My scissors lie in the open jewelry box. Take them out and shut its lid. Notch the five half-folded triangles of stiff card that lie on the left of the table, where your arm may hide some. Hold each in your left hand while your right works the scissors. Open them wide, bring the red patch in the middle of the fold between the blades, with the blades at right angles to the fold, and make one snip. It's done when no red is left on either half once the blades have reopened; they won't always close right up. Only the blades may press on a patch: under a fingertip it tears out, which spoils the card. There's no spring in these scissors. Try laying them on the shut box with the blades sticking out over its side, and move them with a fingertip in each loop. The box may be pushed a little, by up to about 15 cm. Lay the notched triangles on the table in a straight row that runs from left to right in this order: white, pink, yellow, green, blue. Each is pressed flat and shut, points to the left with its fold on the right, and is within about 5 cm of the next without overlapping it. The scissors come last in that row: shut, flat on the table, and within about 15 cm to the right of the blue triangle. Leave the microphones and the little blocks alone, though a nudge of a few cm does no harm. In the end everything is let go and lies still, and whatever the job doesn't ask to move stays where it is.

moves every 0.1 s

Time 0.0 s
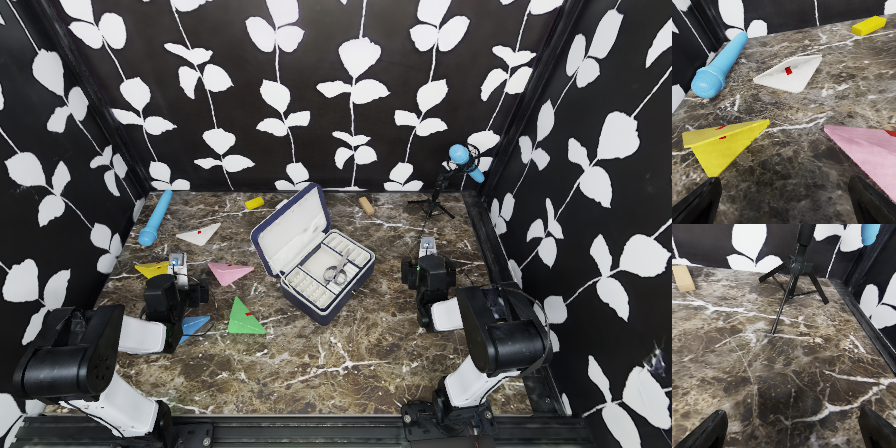C550 R565699389522543587597480485093 L398702378482545588598518511092

R495494501498496496500 L509488499500503498500
R489488503495492493500 L518476499501507496500
R486483505494490491500 L524465499502509495500
R482476508493487489500 L531459501502511494500
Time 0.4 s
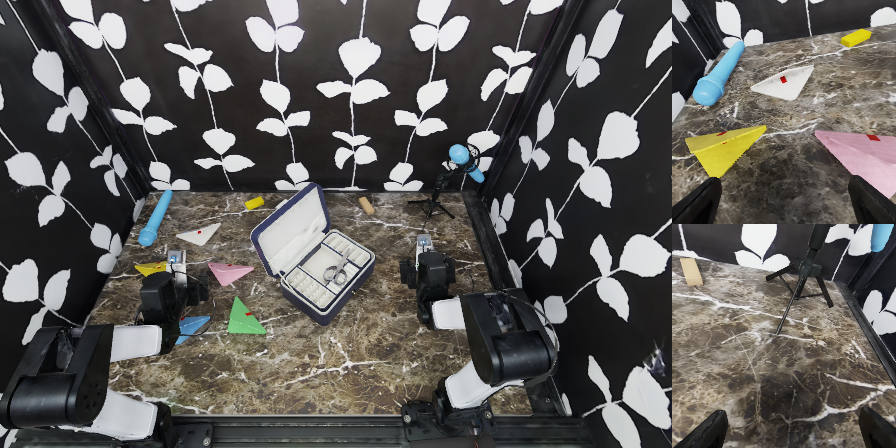C550 R563696390520546587596474492093 L402695377487543589598516507092

R480477507492486487500 L535464500500513492500
R483484503490487488500 L532474499498512493500
R482485502489486487500 L534478496497514491495
R481484502488485486500 L537478496498516491495
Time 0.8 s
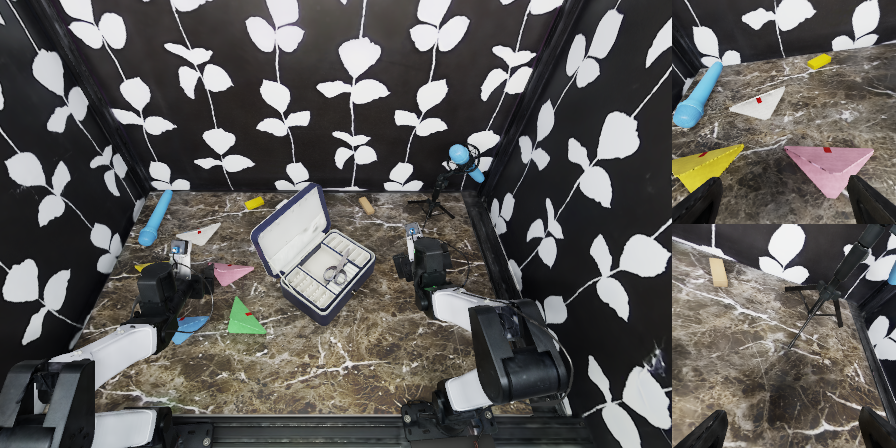C550 R557690392514550585593463507093 L411686377500543590599510495089

R483485502490487488500 L532480497499514492500
R482482502490486487500 L536477498501516491494
R481482500489485485500 L541477498501518489494
R485485500491488488500 L535479499501515491500
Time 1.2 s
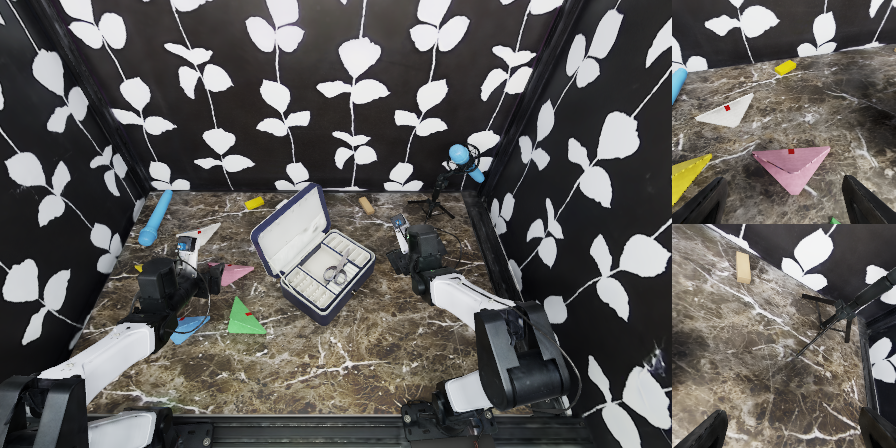C550 R552685394509557582585453523093 L420682376517544588598502481083

R483484500492486488500 L538475499502517490494
R483487498490485487500 L540472498503519489494
R485489498492487489500 L534475498503516490500
R483489499492486488483 L537473497504517489494
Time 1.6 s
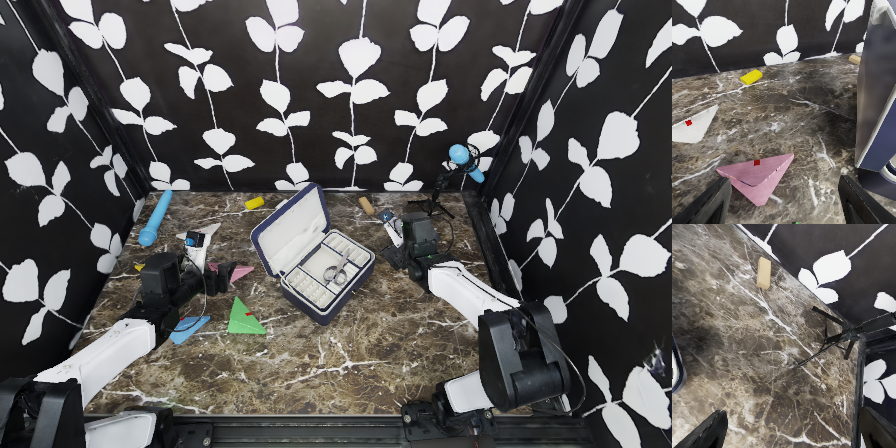C550 R547681395505561579577447535093 L429678375532542585594494468077

R482496497491484487483 L541471496504519489494
R485498497492487489490 L535473498504516491500
R483500497492485489486 L538470498504517490494
R482502496491483488486 L540472497503519489494
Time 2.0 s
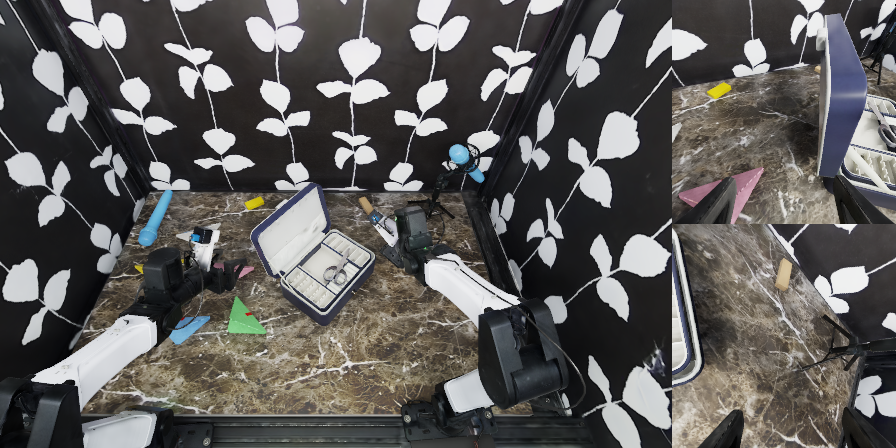C550 R542680394501566575564442550066 L439672374549536579587486452068

R484501498492486490492 L534477498503516490500
R482500498492484489486 L523483499502511493500
R480501496491482488486 L512486500503506496500
R477501495491479486479 L508486501503504497500
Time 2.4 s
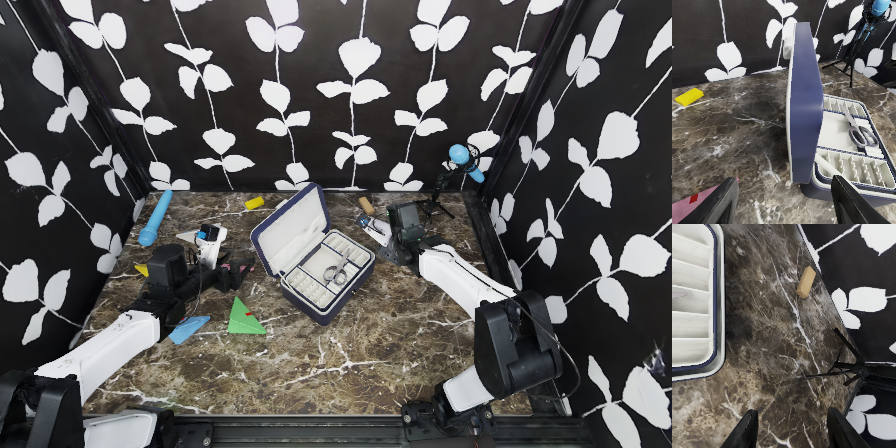C550 R538680394498571571551440562049 L445671373558534574581481445067

R475501494490477485486 L507486502504503498500
R476502492490477485486 L506486503504503498500
R477502491490476485493 L505488503504502499500
R478503489490476485500 L503492502
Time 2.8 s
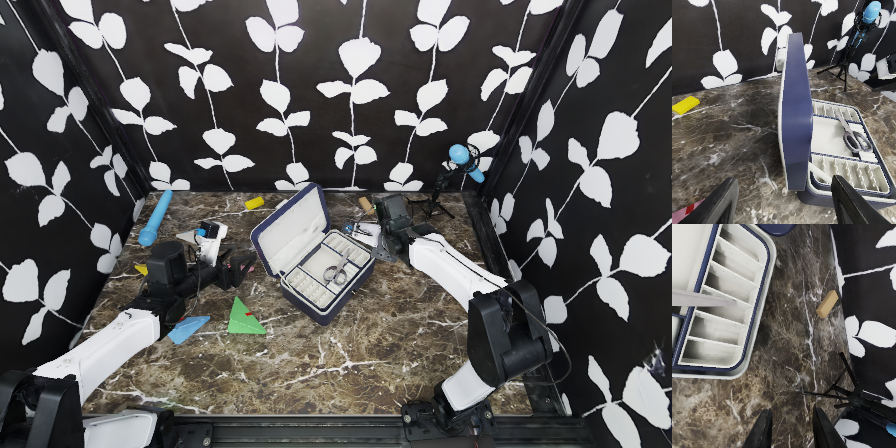C550 R529679393493577563524440576030 L446667374560531573580481443067

R479503487489475485500 L502497501
R478503486489475486500 L500500500
R479504484489474486500
R479504483490474486500
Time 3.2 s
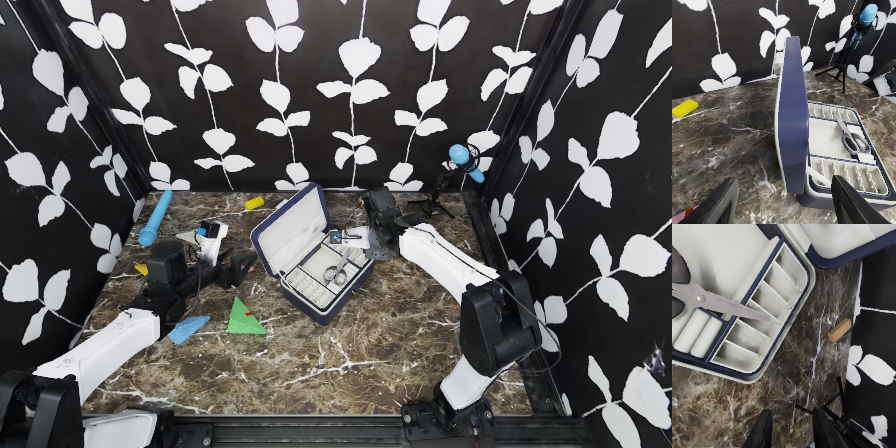C550 R523679392489582556501444583030 L447667374561530573579481442067

R480505482489474486500
R480504482489474487500
R481505482489474487500
R482506479489474487500
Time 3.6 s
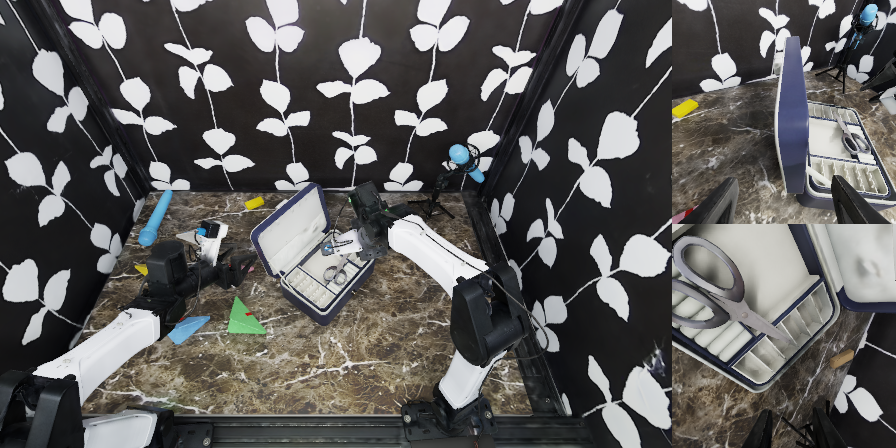C550 R516679389487587547474451583030 L447667374561530573579481442067

R483507478489473487500
R484507476488473488500
R485507476488473489500
R486507475488473489500
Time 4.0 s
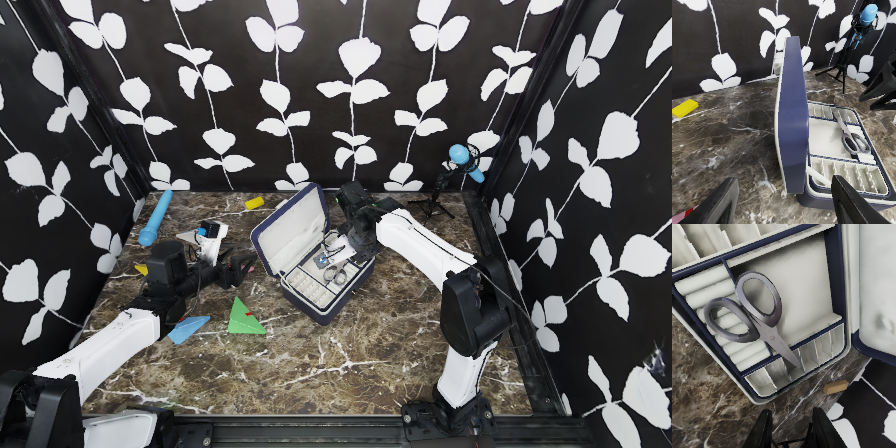C550 R510680384486592536446463576030 L447667374561530573579481442067

R486508473488472489500
R491507478490480492500
R493507479490481492500
R494506480490483492500
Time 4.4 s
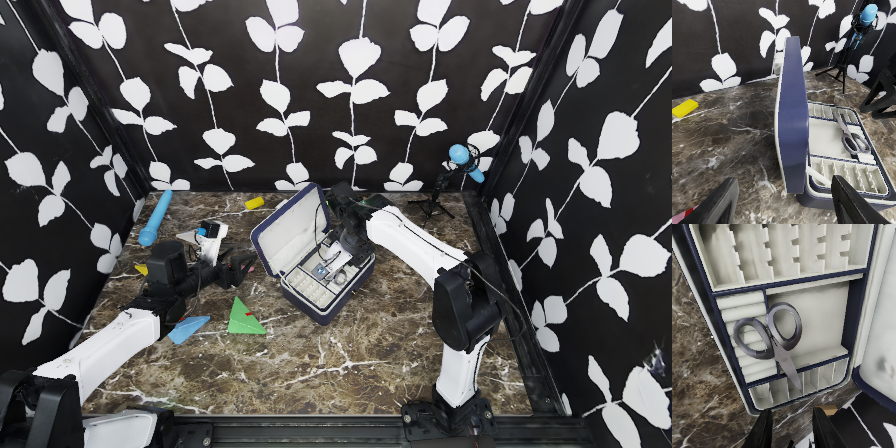C550 R506681380486595528429471565030 L447667374561530573579481442067

R493505481491483492500
R495505483492487494500
R498505483492489495500
R498504485492490495500
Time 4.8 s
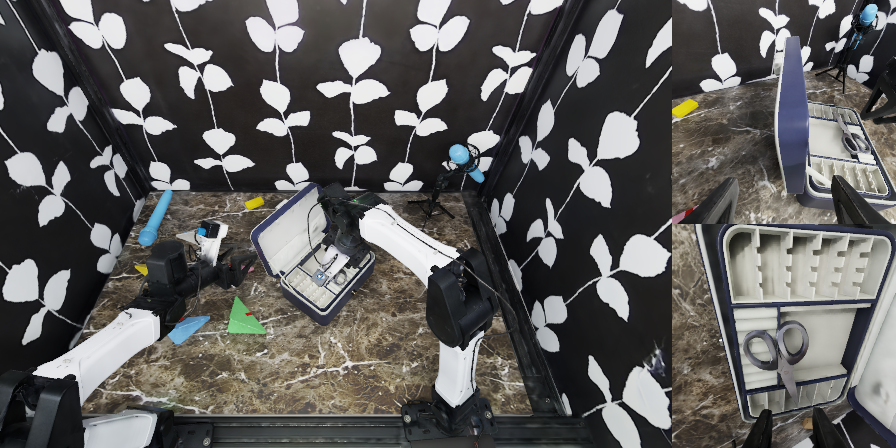C550 R503682377487597523421476556030 L447667374561530573579481442067

R496504485492489495500
R495504484492488494500
R496505483492488494500
R499504485492491495500
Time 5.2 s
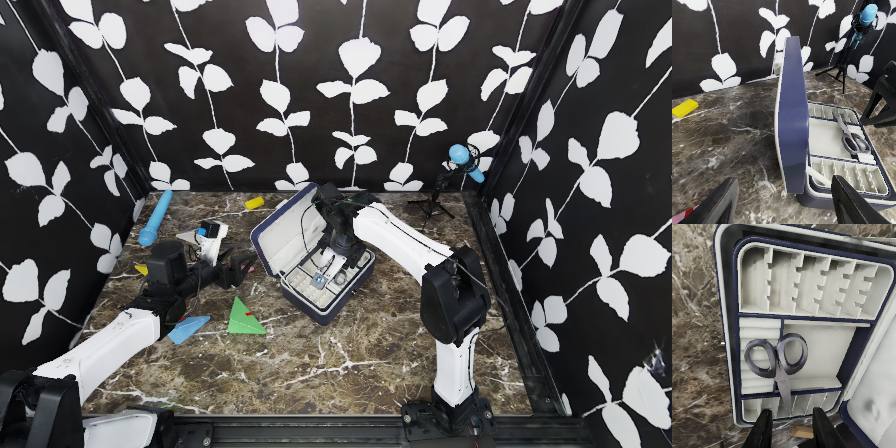C550 R501682376488597519415480549030 L447667374561530573579481442067

R501504487493494496500
R503503489494497497500
R503503490494498497500
R503503490495499497500
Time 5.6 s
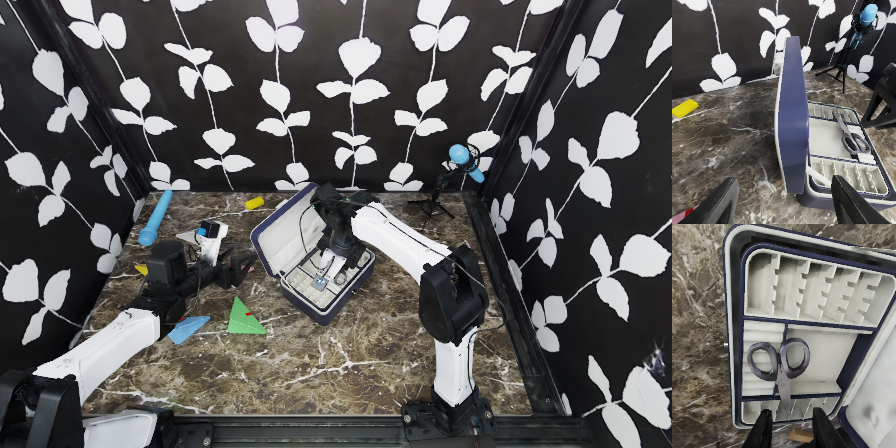C550 R501683375489598517413482546030 L447667374561530573579481442067

R502502491495499497500
R502502492495499498500
R501502494497499499500
R502501496
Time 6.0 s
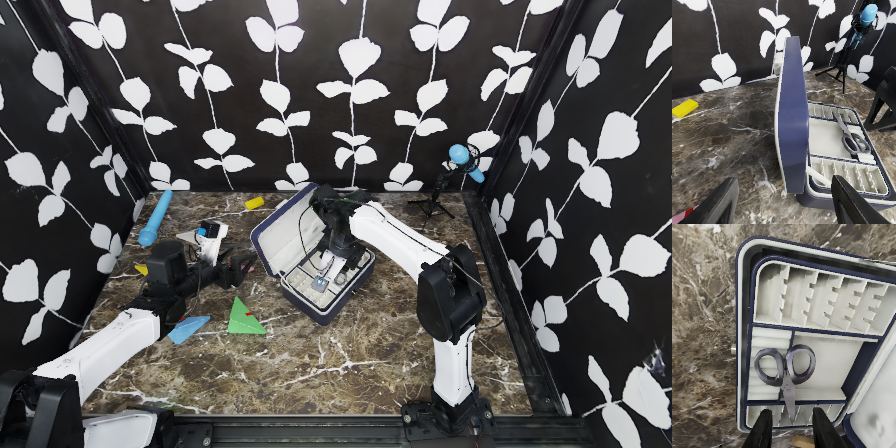C550 R501683373490599513413485546030 L447667374561530573579481442067

R501501498
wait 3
R500511501498500498500
R499521502497500497500
R499521502496500497500
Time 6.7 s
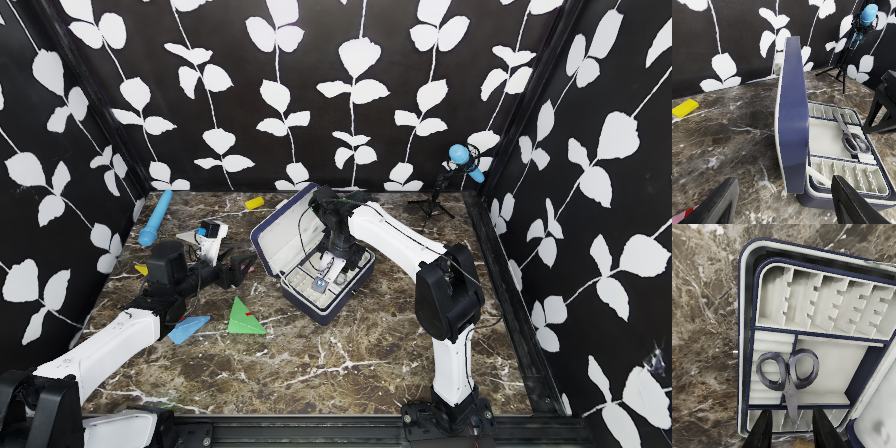C550 R501684373491599512412486546030 L447667374561530573579481442067

R498524503496500497500
R498521503497500498500
R497517503
R498516503498500499500
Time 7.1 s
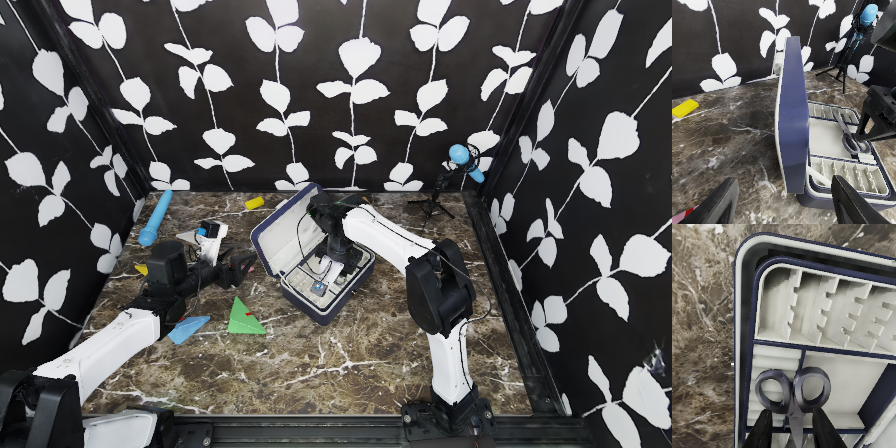C550 R501691373494600507412491547030 L447667374561530573579481442067

R498515503498500498500
R498515503
R499511503
R498509503499500499500
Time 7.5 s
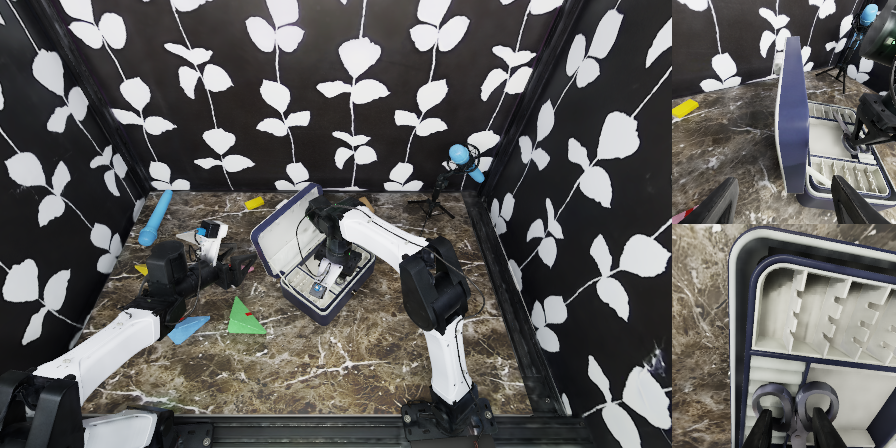C550 R501694373496600505412494547030 L447667374561530573579481442067

R499510503
R499512503498500498500
R499511503
R498508503
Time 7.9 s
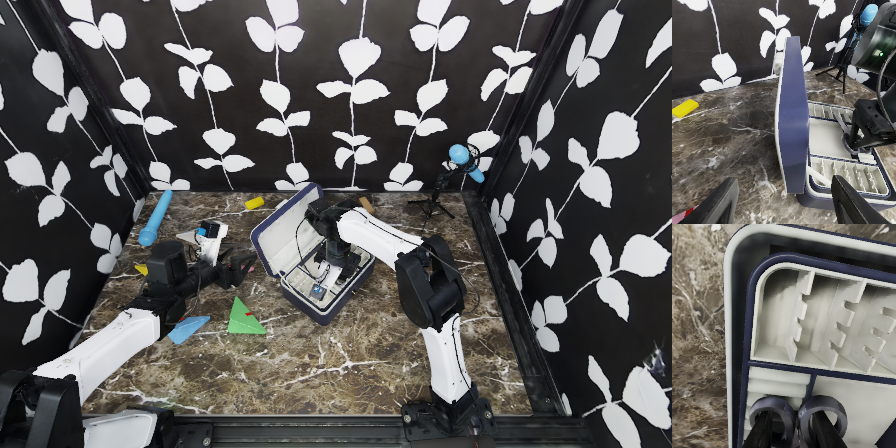C550 R501697373498600503412497547030 L447667374561530573579481442067

R498503503
R498501503
R498501504
R498502503
R498502503
R498501503
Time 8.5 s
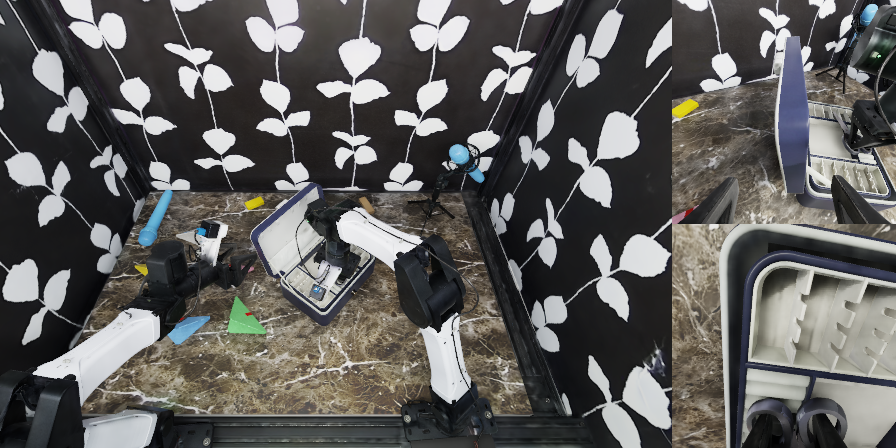C550 R501698373498600503412497547030 L447667374561530573579481442067

R499501503
R499500502
R499500502
hold
hold
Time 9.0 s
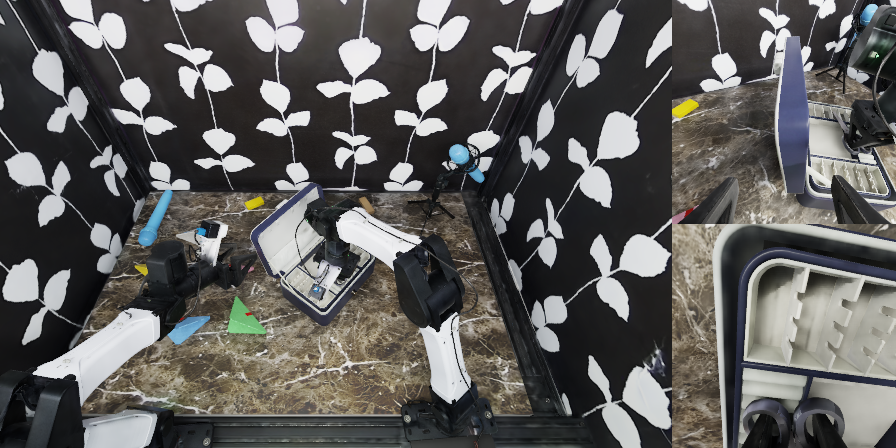C550 R500698374497600503412496547030 L447667374561530573579481442067

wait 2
R500501501
R500502501
R500502501
R500502501
R501502500500500500470
R500502500500500500470
R501502500499500499481
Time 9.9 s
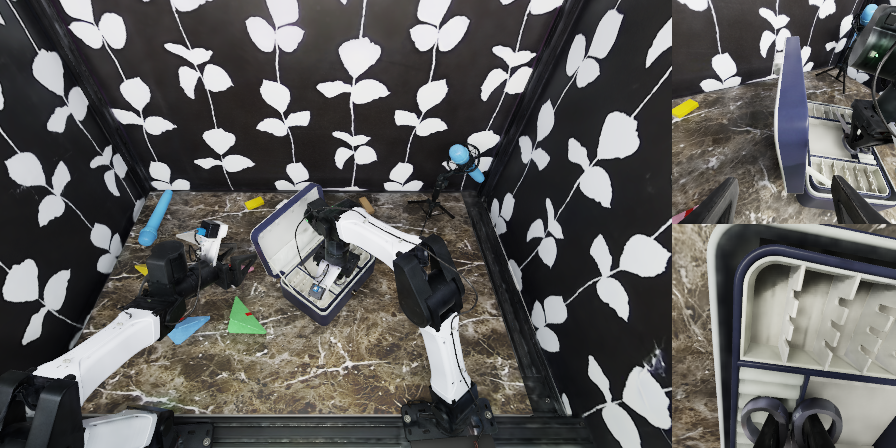C550 R500698374497600504412496547019 L447667374561530573579481442067

R501502499499500499481
R501502499499500499481
R502502499
R502502499
R502502499
R502502499
R502502499
R502502499
R501502499
R501502499
R502494498 L506501506
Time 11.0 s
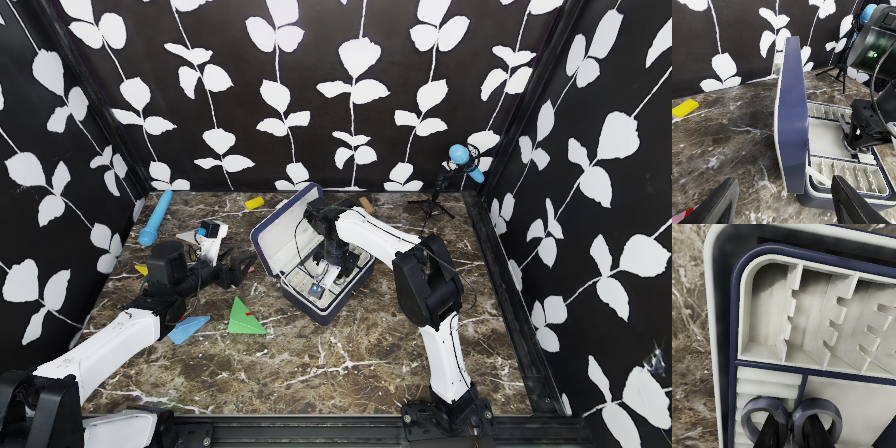C550 R500698374497600503412496547019 L447667374561530573579481442067

R503485498 L511501513
R506472495498500498490 L515500519
R508458493498500498490 L518494524
R515454488498504498490 L517485527504499498500
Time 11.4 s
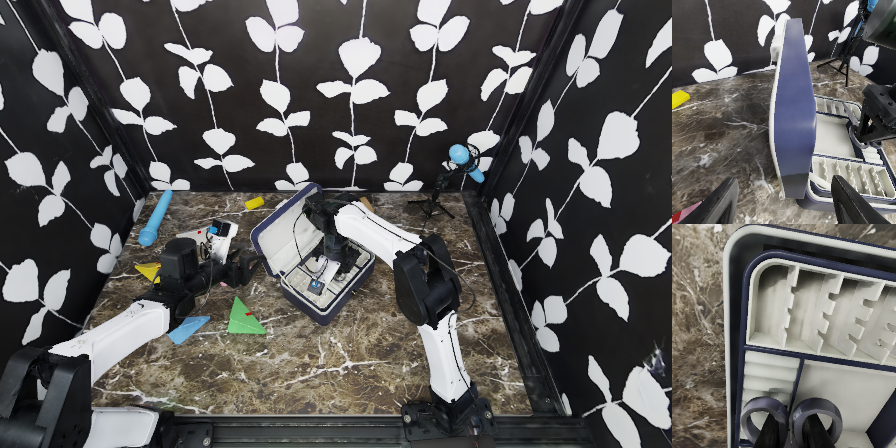C550 R500694374499600502412498547019 L450672376560535571579480443067

R522459482497509498490 L518482528505499498500
R533470474497516498490 L523481512510502504500
R538472473500523500490 L529480497514504510500
R542474472502528501490 L531481486518506516500
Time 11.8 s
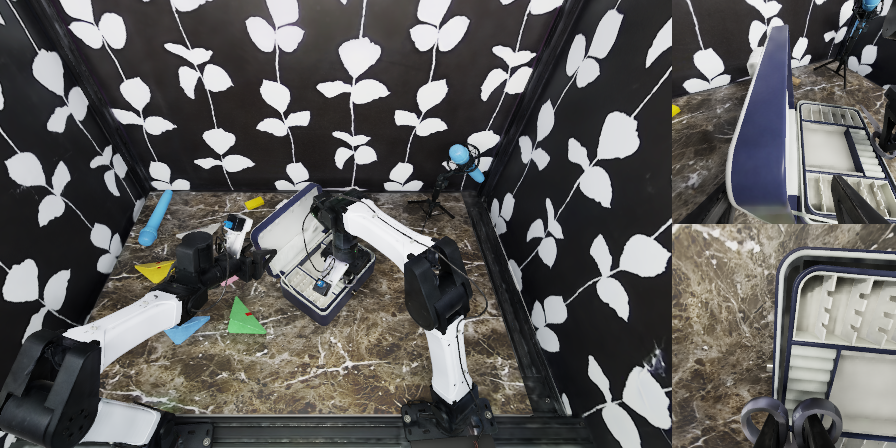C550 R508689367503600496418504557019 L459670379561534571578486439067

R540477474503530502490 L528480484521507519500
R537482477504531502490 L522485484522506520500
R535485478505531502490 L520494484520506521500
R533486480506532502490 L520500484520506522500
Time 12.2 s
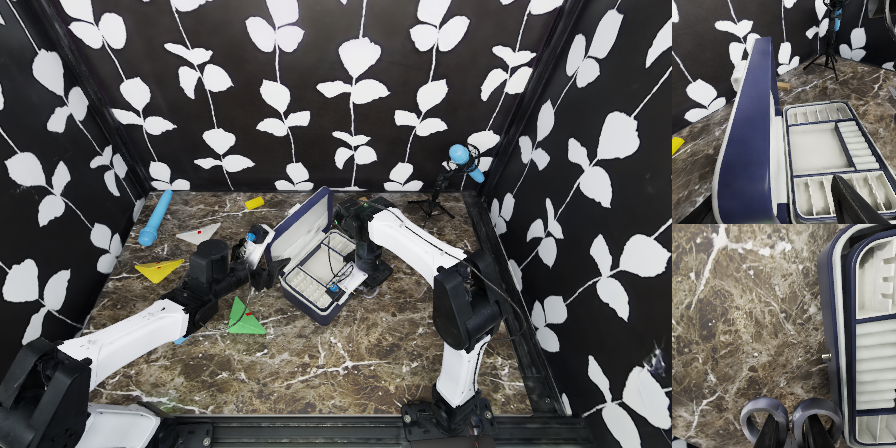C550 R520687359504600494437507578019 L467667373561533572573512432067

R532486481506532503490 L520499484520507522500
R528486484506532503490 L520499484521507522500
R524487486506531503490 L519499485522507521500
R517488490505531502490 L519501486522507521500
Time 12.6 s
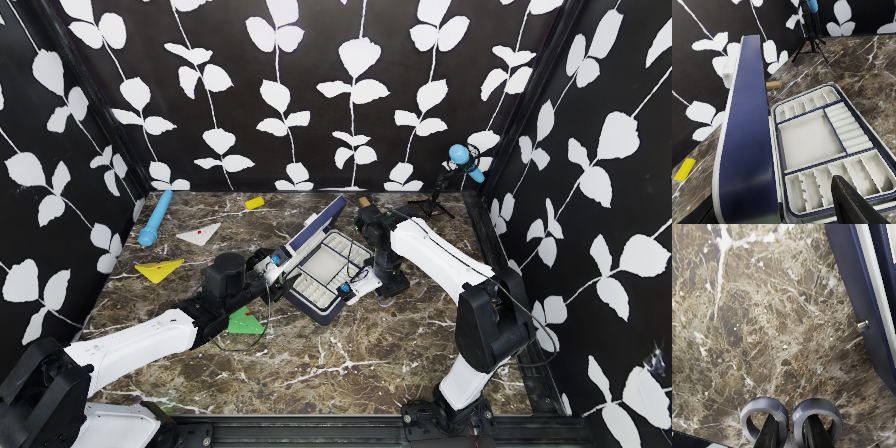C550 R529686354503600495459506591019 L474670368561535571562535430067

R514490492505531502490 L518502487522507521500
R509490495505532502490 L518504489522507520500
R506491496505532502490 L518508490522507520500
R503489498505532502490 L518514490521507520500
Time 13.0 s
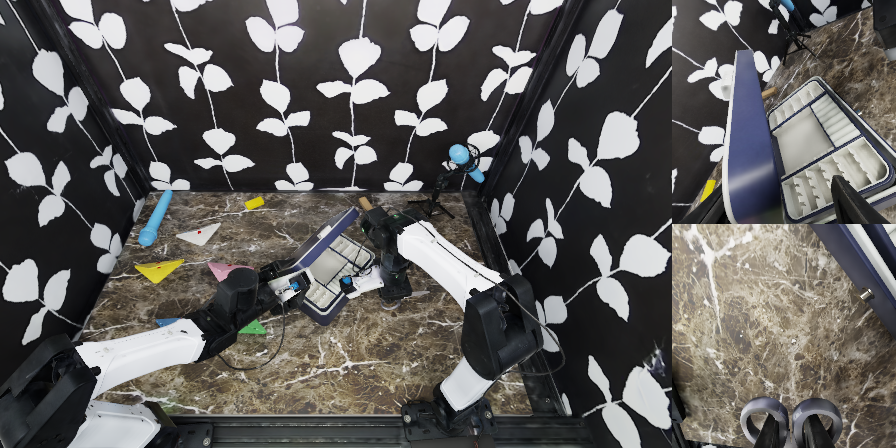C550 R532686352503600495489505599019 L480674362561534572544561434067

R502490499505533502490 L518517490520507520500
R502490499505533502490 L516517491519506518500
R502490499505533502490 L516516493518505516500
R502490499505533502490 L512514492516504512500
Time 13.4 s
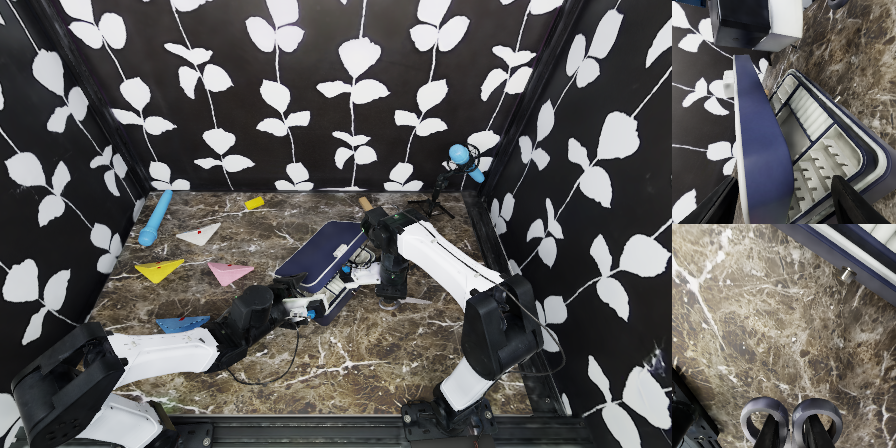C550 R532686352503600495518504598019 L485682357560535571525577441067

R502490499505533502490 L510513491514503509500
R502490499505533502490 L501506488511502505500
R502490499505533502490 L495500485508501502500
R502490499505533502490 L488490482506500499500
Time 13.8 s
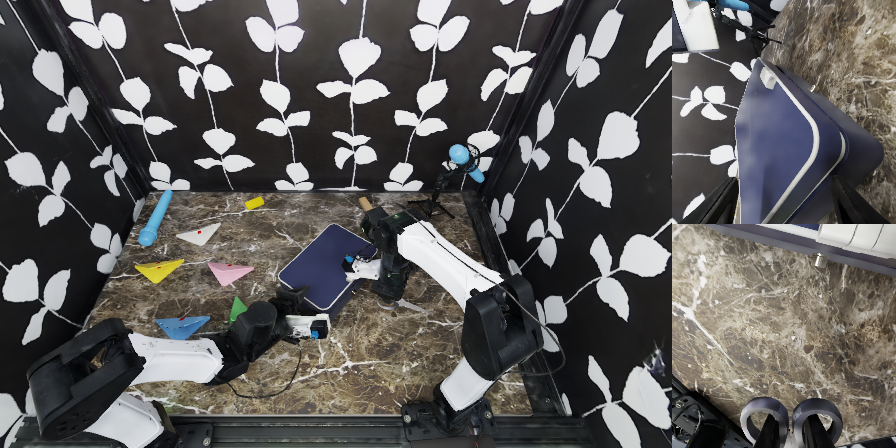C550 R532686352503600495545503589019 L484689352559537572515582445067

R502490499505532502490 L486482480506499498500
R502490499505525502490 L490479485505499497500
R502490499505520502490 L492484488503500498500
R502490499505516502490 L491492489
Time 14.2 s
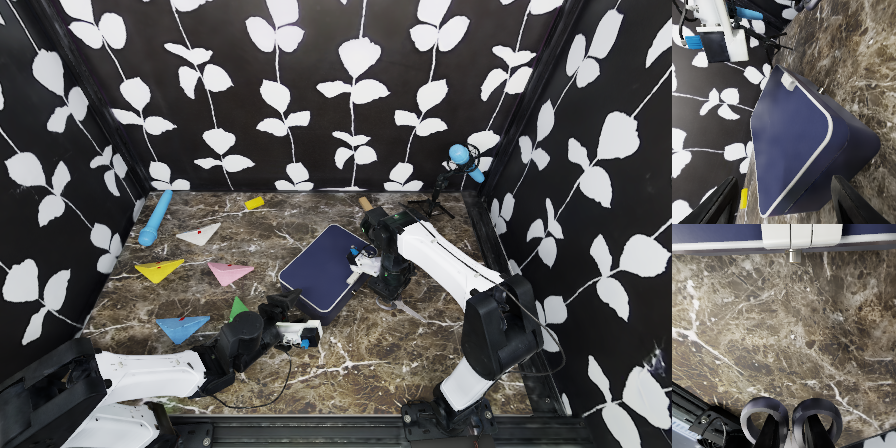C550 R532686352503600495563502577019 L481682347560531574519584450067

R502490499505514502490 L490495488
R502490499505512502490 L492494488
R502490499505510502490 L494495490
R502490499505509503490 L495499491
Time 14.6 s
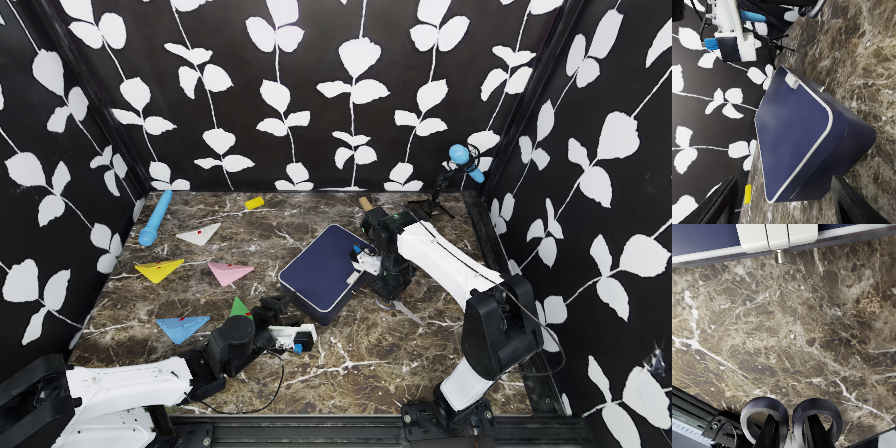C550 R532686352503600495570502571019 L478679344561530574519585450067

R502490499505508503490 L495500492
R502490499505508502490 L495499492
R502489500505508503490 L495497492
R502489500505506503490 L497498494
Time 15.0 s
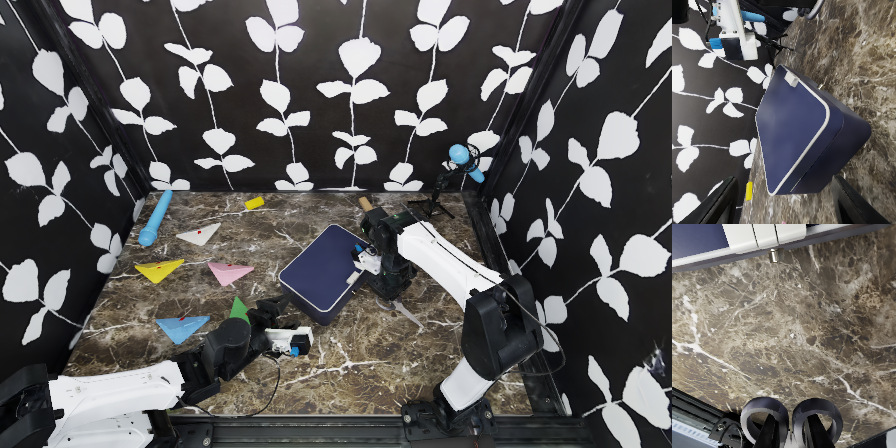C550 R532686352503600495574501568019 L477678342560530574518585450067

R502489500505505503490 L498501496
R501489499505504503490 L499503498
R501489499505503503490 L500503498
R501490500504502502490
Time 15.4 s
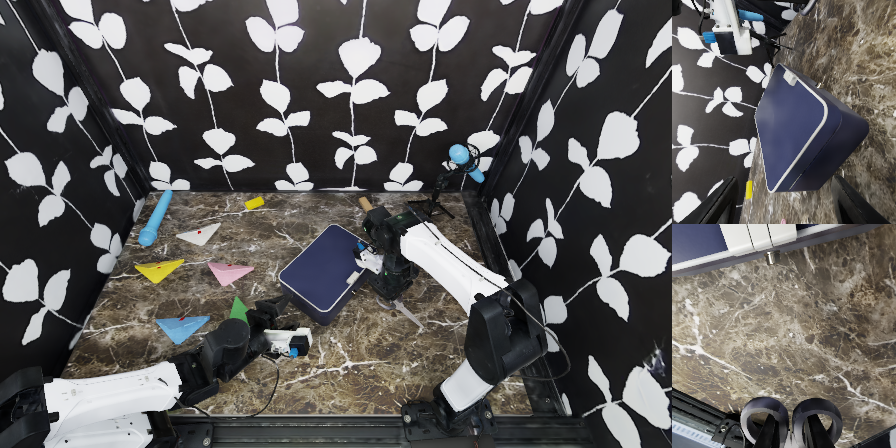C550 R532684352501600498576500566019 L477678342560531574517585450067

R501495500503501502490
hold
hold
hold
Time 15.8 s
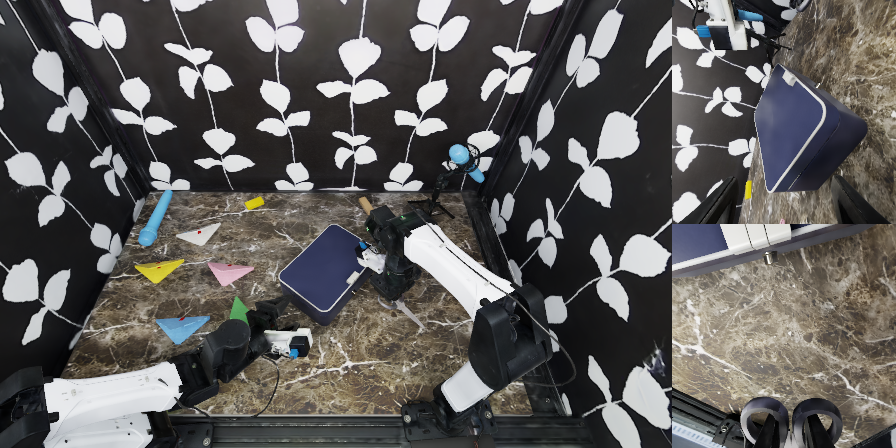C550 R533683351501600499576500565019 L477679342560531573517585450067

R498500501
hold
hold
hold
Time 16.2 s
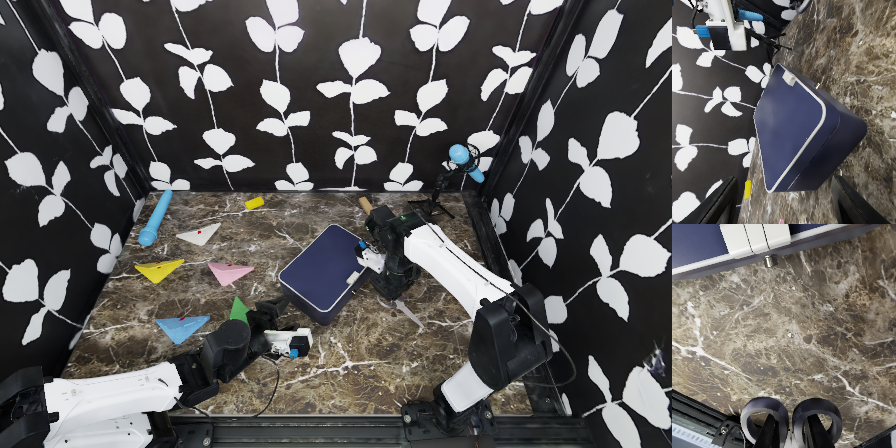C550 R532683352500600500576500565019 L477679342560532573518584449067

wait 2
L492500500497495494500
L485500499494491487500
L479499499491488481495
L478495500491486477495
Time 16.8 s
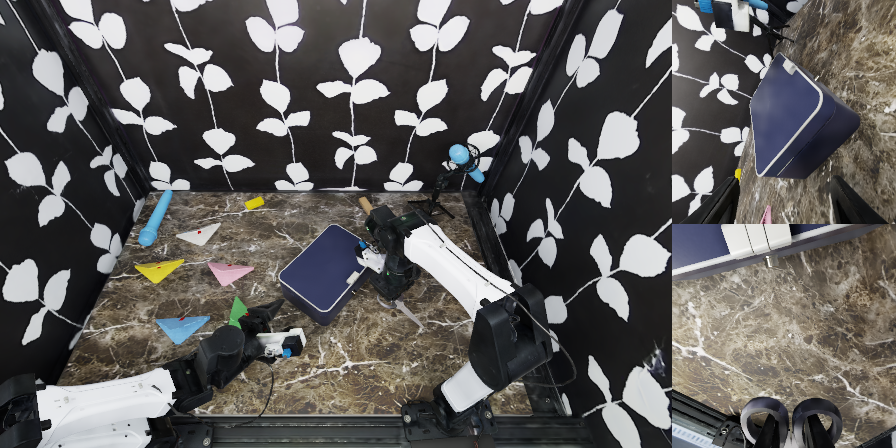C550 R532683352500600500576500565019 L472681340557531576529579446064

L478492502491485475495
L477492503490484474500
L476492504490483474500
L476493503490483474500
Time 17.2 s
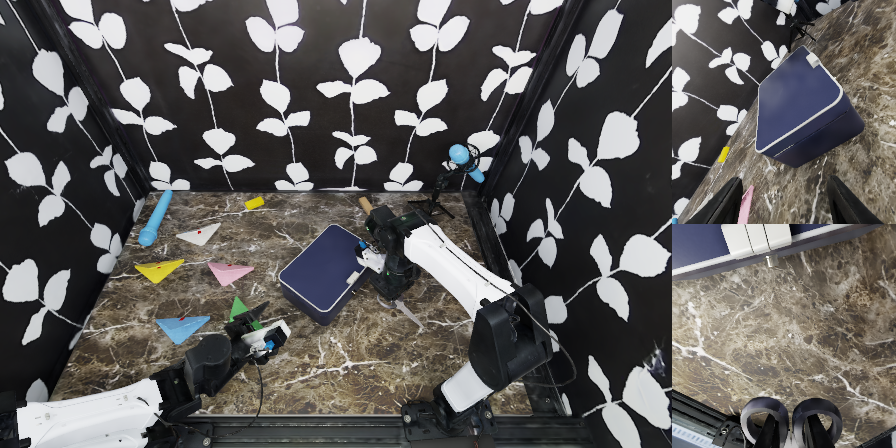C550 R532683352500600500576500565019 L466679339553526581554563445061

L475497503489483475495
L474501502488484477495
L473503502488484477495
L472504502487484478500
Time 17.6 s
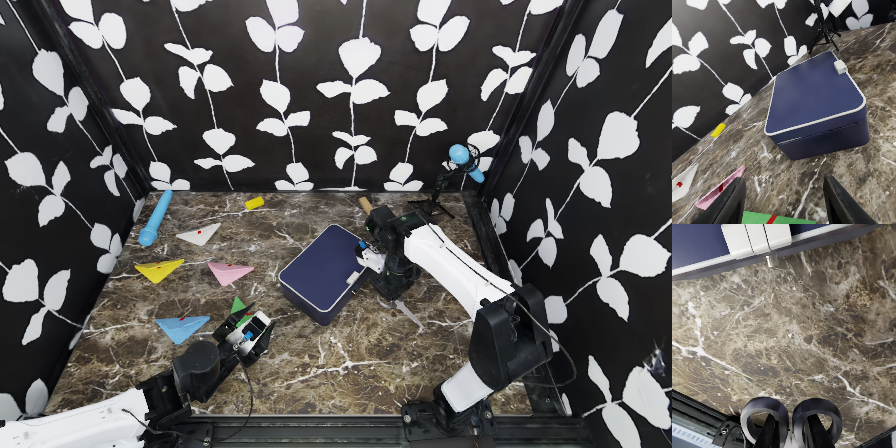C550 R532683352500600500576500565019 L459678339547522586575542448055

L471505503487483478500
L471506502486483479500
L471509502486483479495
L470510501486483480495
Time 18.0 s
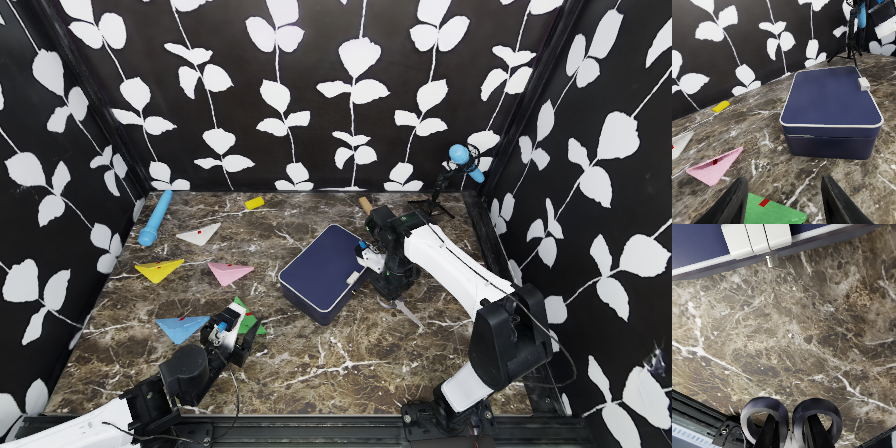C550 R532683352500600500576500565019 L452676339540520590589516457051

R489498503499509500490 L470513501485483481495
R477496506499517500490 L470512500485484480500
R467494510500524500490 L470512500486484480500
R462494513499528500490 L470510500486484480500
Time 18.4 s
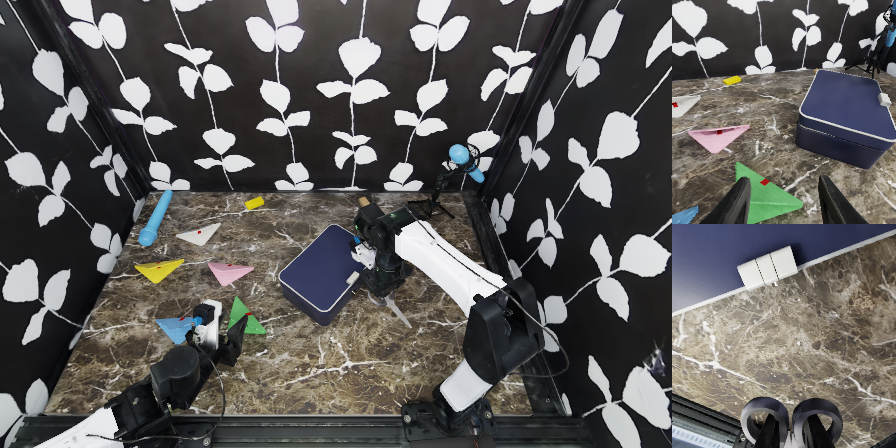C550 R525682353499600501584500555019 L444678339531524592595491470048

R464497512499531499490 L471510499486484480500
R465498511498533499490 L471509499486484480500
R465500510498534499490 L472505498487485479500
R465500510498534499490 L473502498487485478500
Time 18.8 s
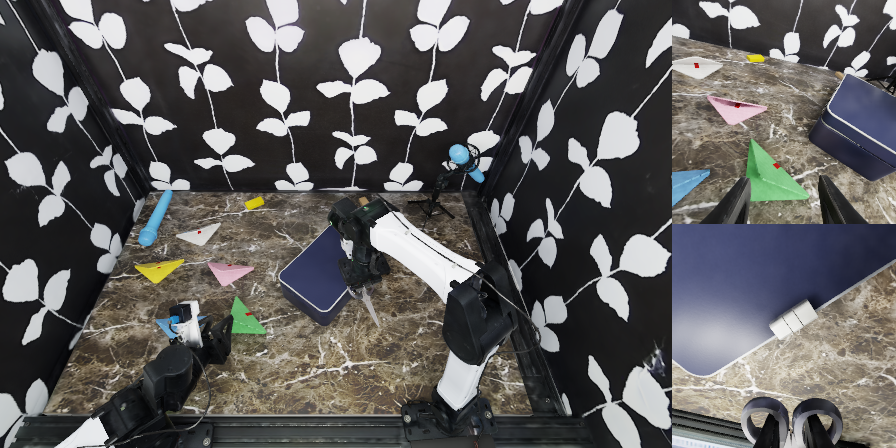C550 R514681357499600500596501529019 L435682339521530593594468489048

R465502510498534499490 L474500497488486477500
R465503510498533498490 L475501497488487477500
R466504510498533498490 L476501496488488477500
R466505510499533498490 L478502495488489476500
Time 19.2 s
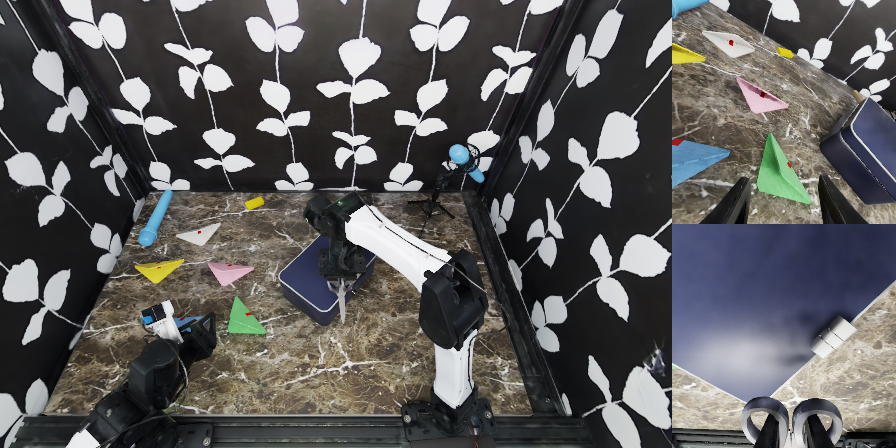C550 R502681360498600500600502501019 L425683339512537592585448510048

R467505509499533498490 L480501494488490476500
R467505509499533498490 L482501494489491476500
R466505510498533497490 L483500494489492476500
R467507510498533497490 L485499494490493476500
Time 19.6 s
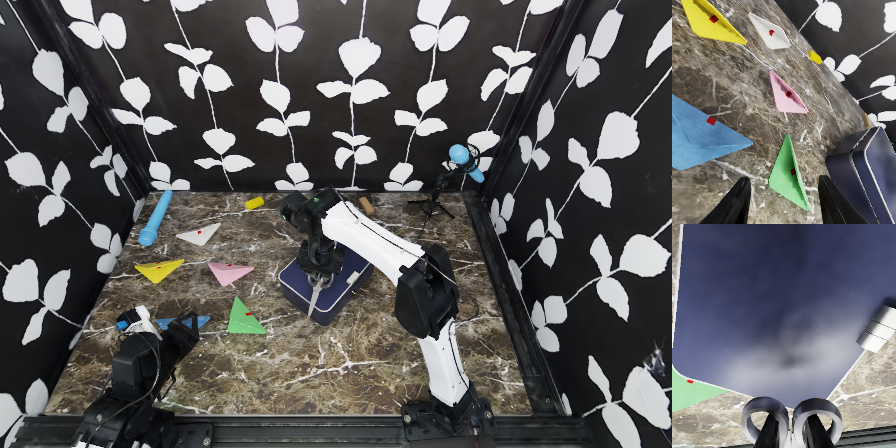C550 R490681364496600501596504472019 L415685338505546589567432531048

R471510508498531497490 L486498494491493476500
R475513505497529496490 L489500495491494476500
R485518502497522496490 L490501496491495475500
R492524501498515496490 L489499497491495475500
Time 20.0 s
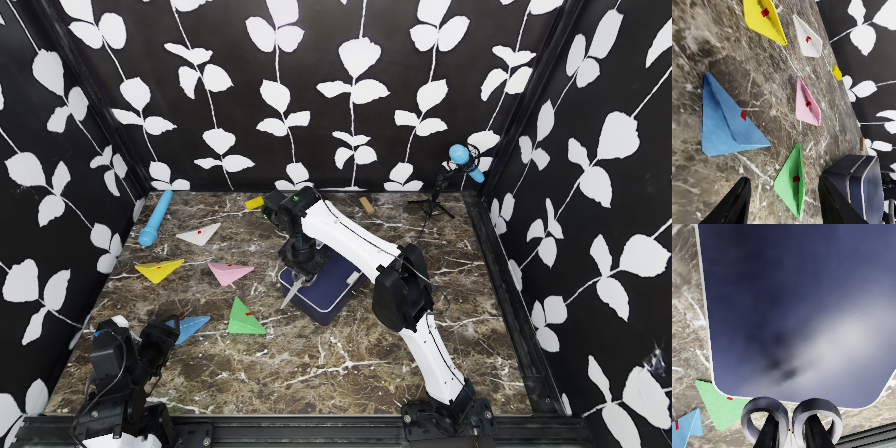C550 R481683366497600501586503449019 L406688336502555584543424549048

R500526499498509496490 L489496498492495476500
R500526501499505497490 L489494499494495476500
R498521503500503498490 L492499501495494477500
R497517504 L493504502495493478500
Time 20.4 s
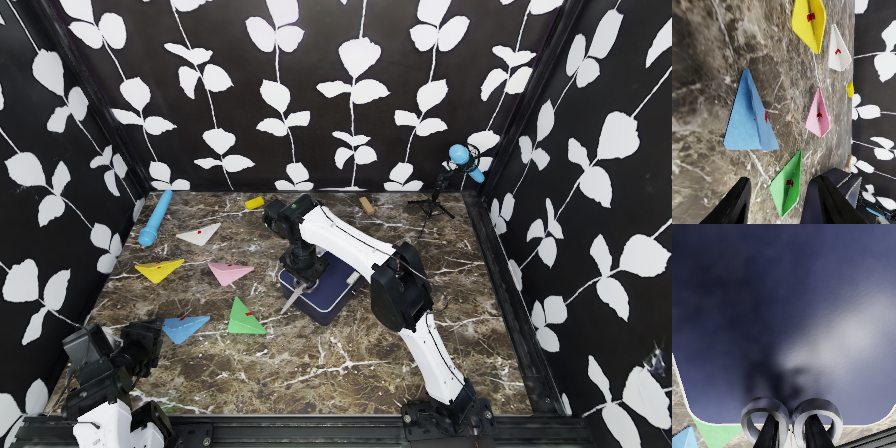C550 R482689365499600498584500445019 L400690335505562578519422560048

R497512504 L498501503497497484500
R499512503 L500501506499498489500
R499510503 L499500507501498493500
R500510502 L499500508502498494500
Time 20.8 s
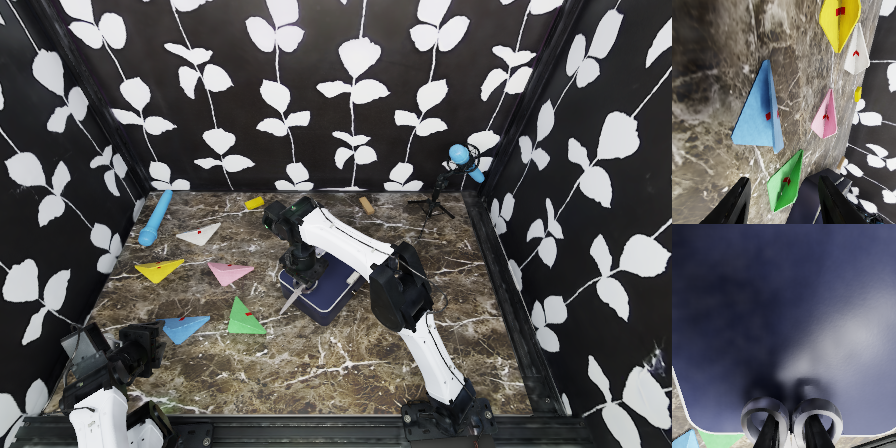C550 R481691366498600499583501445019 L400694335510566575504425566048

R500509502 L499504507501497495500
R501510501 L500507506500498495500
R500509501 L501508505500498495500
R500509501 L500507505500498496500
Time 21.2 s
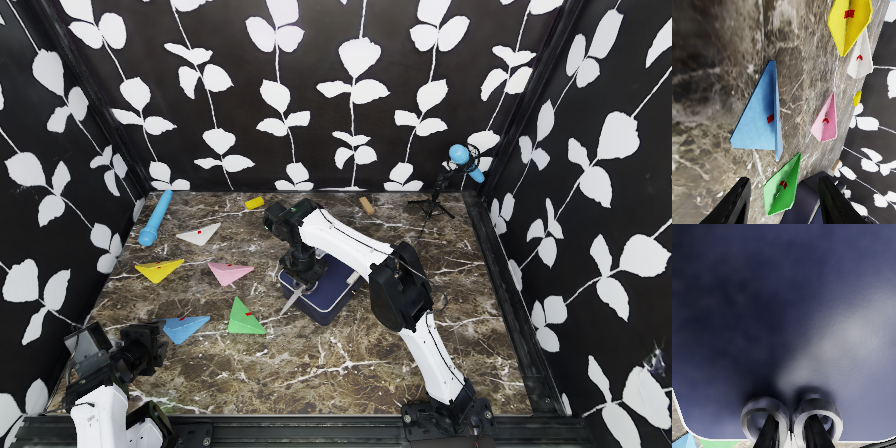C550 R481692366499600499583500445019 L400696336511566575498425566048

R500508502 L500507504500498496500
R500508501 L499505504500499497500
R501507501 L499503503
R501507501 L499501503
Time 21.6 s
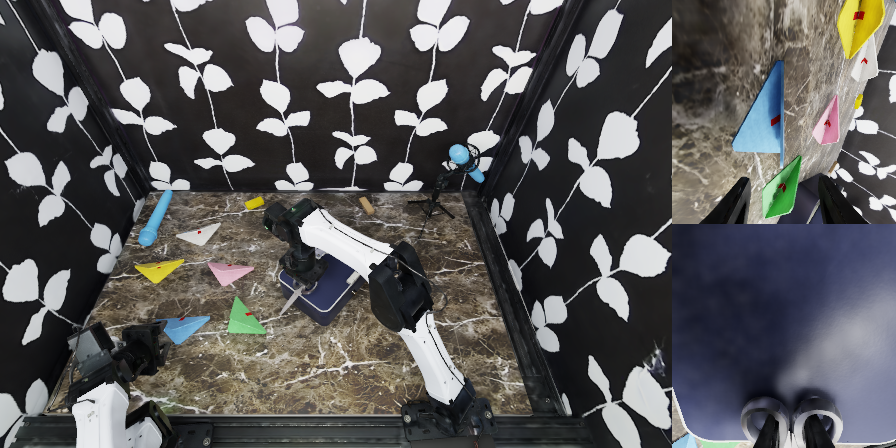C550 R481692366498600499583501444019 L400698337512566574494426567048

R501507501500500498514
R501507501500500498511
R501507501500500498509
R504507499499501497500
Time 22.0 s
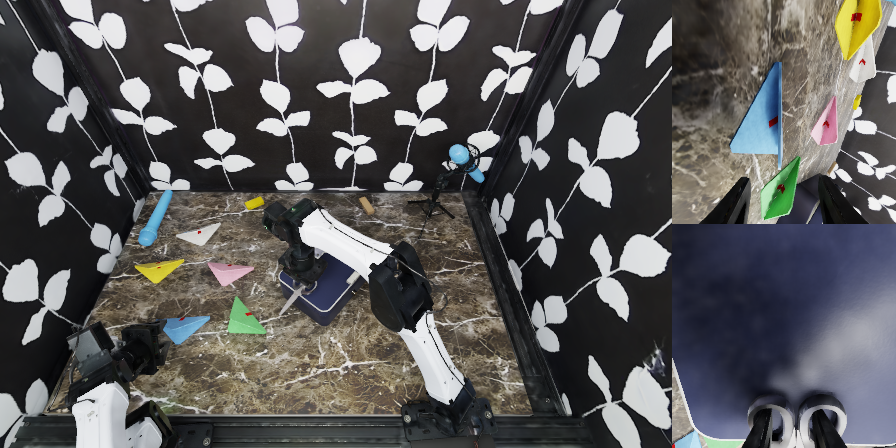C550 R480692366497600500583503444029 L400698337512565575494425566048

R504507499499501497500
R504506499499500497500
R504506499499500497500
R504506499499500497500
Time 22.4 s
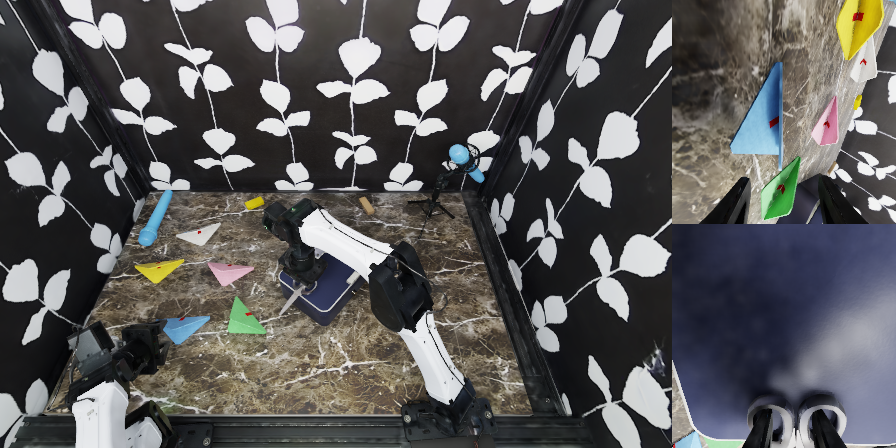C550 R480692366497600500583503444029 L400698337512566575493426566048

R504506499499500497500
R504506499499500497500
R504506499499500497500
R504506499499500497500
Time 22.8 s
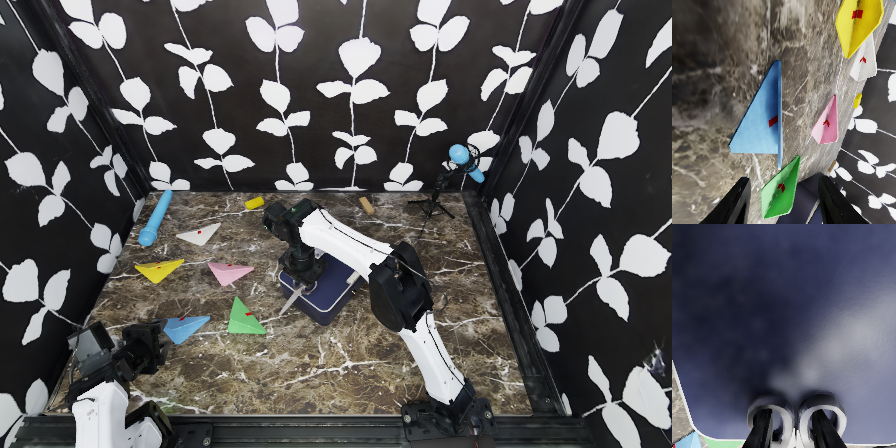C550 R480692366497600500583503444029 L400698338513565575494425566048

R504506499499500497500
R504506499499500497500
R504502499499500497500
R504498499499500497500
R504498499499500497540
R504498499499500497540
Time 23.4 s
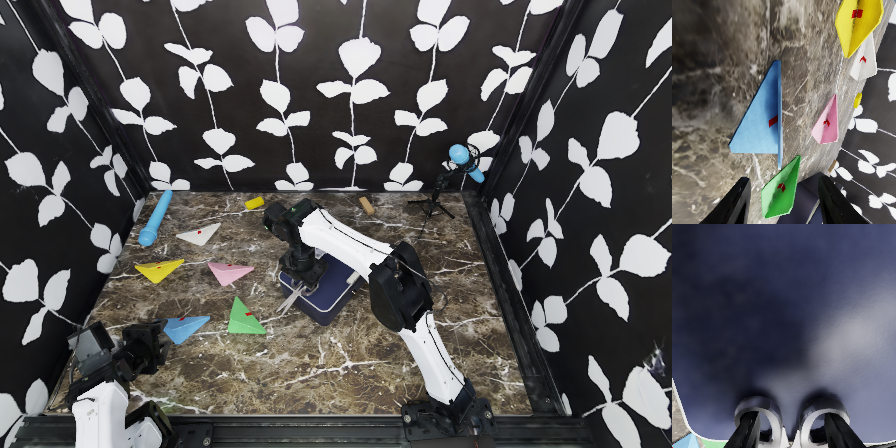C550 R481692366498600499583501444057 L400698338513565575494425566048

R502498500500500498529
R500498501501500499508
R499498502
R498498502
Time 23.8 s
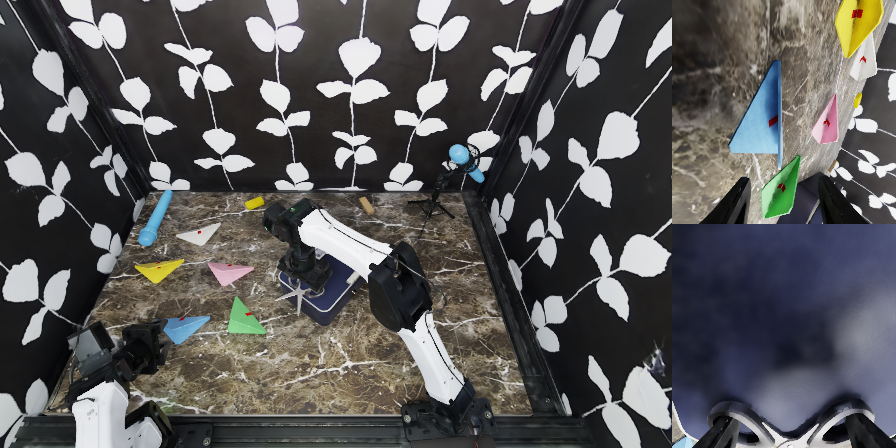C550 R482692365500600499583499444075 L400698338513565575494425566048

R498498502
R498499502
hold
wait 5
L502504503
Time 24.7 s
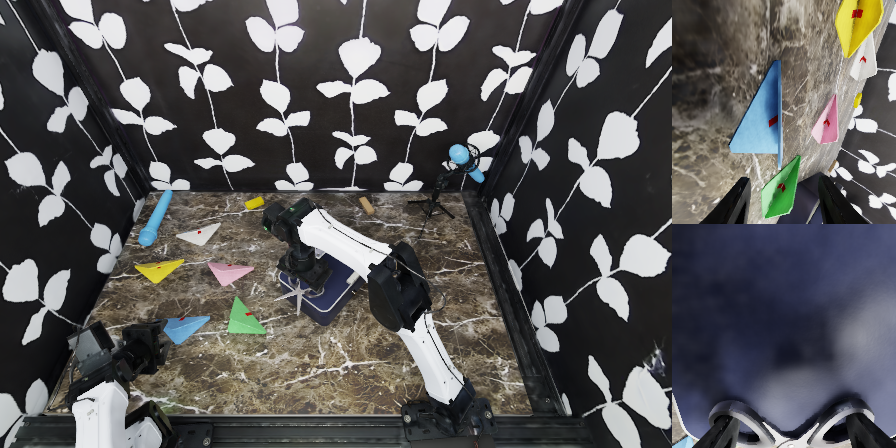C550 R482692366500600499583499444075 L400698338513565575494425566048

L503507508
L504511512501499501500
L502512515501497501500
L498510517503496502492
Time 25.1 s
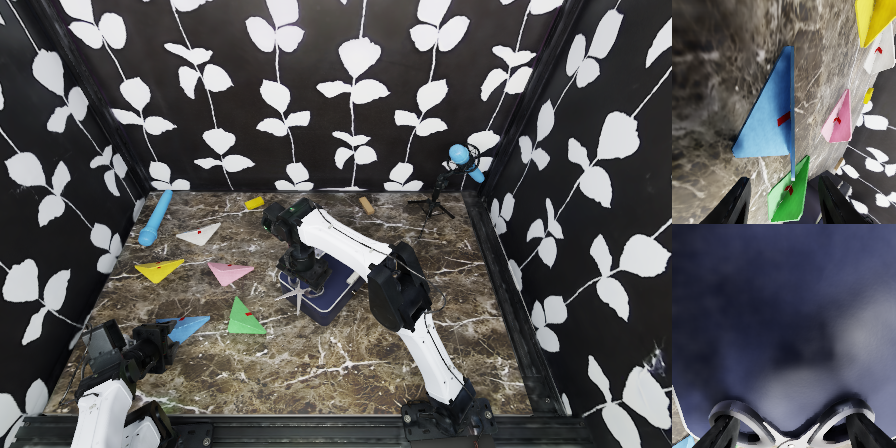C550 R481692366500600499583500444075 L404704339516567573496427568047

R500499500 L494507519503495502492
L492503517504495503487
L493500514504496503491
L493496510504496503495
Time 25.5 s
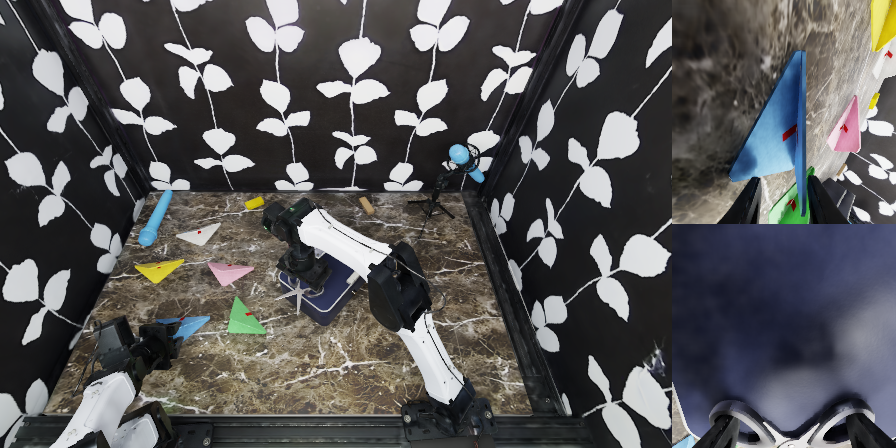C550 R481692366500600500583500444075 L403708342515567573494427568033

L494495507504497502500
L495495505503497502489
L497497504502498501489
L497498503501498501494
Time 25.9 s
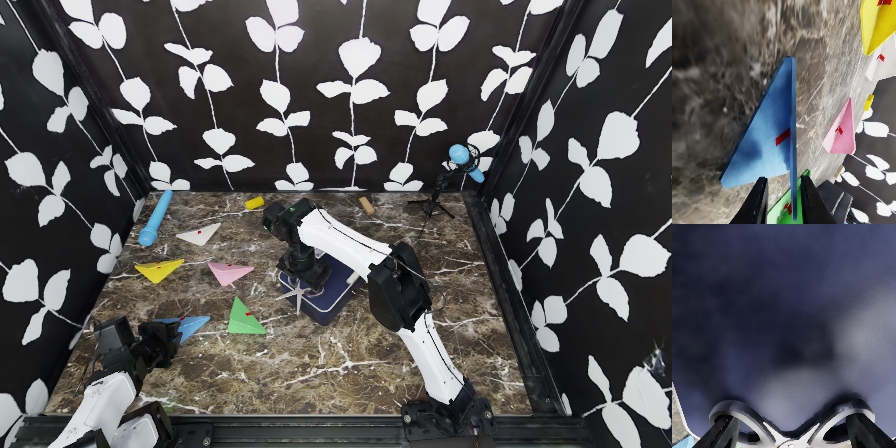C550 R481692366500600500583500444075 L403707343513566574495426567023

L497498503
L498498502
L499498501
L499499501500499500478
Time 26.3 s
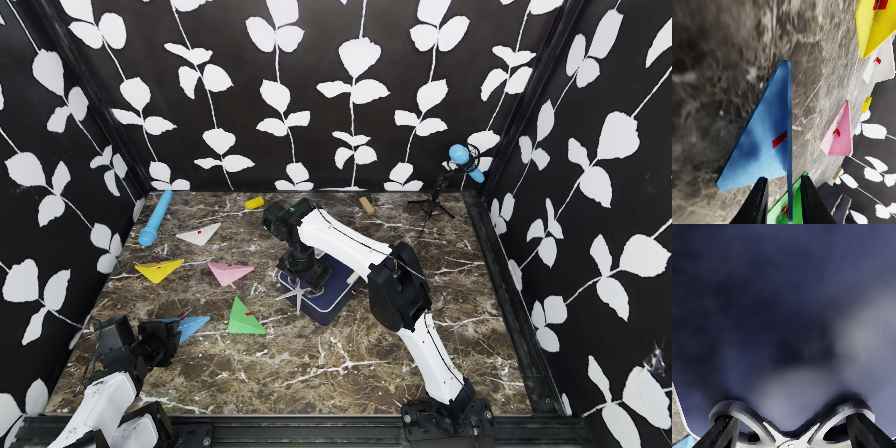C550 R481692366500600500583500444075 L402707344512566575494425566016

L499499500500499500478
L500499500500500500492
L501501498
L501501498
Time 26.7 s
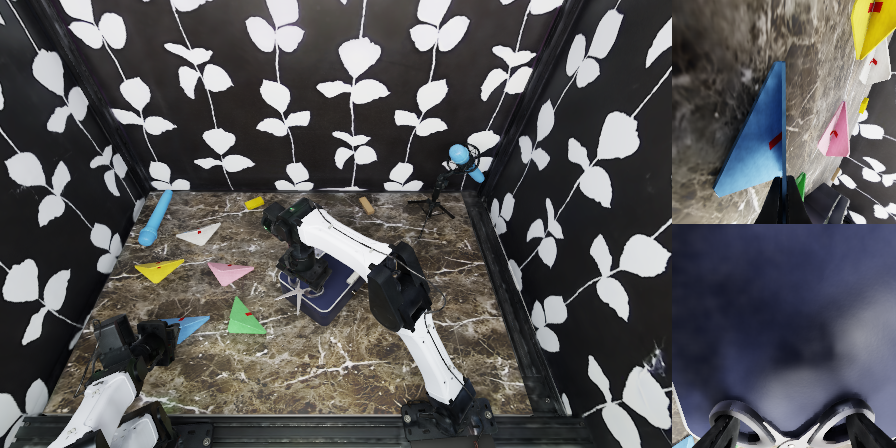C550 R481692366500600500583500444075 L402706344511565575494425566001

L501501498
L501490498
L501479498500501501500
L501465499501503503500
L501455501503504506500
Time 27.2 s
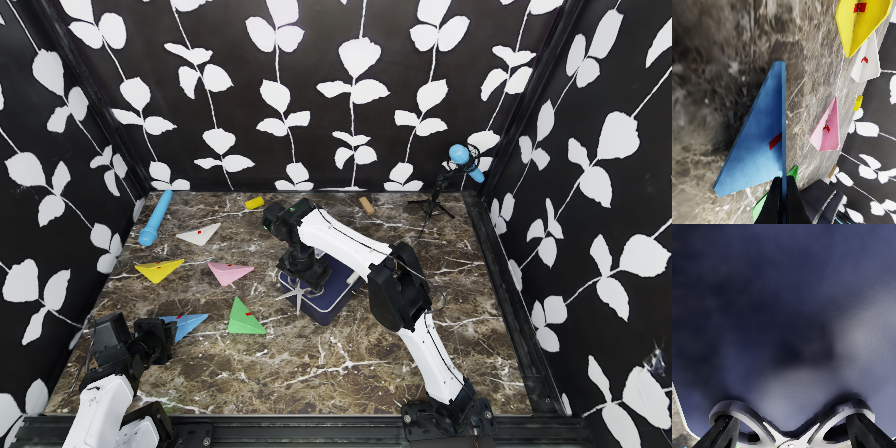C550 R481692366500600500583500444075 L402699344511564576495424565001

L502457500503505506500
L511464495503508510500
L518471491504511514500
L524475490506514518500
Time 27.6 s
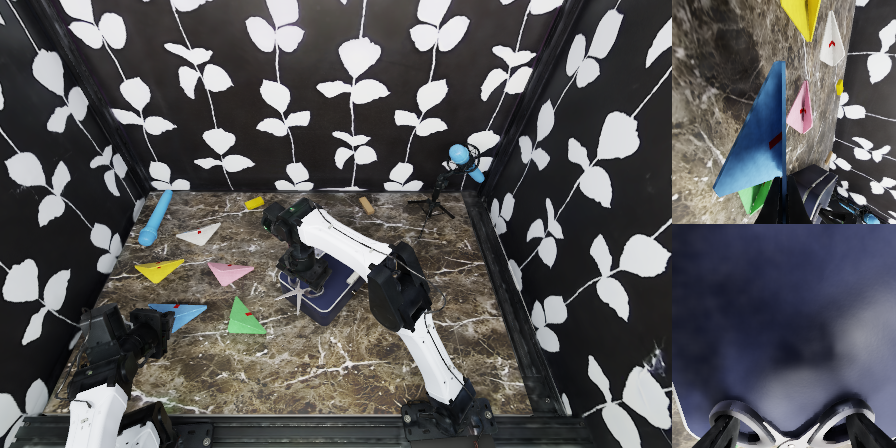C550 R481692366500600500583500444075 L405688344511560579506420560001

L524476490508514521500
L522476491509513522500
L521474491511512523500
L518473492512511524500
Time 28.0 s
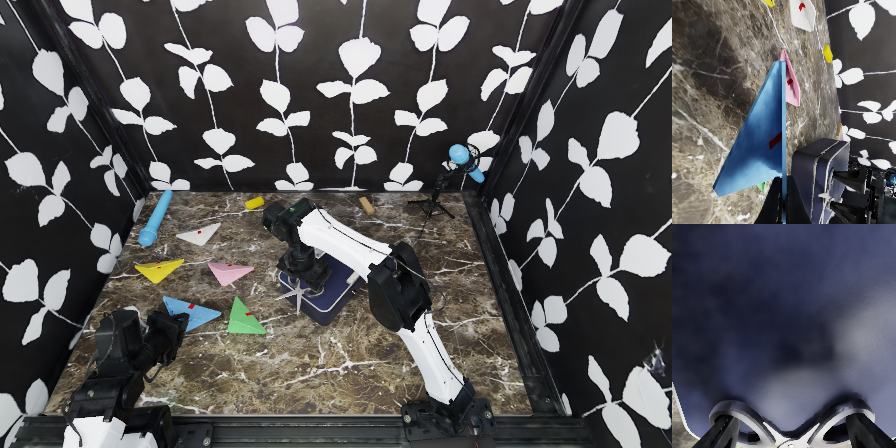C550 R481692366500600500583500444075 L418682339517555582535419547001

L516473493513510524500
L515475495513508524500
L514476496514507524500
L513478498515507524500
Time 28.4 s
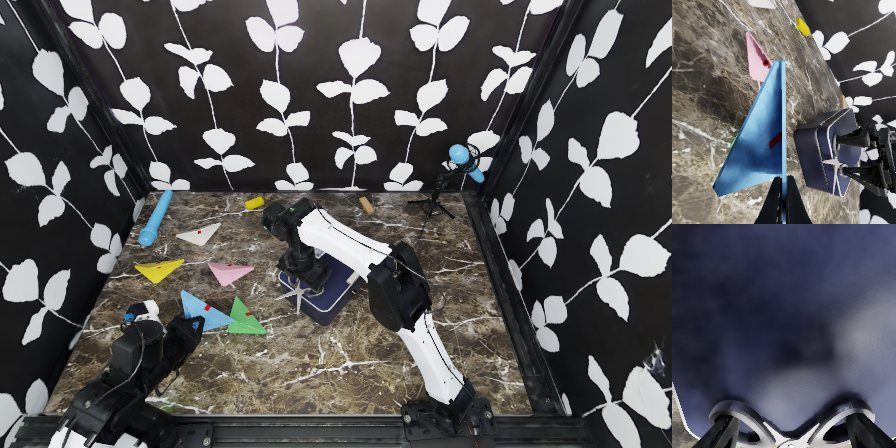C550 R481692366500600500583500444075 L428678335523551583560425529001

L511479499517506523500
L511480501518505522500
L514483502518506521500
L516488504518506521500
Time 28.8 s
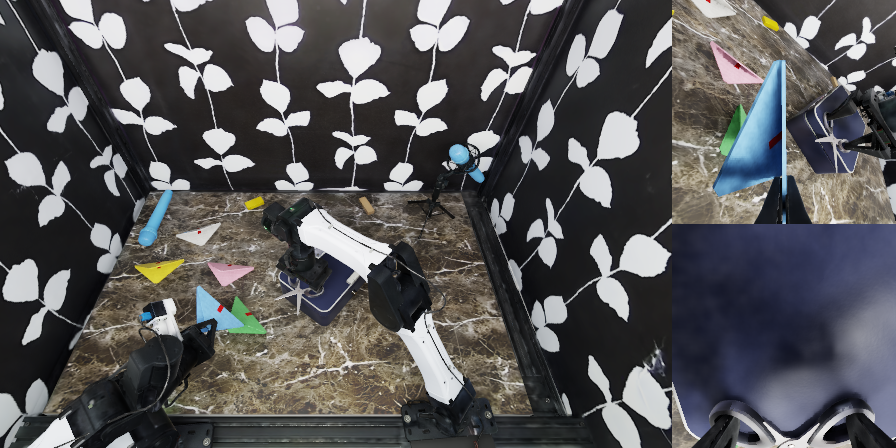C550 R481692366500600500583500444075 L436675332526544586577437509001

L517495505517506522500
L520501505516507522500
L522501505517508521500
L524502504517509520500
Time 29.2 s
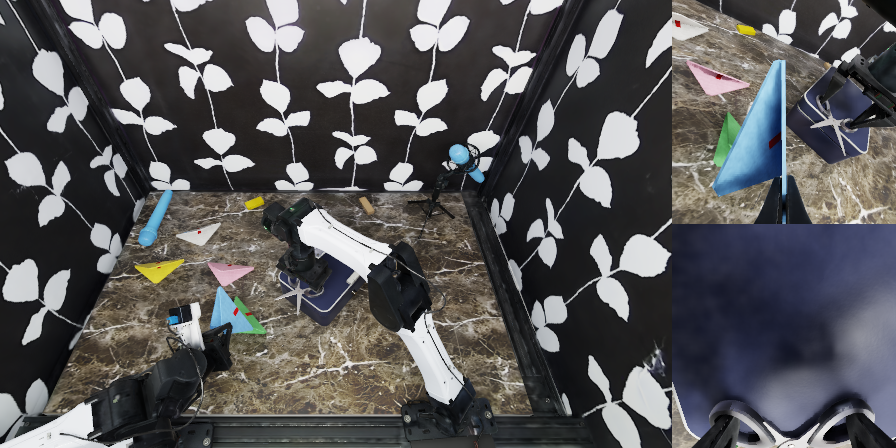C550 R481692366500600500583500444075 L444678331528539588589456491001

L526502504517511520500
L528502503517511519500
L529501503517512518500
L531501503517513517500
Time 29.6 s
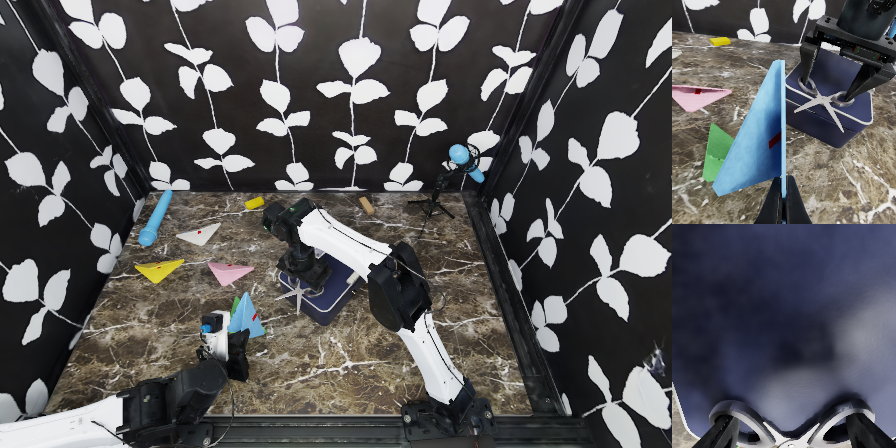C550 R481692366500600500583500444075 L452684331533536587594480473001

L531500504517513515500
L530500509516510510500
L528500513516508506500
L521494512513505500500
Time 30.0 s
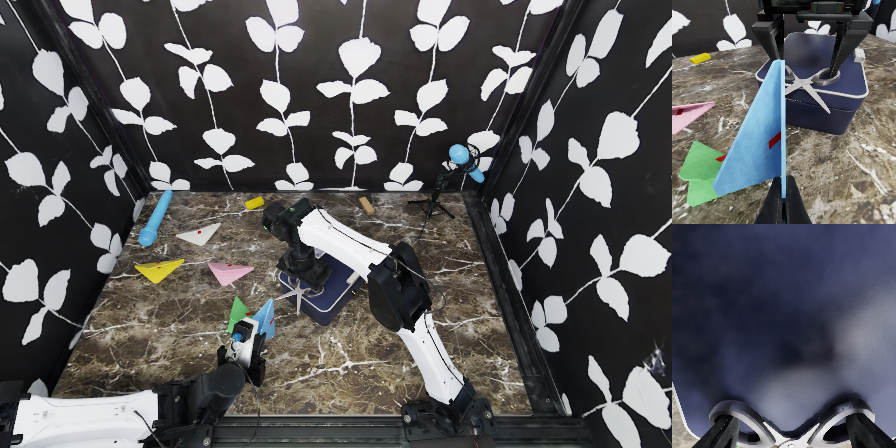C550 R481692366500600500583500444075 L459690332536534587592500462001

L518489514512504494500
L515484516511502489500
L514488517510501490500
L512491514508501491500
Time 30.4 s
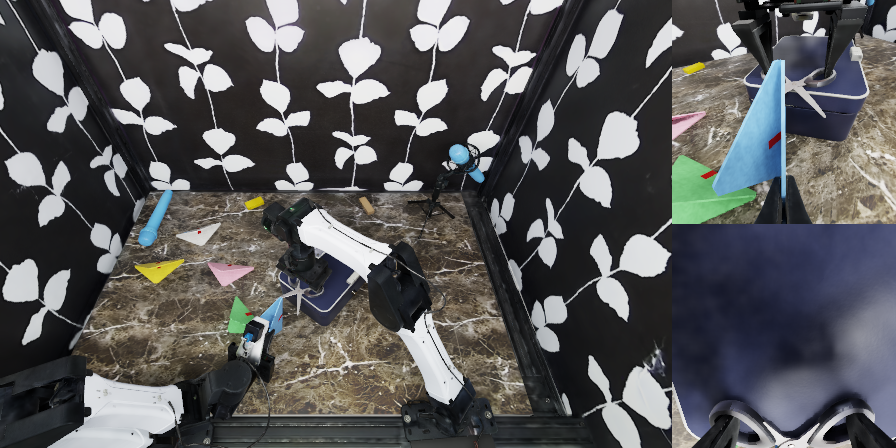C550 R481692366500600500583500444075 L464694336537530588591505459001

L509487510507501491500
L508482509507501490500
L507485509506501492500
L506491510504500495500
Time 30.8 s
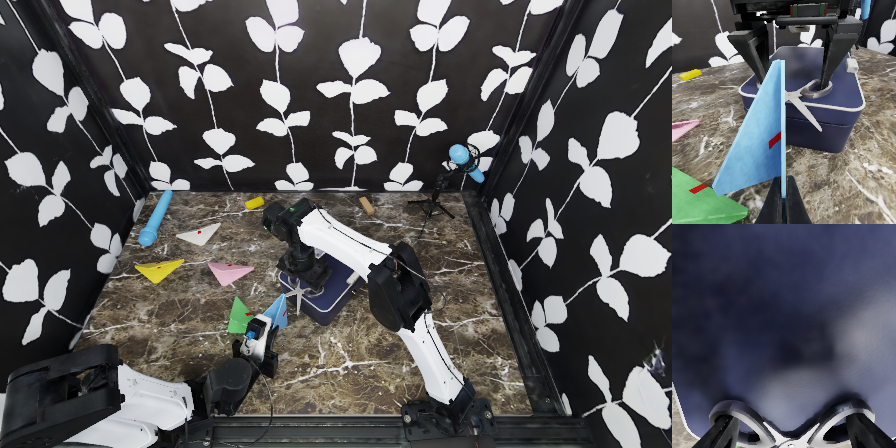C550 R481692366500600500583500444075 L466693338539525588591502459001

L506493511504500496500
L508492511504500495500
L508489509504500495500
L507487507504501495500
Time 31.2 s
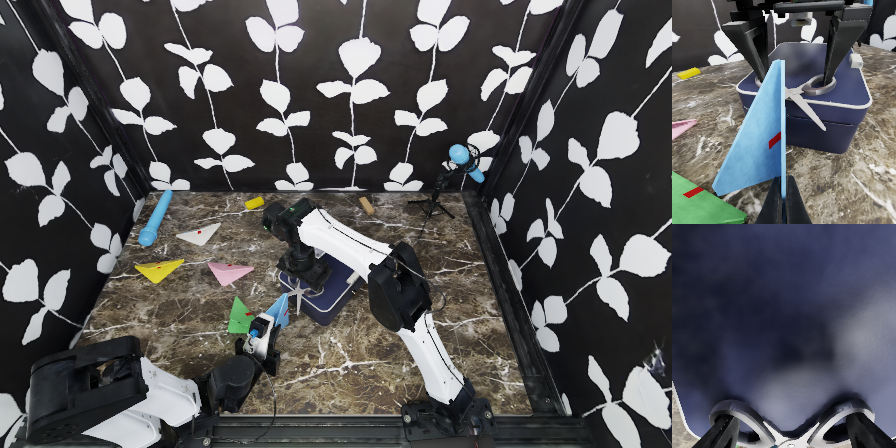C550 R481692366500600500583500444075 L467694339539525589591503459001

L505486506504500495500
L504488505503500495500
L503489505503500496500
L503489505503500496500
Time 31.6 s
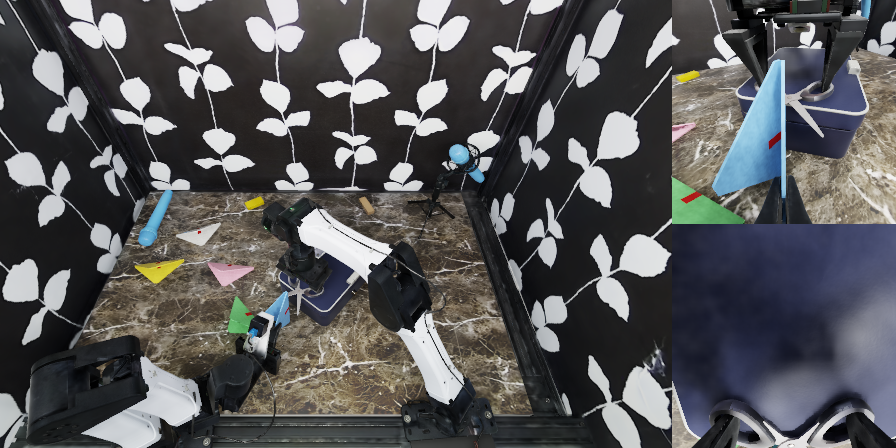C550 R481692366500600500583500444075 L467693340540523589591501459001

L503491504502500497500
L503494503
L501497501
hold
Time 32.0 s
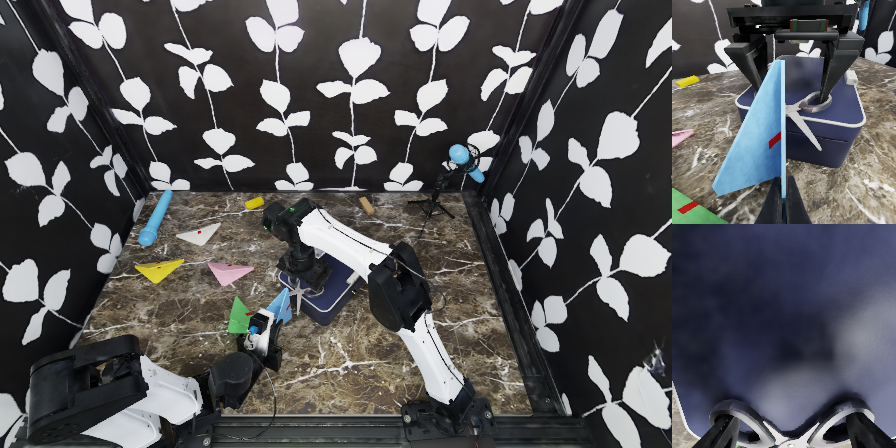C550 R481692366500600500583500444075 L468691341540521589591500459001

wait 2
L501500503
L503500506
L504500507
L506502507
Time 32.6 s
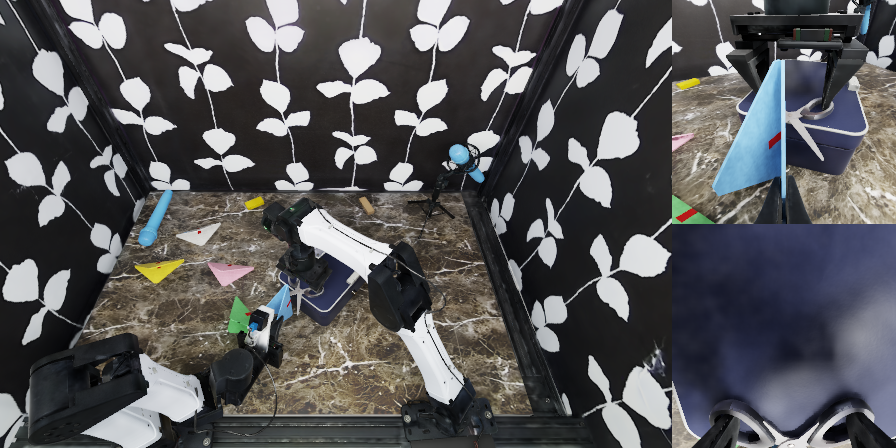C550 R481692366500600500583500444075 L468690343540520589591499459001

L506504507
L506504508
L505503506
L504503503
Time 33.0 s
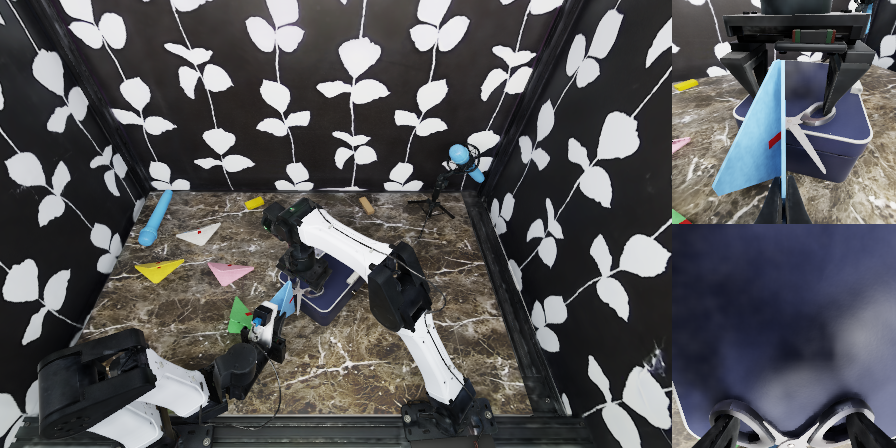C550 R481692366500600500583500444075 L470690345540520589591499459001

L502504500
L502504500
L501504500
L501504500
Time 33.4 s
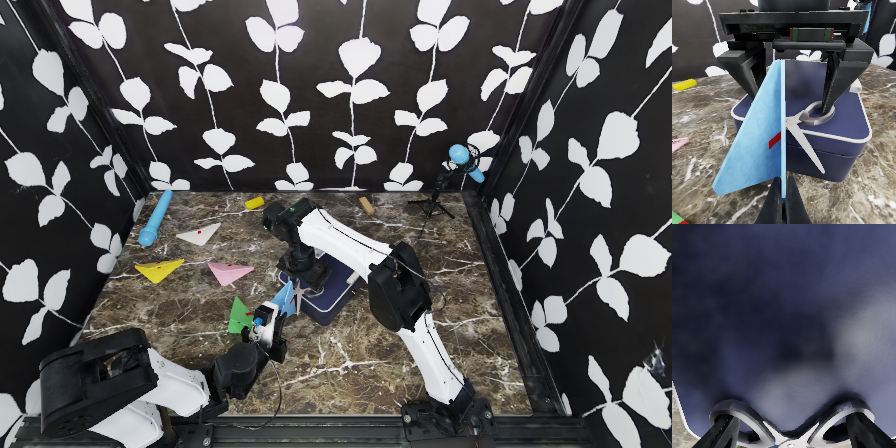C550 R481692366500600500583500444075 L470691345540521589591500459001

L501503500
hold
hold
hold
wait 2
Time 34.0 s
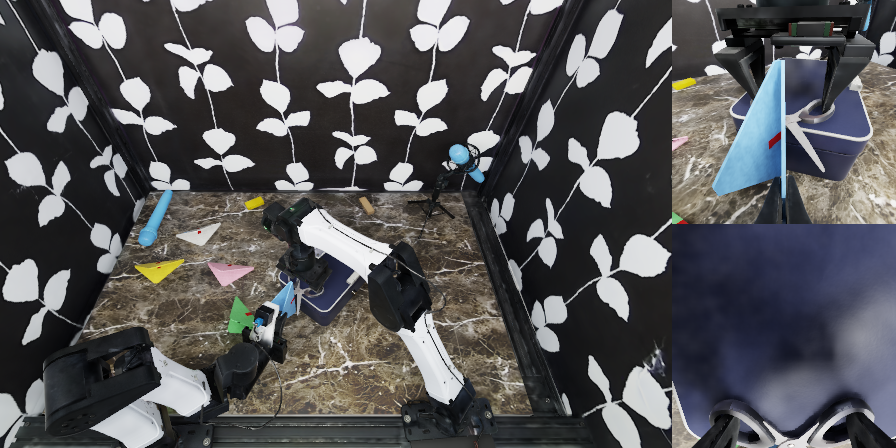C550 R481692366500600500583500444075 L470691345540521589591500459001

R500500500500500500460
R500501500499500500460
R500502500500500500471
R500503499499500500493
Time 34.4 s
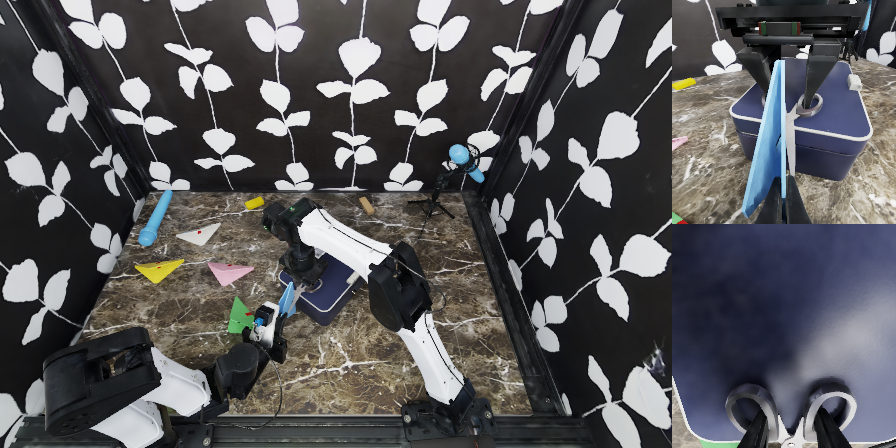C550 R481692366500600500583500444033 L470691345540521589591500459001

R500503499499500500540
R500503499499500500540
R499502499499500500526
R499502500
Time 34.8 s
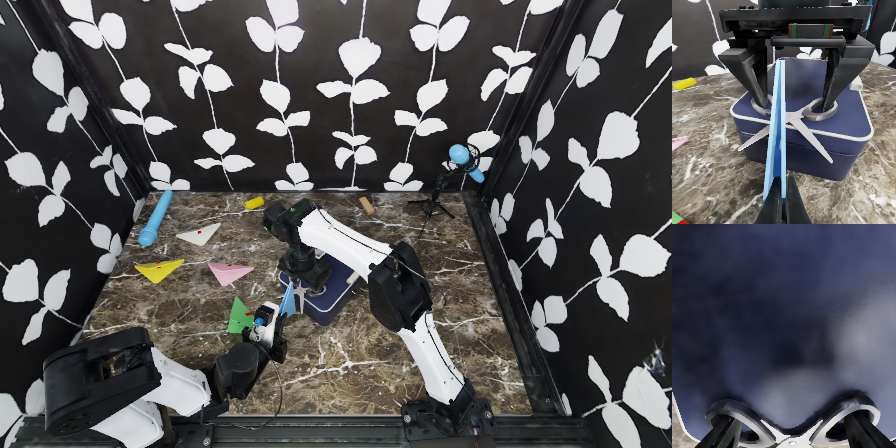C550 R482692366500600500583500444074 L470691345540521589591500459001

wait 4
R499500500
R499499501
hold
hold
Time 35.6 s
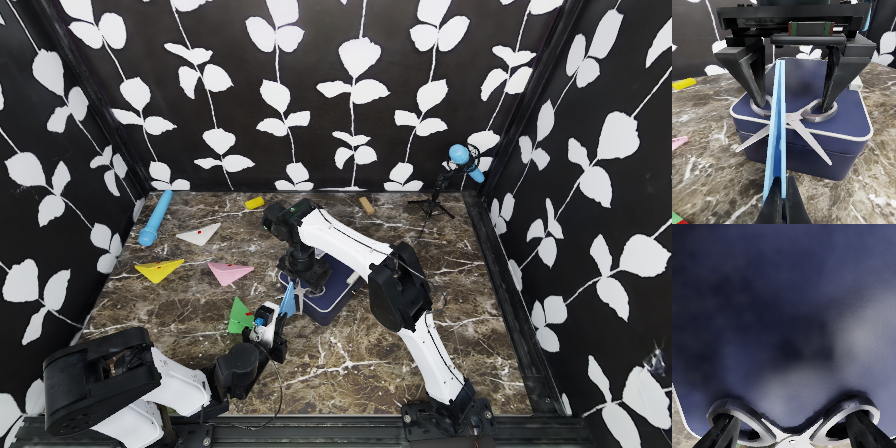C550 R481692366499600499583500444075 L470691345540521589591500459001

hold
hold
hold
hold
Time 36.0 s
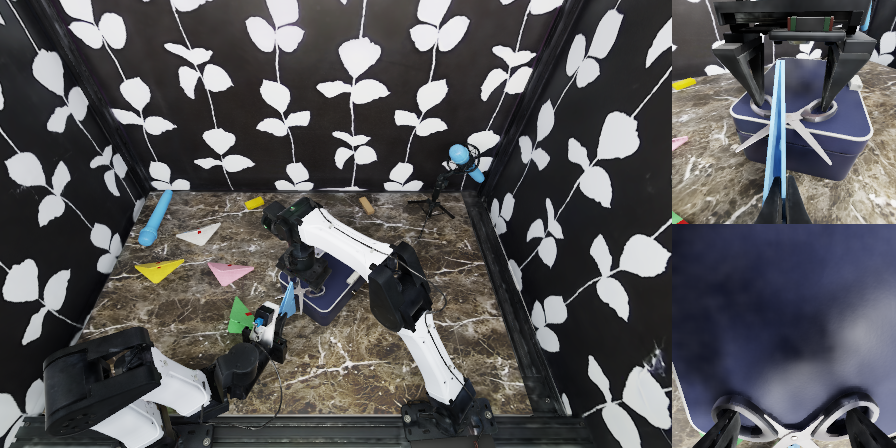C550 R481691366499600500583501444075 L470691345540521589591500459001

R501503500
R501503500
R501503500
R500503500 L495498493
R500502500 L491497486499500500500
L483490478495499502500
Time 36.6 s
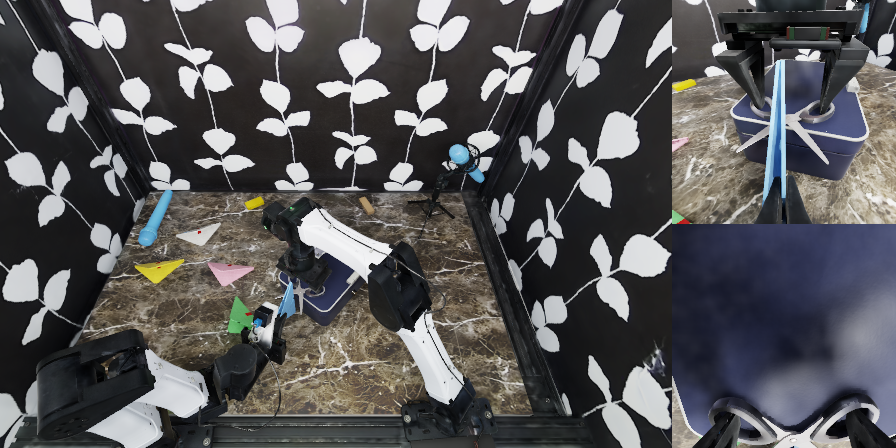C550 R481691366500600499583500444075 L470689343541520589591499458001

L478487471491499504500
L478491471485499504500
L480508473479500508500
L487524479473501509500
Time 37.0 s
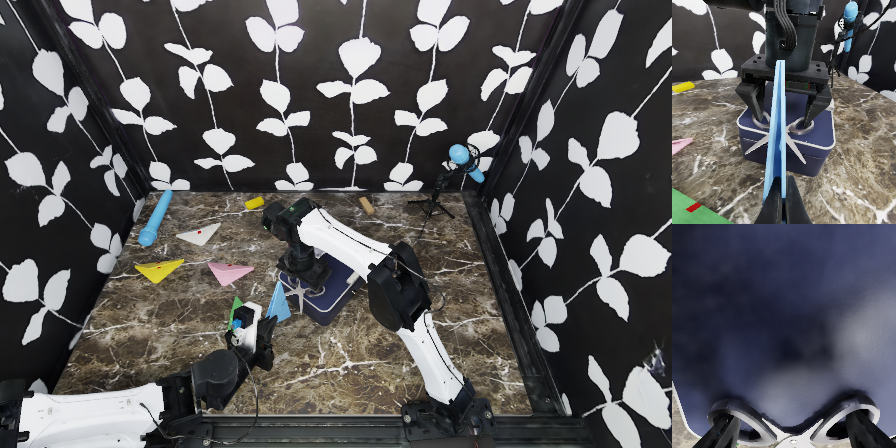C550 R481691366500600499583500444075 L467677336545523586589488456001

L492528480470503507500
L497528480469505504500
L499523479469506500500
L500516480470505496500
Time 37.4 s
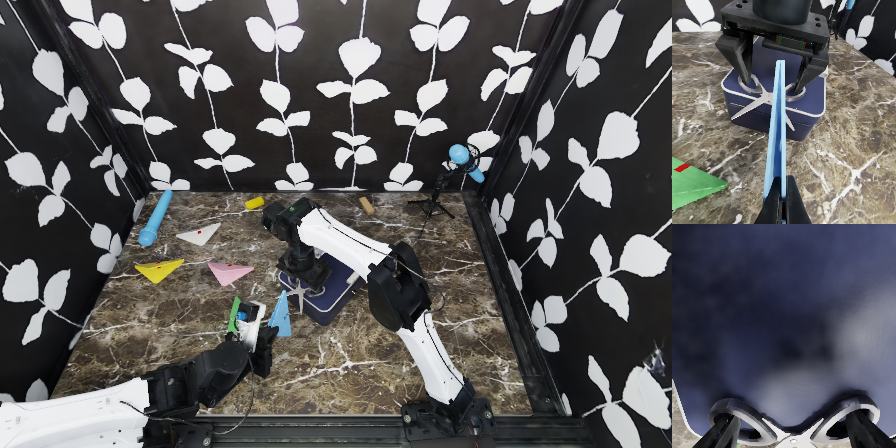C550 R481691366500600499583500444075 L468681331549543576587481455001

L501511481470505494500
L504511481470505493500
L505510481471506493500
L507511481471506492500
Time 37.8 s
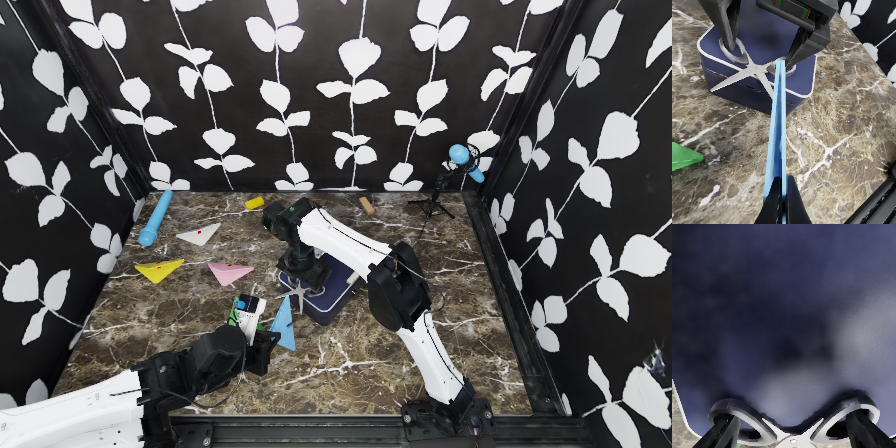C550 R481691366500600499583500444075 L469682327557558558582461459001

L508511482471507492500
L510511483471507491500
L511511484471507491500
L513511485471507490500
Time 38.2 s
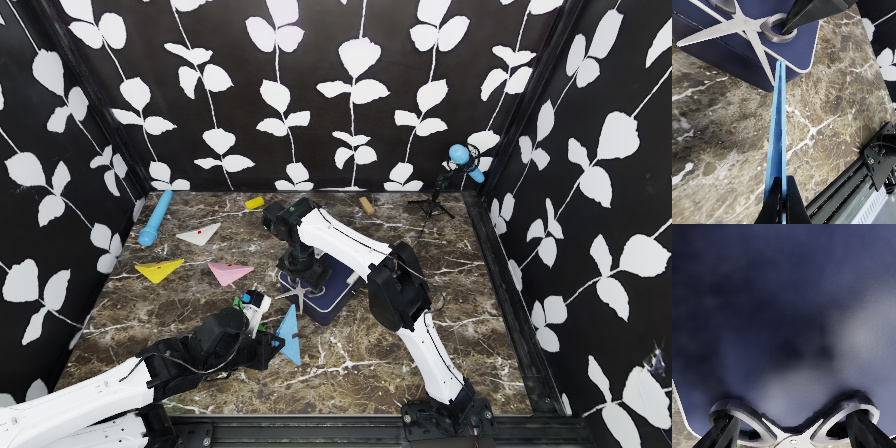C550 R481691366500600499583500444075 L471685325562566541578447467001

L514510486472507490500
L515508487472507489500
L516508488473507488500
L517508490473507487500
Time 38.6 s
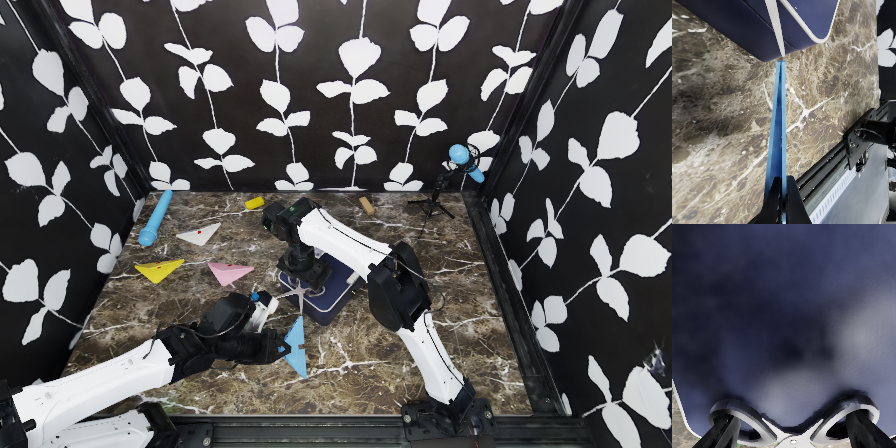C550 R481691366500600499583500444075 L475692323569571516572433483001

L519506492474507486500
L519505494475507486500
L520503494476507486500
L517507495481506487500
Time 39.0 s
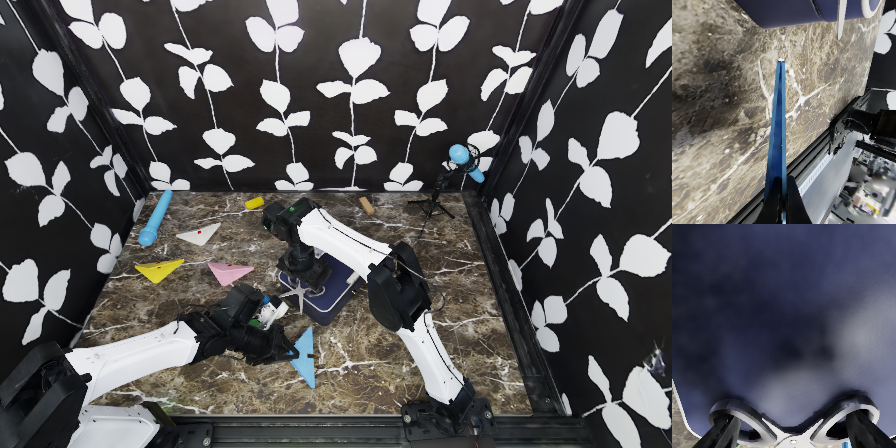C550 R481691366500600499583500444075 L479697322575566495566425498001

L514511495484505489500
L509517496490503491500
L504522496494502494500
L501522495496501496500
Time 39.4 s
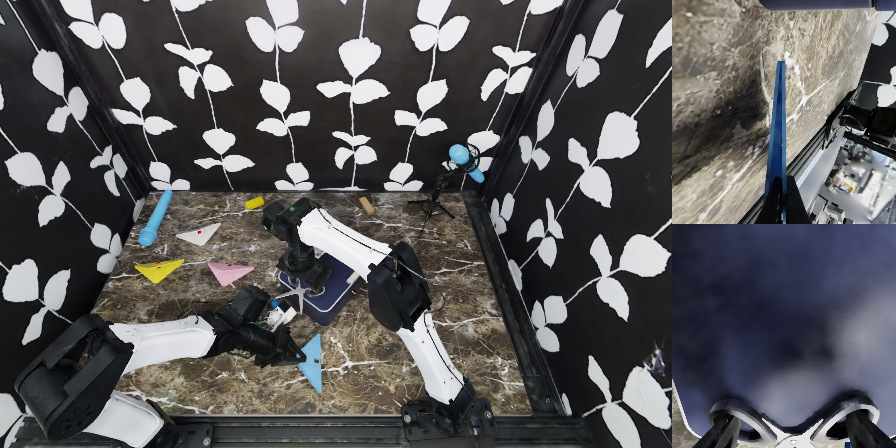C550 R481691366500600499583500444075 L482704321579560487561421503001

L499520495497500497500
L499511497498500497500
L498505497
L497503496497499500529
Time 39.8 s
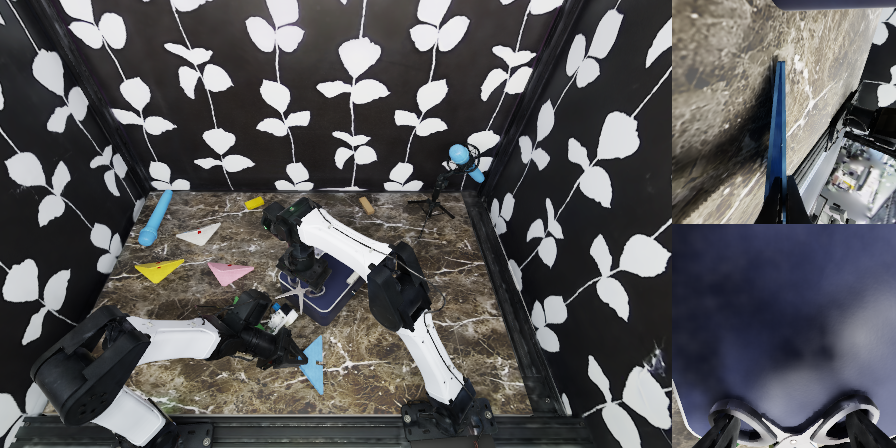C550 R481691366500600499583500444075 L483707322581558487558419502005

L496504495497499500529
L495505493496499501521
L495505493496500501500
L496504494496500501500
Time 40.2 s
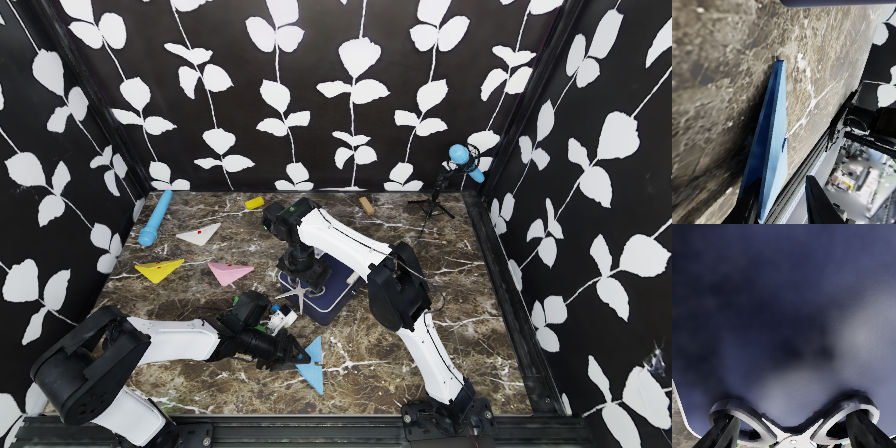C550 R481691366500600499583500444075 L483707321581558487558419503030

L497502496497500501500
L488498496497500504495
L480493497497500507495
L473487498499500508492
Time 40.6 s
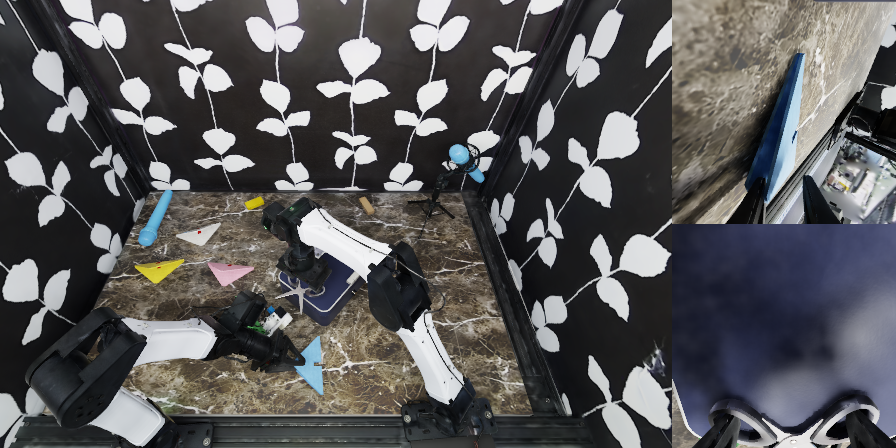C550 R481691366500600499583500444075 L480708320579560485561421507026

L473481499501501508495
L483484500502502508489
L492490499502503509491
L507497499501503511490
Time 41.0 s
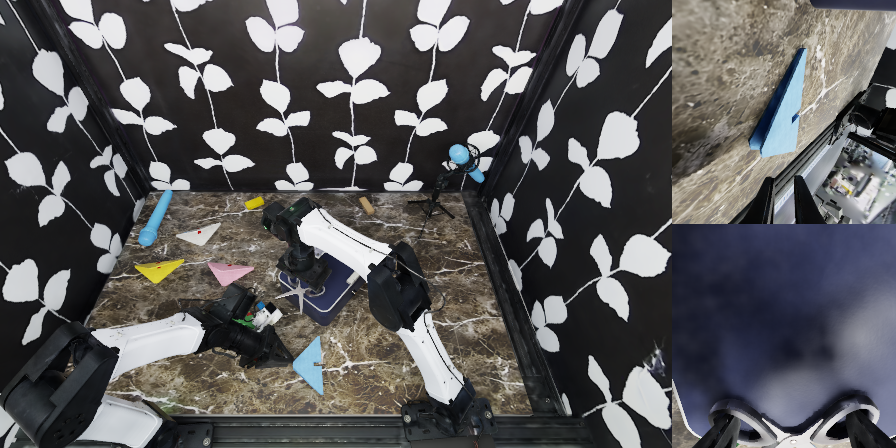C550 R481691366500600499583500444075 L474703321575564485565425509013

L520500500502502511494
L522506501502502509500
L516513503502499508500
L507518507502497505500
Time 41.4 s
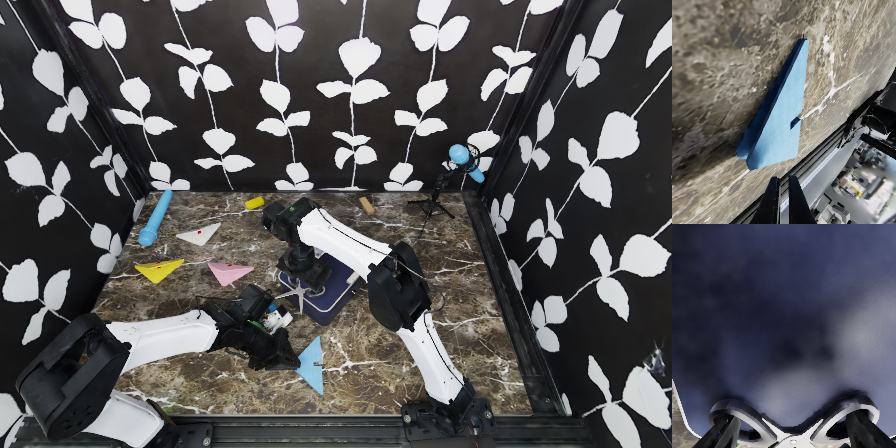C550 R481691366500600499583500444075 L479706319569570482572431508005

L506516508504498503500
L504514506504499501500
L502511503503500501500
L502509502503500501500
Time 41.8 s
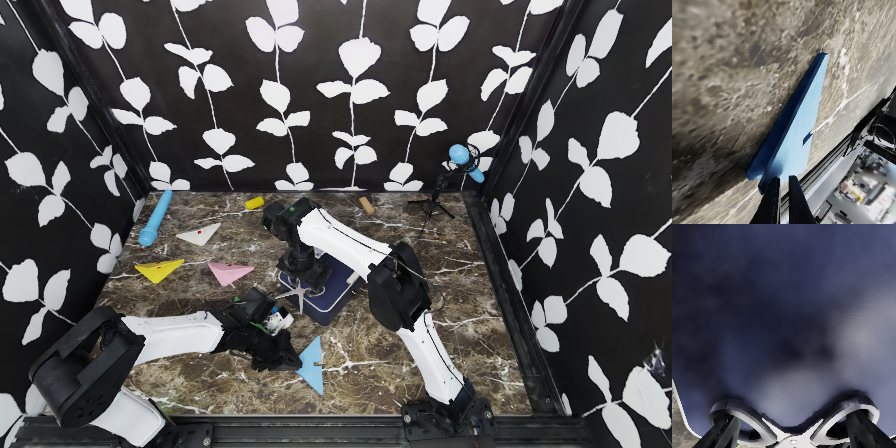C550 R481691366500600499583500444075 L479710320568571484573432508005

L503509503503500501500
L502511502503500501500
L501512501
L501512501502501502500
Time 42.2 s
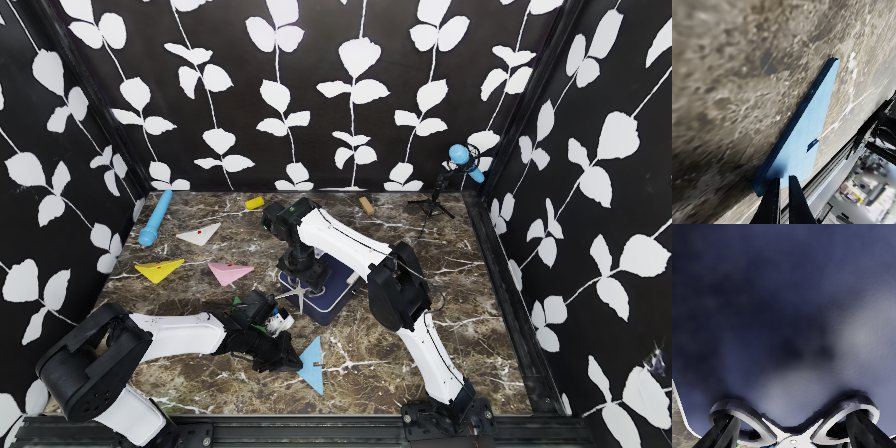C550 R481691366500600499583500444075 L480712320569571484572431508005

L501509502
L501507501502501502500
L499507501502500503500
L498507501502500503500
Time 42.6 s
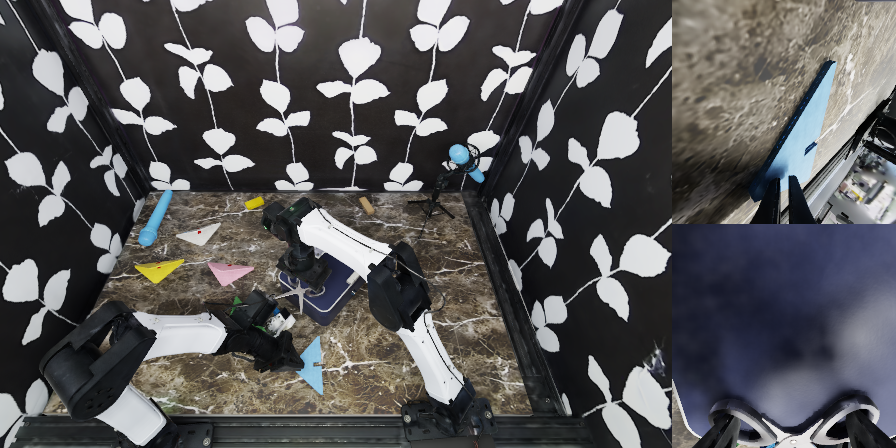C550 R481691366500600499583500444075 L480712321570570484571430507005

L498507500502500503500
L498508500502500503500
L498507500502500503500
L498507499501500503500
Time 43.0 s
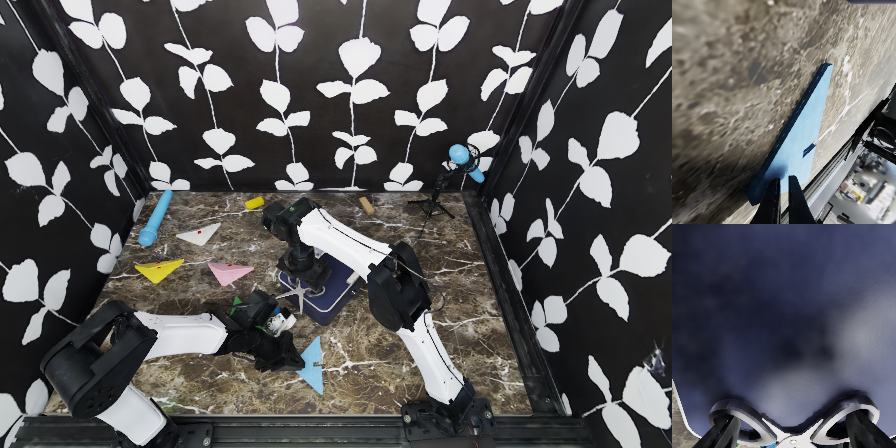C550 R481691366500600499583500444075 L481712321570569485571430506005

L497506499501500504500
L496506498500500504500
L496506498500500504500
L496506498500500504500
L497503499500500504500
L499500500500500504500
L500497500500500504500
L500494501500500504500
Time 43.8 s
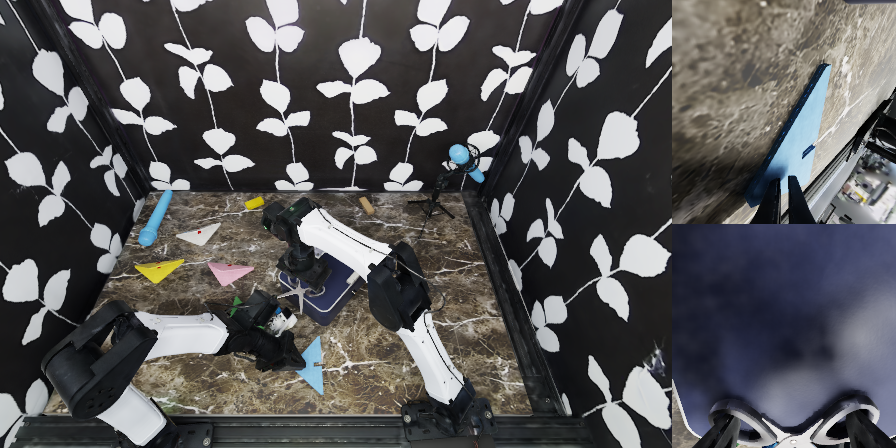C550 R481691366500600499583500444075 L481712321569571485572431506005

L500488501
L500481501
L494464501500496500500
L489447502501493498500
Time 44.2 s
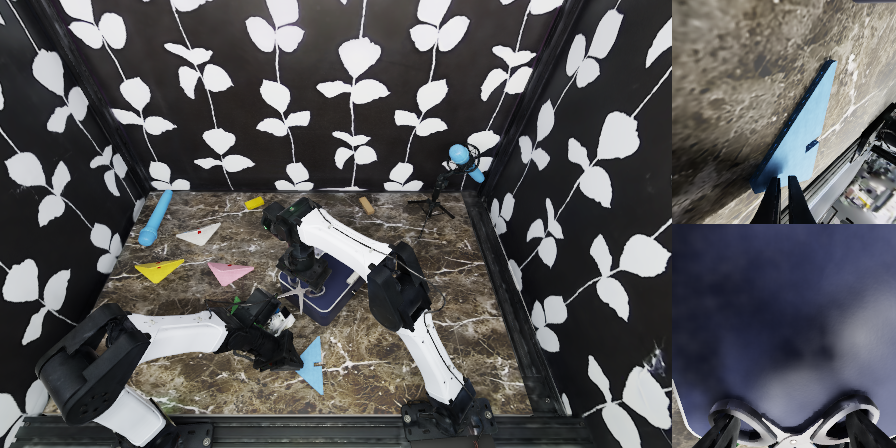C550 R481691366500600499583500444075 L479710320566574486575434507005

L480446510501489496518
L471456517501486495518
L463471520499484497511
L473481511498490497500
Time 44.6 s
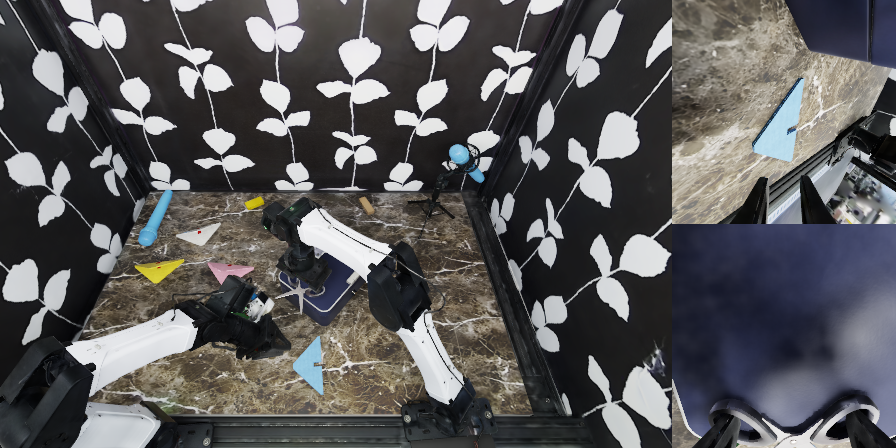C550 R481691366500600499583500444075 L470698327569573499572432516022

L474483507498492496517
L471483508499492496517
L464480512500489495510
L474481508501493495500
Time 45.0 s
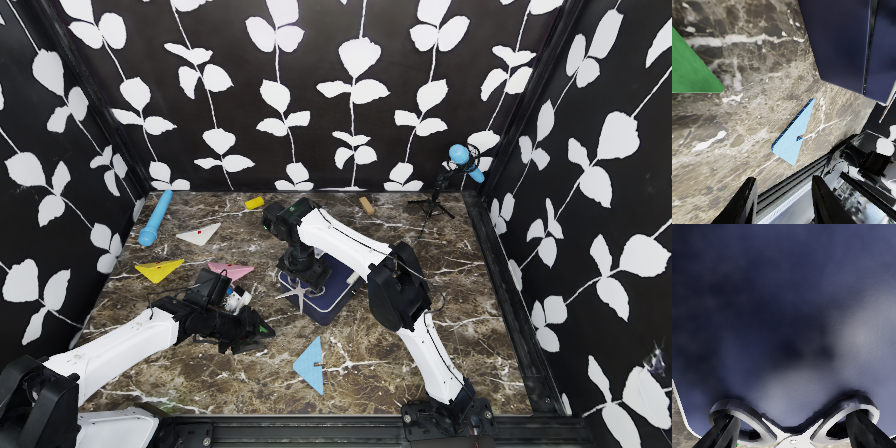C550 R481691366500600499583500444075 L460696332568573508569433527039

L475482506501494494505
L473484508501493494505
L465482513502490493500
L477482509504494494500
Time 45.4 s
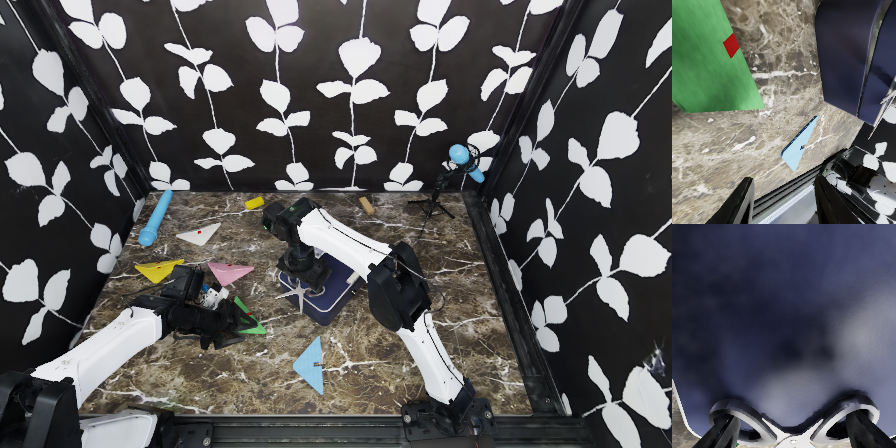C550 R481691366500600499583500444075 L449695336567573516564433537043

L478481509504494494500
L475481512505493493500
L466480518505490493500
L476480515506493494500
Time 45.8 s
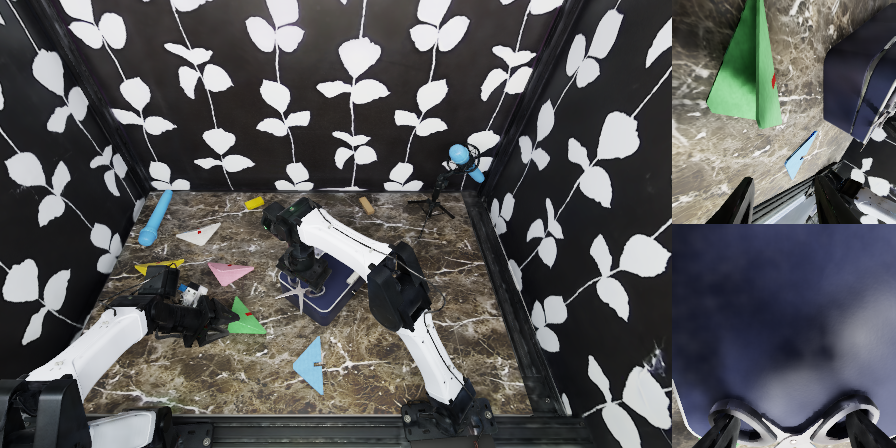C550 R481691366500600499583500444075 L438695340566572524558432545043

L482485515506495494500
L485490514506495494500
L483493516505493494500
L490497514506495495500
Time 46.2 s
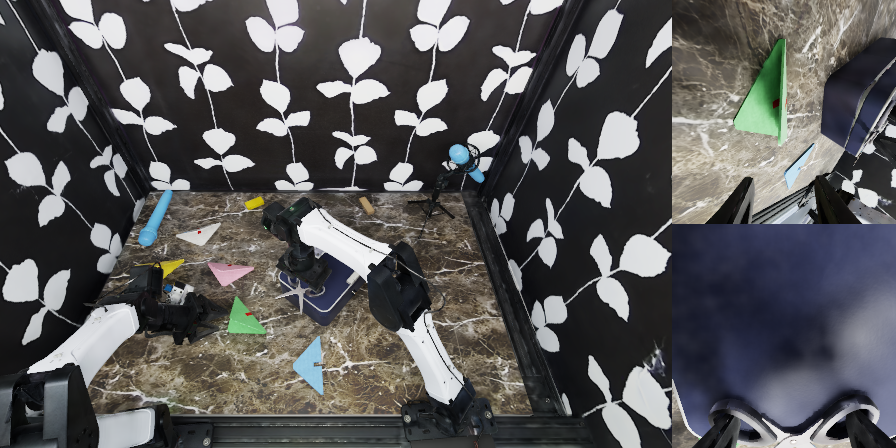C550 R481691366500600499583500444075 L432696343564571530553431549043

L499499511506498495500
L504501507506499495500
L505500507505499495500
L505498508505499495500
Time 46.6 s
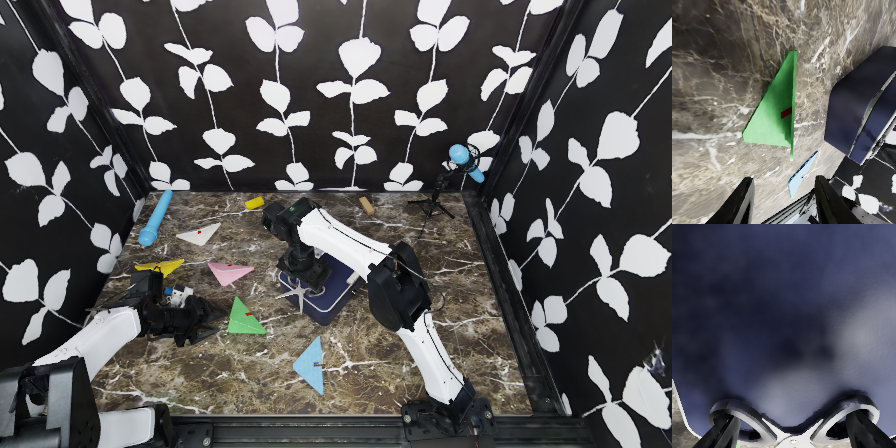C550 R481691366500600499583500444075 L431699344564570532552430549043

L505497508505499495500
L504497508505498496500
L505498506504498496500
L505495507504499496500
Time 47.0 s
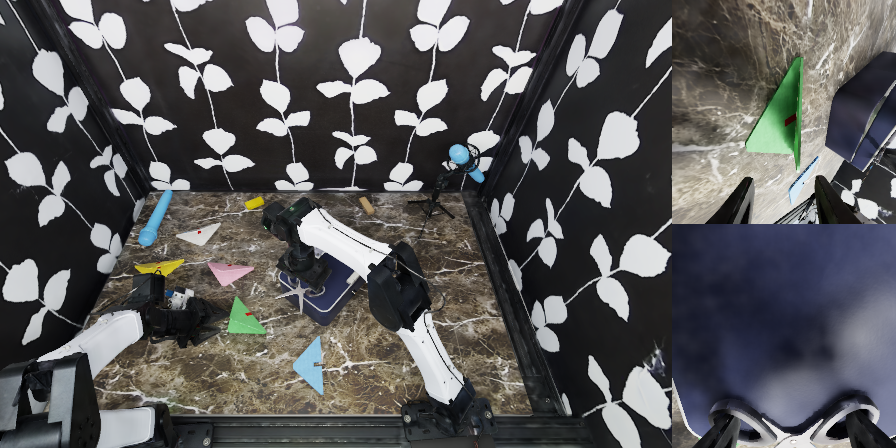C550 R481691366500600499583500444075 L431702345564569534551429550043

L504493506504500496500
L503491506504500496500
L504491504503500496500
L504491503503500496500
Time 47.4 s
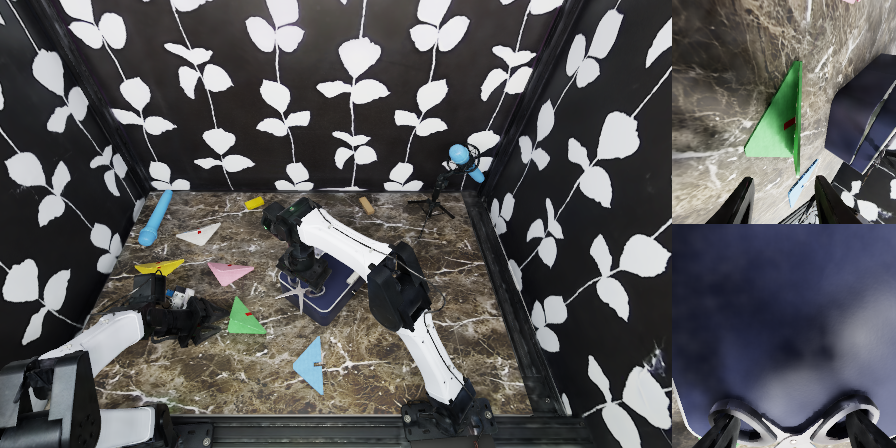C550 R481691366500600499583500444075 L432702346564569535550429549043

L504491503503501496500
L504492502503501497500
L503493502502501498500
L502494502
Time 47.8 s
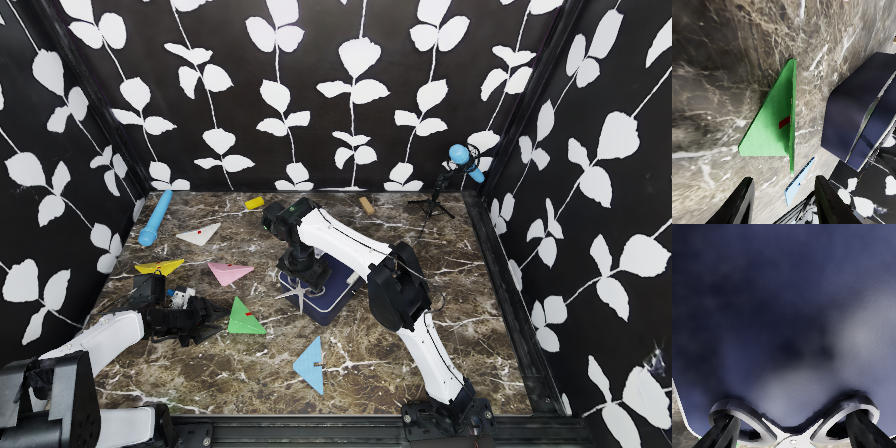C550 R481691366500600499583500444075 L432701346565567535548427549043

L501495502
L500495502
L500496502
L500498502
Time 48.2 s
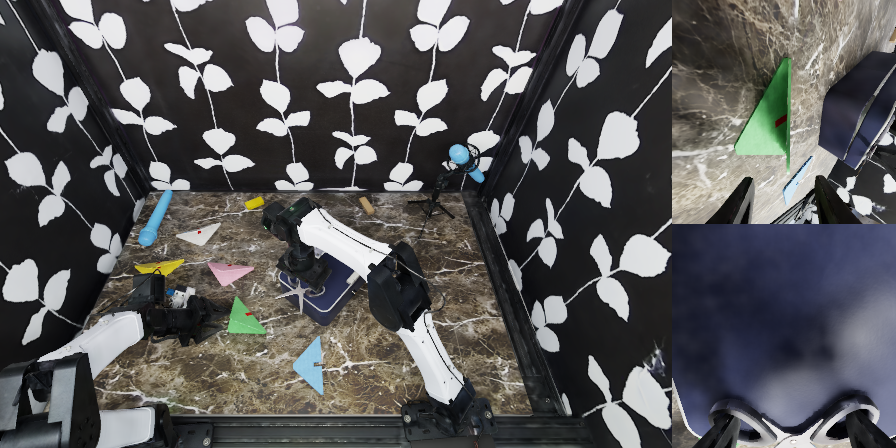C550 R481691366500600499583500444075 L433701346566566536548426548043

L499498501
L499498501
L500499501
hold
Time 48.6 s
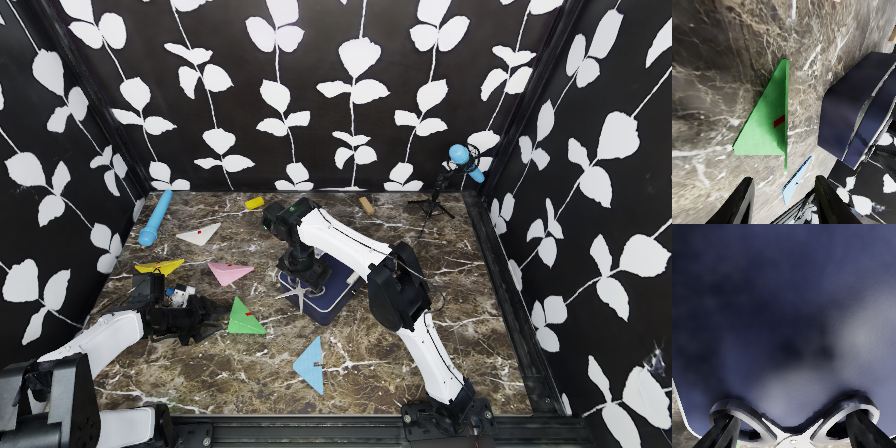C550 R481691366500600499583500444075 L433700346566566536548426548043

hold
hold
L504502502501500500500
L508504504502500500500
L511508506
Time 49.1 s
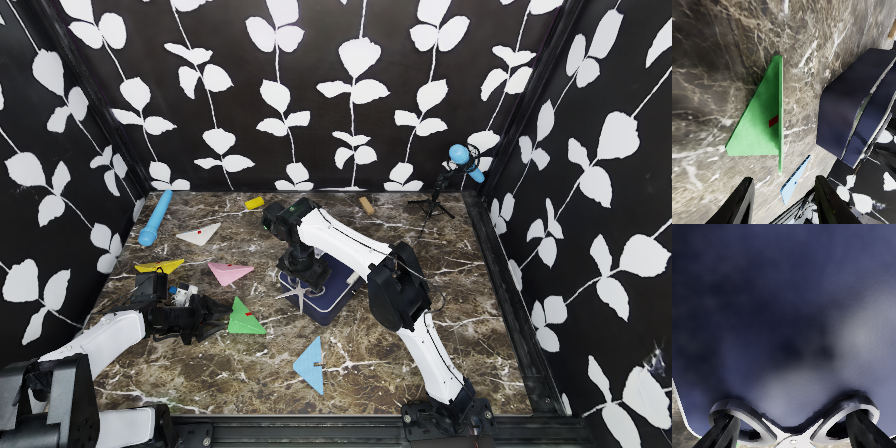C550 R481691366500600499583500444075 L435700347567565536549425546043

L511513507503498501500
L509518506501497501500
L508521506499497501500
L504519506499496501489
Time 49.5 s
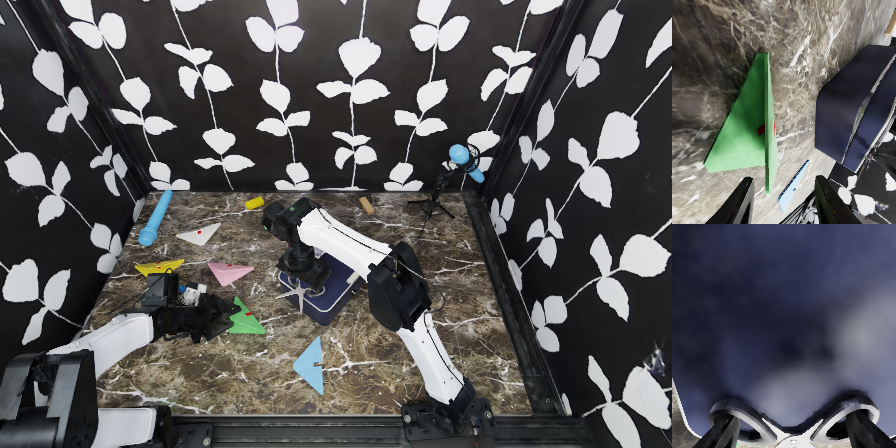C550 R481691366500600499583500444075 L439702349567564537548424544041

L501517504499497501489
L498514501499497501493
L498512500499497501500
L498511498499498502489
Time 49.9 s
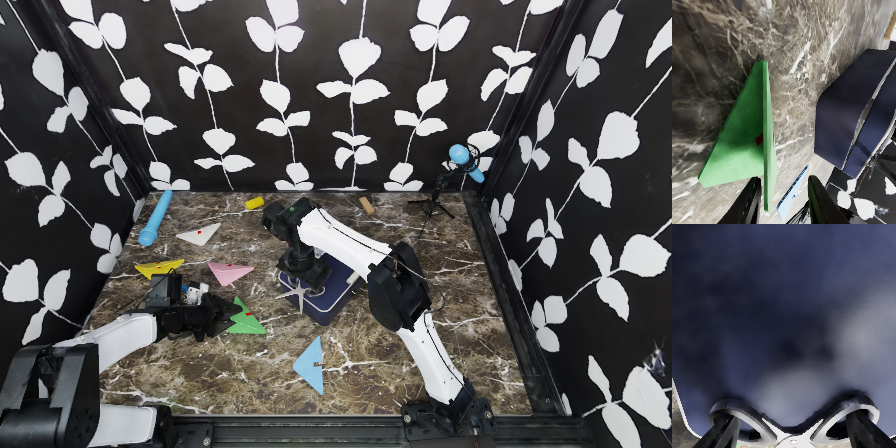C550 R481691366500600499583500444075 L439703350567564538548424544031

L498511497498498502489
L498511497498498502494
L497510497
L498509497
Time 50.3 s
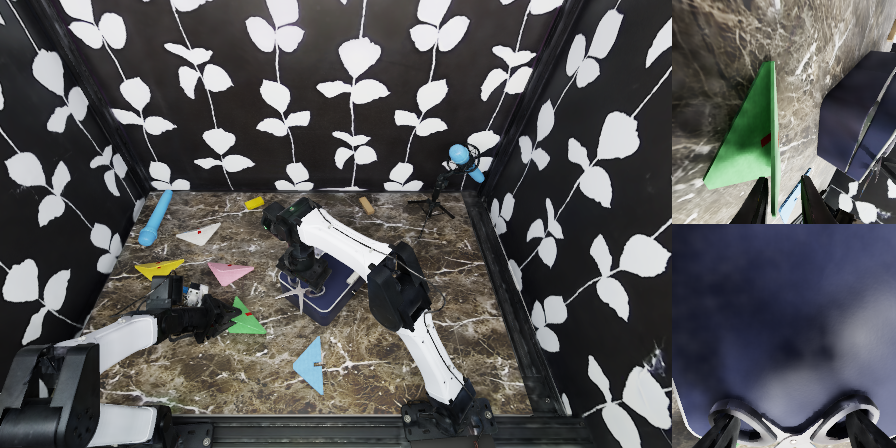C550 R481691366500600499583500444075 L439705350566565538548425545023

L499506498
L499503499499500500477
L500501500500500500477
L500501500500500500492
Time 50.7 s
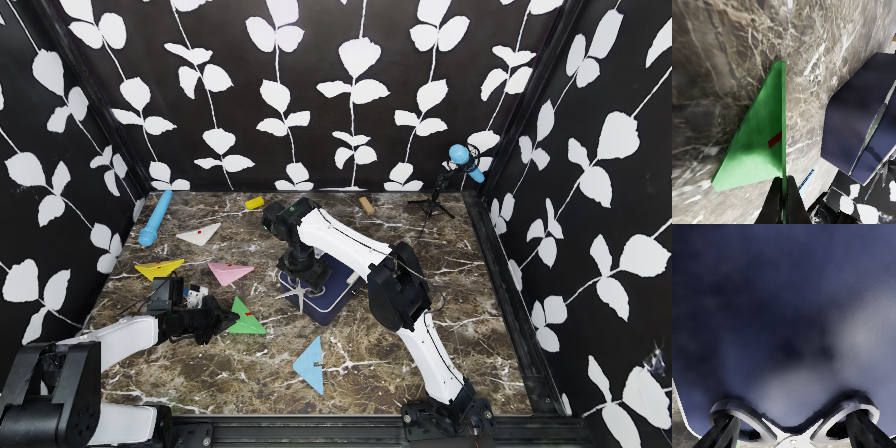C550 R481691366500600499583500444075 L439706349565565538548425546001

hold
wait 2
L500489499
L500479499501501500500
L500459499504501502500
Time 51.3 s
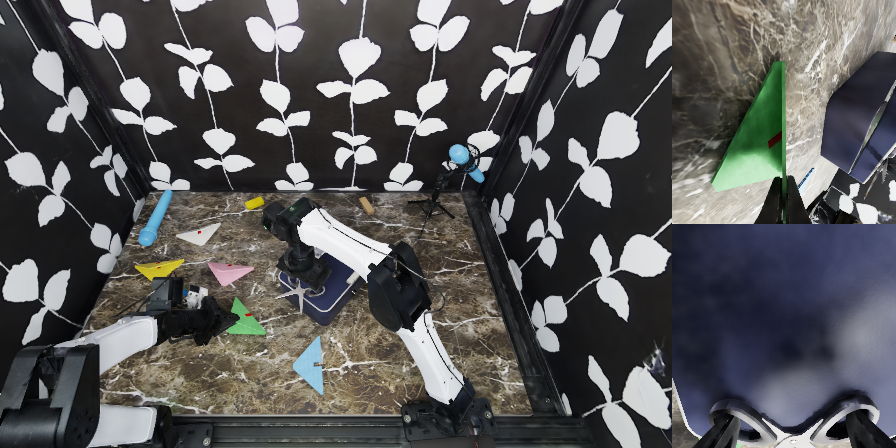C550 R481691366500600499583500444075 L439704349565566538548426546001

L501441501507502504500
L504444499512503508499
L507458492514504511500
L509479484514505515500
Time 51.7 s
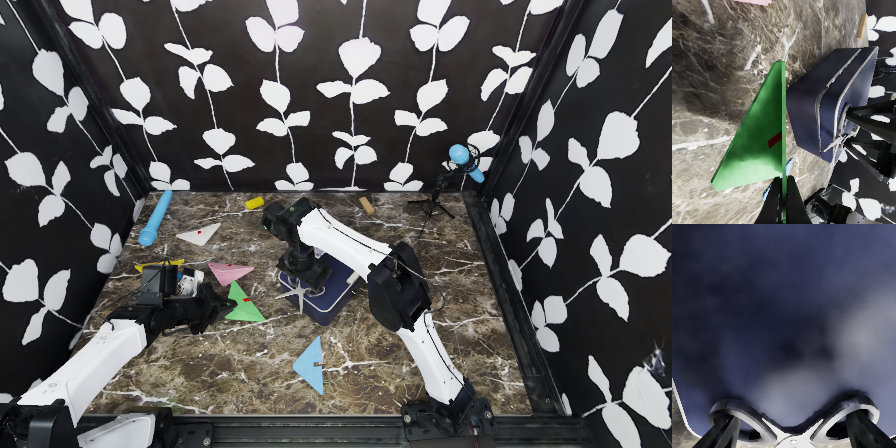C550 R481691366500600499583500444075 L441688349563563545555423533001

L508487484516504517500
L507491485518504518500
L506492487520503518500
L505491491521502518500
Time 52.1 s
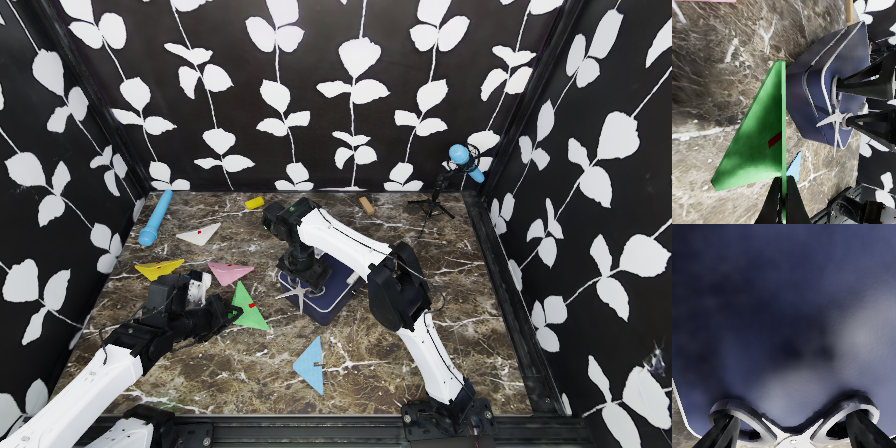C550 R481691366500600499583500444075 L446685342557564552568428515001

L505490494523502519500
L505489498525501519500
L505488500526501518500
L504488502527500518500
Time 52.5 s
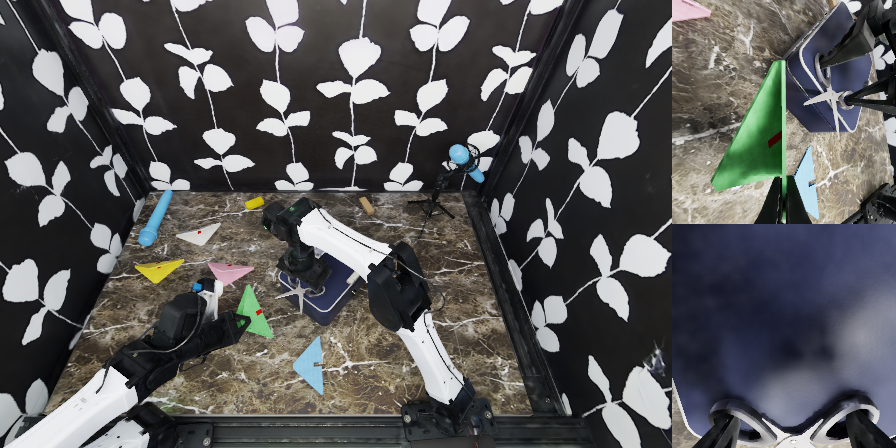C550 R481691366500600499583500444075 L451685338552563558578438497001

L504488504527500517500
L505488505528500517500
L506488507529500516500
L507487508529499515500
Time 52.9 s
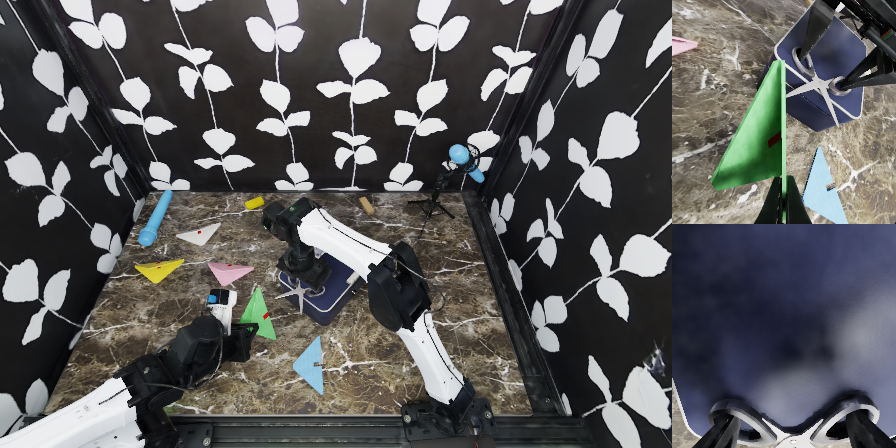C550 R481691366500600499583500444075 L456686335546556569587457477001

L508485509530499514500
L509485509530499514500
L510486508529500514500
L511485508529500513500
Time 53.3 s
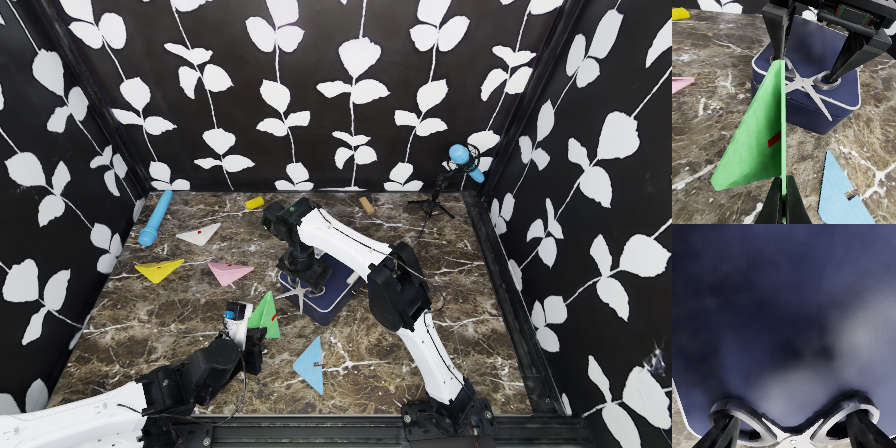C550 R481691366500600499583500444075 L461688334542546578591479463001

L512483509529500511500
L513486515526499507500
L514488519524498503500
L514487523520498497500
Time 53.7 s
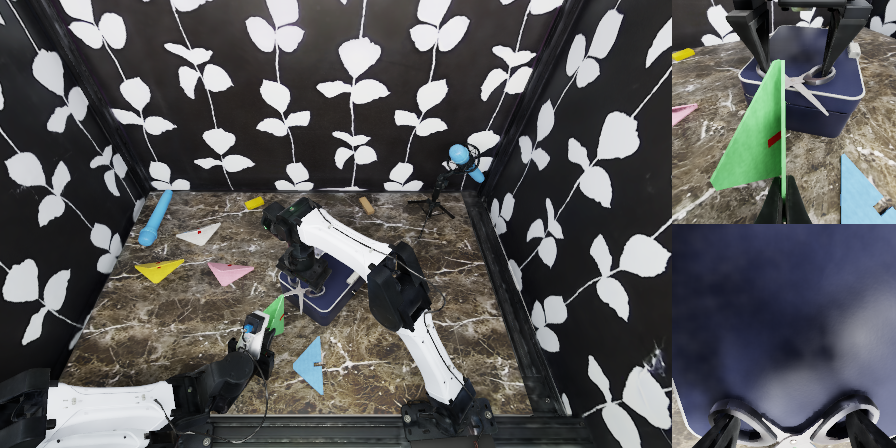C550 R481691366500600499583500444075 L464694336539538584591501458001

L514483522517498493500
L513476521515498489500
L511474519513498488500
L507477515510498490500
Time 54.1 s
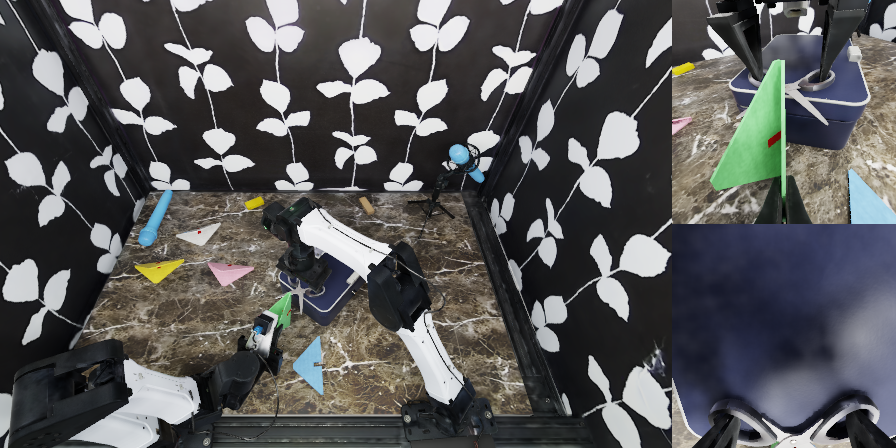C550 R481691366500600499583500444075 L468695340539530587591504458001

L506479513508499491500
L506482512506499493500
L507487512505499495500
L508489512504500496500
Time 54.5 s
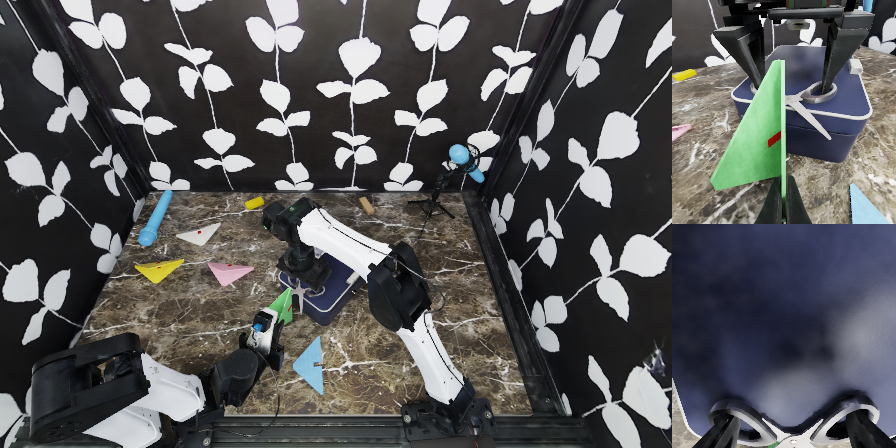C550 R481691366500600499583500444075 L468694342539526588591502459001

L509488513504500496500
L508486512504500495500
L507486509504500496500
L506487507504500496500
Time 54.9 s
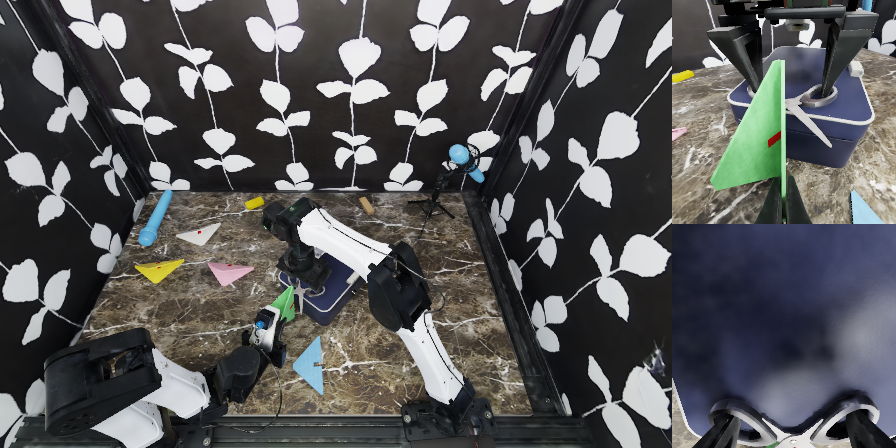C550 R481691366500600499583500444075 L470694343540525588591501458001

L505487506504500497500
L504488506504499497500
L504488506503499497500
L503490506503499497500
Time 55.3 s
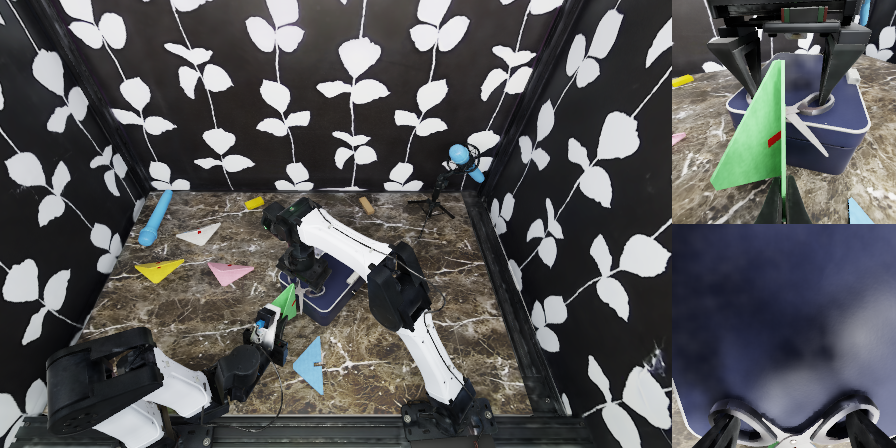C550 R481691366500600499583500444075 L470693344541523589591501458001

L501493504
L500497502
hold
hold
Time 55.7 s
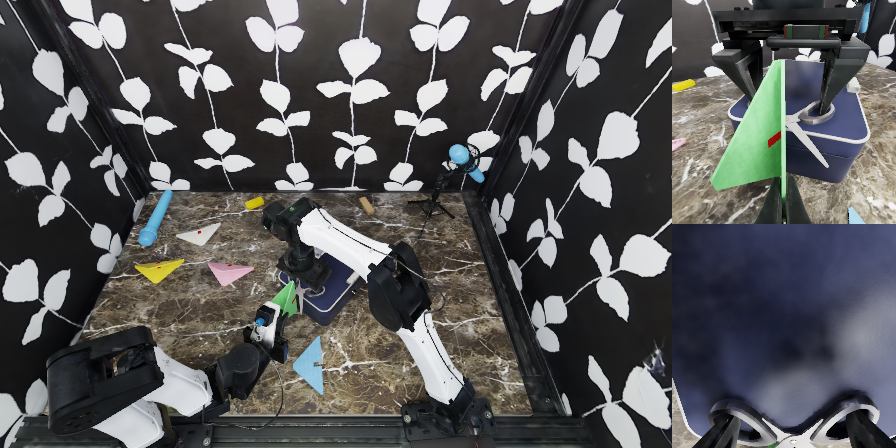C550 R481691366500600499583500444075 L471691345540520589591500459001

hold
hold
R500501500500500500460
R500501500500500500460
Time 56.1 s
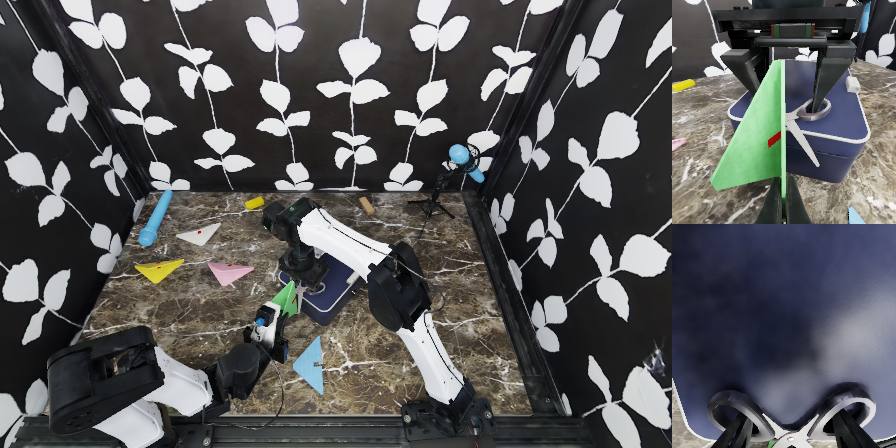C550 R481691366500600499583500444047 L471691345540520589591500459001

R500502500500500500473
R500503500500500500494
R500503500500500500540
R500503500500500500540
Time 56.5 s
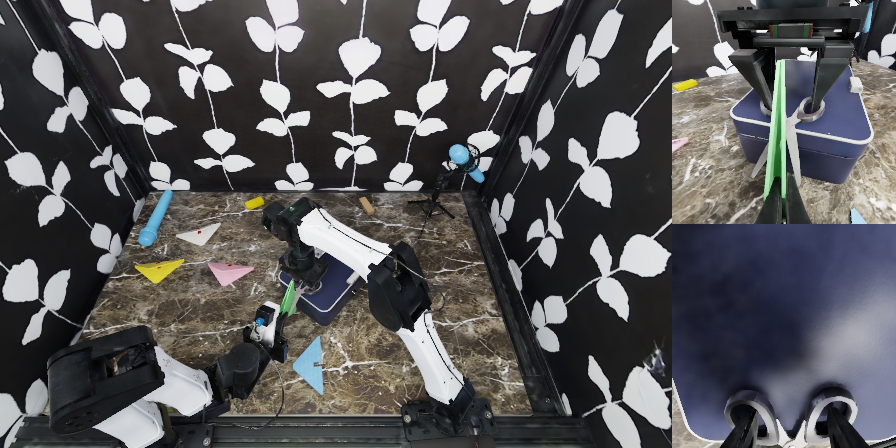C550 R481691366500600499583500444050 L470691345539520590592500460001

R500503499500500500524
R500503499
R500502499
hold
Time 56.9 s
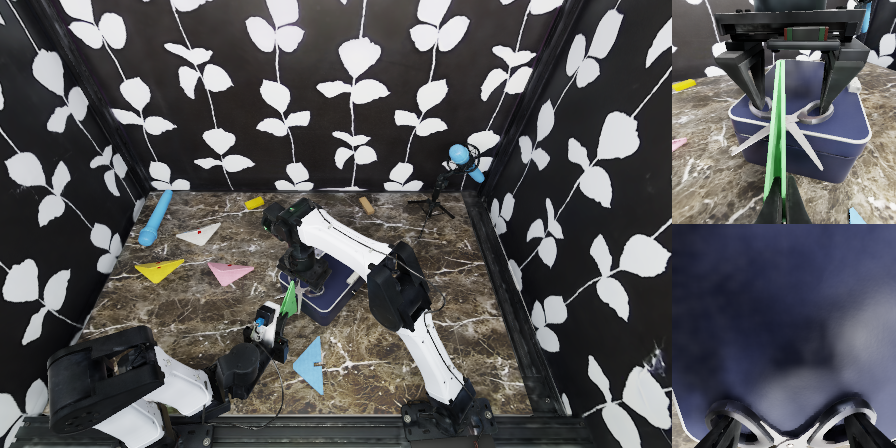C550 R481692366500600499583499444073 L471691345540520589591500459001

R500500499
R500499500
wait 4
L496499493499500501500
L491497486
R500498500 L484490477495500502500
L478487471491499504500
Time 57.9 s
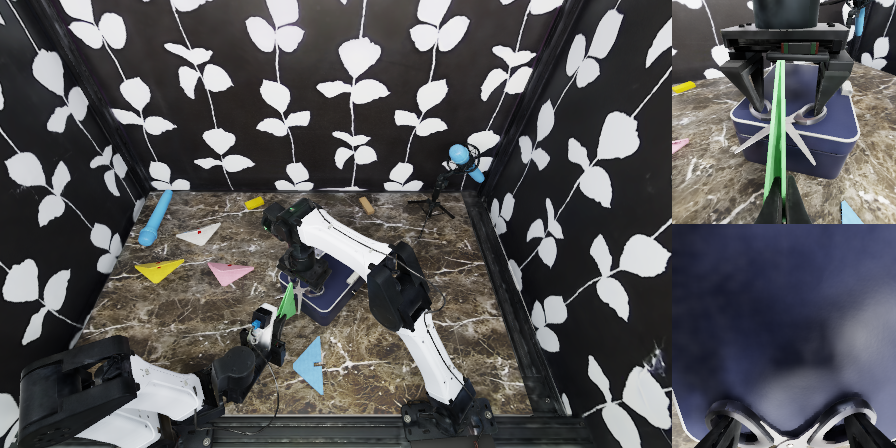C550 R481692366500600499583500444073 L470688343542520589591499458001

L476492472485499504500
L476508476479500507500
L481525482473502509500
R500498500 L487531484470504507500
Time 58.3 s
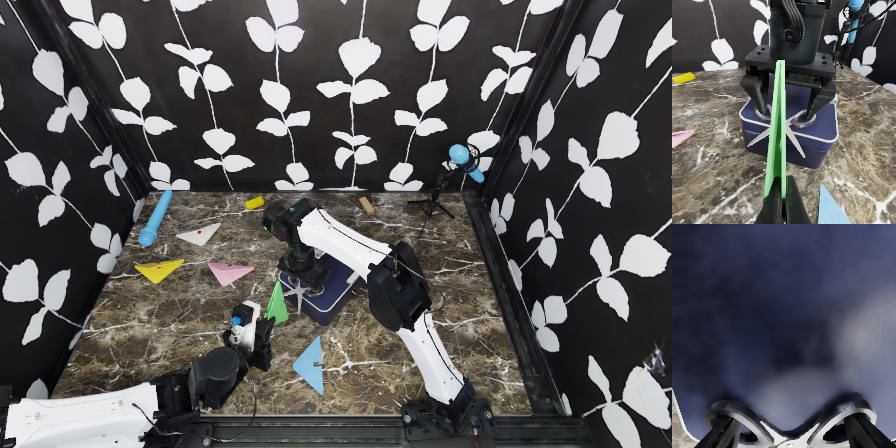C550 R481692366500600499583500444073 L466678335545529584589488456001

R500498500 L490530485469506503500
L491525485469506500500
L493519484470507496500
L496515482471507494500
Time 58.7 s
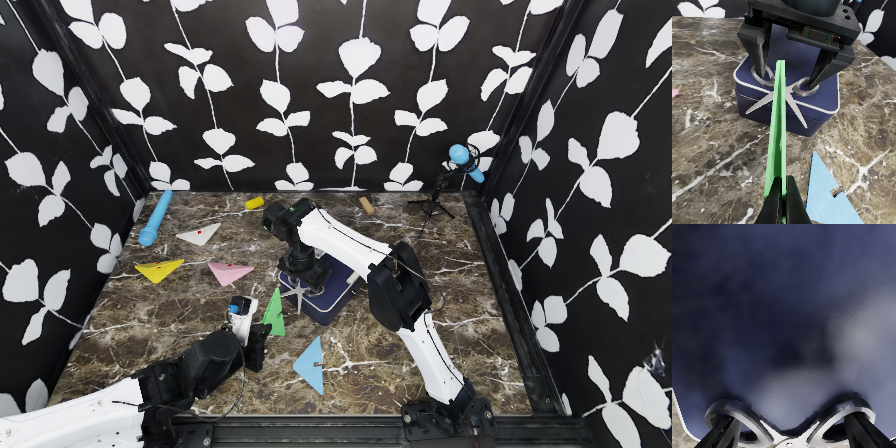C550 R482692366500600499583499444073 L463683334549547573587477457001

L498513482471507493500
L499512481471508492500
L500510481471508491500
L500509481471509490500
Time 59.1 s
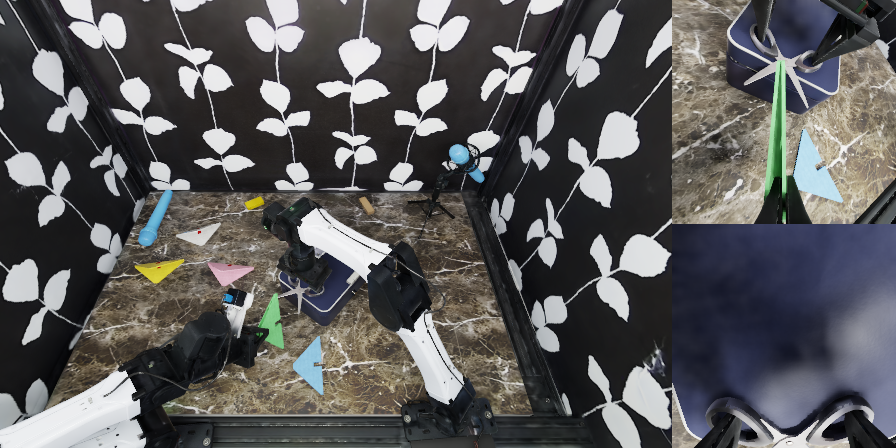C550 R482691366500600499583499444073 L461685331556561555583457463001

L502509480471509490500
L503509479472509489500
L504510478472510489500
L503508478472509489500
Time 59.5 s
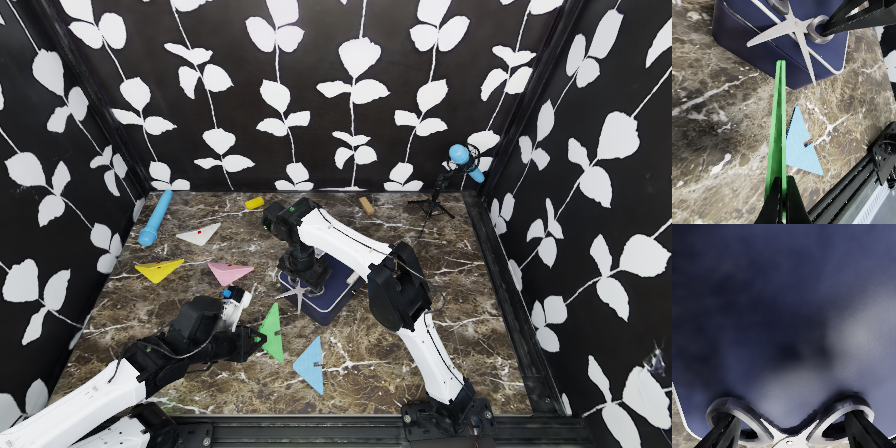C550 R482691366500600499583499444073 L460689328564568535577442473001

L503506480473509488500
L504505480474510488500
L503506479474510488500
L503504479475510487500
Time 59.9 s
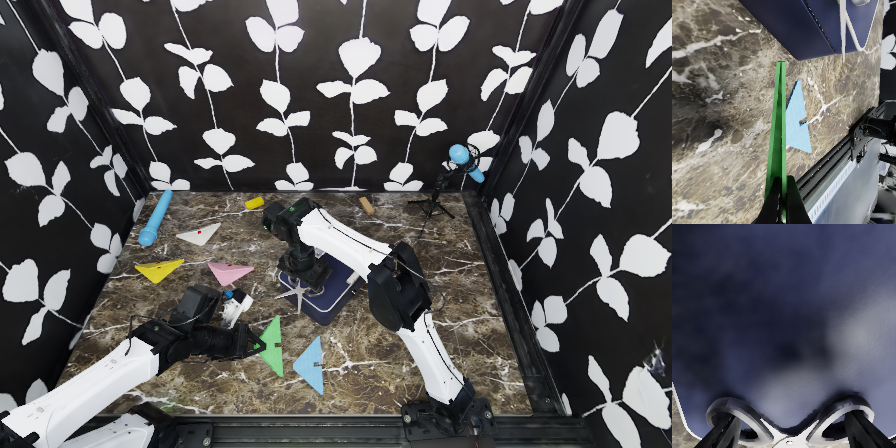C550 R482691366500600499583499444073 L460694325571569512570430489001

L503503480476510487500
L503503480477509487500
L503508482481508488500
L502512484485507490500
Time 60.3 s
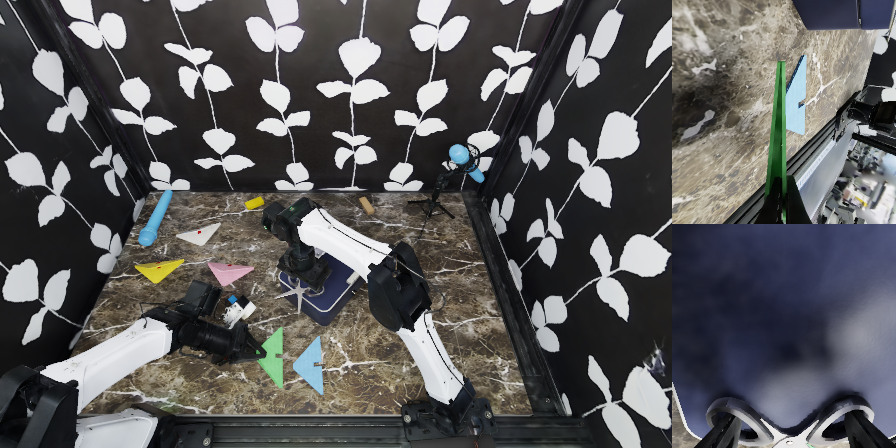C550 R482691366500600499583499444073 L460698322577563494563423502001

L502518487490505492500
L502524489494504494500
L501523490497503495500
L501520492499502496500
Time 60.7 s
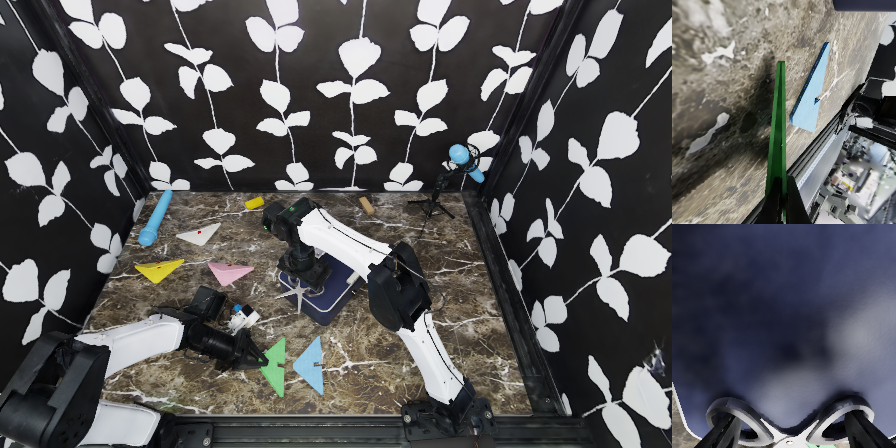C550 R482691366500600499583499444073 L460705320579560487561421505001

L501509495500501497500
L501503495500501497500
L499502494498501498529
L499503491497501499529
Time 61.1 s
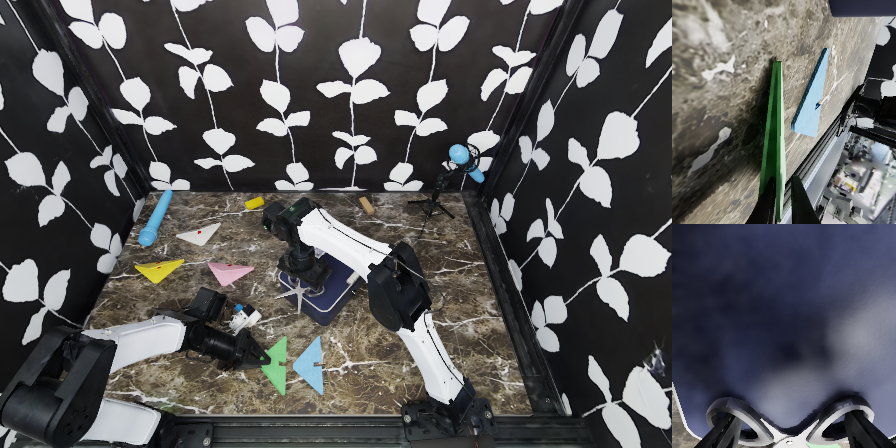C550 R482691366500600499583499444073 L461706321580559489559419502009

L498503490496501499521
L498502490496501499500
L499501491496501499500
L499501493497500499500
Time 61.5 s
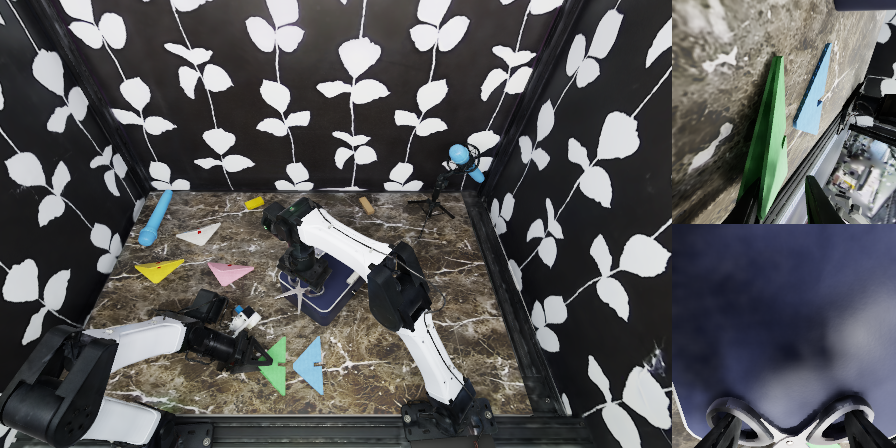C550 R482691366500600499583499444073 L461707320580558487559419503029

L490496494497500502496
L482492496497500506500
L475486499499500508492
L474482501501501510494
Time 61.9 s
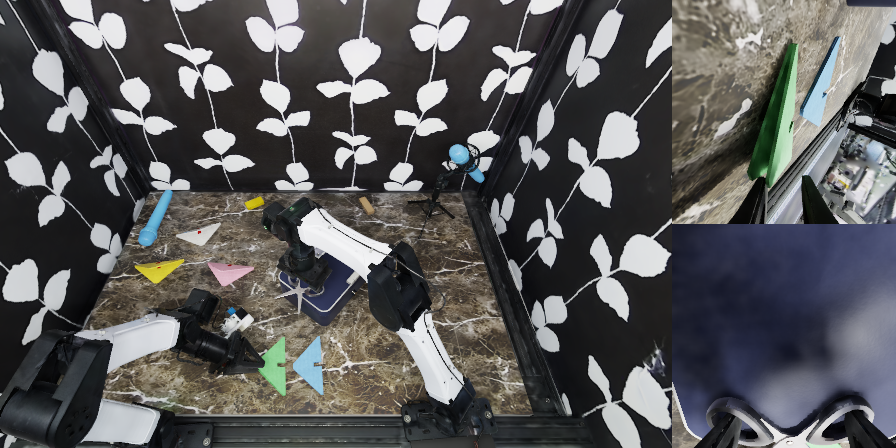C550 R482691366500600499583499444073 L456705319579560487561421507023

L481486500502502510488
L489492497500503511491
L505499497499503512490
L517501501500501512495
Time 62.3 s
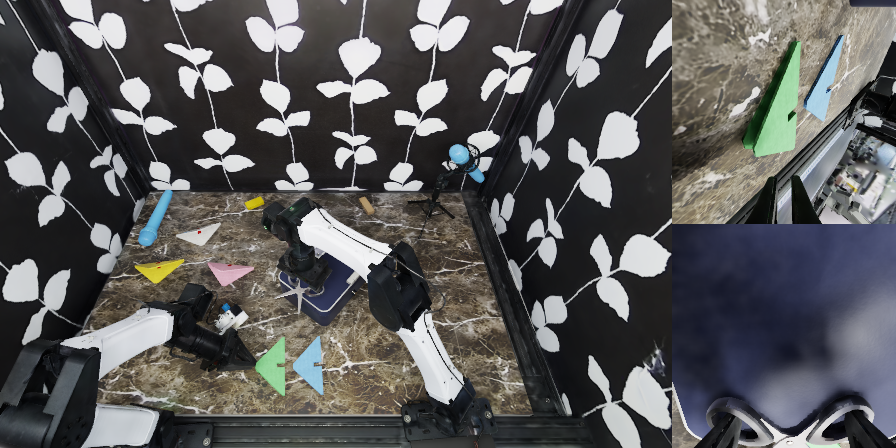C550 R482691366500600499583499444073 L454703318574566484567426506007

L518506505501500510500
L513510512503497508500
L505514515503495506500
L502517512503496505500
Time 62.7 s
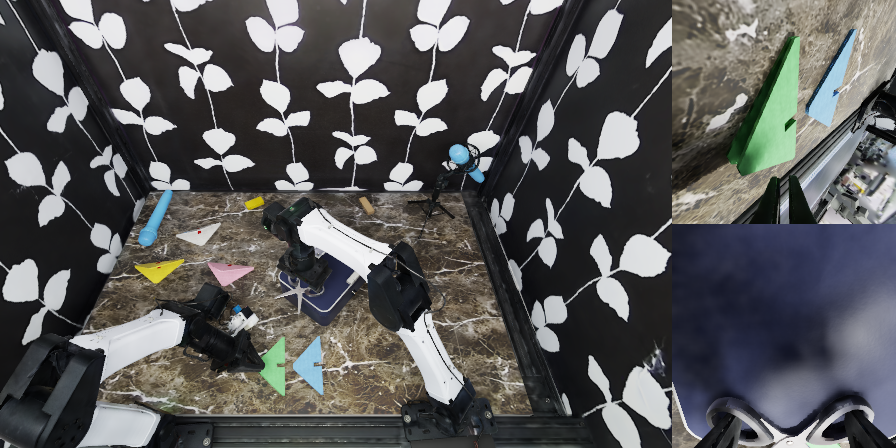C550 R482691366500600499583499444073 L458706318570569483571430506005

L500518507502497504500
L500513505502498503500
L500511505502499503500
L500510506502499503500
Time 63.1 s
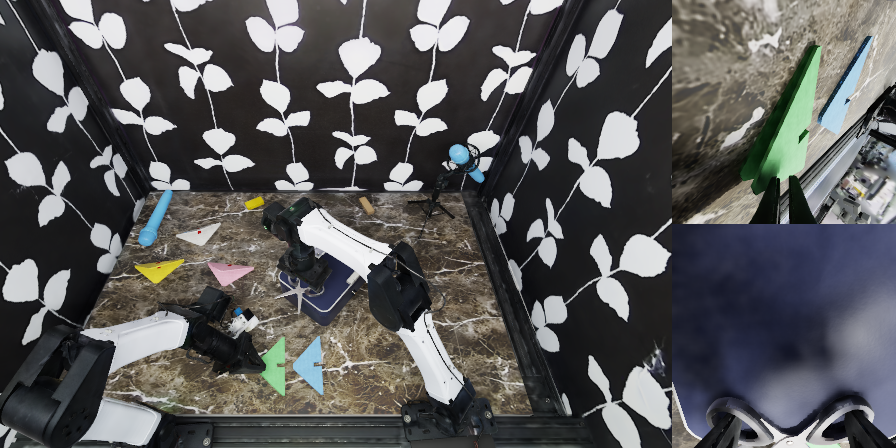C550 R482691366500600499583499444073 L458709319570570484571430507005

L500511504502499503500
L499512503502499503500
L499512503502499503500
L500510504501499503500
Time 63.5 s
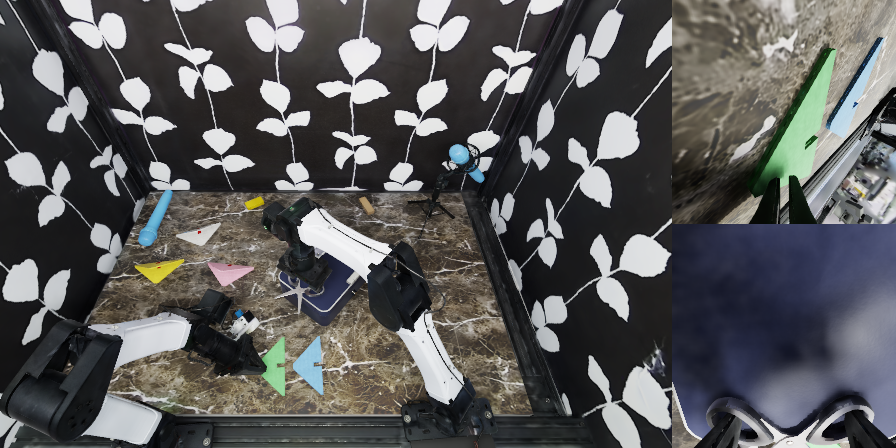C550 R482691366500600499583499444073 L458712319570570484571430507005

L499507504501499503500
L499506504501499503500
L499506504501499503500
L499506504502499503500
L499506504502499503500
L499506504502499503500
L499506504502499503500
L499506504502499503500
L500503504502499503500
L501500503502499503500
L501497504502499503500
L502494504502499503500
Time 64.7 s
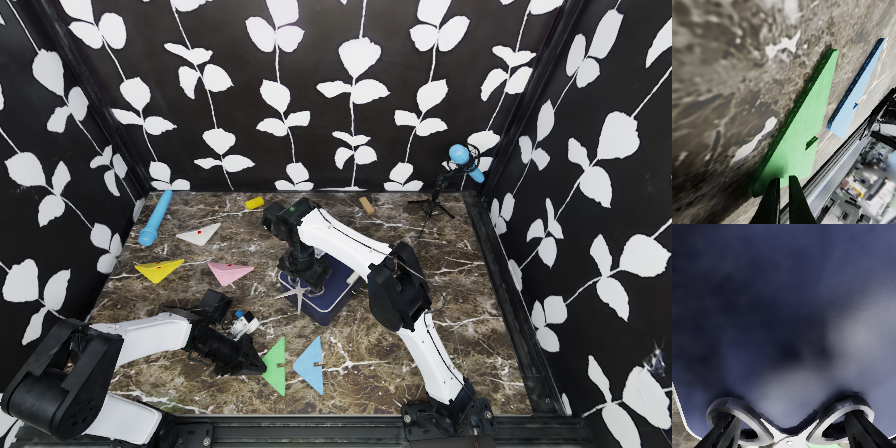C550 R482691366500600499583500444073 L458712319570570484571430507005

L502488504502500503500
L501481505502499503500
L499466509503493503500
L496454511503487502500
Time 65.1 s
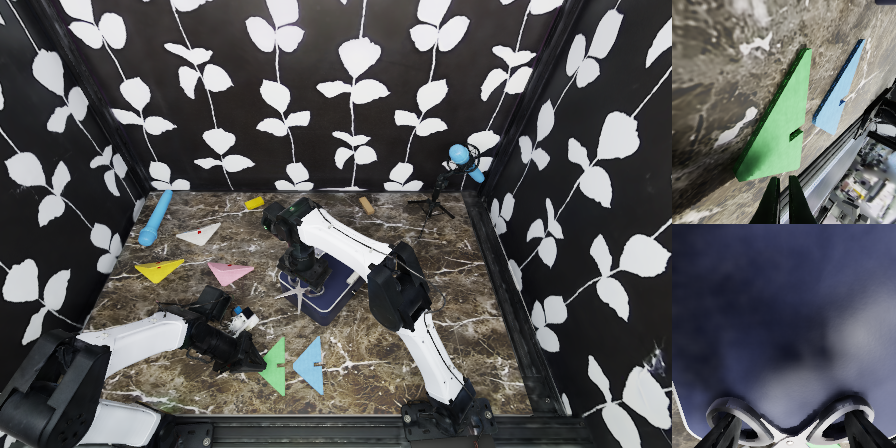C550 R482691366500600499583500444073 L458706319570570487571430507005

L487459521502481502509
L480471531500476502509
L482488526497480503506
L481491528498480503510
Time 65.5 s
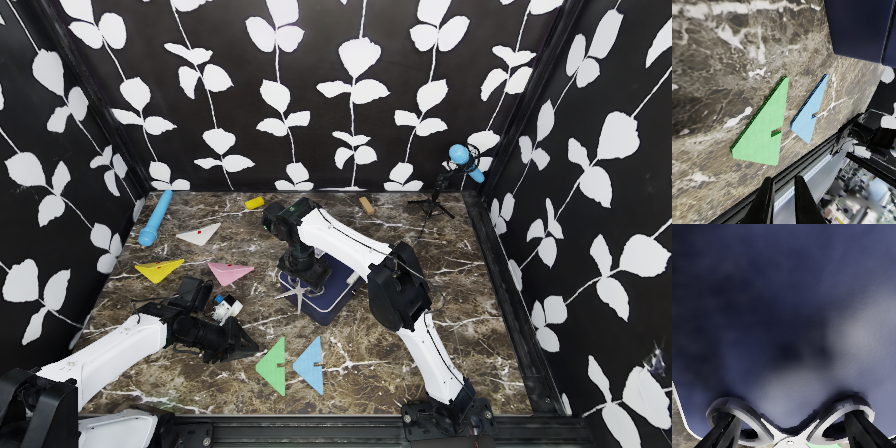C550 R481691366500600499583500444073 L454698325572569500568429520016

L480488534500479502510
L482487533502482502505
L481485538504480502510
L480485541504479502510
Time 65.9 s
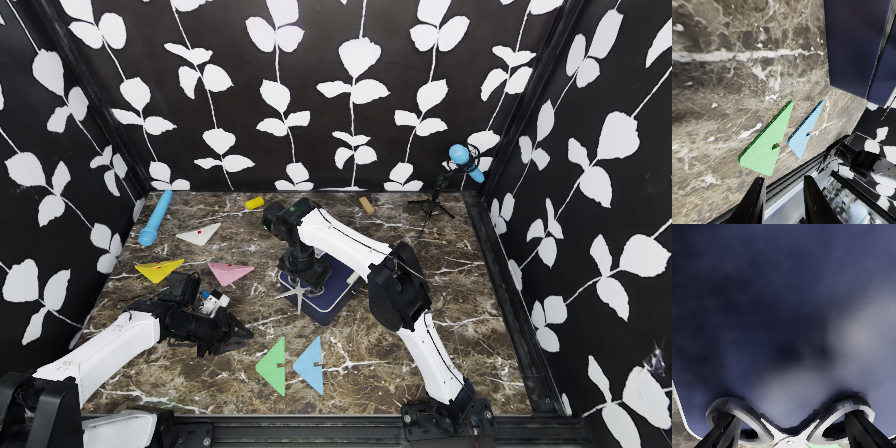C550 R481691366500600499583500444073 L449697332571570511563430534029

L482486536505482502506
L480485541505480502510
L478485544505478502510
L481486539505481502505
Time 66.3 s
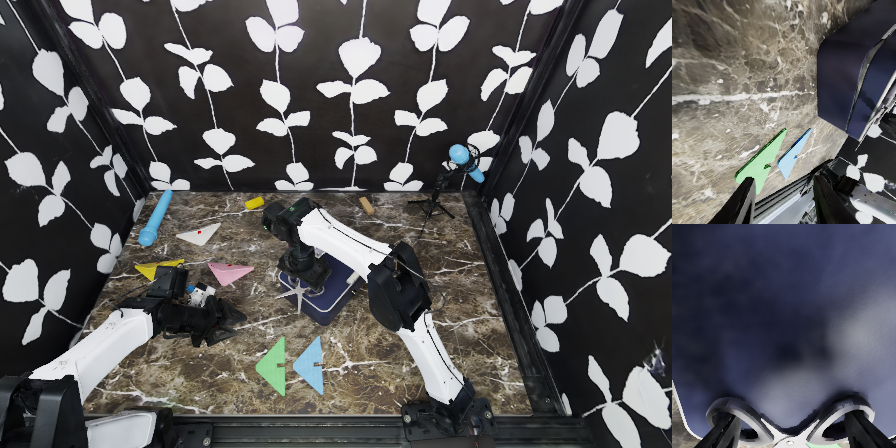C550 R481691366500600499583500444073 L444694341568570524556430545041

L479487542505479502500
L477487545505476502500
L479488540504480502500
L477487544505478502500
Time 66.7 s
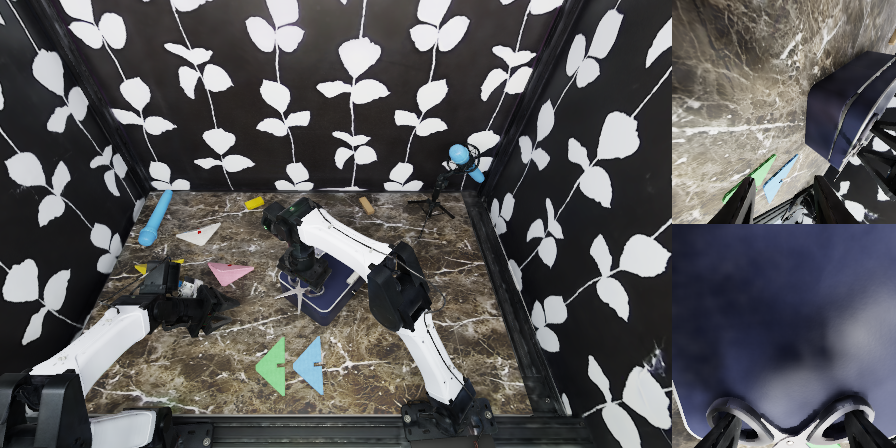C550 R481691366500600499583500444073 L439694348563570534548430553041

L474486548506476501500
L478487541506479502500
L475486545506477502500
L473484548506475502500
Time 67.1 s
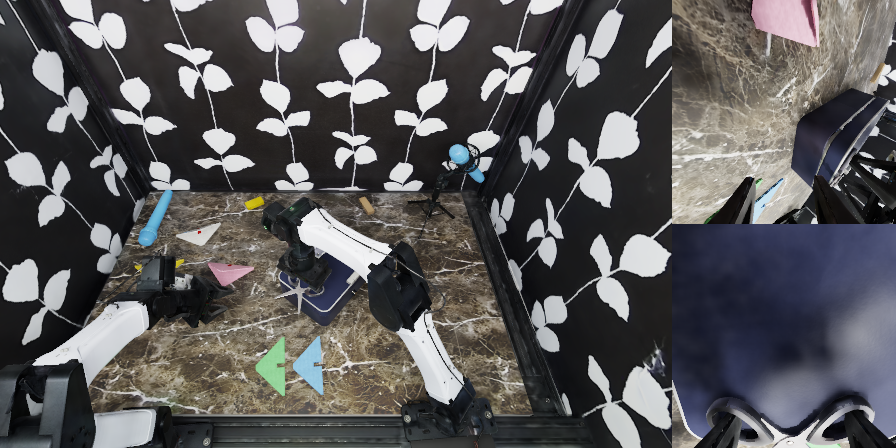C550 R481691366500600499583500444073 L434694357555570546537431562041

L476485543506479502500
L474485545507477502500
L472484547507475502500
L475485542507478502500
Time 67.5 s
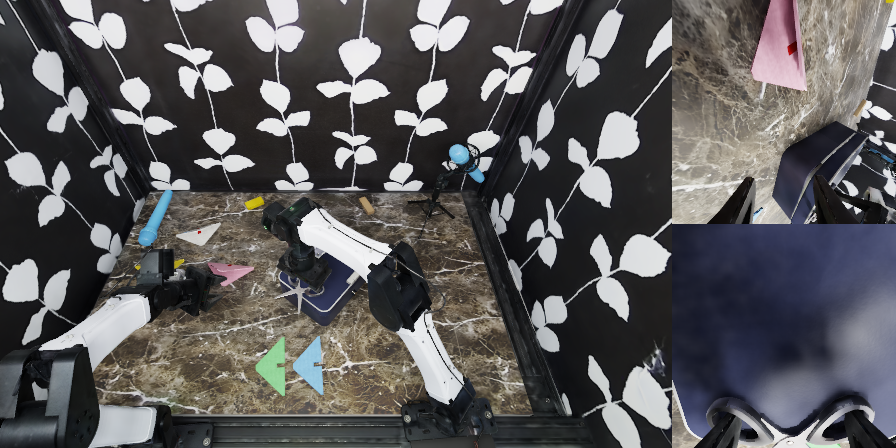C550 R481691366500600499583500444073 L428694366546570555526431567041

L476489542507478502500
L478494539507479501500
L481495535507481501500
L485497530507484502500
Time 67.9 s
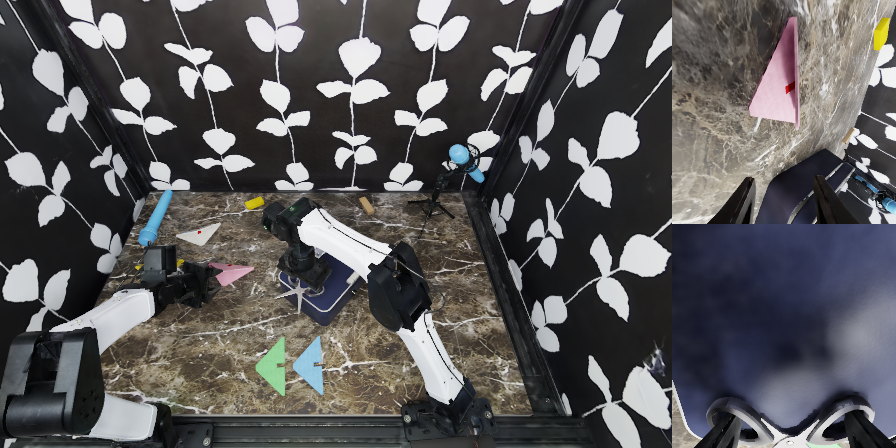C550 R481691366500600499583500444073 L424696373537570561515431571041

L489496525508487502500
L492499521507489502500
L494502516506491502500
L496503513505492502500
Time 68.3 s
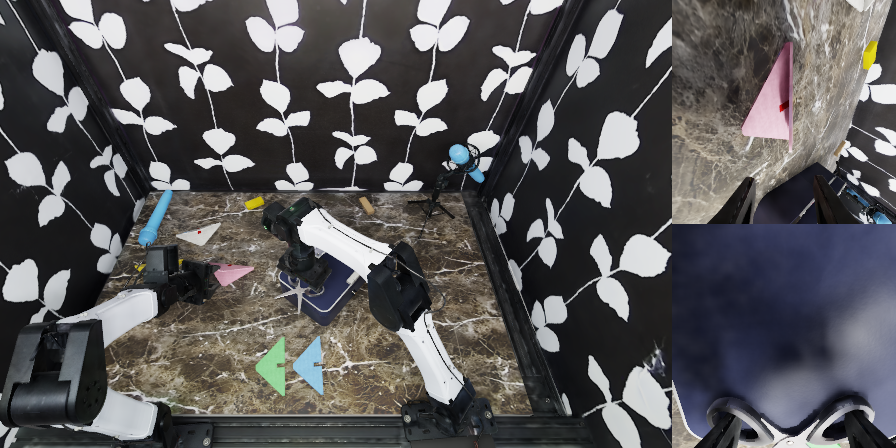C550 R481691366500600499583500444073 L422698376532569565510429570041

L497502513505493502500
L497502513505493501500
L498502513505494501500
L498500511505494501500
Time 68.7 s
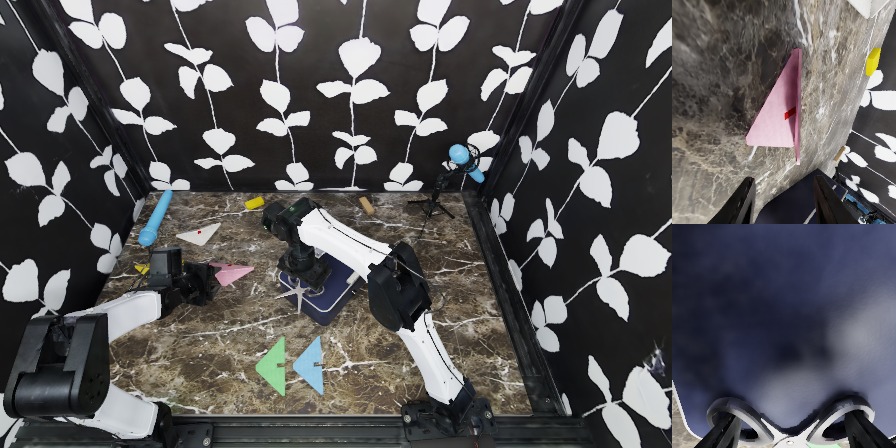C550 R481691366500600499583500444073 L422701377530569566508429570041

L498497511505495502500
L498494510505495502500
L498494510504496502500
L498494509504496502500
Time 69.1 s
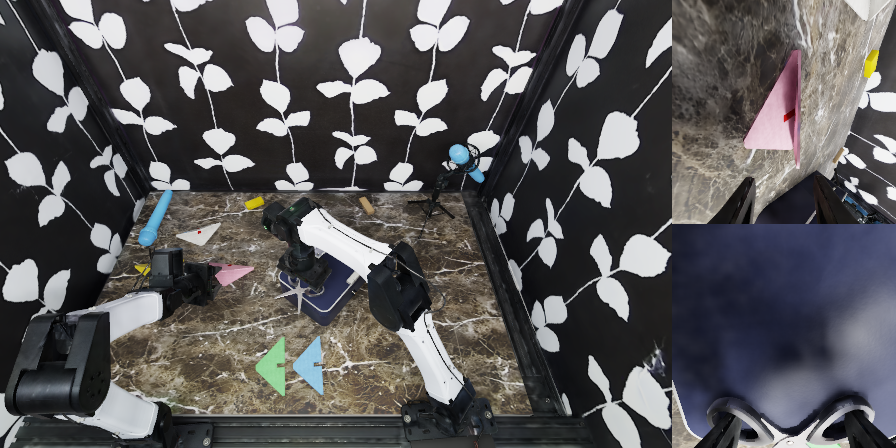C550 R481691366500600499583500444073 L422701378529568567508428569041

L498495508503496502500
L498495507503497501500
L498496506502498501500
L498497504
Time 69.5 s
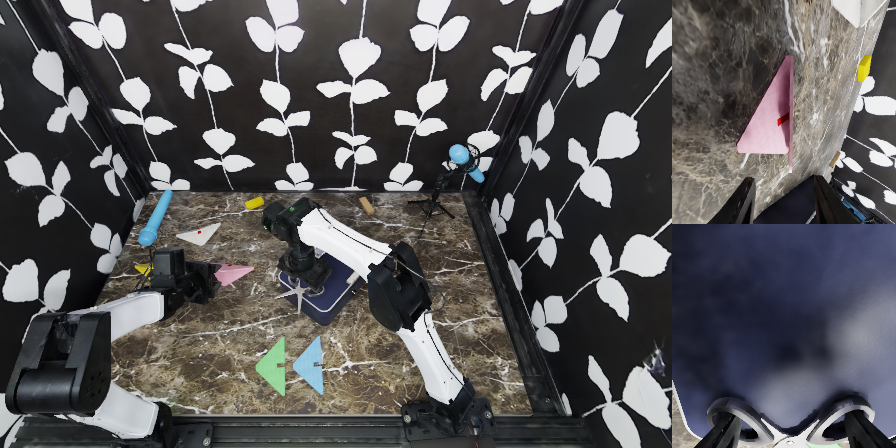C550 R481691366500600499583500444073 L422701379527567569507427568041

L499498503
L500497502
L501497502
L501497502
L501497501
L501498501
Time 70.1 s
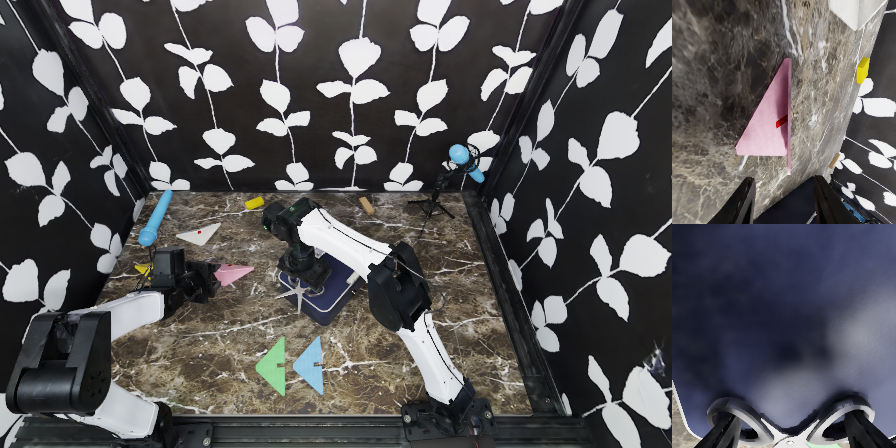C550 R481691366500600499583500444073 L422701380526567570507427568041

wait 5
L501501504501500500500
L503503508
L504506512502499500500
L504508515503498500500
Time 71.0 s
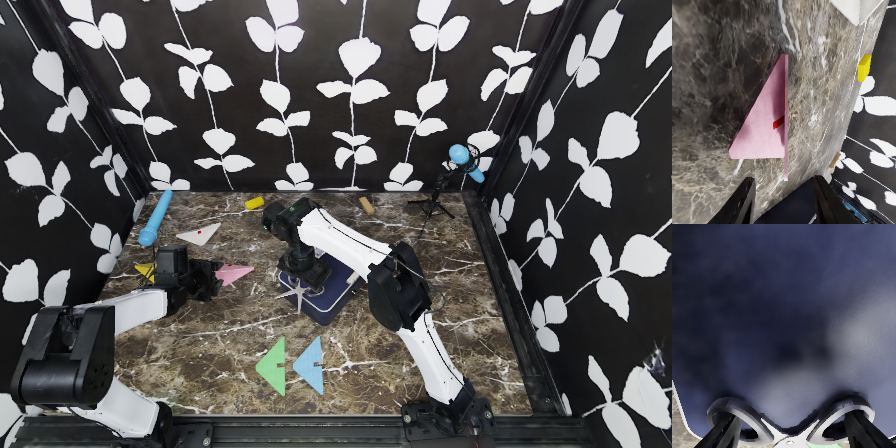C550 R481691366500600499583500444073 L423702381527567570507427568041

L502509515503498501500
L501508515503498501500
L499504513503498500491
L499502510503498500491
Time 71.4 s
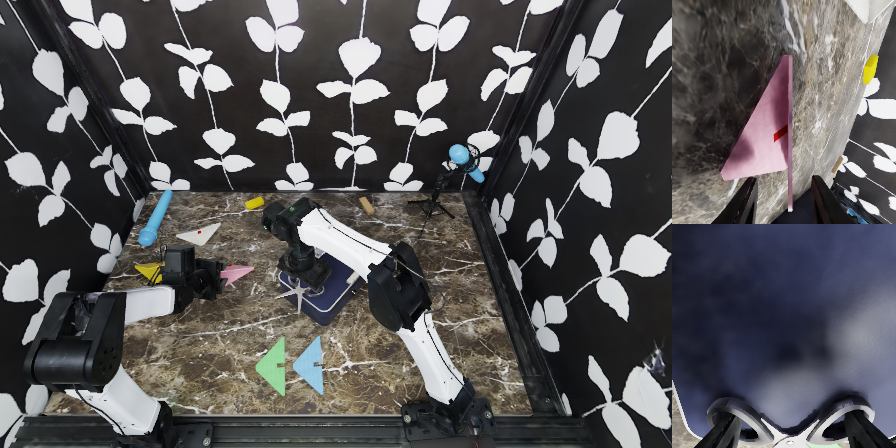C550 R481691366500600499583500444073 L424705384526567570507426567038

L498500506503498500494
L498500504
L498500503502499500489
L498501501501499500489
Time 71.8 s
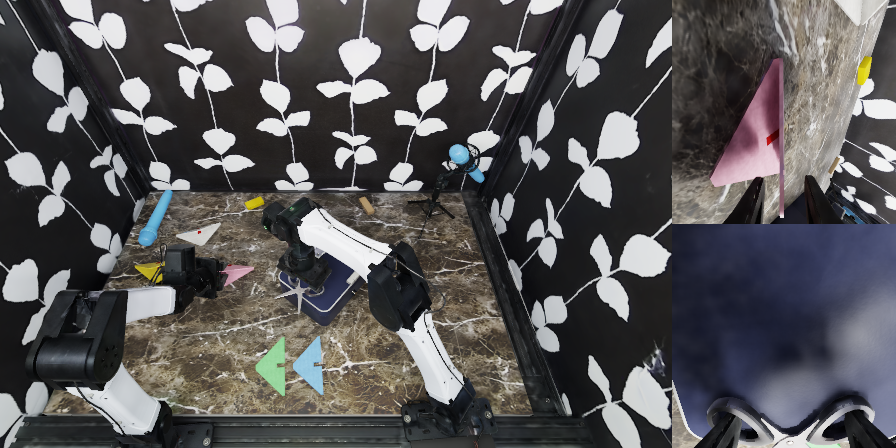C550 R481691366500600499583500444073 L424705386526565572507425566028

L498502501500499500494
L499502500
L499503500
L499502500
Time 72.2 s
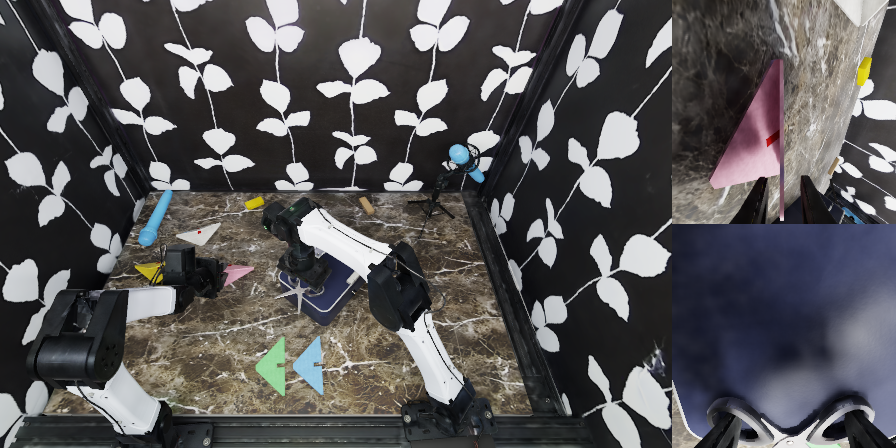C550 R481691366500600499583500444073 L424705386526565572506425566023

L499501500500499500478
L499501499500500500478
L499501499500500500492
L500501498
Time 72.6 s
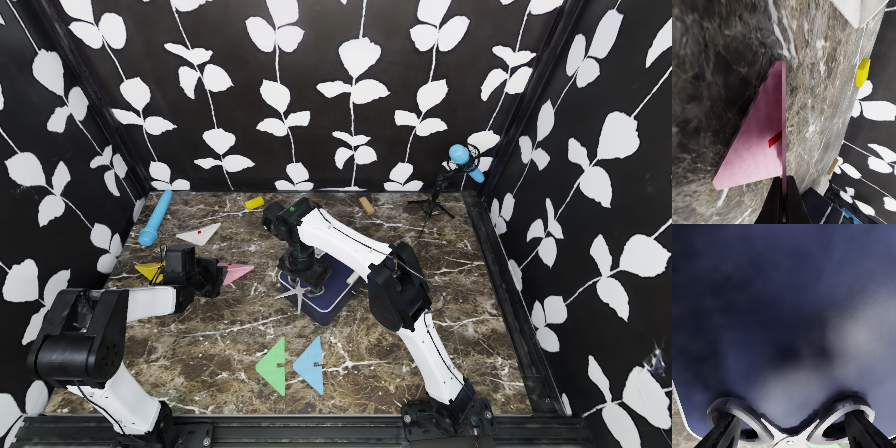C550 R481691366500600499583500444073 L424705386526564572506424565001

L500502498
L500502498
L500491498500500501500
L500481498
L500462497502502504500
L501442498505504506500
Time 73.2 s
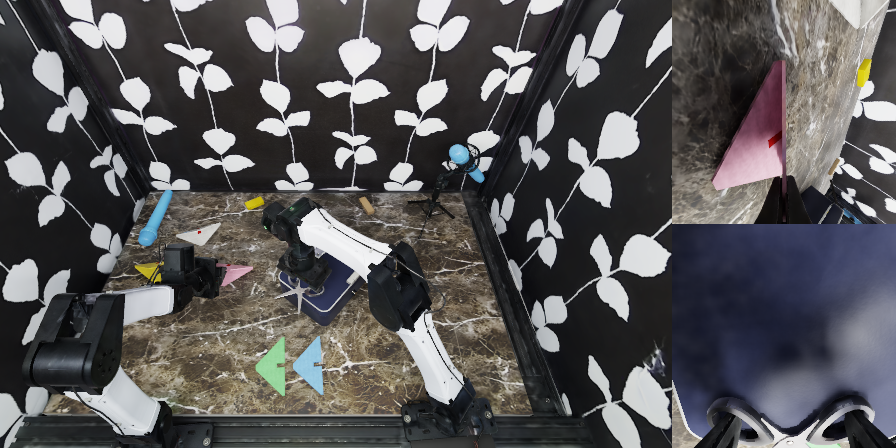C550 R481691366500600499583500444073 L424702385525565572507425566001

L507440493509508511500
L512452485510510515500
L516475473508512519500
L516490467508513522500
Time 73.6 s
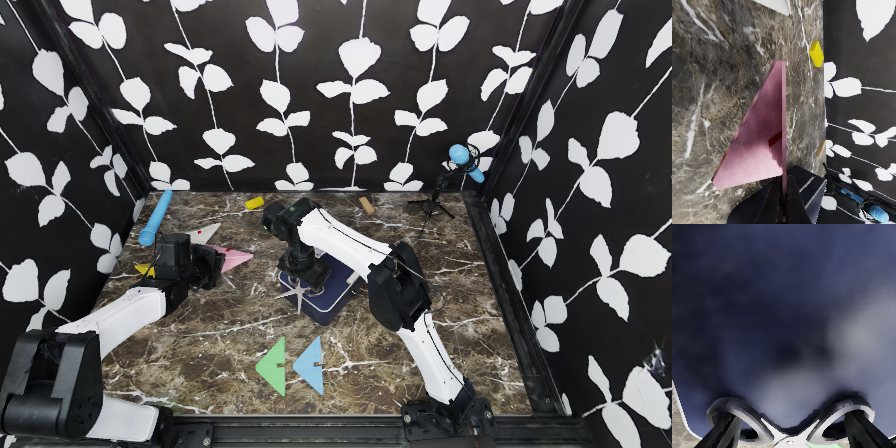C550 R481691366500600499583500444073 L428686382525558577522419554001

L515496464508513523500
L514493466511513524500
L514487469513513524500
L513486471514512524500
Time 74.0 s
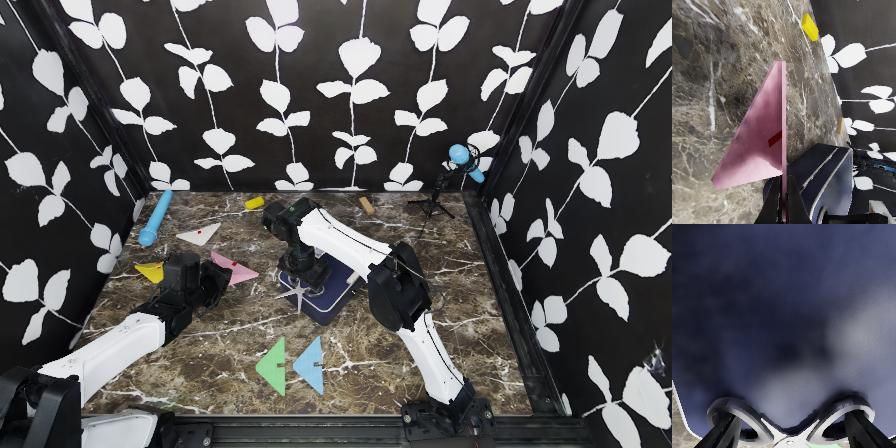C550 R481691366500600499583500444073 L435685370525556579546421542001

L513486473515512523500
L513488474515512523500
L513490475515512523500
L514489477516512524500
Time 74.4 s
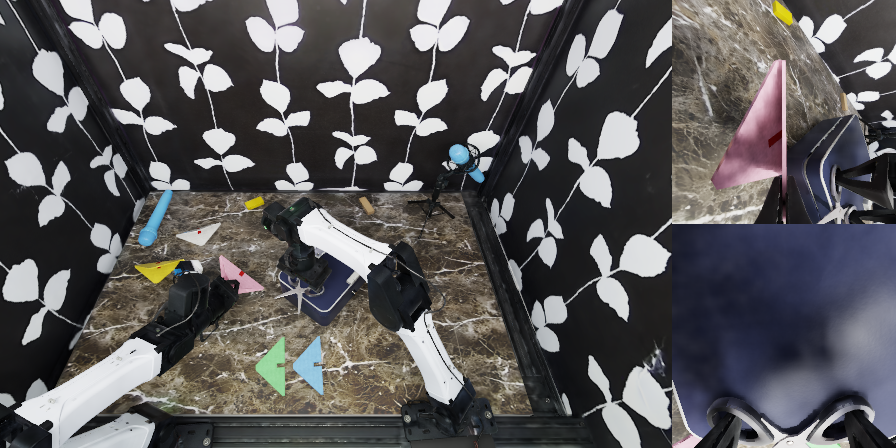C550 R481691366500600499583500444073 L441684361526551582566429523001

L514489478517511523500
L513490479517511523500
L512492480517510523500
L512492481517510523500
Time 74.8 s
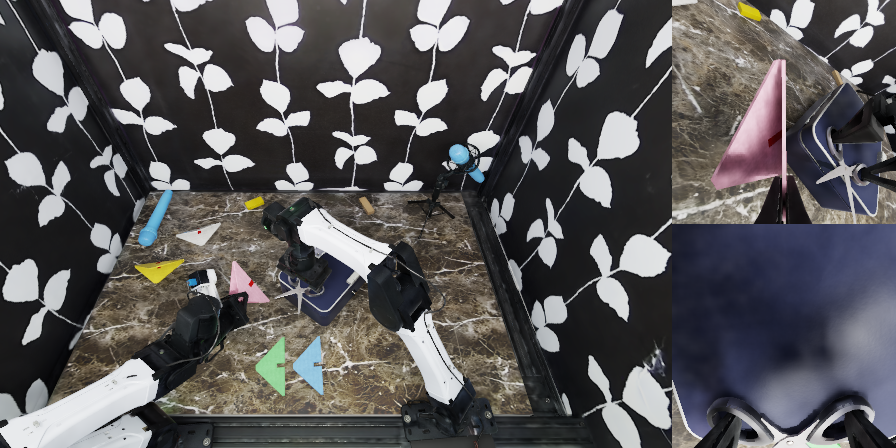C550 R481691366500600499583500444073 L448684352529545584582442503001

L513493481517510522500
L514493482517510522500
L514493483518510521500
L514494484518509521500
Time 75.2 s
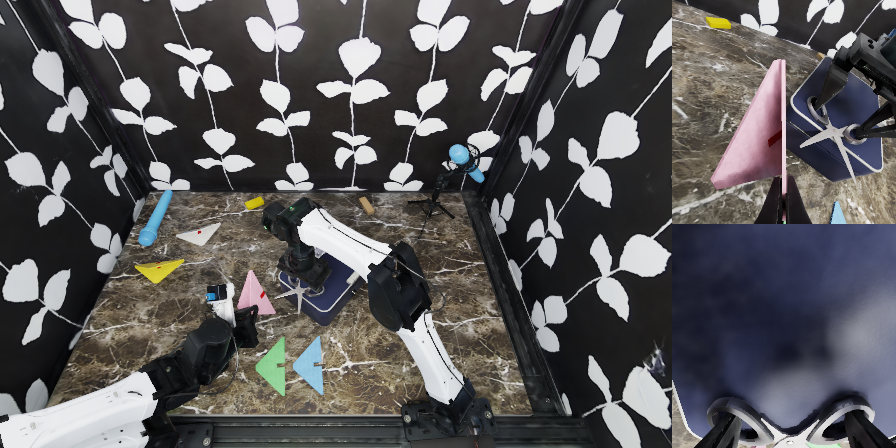C550 R481691366500600499583500444073 L455685345534540585591462482001

L514494484518509521500
L515494484518509521500
L515495486517509520500
L514496487517508519500
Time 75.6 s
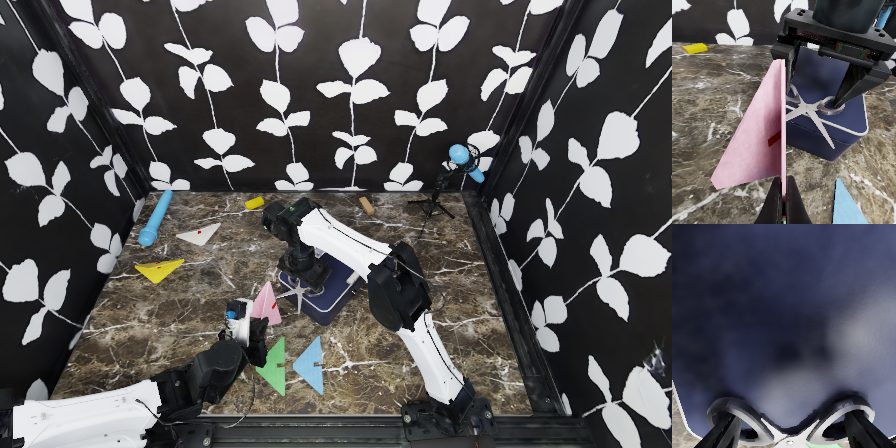C550 R481691366500600499583500444073 L460685339538535586592481467001

L514500497516506514500
L514503505516504509500
L512501513514501503500
L512497516512500498500
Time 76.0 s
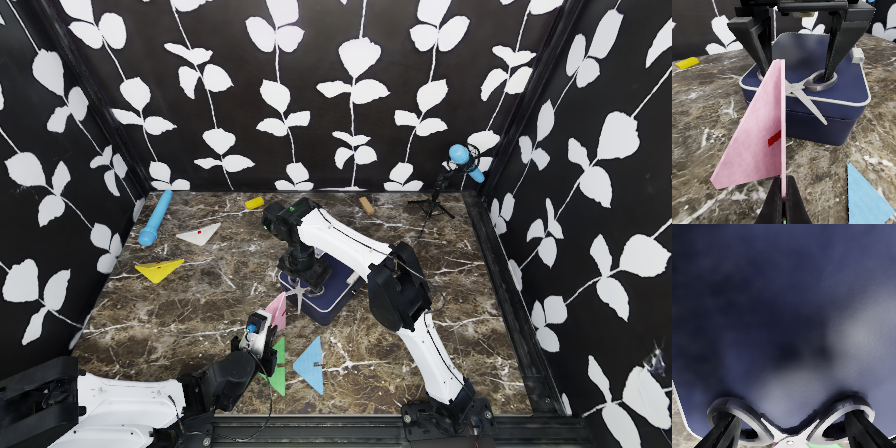C550 R481691366500600499583500444073 L465693338538534586591501459001

L511486516512500493500
L510481516511500491500
L507483511509500492500
L507485509506501494500
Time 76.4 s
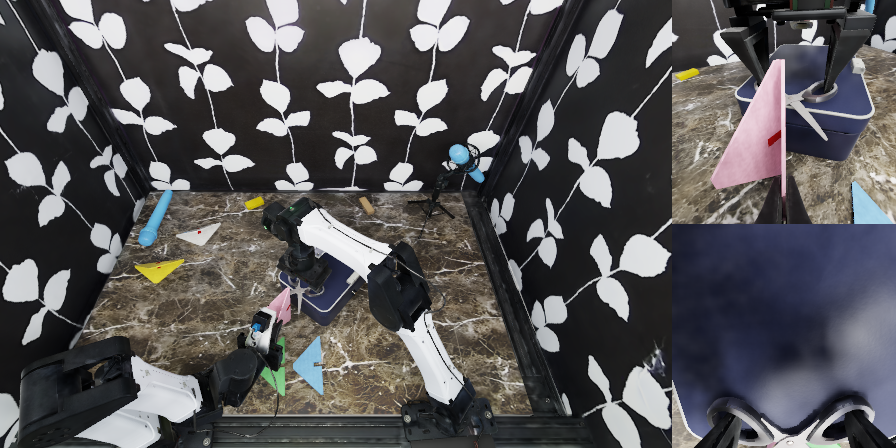C550 R481691366500600499583500444073 L467693341539527588591502459001

L507488509505501495500
L506491510504501496500
L508493510503501497500
L509491510503501497500
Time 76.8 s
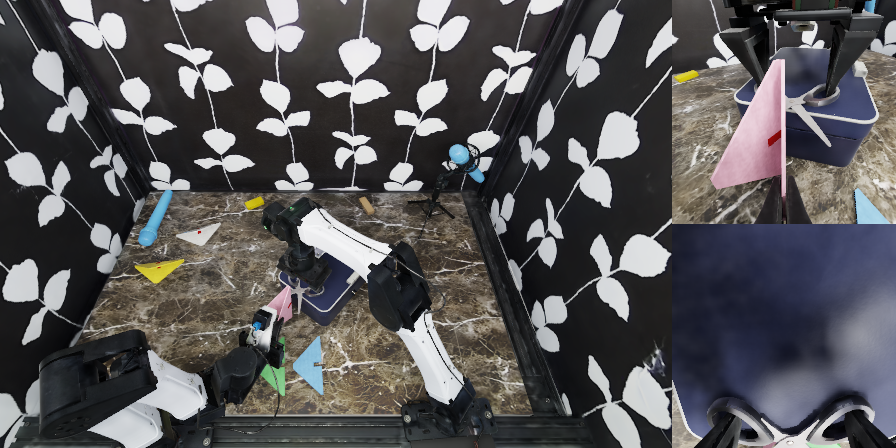C550 R481691366500600499583500444073 L468694343539524589591501459001

L509488508503501497500
L506490506503501497500
L504492505502501498500
L504493504
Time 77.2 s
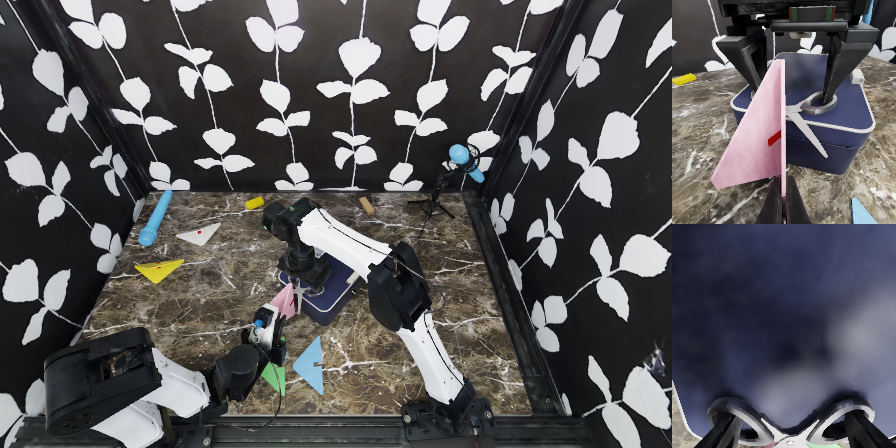C550 R481691366500600499583500444073 L469693344540523589591500459001

L503493504
L503493504
L503493503
L502494502
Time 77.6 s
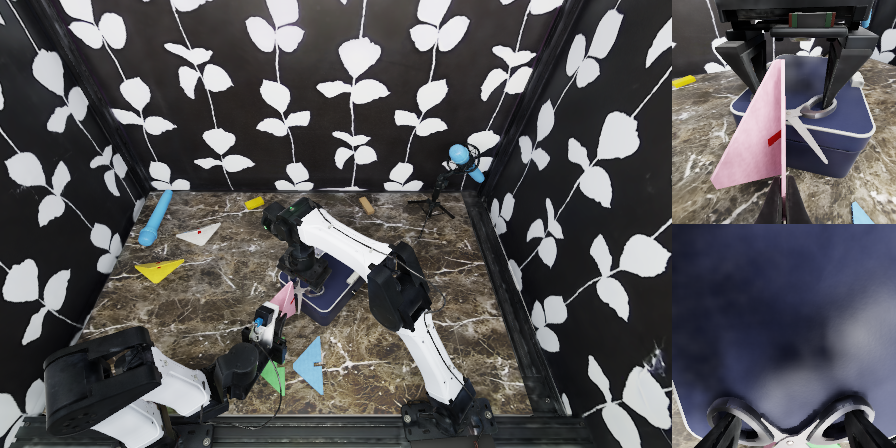C550 R481691366500600499583500444073 L470692345540522589591500459001

L502496501
L501497501
L500497500
L500497500
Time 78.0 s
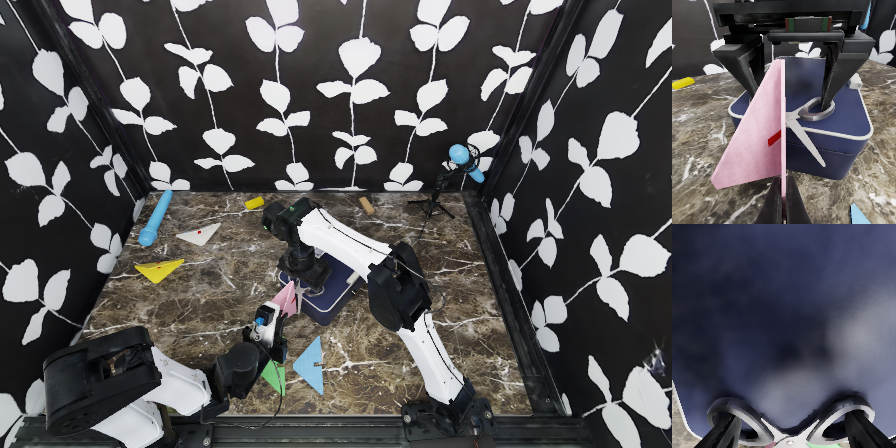C550 R481691366500600499583500444073 L470692345541522589591500458001

L500498500
hold
hold
hold
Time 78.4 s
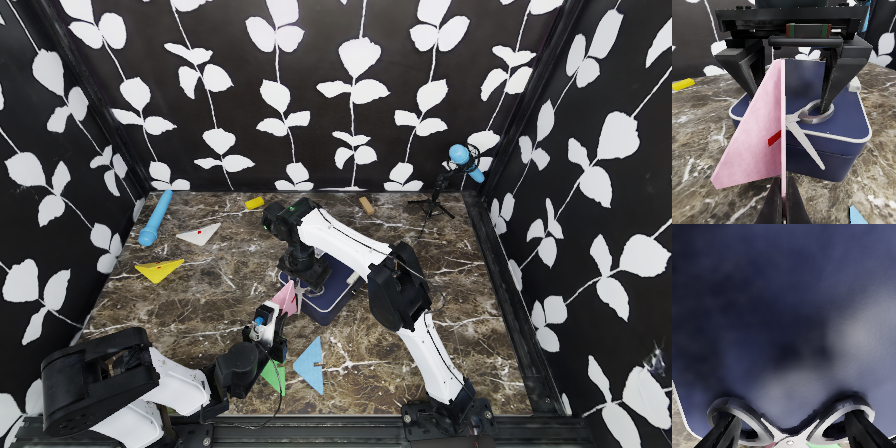C550 R481691366500600499583500444073 L470691345541521589591500458001

R500501500500500500460
R500501500500500500460
R500502499500500500474
R500503497499500500495
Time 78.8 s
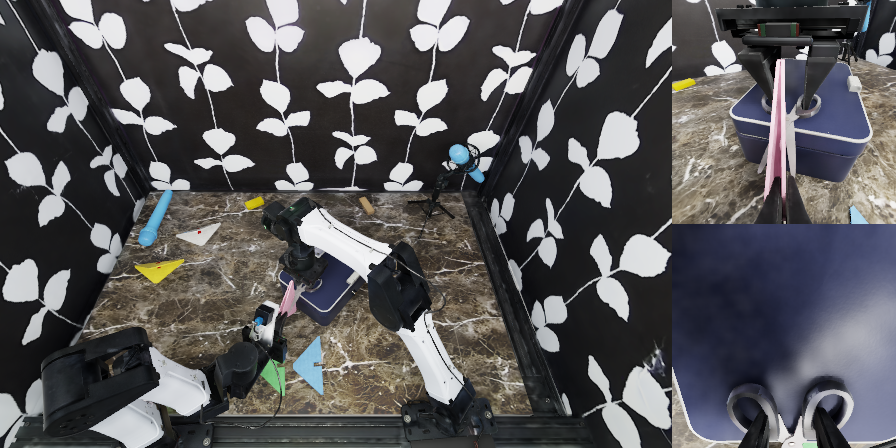C550 R481691366500600500583500444033 L470691345541521589591500459001

R500503498499500500540
R500503498499500500540
R500503498499500500525
R500503497
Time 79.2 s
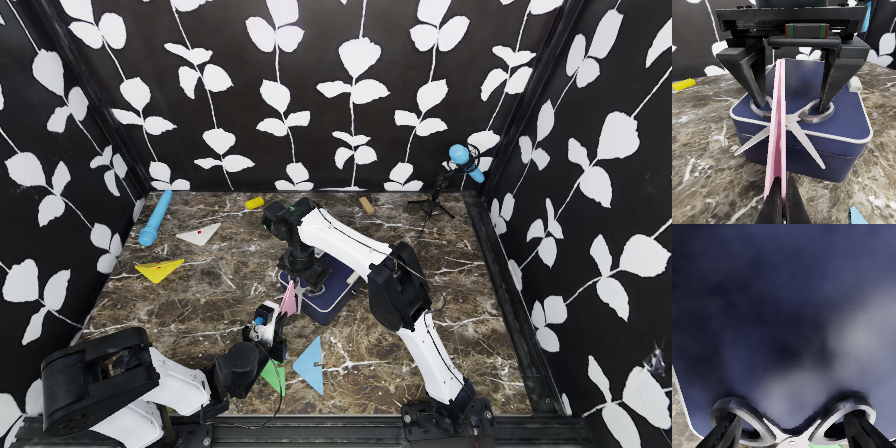C550 R481691367500600500583500444073 L470691345540521589591500459001

R500503497
R500502498
hold
hold
R500500499
R500499499
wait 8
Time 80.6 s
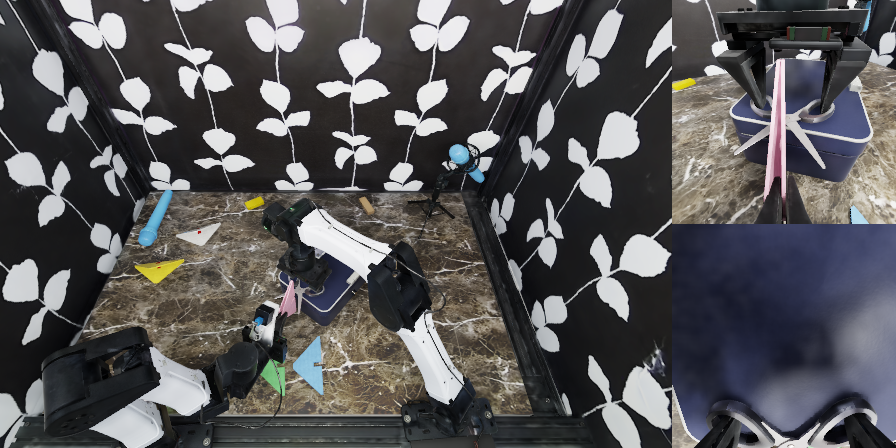C550 R481692366500600500583500444073 L470691345540521589591500459001

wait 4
R501499501
hold
hold
hold
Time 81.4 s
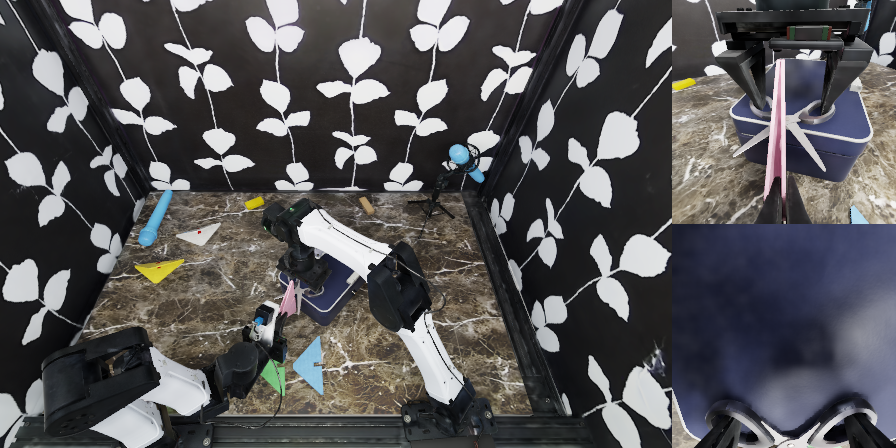C550 R481692366500600499583500444073 L470691345540521589591500459001

hold
hold
R500499502
R500500502
R500500502
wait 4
L495498493
L491497486499500501500
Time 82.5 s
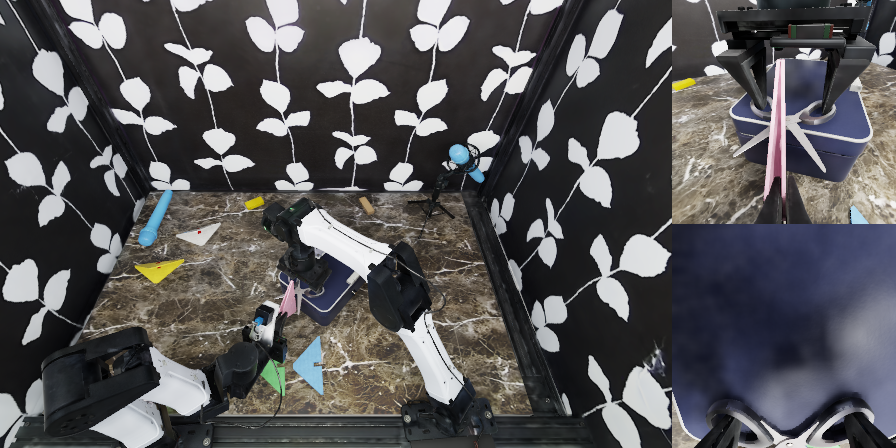C550 R482692366500600499583499444073 L470691345541521589591500458001

L483490478496499502500
R499499501 L477486471492499504500
L471492472486499504500
L466508475479499508500
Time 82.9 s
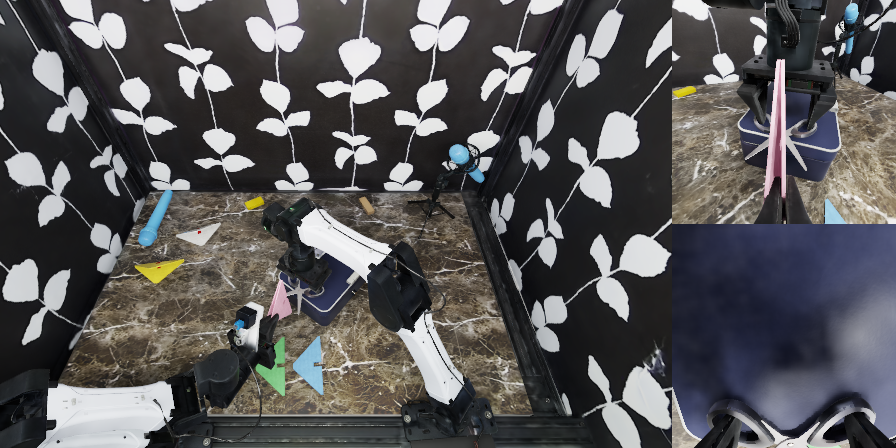C550 R481692366500600499583500444073 L466678338544519588590490457001

L465526481473501510500
L467533483470504508500
L466534483468506505500
L469531481468508502500
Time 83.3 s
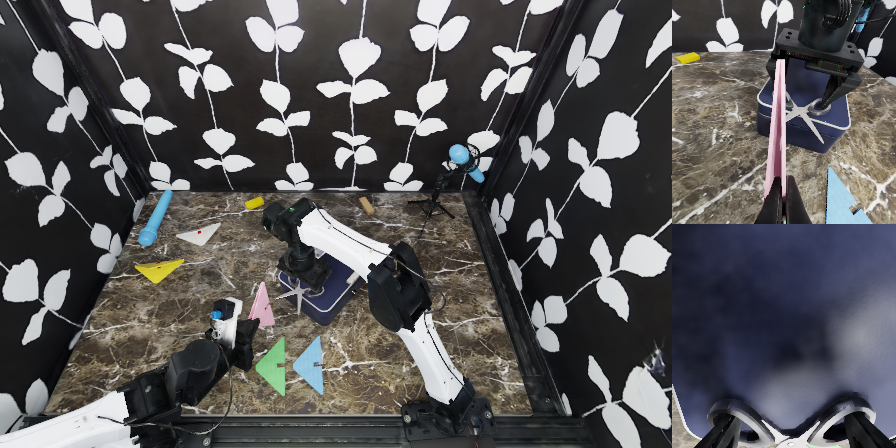C550 R481691366500600499583500444073 L456679335546537581589481459001

L474525478468510499500
L478523475468512496500
L481520473468513494500
L484516471469514492500
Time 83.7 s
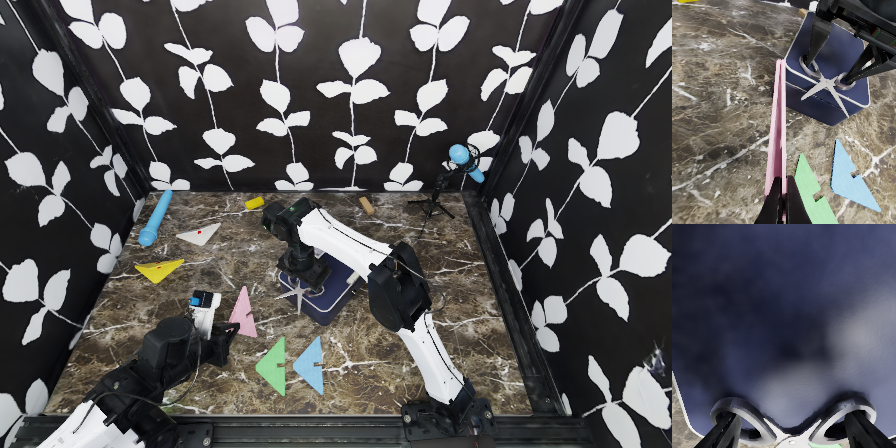C550 R481691366500600500583500444073 L444683334548555568588465466001

L487513469471516490500
L490511468472518489500
L491512468472518488500
L493509468473519487500
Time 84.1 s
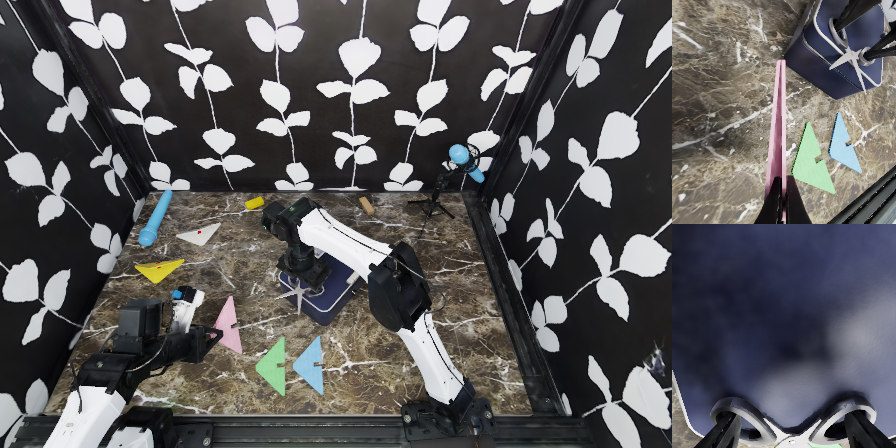C550 R481691366500600500583500444073 L435687330555568547583450476001

L493506469476518485500
L492504469478517485500
L491503470479516485500
L491502471480515485500
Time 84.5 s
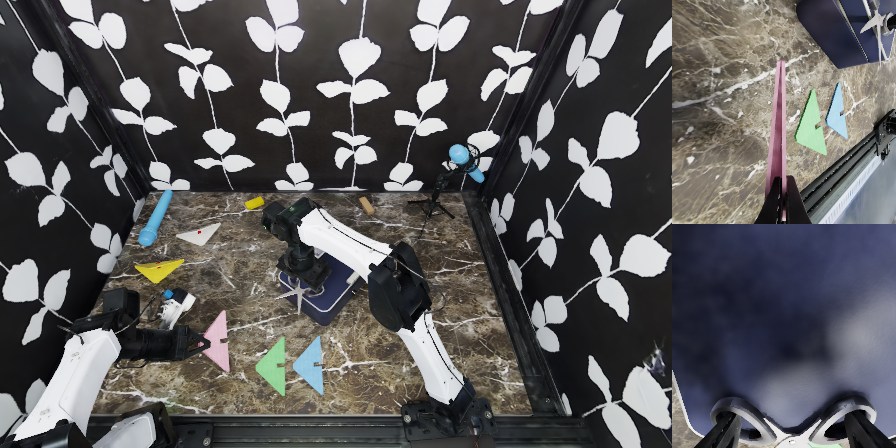C550 R481691366500600500583500444073 L428692326566571523575435485001

L490501472480514485500
L489500472479512485500
L488499473479511486500
L486500472477510487500
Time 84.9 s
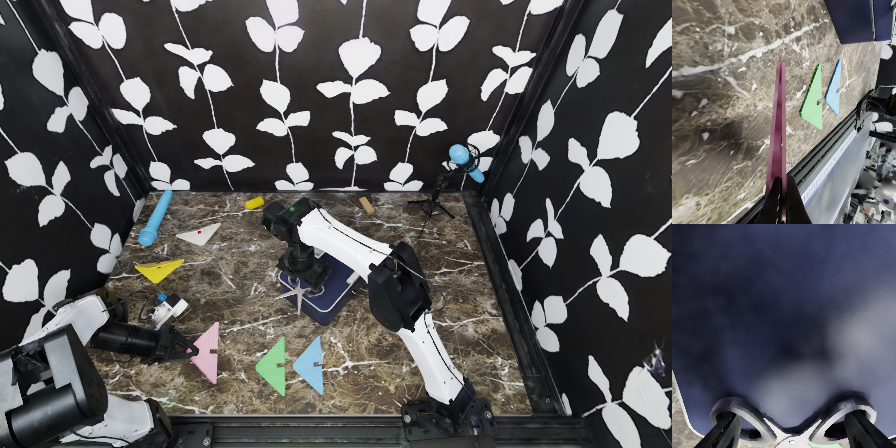C550 R481691366500600500583500444073 L421696323576565503565424495001

L490505473480509489500
L495509475482508490500
L501514478487507493500
L504518482491505494500
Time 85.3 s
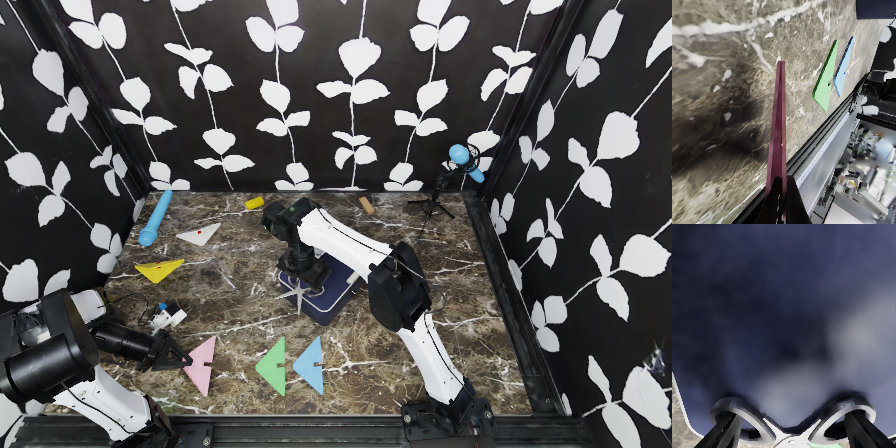C550 R481691366500600500583500444073 L417702319579560490561421501001

L504516487495503496500
L506514487495501496500
L507506487495501496500
L506502489496501497500
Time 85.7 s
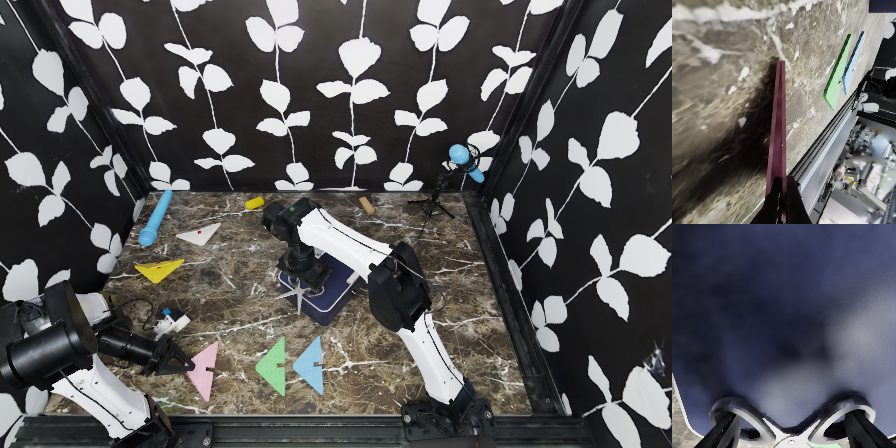C550 R481691366500600500583500444073 L418707318580558487559419503001

L504501491498501498529
L504501491498501498529
L505499490497501497520
L508495487494501495500
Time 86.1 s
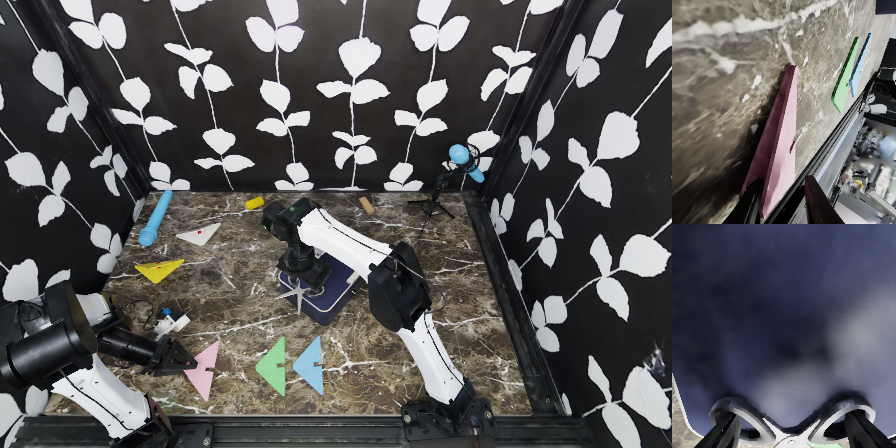C550 R481691366500600500583500444073 L417709319579561489561421500029

L507493487494500495500
L506493490495500496500
L496488492496500499496
L486485495497500503500
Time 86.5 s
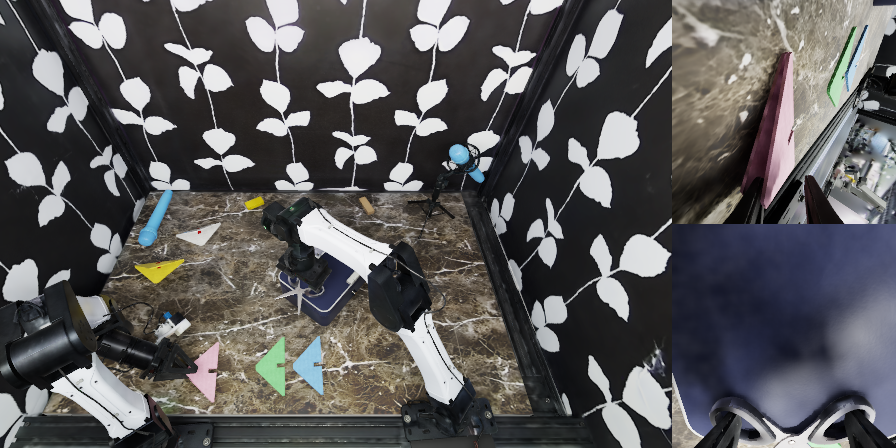C550 R481691366500600500583500444073 L418707316580558486559419504027

L477483498498500507492
L471482501500501510494
L481485501500501510489
L491489499499501509491
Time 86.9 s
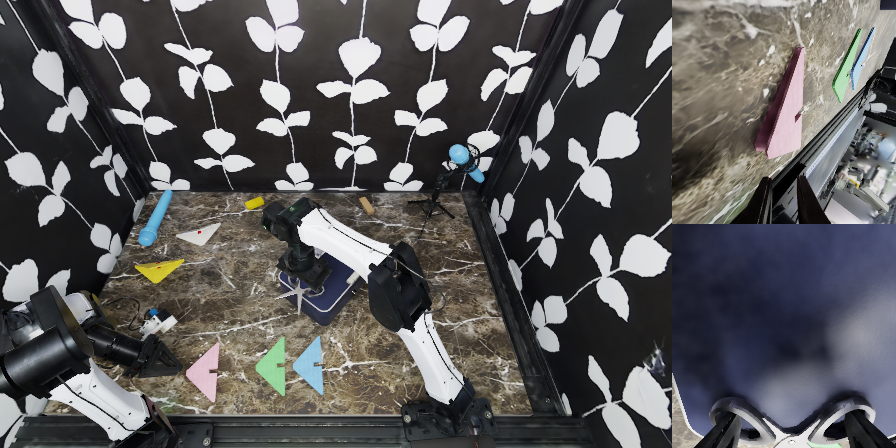C550 R481691366500600500583500444073 L411704316576564487565424505015

L507494504499501509490
L517498510498500510495
L518505511499500509500
L513513512500497507500
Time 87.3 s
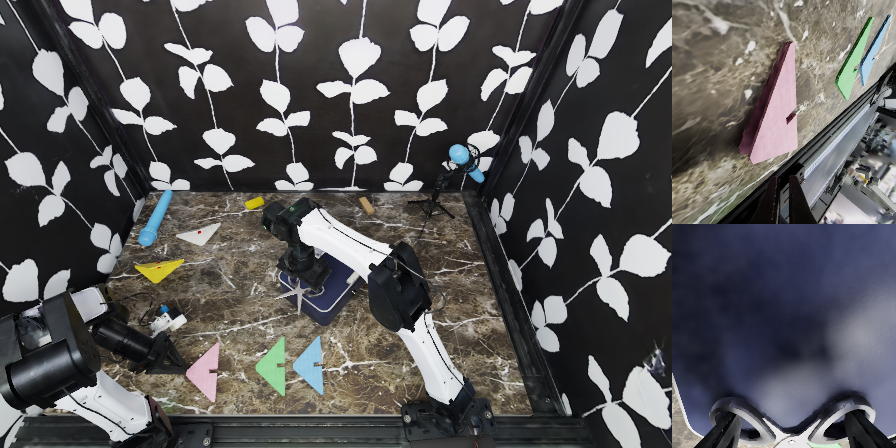C550 R481691366500600500583500444073 L415703316570569481571429503006

L504518512501495504500
L500519512503495503500
L499518512503496502500
L500513511503497501500
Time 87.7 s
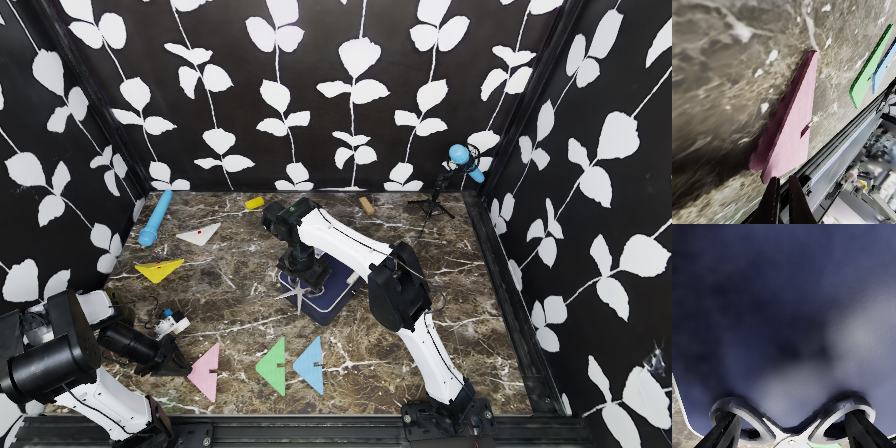C550 R481691366500600500583500444073 L415708317569570482572431506006

L500511511503497501500
L500510510503497501500
L501511508503498501500
L501511508503498500500
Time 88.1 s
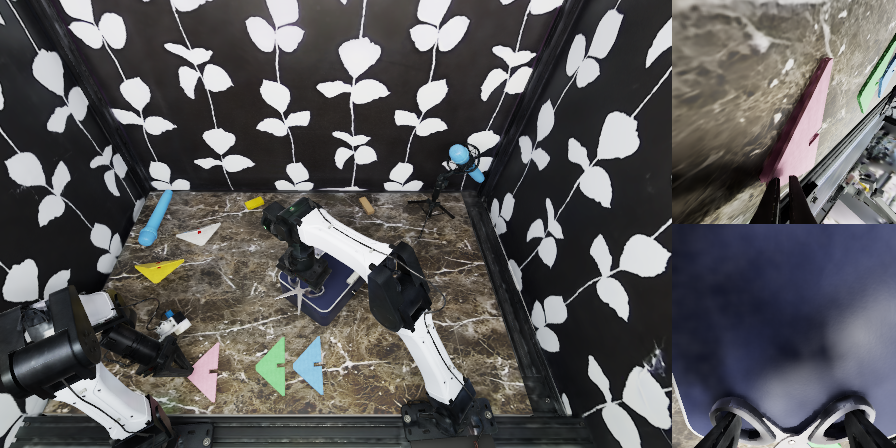C550 R481691366500600500583500444073 L415711317568571482573431506006

L500512508503498500500
L500509508503498500500
L500506508503498501500
L499505508504499502500
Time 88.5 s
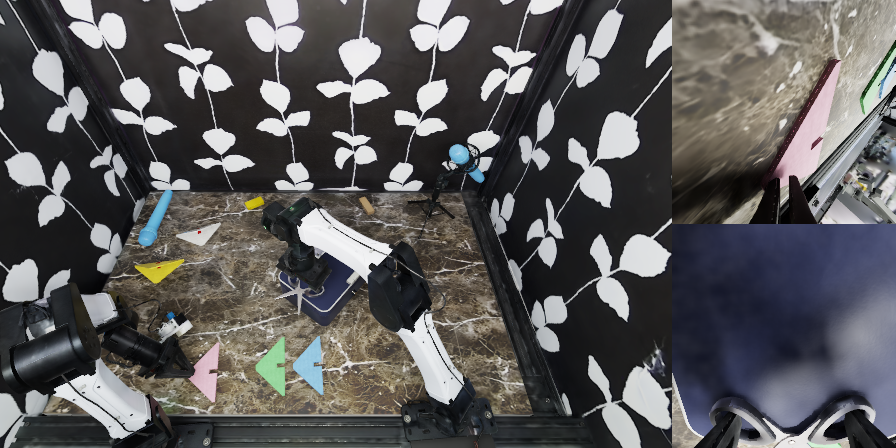C550 R481691366500600500583500444073 L416712317569570482572431507006

L499505508504499502500
L499505509504498502500
L498505509504499502500
L498505508503499502500
L497505508503499502500
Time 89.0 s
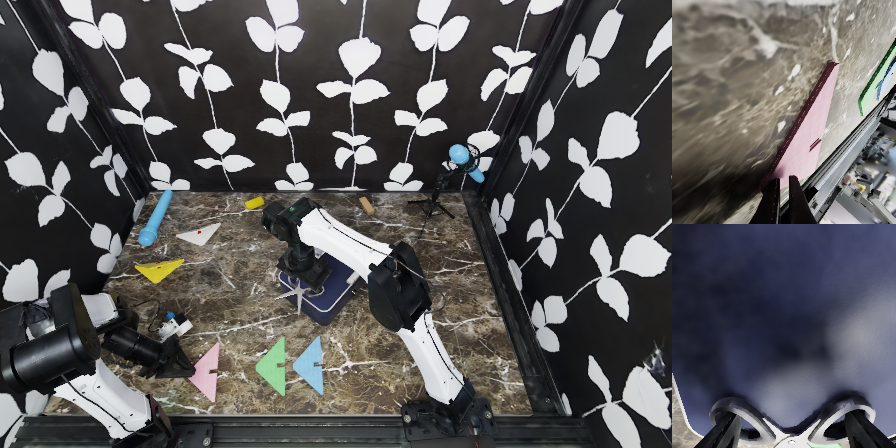C550 R481691366500600500583500444073 L416712317570569483571430508006

L497505507503500502500
L497505506503500502500
L497505506503500503500
L497505505503501503500
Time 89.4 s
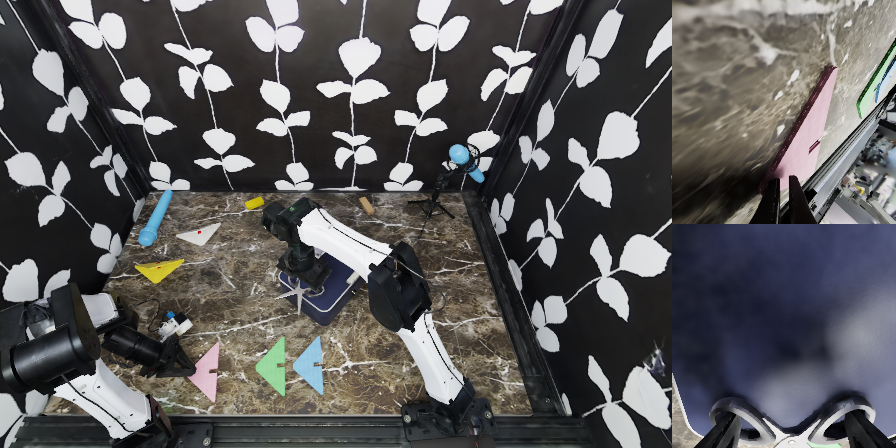C550 R481691366500600500583500444073 L416712318570569484571430508006

L496505505503501503500
L496505504503501503500
L496505504503501503500
L497502503503501503500
L498499503503501503500
L498495503503501503500
L498492504503501503500
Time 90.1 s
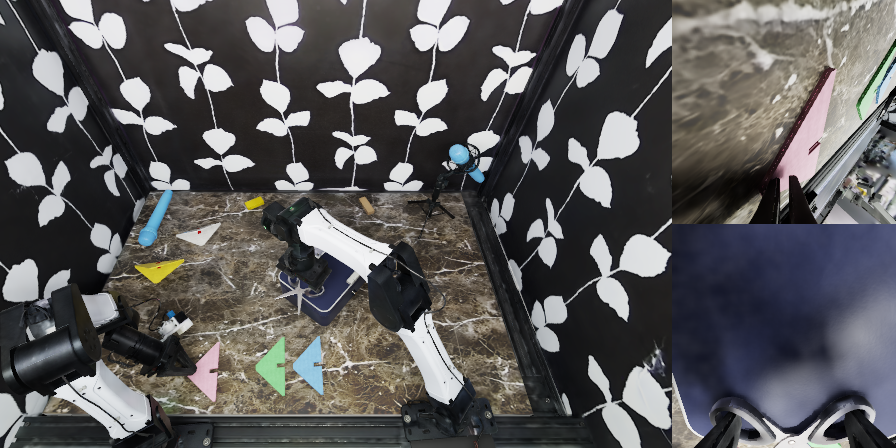C550 R481691366500600500583500444073 L416712318570570485571430507006

L498485503
L499478501
L496461503499492500500
L494447504498484498500
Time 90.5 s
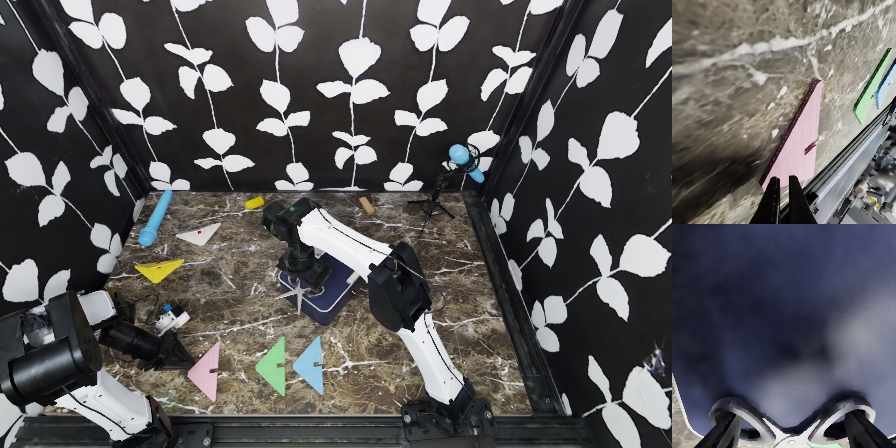C550 R481691366500600500583500444073 L414708322567574491575433504006

L489451511496477496509
L486460519495473493509
L485471525495472491513
L483476529495471491509
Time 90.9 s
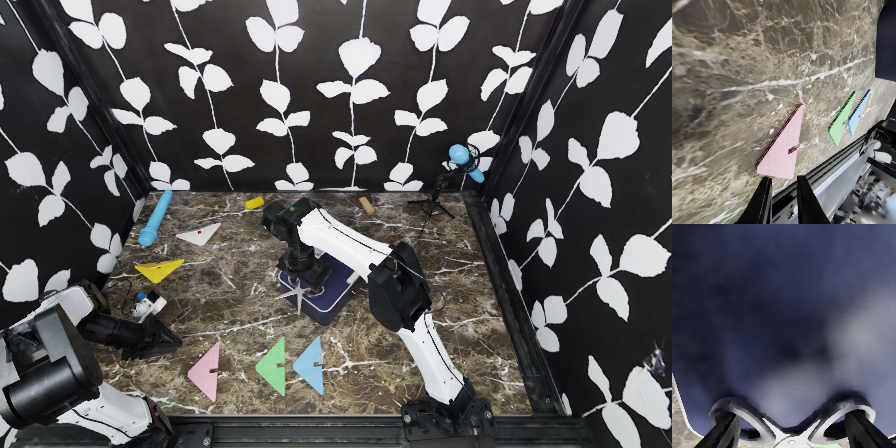C550 R481691366500600500583500444073 L408699329567574509572433521019

L481478532496470492513
L479480536498469493509
L477481538499469493513
L475482539500469493509
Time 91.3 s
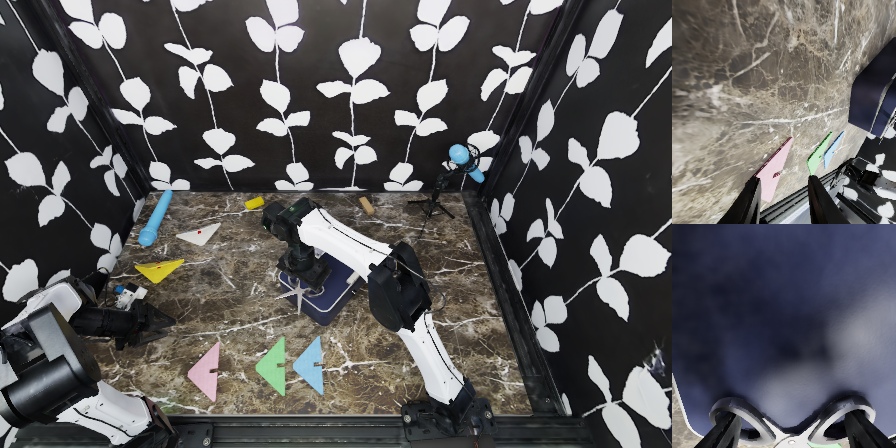C550 R481691366500600500583500444073 L402696340564572527561432541035

L473483541501468494511
L472484542501468494506
L470484542502468495500
L468483543502468496500
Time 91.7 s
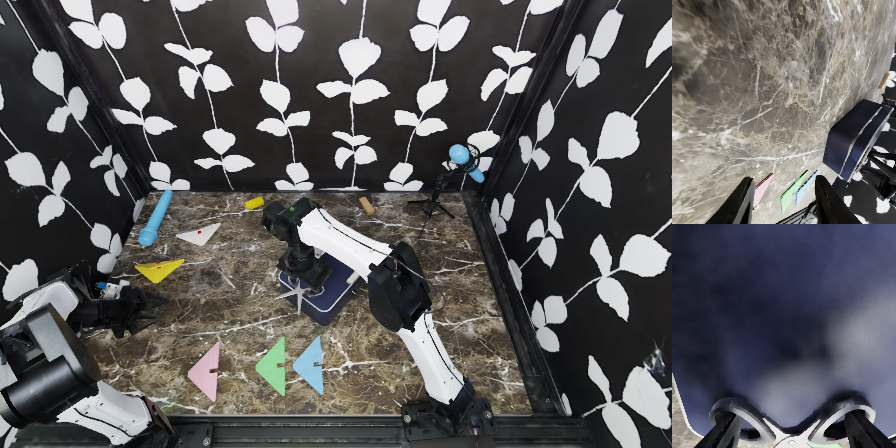C550 R481691366500600500583500444073 L394694351555571544544430557043

L467482544503468497500
L467482545504469497500
L466482545504469498500
L466484545504469499500
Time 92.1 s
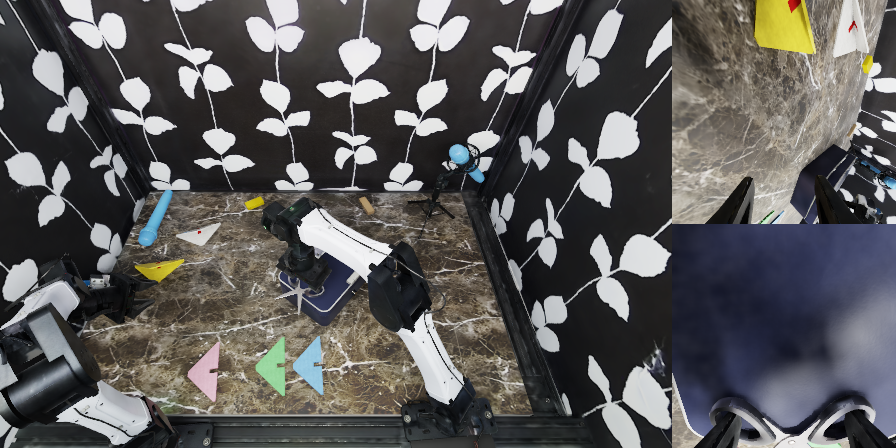C550 R481691366500600500583500444073 L386693363542569560523429566043

L465485544503469500500
L464487543503468500500
L471490532502476500500
L474497529502477500500
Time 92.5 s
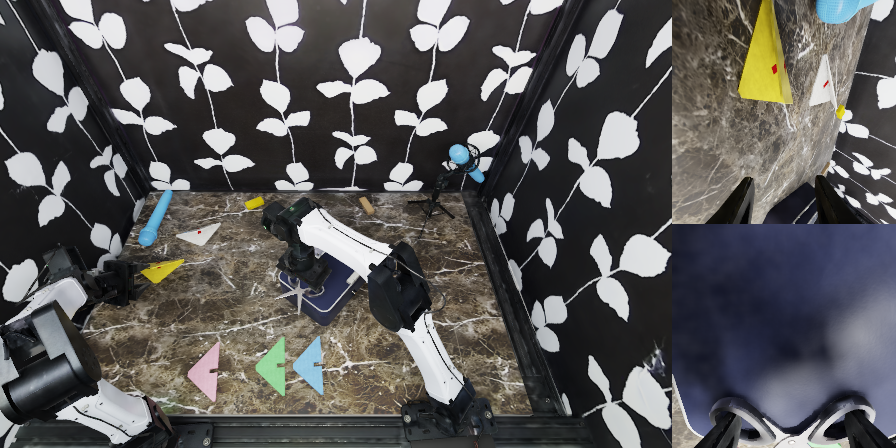C550 R481691366500600500583500444073 L379691373526568569505428569043

L475502526502479500500
L479502523502482501500
L484508516501485501500
L489511510501488501500
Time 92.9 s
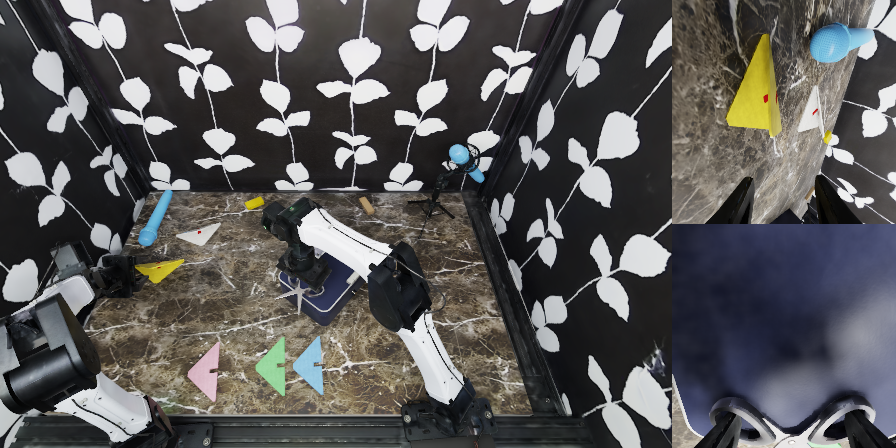C550 R481691366500600500583500444073 L375693379515567573494427568043

L492512507501491501500
L493511506501493502500
L493508507501494502500
L494506506501495502500
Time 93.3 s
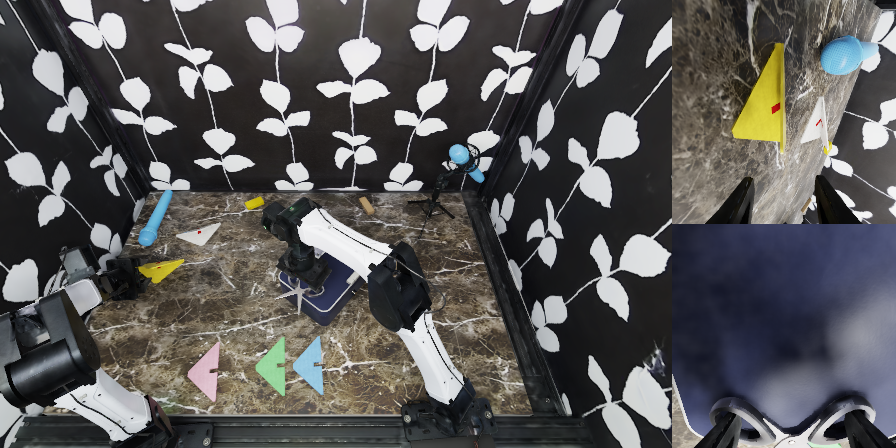C550 R481691366500600500583500444073 L375697380511567574490427568043

L495507506501495502500
L495508504500495502500
L495507504500496502500
L495503503500497502500
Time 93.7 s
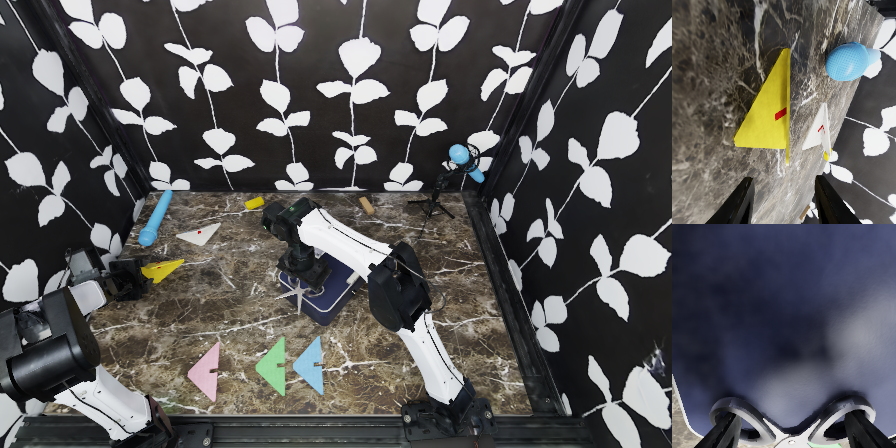C550 R481691366500600500583500444073 L374700381508567574488427567043

L495500502
L496500501
L497500501
L498500501
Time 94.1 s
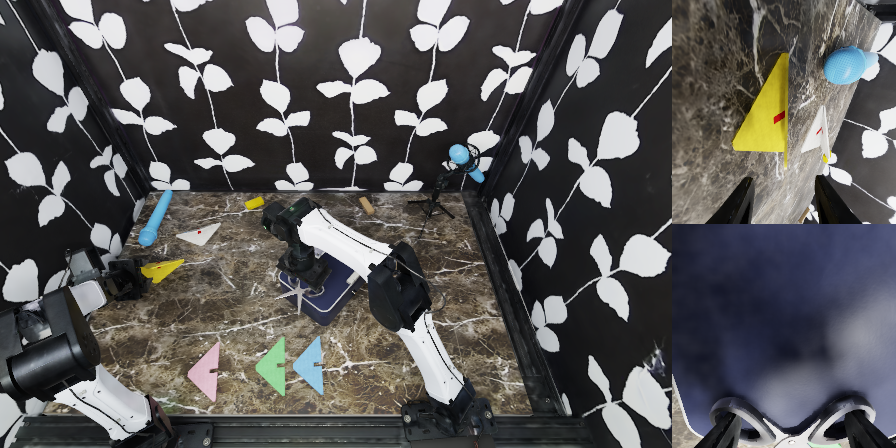C550 R481691366500600500583500444073 L374700382507566574487427567043

L498500501
hold
hold
hold
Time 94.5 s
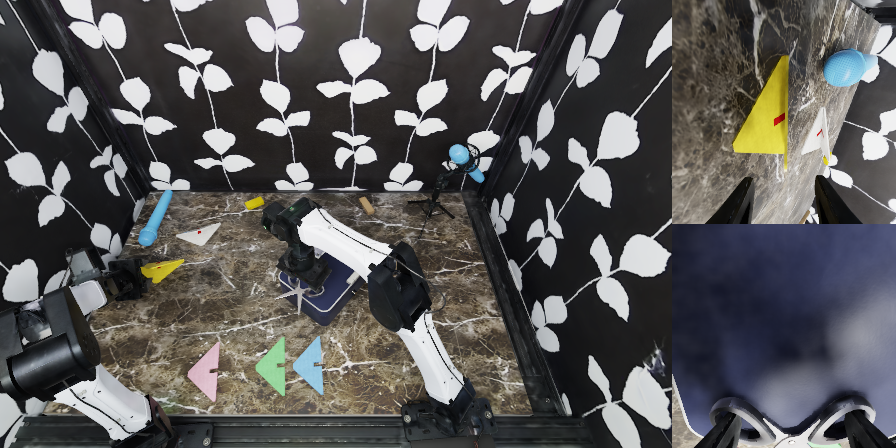C550 R481691366500600500583500444073 L373700382506567574488427567043

hold
hold
L500502505501500500500
L499503509502500501500
L499507513
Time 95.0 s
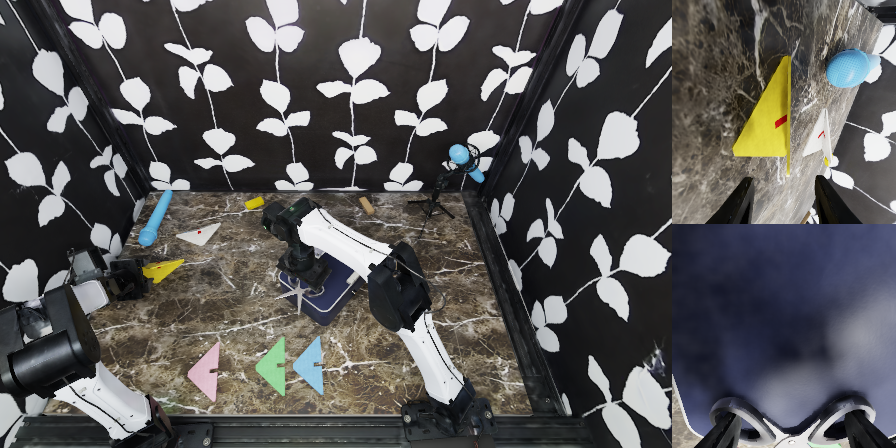C550 R481691366500600500583500444073 L374702383506567574488427567043

L499507515503499502500
L498506516503499502500
L497504516504499502500
L496501513503499502489
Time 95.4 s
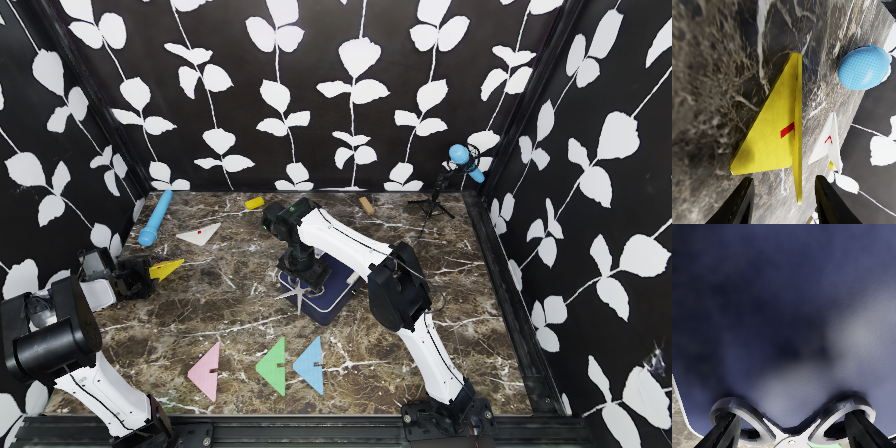C550 R481691366500600500583500444073 L375707386507567574488427567041

L496498511503499502489
L496494509503499502493
L495492508503500501500
L495493507503500501489
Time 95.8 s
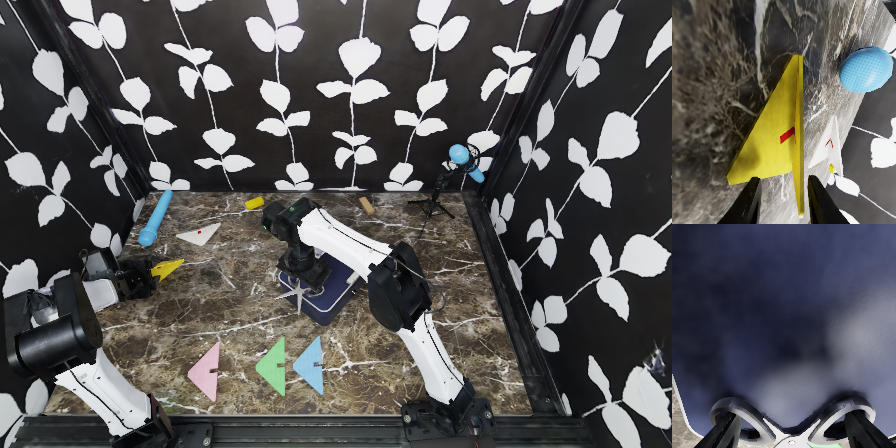C550 R481691366500600500583500444073 L375707387506566575488426566033

L496493506502500501489
L496494505502499501494
L496493505
L496494504
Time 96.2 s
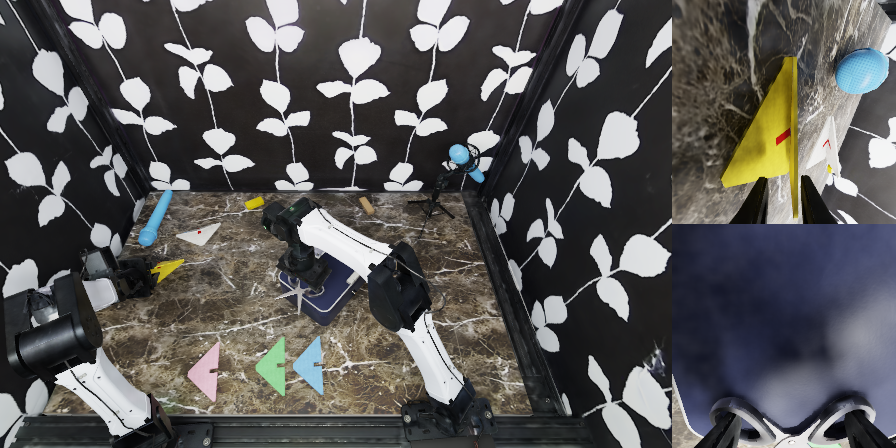C550 R481691366500600500583500444073 L374707388505566575488426566023

L497495503
L499498502501500500477
L499499500500500500477
L499500500500500500492
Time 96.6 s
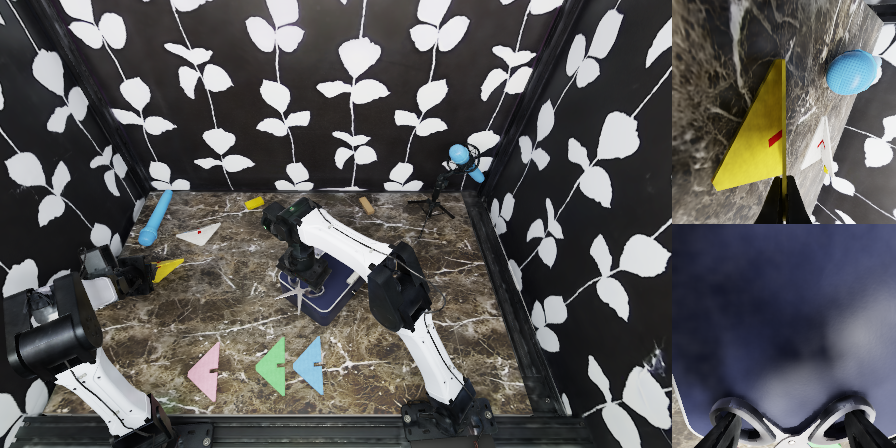C550 R481691366500600500583500444073 L374706389505565576488425565001

hold
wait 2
L500491499500501501500
L501480499
L502461498502503504500
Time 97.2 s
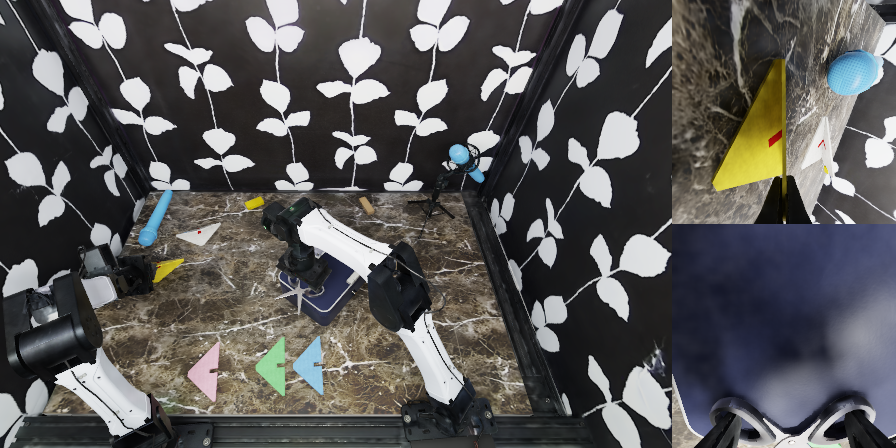C550 R481691366500600500583500444073 L374705389505566575488426566001

L503443497504505507500
L513442490507509513500
L524452483508512516500
L536474474506514518500
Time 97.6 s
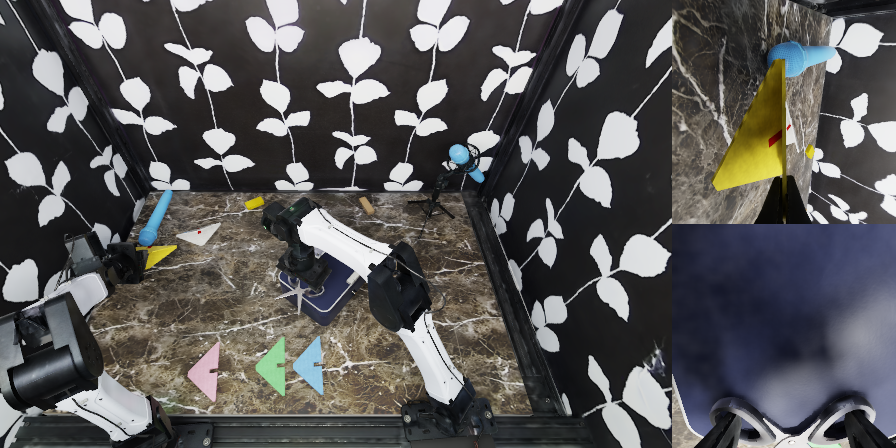C550 R481691366500600500583500444073 L376687387503559581501419559001

L543492468504515518500
L533499475503512515500
L529495478506511517500
L529489480509512519500
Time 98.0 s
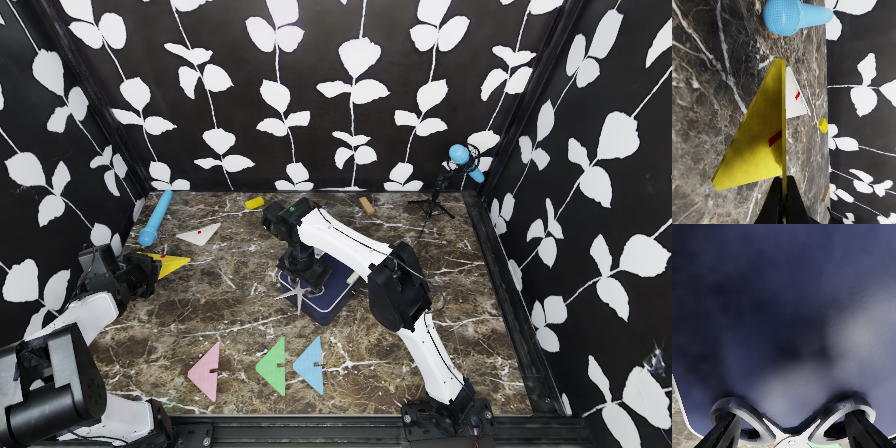C550 R481691366500600500583500444073 L386687379506558581516419557001

L526489482509511517500
L528486482510512518500
L529487481511512519500
L526491482508510516500
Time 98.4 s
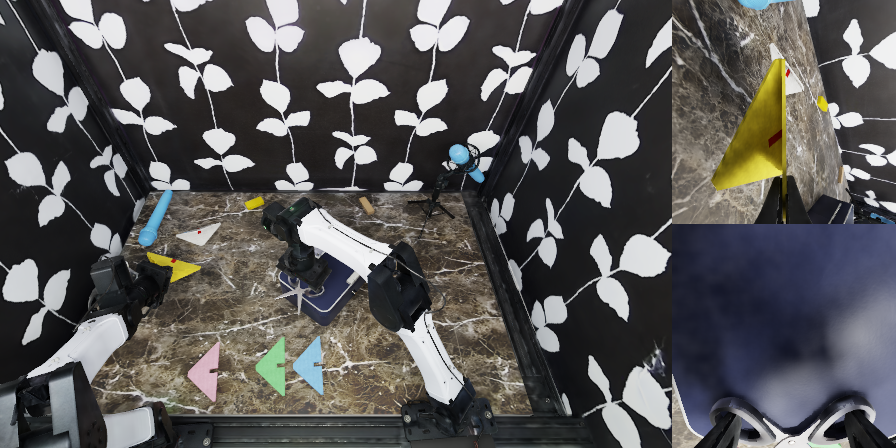C550 R481691366500600500583500444073 L398685372508553585536419547001

L528491481509511517500
L528491481510511519500
L525495481508510516500
L526494481508510517500
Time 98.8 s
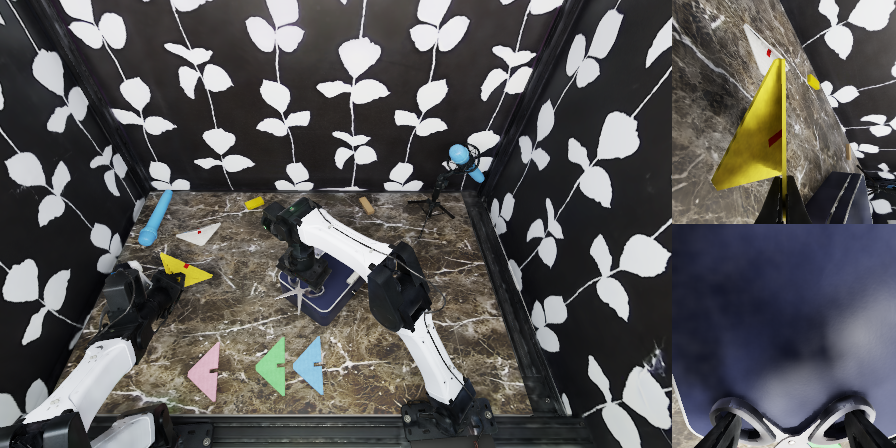C550 R481691366500600500583500444073 L407682366511547587552422535001

L527494480509510519500
L525498482507509516500
L525500480507509517500
L526501480507509518500
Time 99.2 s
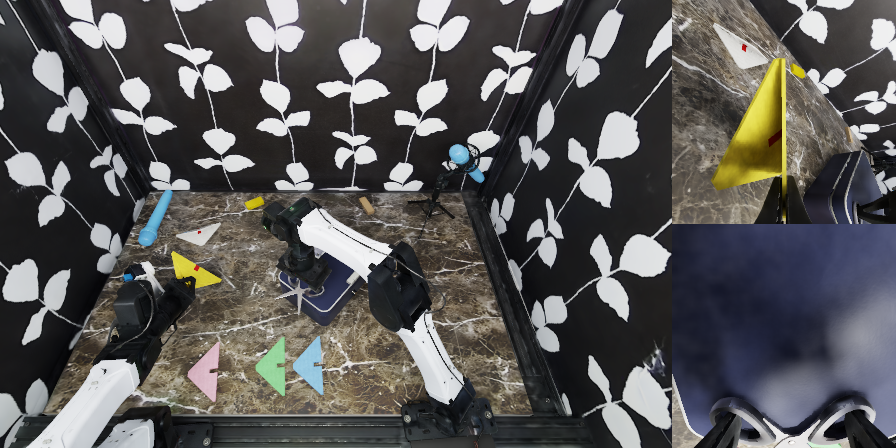C550 R481691366500600500583500444073 L415680362514542590564427524001

L522505482505508516500
L523505481506508517500
L524506480507508519500
L520508482505507516500
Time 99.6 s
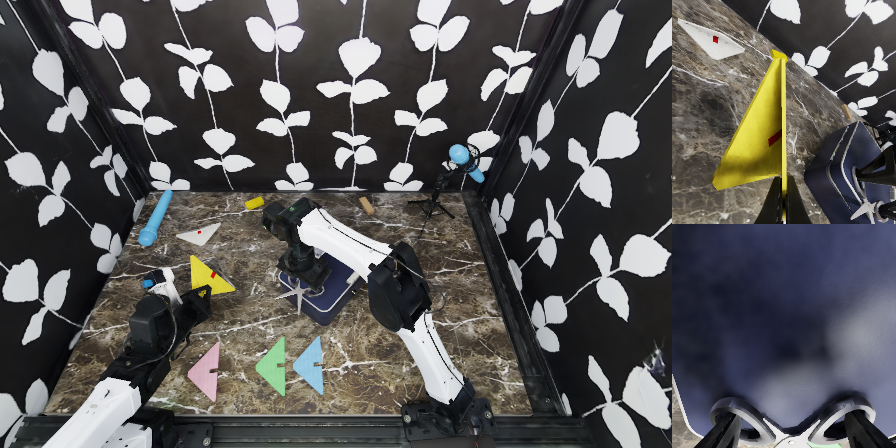C550 R481691366500600500583500444073 L425680356520538590577437510001

L521505482506507517500
L521505483507506519500
L519509484505506516500
L519510484506506517500
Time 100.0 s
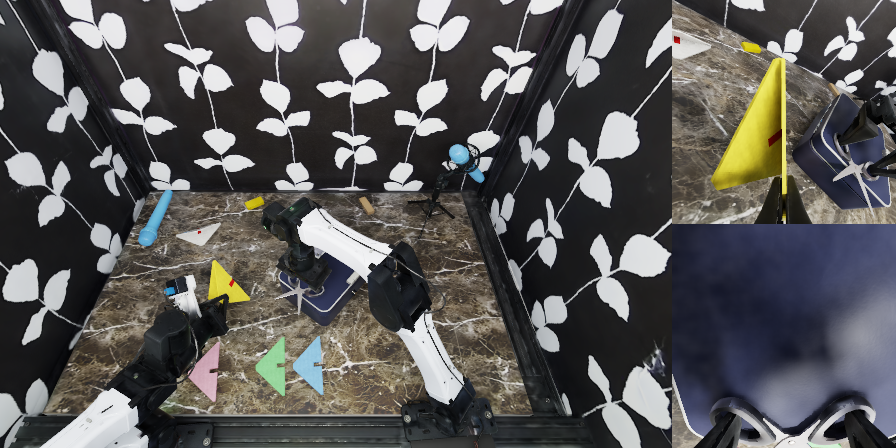C550 R481691366500600500583500444073 L437679350528534590585447494001

L518508484508505518500
L517506487508505515500
L519503487509506516500
L519502488511505517500
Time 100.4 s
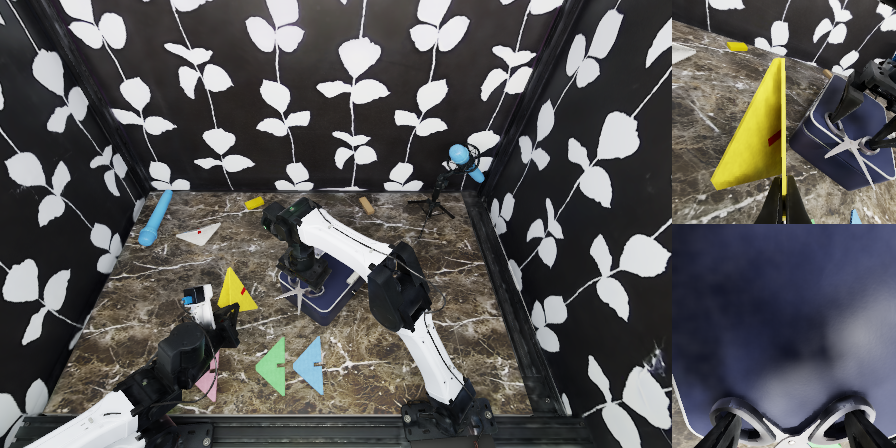C550 R481691366500600500583500444073 L445681345531533589591463483001

L517502489509505514500
L519503488510506515500
L520501488511506516500
L518501489510505513500
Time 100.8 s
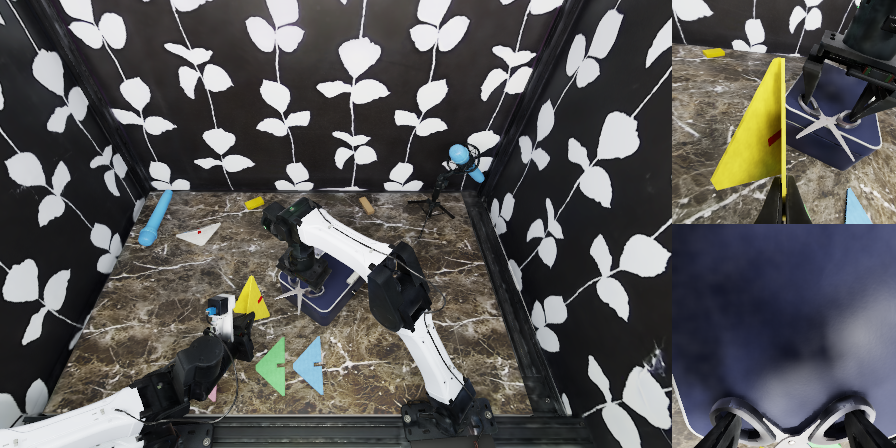C550 R481691366500600500583500444073 L455683340536532587593479470001

L520502489510506514500
L521500491512506513500
L525503496513506511500
L524506503513505508500
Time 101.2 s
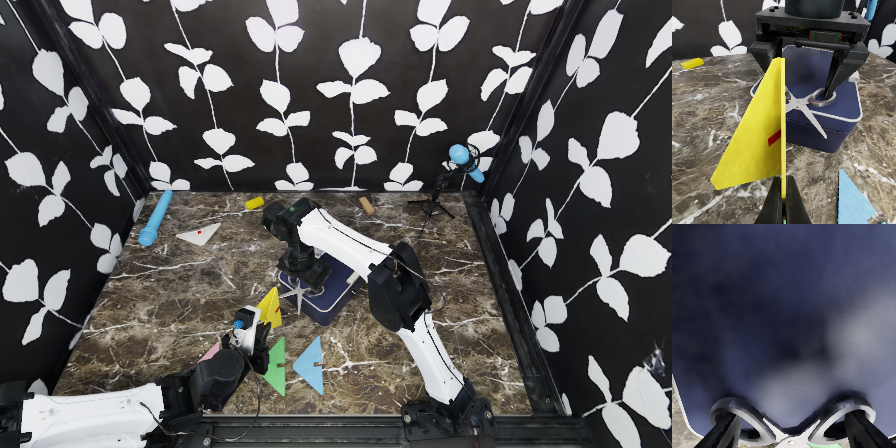C550 R481691366500600500583500444073 L463687337539533586592496460001

L513500508511501502500
L509495510511500497500
L507489512511500493500
L505495512509499494500
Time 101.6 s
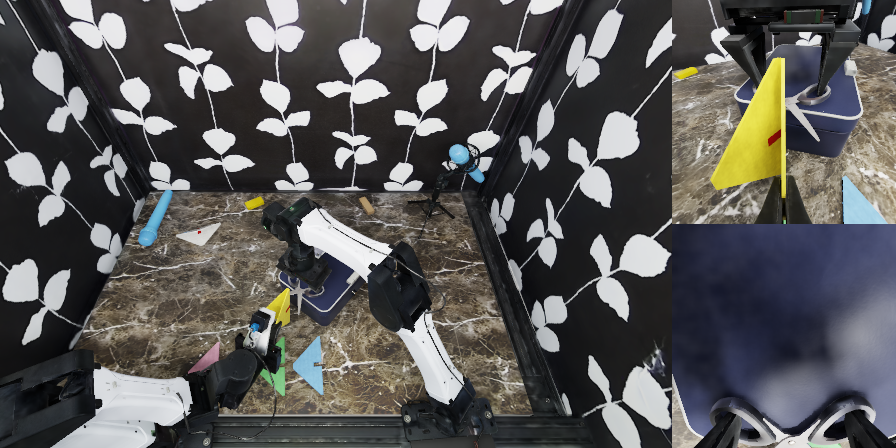C550 R481691366500600500583500444073 L468691340539529587591502459001

L503496511508500495500
L502492507507500494500
L502491506506501495500
L502492505504501496500
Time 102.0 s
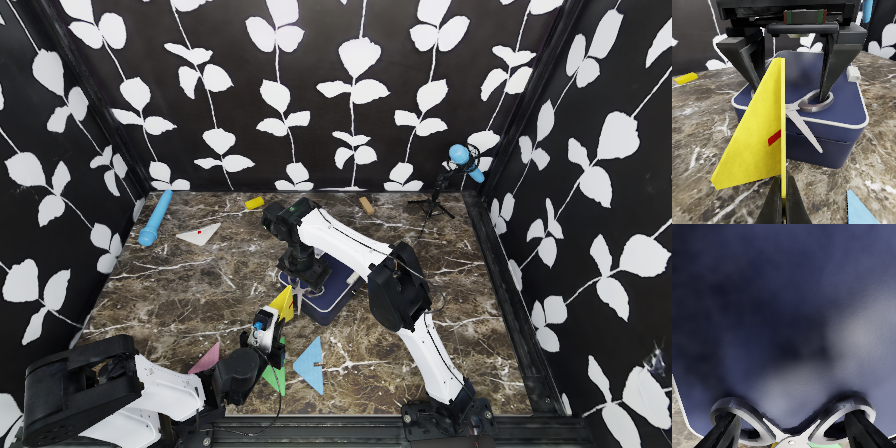C550 R481691366500600500583500444073 L469692342539524589591501459001

L502495507503501497500
L502496507502501498500
L504496507503501498500
L504494505503501498500
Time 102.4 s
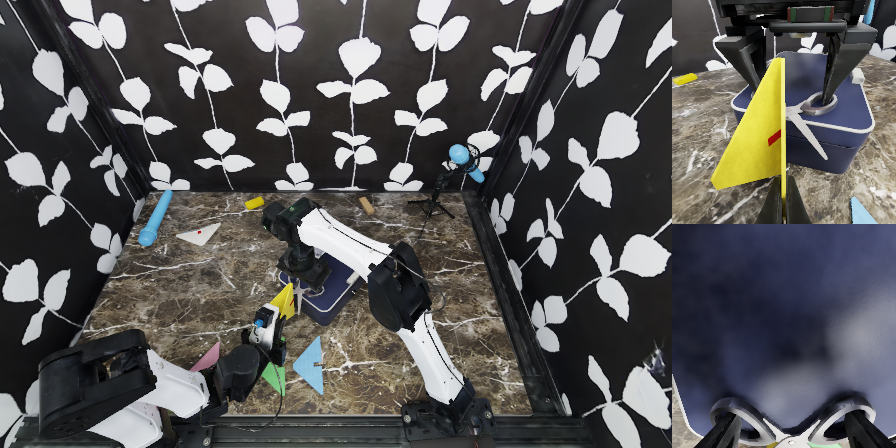C550 R481691366500600500583500444073 L470693344539523589591501460001

L503494503503501498500
L501493502502501498500
L500493502
L500494502
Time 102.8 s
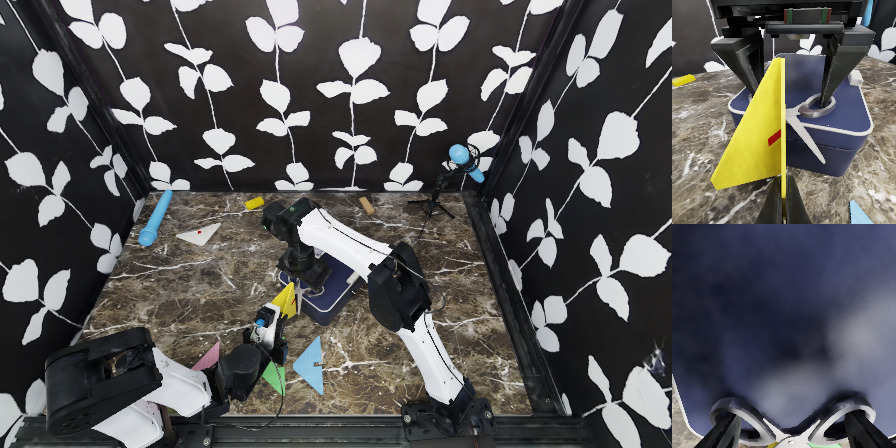C550 R481691366500600500583500444073 L470692345540523589591500459001

L499494501
L500494501
L500494500
L500495500
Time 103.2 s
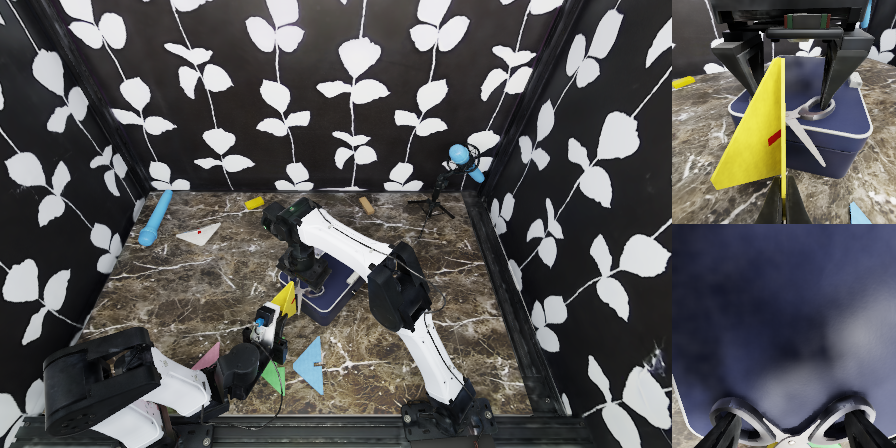C550 R481691366500600500583500444073 L470691345540522589591500459001

L499497500
hold
hold
hold
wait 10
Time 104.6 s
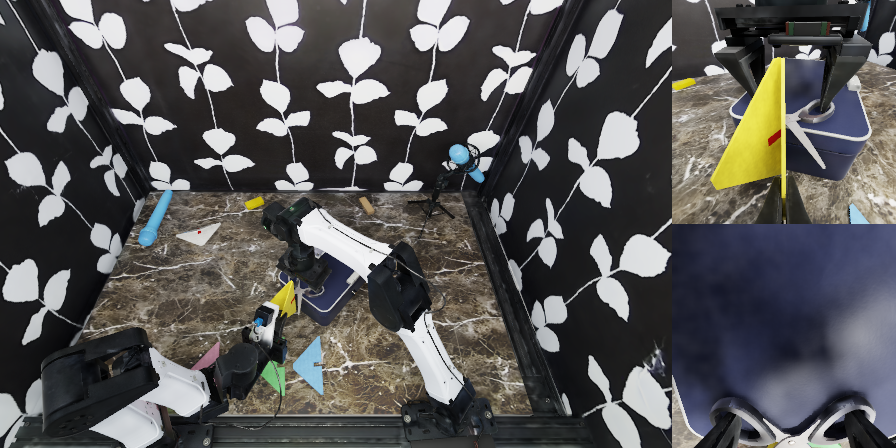C550 R481691366500600500583500444073 L470691345540521589591500459001

R500501500500499500460
R500501500500499500460
R500502500500500500473
R500503499499500500492
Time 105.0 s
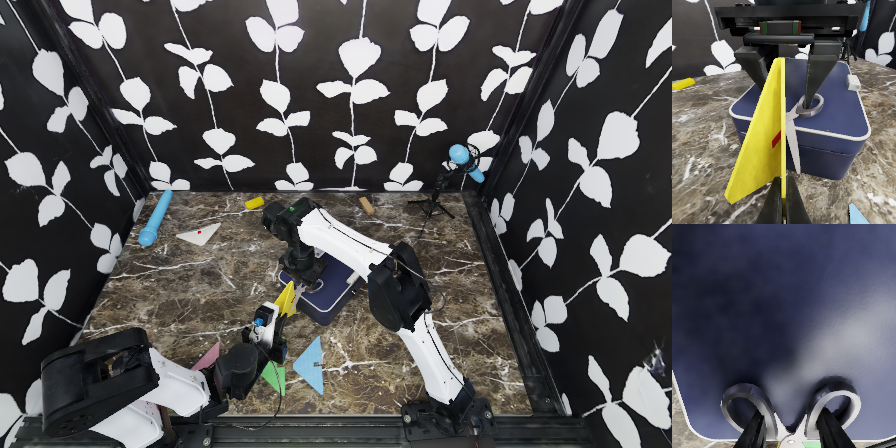C550 R481691366500600500583500444037 L470691345541521589591500458001

R500503499499500500537
R500503498499499500538
R500503499499499500524
R500503499
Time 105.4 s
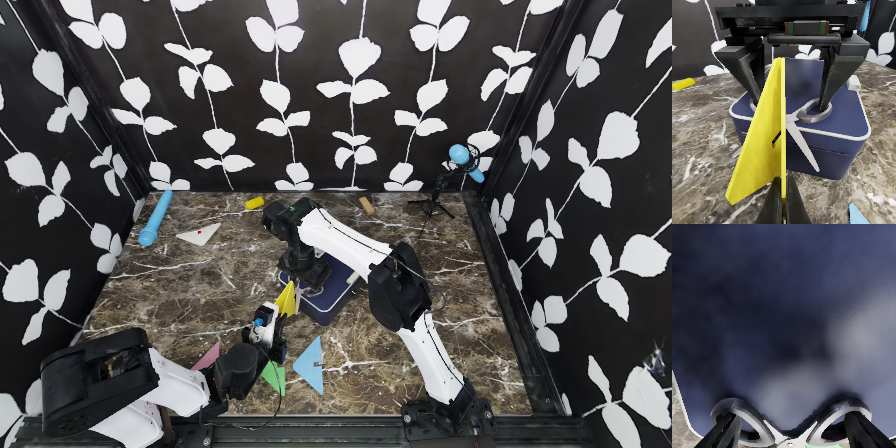C550 R481691366500600500583500444073 L470691345541521589591500458001

R500503499
R500503499
R500501499
R500499500
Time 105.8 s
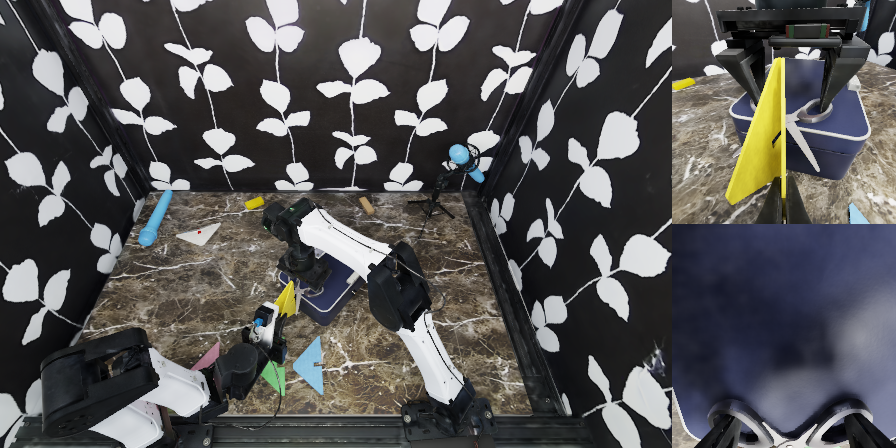C550 R481692366500600499583500444073 L470691345541521589591500458001

hold
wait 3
L496498493
L492497486499500501500
L485491477495500502500
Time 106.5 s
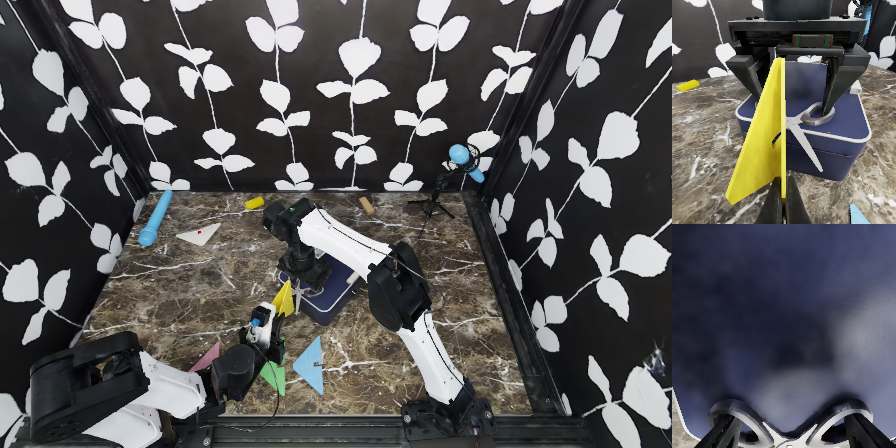C550 R481692366500600499583500444073 L469688343540520589591499459001

L482489471491500504500
L479495471485501505500
L478511474479502508500
R500498500 L480526480473504510500
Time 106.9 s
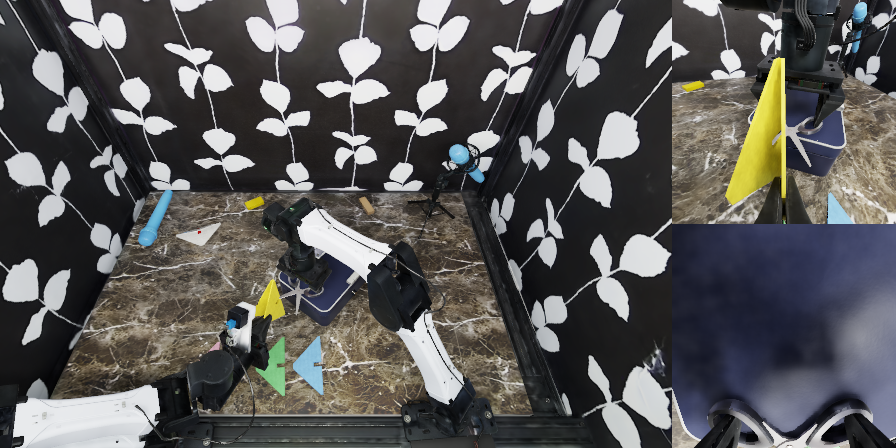C550 R481692366500600499583499444073 L463677336543522588591489459001

R499498500 L484531482469507507500
L485531482468509504500
L486528482467509500500
L489524479468511498500
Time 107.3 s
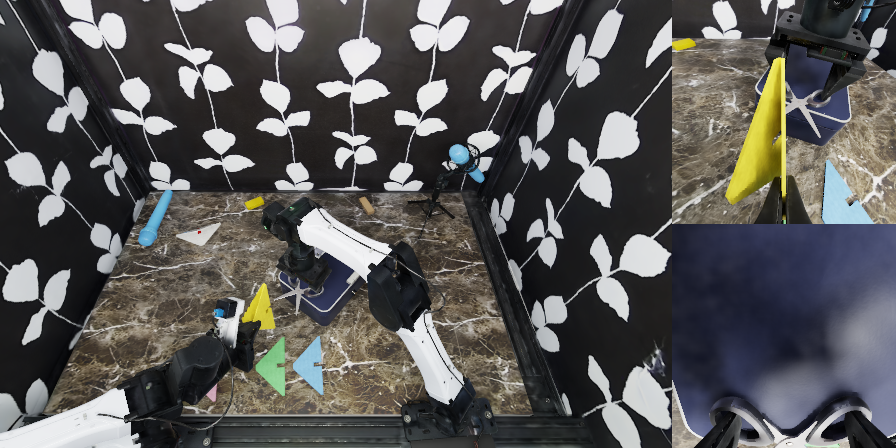C550 R481691366500600499583499444073 L457680334545540580589480459001

L492519478468512495500
L494516476468512493500
L496513475469513491500
L498511473469514490500
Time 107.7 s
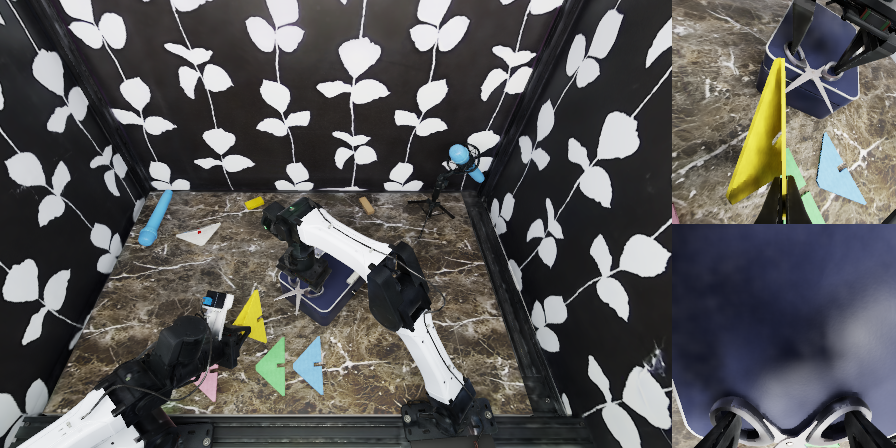C550 R481691366500600499583499444073 L451685332551559563586462465001

L498509473470514489500
L500508473471515488500
L501508472471516488500
L501508472472516488500
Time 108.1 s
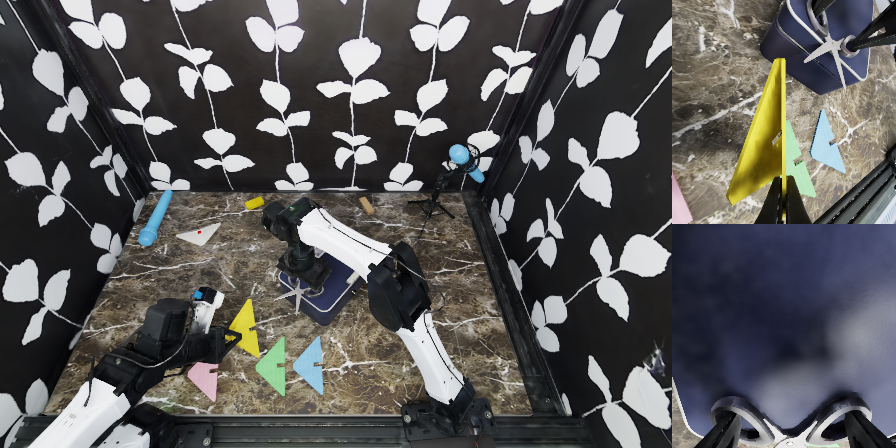C550 R481691366500600499583500444073 L446688329559568543581446475001

L501505472473516487500
L501504473475515486500
L500504474475515485500
L500503475476514484500
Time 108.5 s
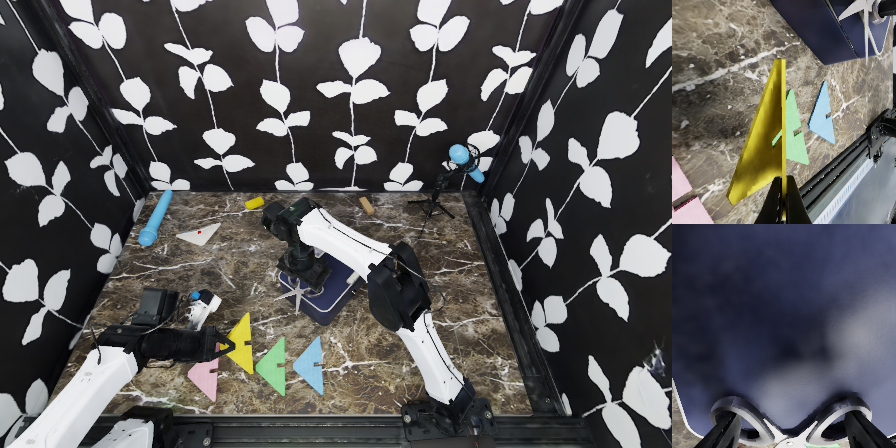C550 R481691366500600499583500444073 L442693325567572519574434487001

L499501476476513484500
L499500476477512484500
L498499477478511484500
L500503480482509485500
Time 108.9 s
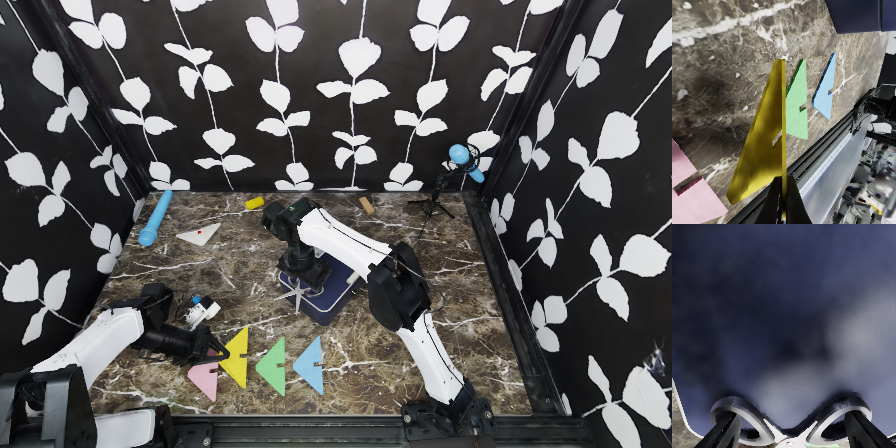C550 R481691366500600499583500444073 L439697322574568499568426497001

L501508482485507487500
L504513485491505489500
L506518489494503491500
L507517490496502492500
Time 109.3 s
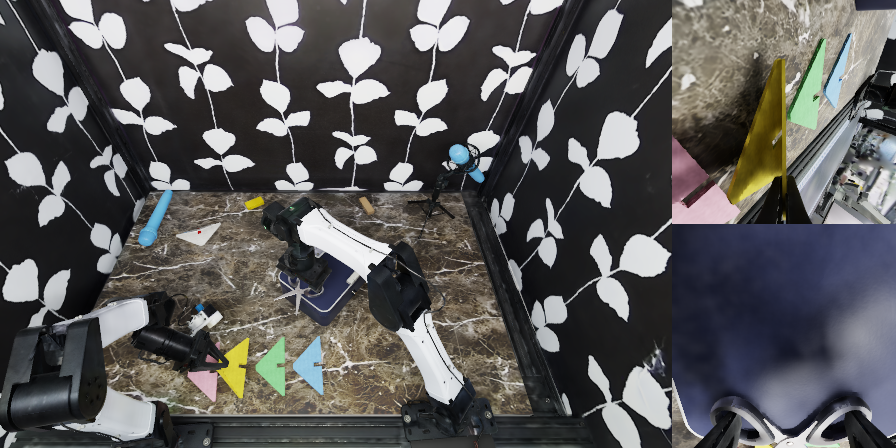C550 R481691366500600499583500444073 L438704319577562487563422502001

L507515493497501493500
L507506495498500494500
L506503495498500495500
L505503495498500497529
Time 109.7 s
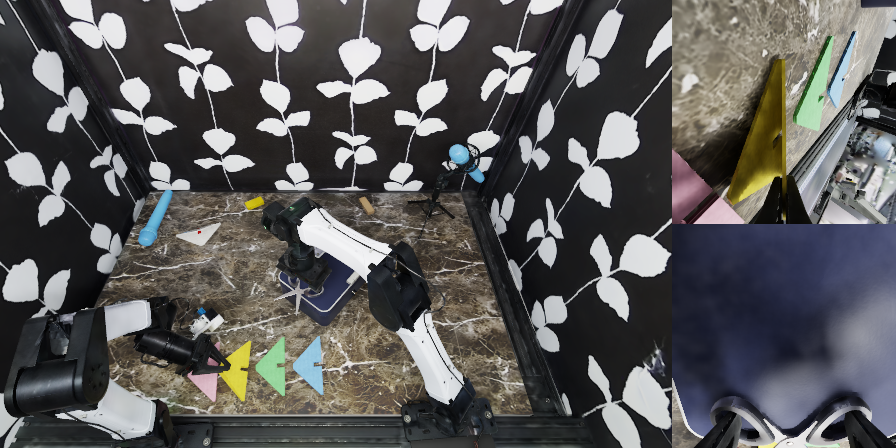C550 R481691366500600499583500444073 L438707319579560487561421502005

L504502495498500497529
L505501493496500497521
L505499490494500496500
L505498490494500496500
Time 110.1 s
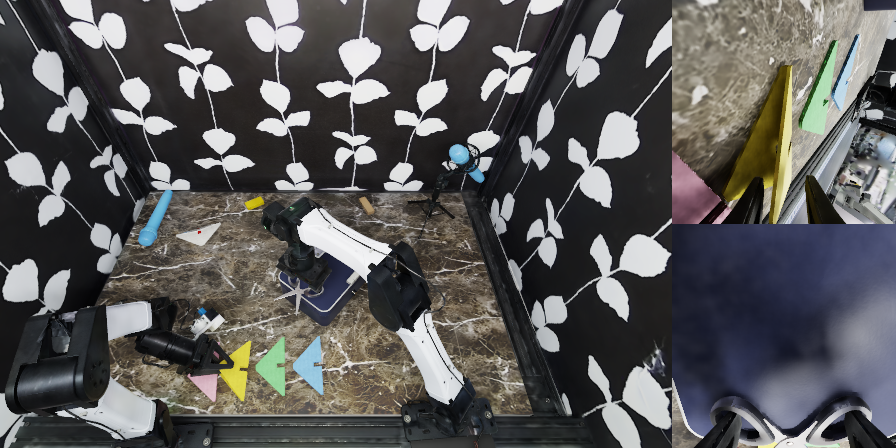C550 R481691366500600499583500444073 L438708319579560488561421501029

L505496493495500497500
L495490495497500500495
L486486497497500503495
L477483499498500506492
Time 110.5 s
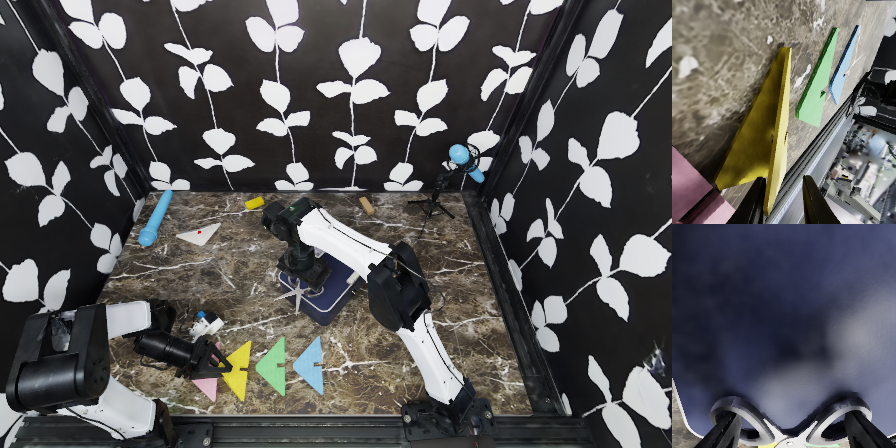C550 R481691366500600499583500444073 L437706317580559486560420505024

L471483502500500509495
L479487499501502510489
L489491496499503511491
L504496499499502511490
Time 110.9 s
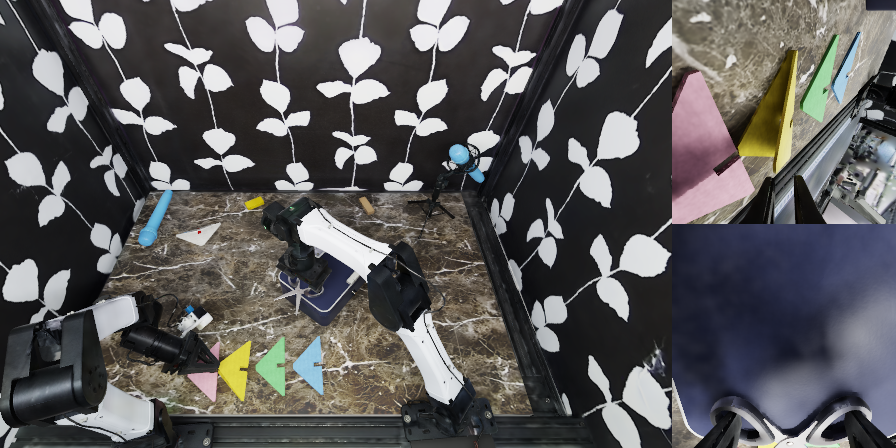C550 R481691366500600499583500444073 L432703318575564486565424505011

L515499506499501511494
L514506509499499510500
L509514512500497508500
L501520511500495506500
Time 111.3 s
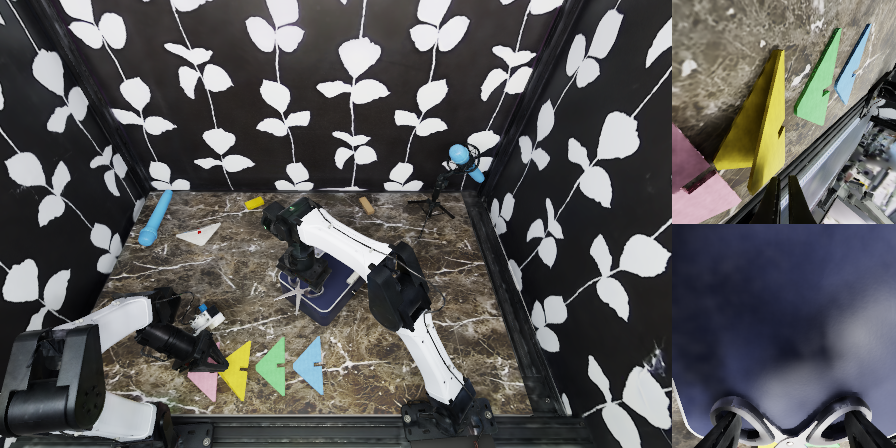C550 R481691366500600499583500444073 L438704318571569483570429504005

L497521509500496505500
L496520507501497504500
L496514507502498504500
L496512506502499504500
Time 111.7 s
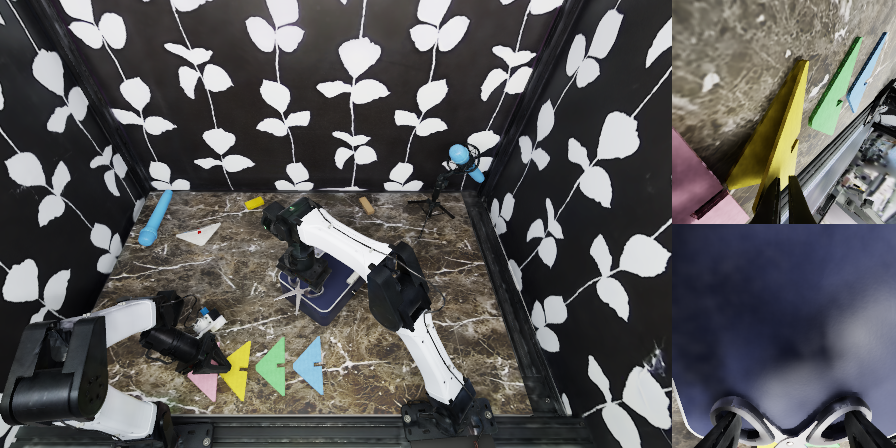C550 R481691366500600499583500444073 L438708318571569484571429506005

L496512506502499504500
L496514505502499504500
L496515504502499504500
L496514504501500504500
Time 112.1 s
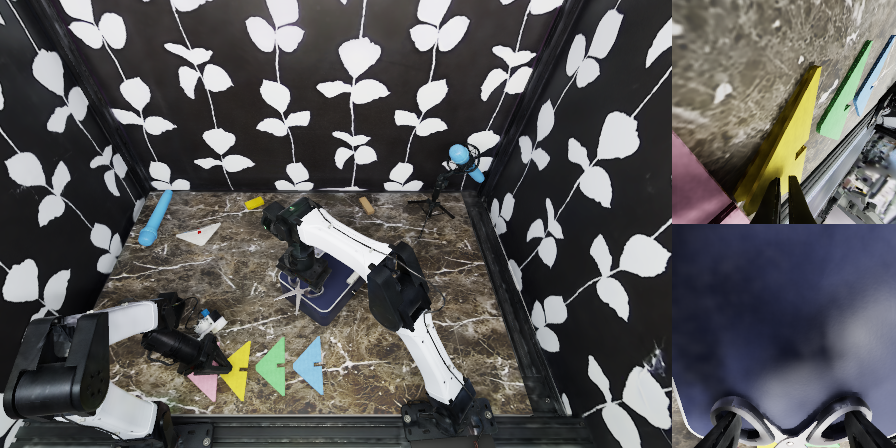C550 R481691366500600499583500444073 L438711319570569485571430506005

L496512505501500503500
L496508505501500503500
L496506505502500503500
L496506504502500503500
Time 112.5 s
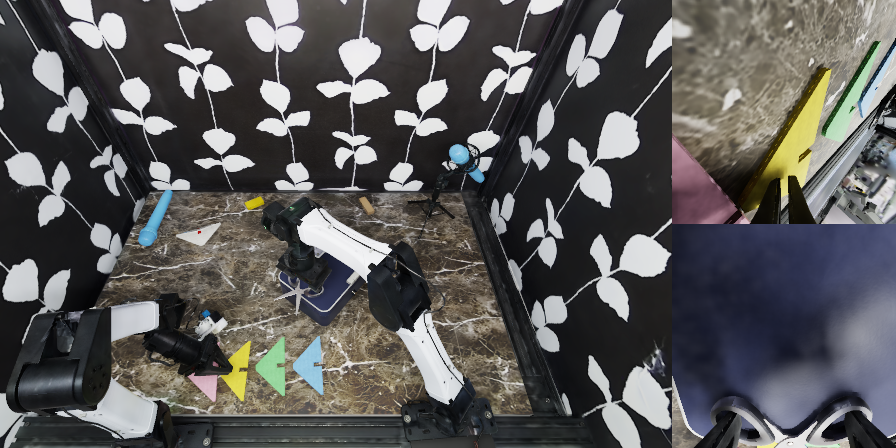C550 R481691366500600499583500444073 L438712319570569484571430507005

L496506505502500503500
L496506504502500503500
L496506504502500503500
L496506504502500503500
L496506504502500503500
L497503504502500503500
L499500504502500503500
L499497504502500503500
L499493505502500503500
L499487505502500503500
L498481505502499503500
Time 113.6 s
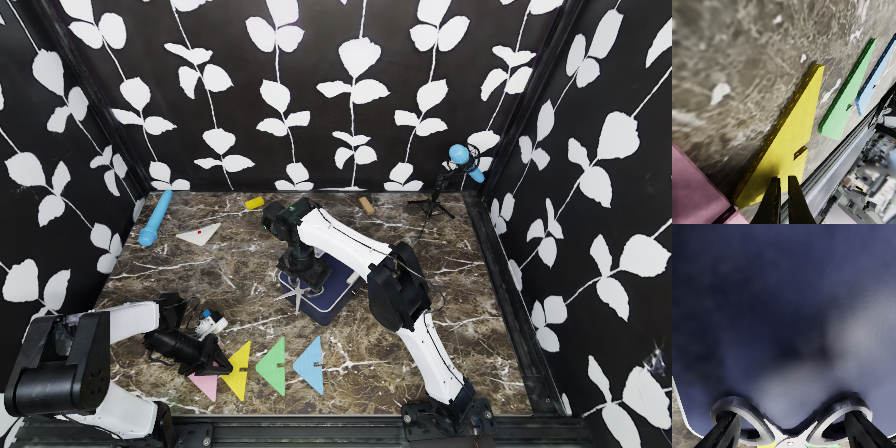C550 R481691366500600499583500444073 L438711318570570484571430506005

L495468509502492503500
L493457510502485503500
L487462522501479502507
L483471532499475501507
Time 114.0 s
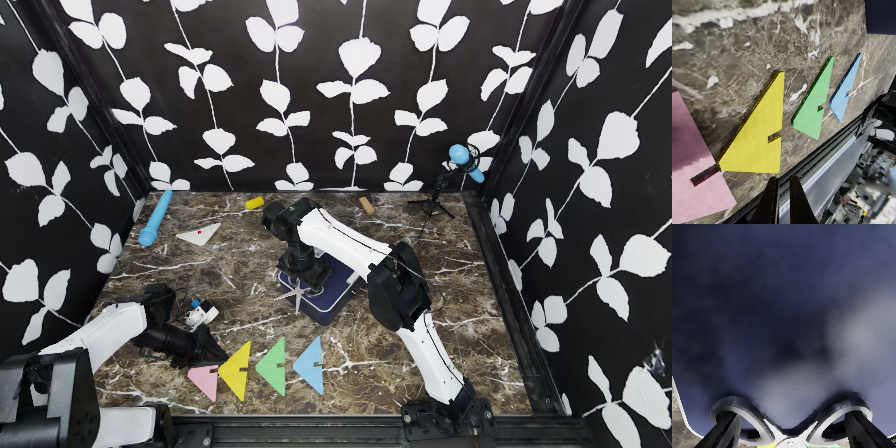C550 R481691366500600499583500444073 L437701321570572494572431509007

L486484530497479499505
L486489534498479499508
L484490541500478499507
L484490541502480500500
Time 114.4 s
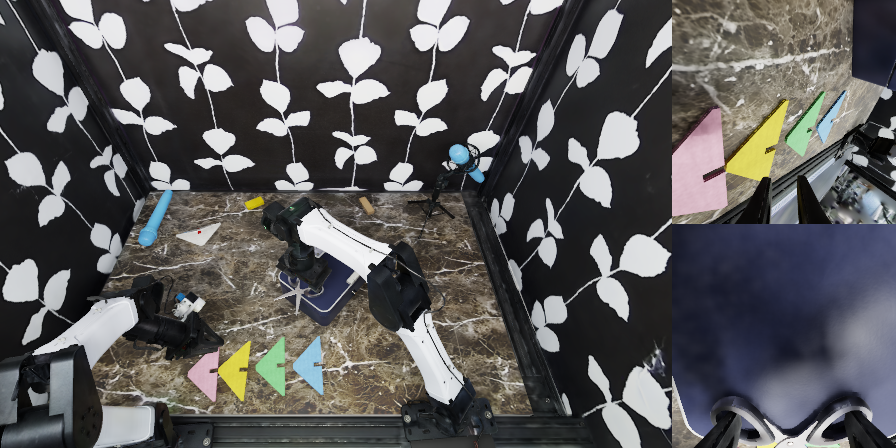C550 R481691366500600499583500444073 L433698330570571506567431528017

L482489547504479500508
L481488550504478500508
L482489545504480501500
L481488549505478501507
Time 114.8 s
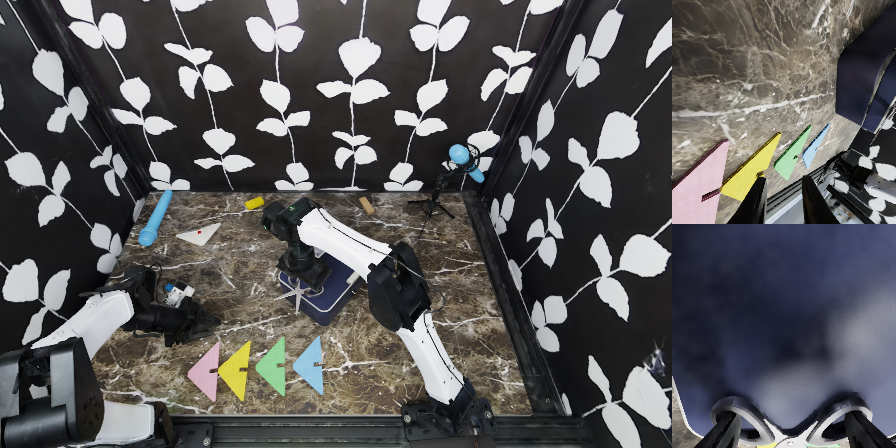C550 R481691366500600499583500444073 L429696340568571518561431540026

L479487551505477501507
L480488547505479501500
L477488551506478502508
L475488554505476502508
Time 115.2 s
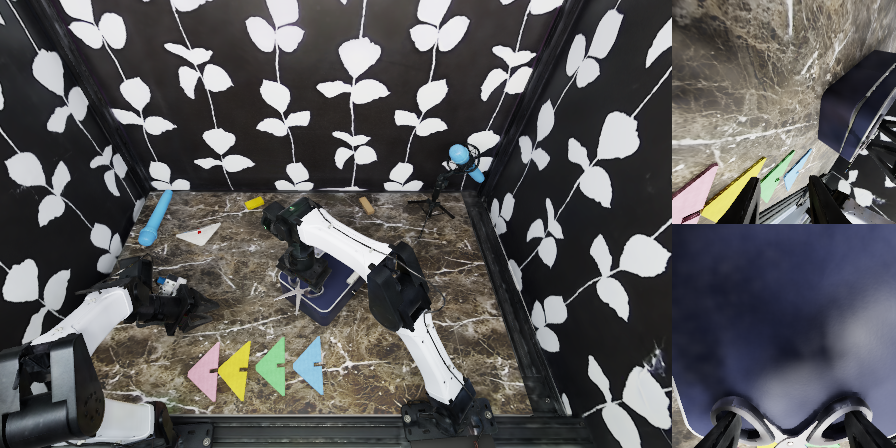C550 R481691366500600499583500444073 L427695348566570528553431549034

L476489548505478503500
L473488552506476503506
L471487555506475504506
L474488550506478504500
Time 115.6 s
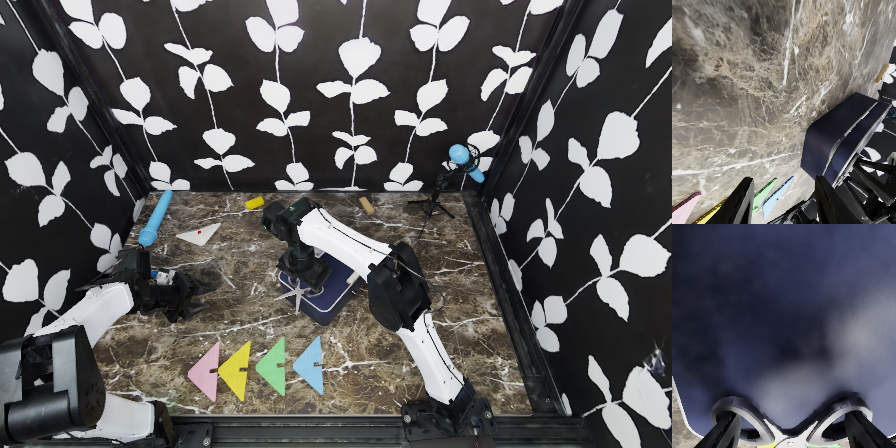C550 R481691366500600499583500444073 L422694360558570541541431560043

L472486554507476504500
L472485556507475504500
L474485551507478504500
L474484554508476504500
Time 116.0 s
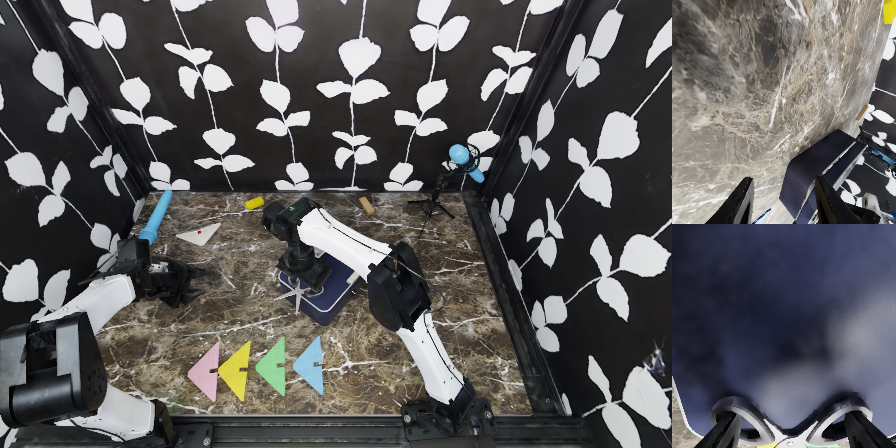C550 R481691366500600499583500444073 L417694370548571551529432568043

L474484555508475503500
L476484550508478503500
L474483554509476503500
L472481556509474504500
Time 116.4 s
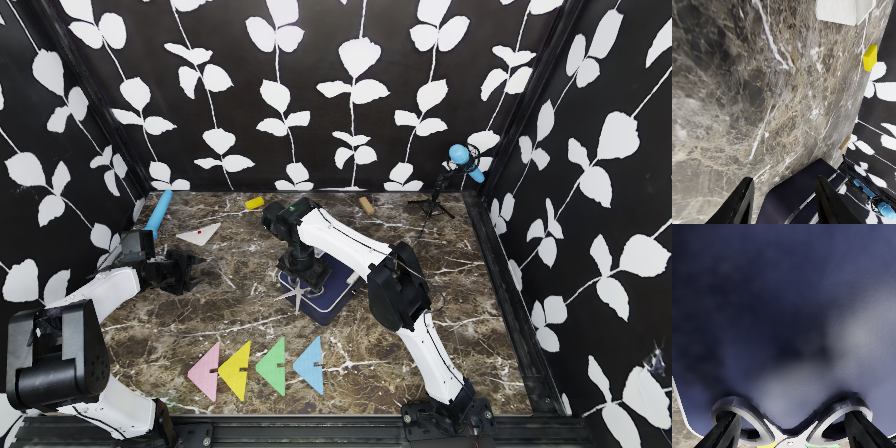C550 R481691366500600499583500444073 L412695381537572558516433572043

L475481551509478504500
L474480553509476504500
L472480554509474503500
L475481549509477503500
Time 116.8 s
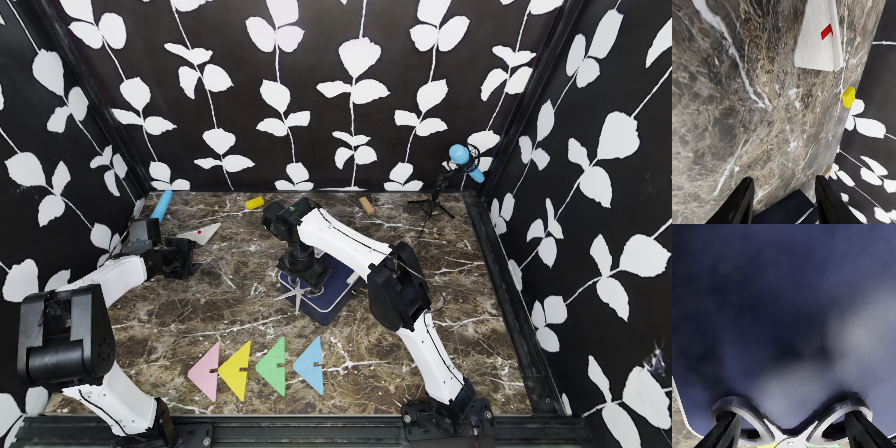C550 R481691366500600499583500444073 L408694392525572564504433574043

L473480551509476503500
L471480552509474503500
L474479548509477503500
L476486544509476503500
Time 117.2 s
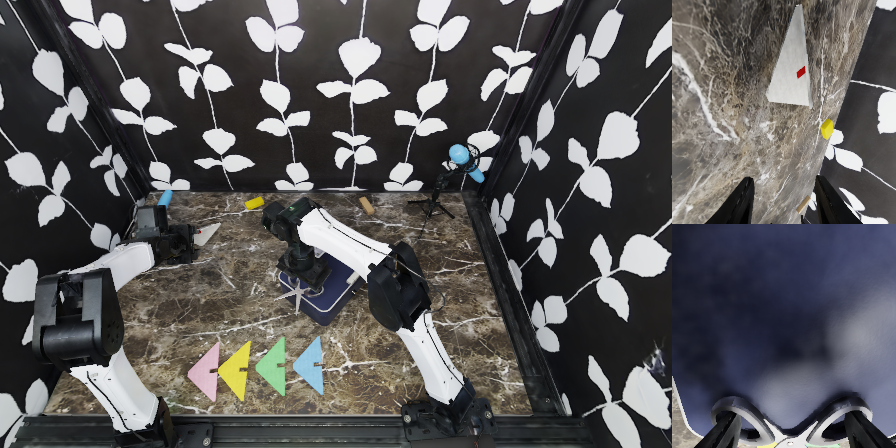C550 R481691366500600499583500444073 L403694403512572568491432573043

L478491539509477503500
L479493537509479503500
L482495531509482503500
L484493526509484503500
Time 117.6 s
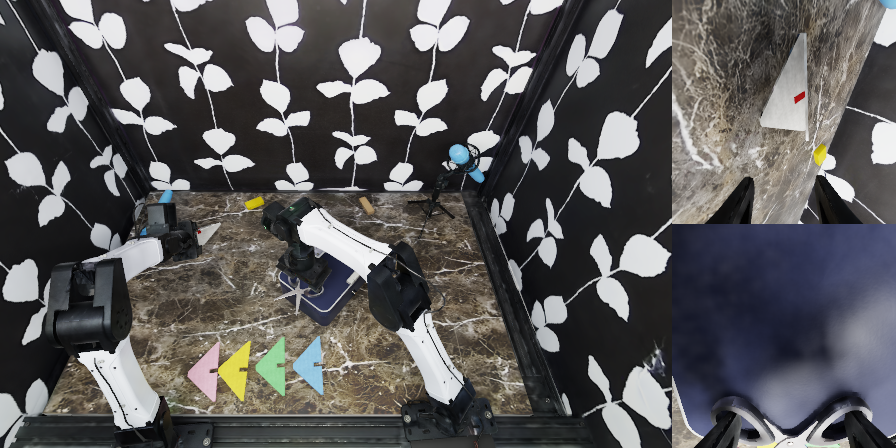C550 R481691366500600499583500444073 L401699408502573568481433572043

L486492523510487503500
L488491522510489503500
L489490521510490503500
L490491519509490503500
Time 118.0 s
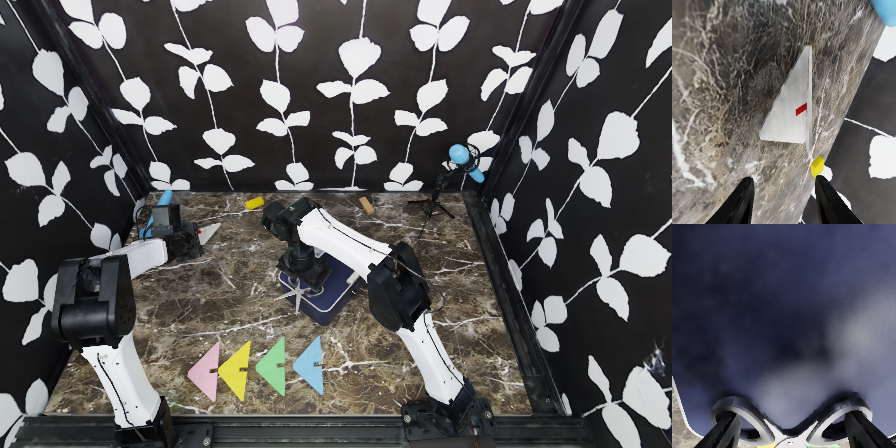C550 R481691366500600499583500444073 L399701410497572569477432570043

L491492518509491503500
L491493518509491503500
L491492517508492503500
L491491515508493503500
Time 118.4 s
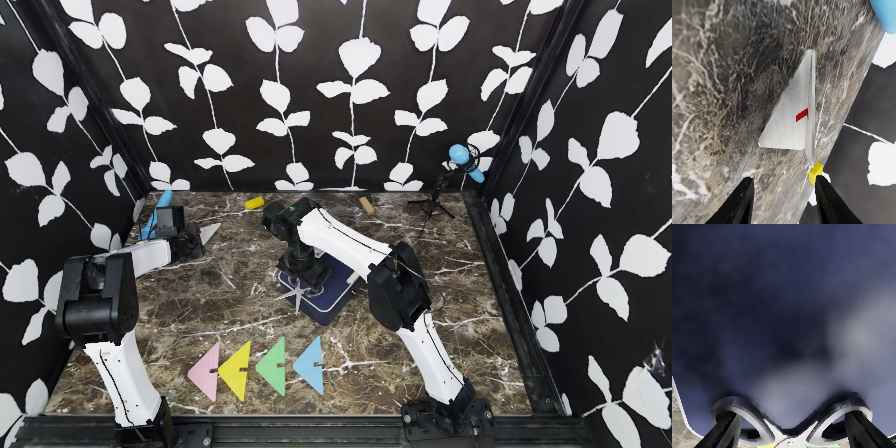C550 R481691366500600499583500444073 L399703411494572569475432569043

L492489514508494503500
L492487514508495503500
L492487513508495503500
L492488512507495502500
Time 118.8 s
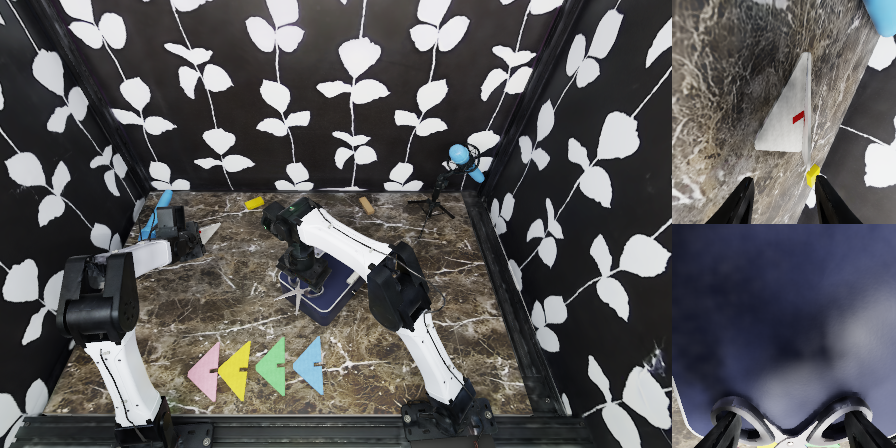C550 R481691366500600499583500444073 L398703412492570571475430567043

L494489511506496502500
L496492508505497501500
L497494507503498501500
L499495505
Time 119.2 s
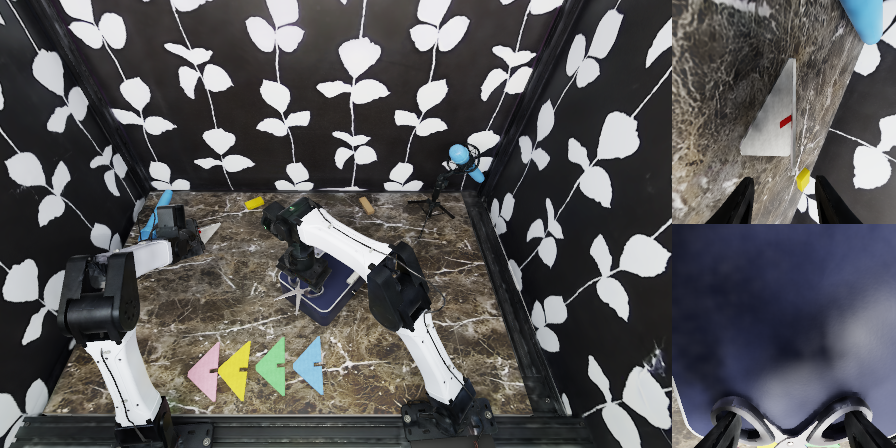C550 R481691366500600499583500444073 L397701414489568573473427563043

L499496503
L500498501
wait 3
L499501504501501500500
L498503508
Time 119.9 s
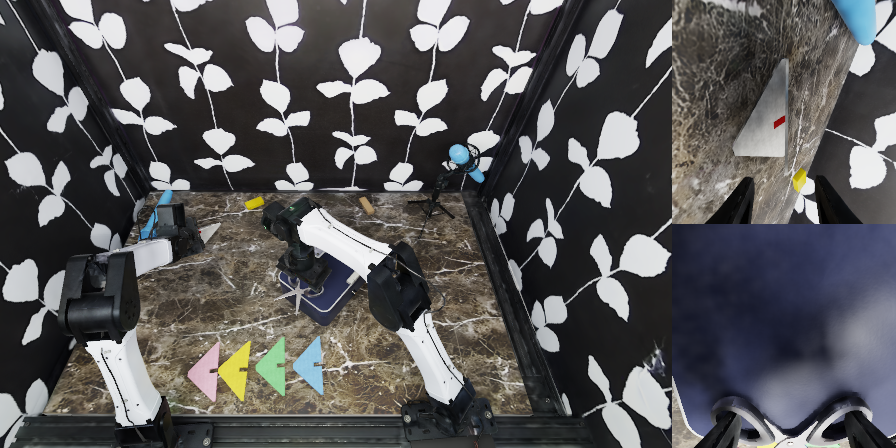C550 R481691366500600499583500444073 L397700416488566574473426562043

L498506512502500500500
L497510513
L497511512
L497511512
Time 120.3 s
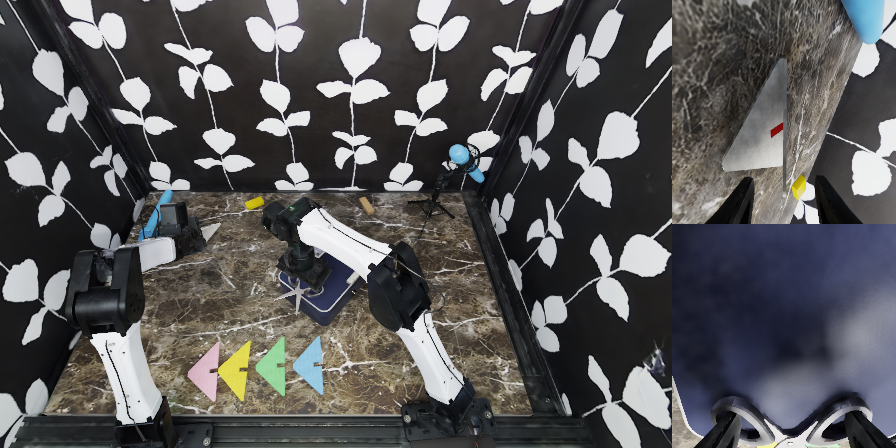C550 R481691366500600499583500444073 L397703419488566574473426562043

L497508509502500501489
L497506506502500501489
L498503503501500500493
L498501502
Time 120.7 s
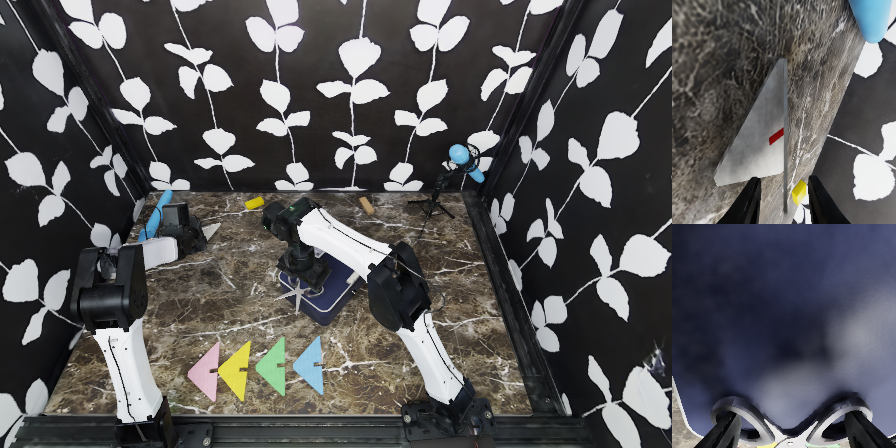C550 R481691366500600499583500444073 L396705421488565575473425561033

L498501501500500500489
L498501500500500500489
L498502499500500500494
L498503499
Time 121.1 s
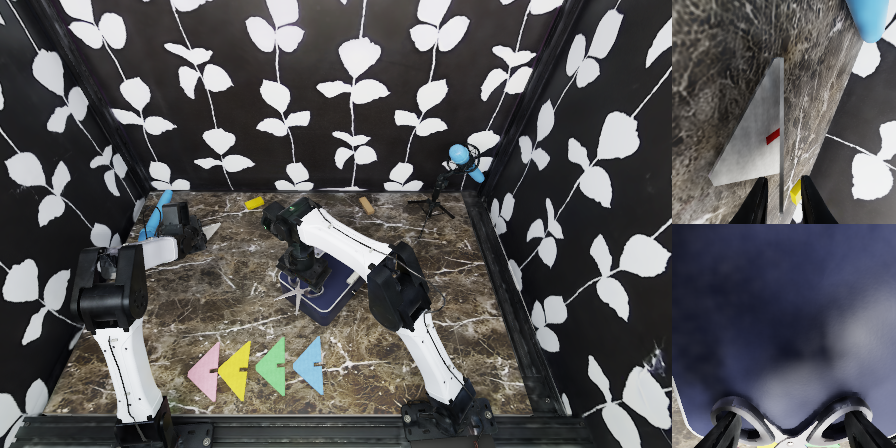C550 R481691366500600499583500444073 L396705422488565575473425560023

L498503499
L499503499
L499503499499500500477
L500502499499501500477
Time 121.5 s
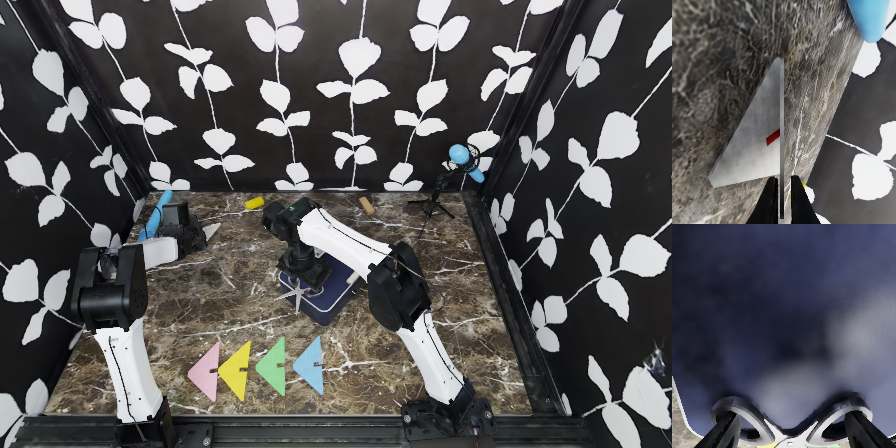C550 R481691366500600499583500444073 L396705422488565575473425560005

L500502499500501500492
hold
hold
L501502499
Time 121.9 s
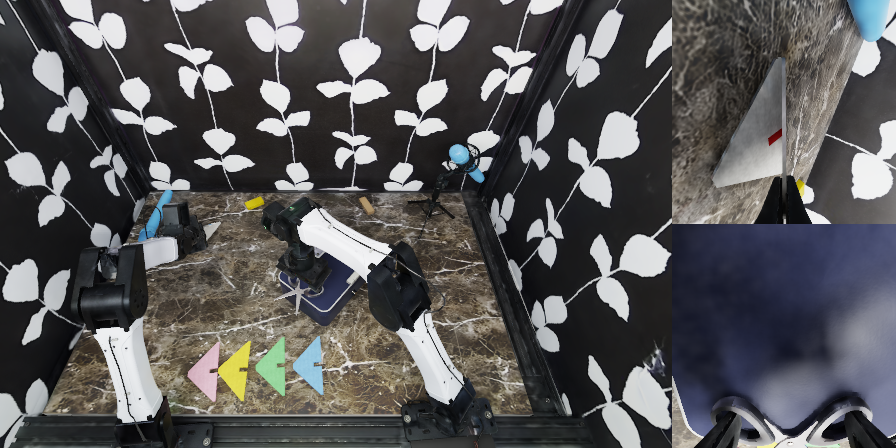C550 R481691366500600499583500444073 L397705422488564576474425560001

L501491498499501501500
L501481498500501502500
L501462497501503505500
L501442496502505507500
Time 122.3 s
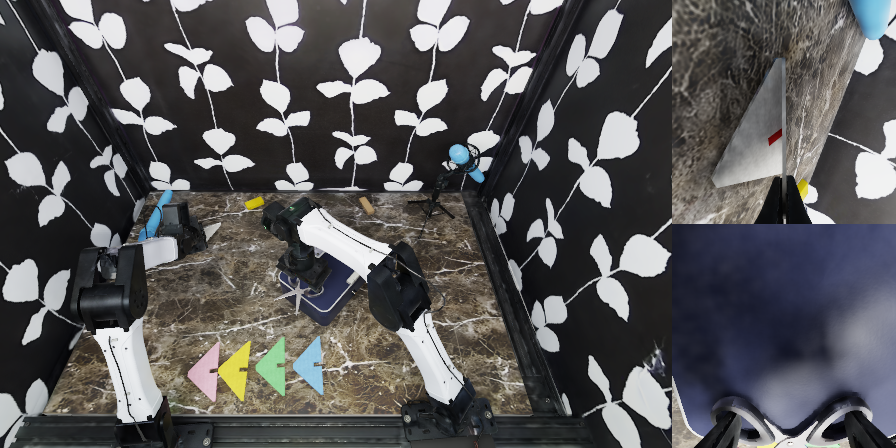C550 R481691366500600499583500444073 L397705421489566574476426562001

L507436487505508512500
L514435480509511515500
L521451469509513518500
L526470463507514520500
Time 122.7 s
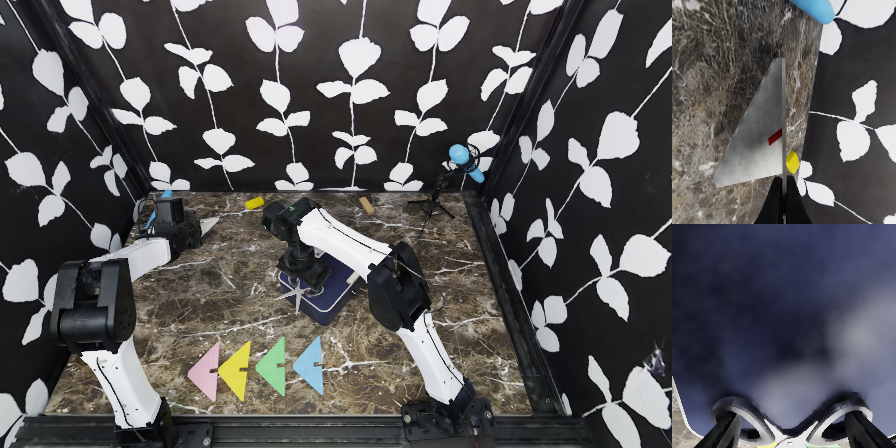C550 R481691366500600499583500444073 L401691414490560579493420560001

L520480473506511517500
L518478475508511517500
L517472475511511518500
L515471478511509515500
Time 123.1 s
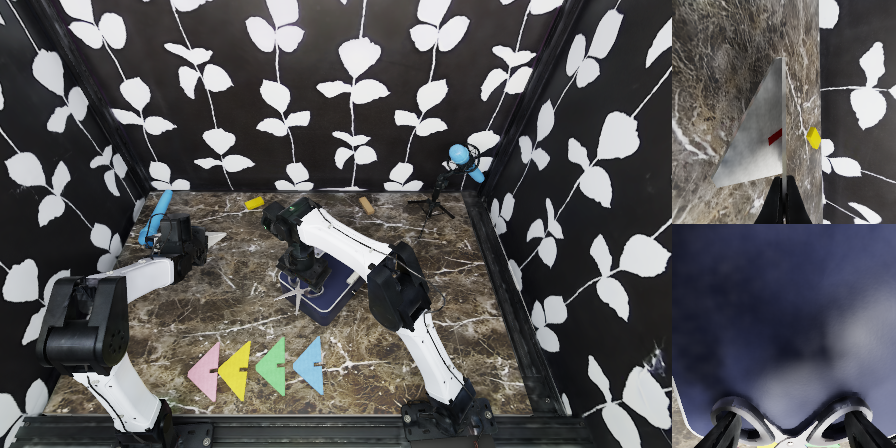C550 R481691366500600499583500444073 L407692404492559580510420560001

L517468478512510516500
L518468477513511517500
L515474478511509515500
L518474475511510516500
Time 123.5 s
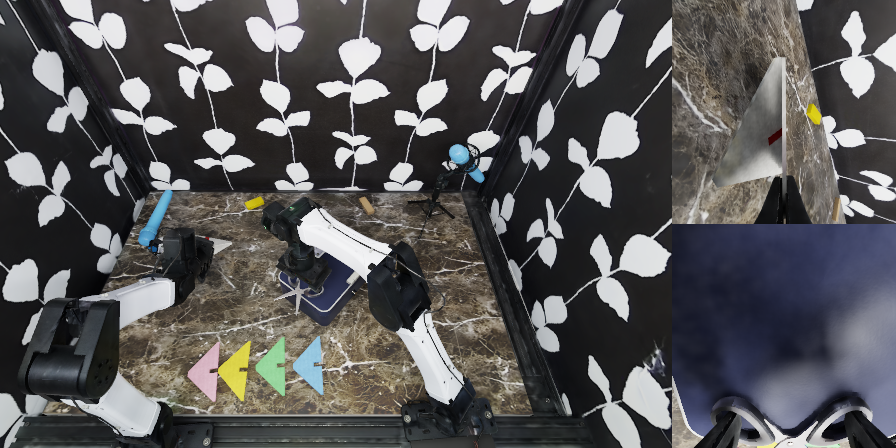C550 R481691366500600499583500444073 L414689395495552585530420551001

L519473475512511517500
L516476477510509514500
L517476476510510515500
L518476475511511517500
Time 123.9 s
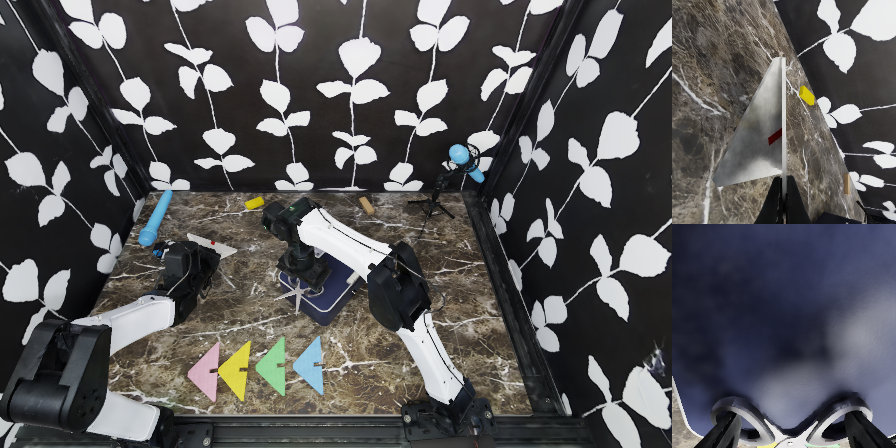C550 R481691366500600499583500444073 L420686386499547588547422542001

L515481478510509514500
L517481476510510515500
L519481475511510517500
L516483478509508514500
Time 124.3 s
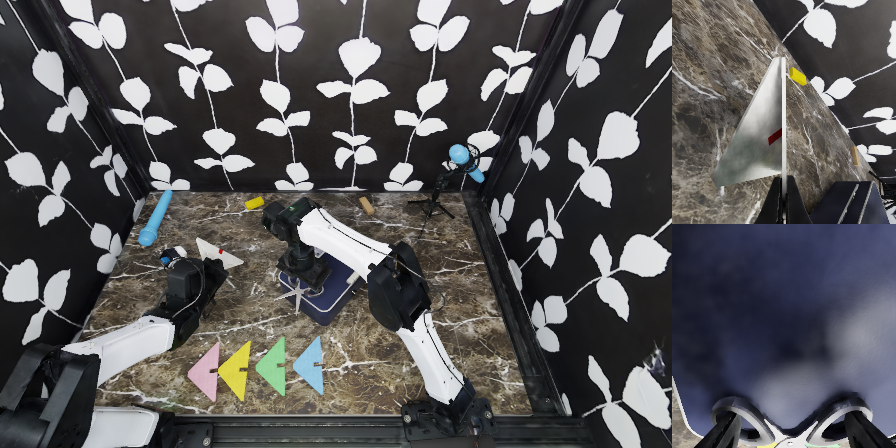C550 R481691366500600499583500444073 L427685377505542590563428530001

L517483477510509515500
L517484475511509516500
L514487478509508513500
L516486477510509514500
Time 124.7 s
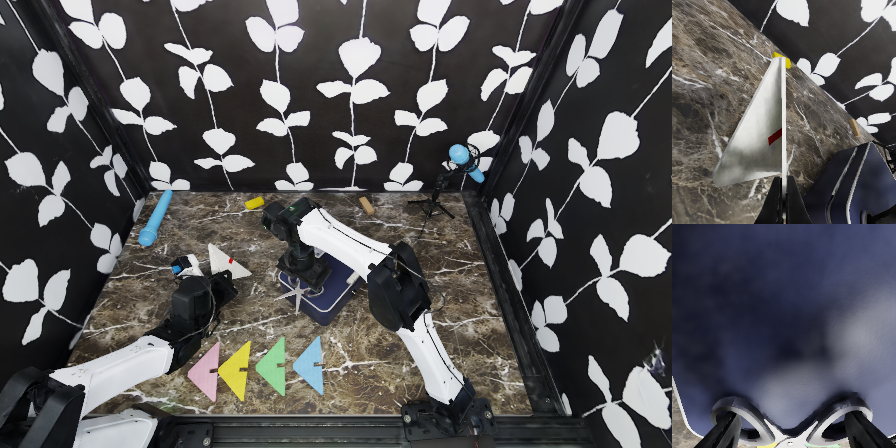C550 R481691366500600499583500444073 L434684369511538592575436518001

L517485476510509516500
L514489479509507513500
L516489477509508514500
L516492475509509516500
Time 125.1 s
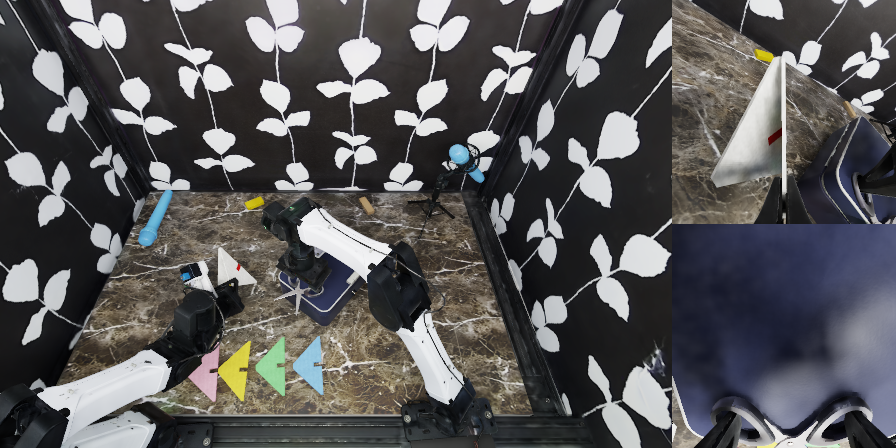C550 R481691366500600499583500444073 L439683363516535592583445506001

L522494469510512519500
L524494467510513520500
L522495468510512520500
L521496469510511521500
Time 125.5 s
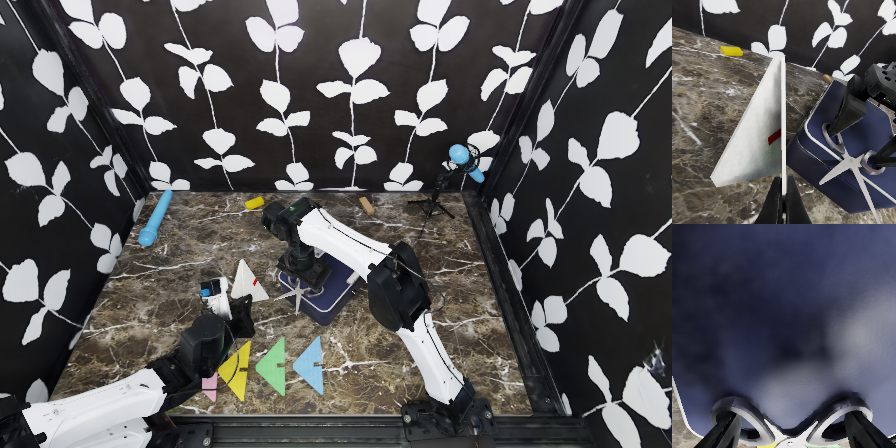C550 R481691366500600499583500444073 L451683351529530591592464483001

L520499468510511521500
L519502468509510522500
L518503471509510521500
L517503474510509520500
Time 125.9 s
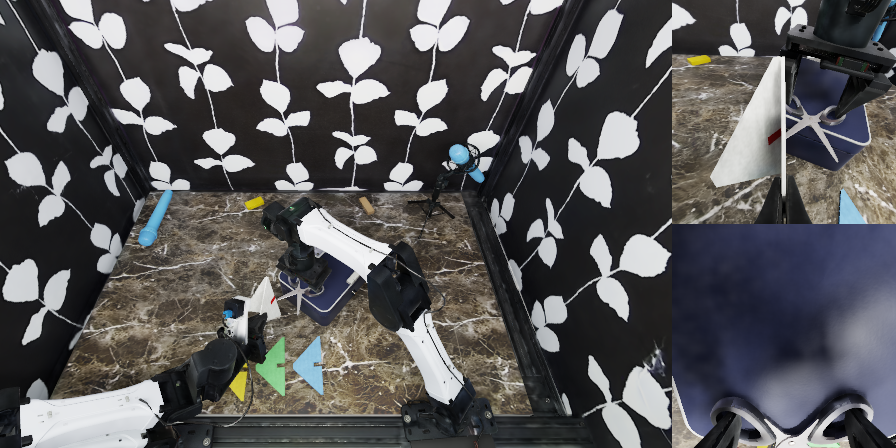C550 R481691366500600499583500444073 L461684340539529587592484464001

L514507487510505516500
L513511498510503511500
L510509510510500504500
L509500513510499498500
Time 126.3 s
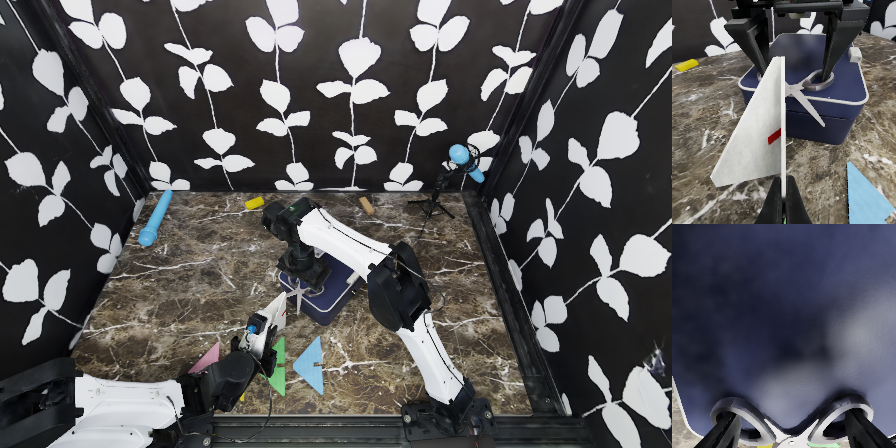C550 R481691366500600499583500444073 L465694338539533586590504458001

L509487515511499491500
L508480515511498488500
L505481511508499490500
L505483509506499491500
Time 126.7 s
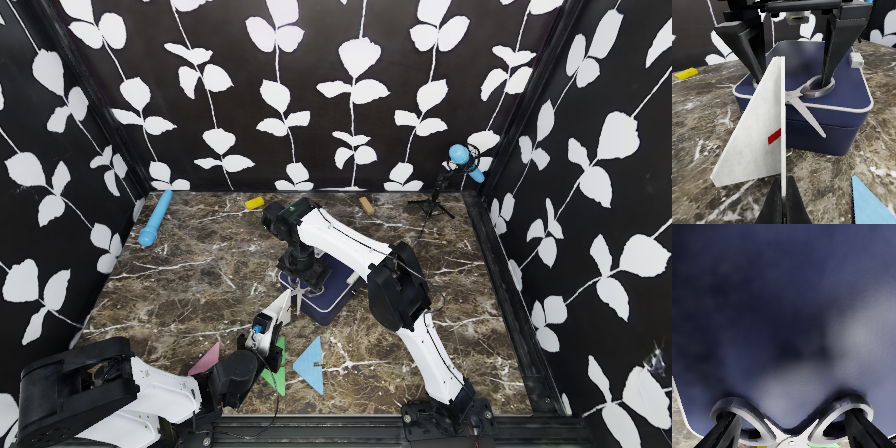C550 R481691366500600499583500444073 L467694341539527588591504458001

L505484509505499492500
L505490509504499495500
L506491510503500495500
L508488511503500494500
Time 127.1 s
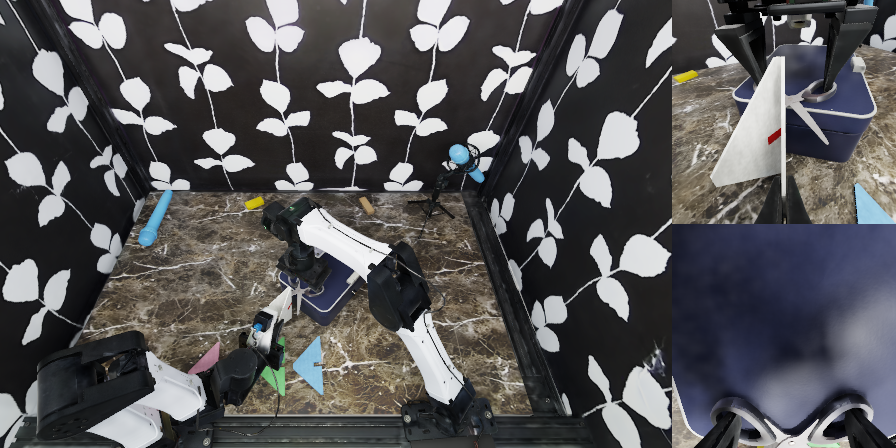C550 R481691366500600499583500444073 L468694343539525588591503459001

L507486509503500494500
L506487506503500495500
L504488504503500495500
L503489504503499496500
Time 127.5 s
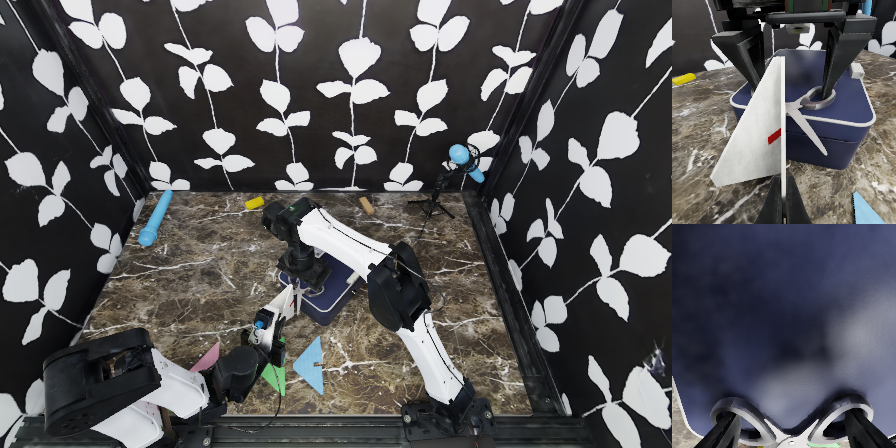C550 R481691366500600499583500444073 L469694344540524588591502458001

L502489503502499496500
L502489503502499496500
L502490503502499496500
L501491502502499497500
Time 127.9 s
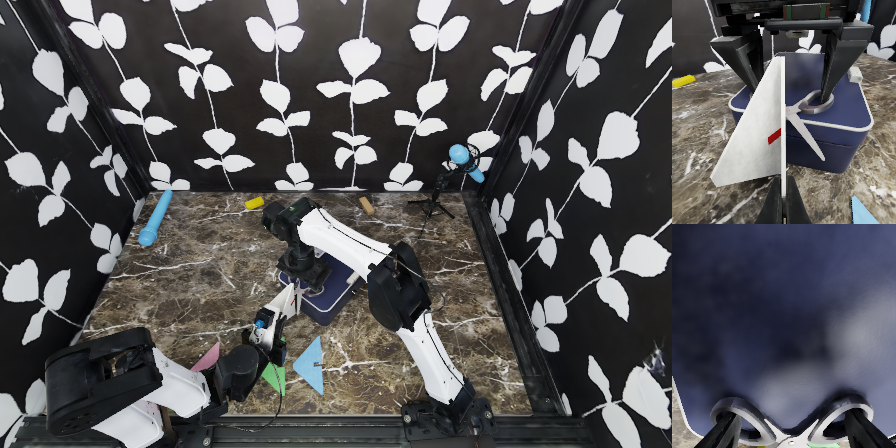C550 R481691366500600499583500444073 L470693344540523589591501458001

L500493502
L499495501
L499497501
hold
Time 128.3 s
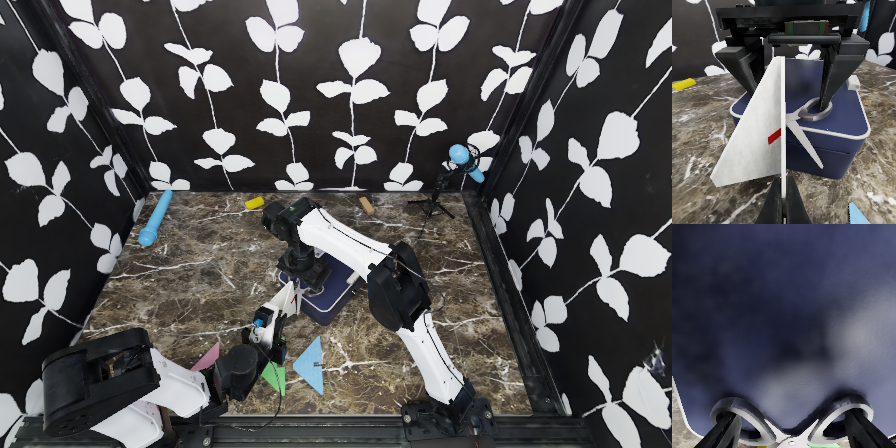C550 R481691366500600499583500444073 L470691344540521589591500459001

hold
hold
hold
L500502500
L502503500
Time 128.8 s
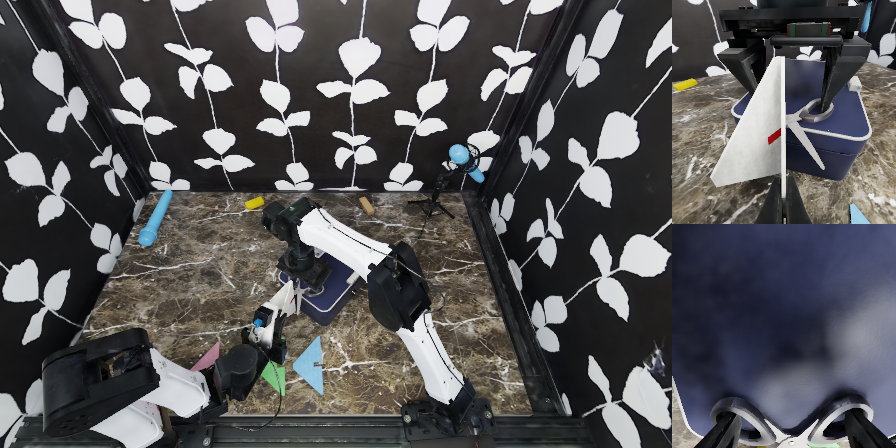C550 R481691366500600499583500444073 L470691345540520589591500459001

L502503499
L502503499
L501505499
L501505499
L501505498
L501505498
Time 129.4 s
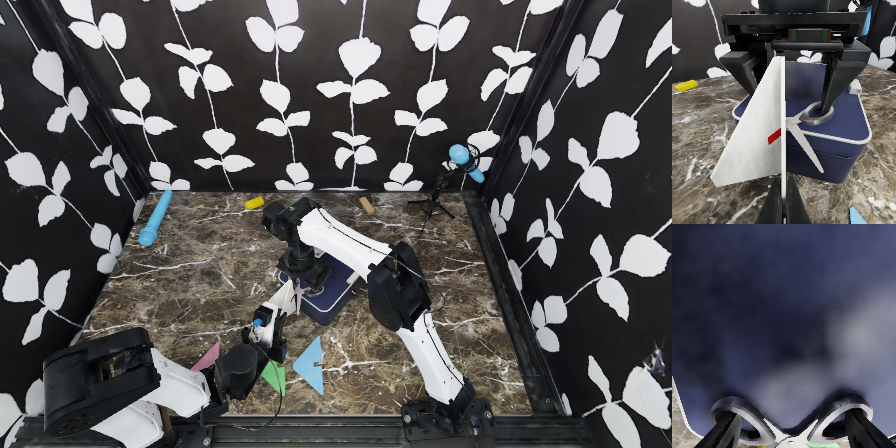C550 R481691366500600499583500444073 L470690345540520590592499460001

L501505499
L500504499
L500502499
hold
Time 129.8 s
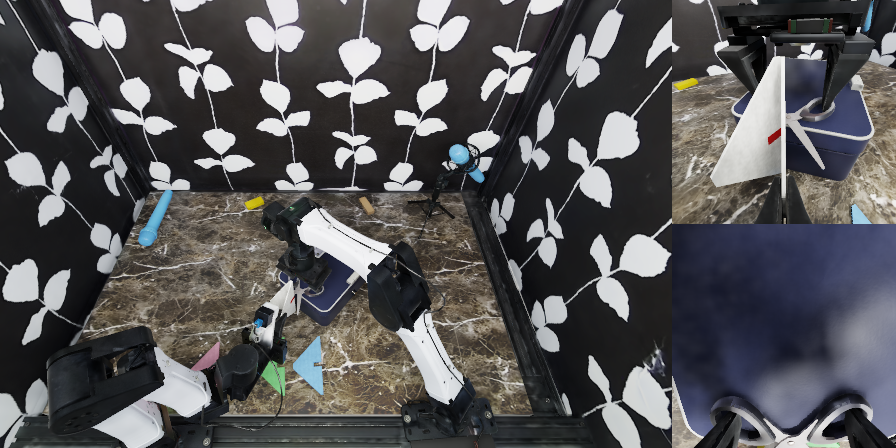C550 R481691366500600499583500444073 L470691345539521590592500460001

hold
R500501500500500500460
R500501500500500500460
R500502500500500500473
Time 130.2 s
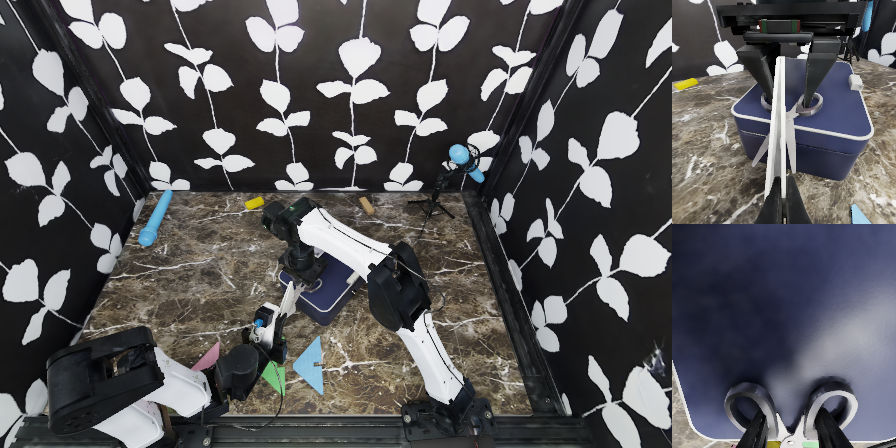C550 R481691366499600500583500444034 L470691345539521590592500460001

R502503498499500499494
R501503498499500500540
R501503498499500500540
R501503498499500500525
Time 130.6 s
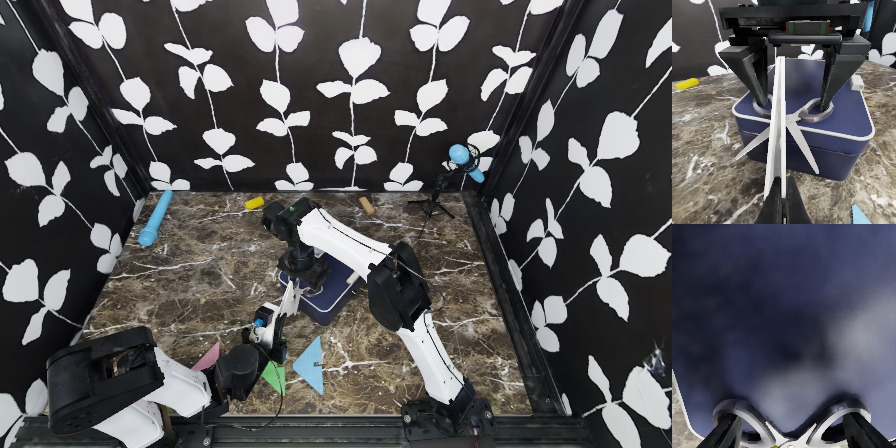C550 R481692366500600500583500444071 L470691345539521590592500460001

R501502498
R501502498
R501501498
hold
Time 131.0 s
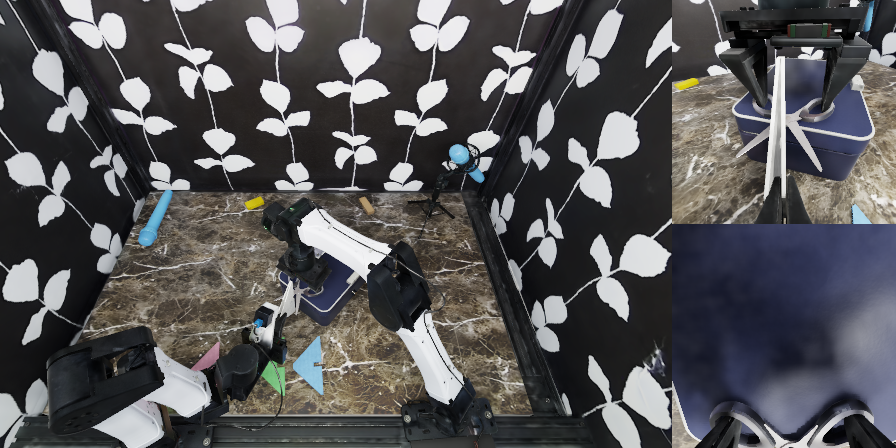C550 R481692366500600500583500444073 L470691345539521590592500460001

hold
R500499498
R500498498
R500498498
R501498499
R501498499
R501498499
R500498498
R500498498
R500498499
R501498499
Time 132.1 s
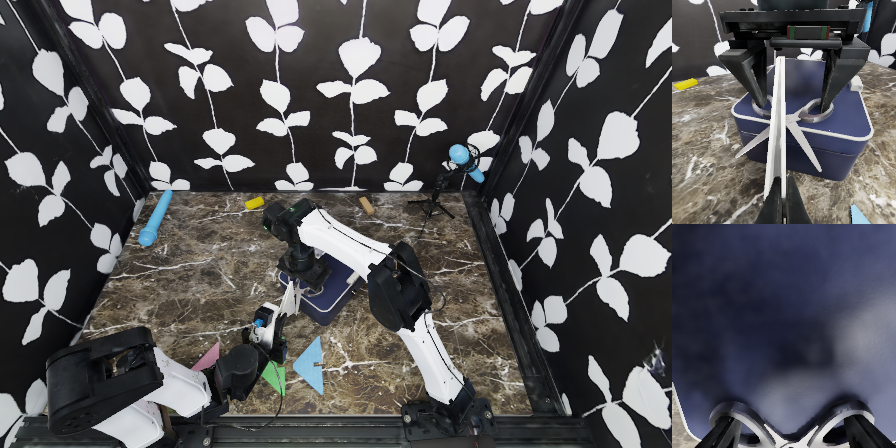C550 R481692366499600499583500444073 L470691345539520590591500460001

hold
hold
hold
R500499502
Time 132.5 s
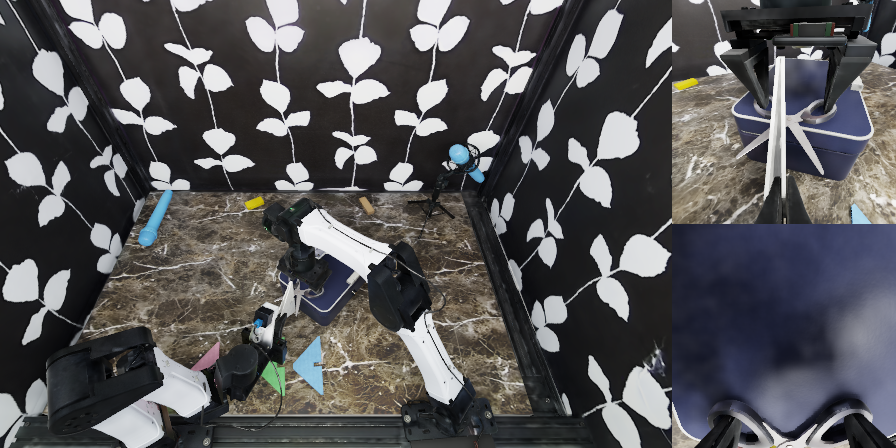C550 R482692365500600498583499444073 L470691345539521590591500460001

R499499503
R498499503
R498499503
R498500503
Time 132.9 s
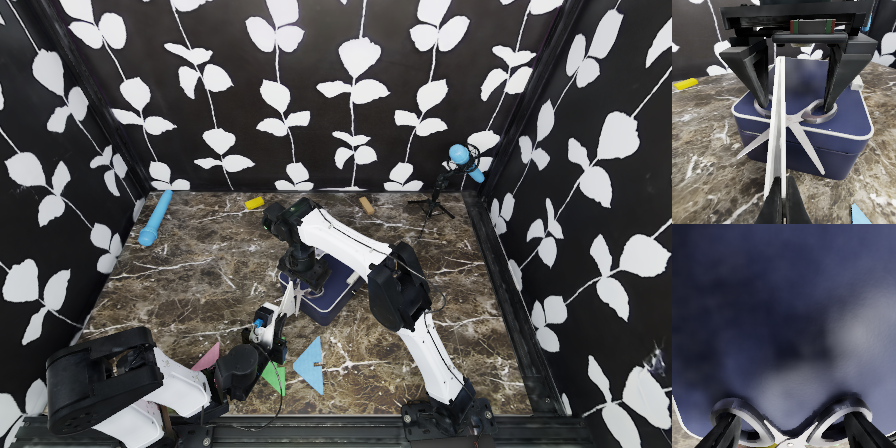C550 R482691365500600498583499444073 L470691345539521590591500460001

R499500502
R499501502
R499500502 L496499493499500500500
R499500502 L491497486498500500500
R499500502 L485490477495500502500
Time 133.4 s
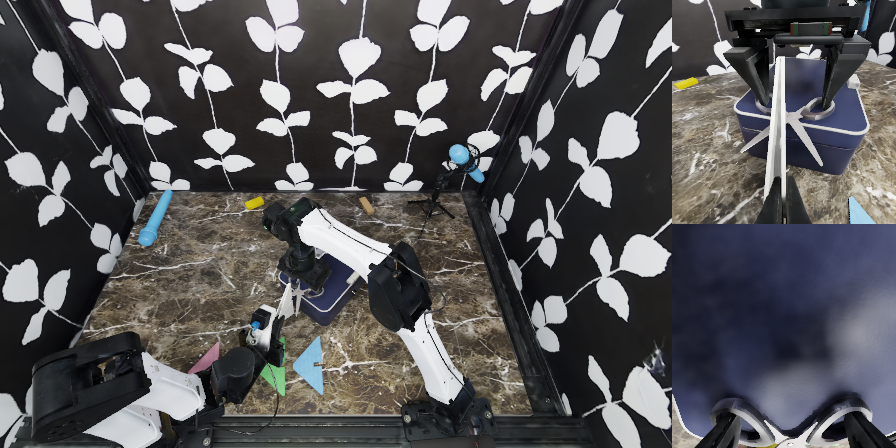C550 R482691365500600498583499444073 L468690342541521589591499458001

R499500502 L480485473491499503500
R499500502 L472490474484499505500
L464506477478499508500
L459522482471500511500
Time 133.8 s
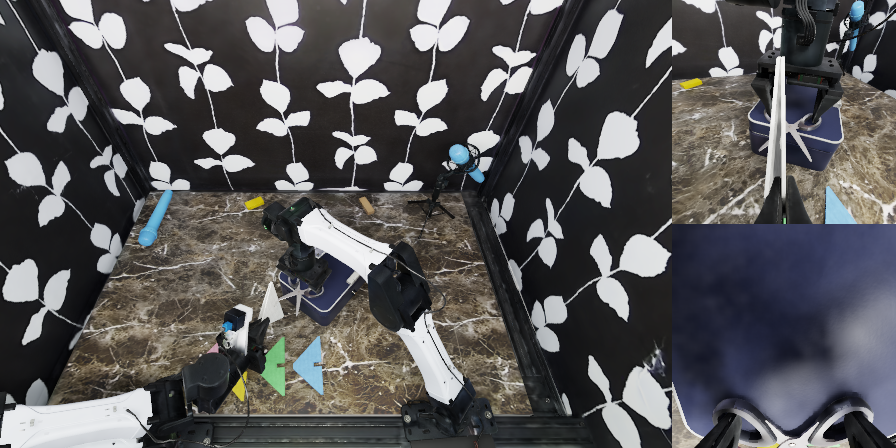C550 R481691366499600499583500444073 L461677335544523587590488457001

L458530483467502511500
L456531484465503509500
L459528479464506506500
L463522476464508502500
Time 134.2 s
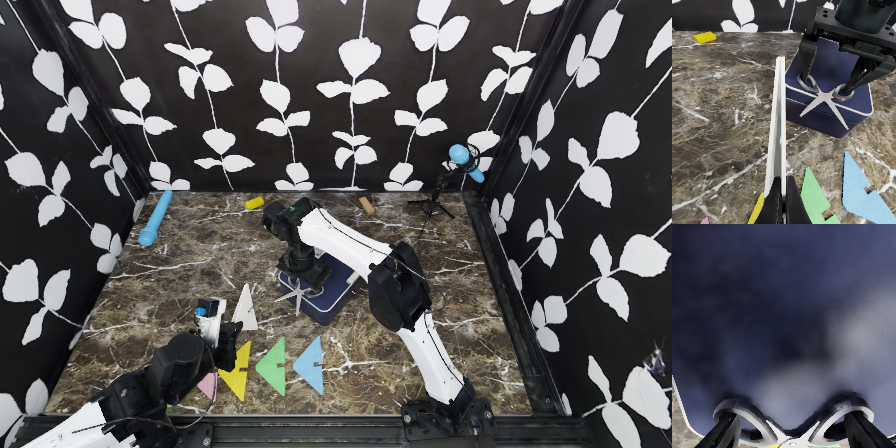C550 R481691366499600499583500444073 L445681334540547579592480466001

L467517472465510498500
L472514470466512496500
L477510468468515494500
L482507468469518491500
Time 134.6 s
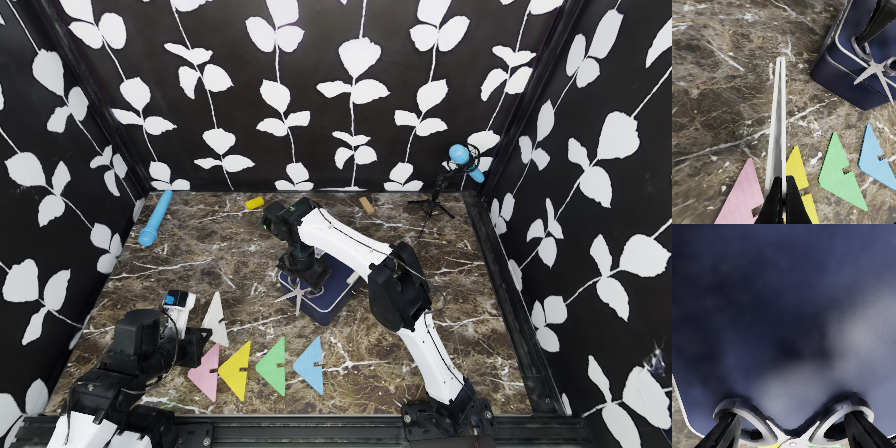C550 R481691366499600499583500444073 L429685330537570561593468480001

L484505469470519490500
L485503471473519488500
L484500472476518487500
L482499475478516488500
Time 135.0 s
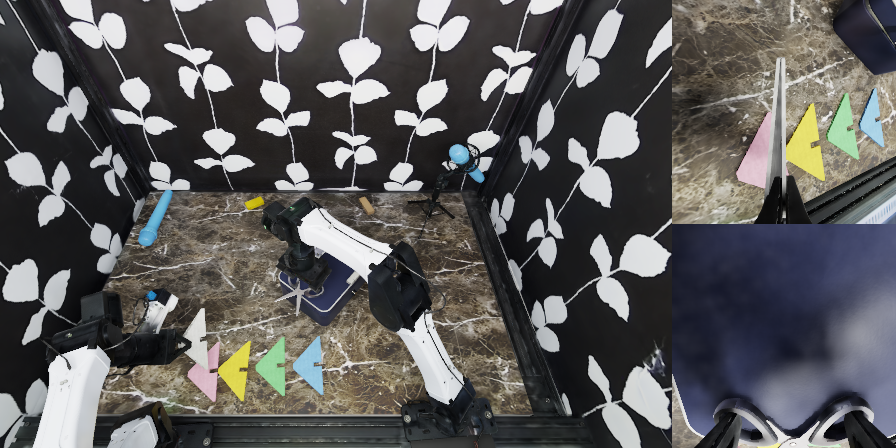C550 R481691366499600499583500444073 L418689324547582533588454488001

L478499477478514489500
L476500478478513490500
L472502477477511491500
L470503477476509492500
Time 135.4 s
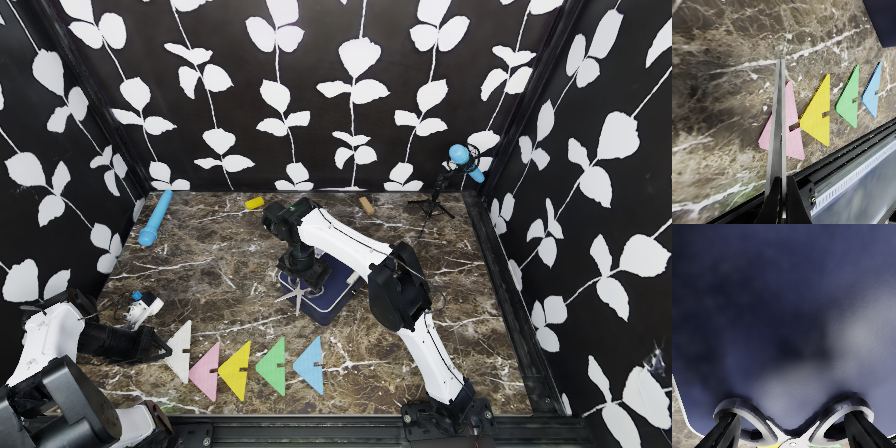C550 R481691366499600499583500444073 L407692321556582511583444495001

L469503476474508492500
L475508478477507492500
L481512479479507493500
L492518482485505494500
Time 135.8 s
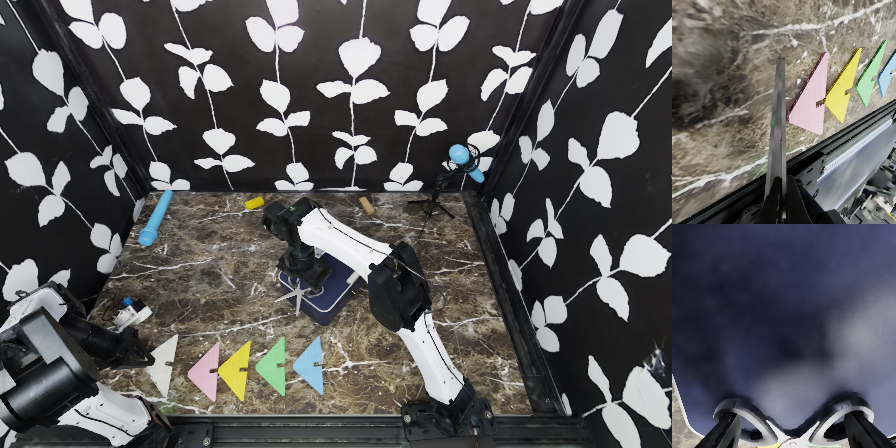C550 R481691366499600499583500444073 L398697317560580492580440503001

L498522487490504495500
L501521491495503496500
L503520492496502496500
L503512493497501496500
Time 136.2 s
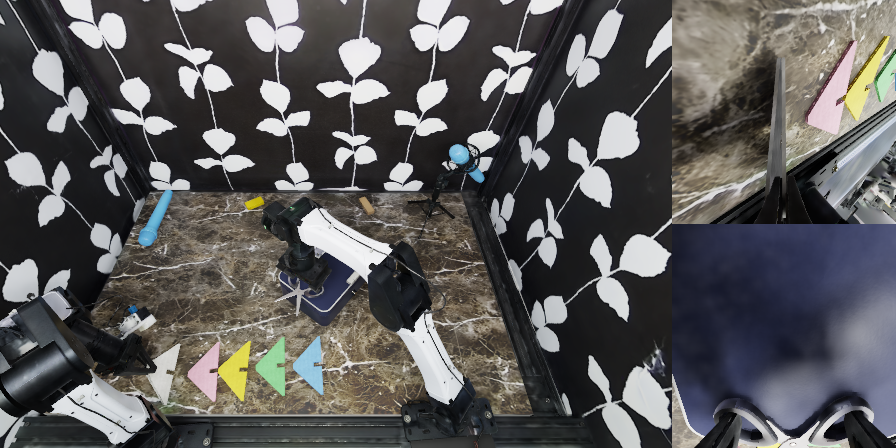C550 R481691366499600499583500444073 L397704316560579487580440503001

L503505494497501496500
L504502494497501496529
L504502494497501496529
L504501494496501496521
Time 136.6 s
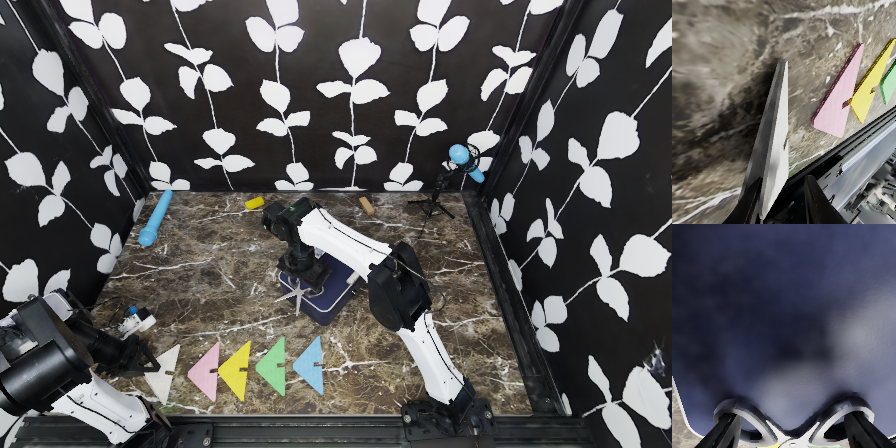C550 R481691366499600499583500444073 L396705316559580488581441503029

L506499493495501495500
L506498493496500495500
L505497494497500496500
L494494495497500499496
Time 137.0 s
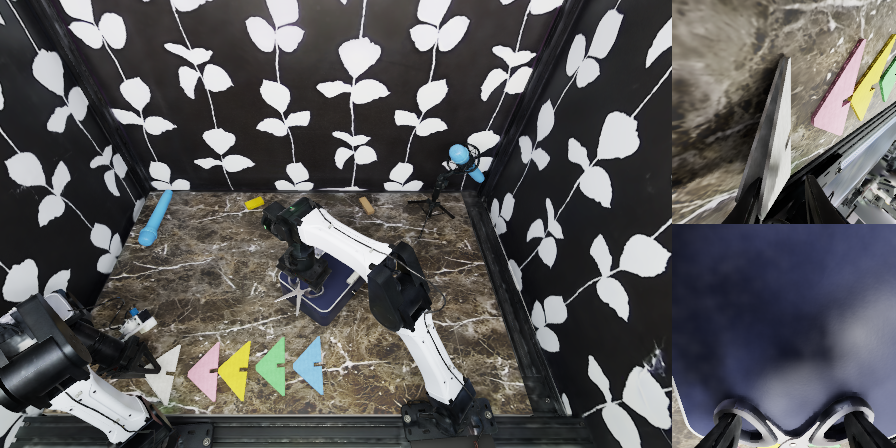C550 R481691366499600499583500444073 L397705315561578486579439504029

L483493497497500501500
L472493499498500504492
L465493502499500507494
L476493501499501507488
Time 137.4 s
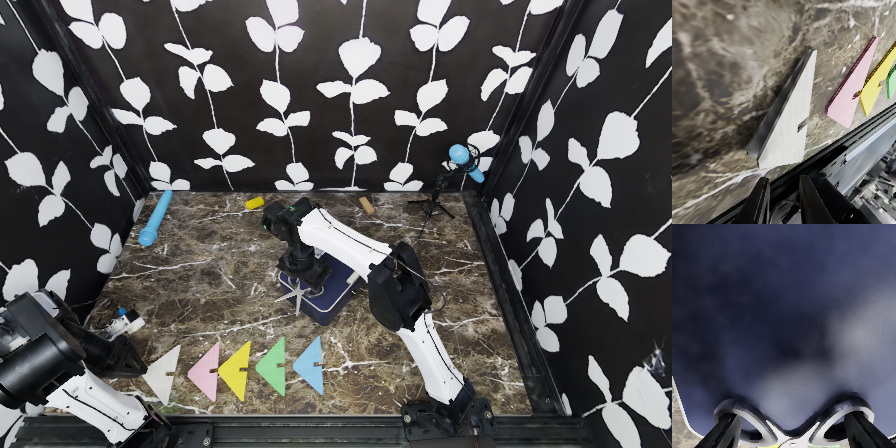C550 R481691366499600499583500444073 L389704315558580486581442506019

L489494500499501506491
L506496505499501506490
L516498512499501507495
L517504513500500507500
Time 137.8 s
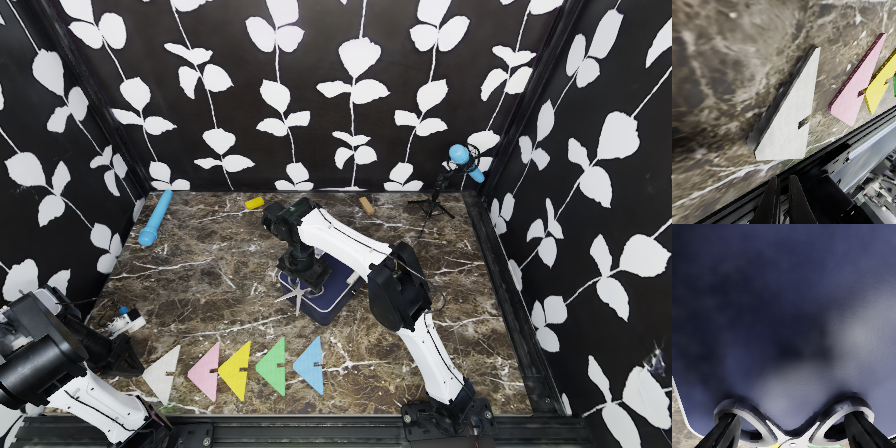C550 R481691366499600499583500444073 L390704315556581483583444506006

L512511514501498507500
L503516512502496505500
L498517512503496505500
L497517511504497504500
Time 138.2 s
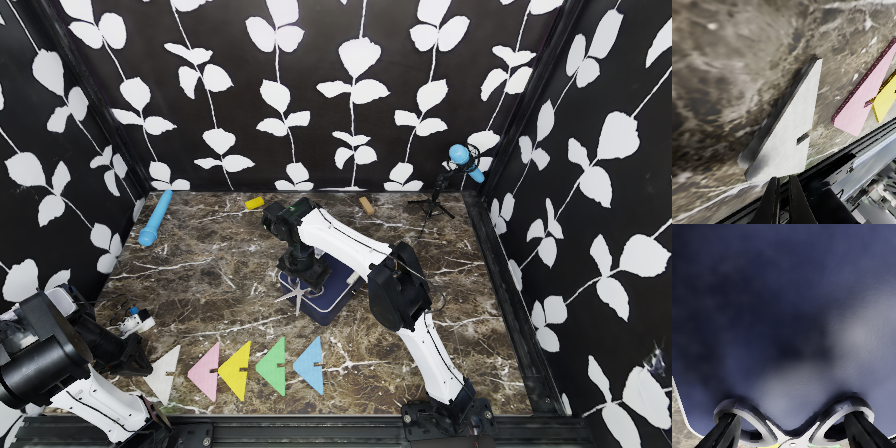C550 R481691366499600499583500444073 L393707316552583481585448506006

L498513510503497502500
L498512509503498502500
L498511509503498502500
L499511508503498502500
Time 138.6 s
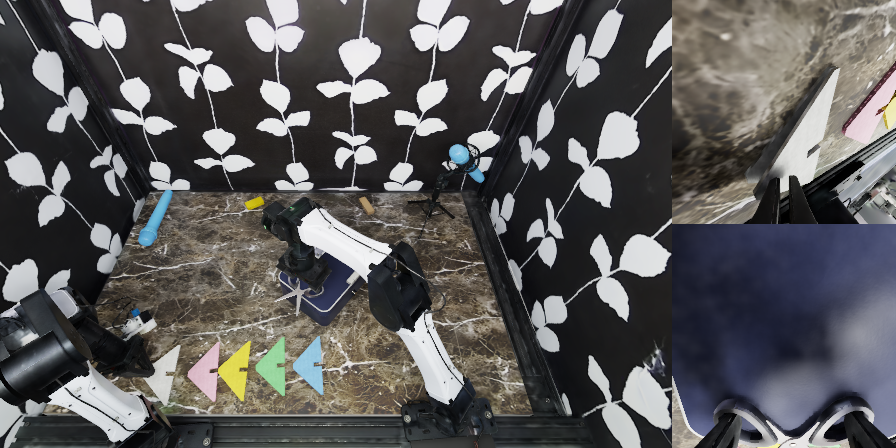C550 R481691366499600499583500444073 L393710317551584482586449505006

L499512508502498501500
L499512508502498501500
L499510508502498501500
L499507508503498502500
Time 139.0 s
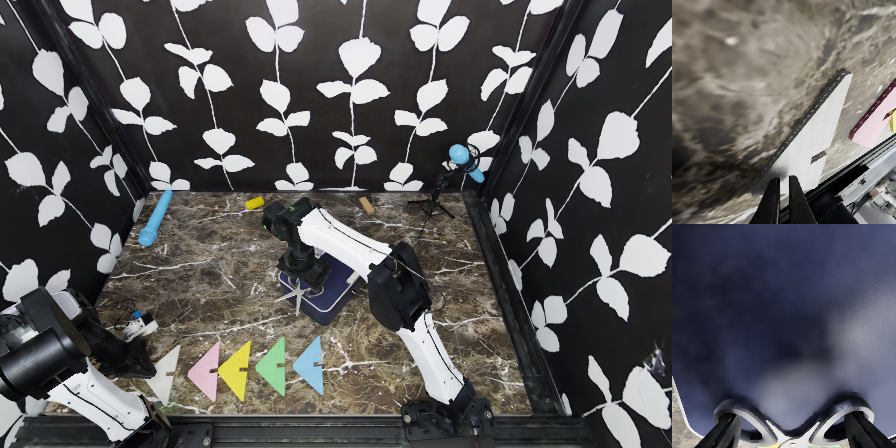C550 R481691366499600499583500444073 L393712317552584481585448506006

L499506508503498502500
L499506508503498502500
L499506508503498502500
L499506508503498502500
L499506507503498502500
L499506507503498501500
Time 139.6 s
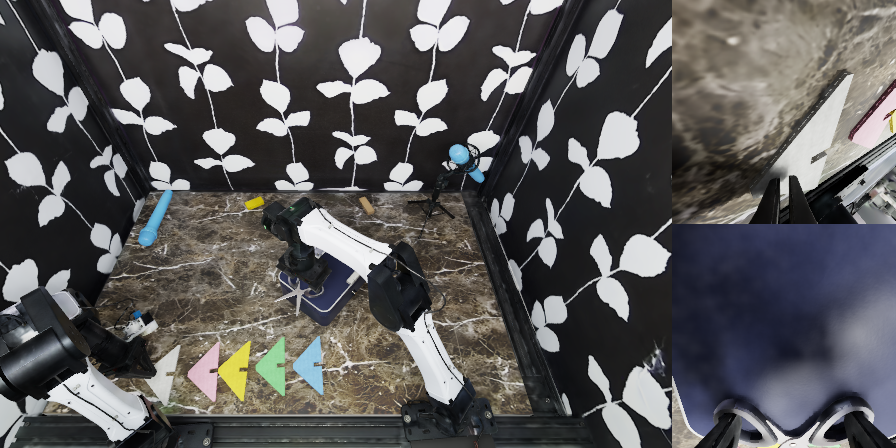C550 R481691366499600499583500444073 L393712317552584482585448506006

L499506507503498501500
L499503506503499501500
L499500505503498502500
L499497506503498502500
L499494506503498501500
L504487506503499501500
L510480507503499501500
L524479506502498501500
L538481504
L534487501
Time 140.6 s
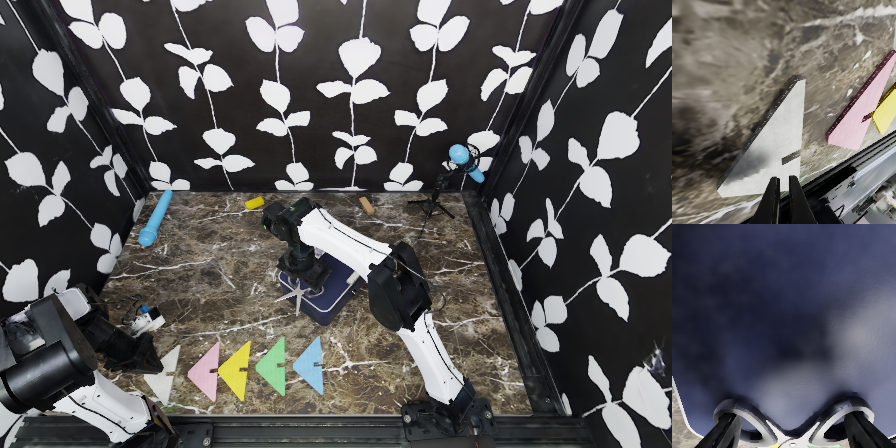C550 R481691366499600499583500444073 L399709318550585482587450503006

L536491501500496499500
L537493503500496499500
L537495504501496500500
L537498507503496500500
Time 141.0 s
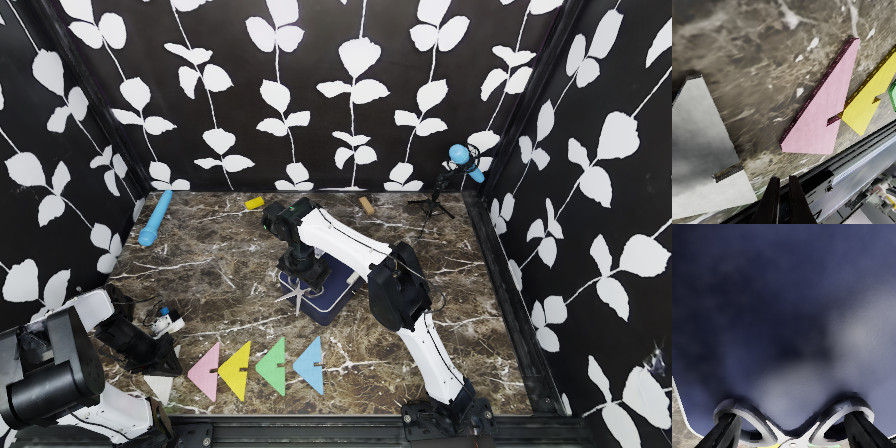C550 R481691366499600499583500444073 L411708316550584479586449503006

L533501509503494501500
L525501509503494501500
L517505511504494500500
L511510512504494500500
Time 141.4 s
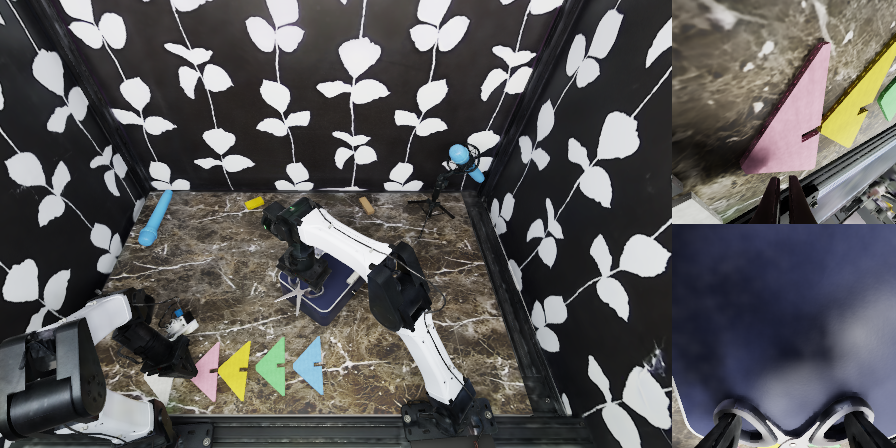C550 R481691366499600499583500444073 L419709315550584480586450505006

L508509511504496500500
L506509510504497500500
L503510510504498500500
L502508508503498500500
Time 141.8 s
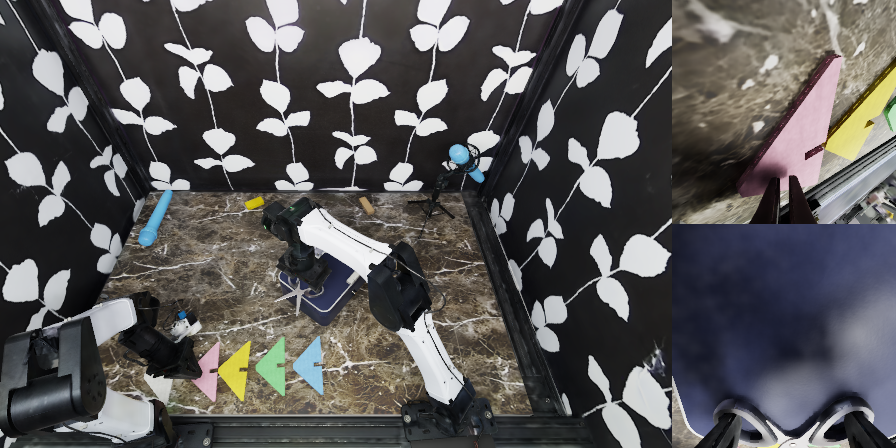C550 R481691366499600499583500444073 L420712316551584482586450507006

L502504508503499500500
L498503508503499501500
L495503508503499501500
L492503508503499501500
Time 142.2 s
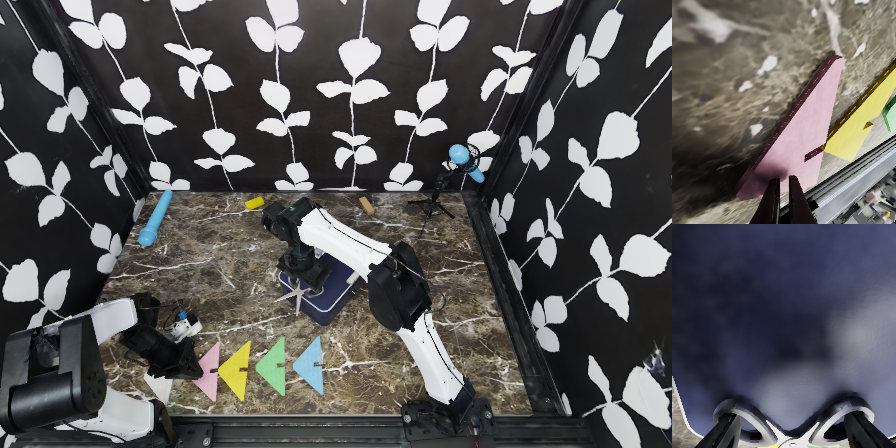C550 R481691366499600499583500444073 L420712316551584482586449507006

L489503508503500501500
L489503507504501502500
L487502508504502503500
L485502508504502505500
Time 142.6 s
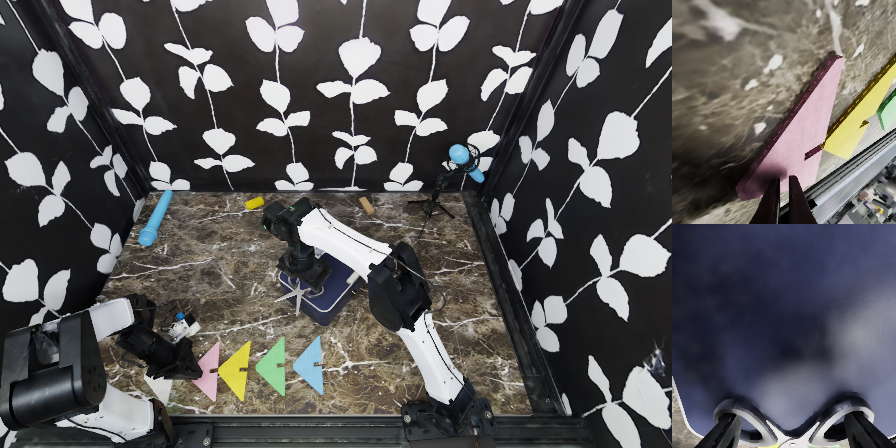C550 R481691366499600499583500444073 L420712316555582483583446509006

L485502508504502505500
L487503508504502505500
L489503508504502505500
L489503508503502505500
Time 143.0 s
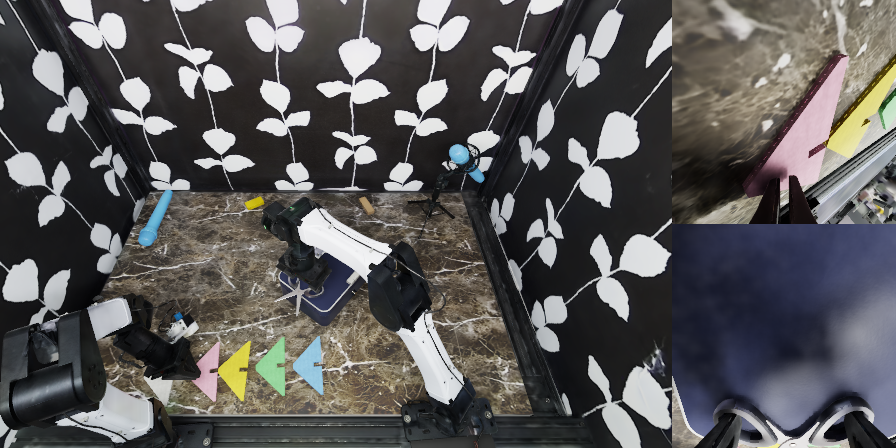C550 R481691366499600499583500444073 L419712316555582483583445509006

L489502508503502506500
L490502508503502506500
L491503508503501505500
L493503507503501504500
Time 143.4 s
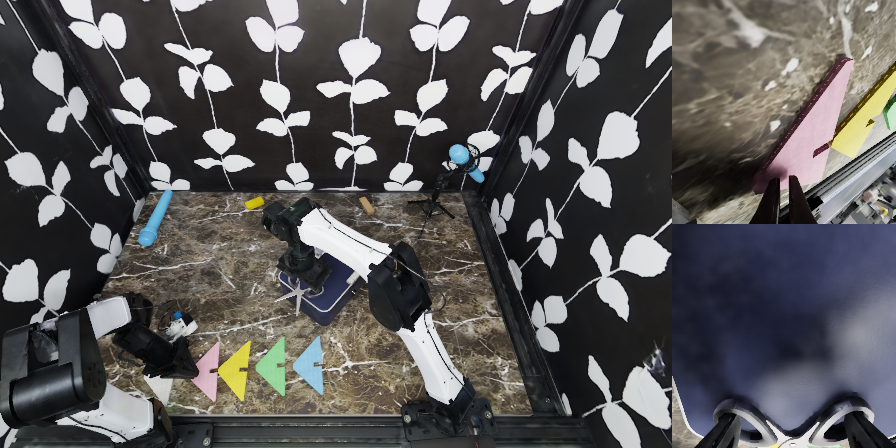C550 R481691366499600499583500444073 L418712316553583482585447508005

L495502506503501503500
L496502505503500502500
L496502505503500502500
L496502505503500502500
L497502505503500502500
L497502505503500502500
L498499504503500502500
L499497504503500502500
L499494504503500502500
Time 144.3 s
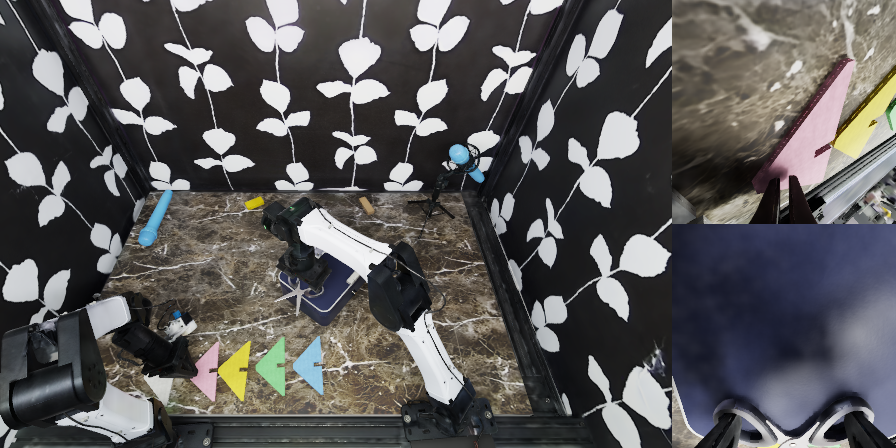C550 R481691366499600499583500444073 L417712317552584483586449507005

L500491505
L510490501
L520489496
L533488490499498497500
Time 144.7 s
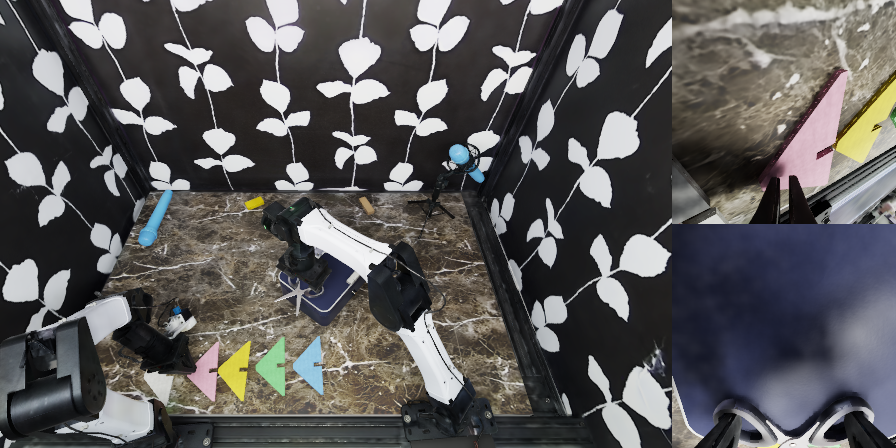C550 R481691366499600499583500444073 L417711318546588486589454502005

L541490484497497495500
L545492481496496494500
L545492481496494493500
L538495484496493493500
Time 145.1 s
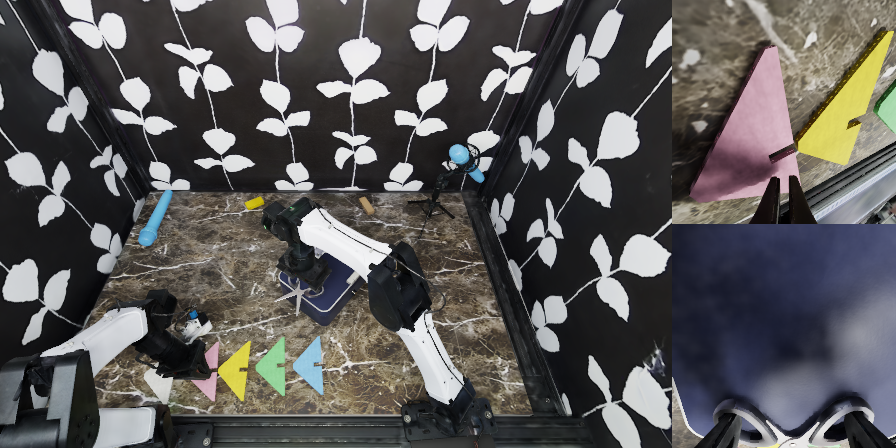C550 R481691366499600499583500444073 L426711315544588485589455499005

L531499487495493493500
L522503491495493493500
L516506492495494493500
L513506493496496493500
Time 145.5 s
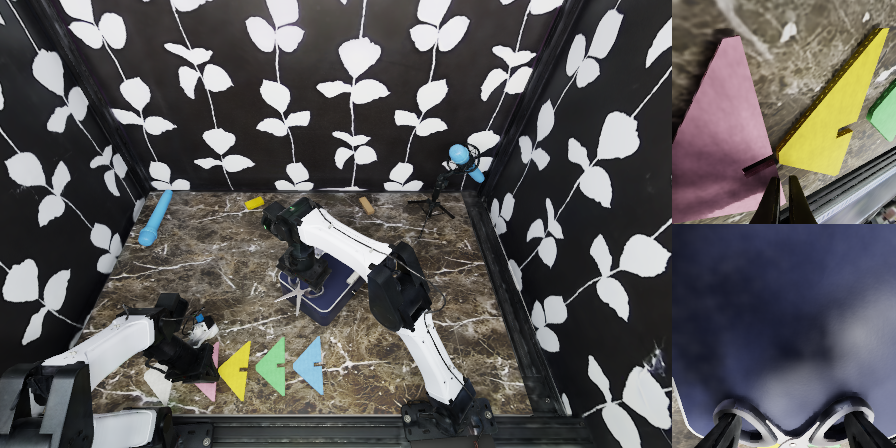C550 R481691366499600499583500444073 L431712314545588487589454502005

L512507492496497493500
L507505491496498494500
L502504490496498495500
L498504488495499496500
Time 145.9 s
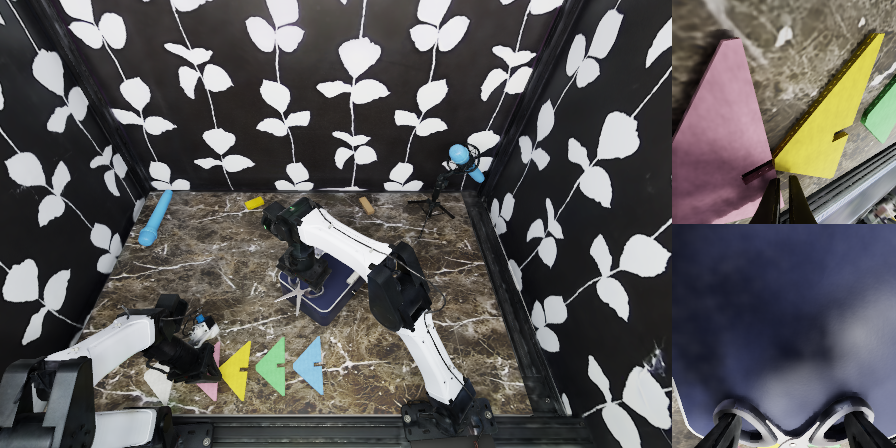C550 R481691366499600499583500444073 L432713314549586487587451504005

L496504487495500497500
L495504488496501499500
L493504488496501500500
L491504487496501501500
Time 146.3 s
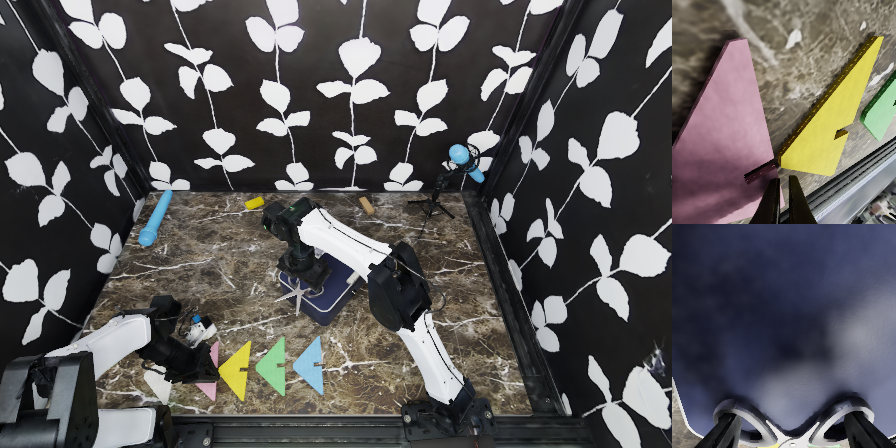C550 R481691366499600499583500444073 L431712314552584488585448505005

L491504487496501501500
L494504487496502502500
L497504487496502502500
L498504487495502502500
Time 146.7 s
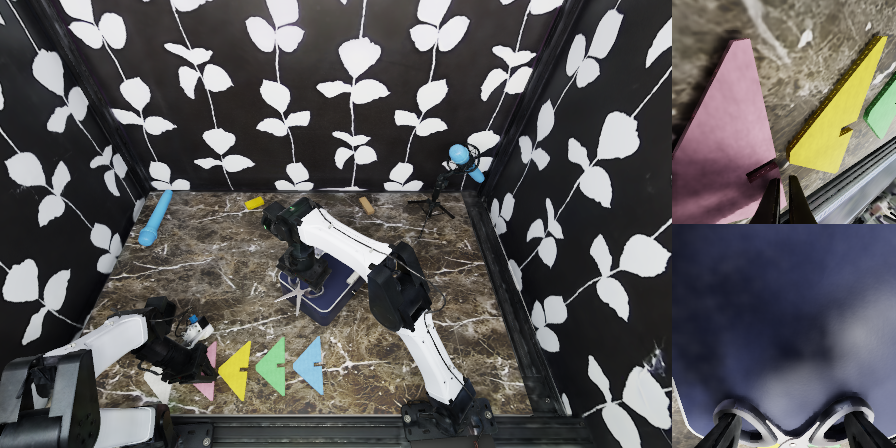C550 R481691366499600499583500444073 L429713314553584489585447505005

L498504487495502502500
L498504487495501502500
L498504488495501502500
L498504487495501502500
L498504487495501502500
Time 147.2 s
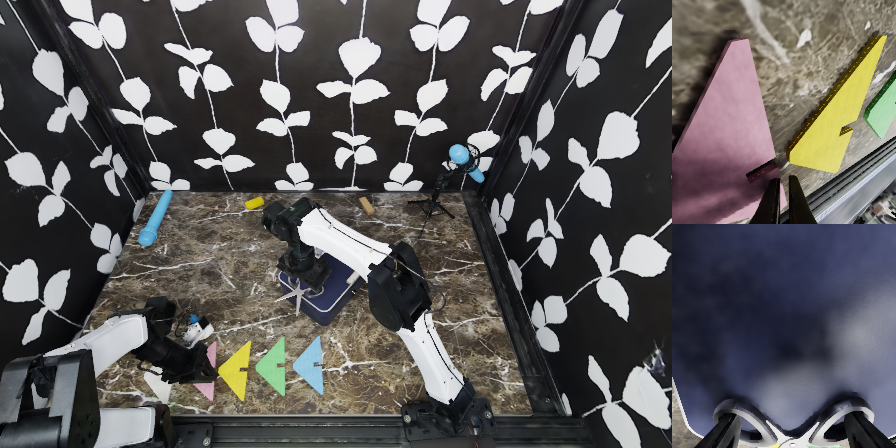C550 R481691366499600499583500444073 L429713314553584489585447504005

R500500500500500500460 L499497492495501502500
R500501500500500500460 L500491496495501502500
R500496500500500500460 L499476496495494502500
R500491500500500500466 L500463494495487499500
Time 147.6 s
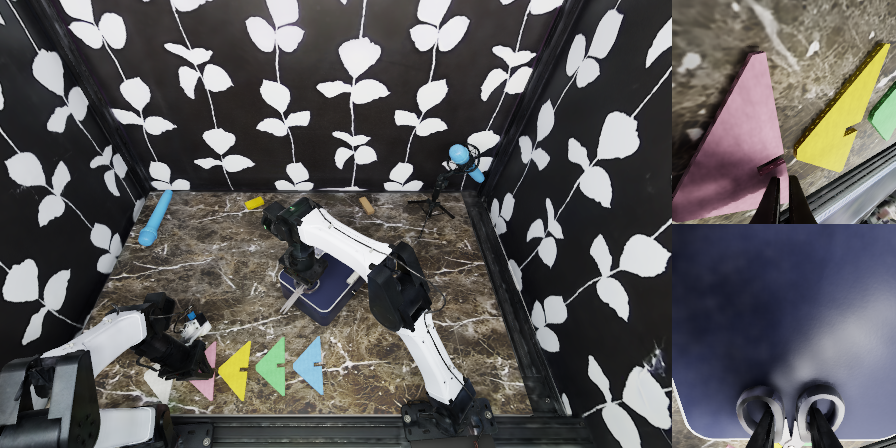C550 R481691366499600499583500444026 L427712315549587489587452504005

R500488500500500500474 L503457490495483497500
R504481496500500500480 L501457495494479495517
R510476491500499499480 L500460501492475494517
R520481480500497499480 L499466508491475493528
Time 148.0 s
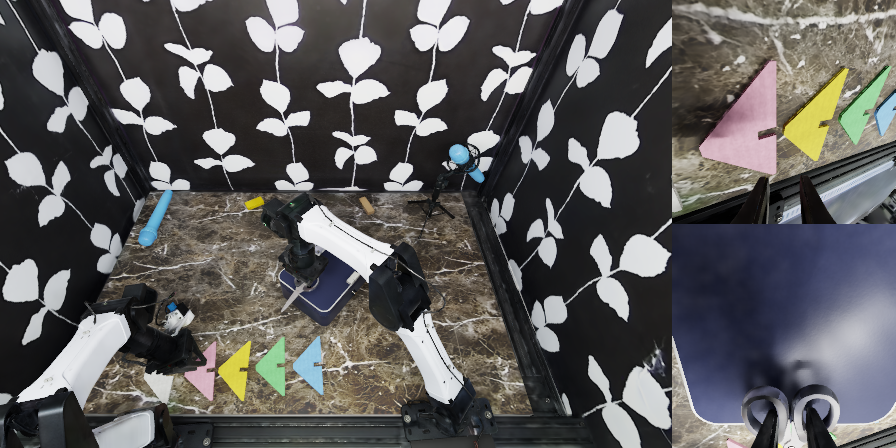C550 R482688365501600498583498444021 L423699319547588501586454521026

R527482472501495500490 L501469511493476492519
R531482467502494502490 L503473512494478492510
R528480470505493505490 L507480505495484492500
R525485472505493506490 L510486500496490492500
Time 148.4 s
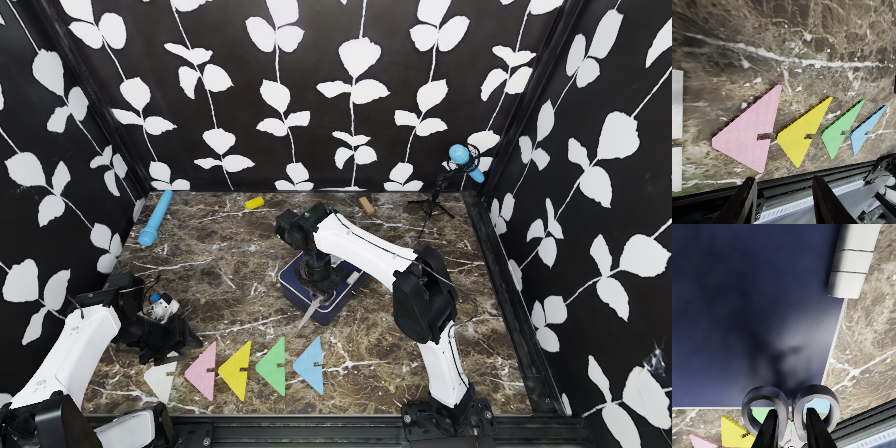C550 R492686355504600495585494447021 L421694324546588508582454535040

R524490473505493505490 L511491495496494492500
R523497473504493504490 L511491495497496492500
R523502474504493504490 L511491495497497492500
R520504478504494504490 L511491495498497492500
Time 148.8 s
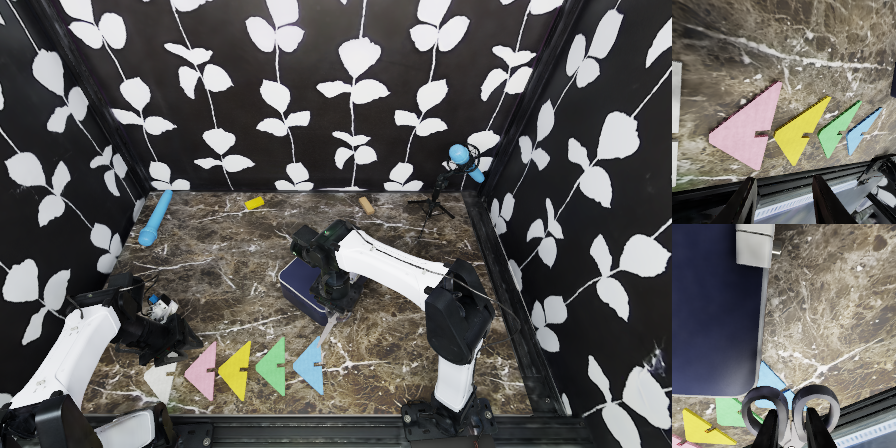C550 R503687343504600495588494453021 L422693323548587507579453540040

R517511481505495505490 L510492497498498493500
R515518483505496505490 L507494498500498495500
R513521486505497505490 L504496500
R509525489505497505490 L502498500
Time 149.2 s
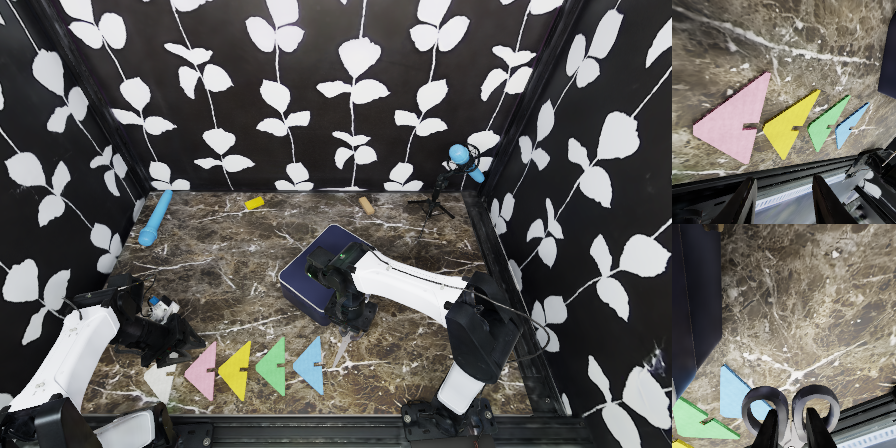C550 R510694335504600495589494455021 L424691323552585507576450542040

R505528493505498505490
R504530493505498505490
R503532495505498505490
R501532497506499506490
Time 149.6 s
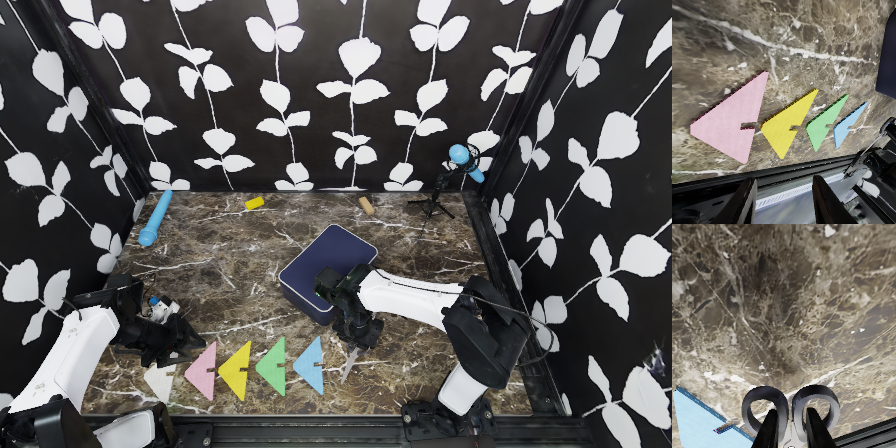C550 R514706331505600494590493457021 L424691323553585508575449542040

R497528501506499507490
R494524505506499507490
R491515507506499506490
R492510507505499505490
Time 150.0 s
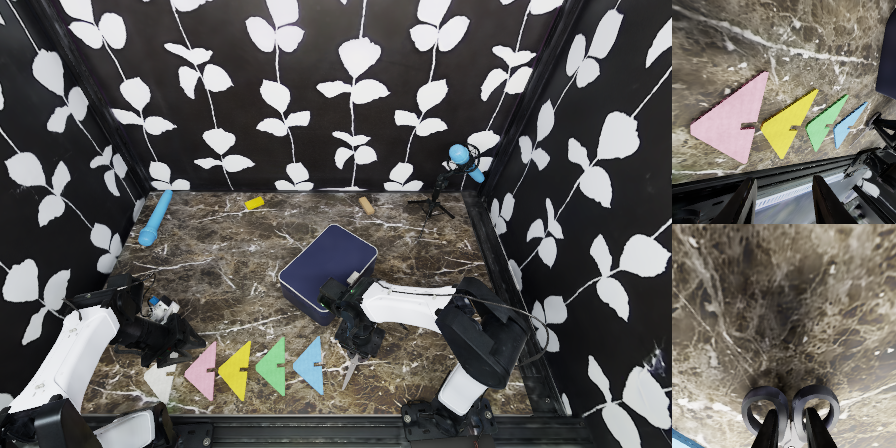C550 R514713331502600497590497457021 L424691323553585508575449542040

R494506505503499503514
R497504502502499502507
R499503501502499501506
hold
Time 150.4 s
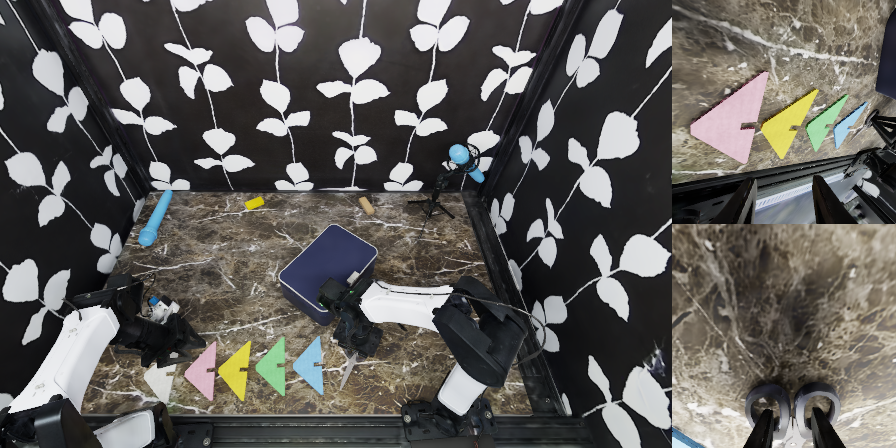C550 R513714332500600498590499457028 L424691323553585508575449542040

hold
R501502499
hold
R501494501
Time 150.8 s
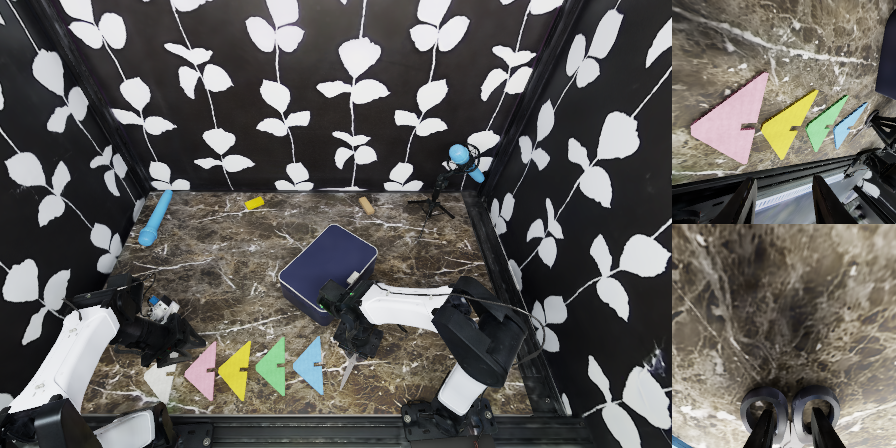C550 R513715331500600498590499457028 L424691323553585508575449542040

R500486502
R502472502
R505458502
R504462503
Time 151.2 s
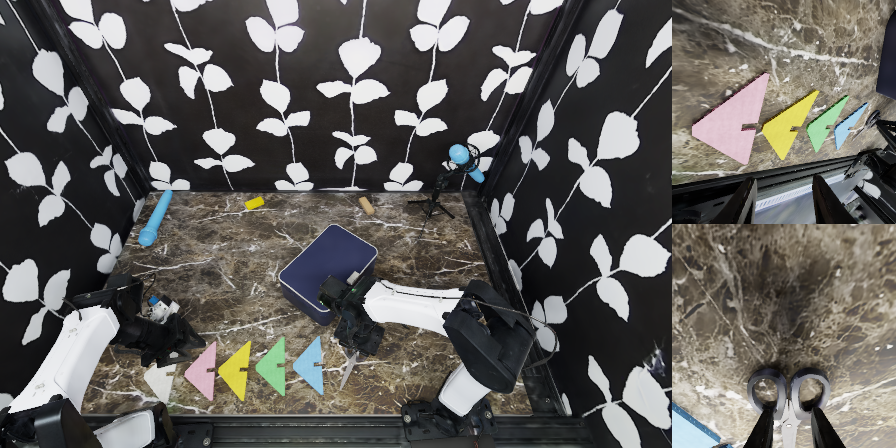C550 R513708331499600500591501458028 L424691323552585508576450542040

R510461501
R518465500
R520464500
R514471500
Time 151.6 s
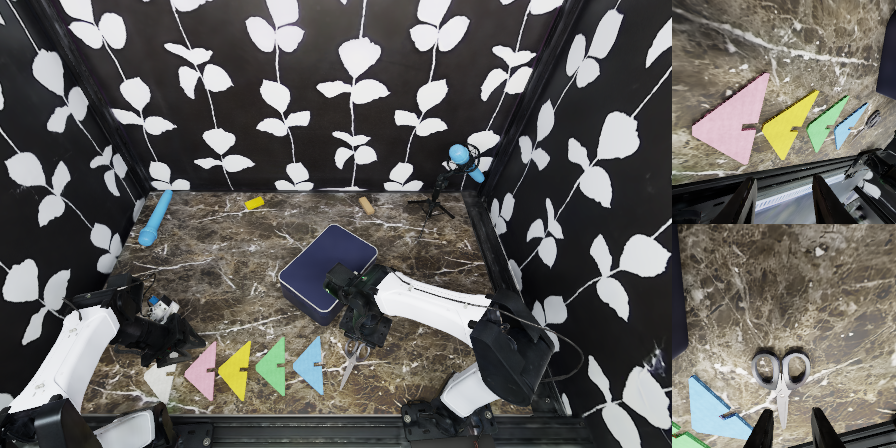C550 R517699332499600500590501457028 L424691323552585508576450542040

R513475499
R514479499
R514479501
R511479501
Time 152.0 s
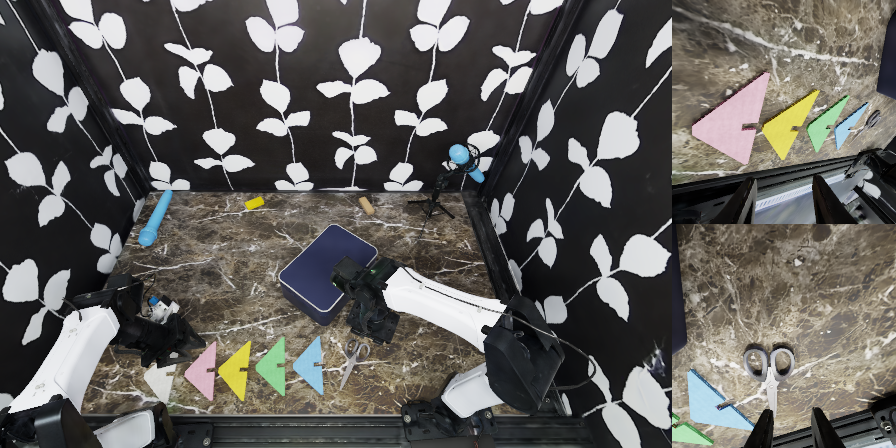C550 R520695332500600499591499458028 L424691323552585508576450542040

R509481501
R508483501
R507483501
R507483502
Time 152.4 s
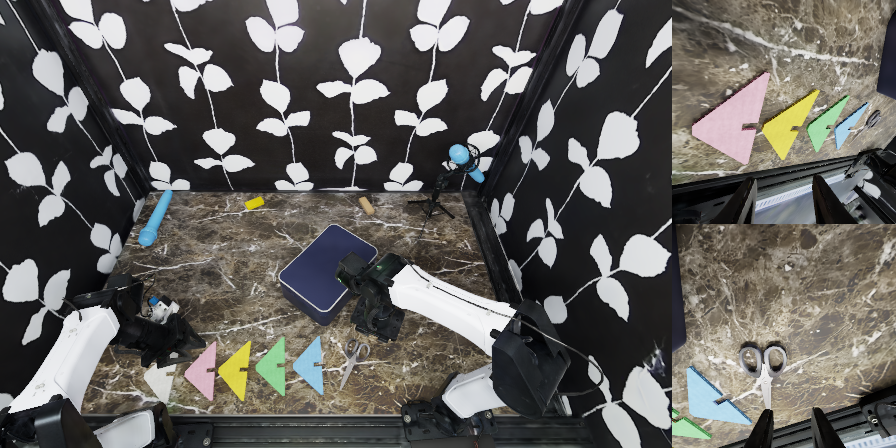C550 R523692332501600499591499458028 L424691323552585508576450542040

R506483502
R505485502
R503488501
R502490501
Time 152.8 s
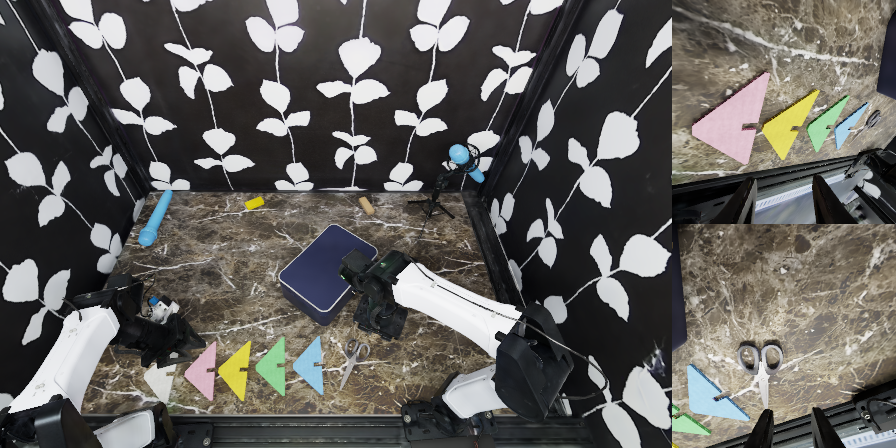C550 R524690332501600499591499458028 L424691323552585508576450542040

R501491502
R501491502
R501491502
R500492502
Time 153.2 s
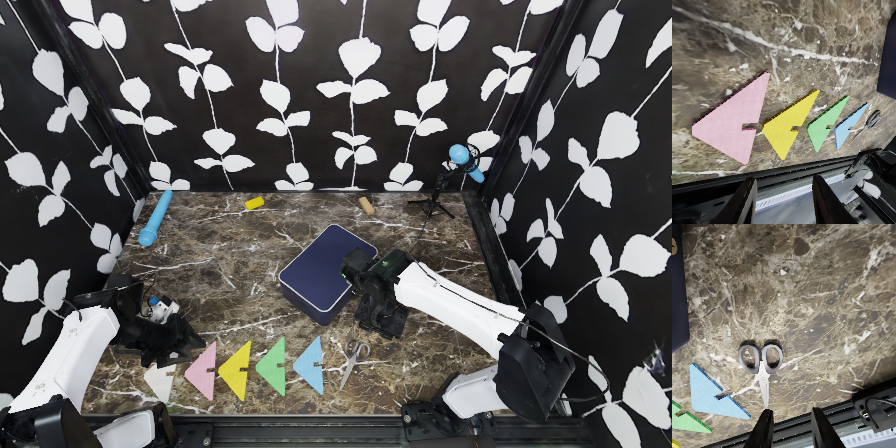C550 R524689332500600499591499458028 L424691323552585508576450542040

R500495501
hold
hold
hold
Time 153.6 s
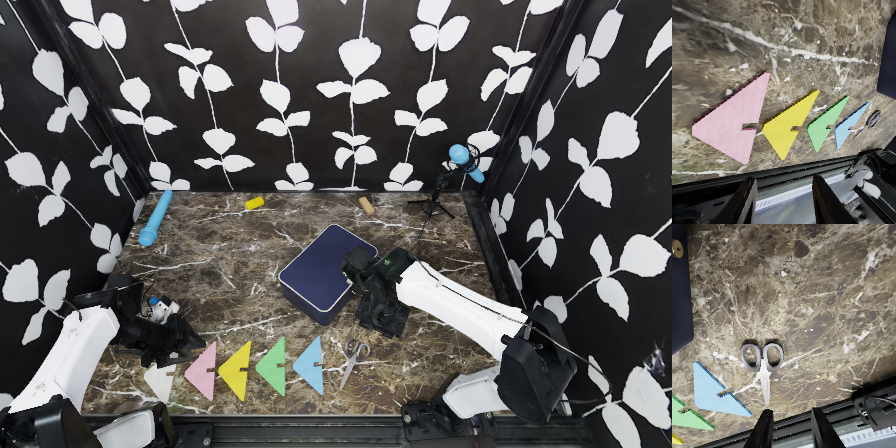C550 R524688332500600500591500458028 L424691323552585508576450542040

hold
hold
hold
hold
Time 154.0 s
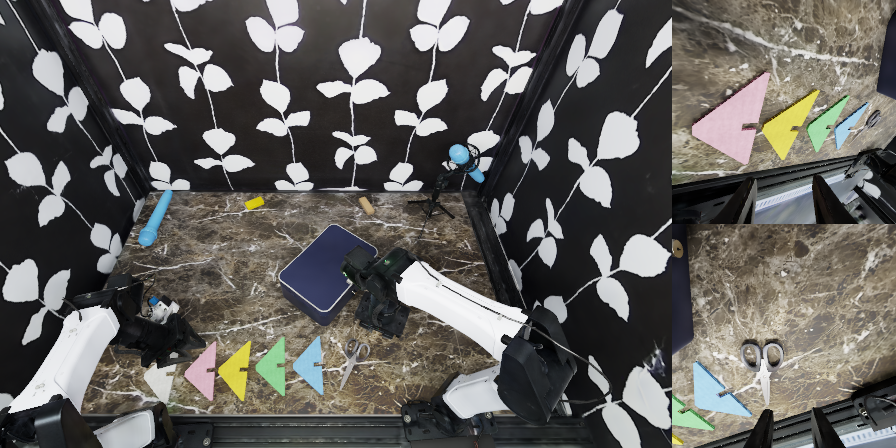C550 R524688332500600500591500458028 L424691323552585508576450542040

hold
hold
hold
hold
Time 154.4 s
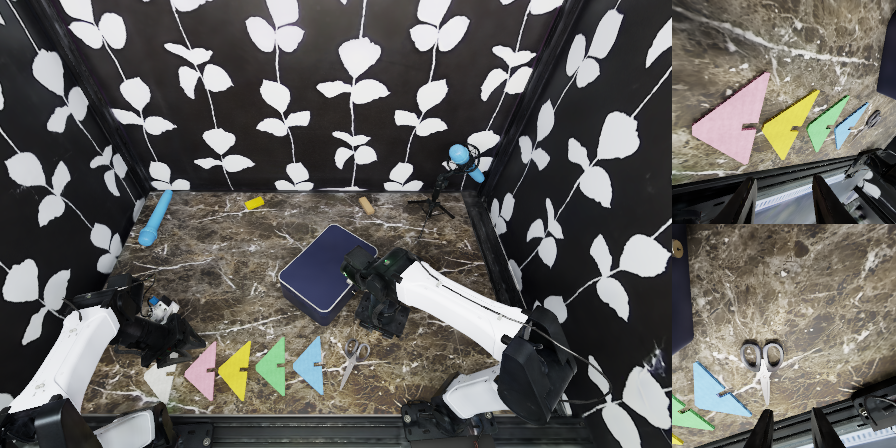C550 R524688332500600500591500458028 L424691323552585508576450542040

hold
hold
hold
hold
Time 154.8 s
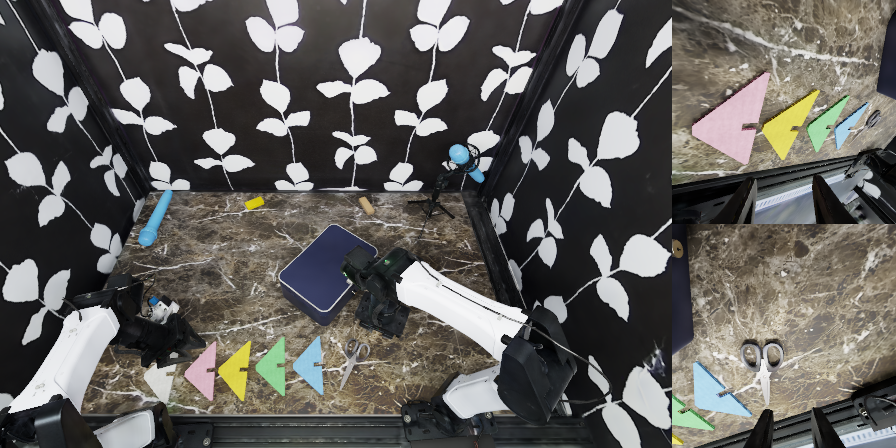C550 R524688332500600500591500458028 L424691323552585508576450542040

done
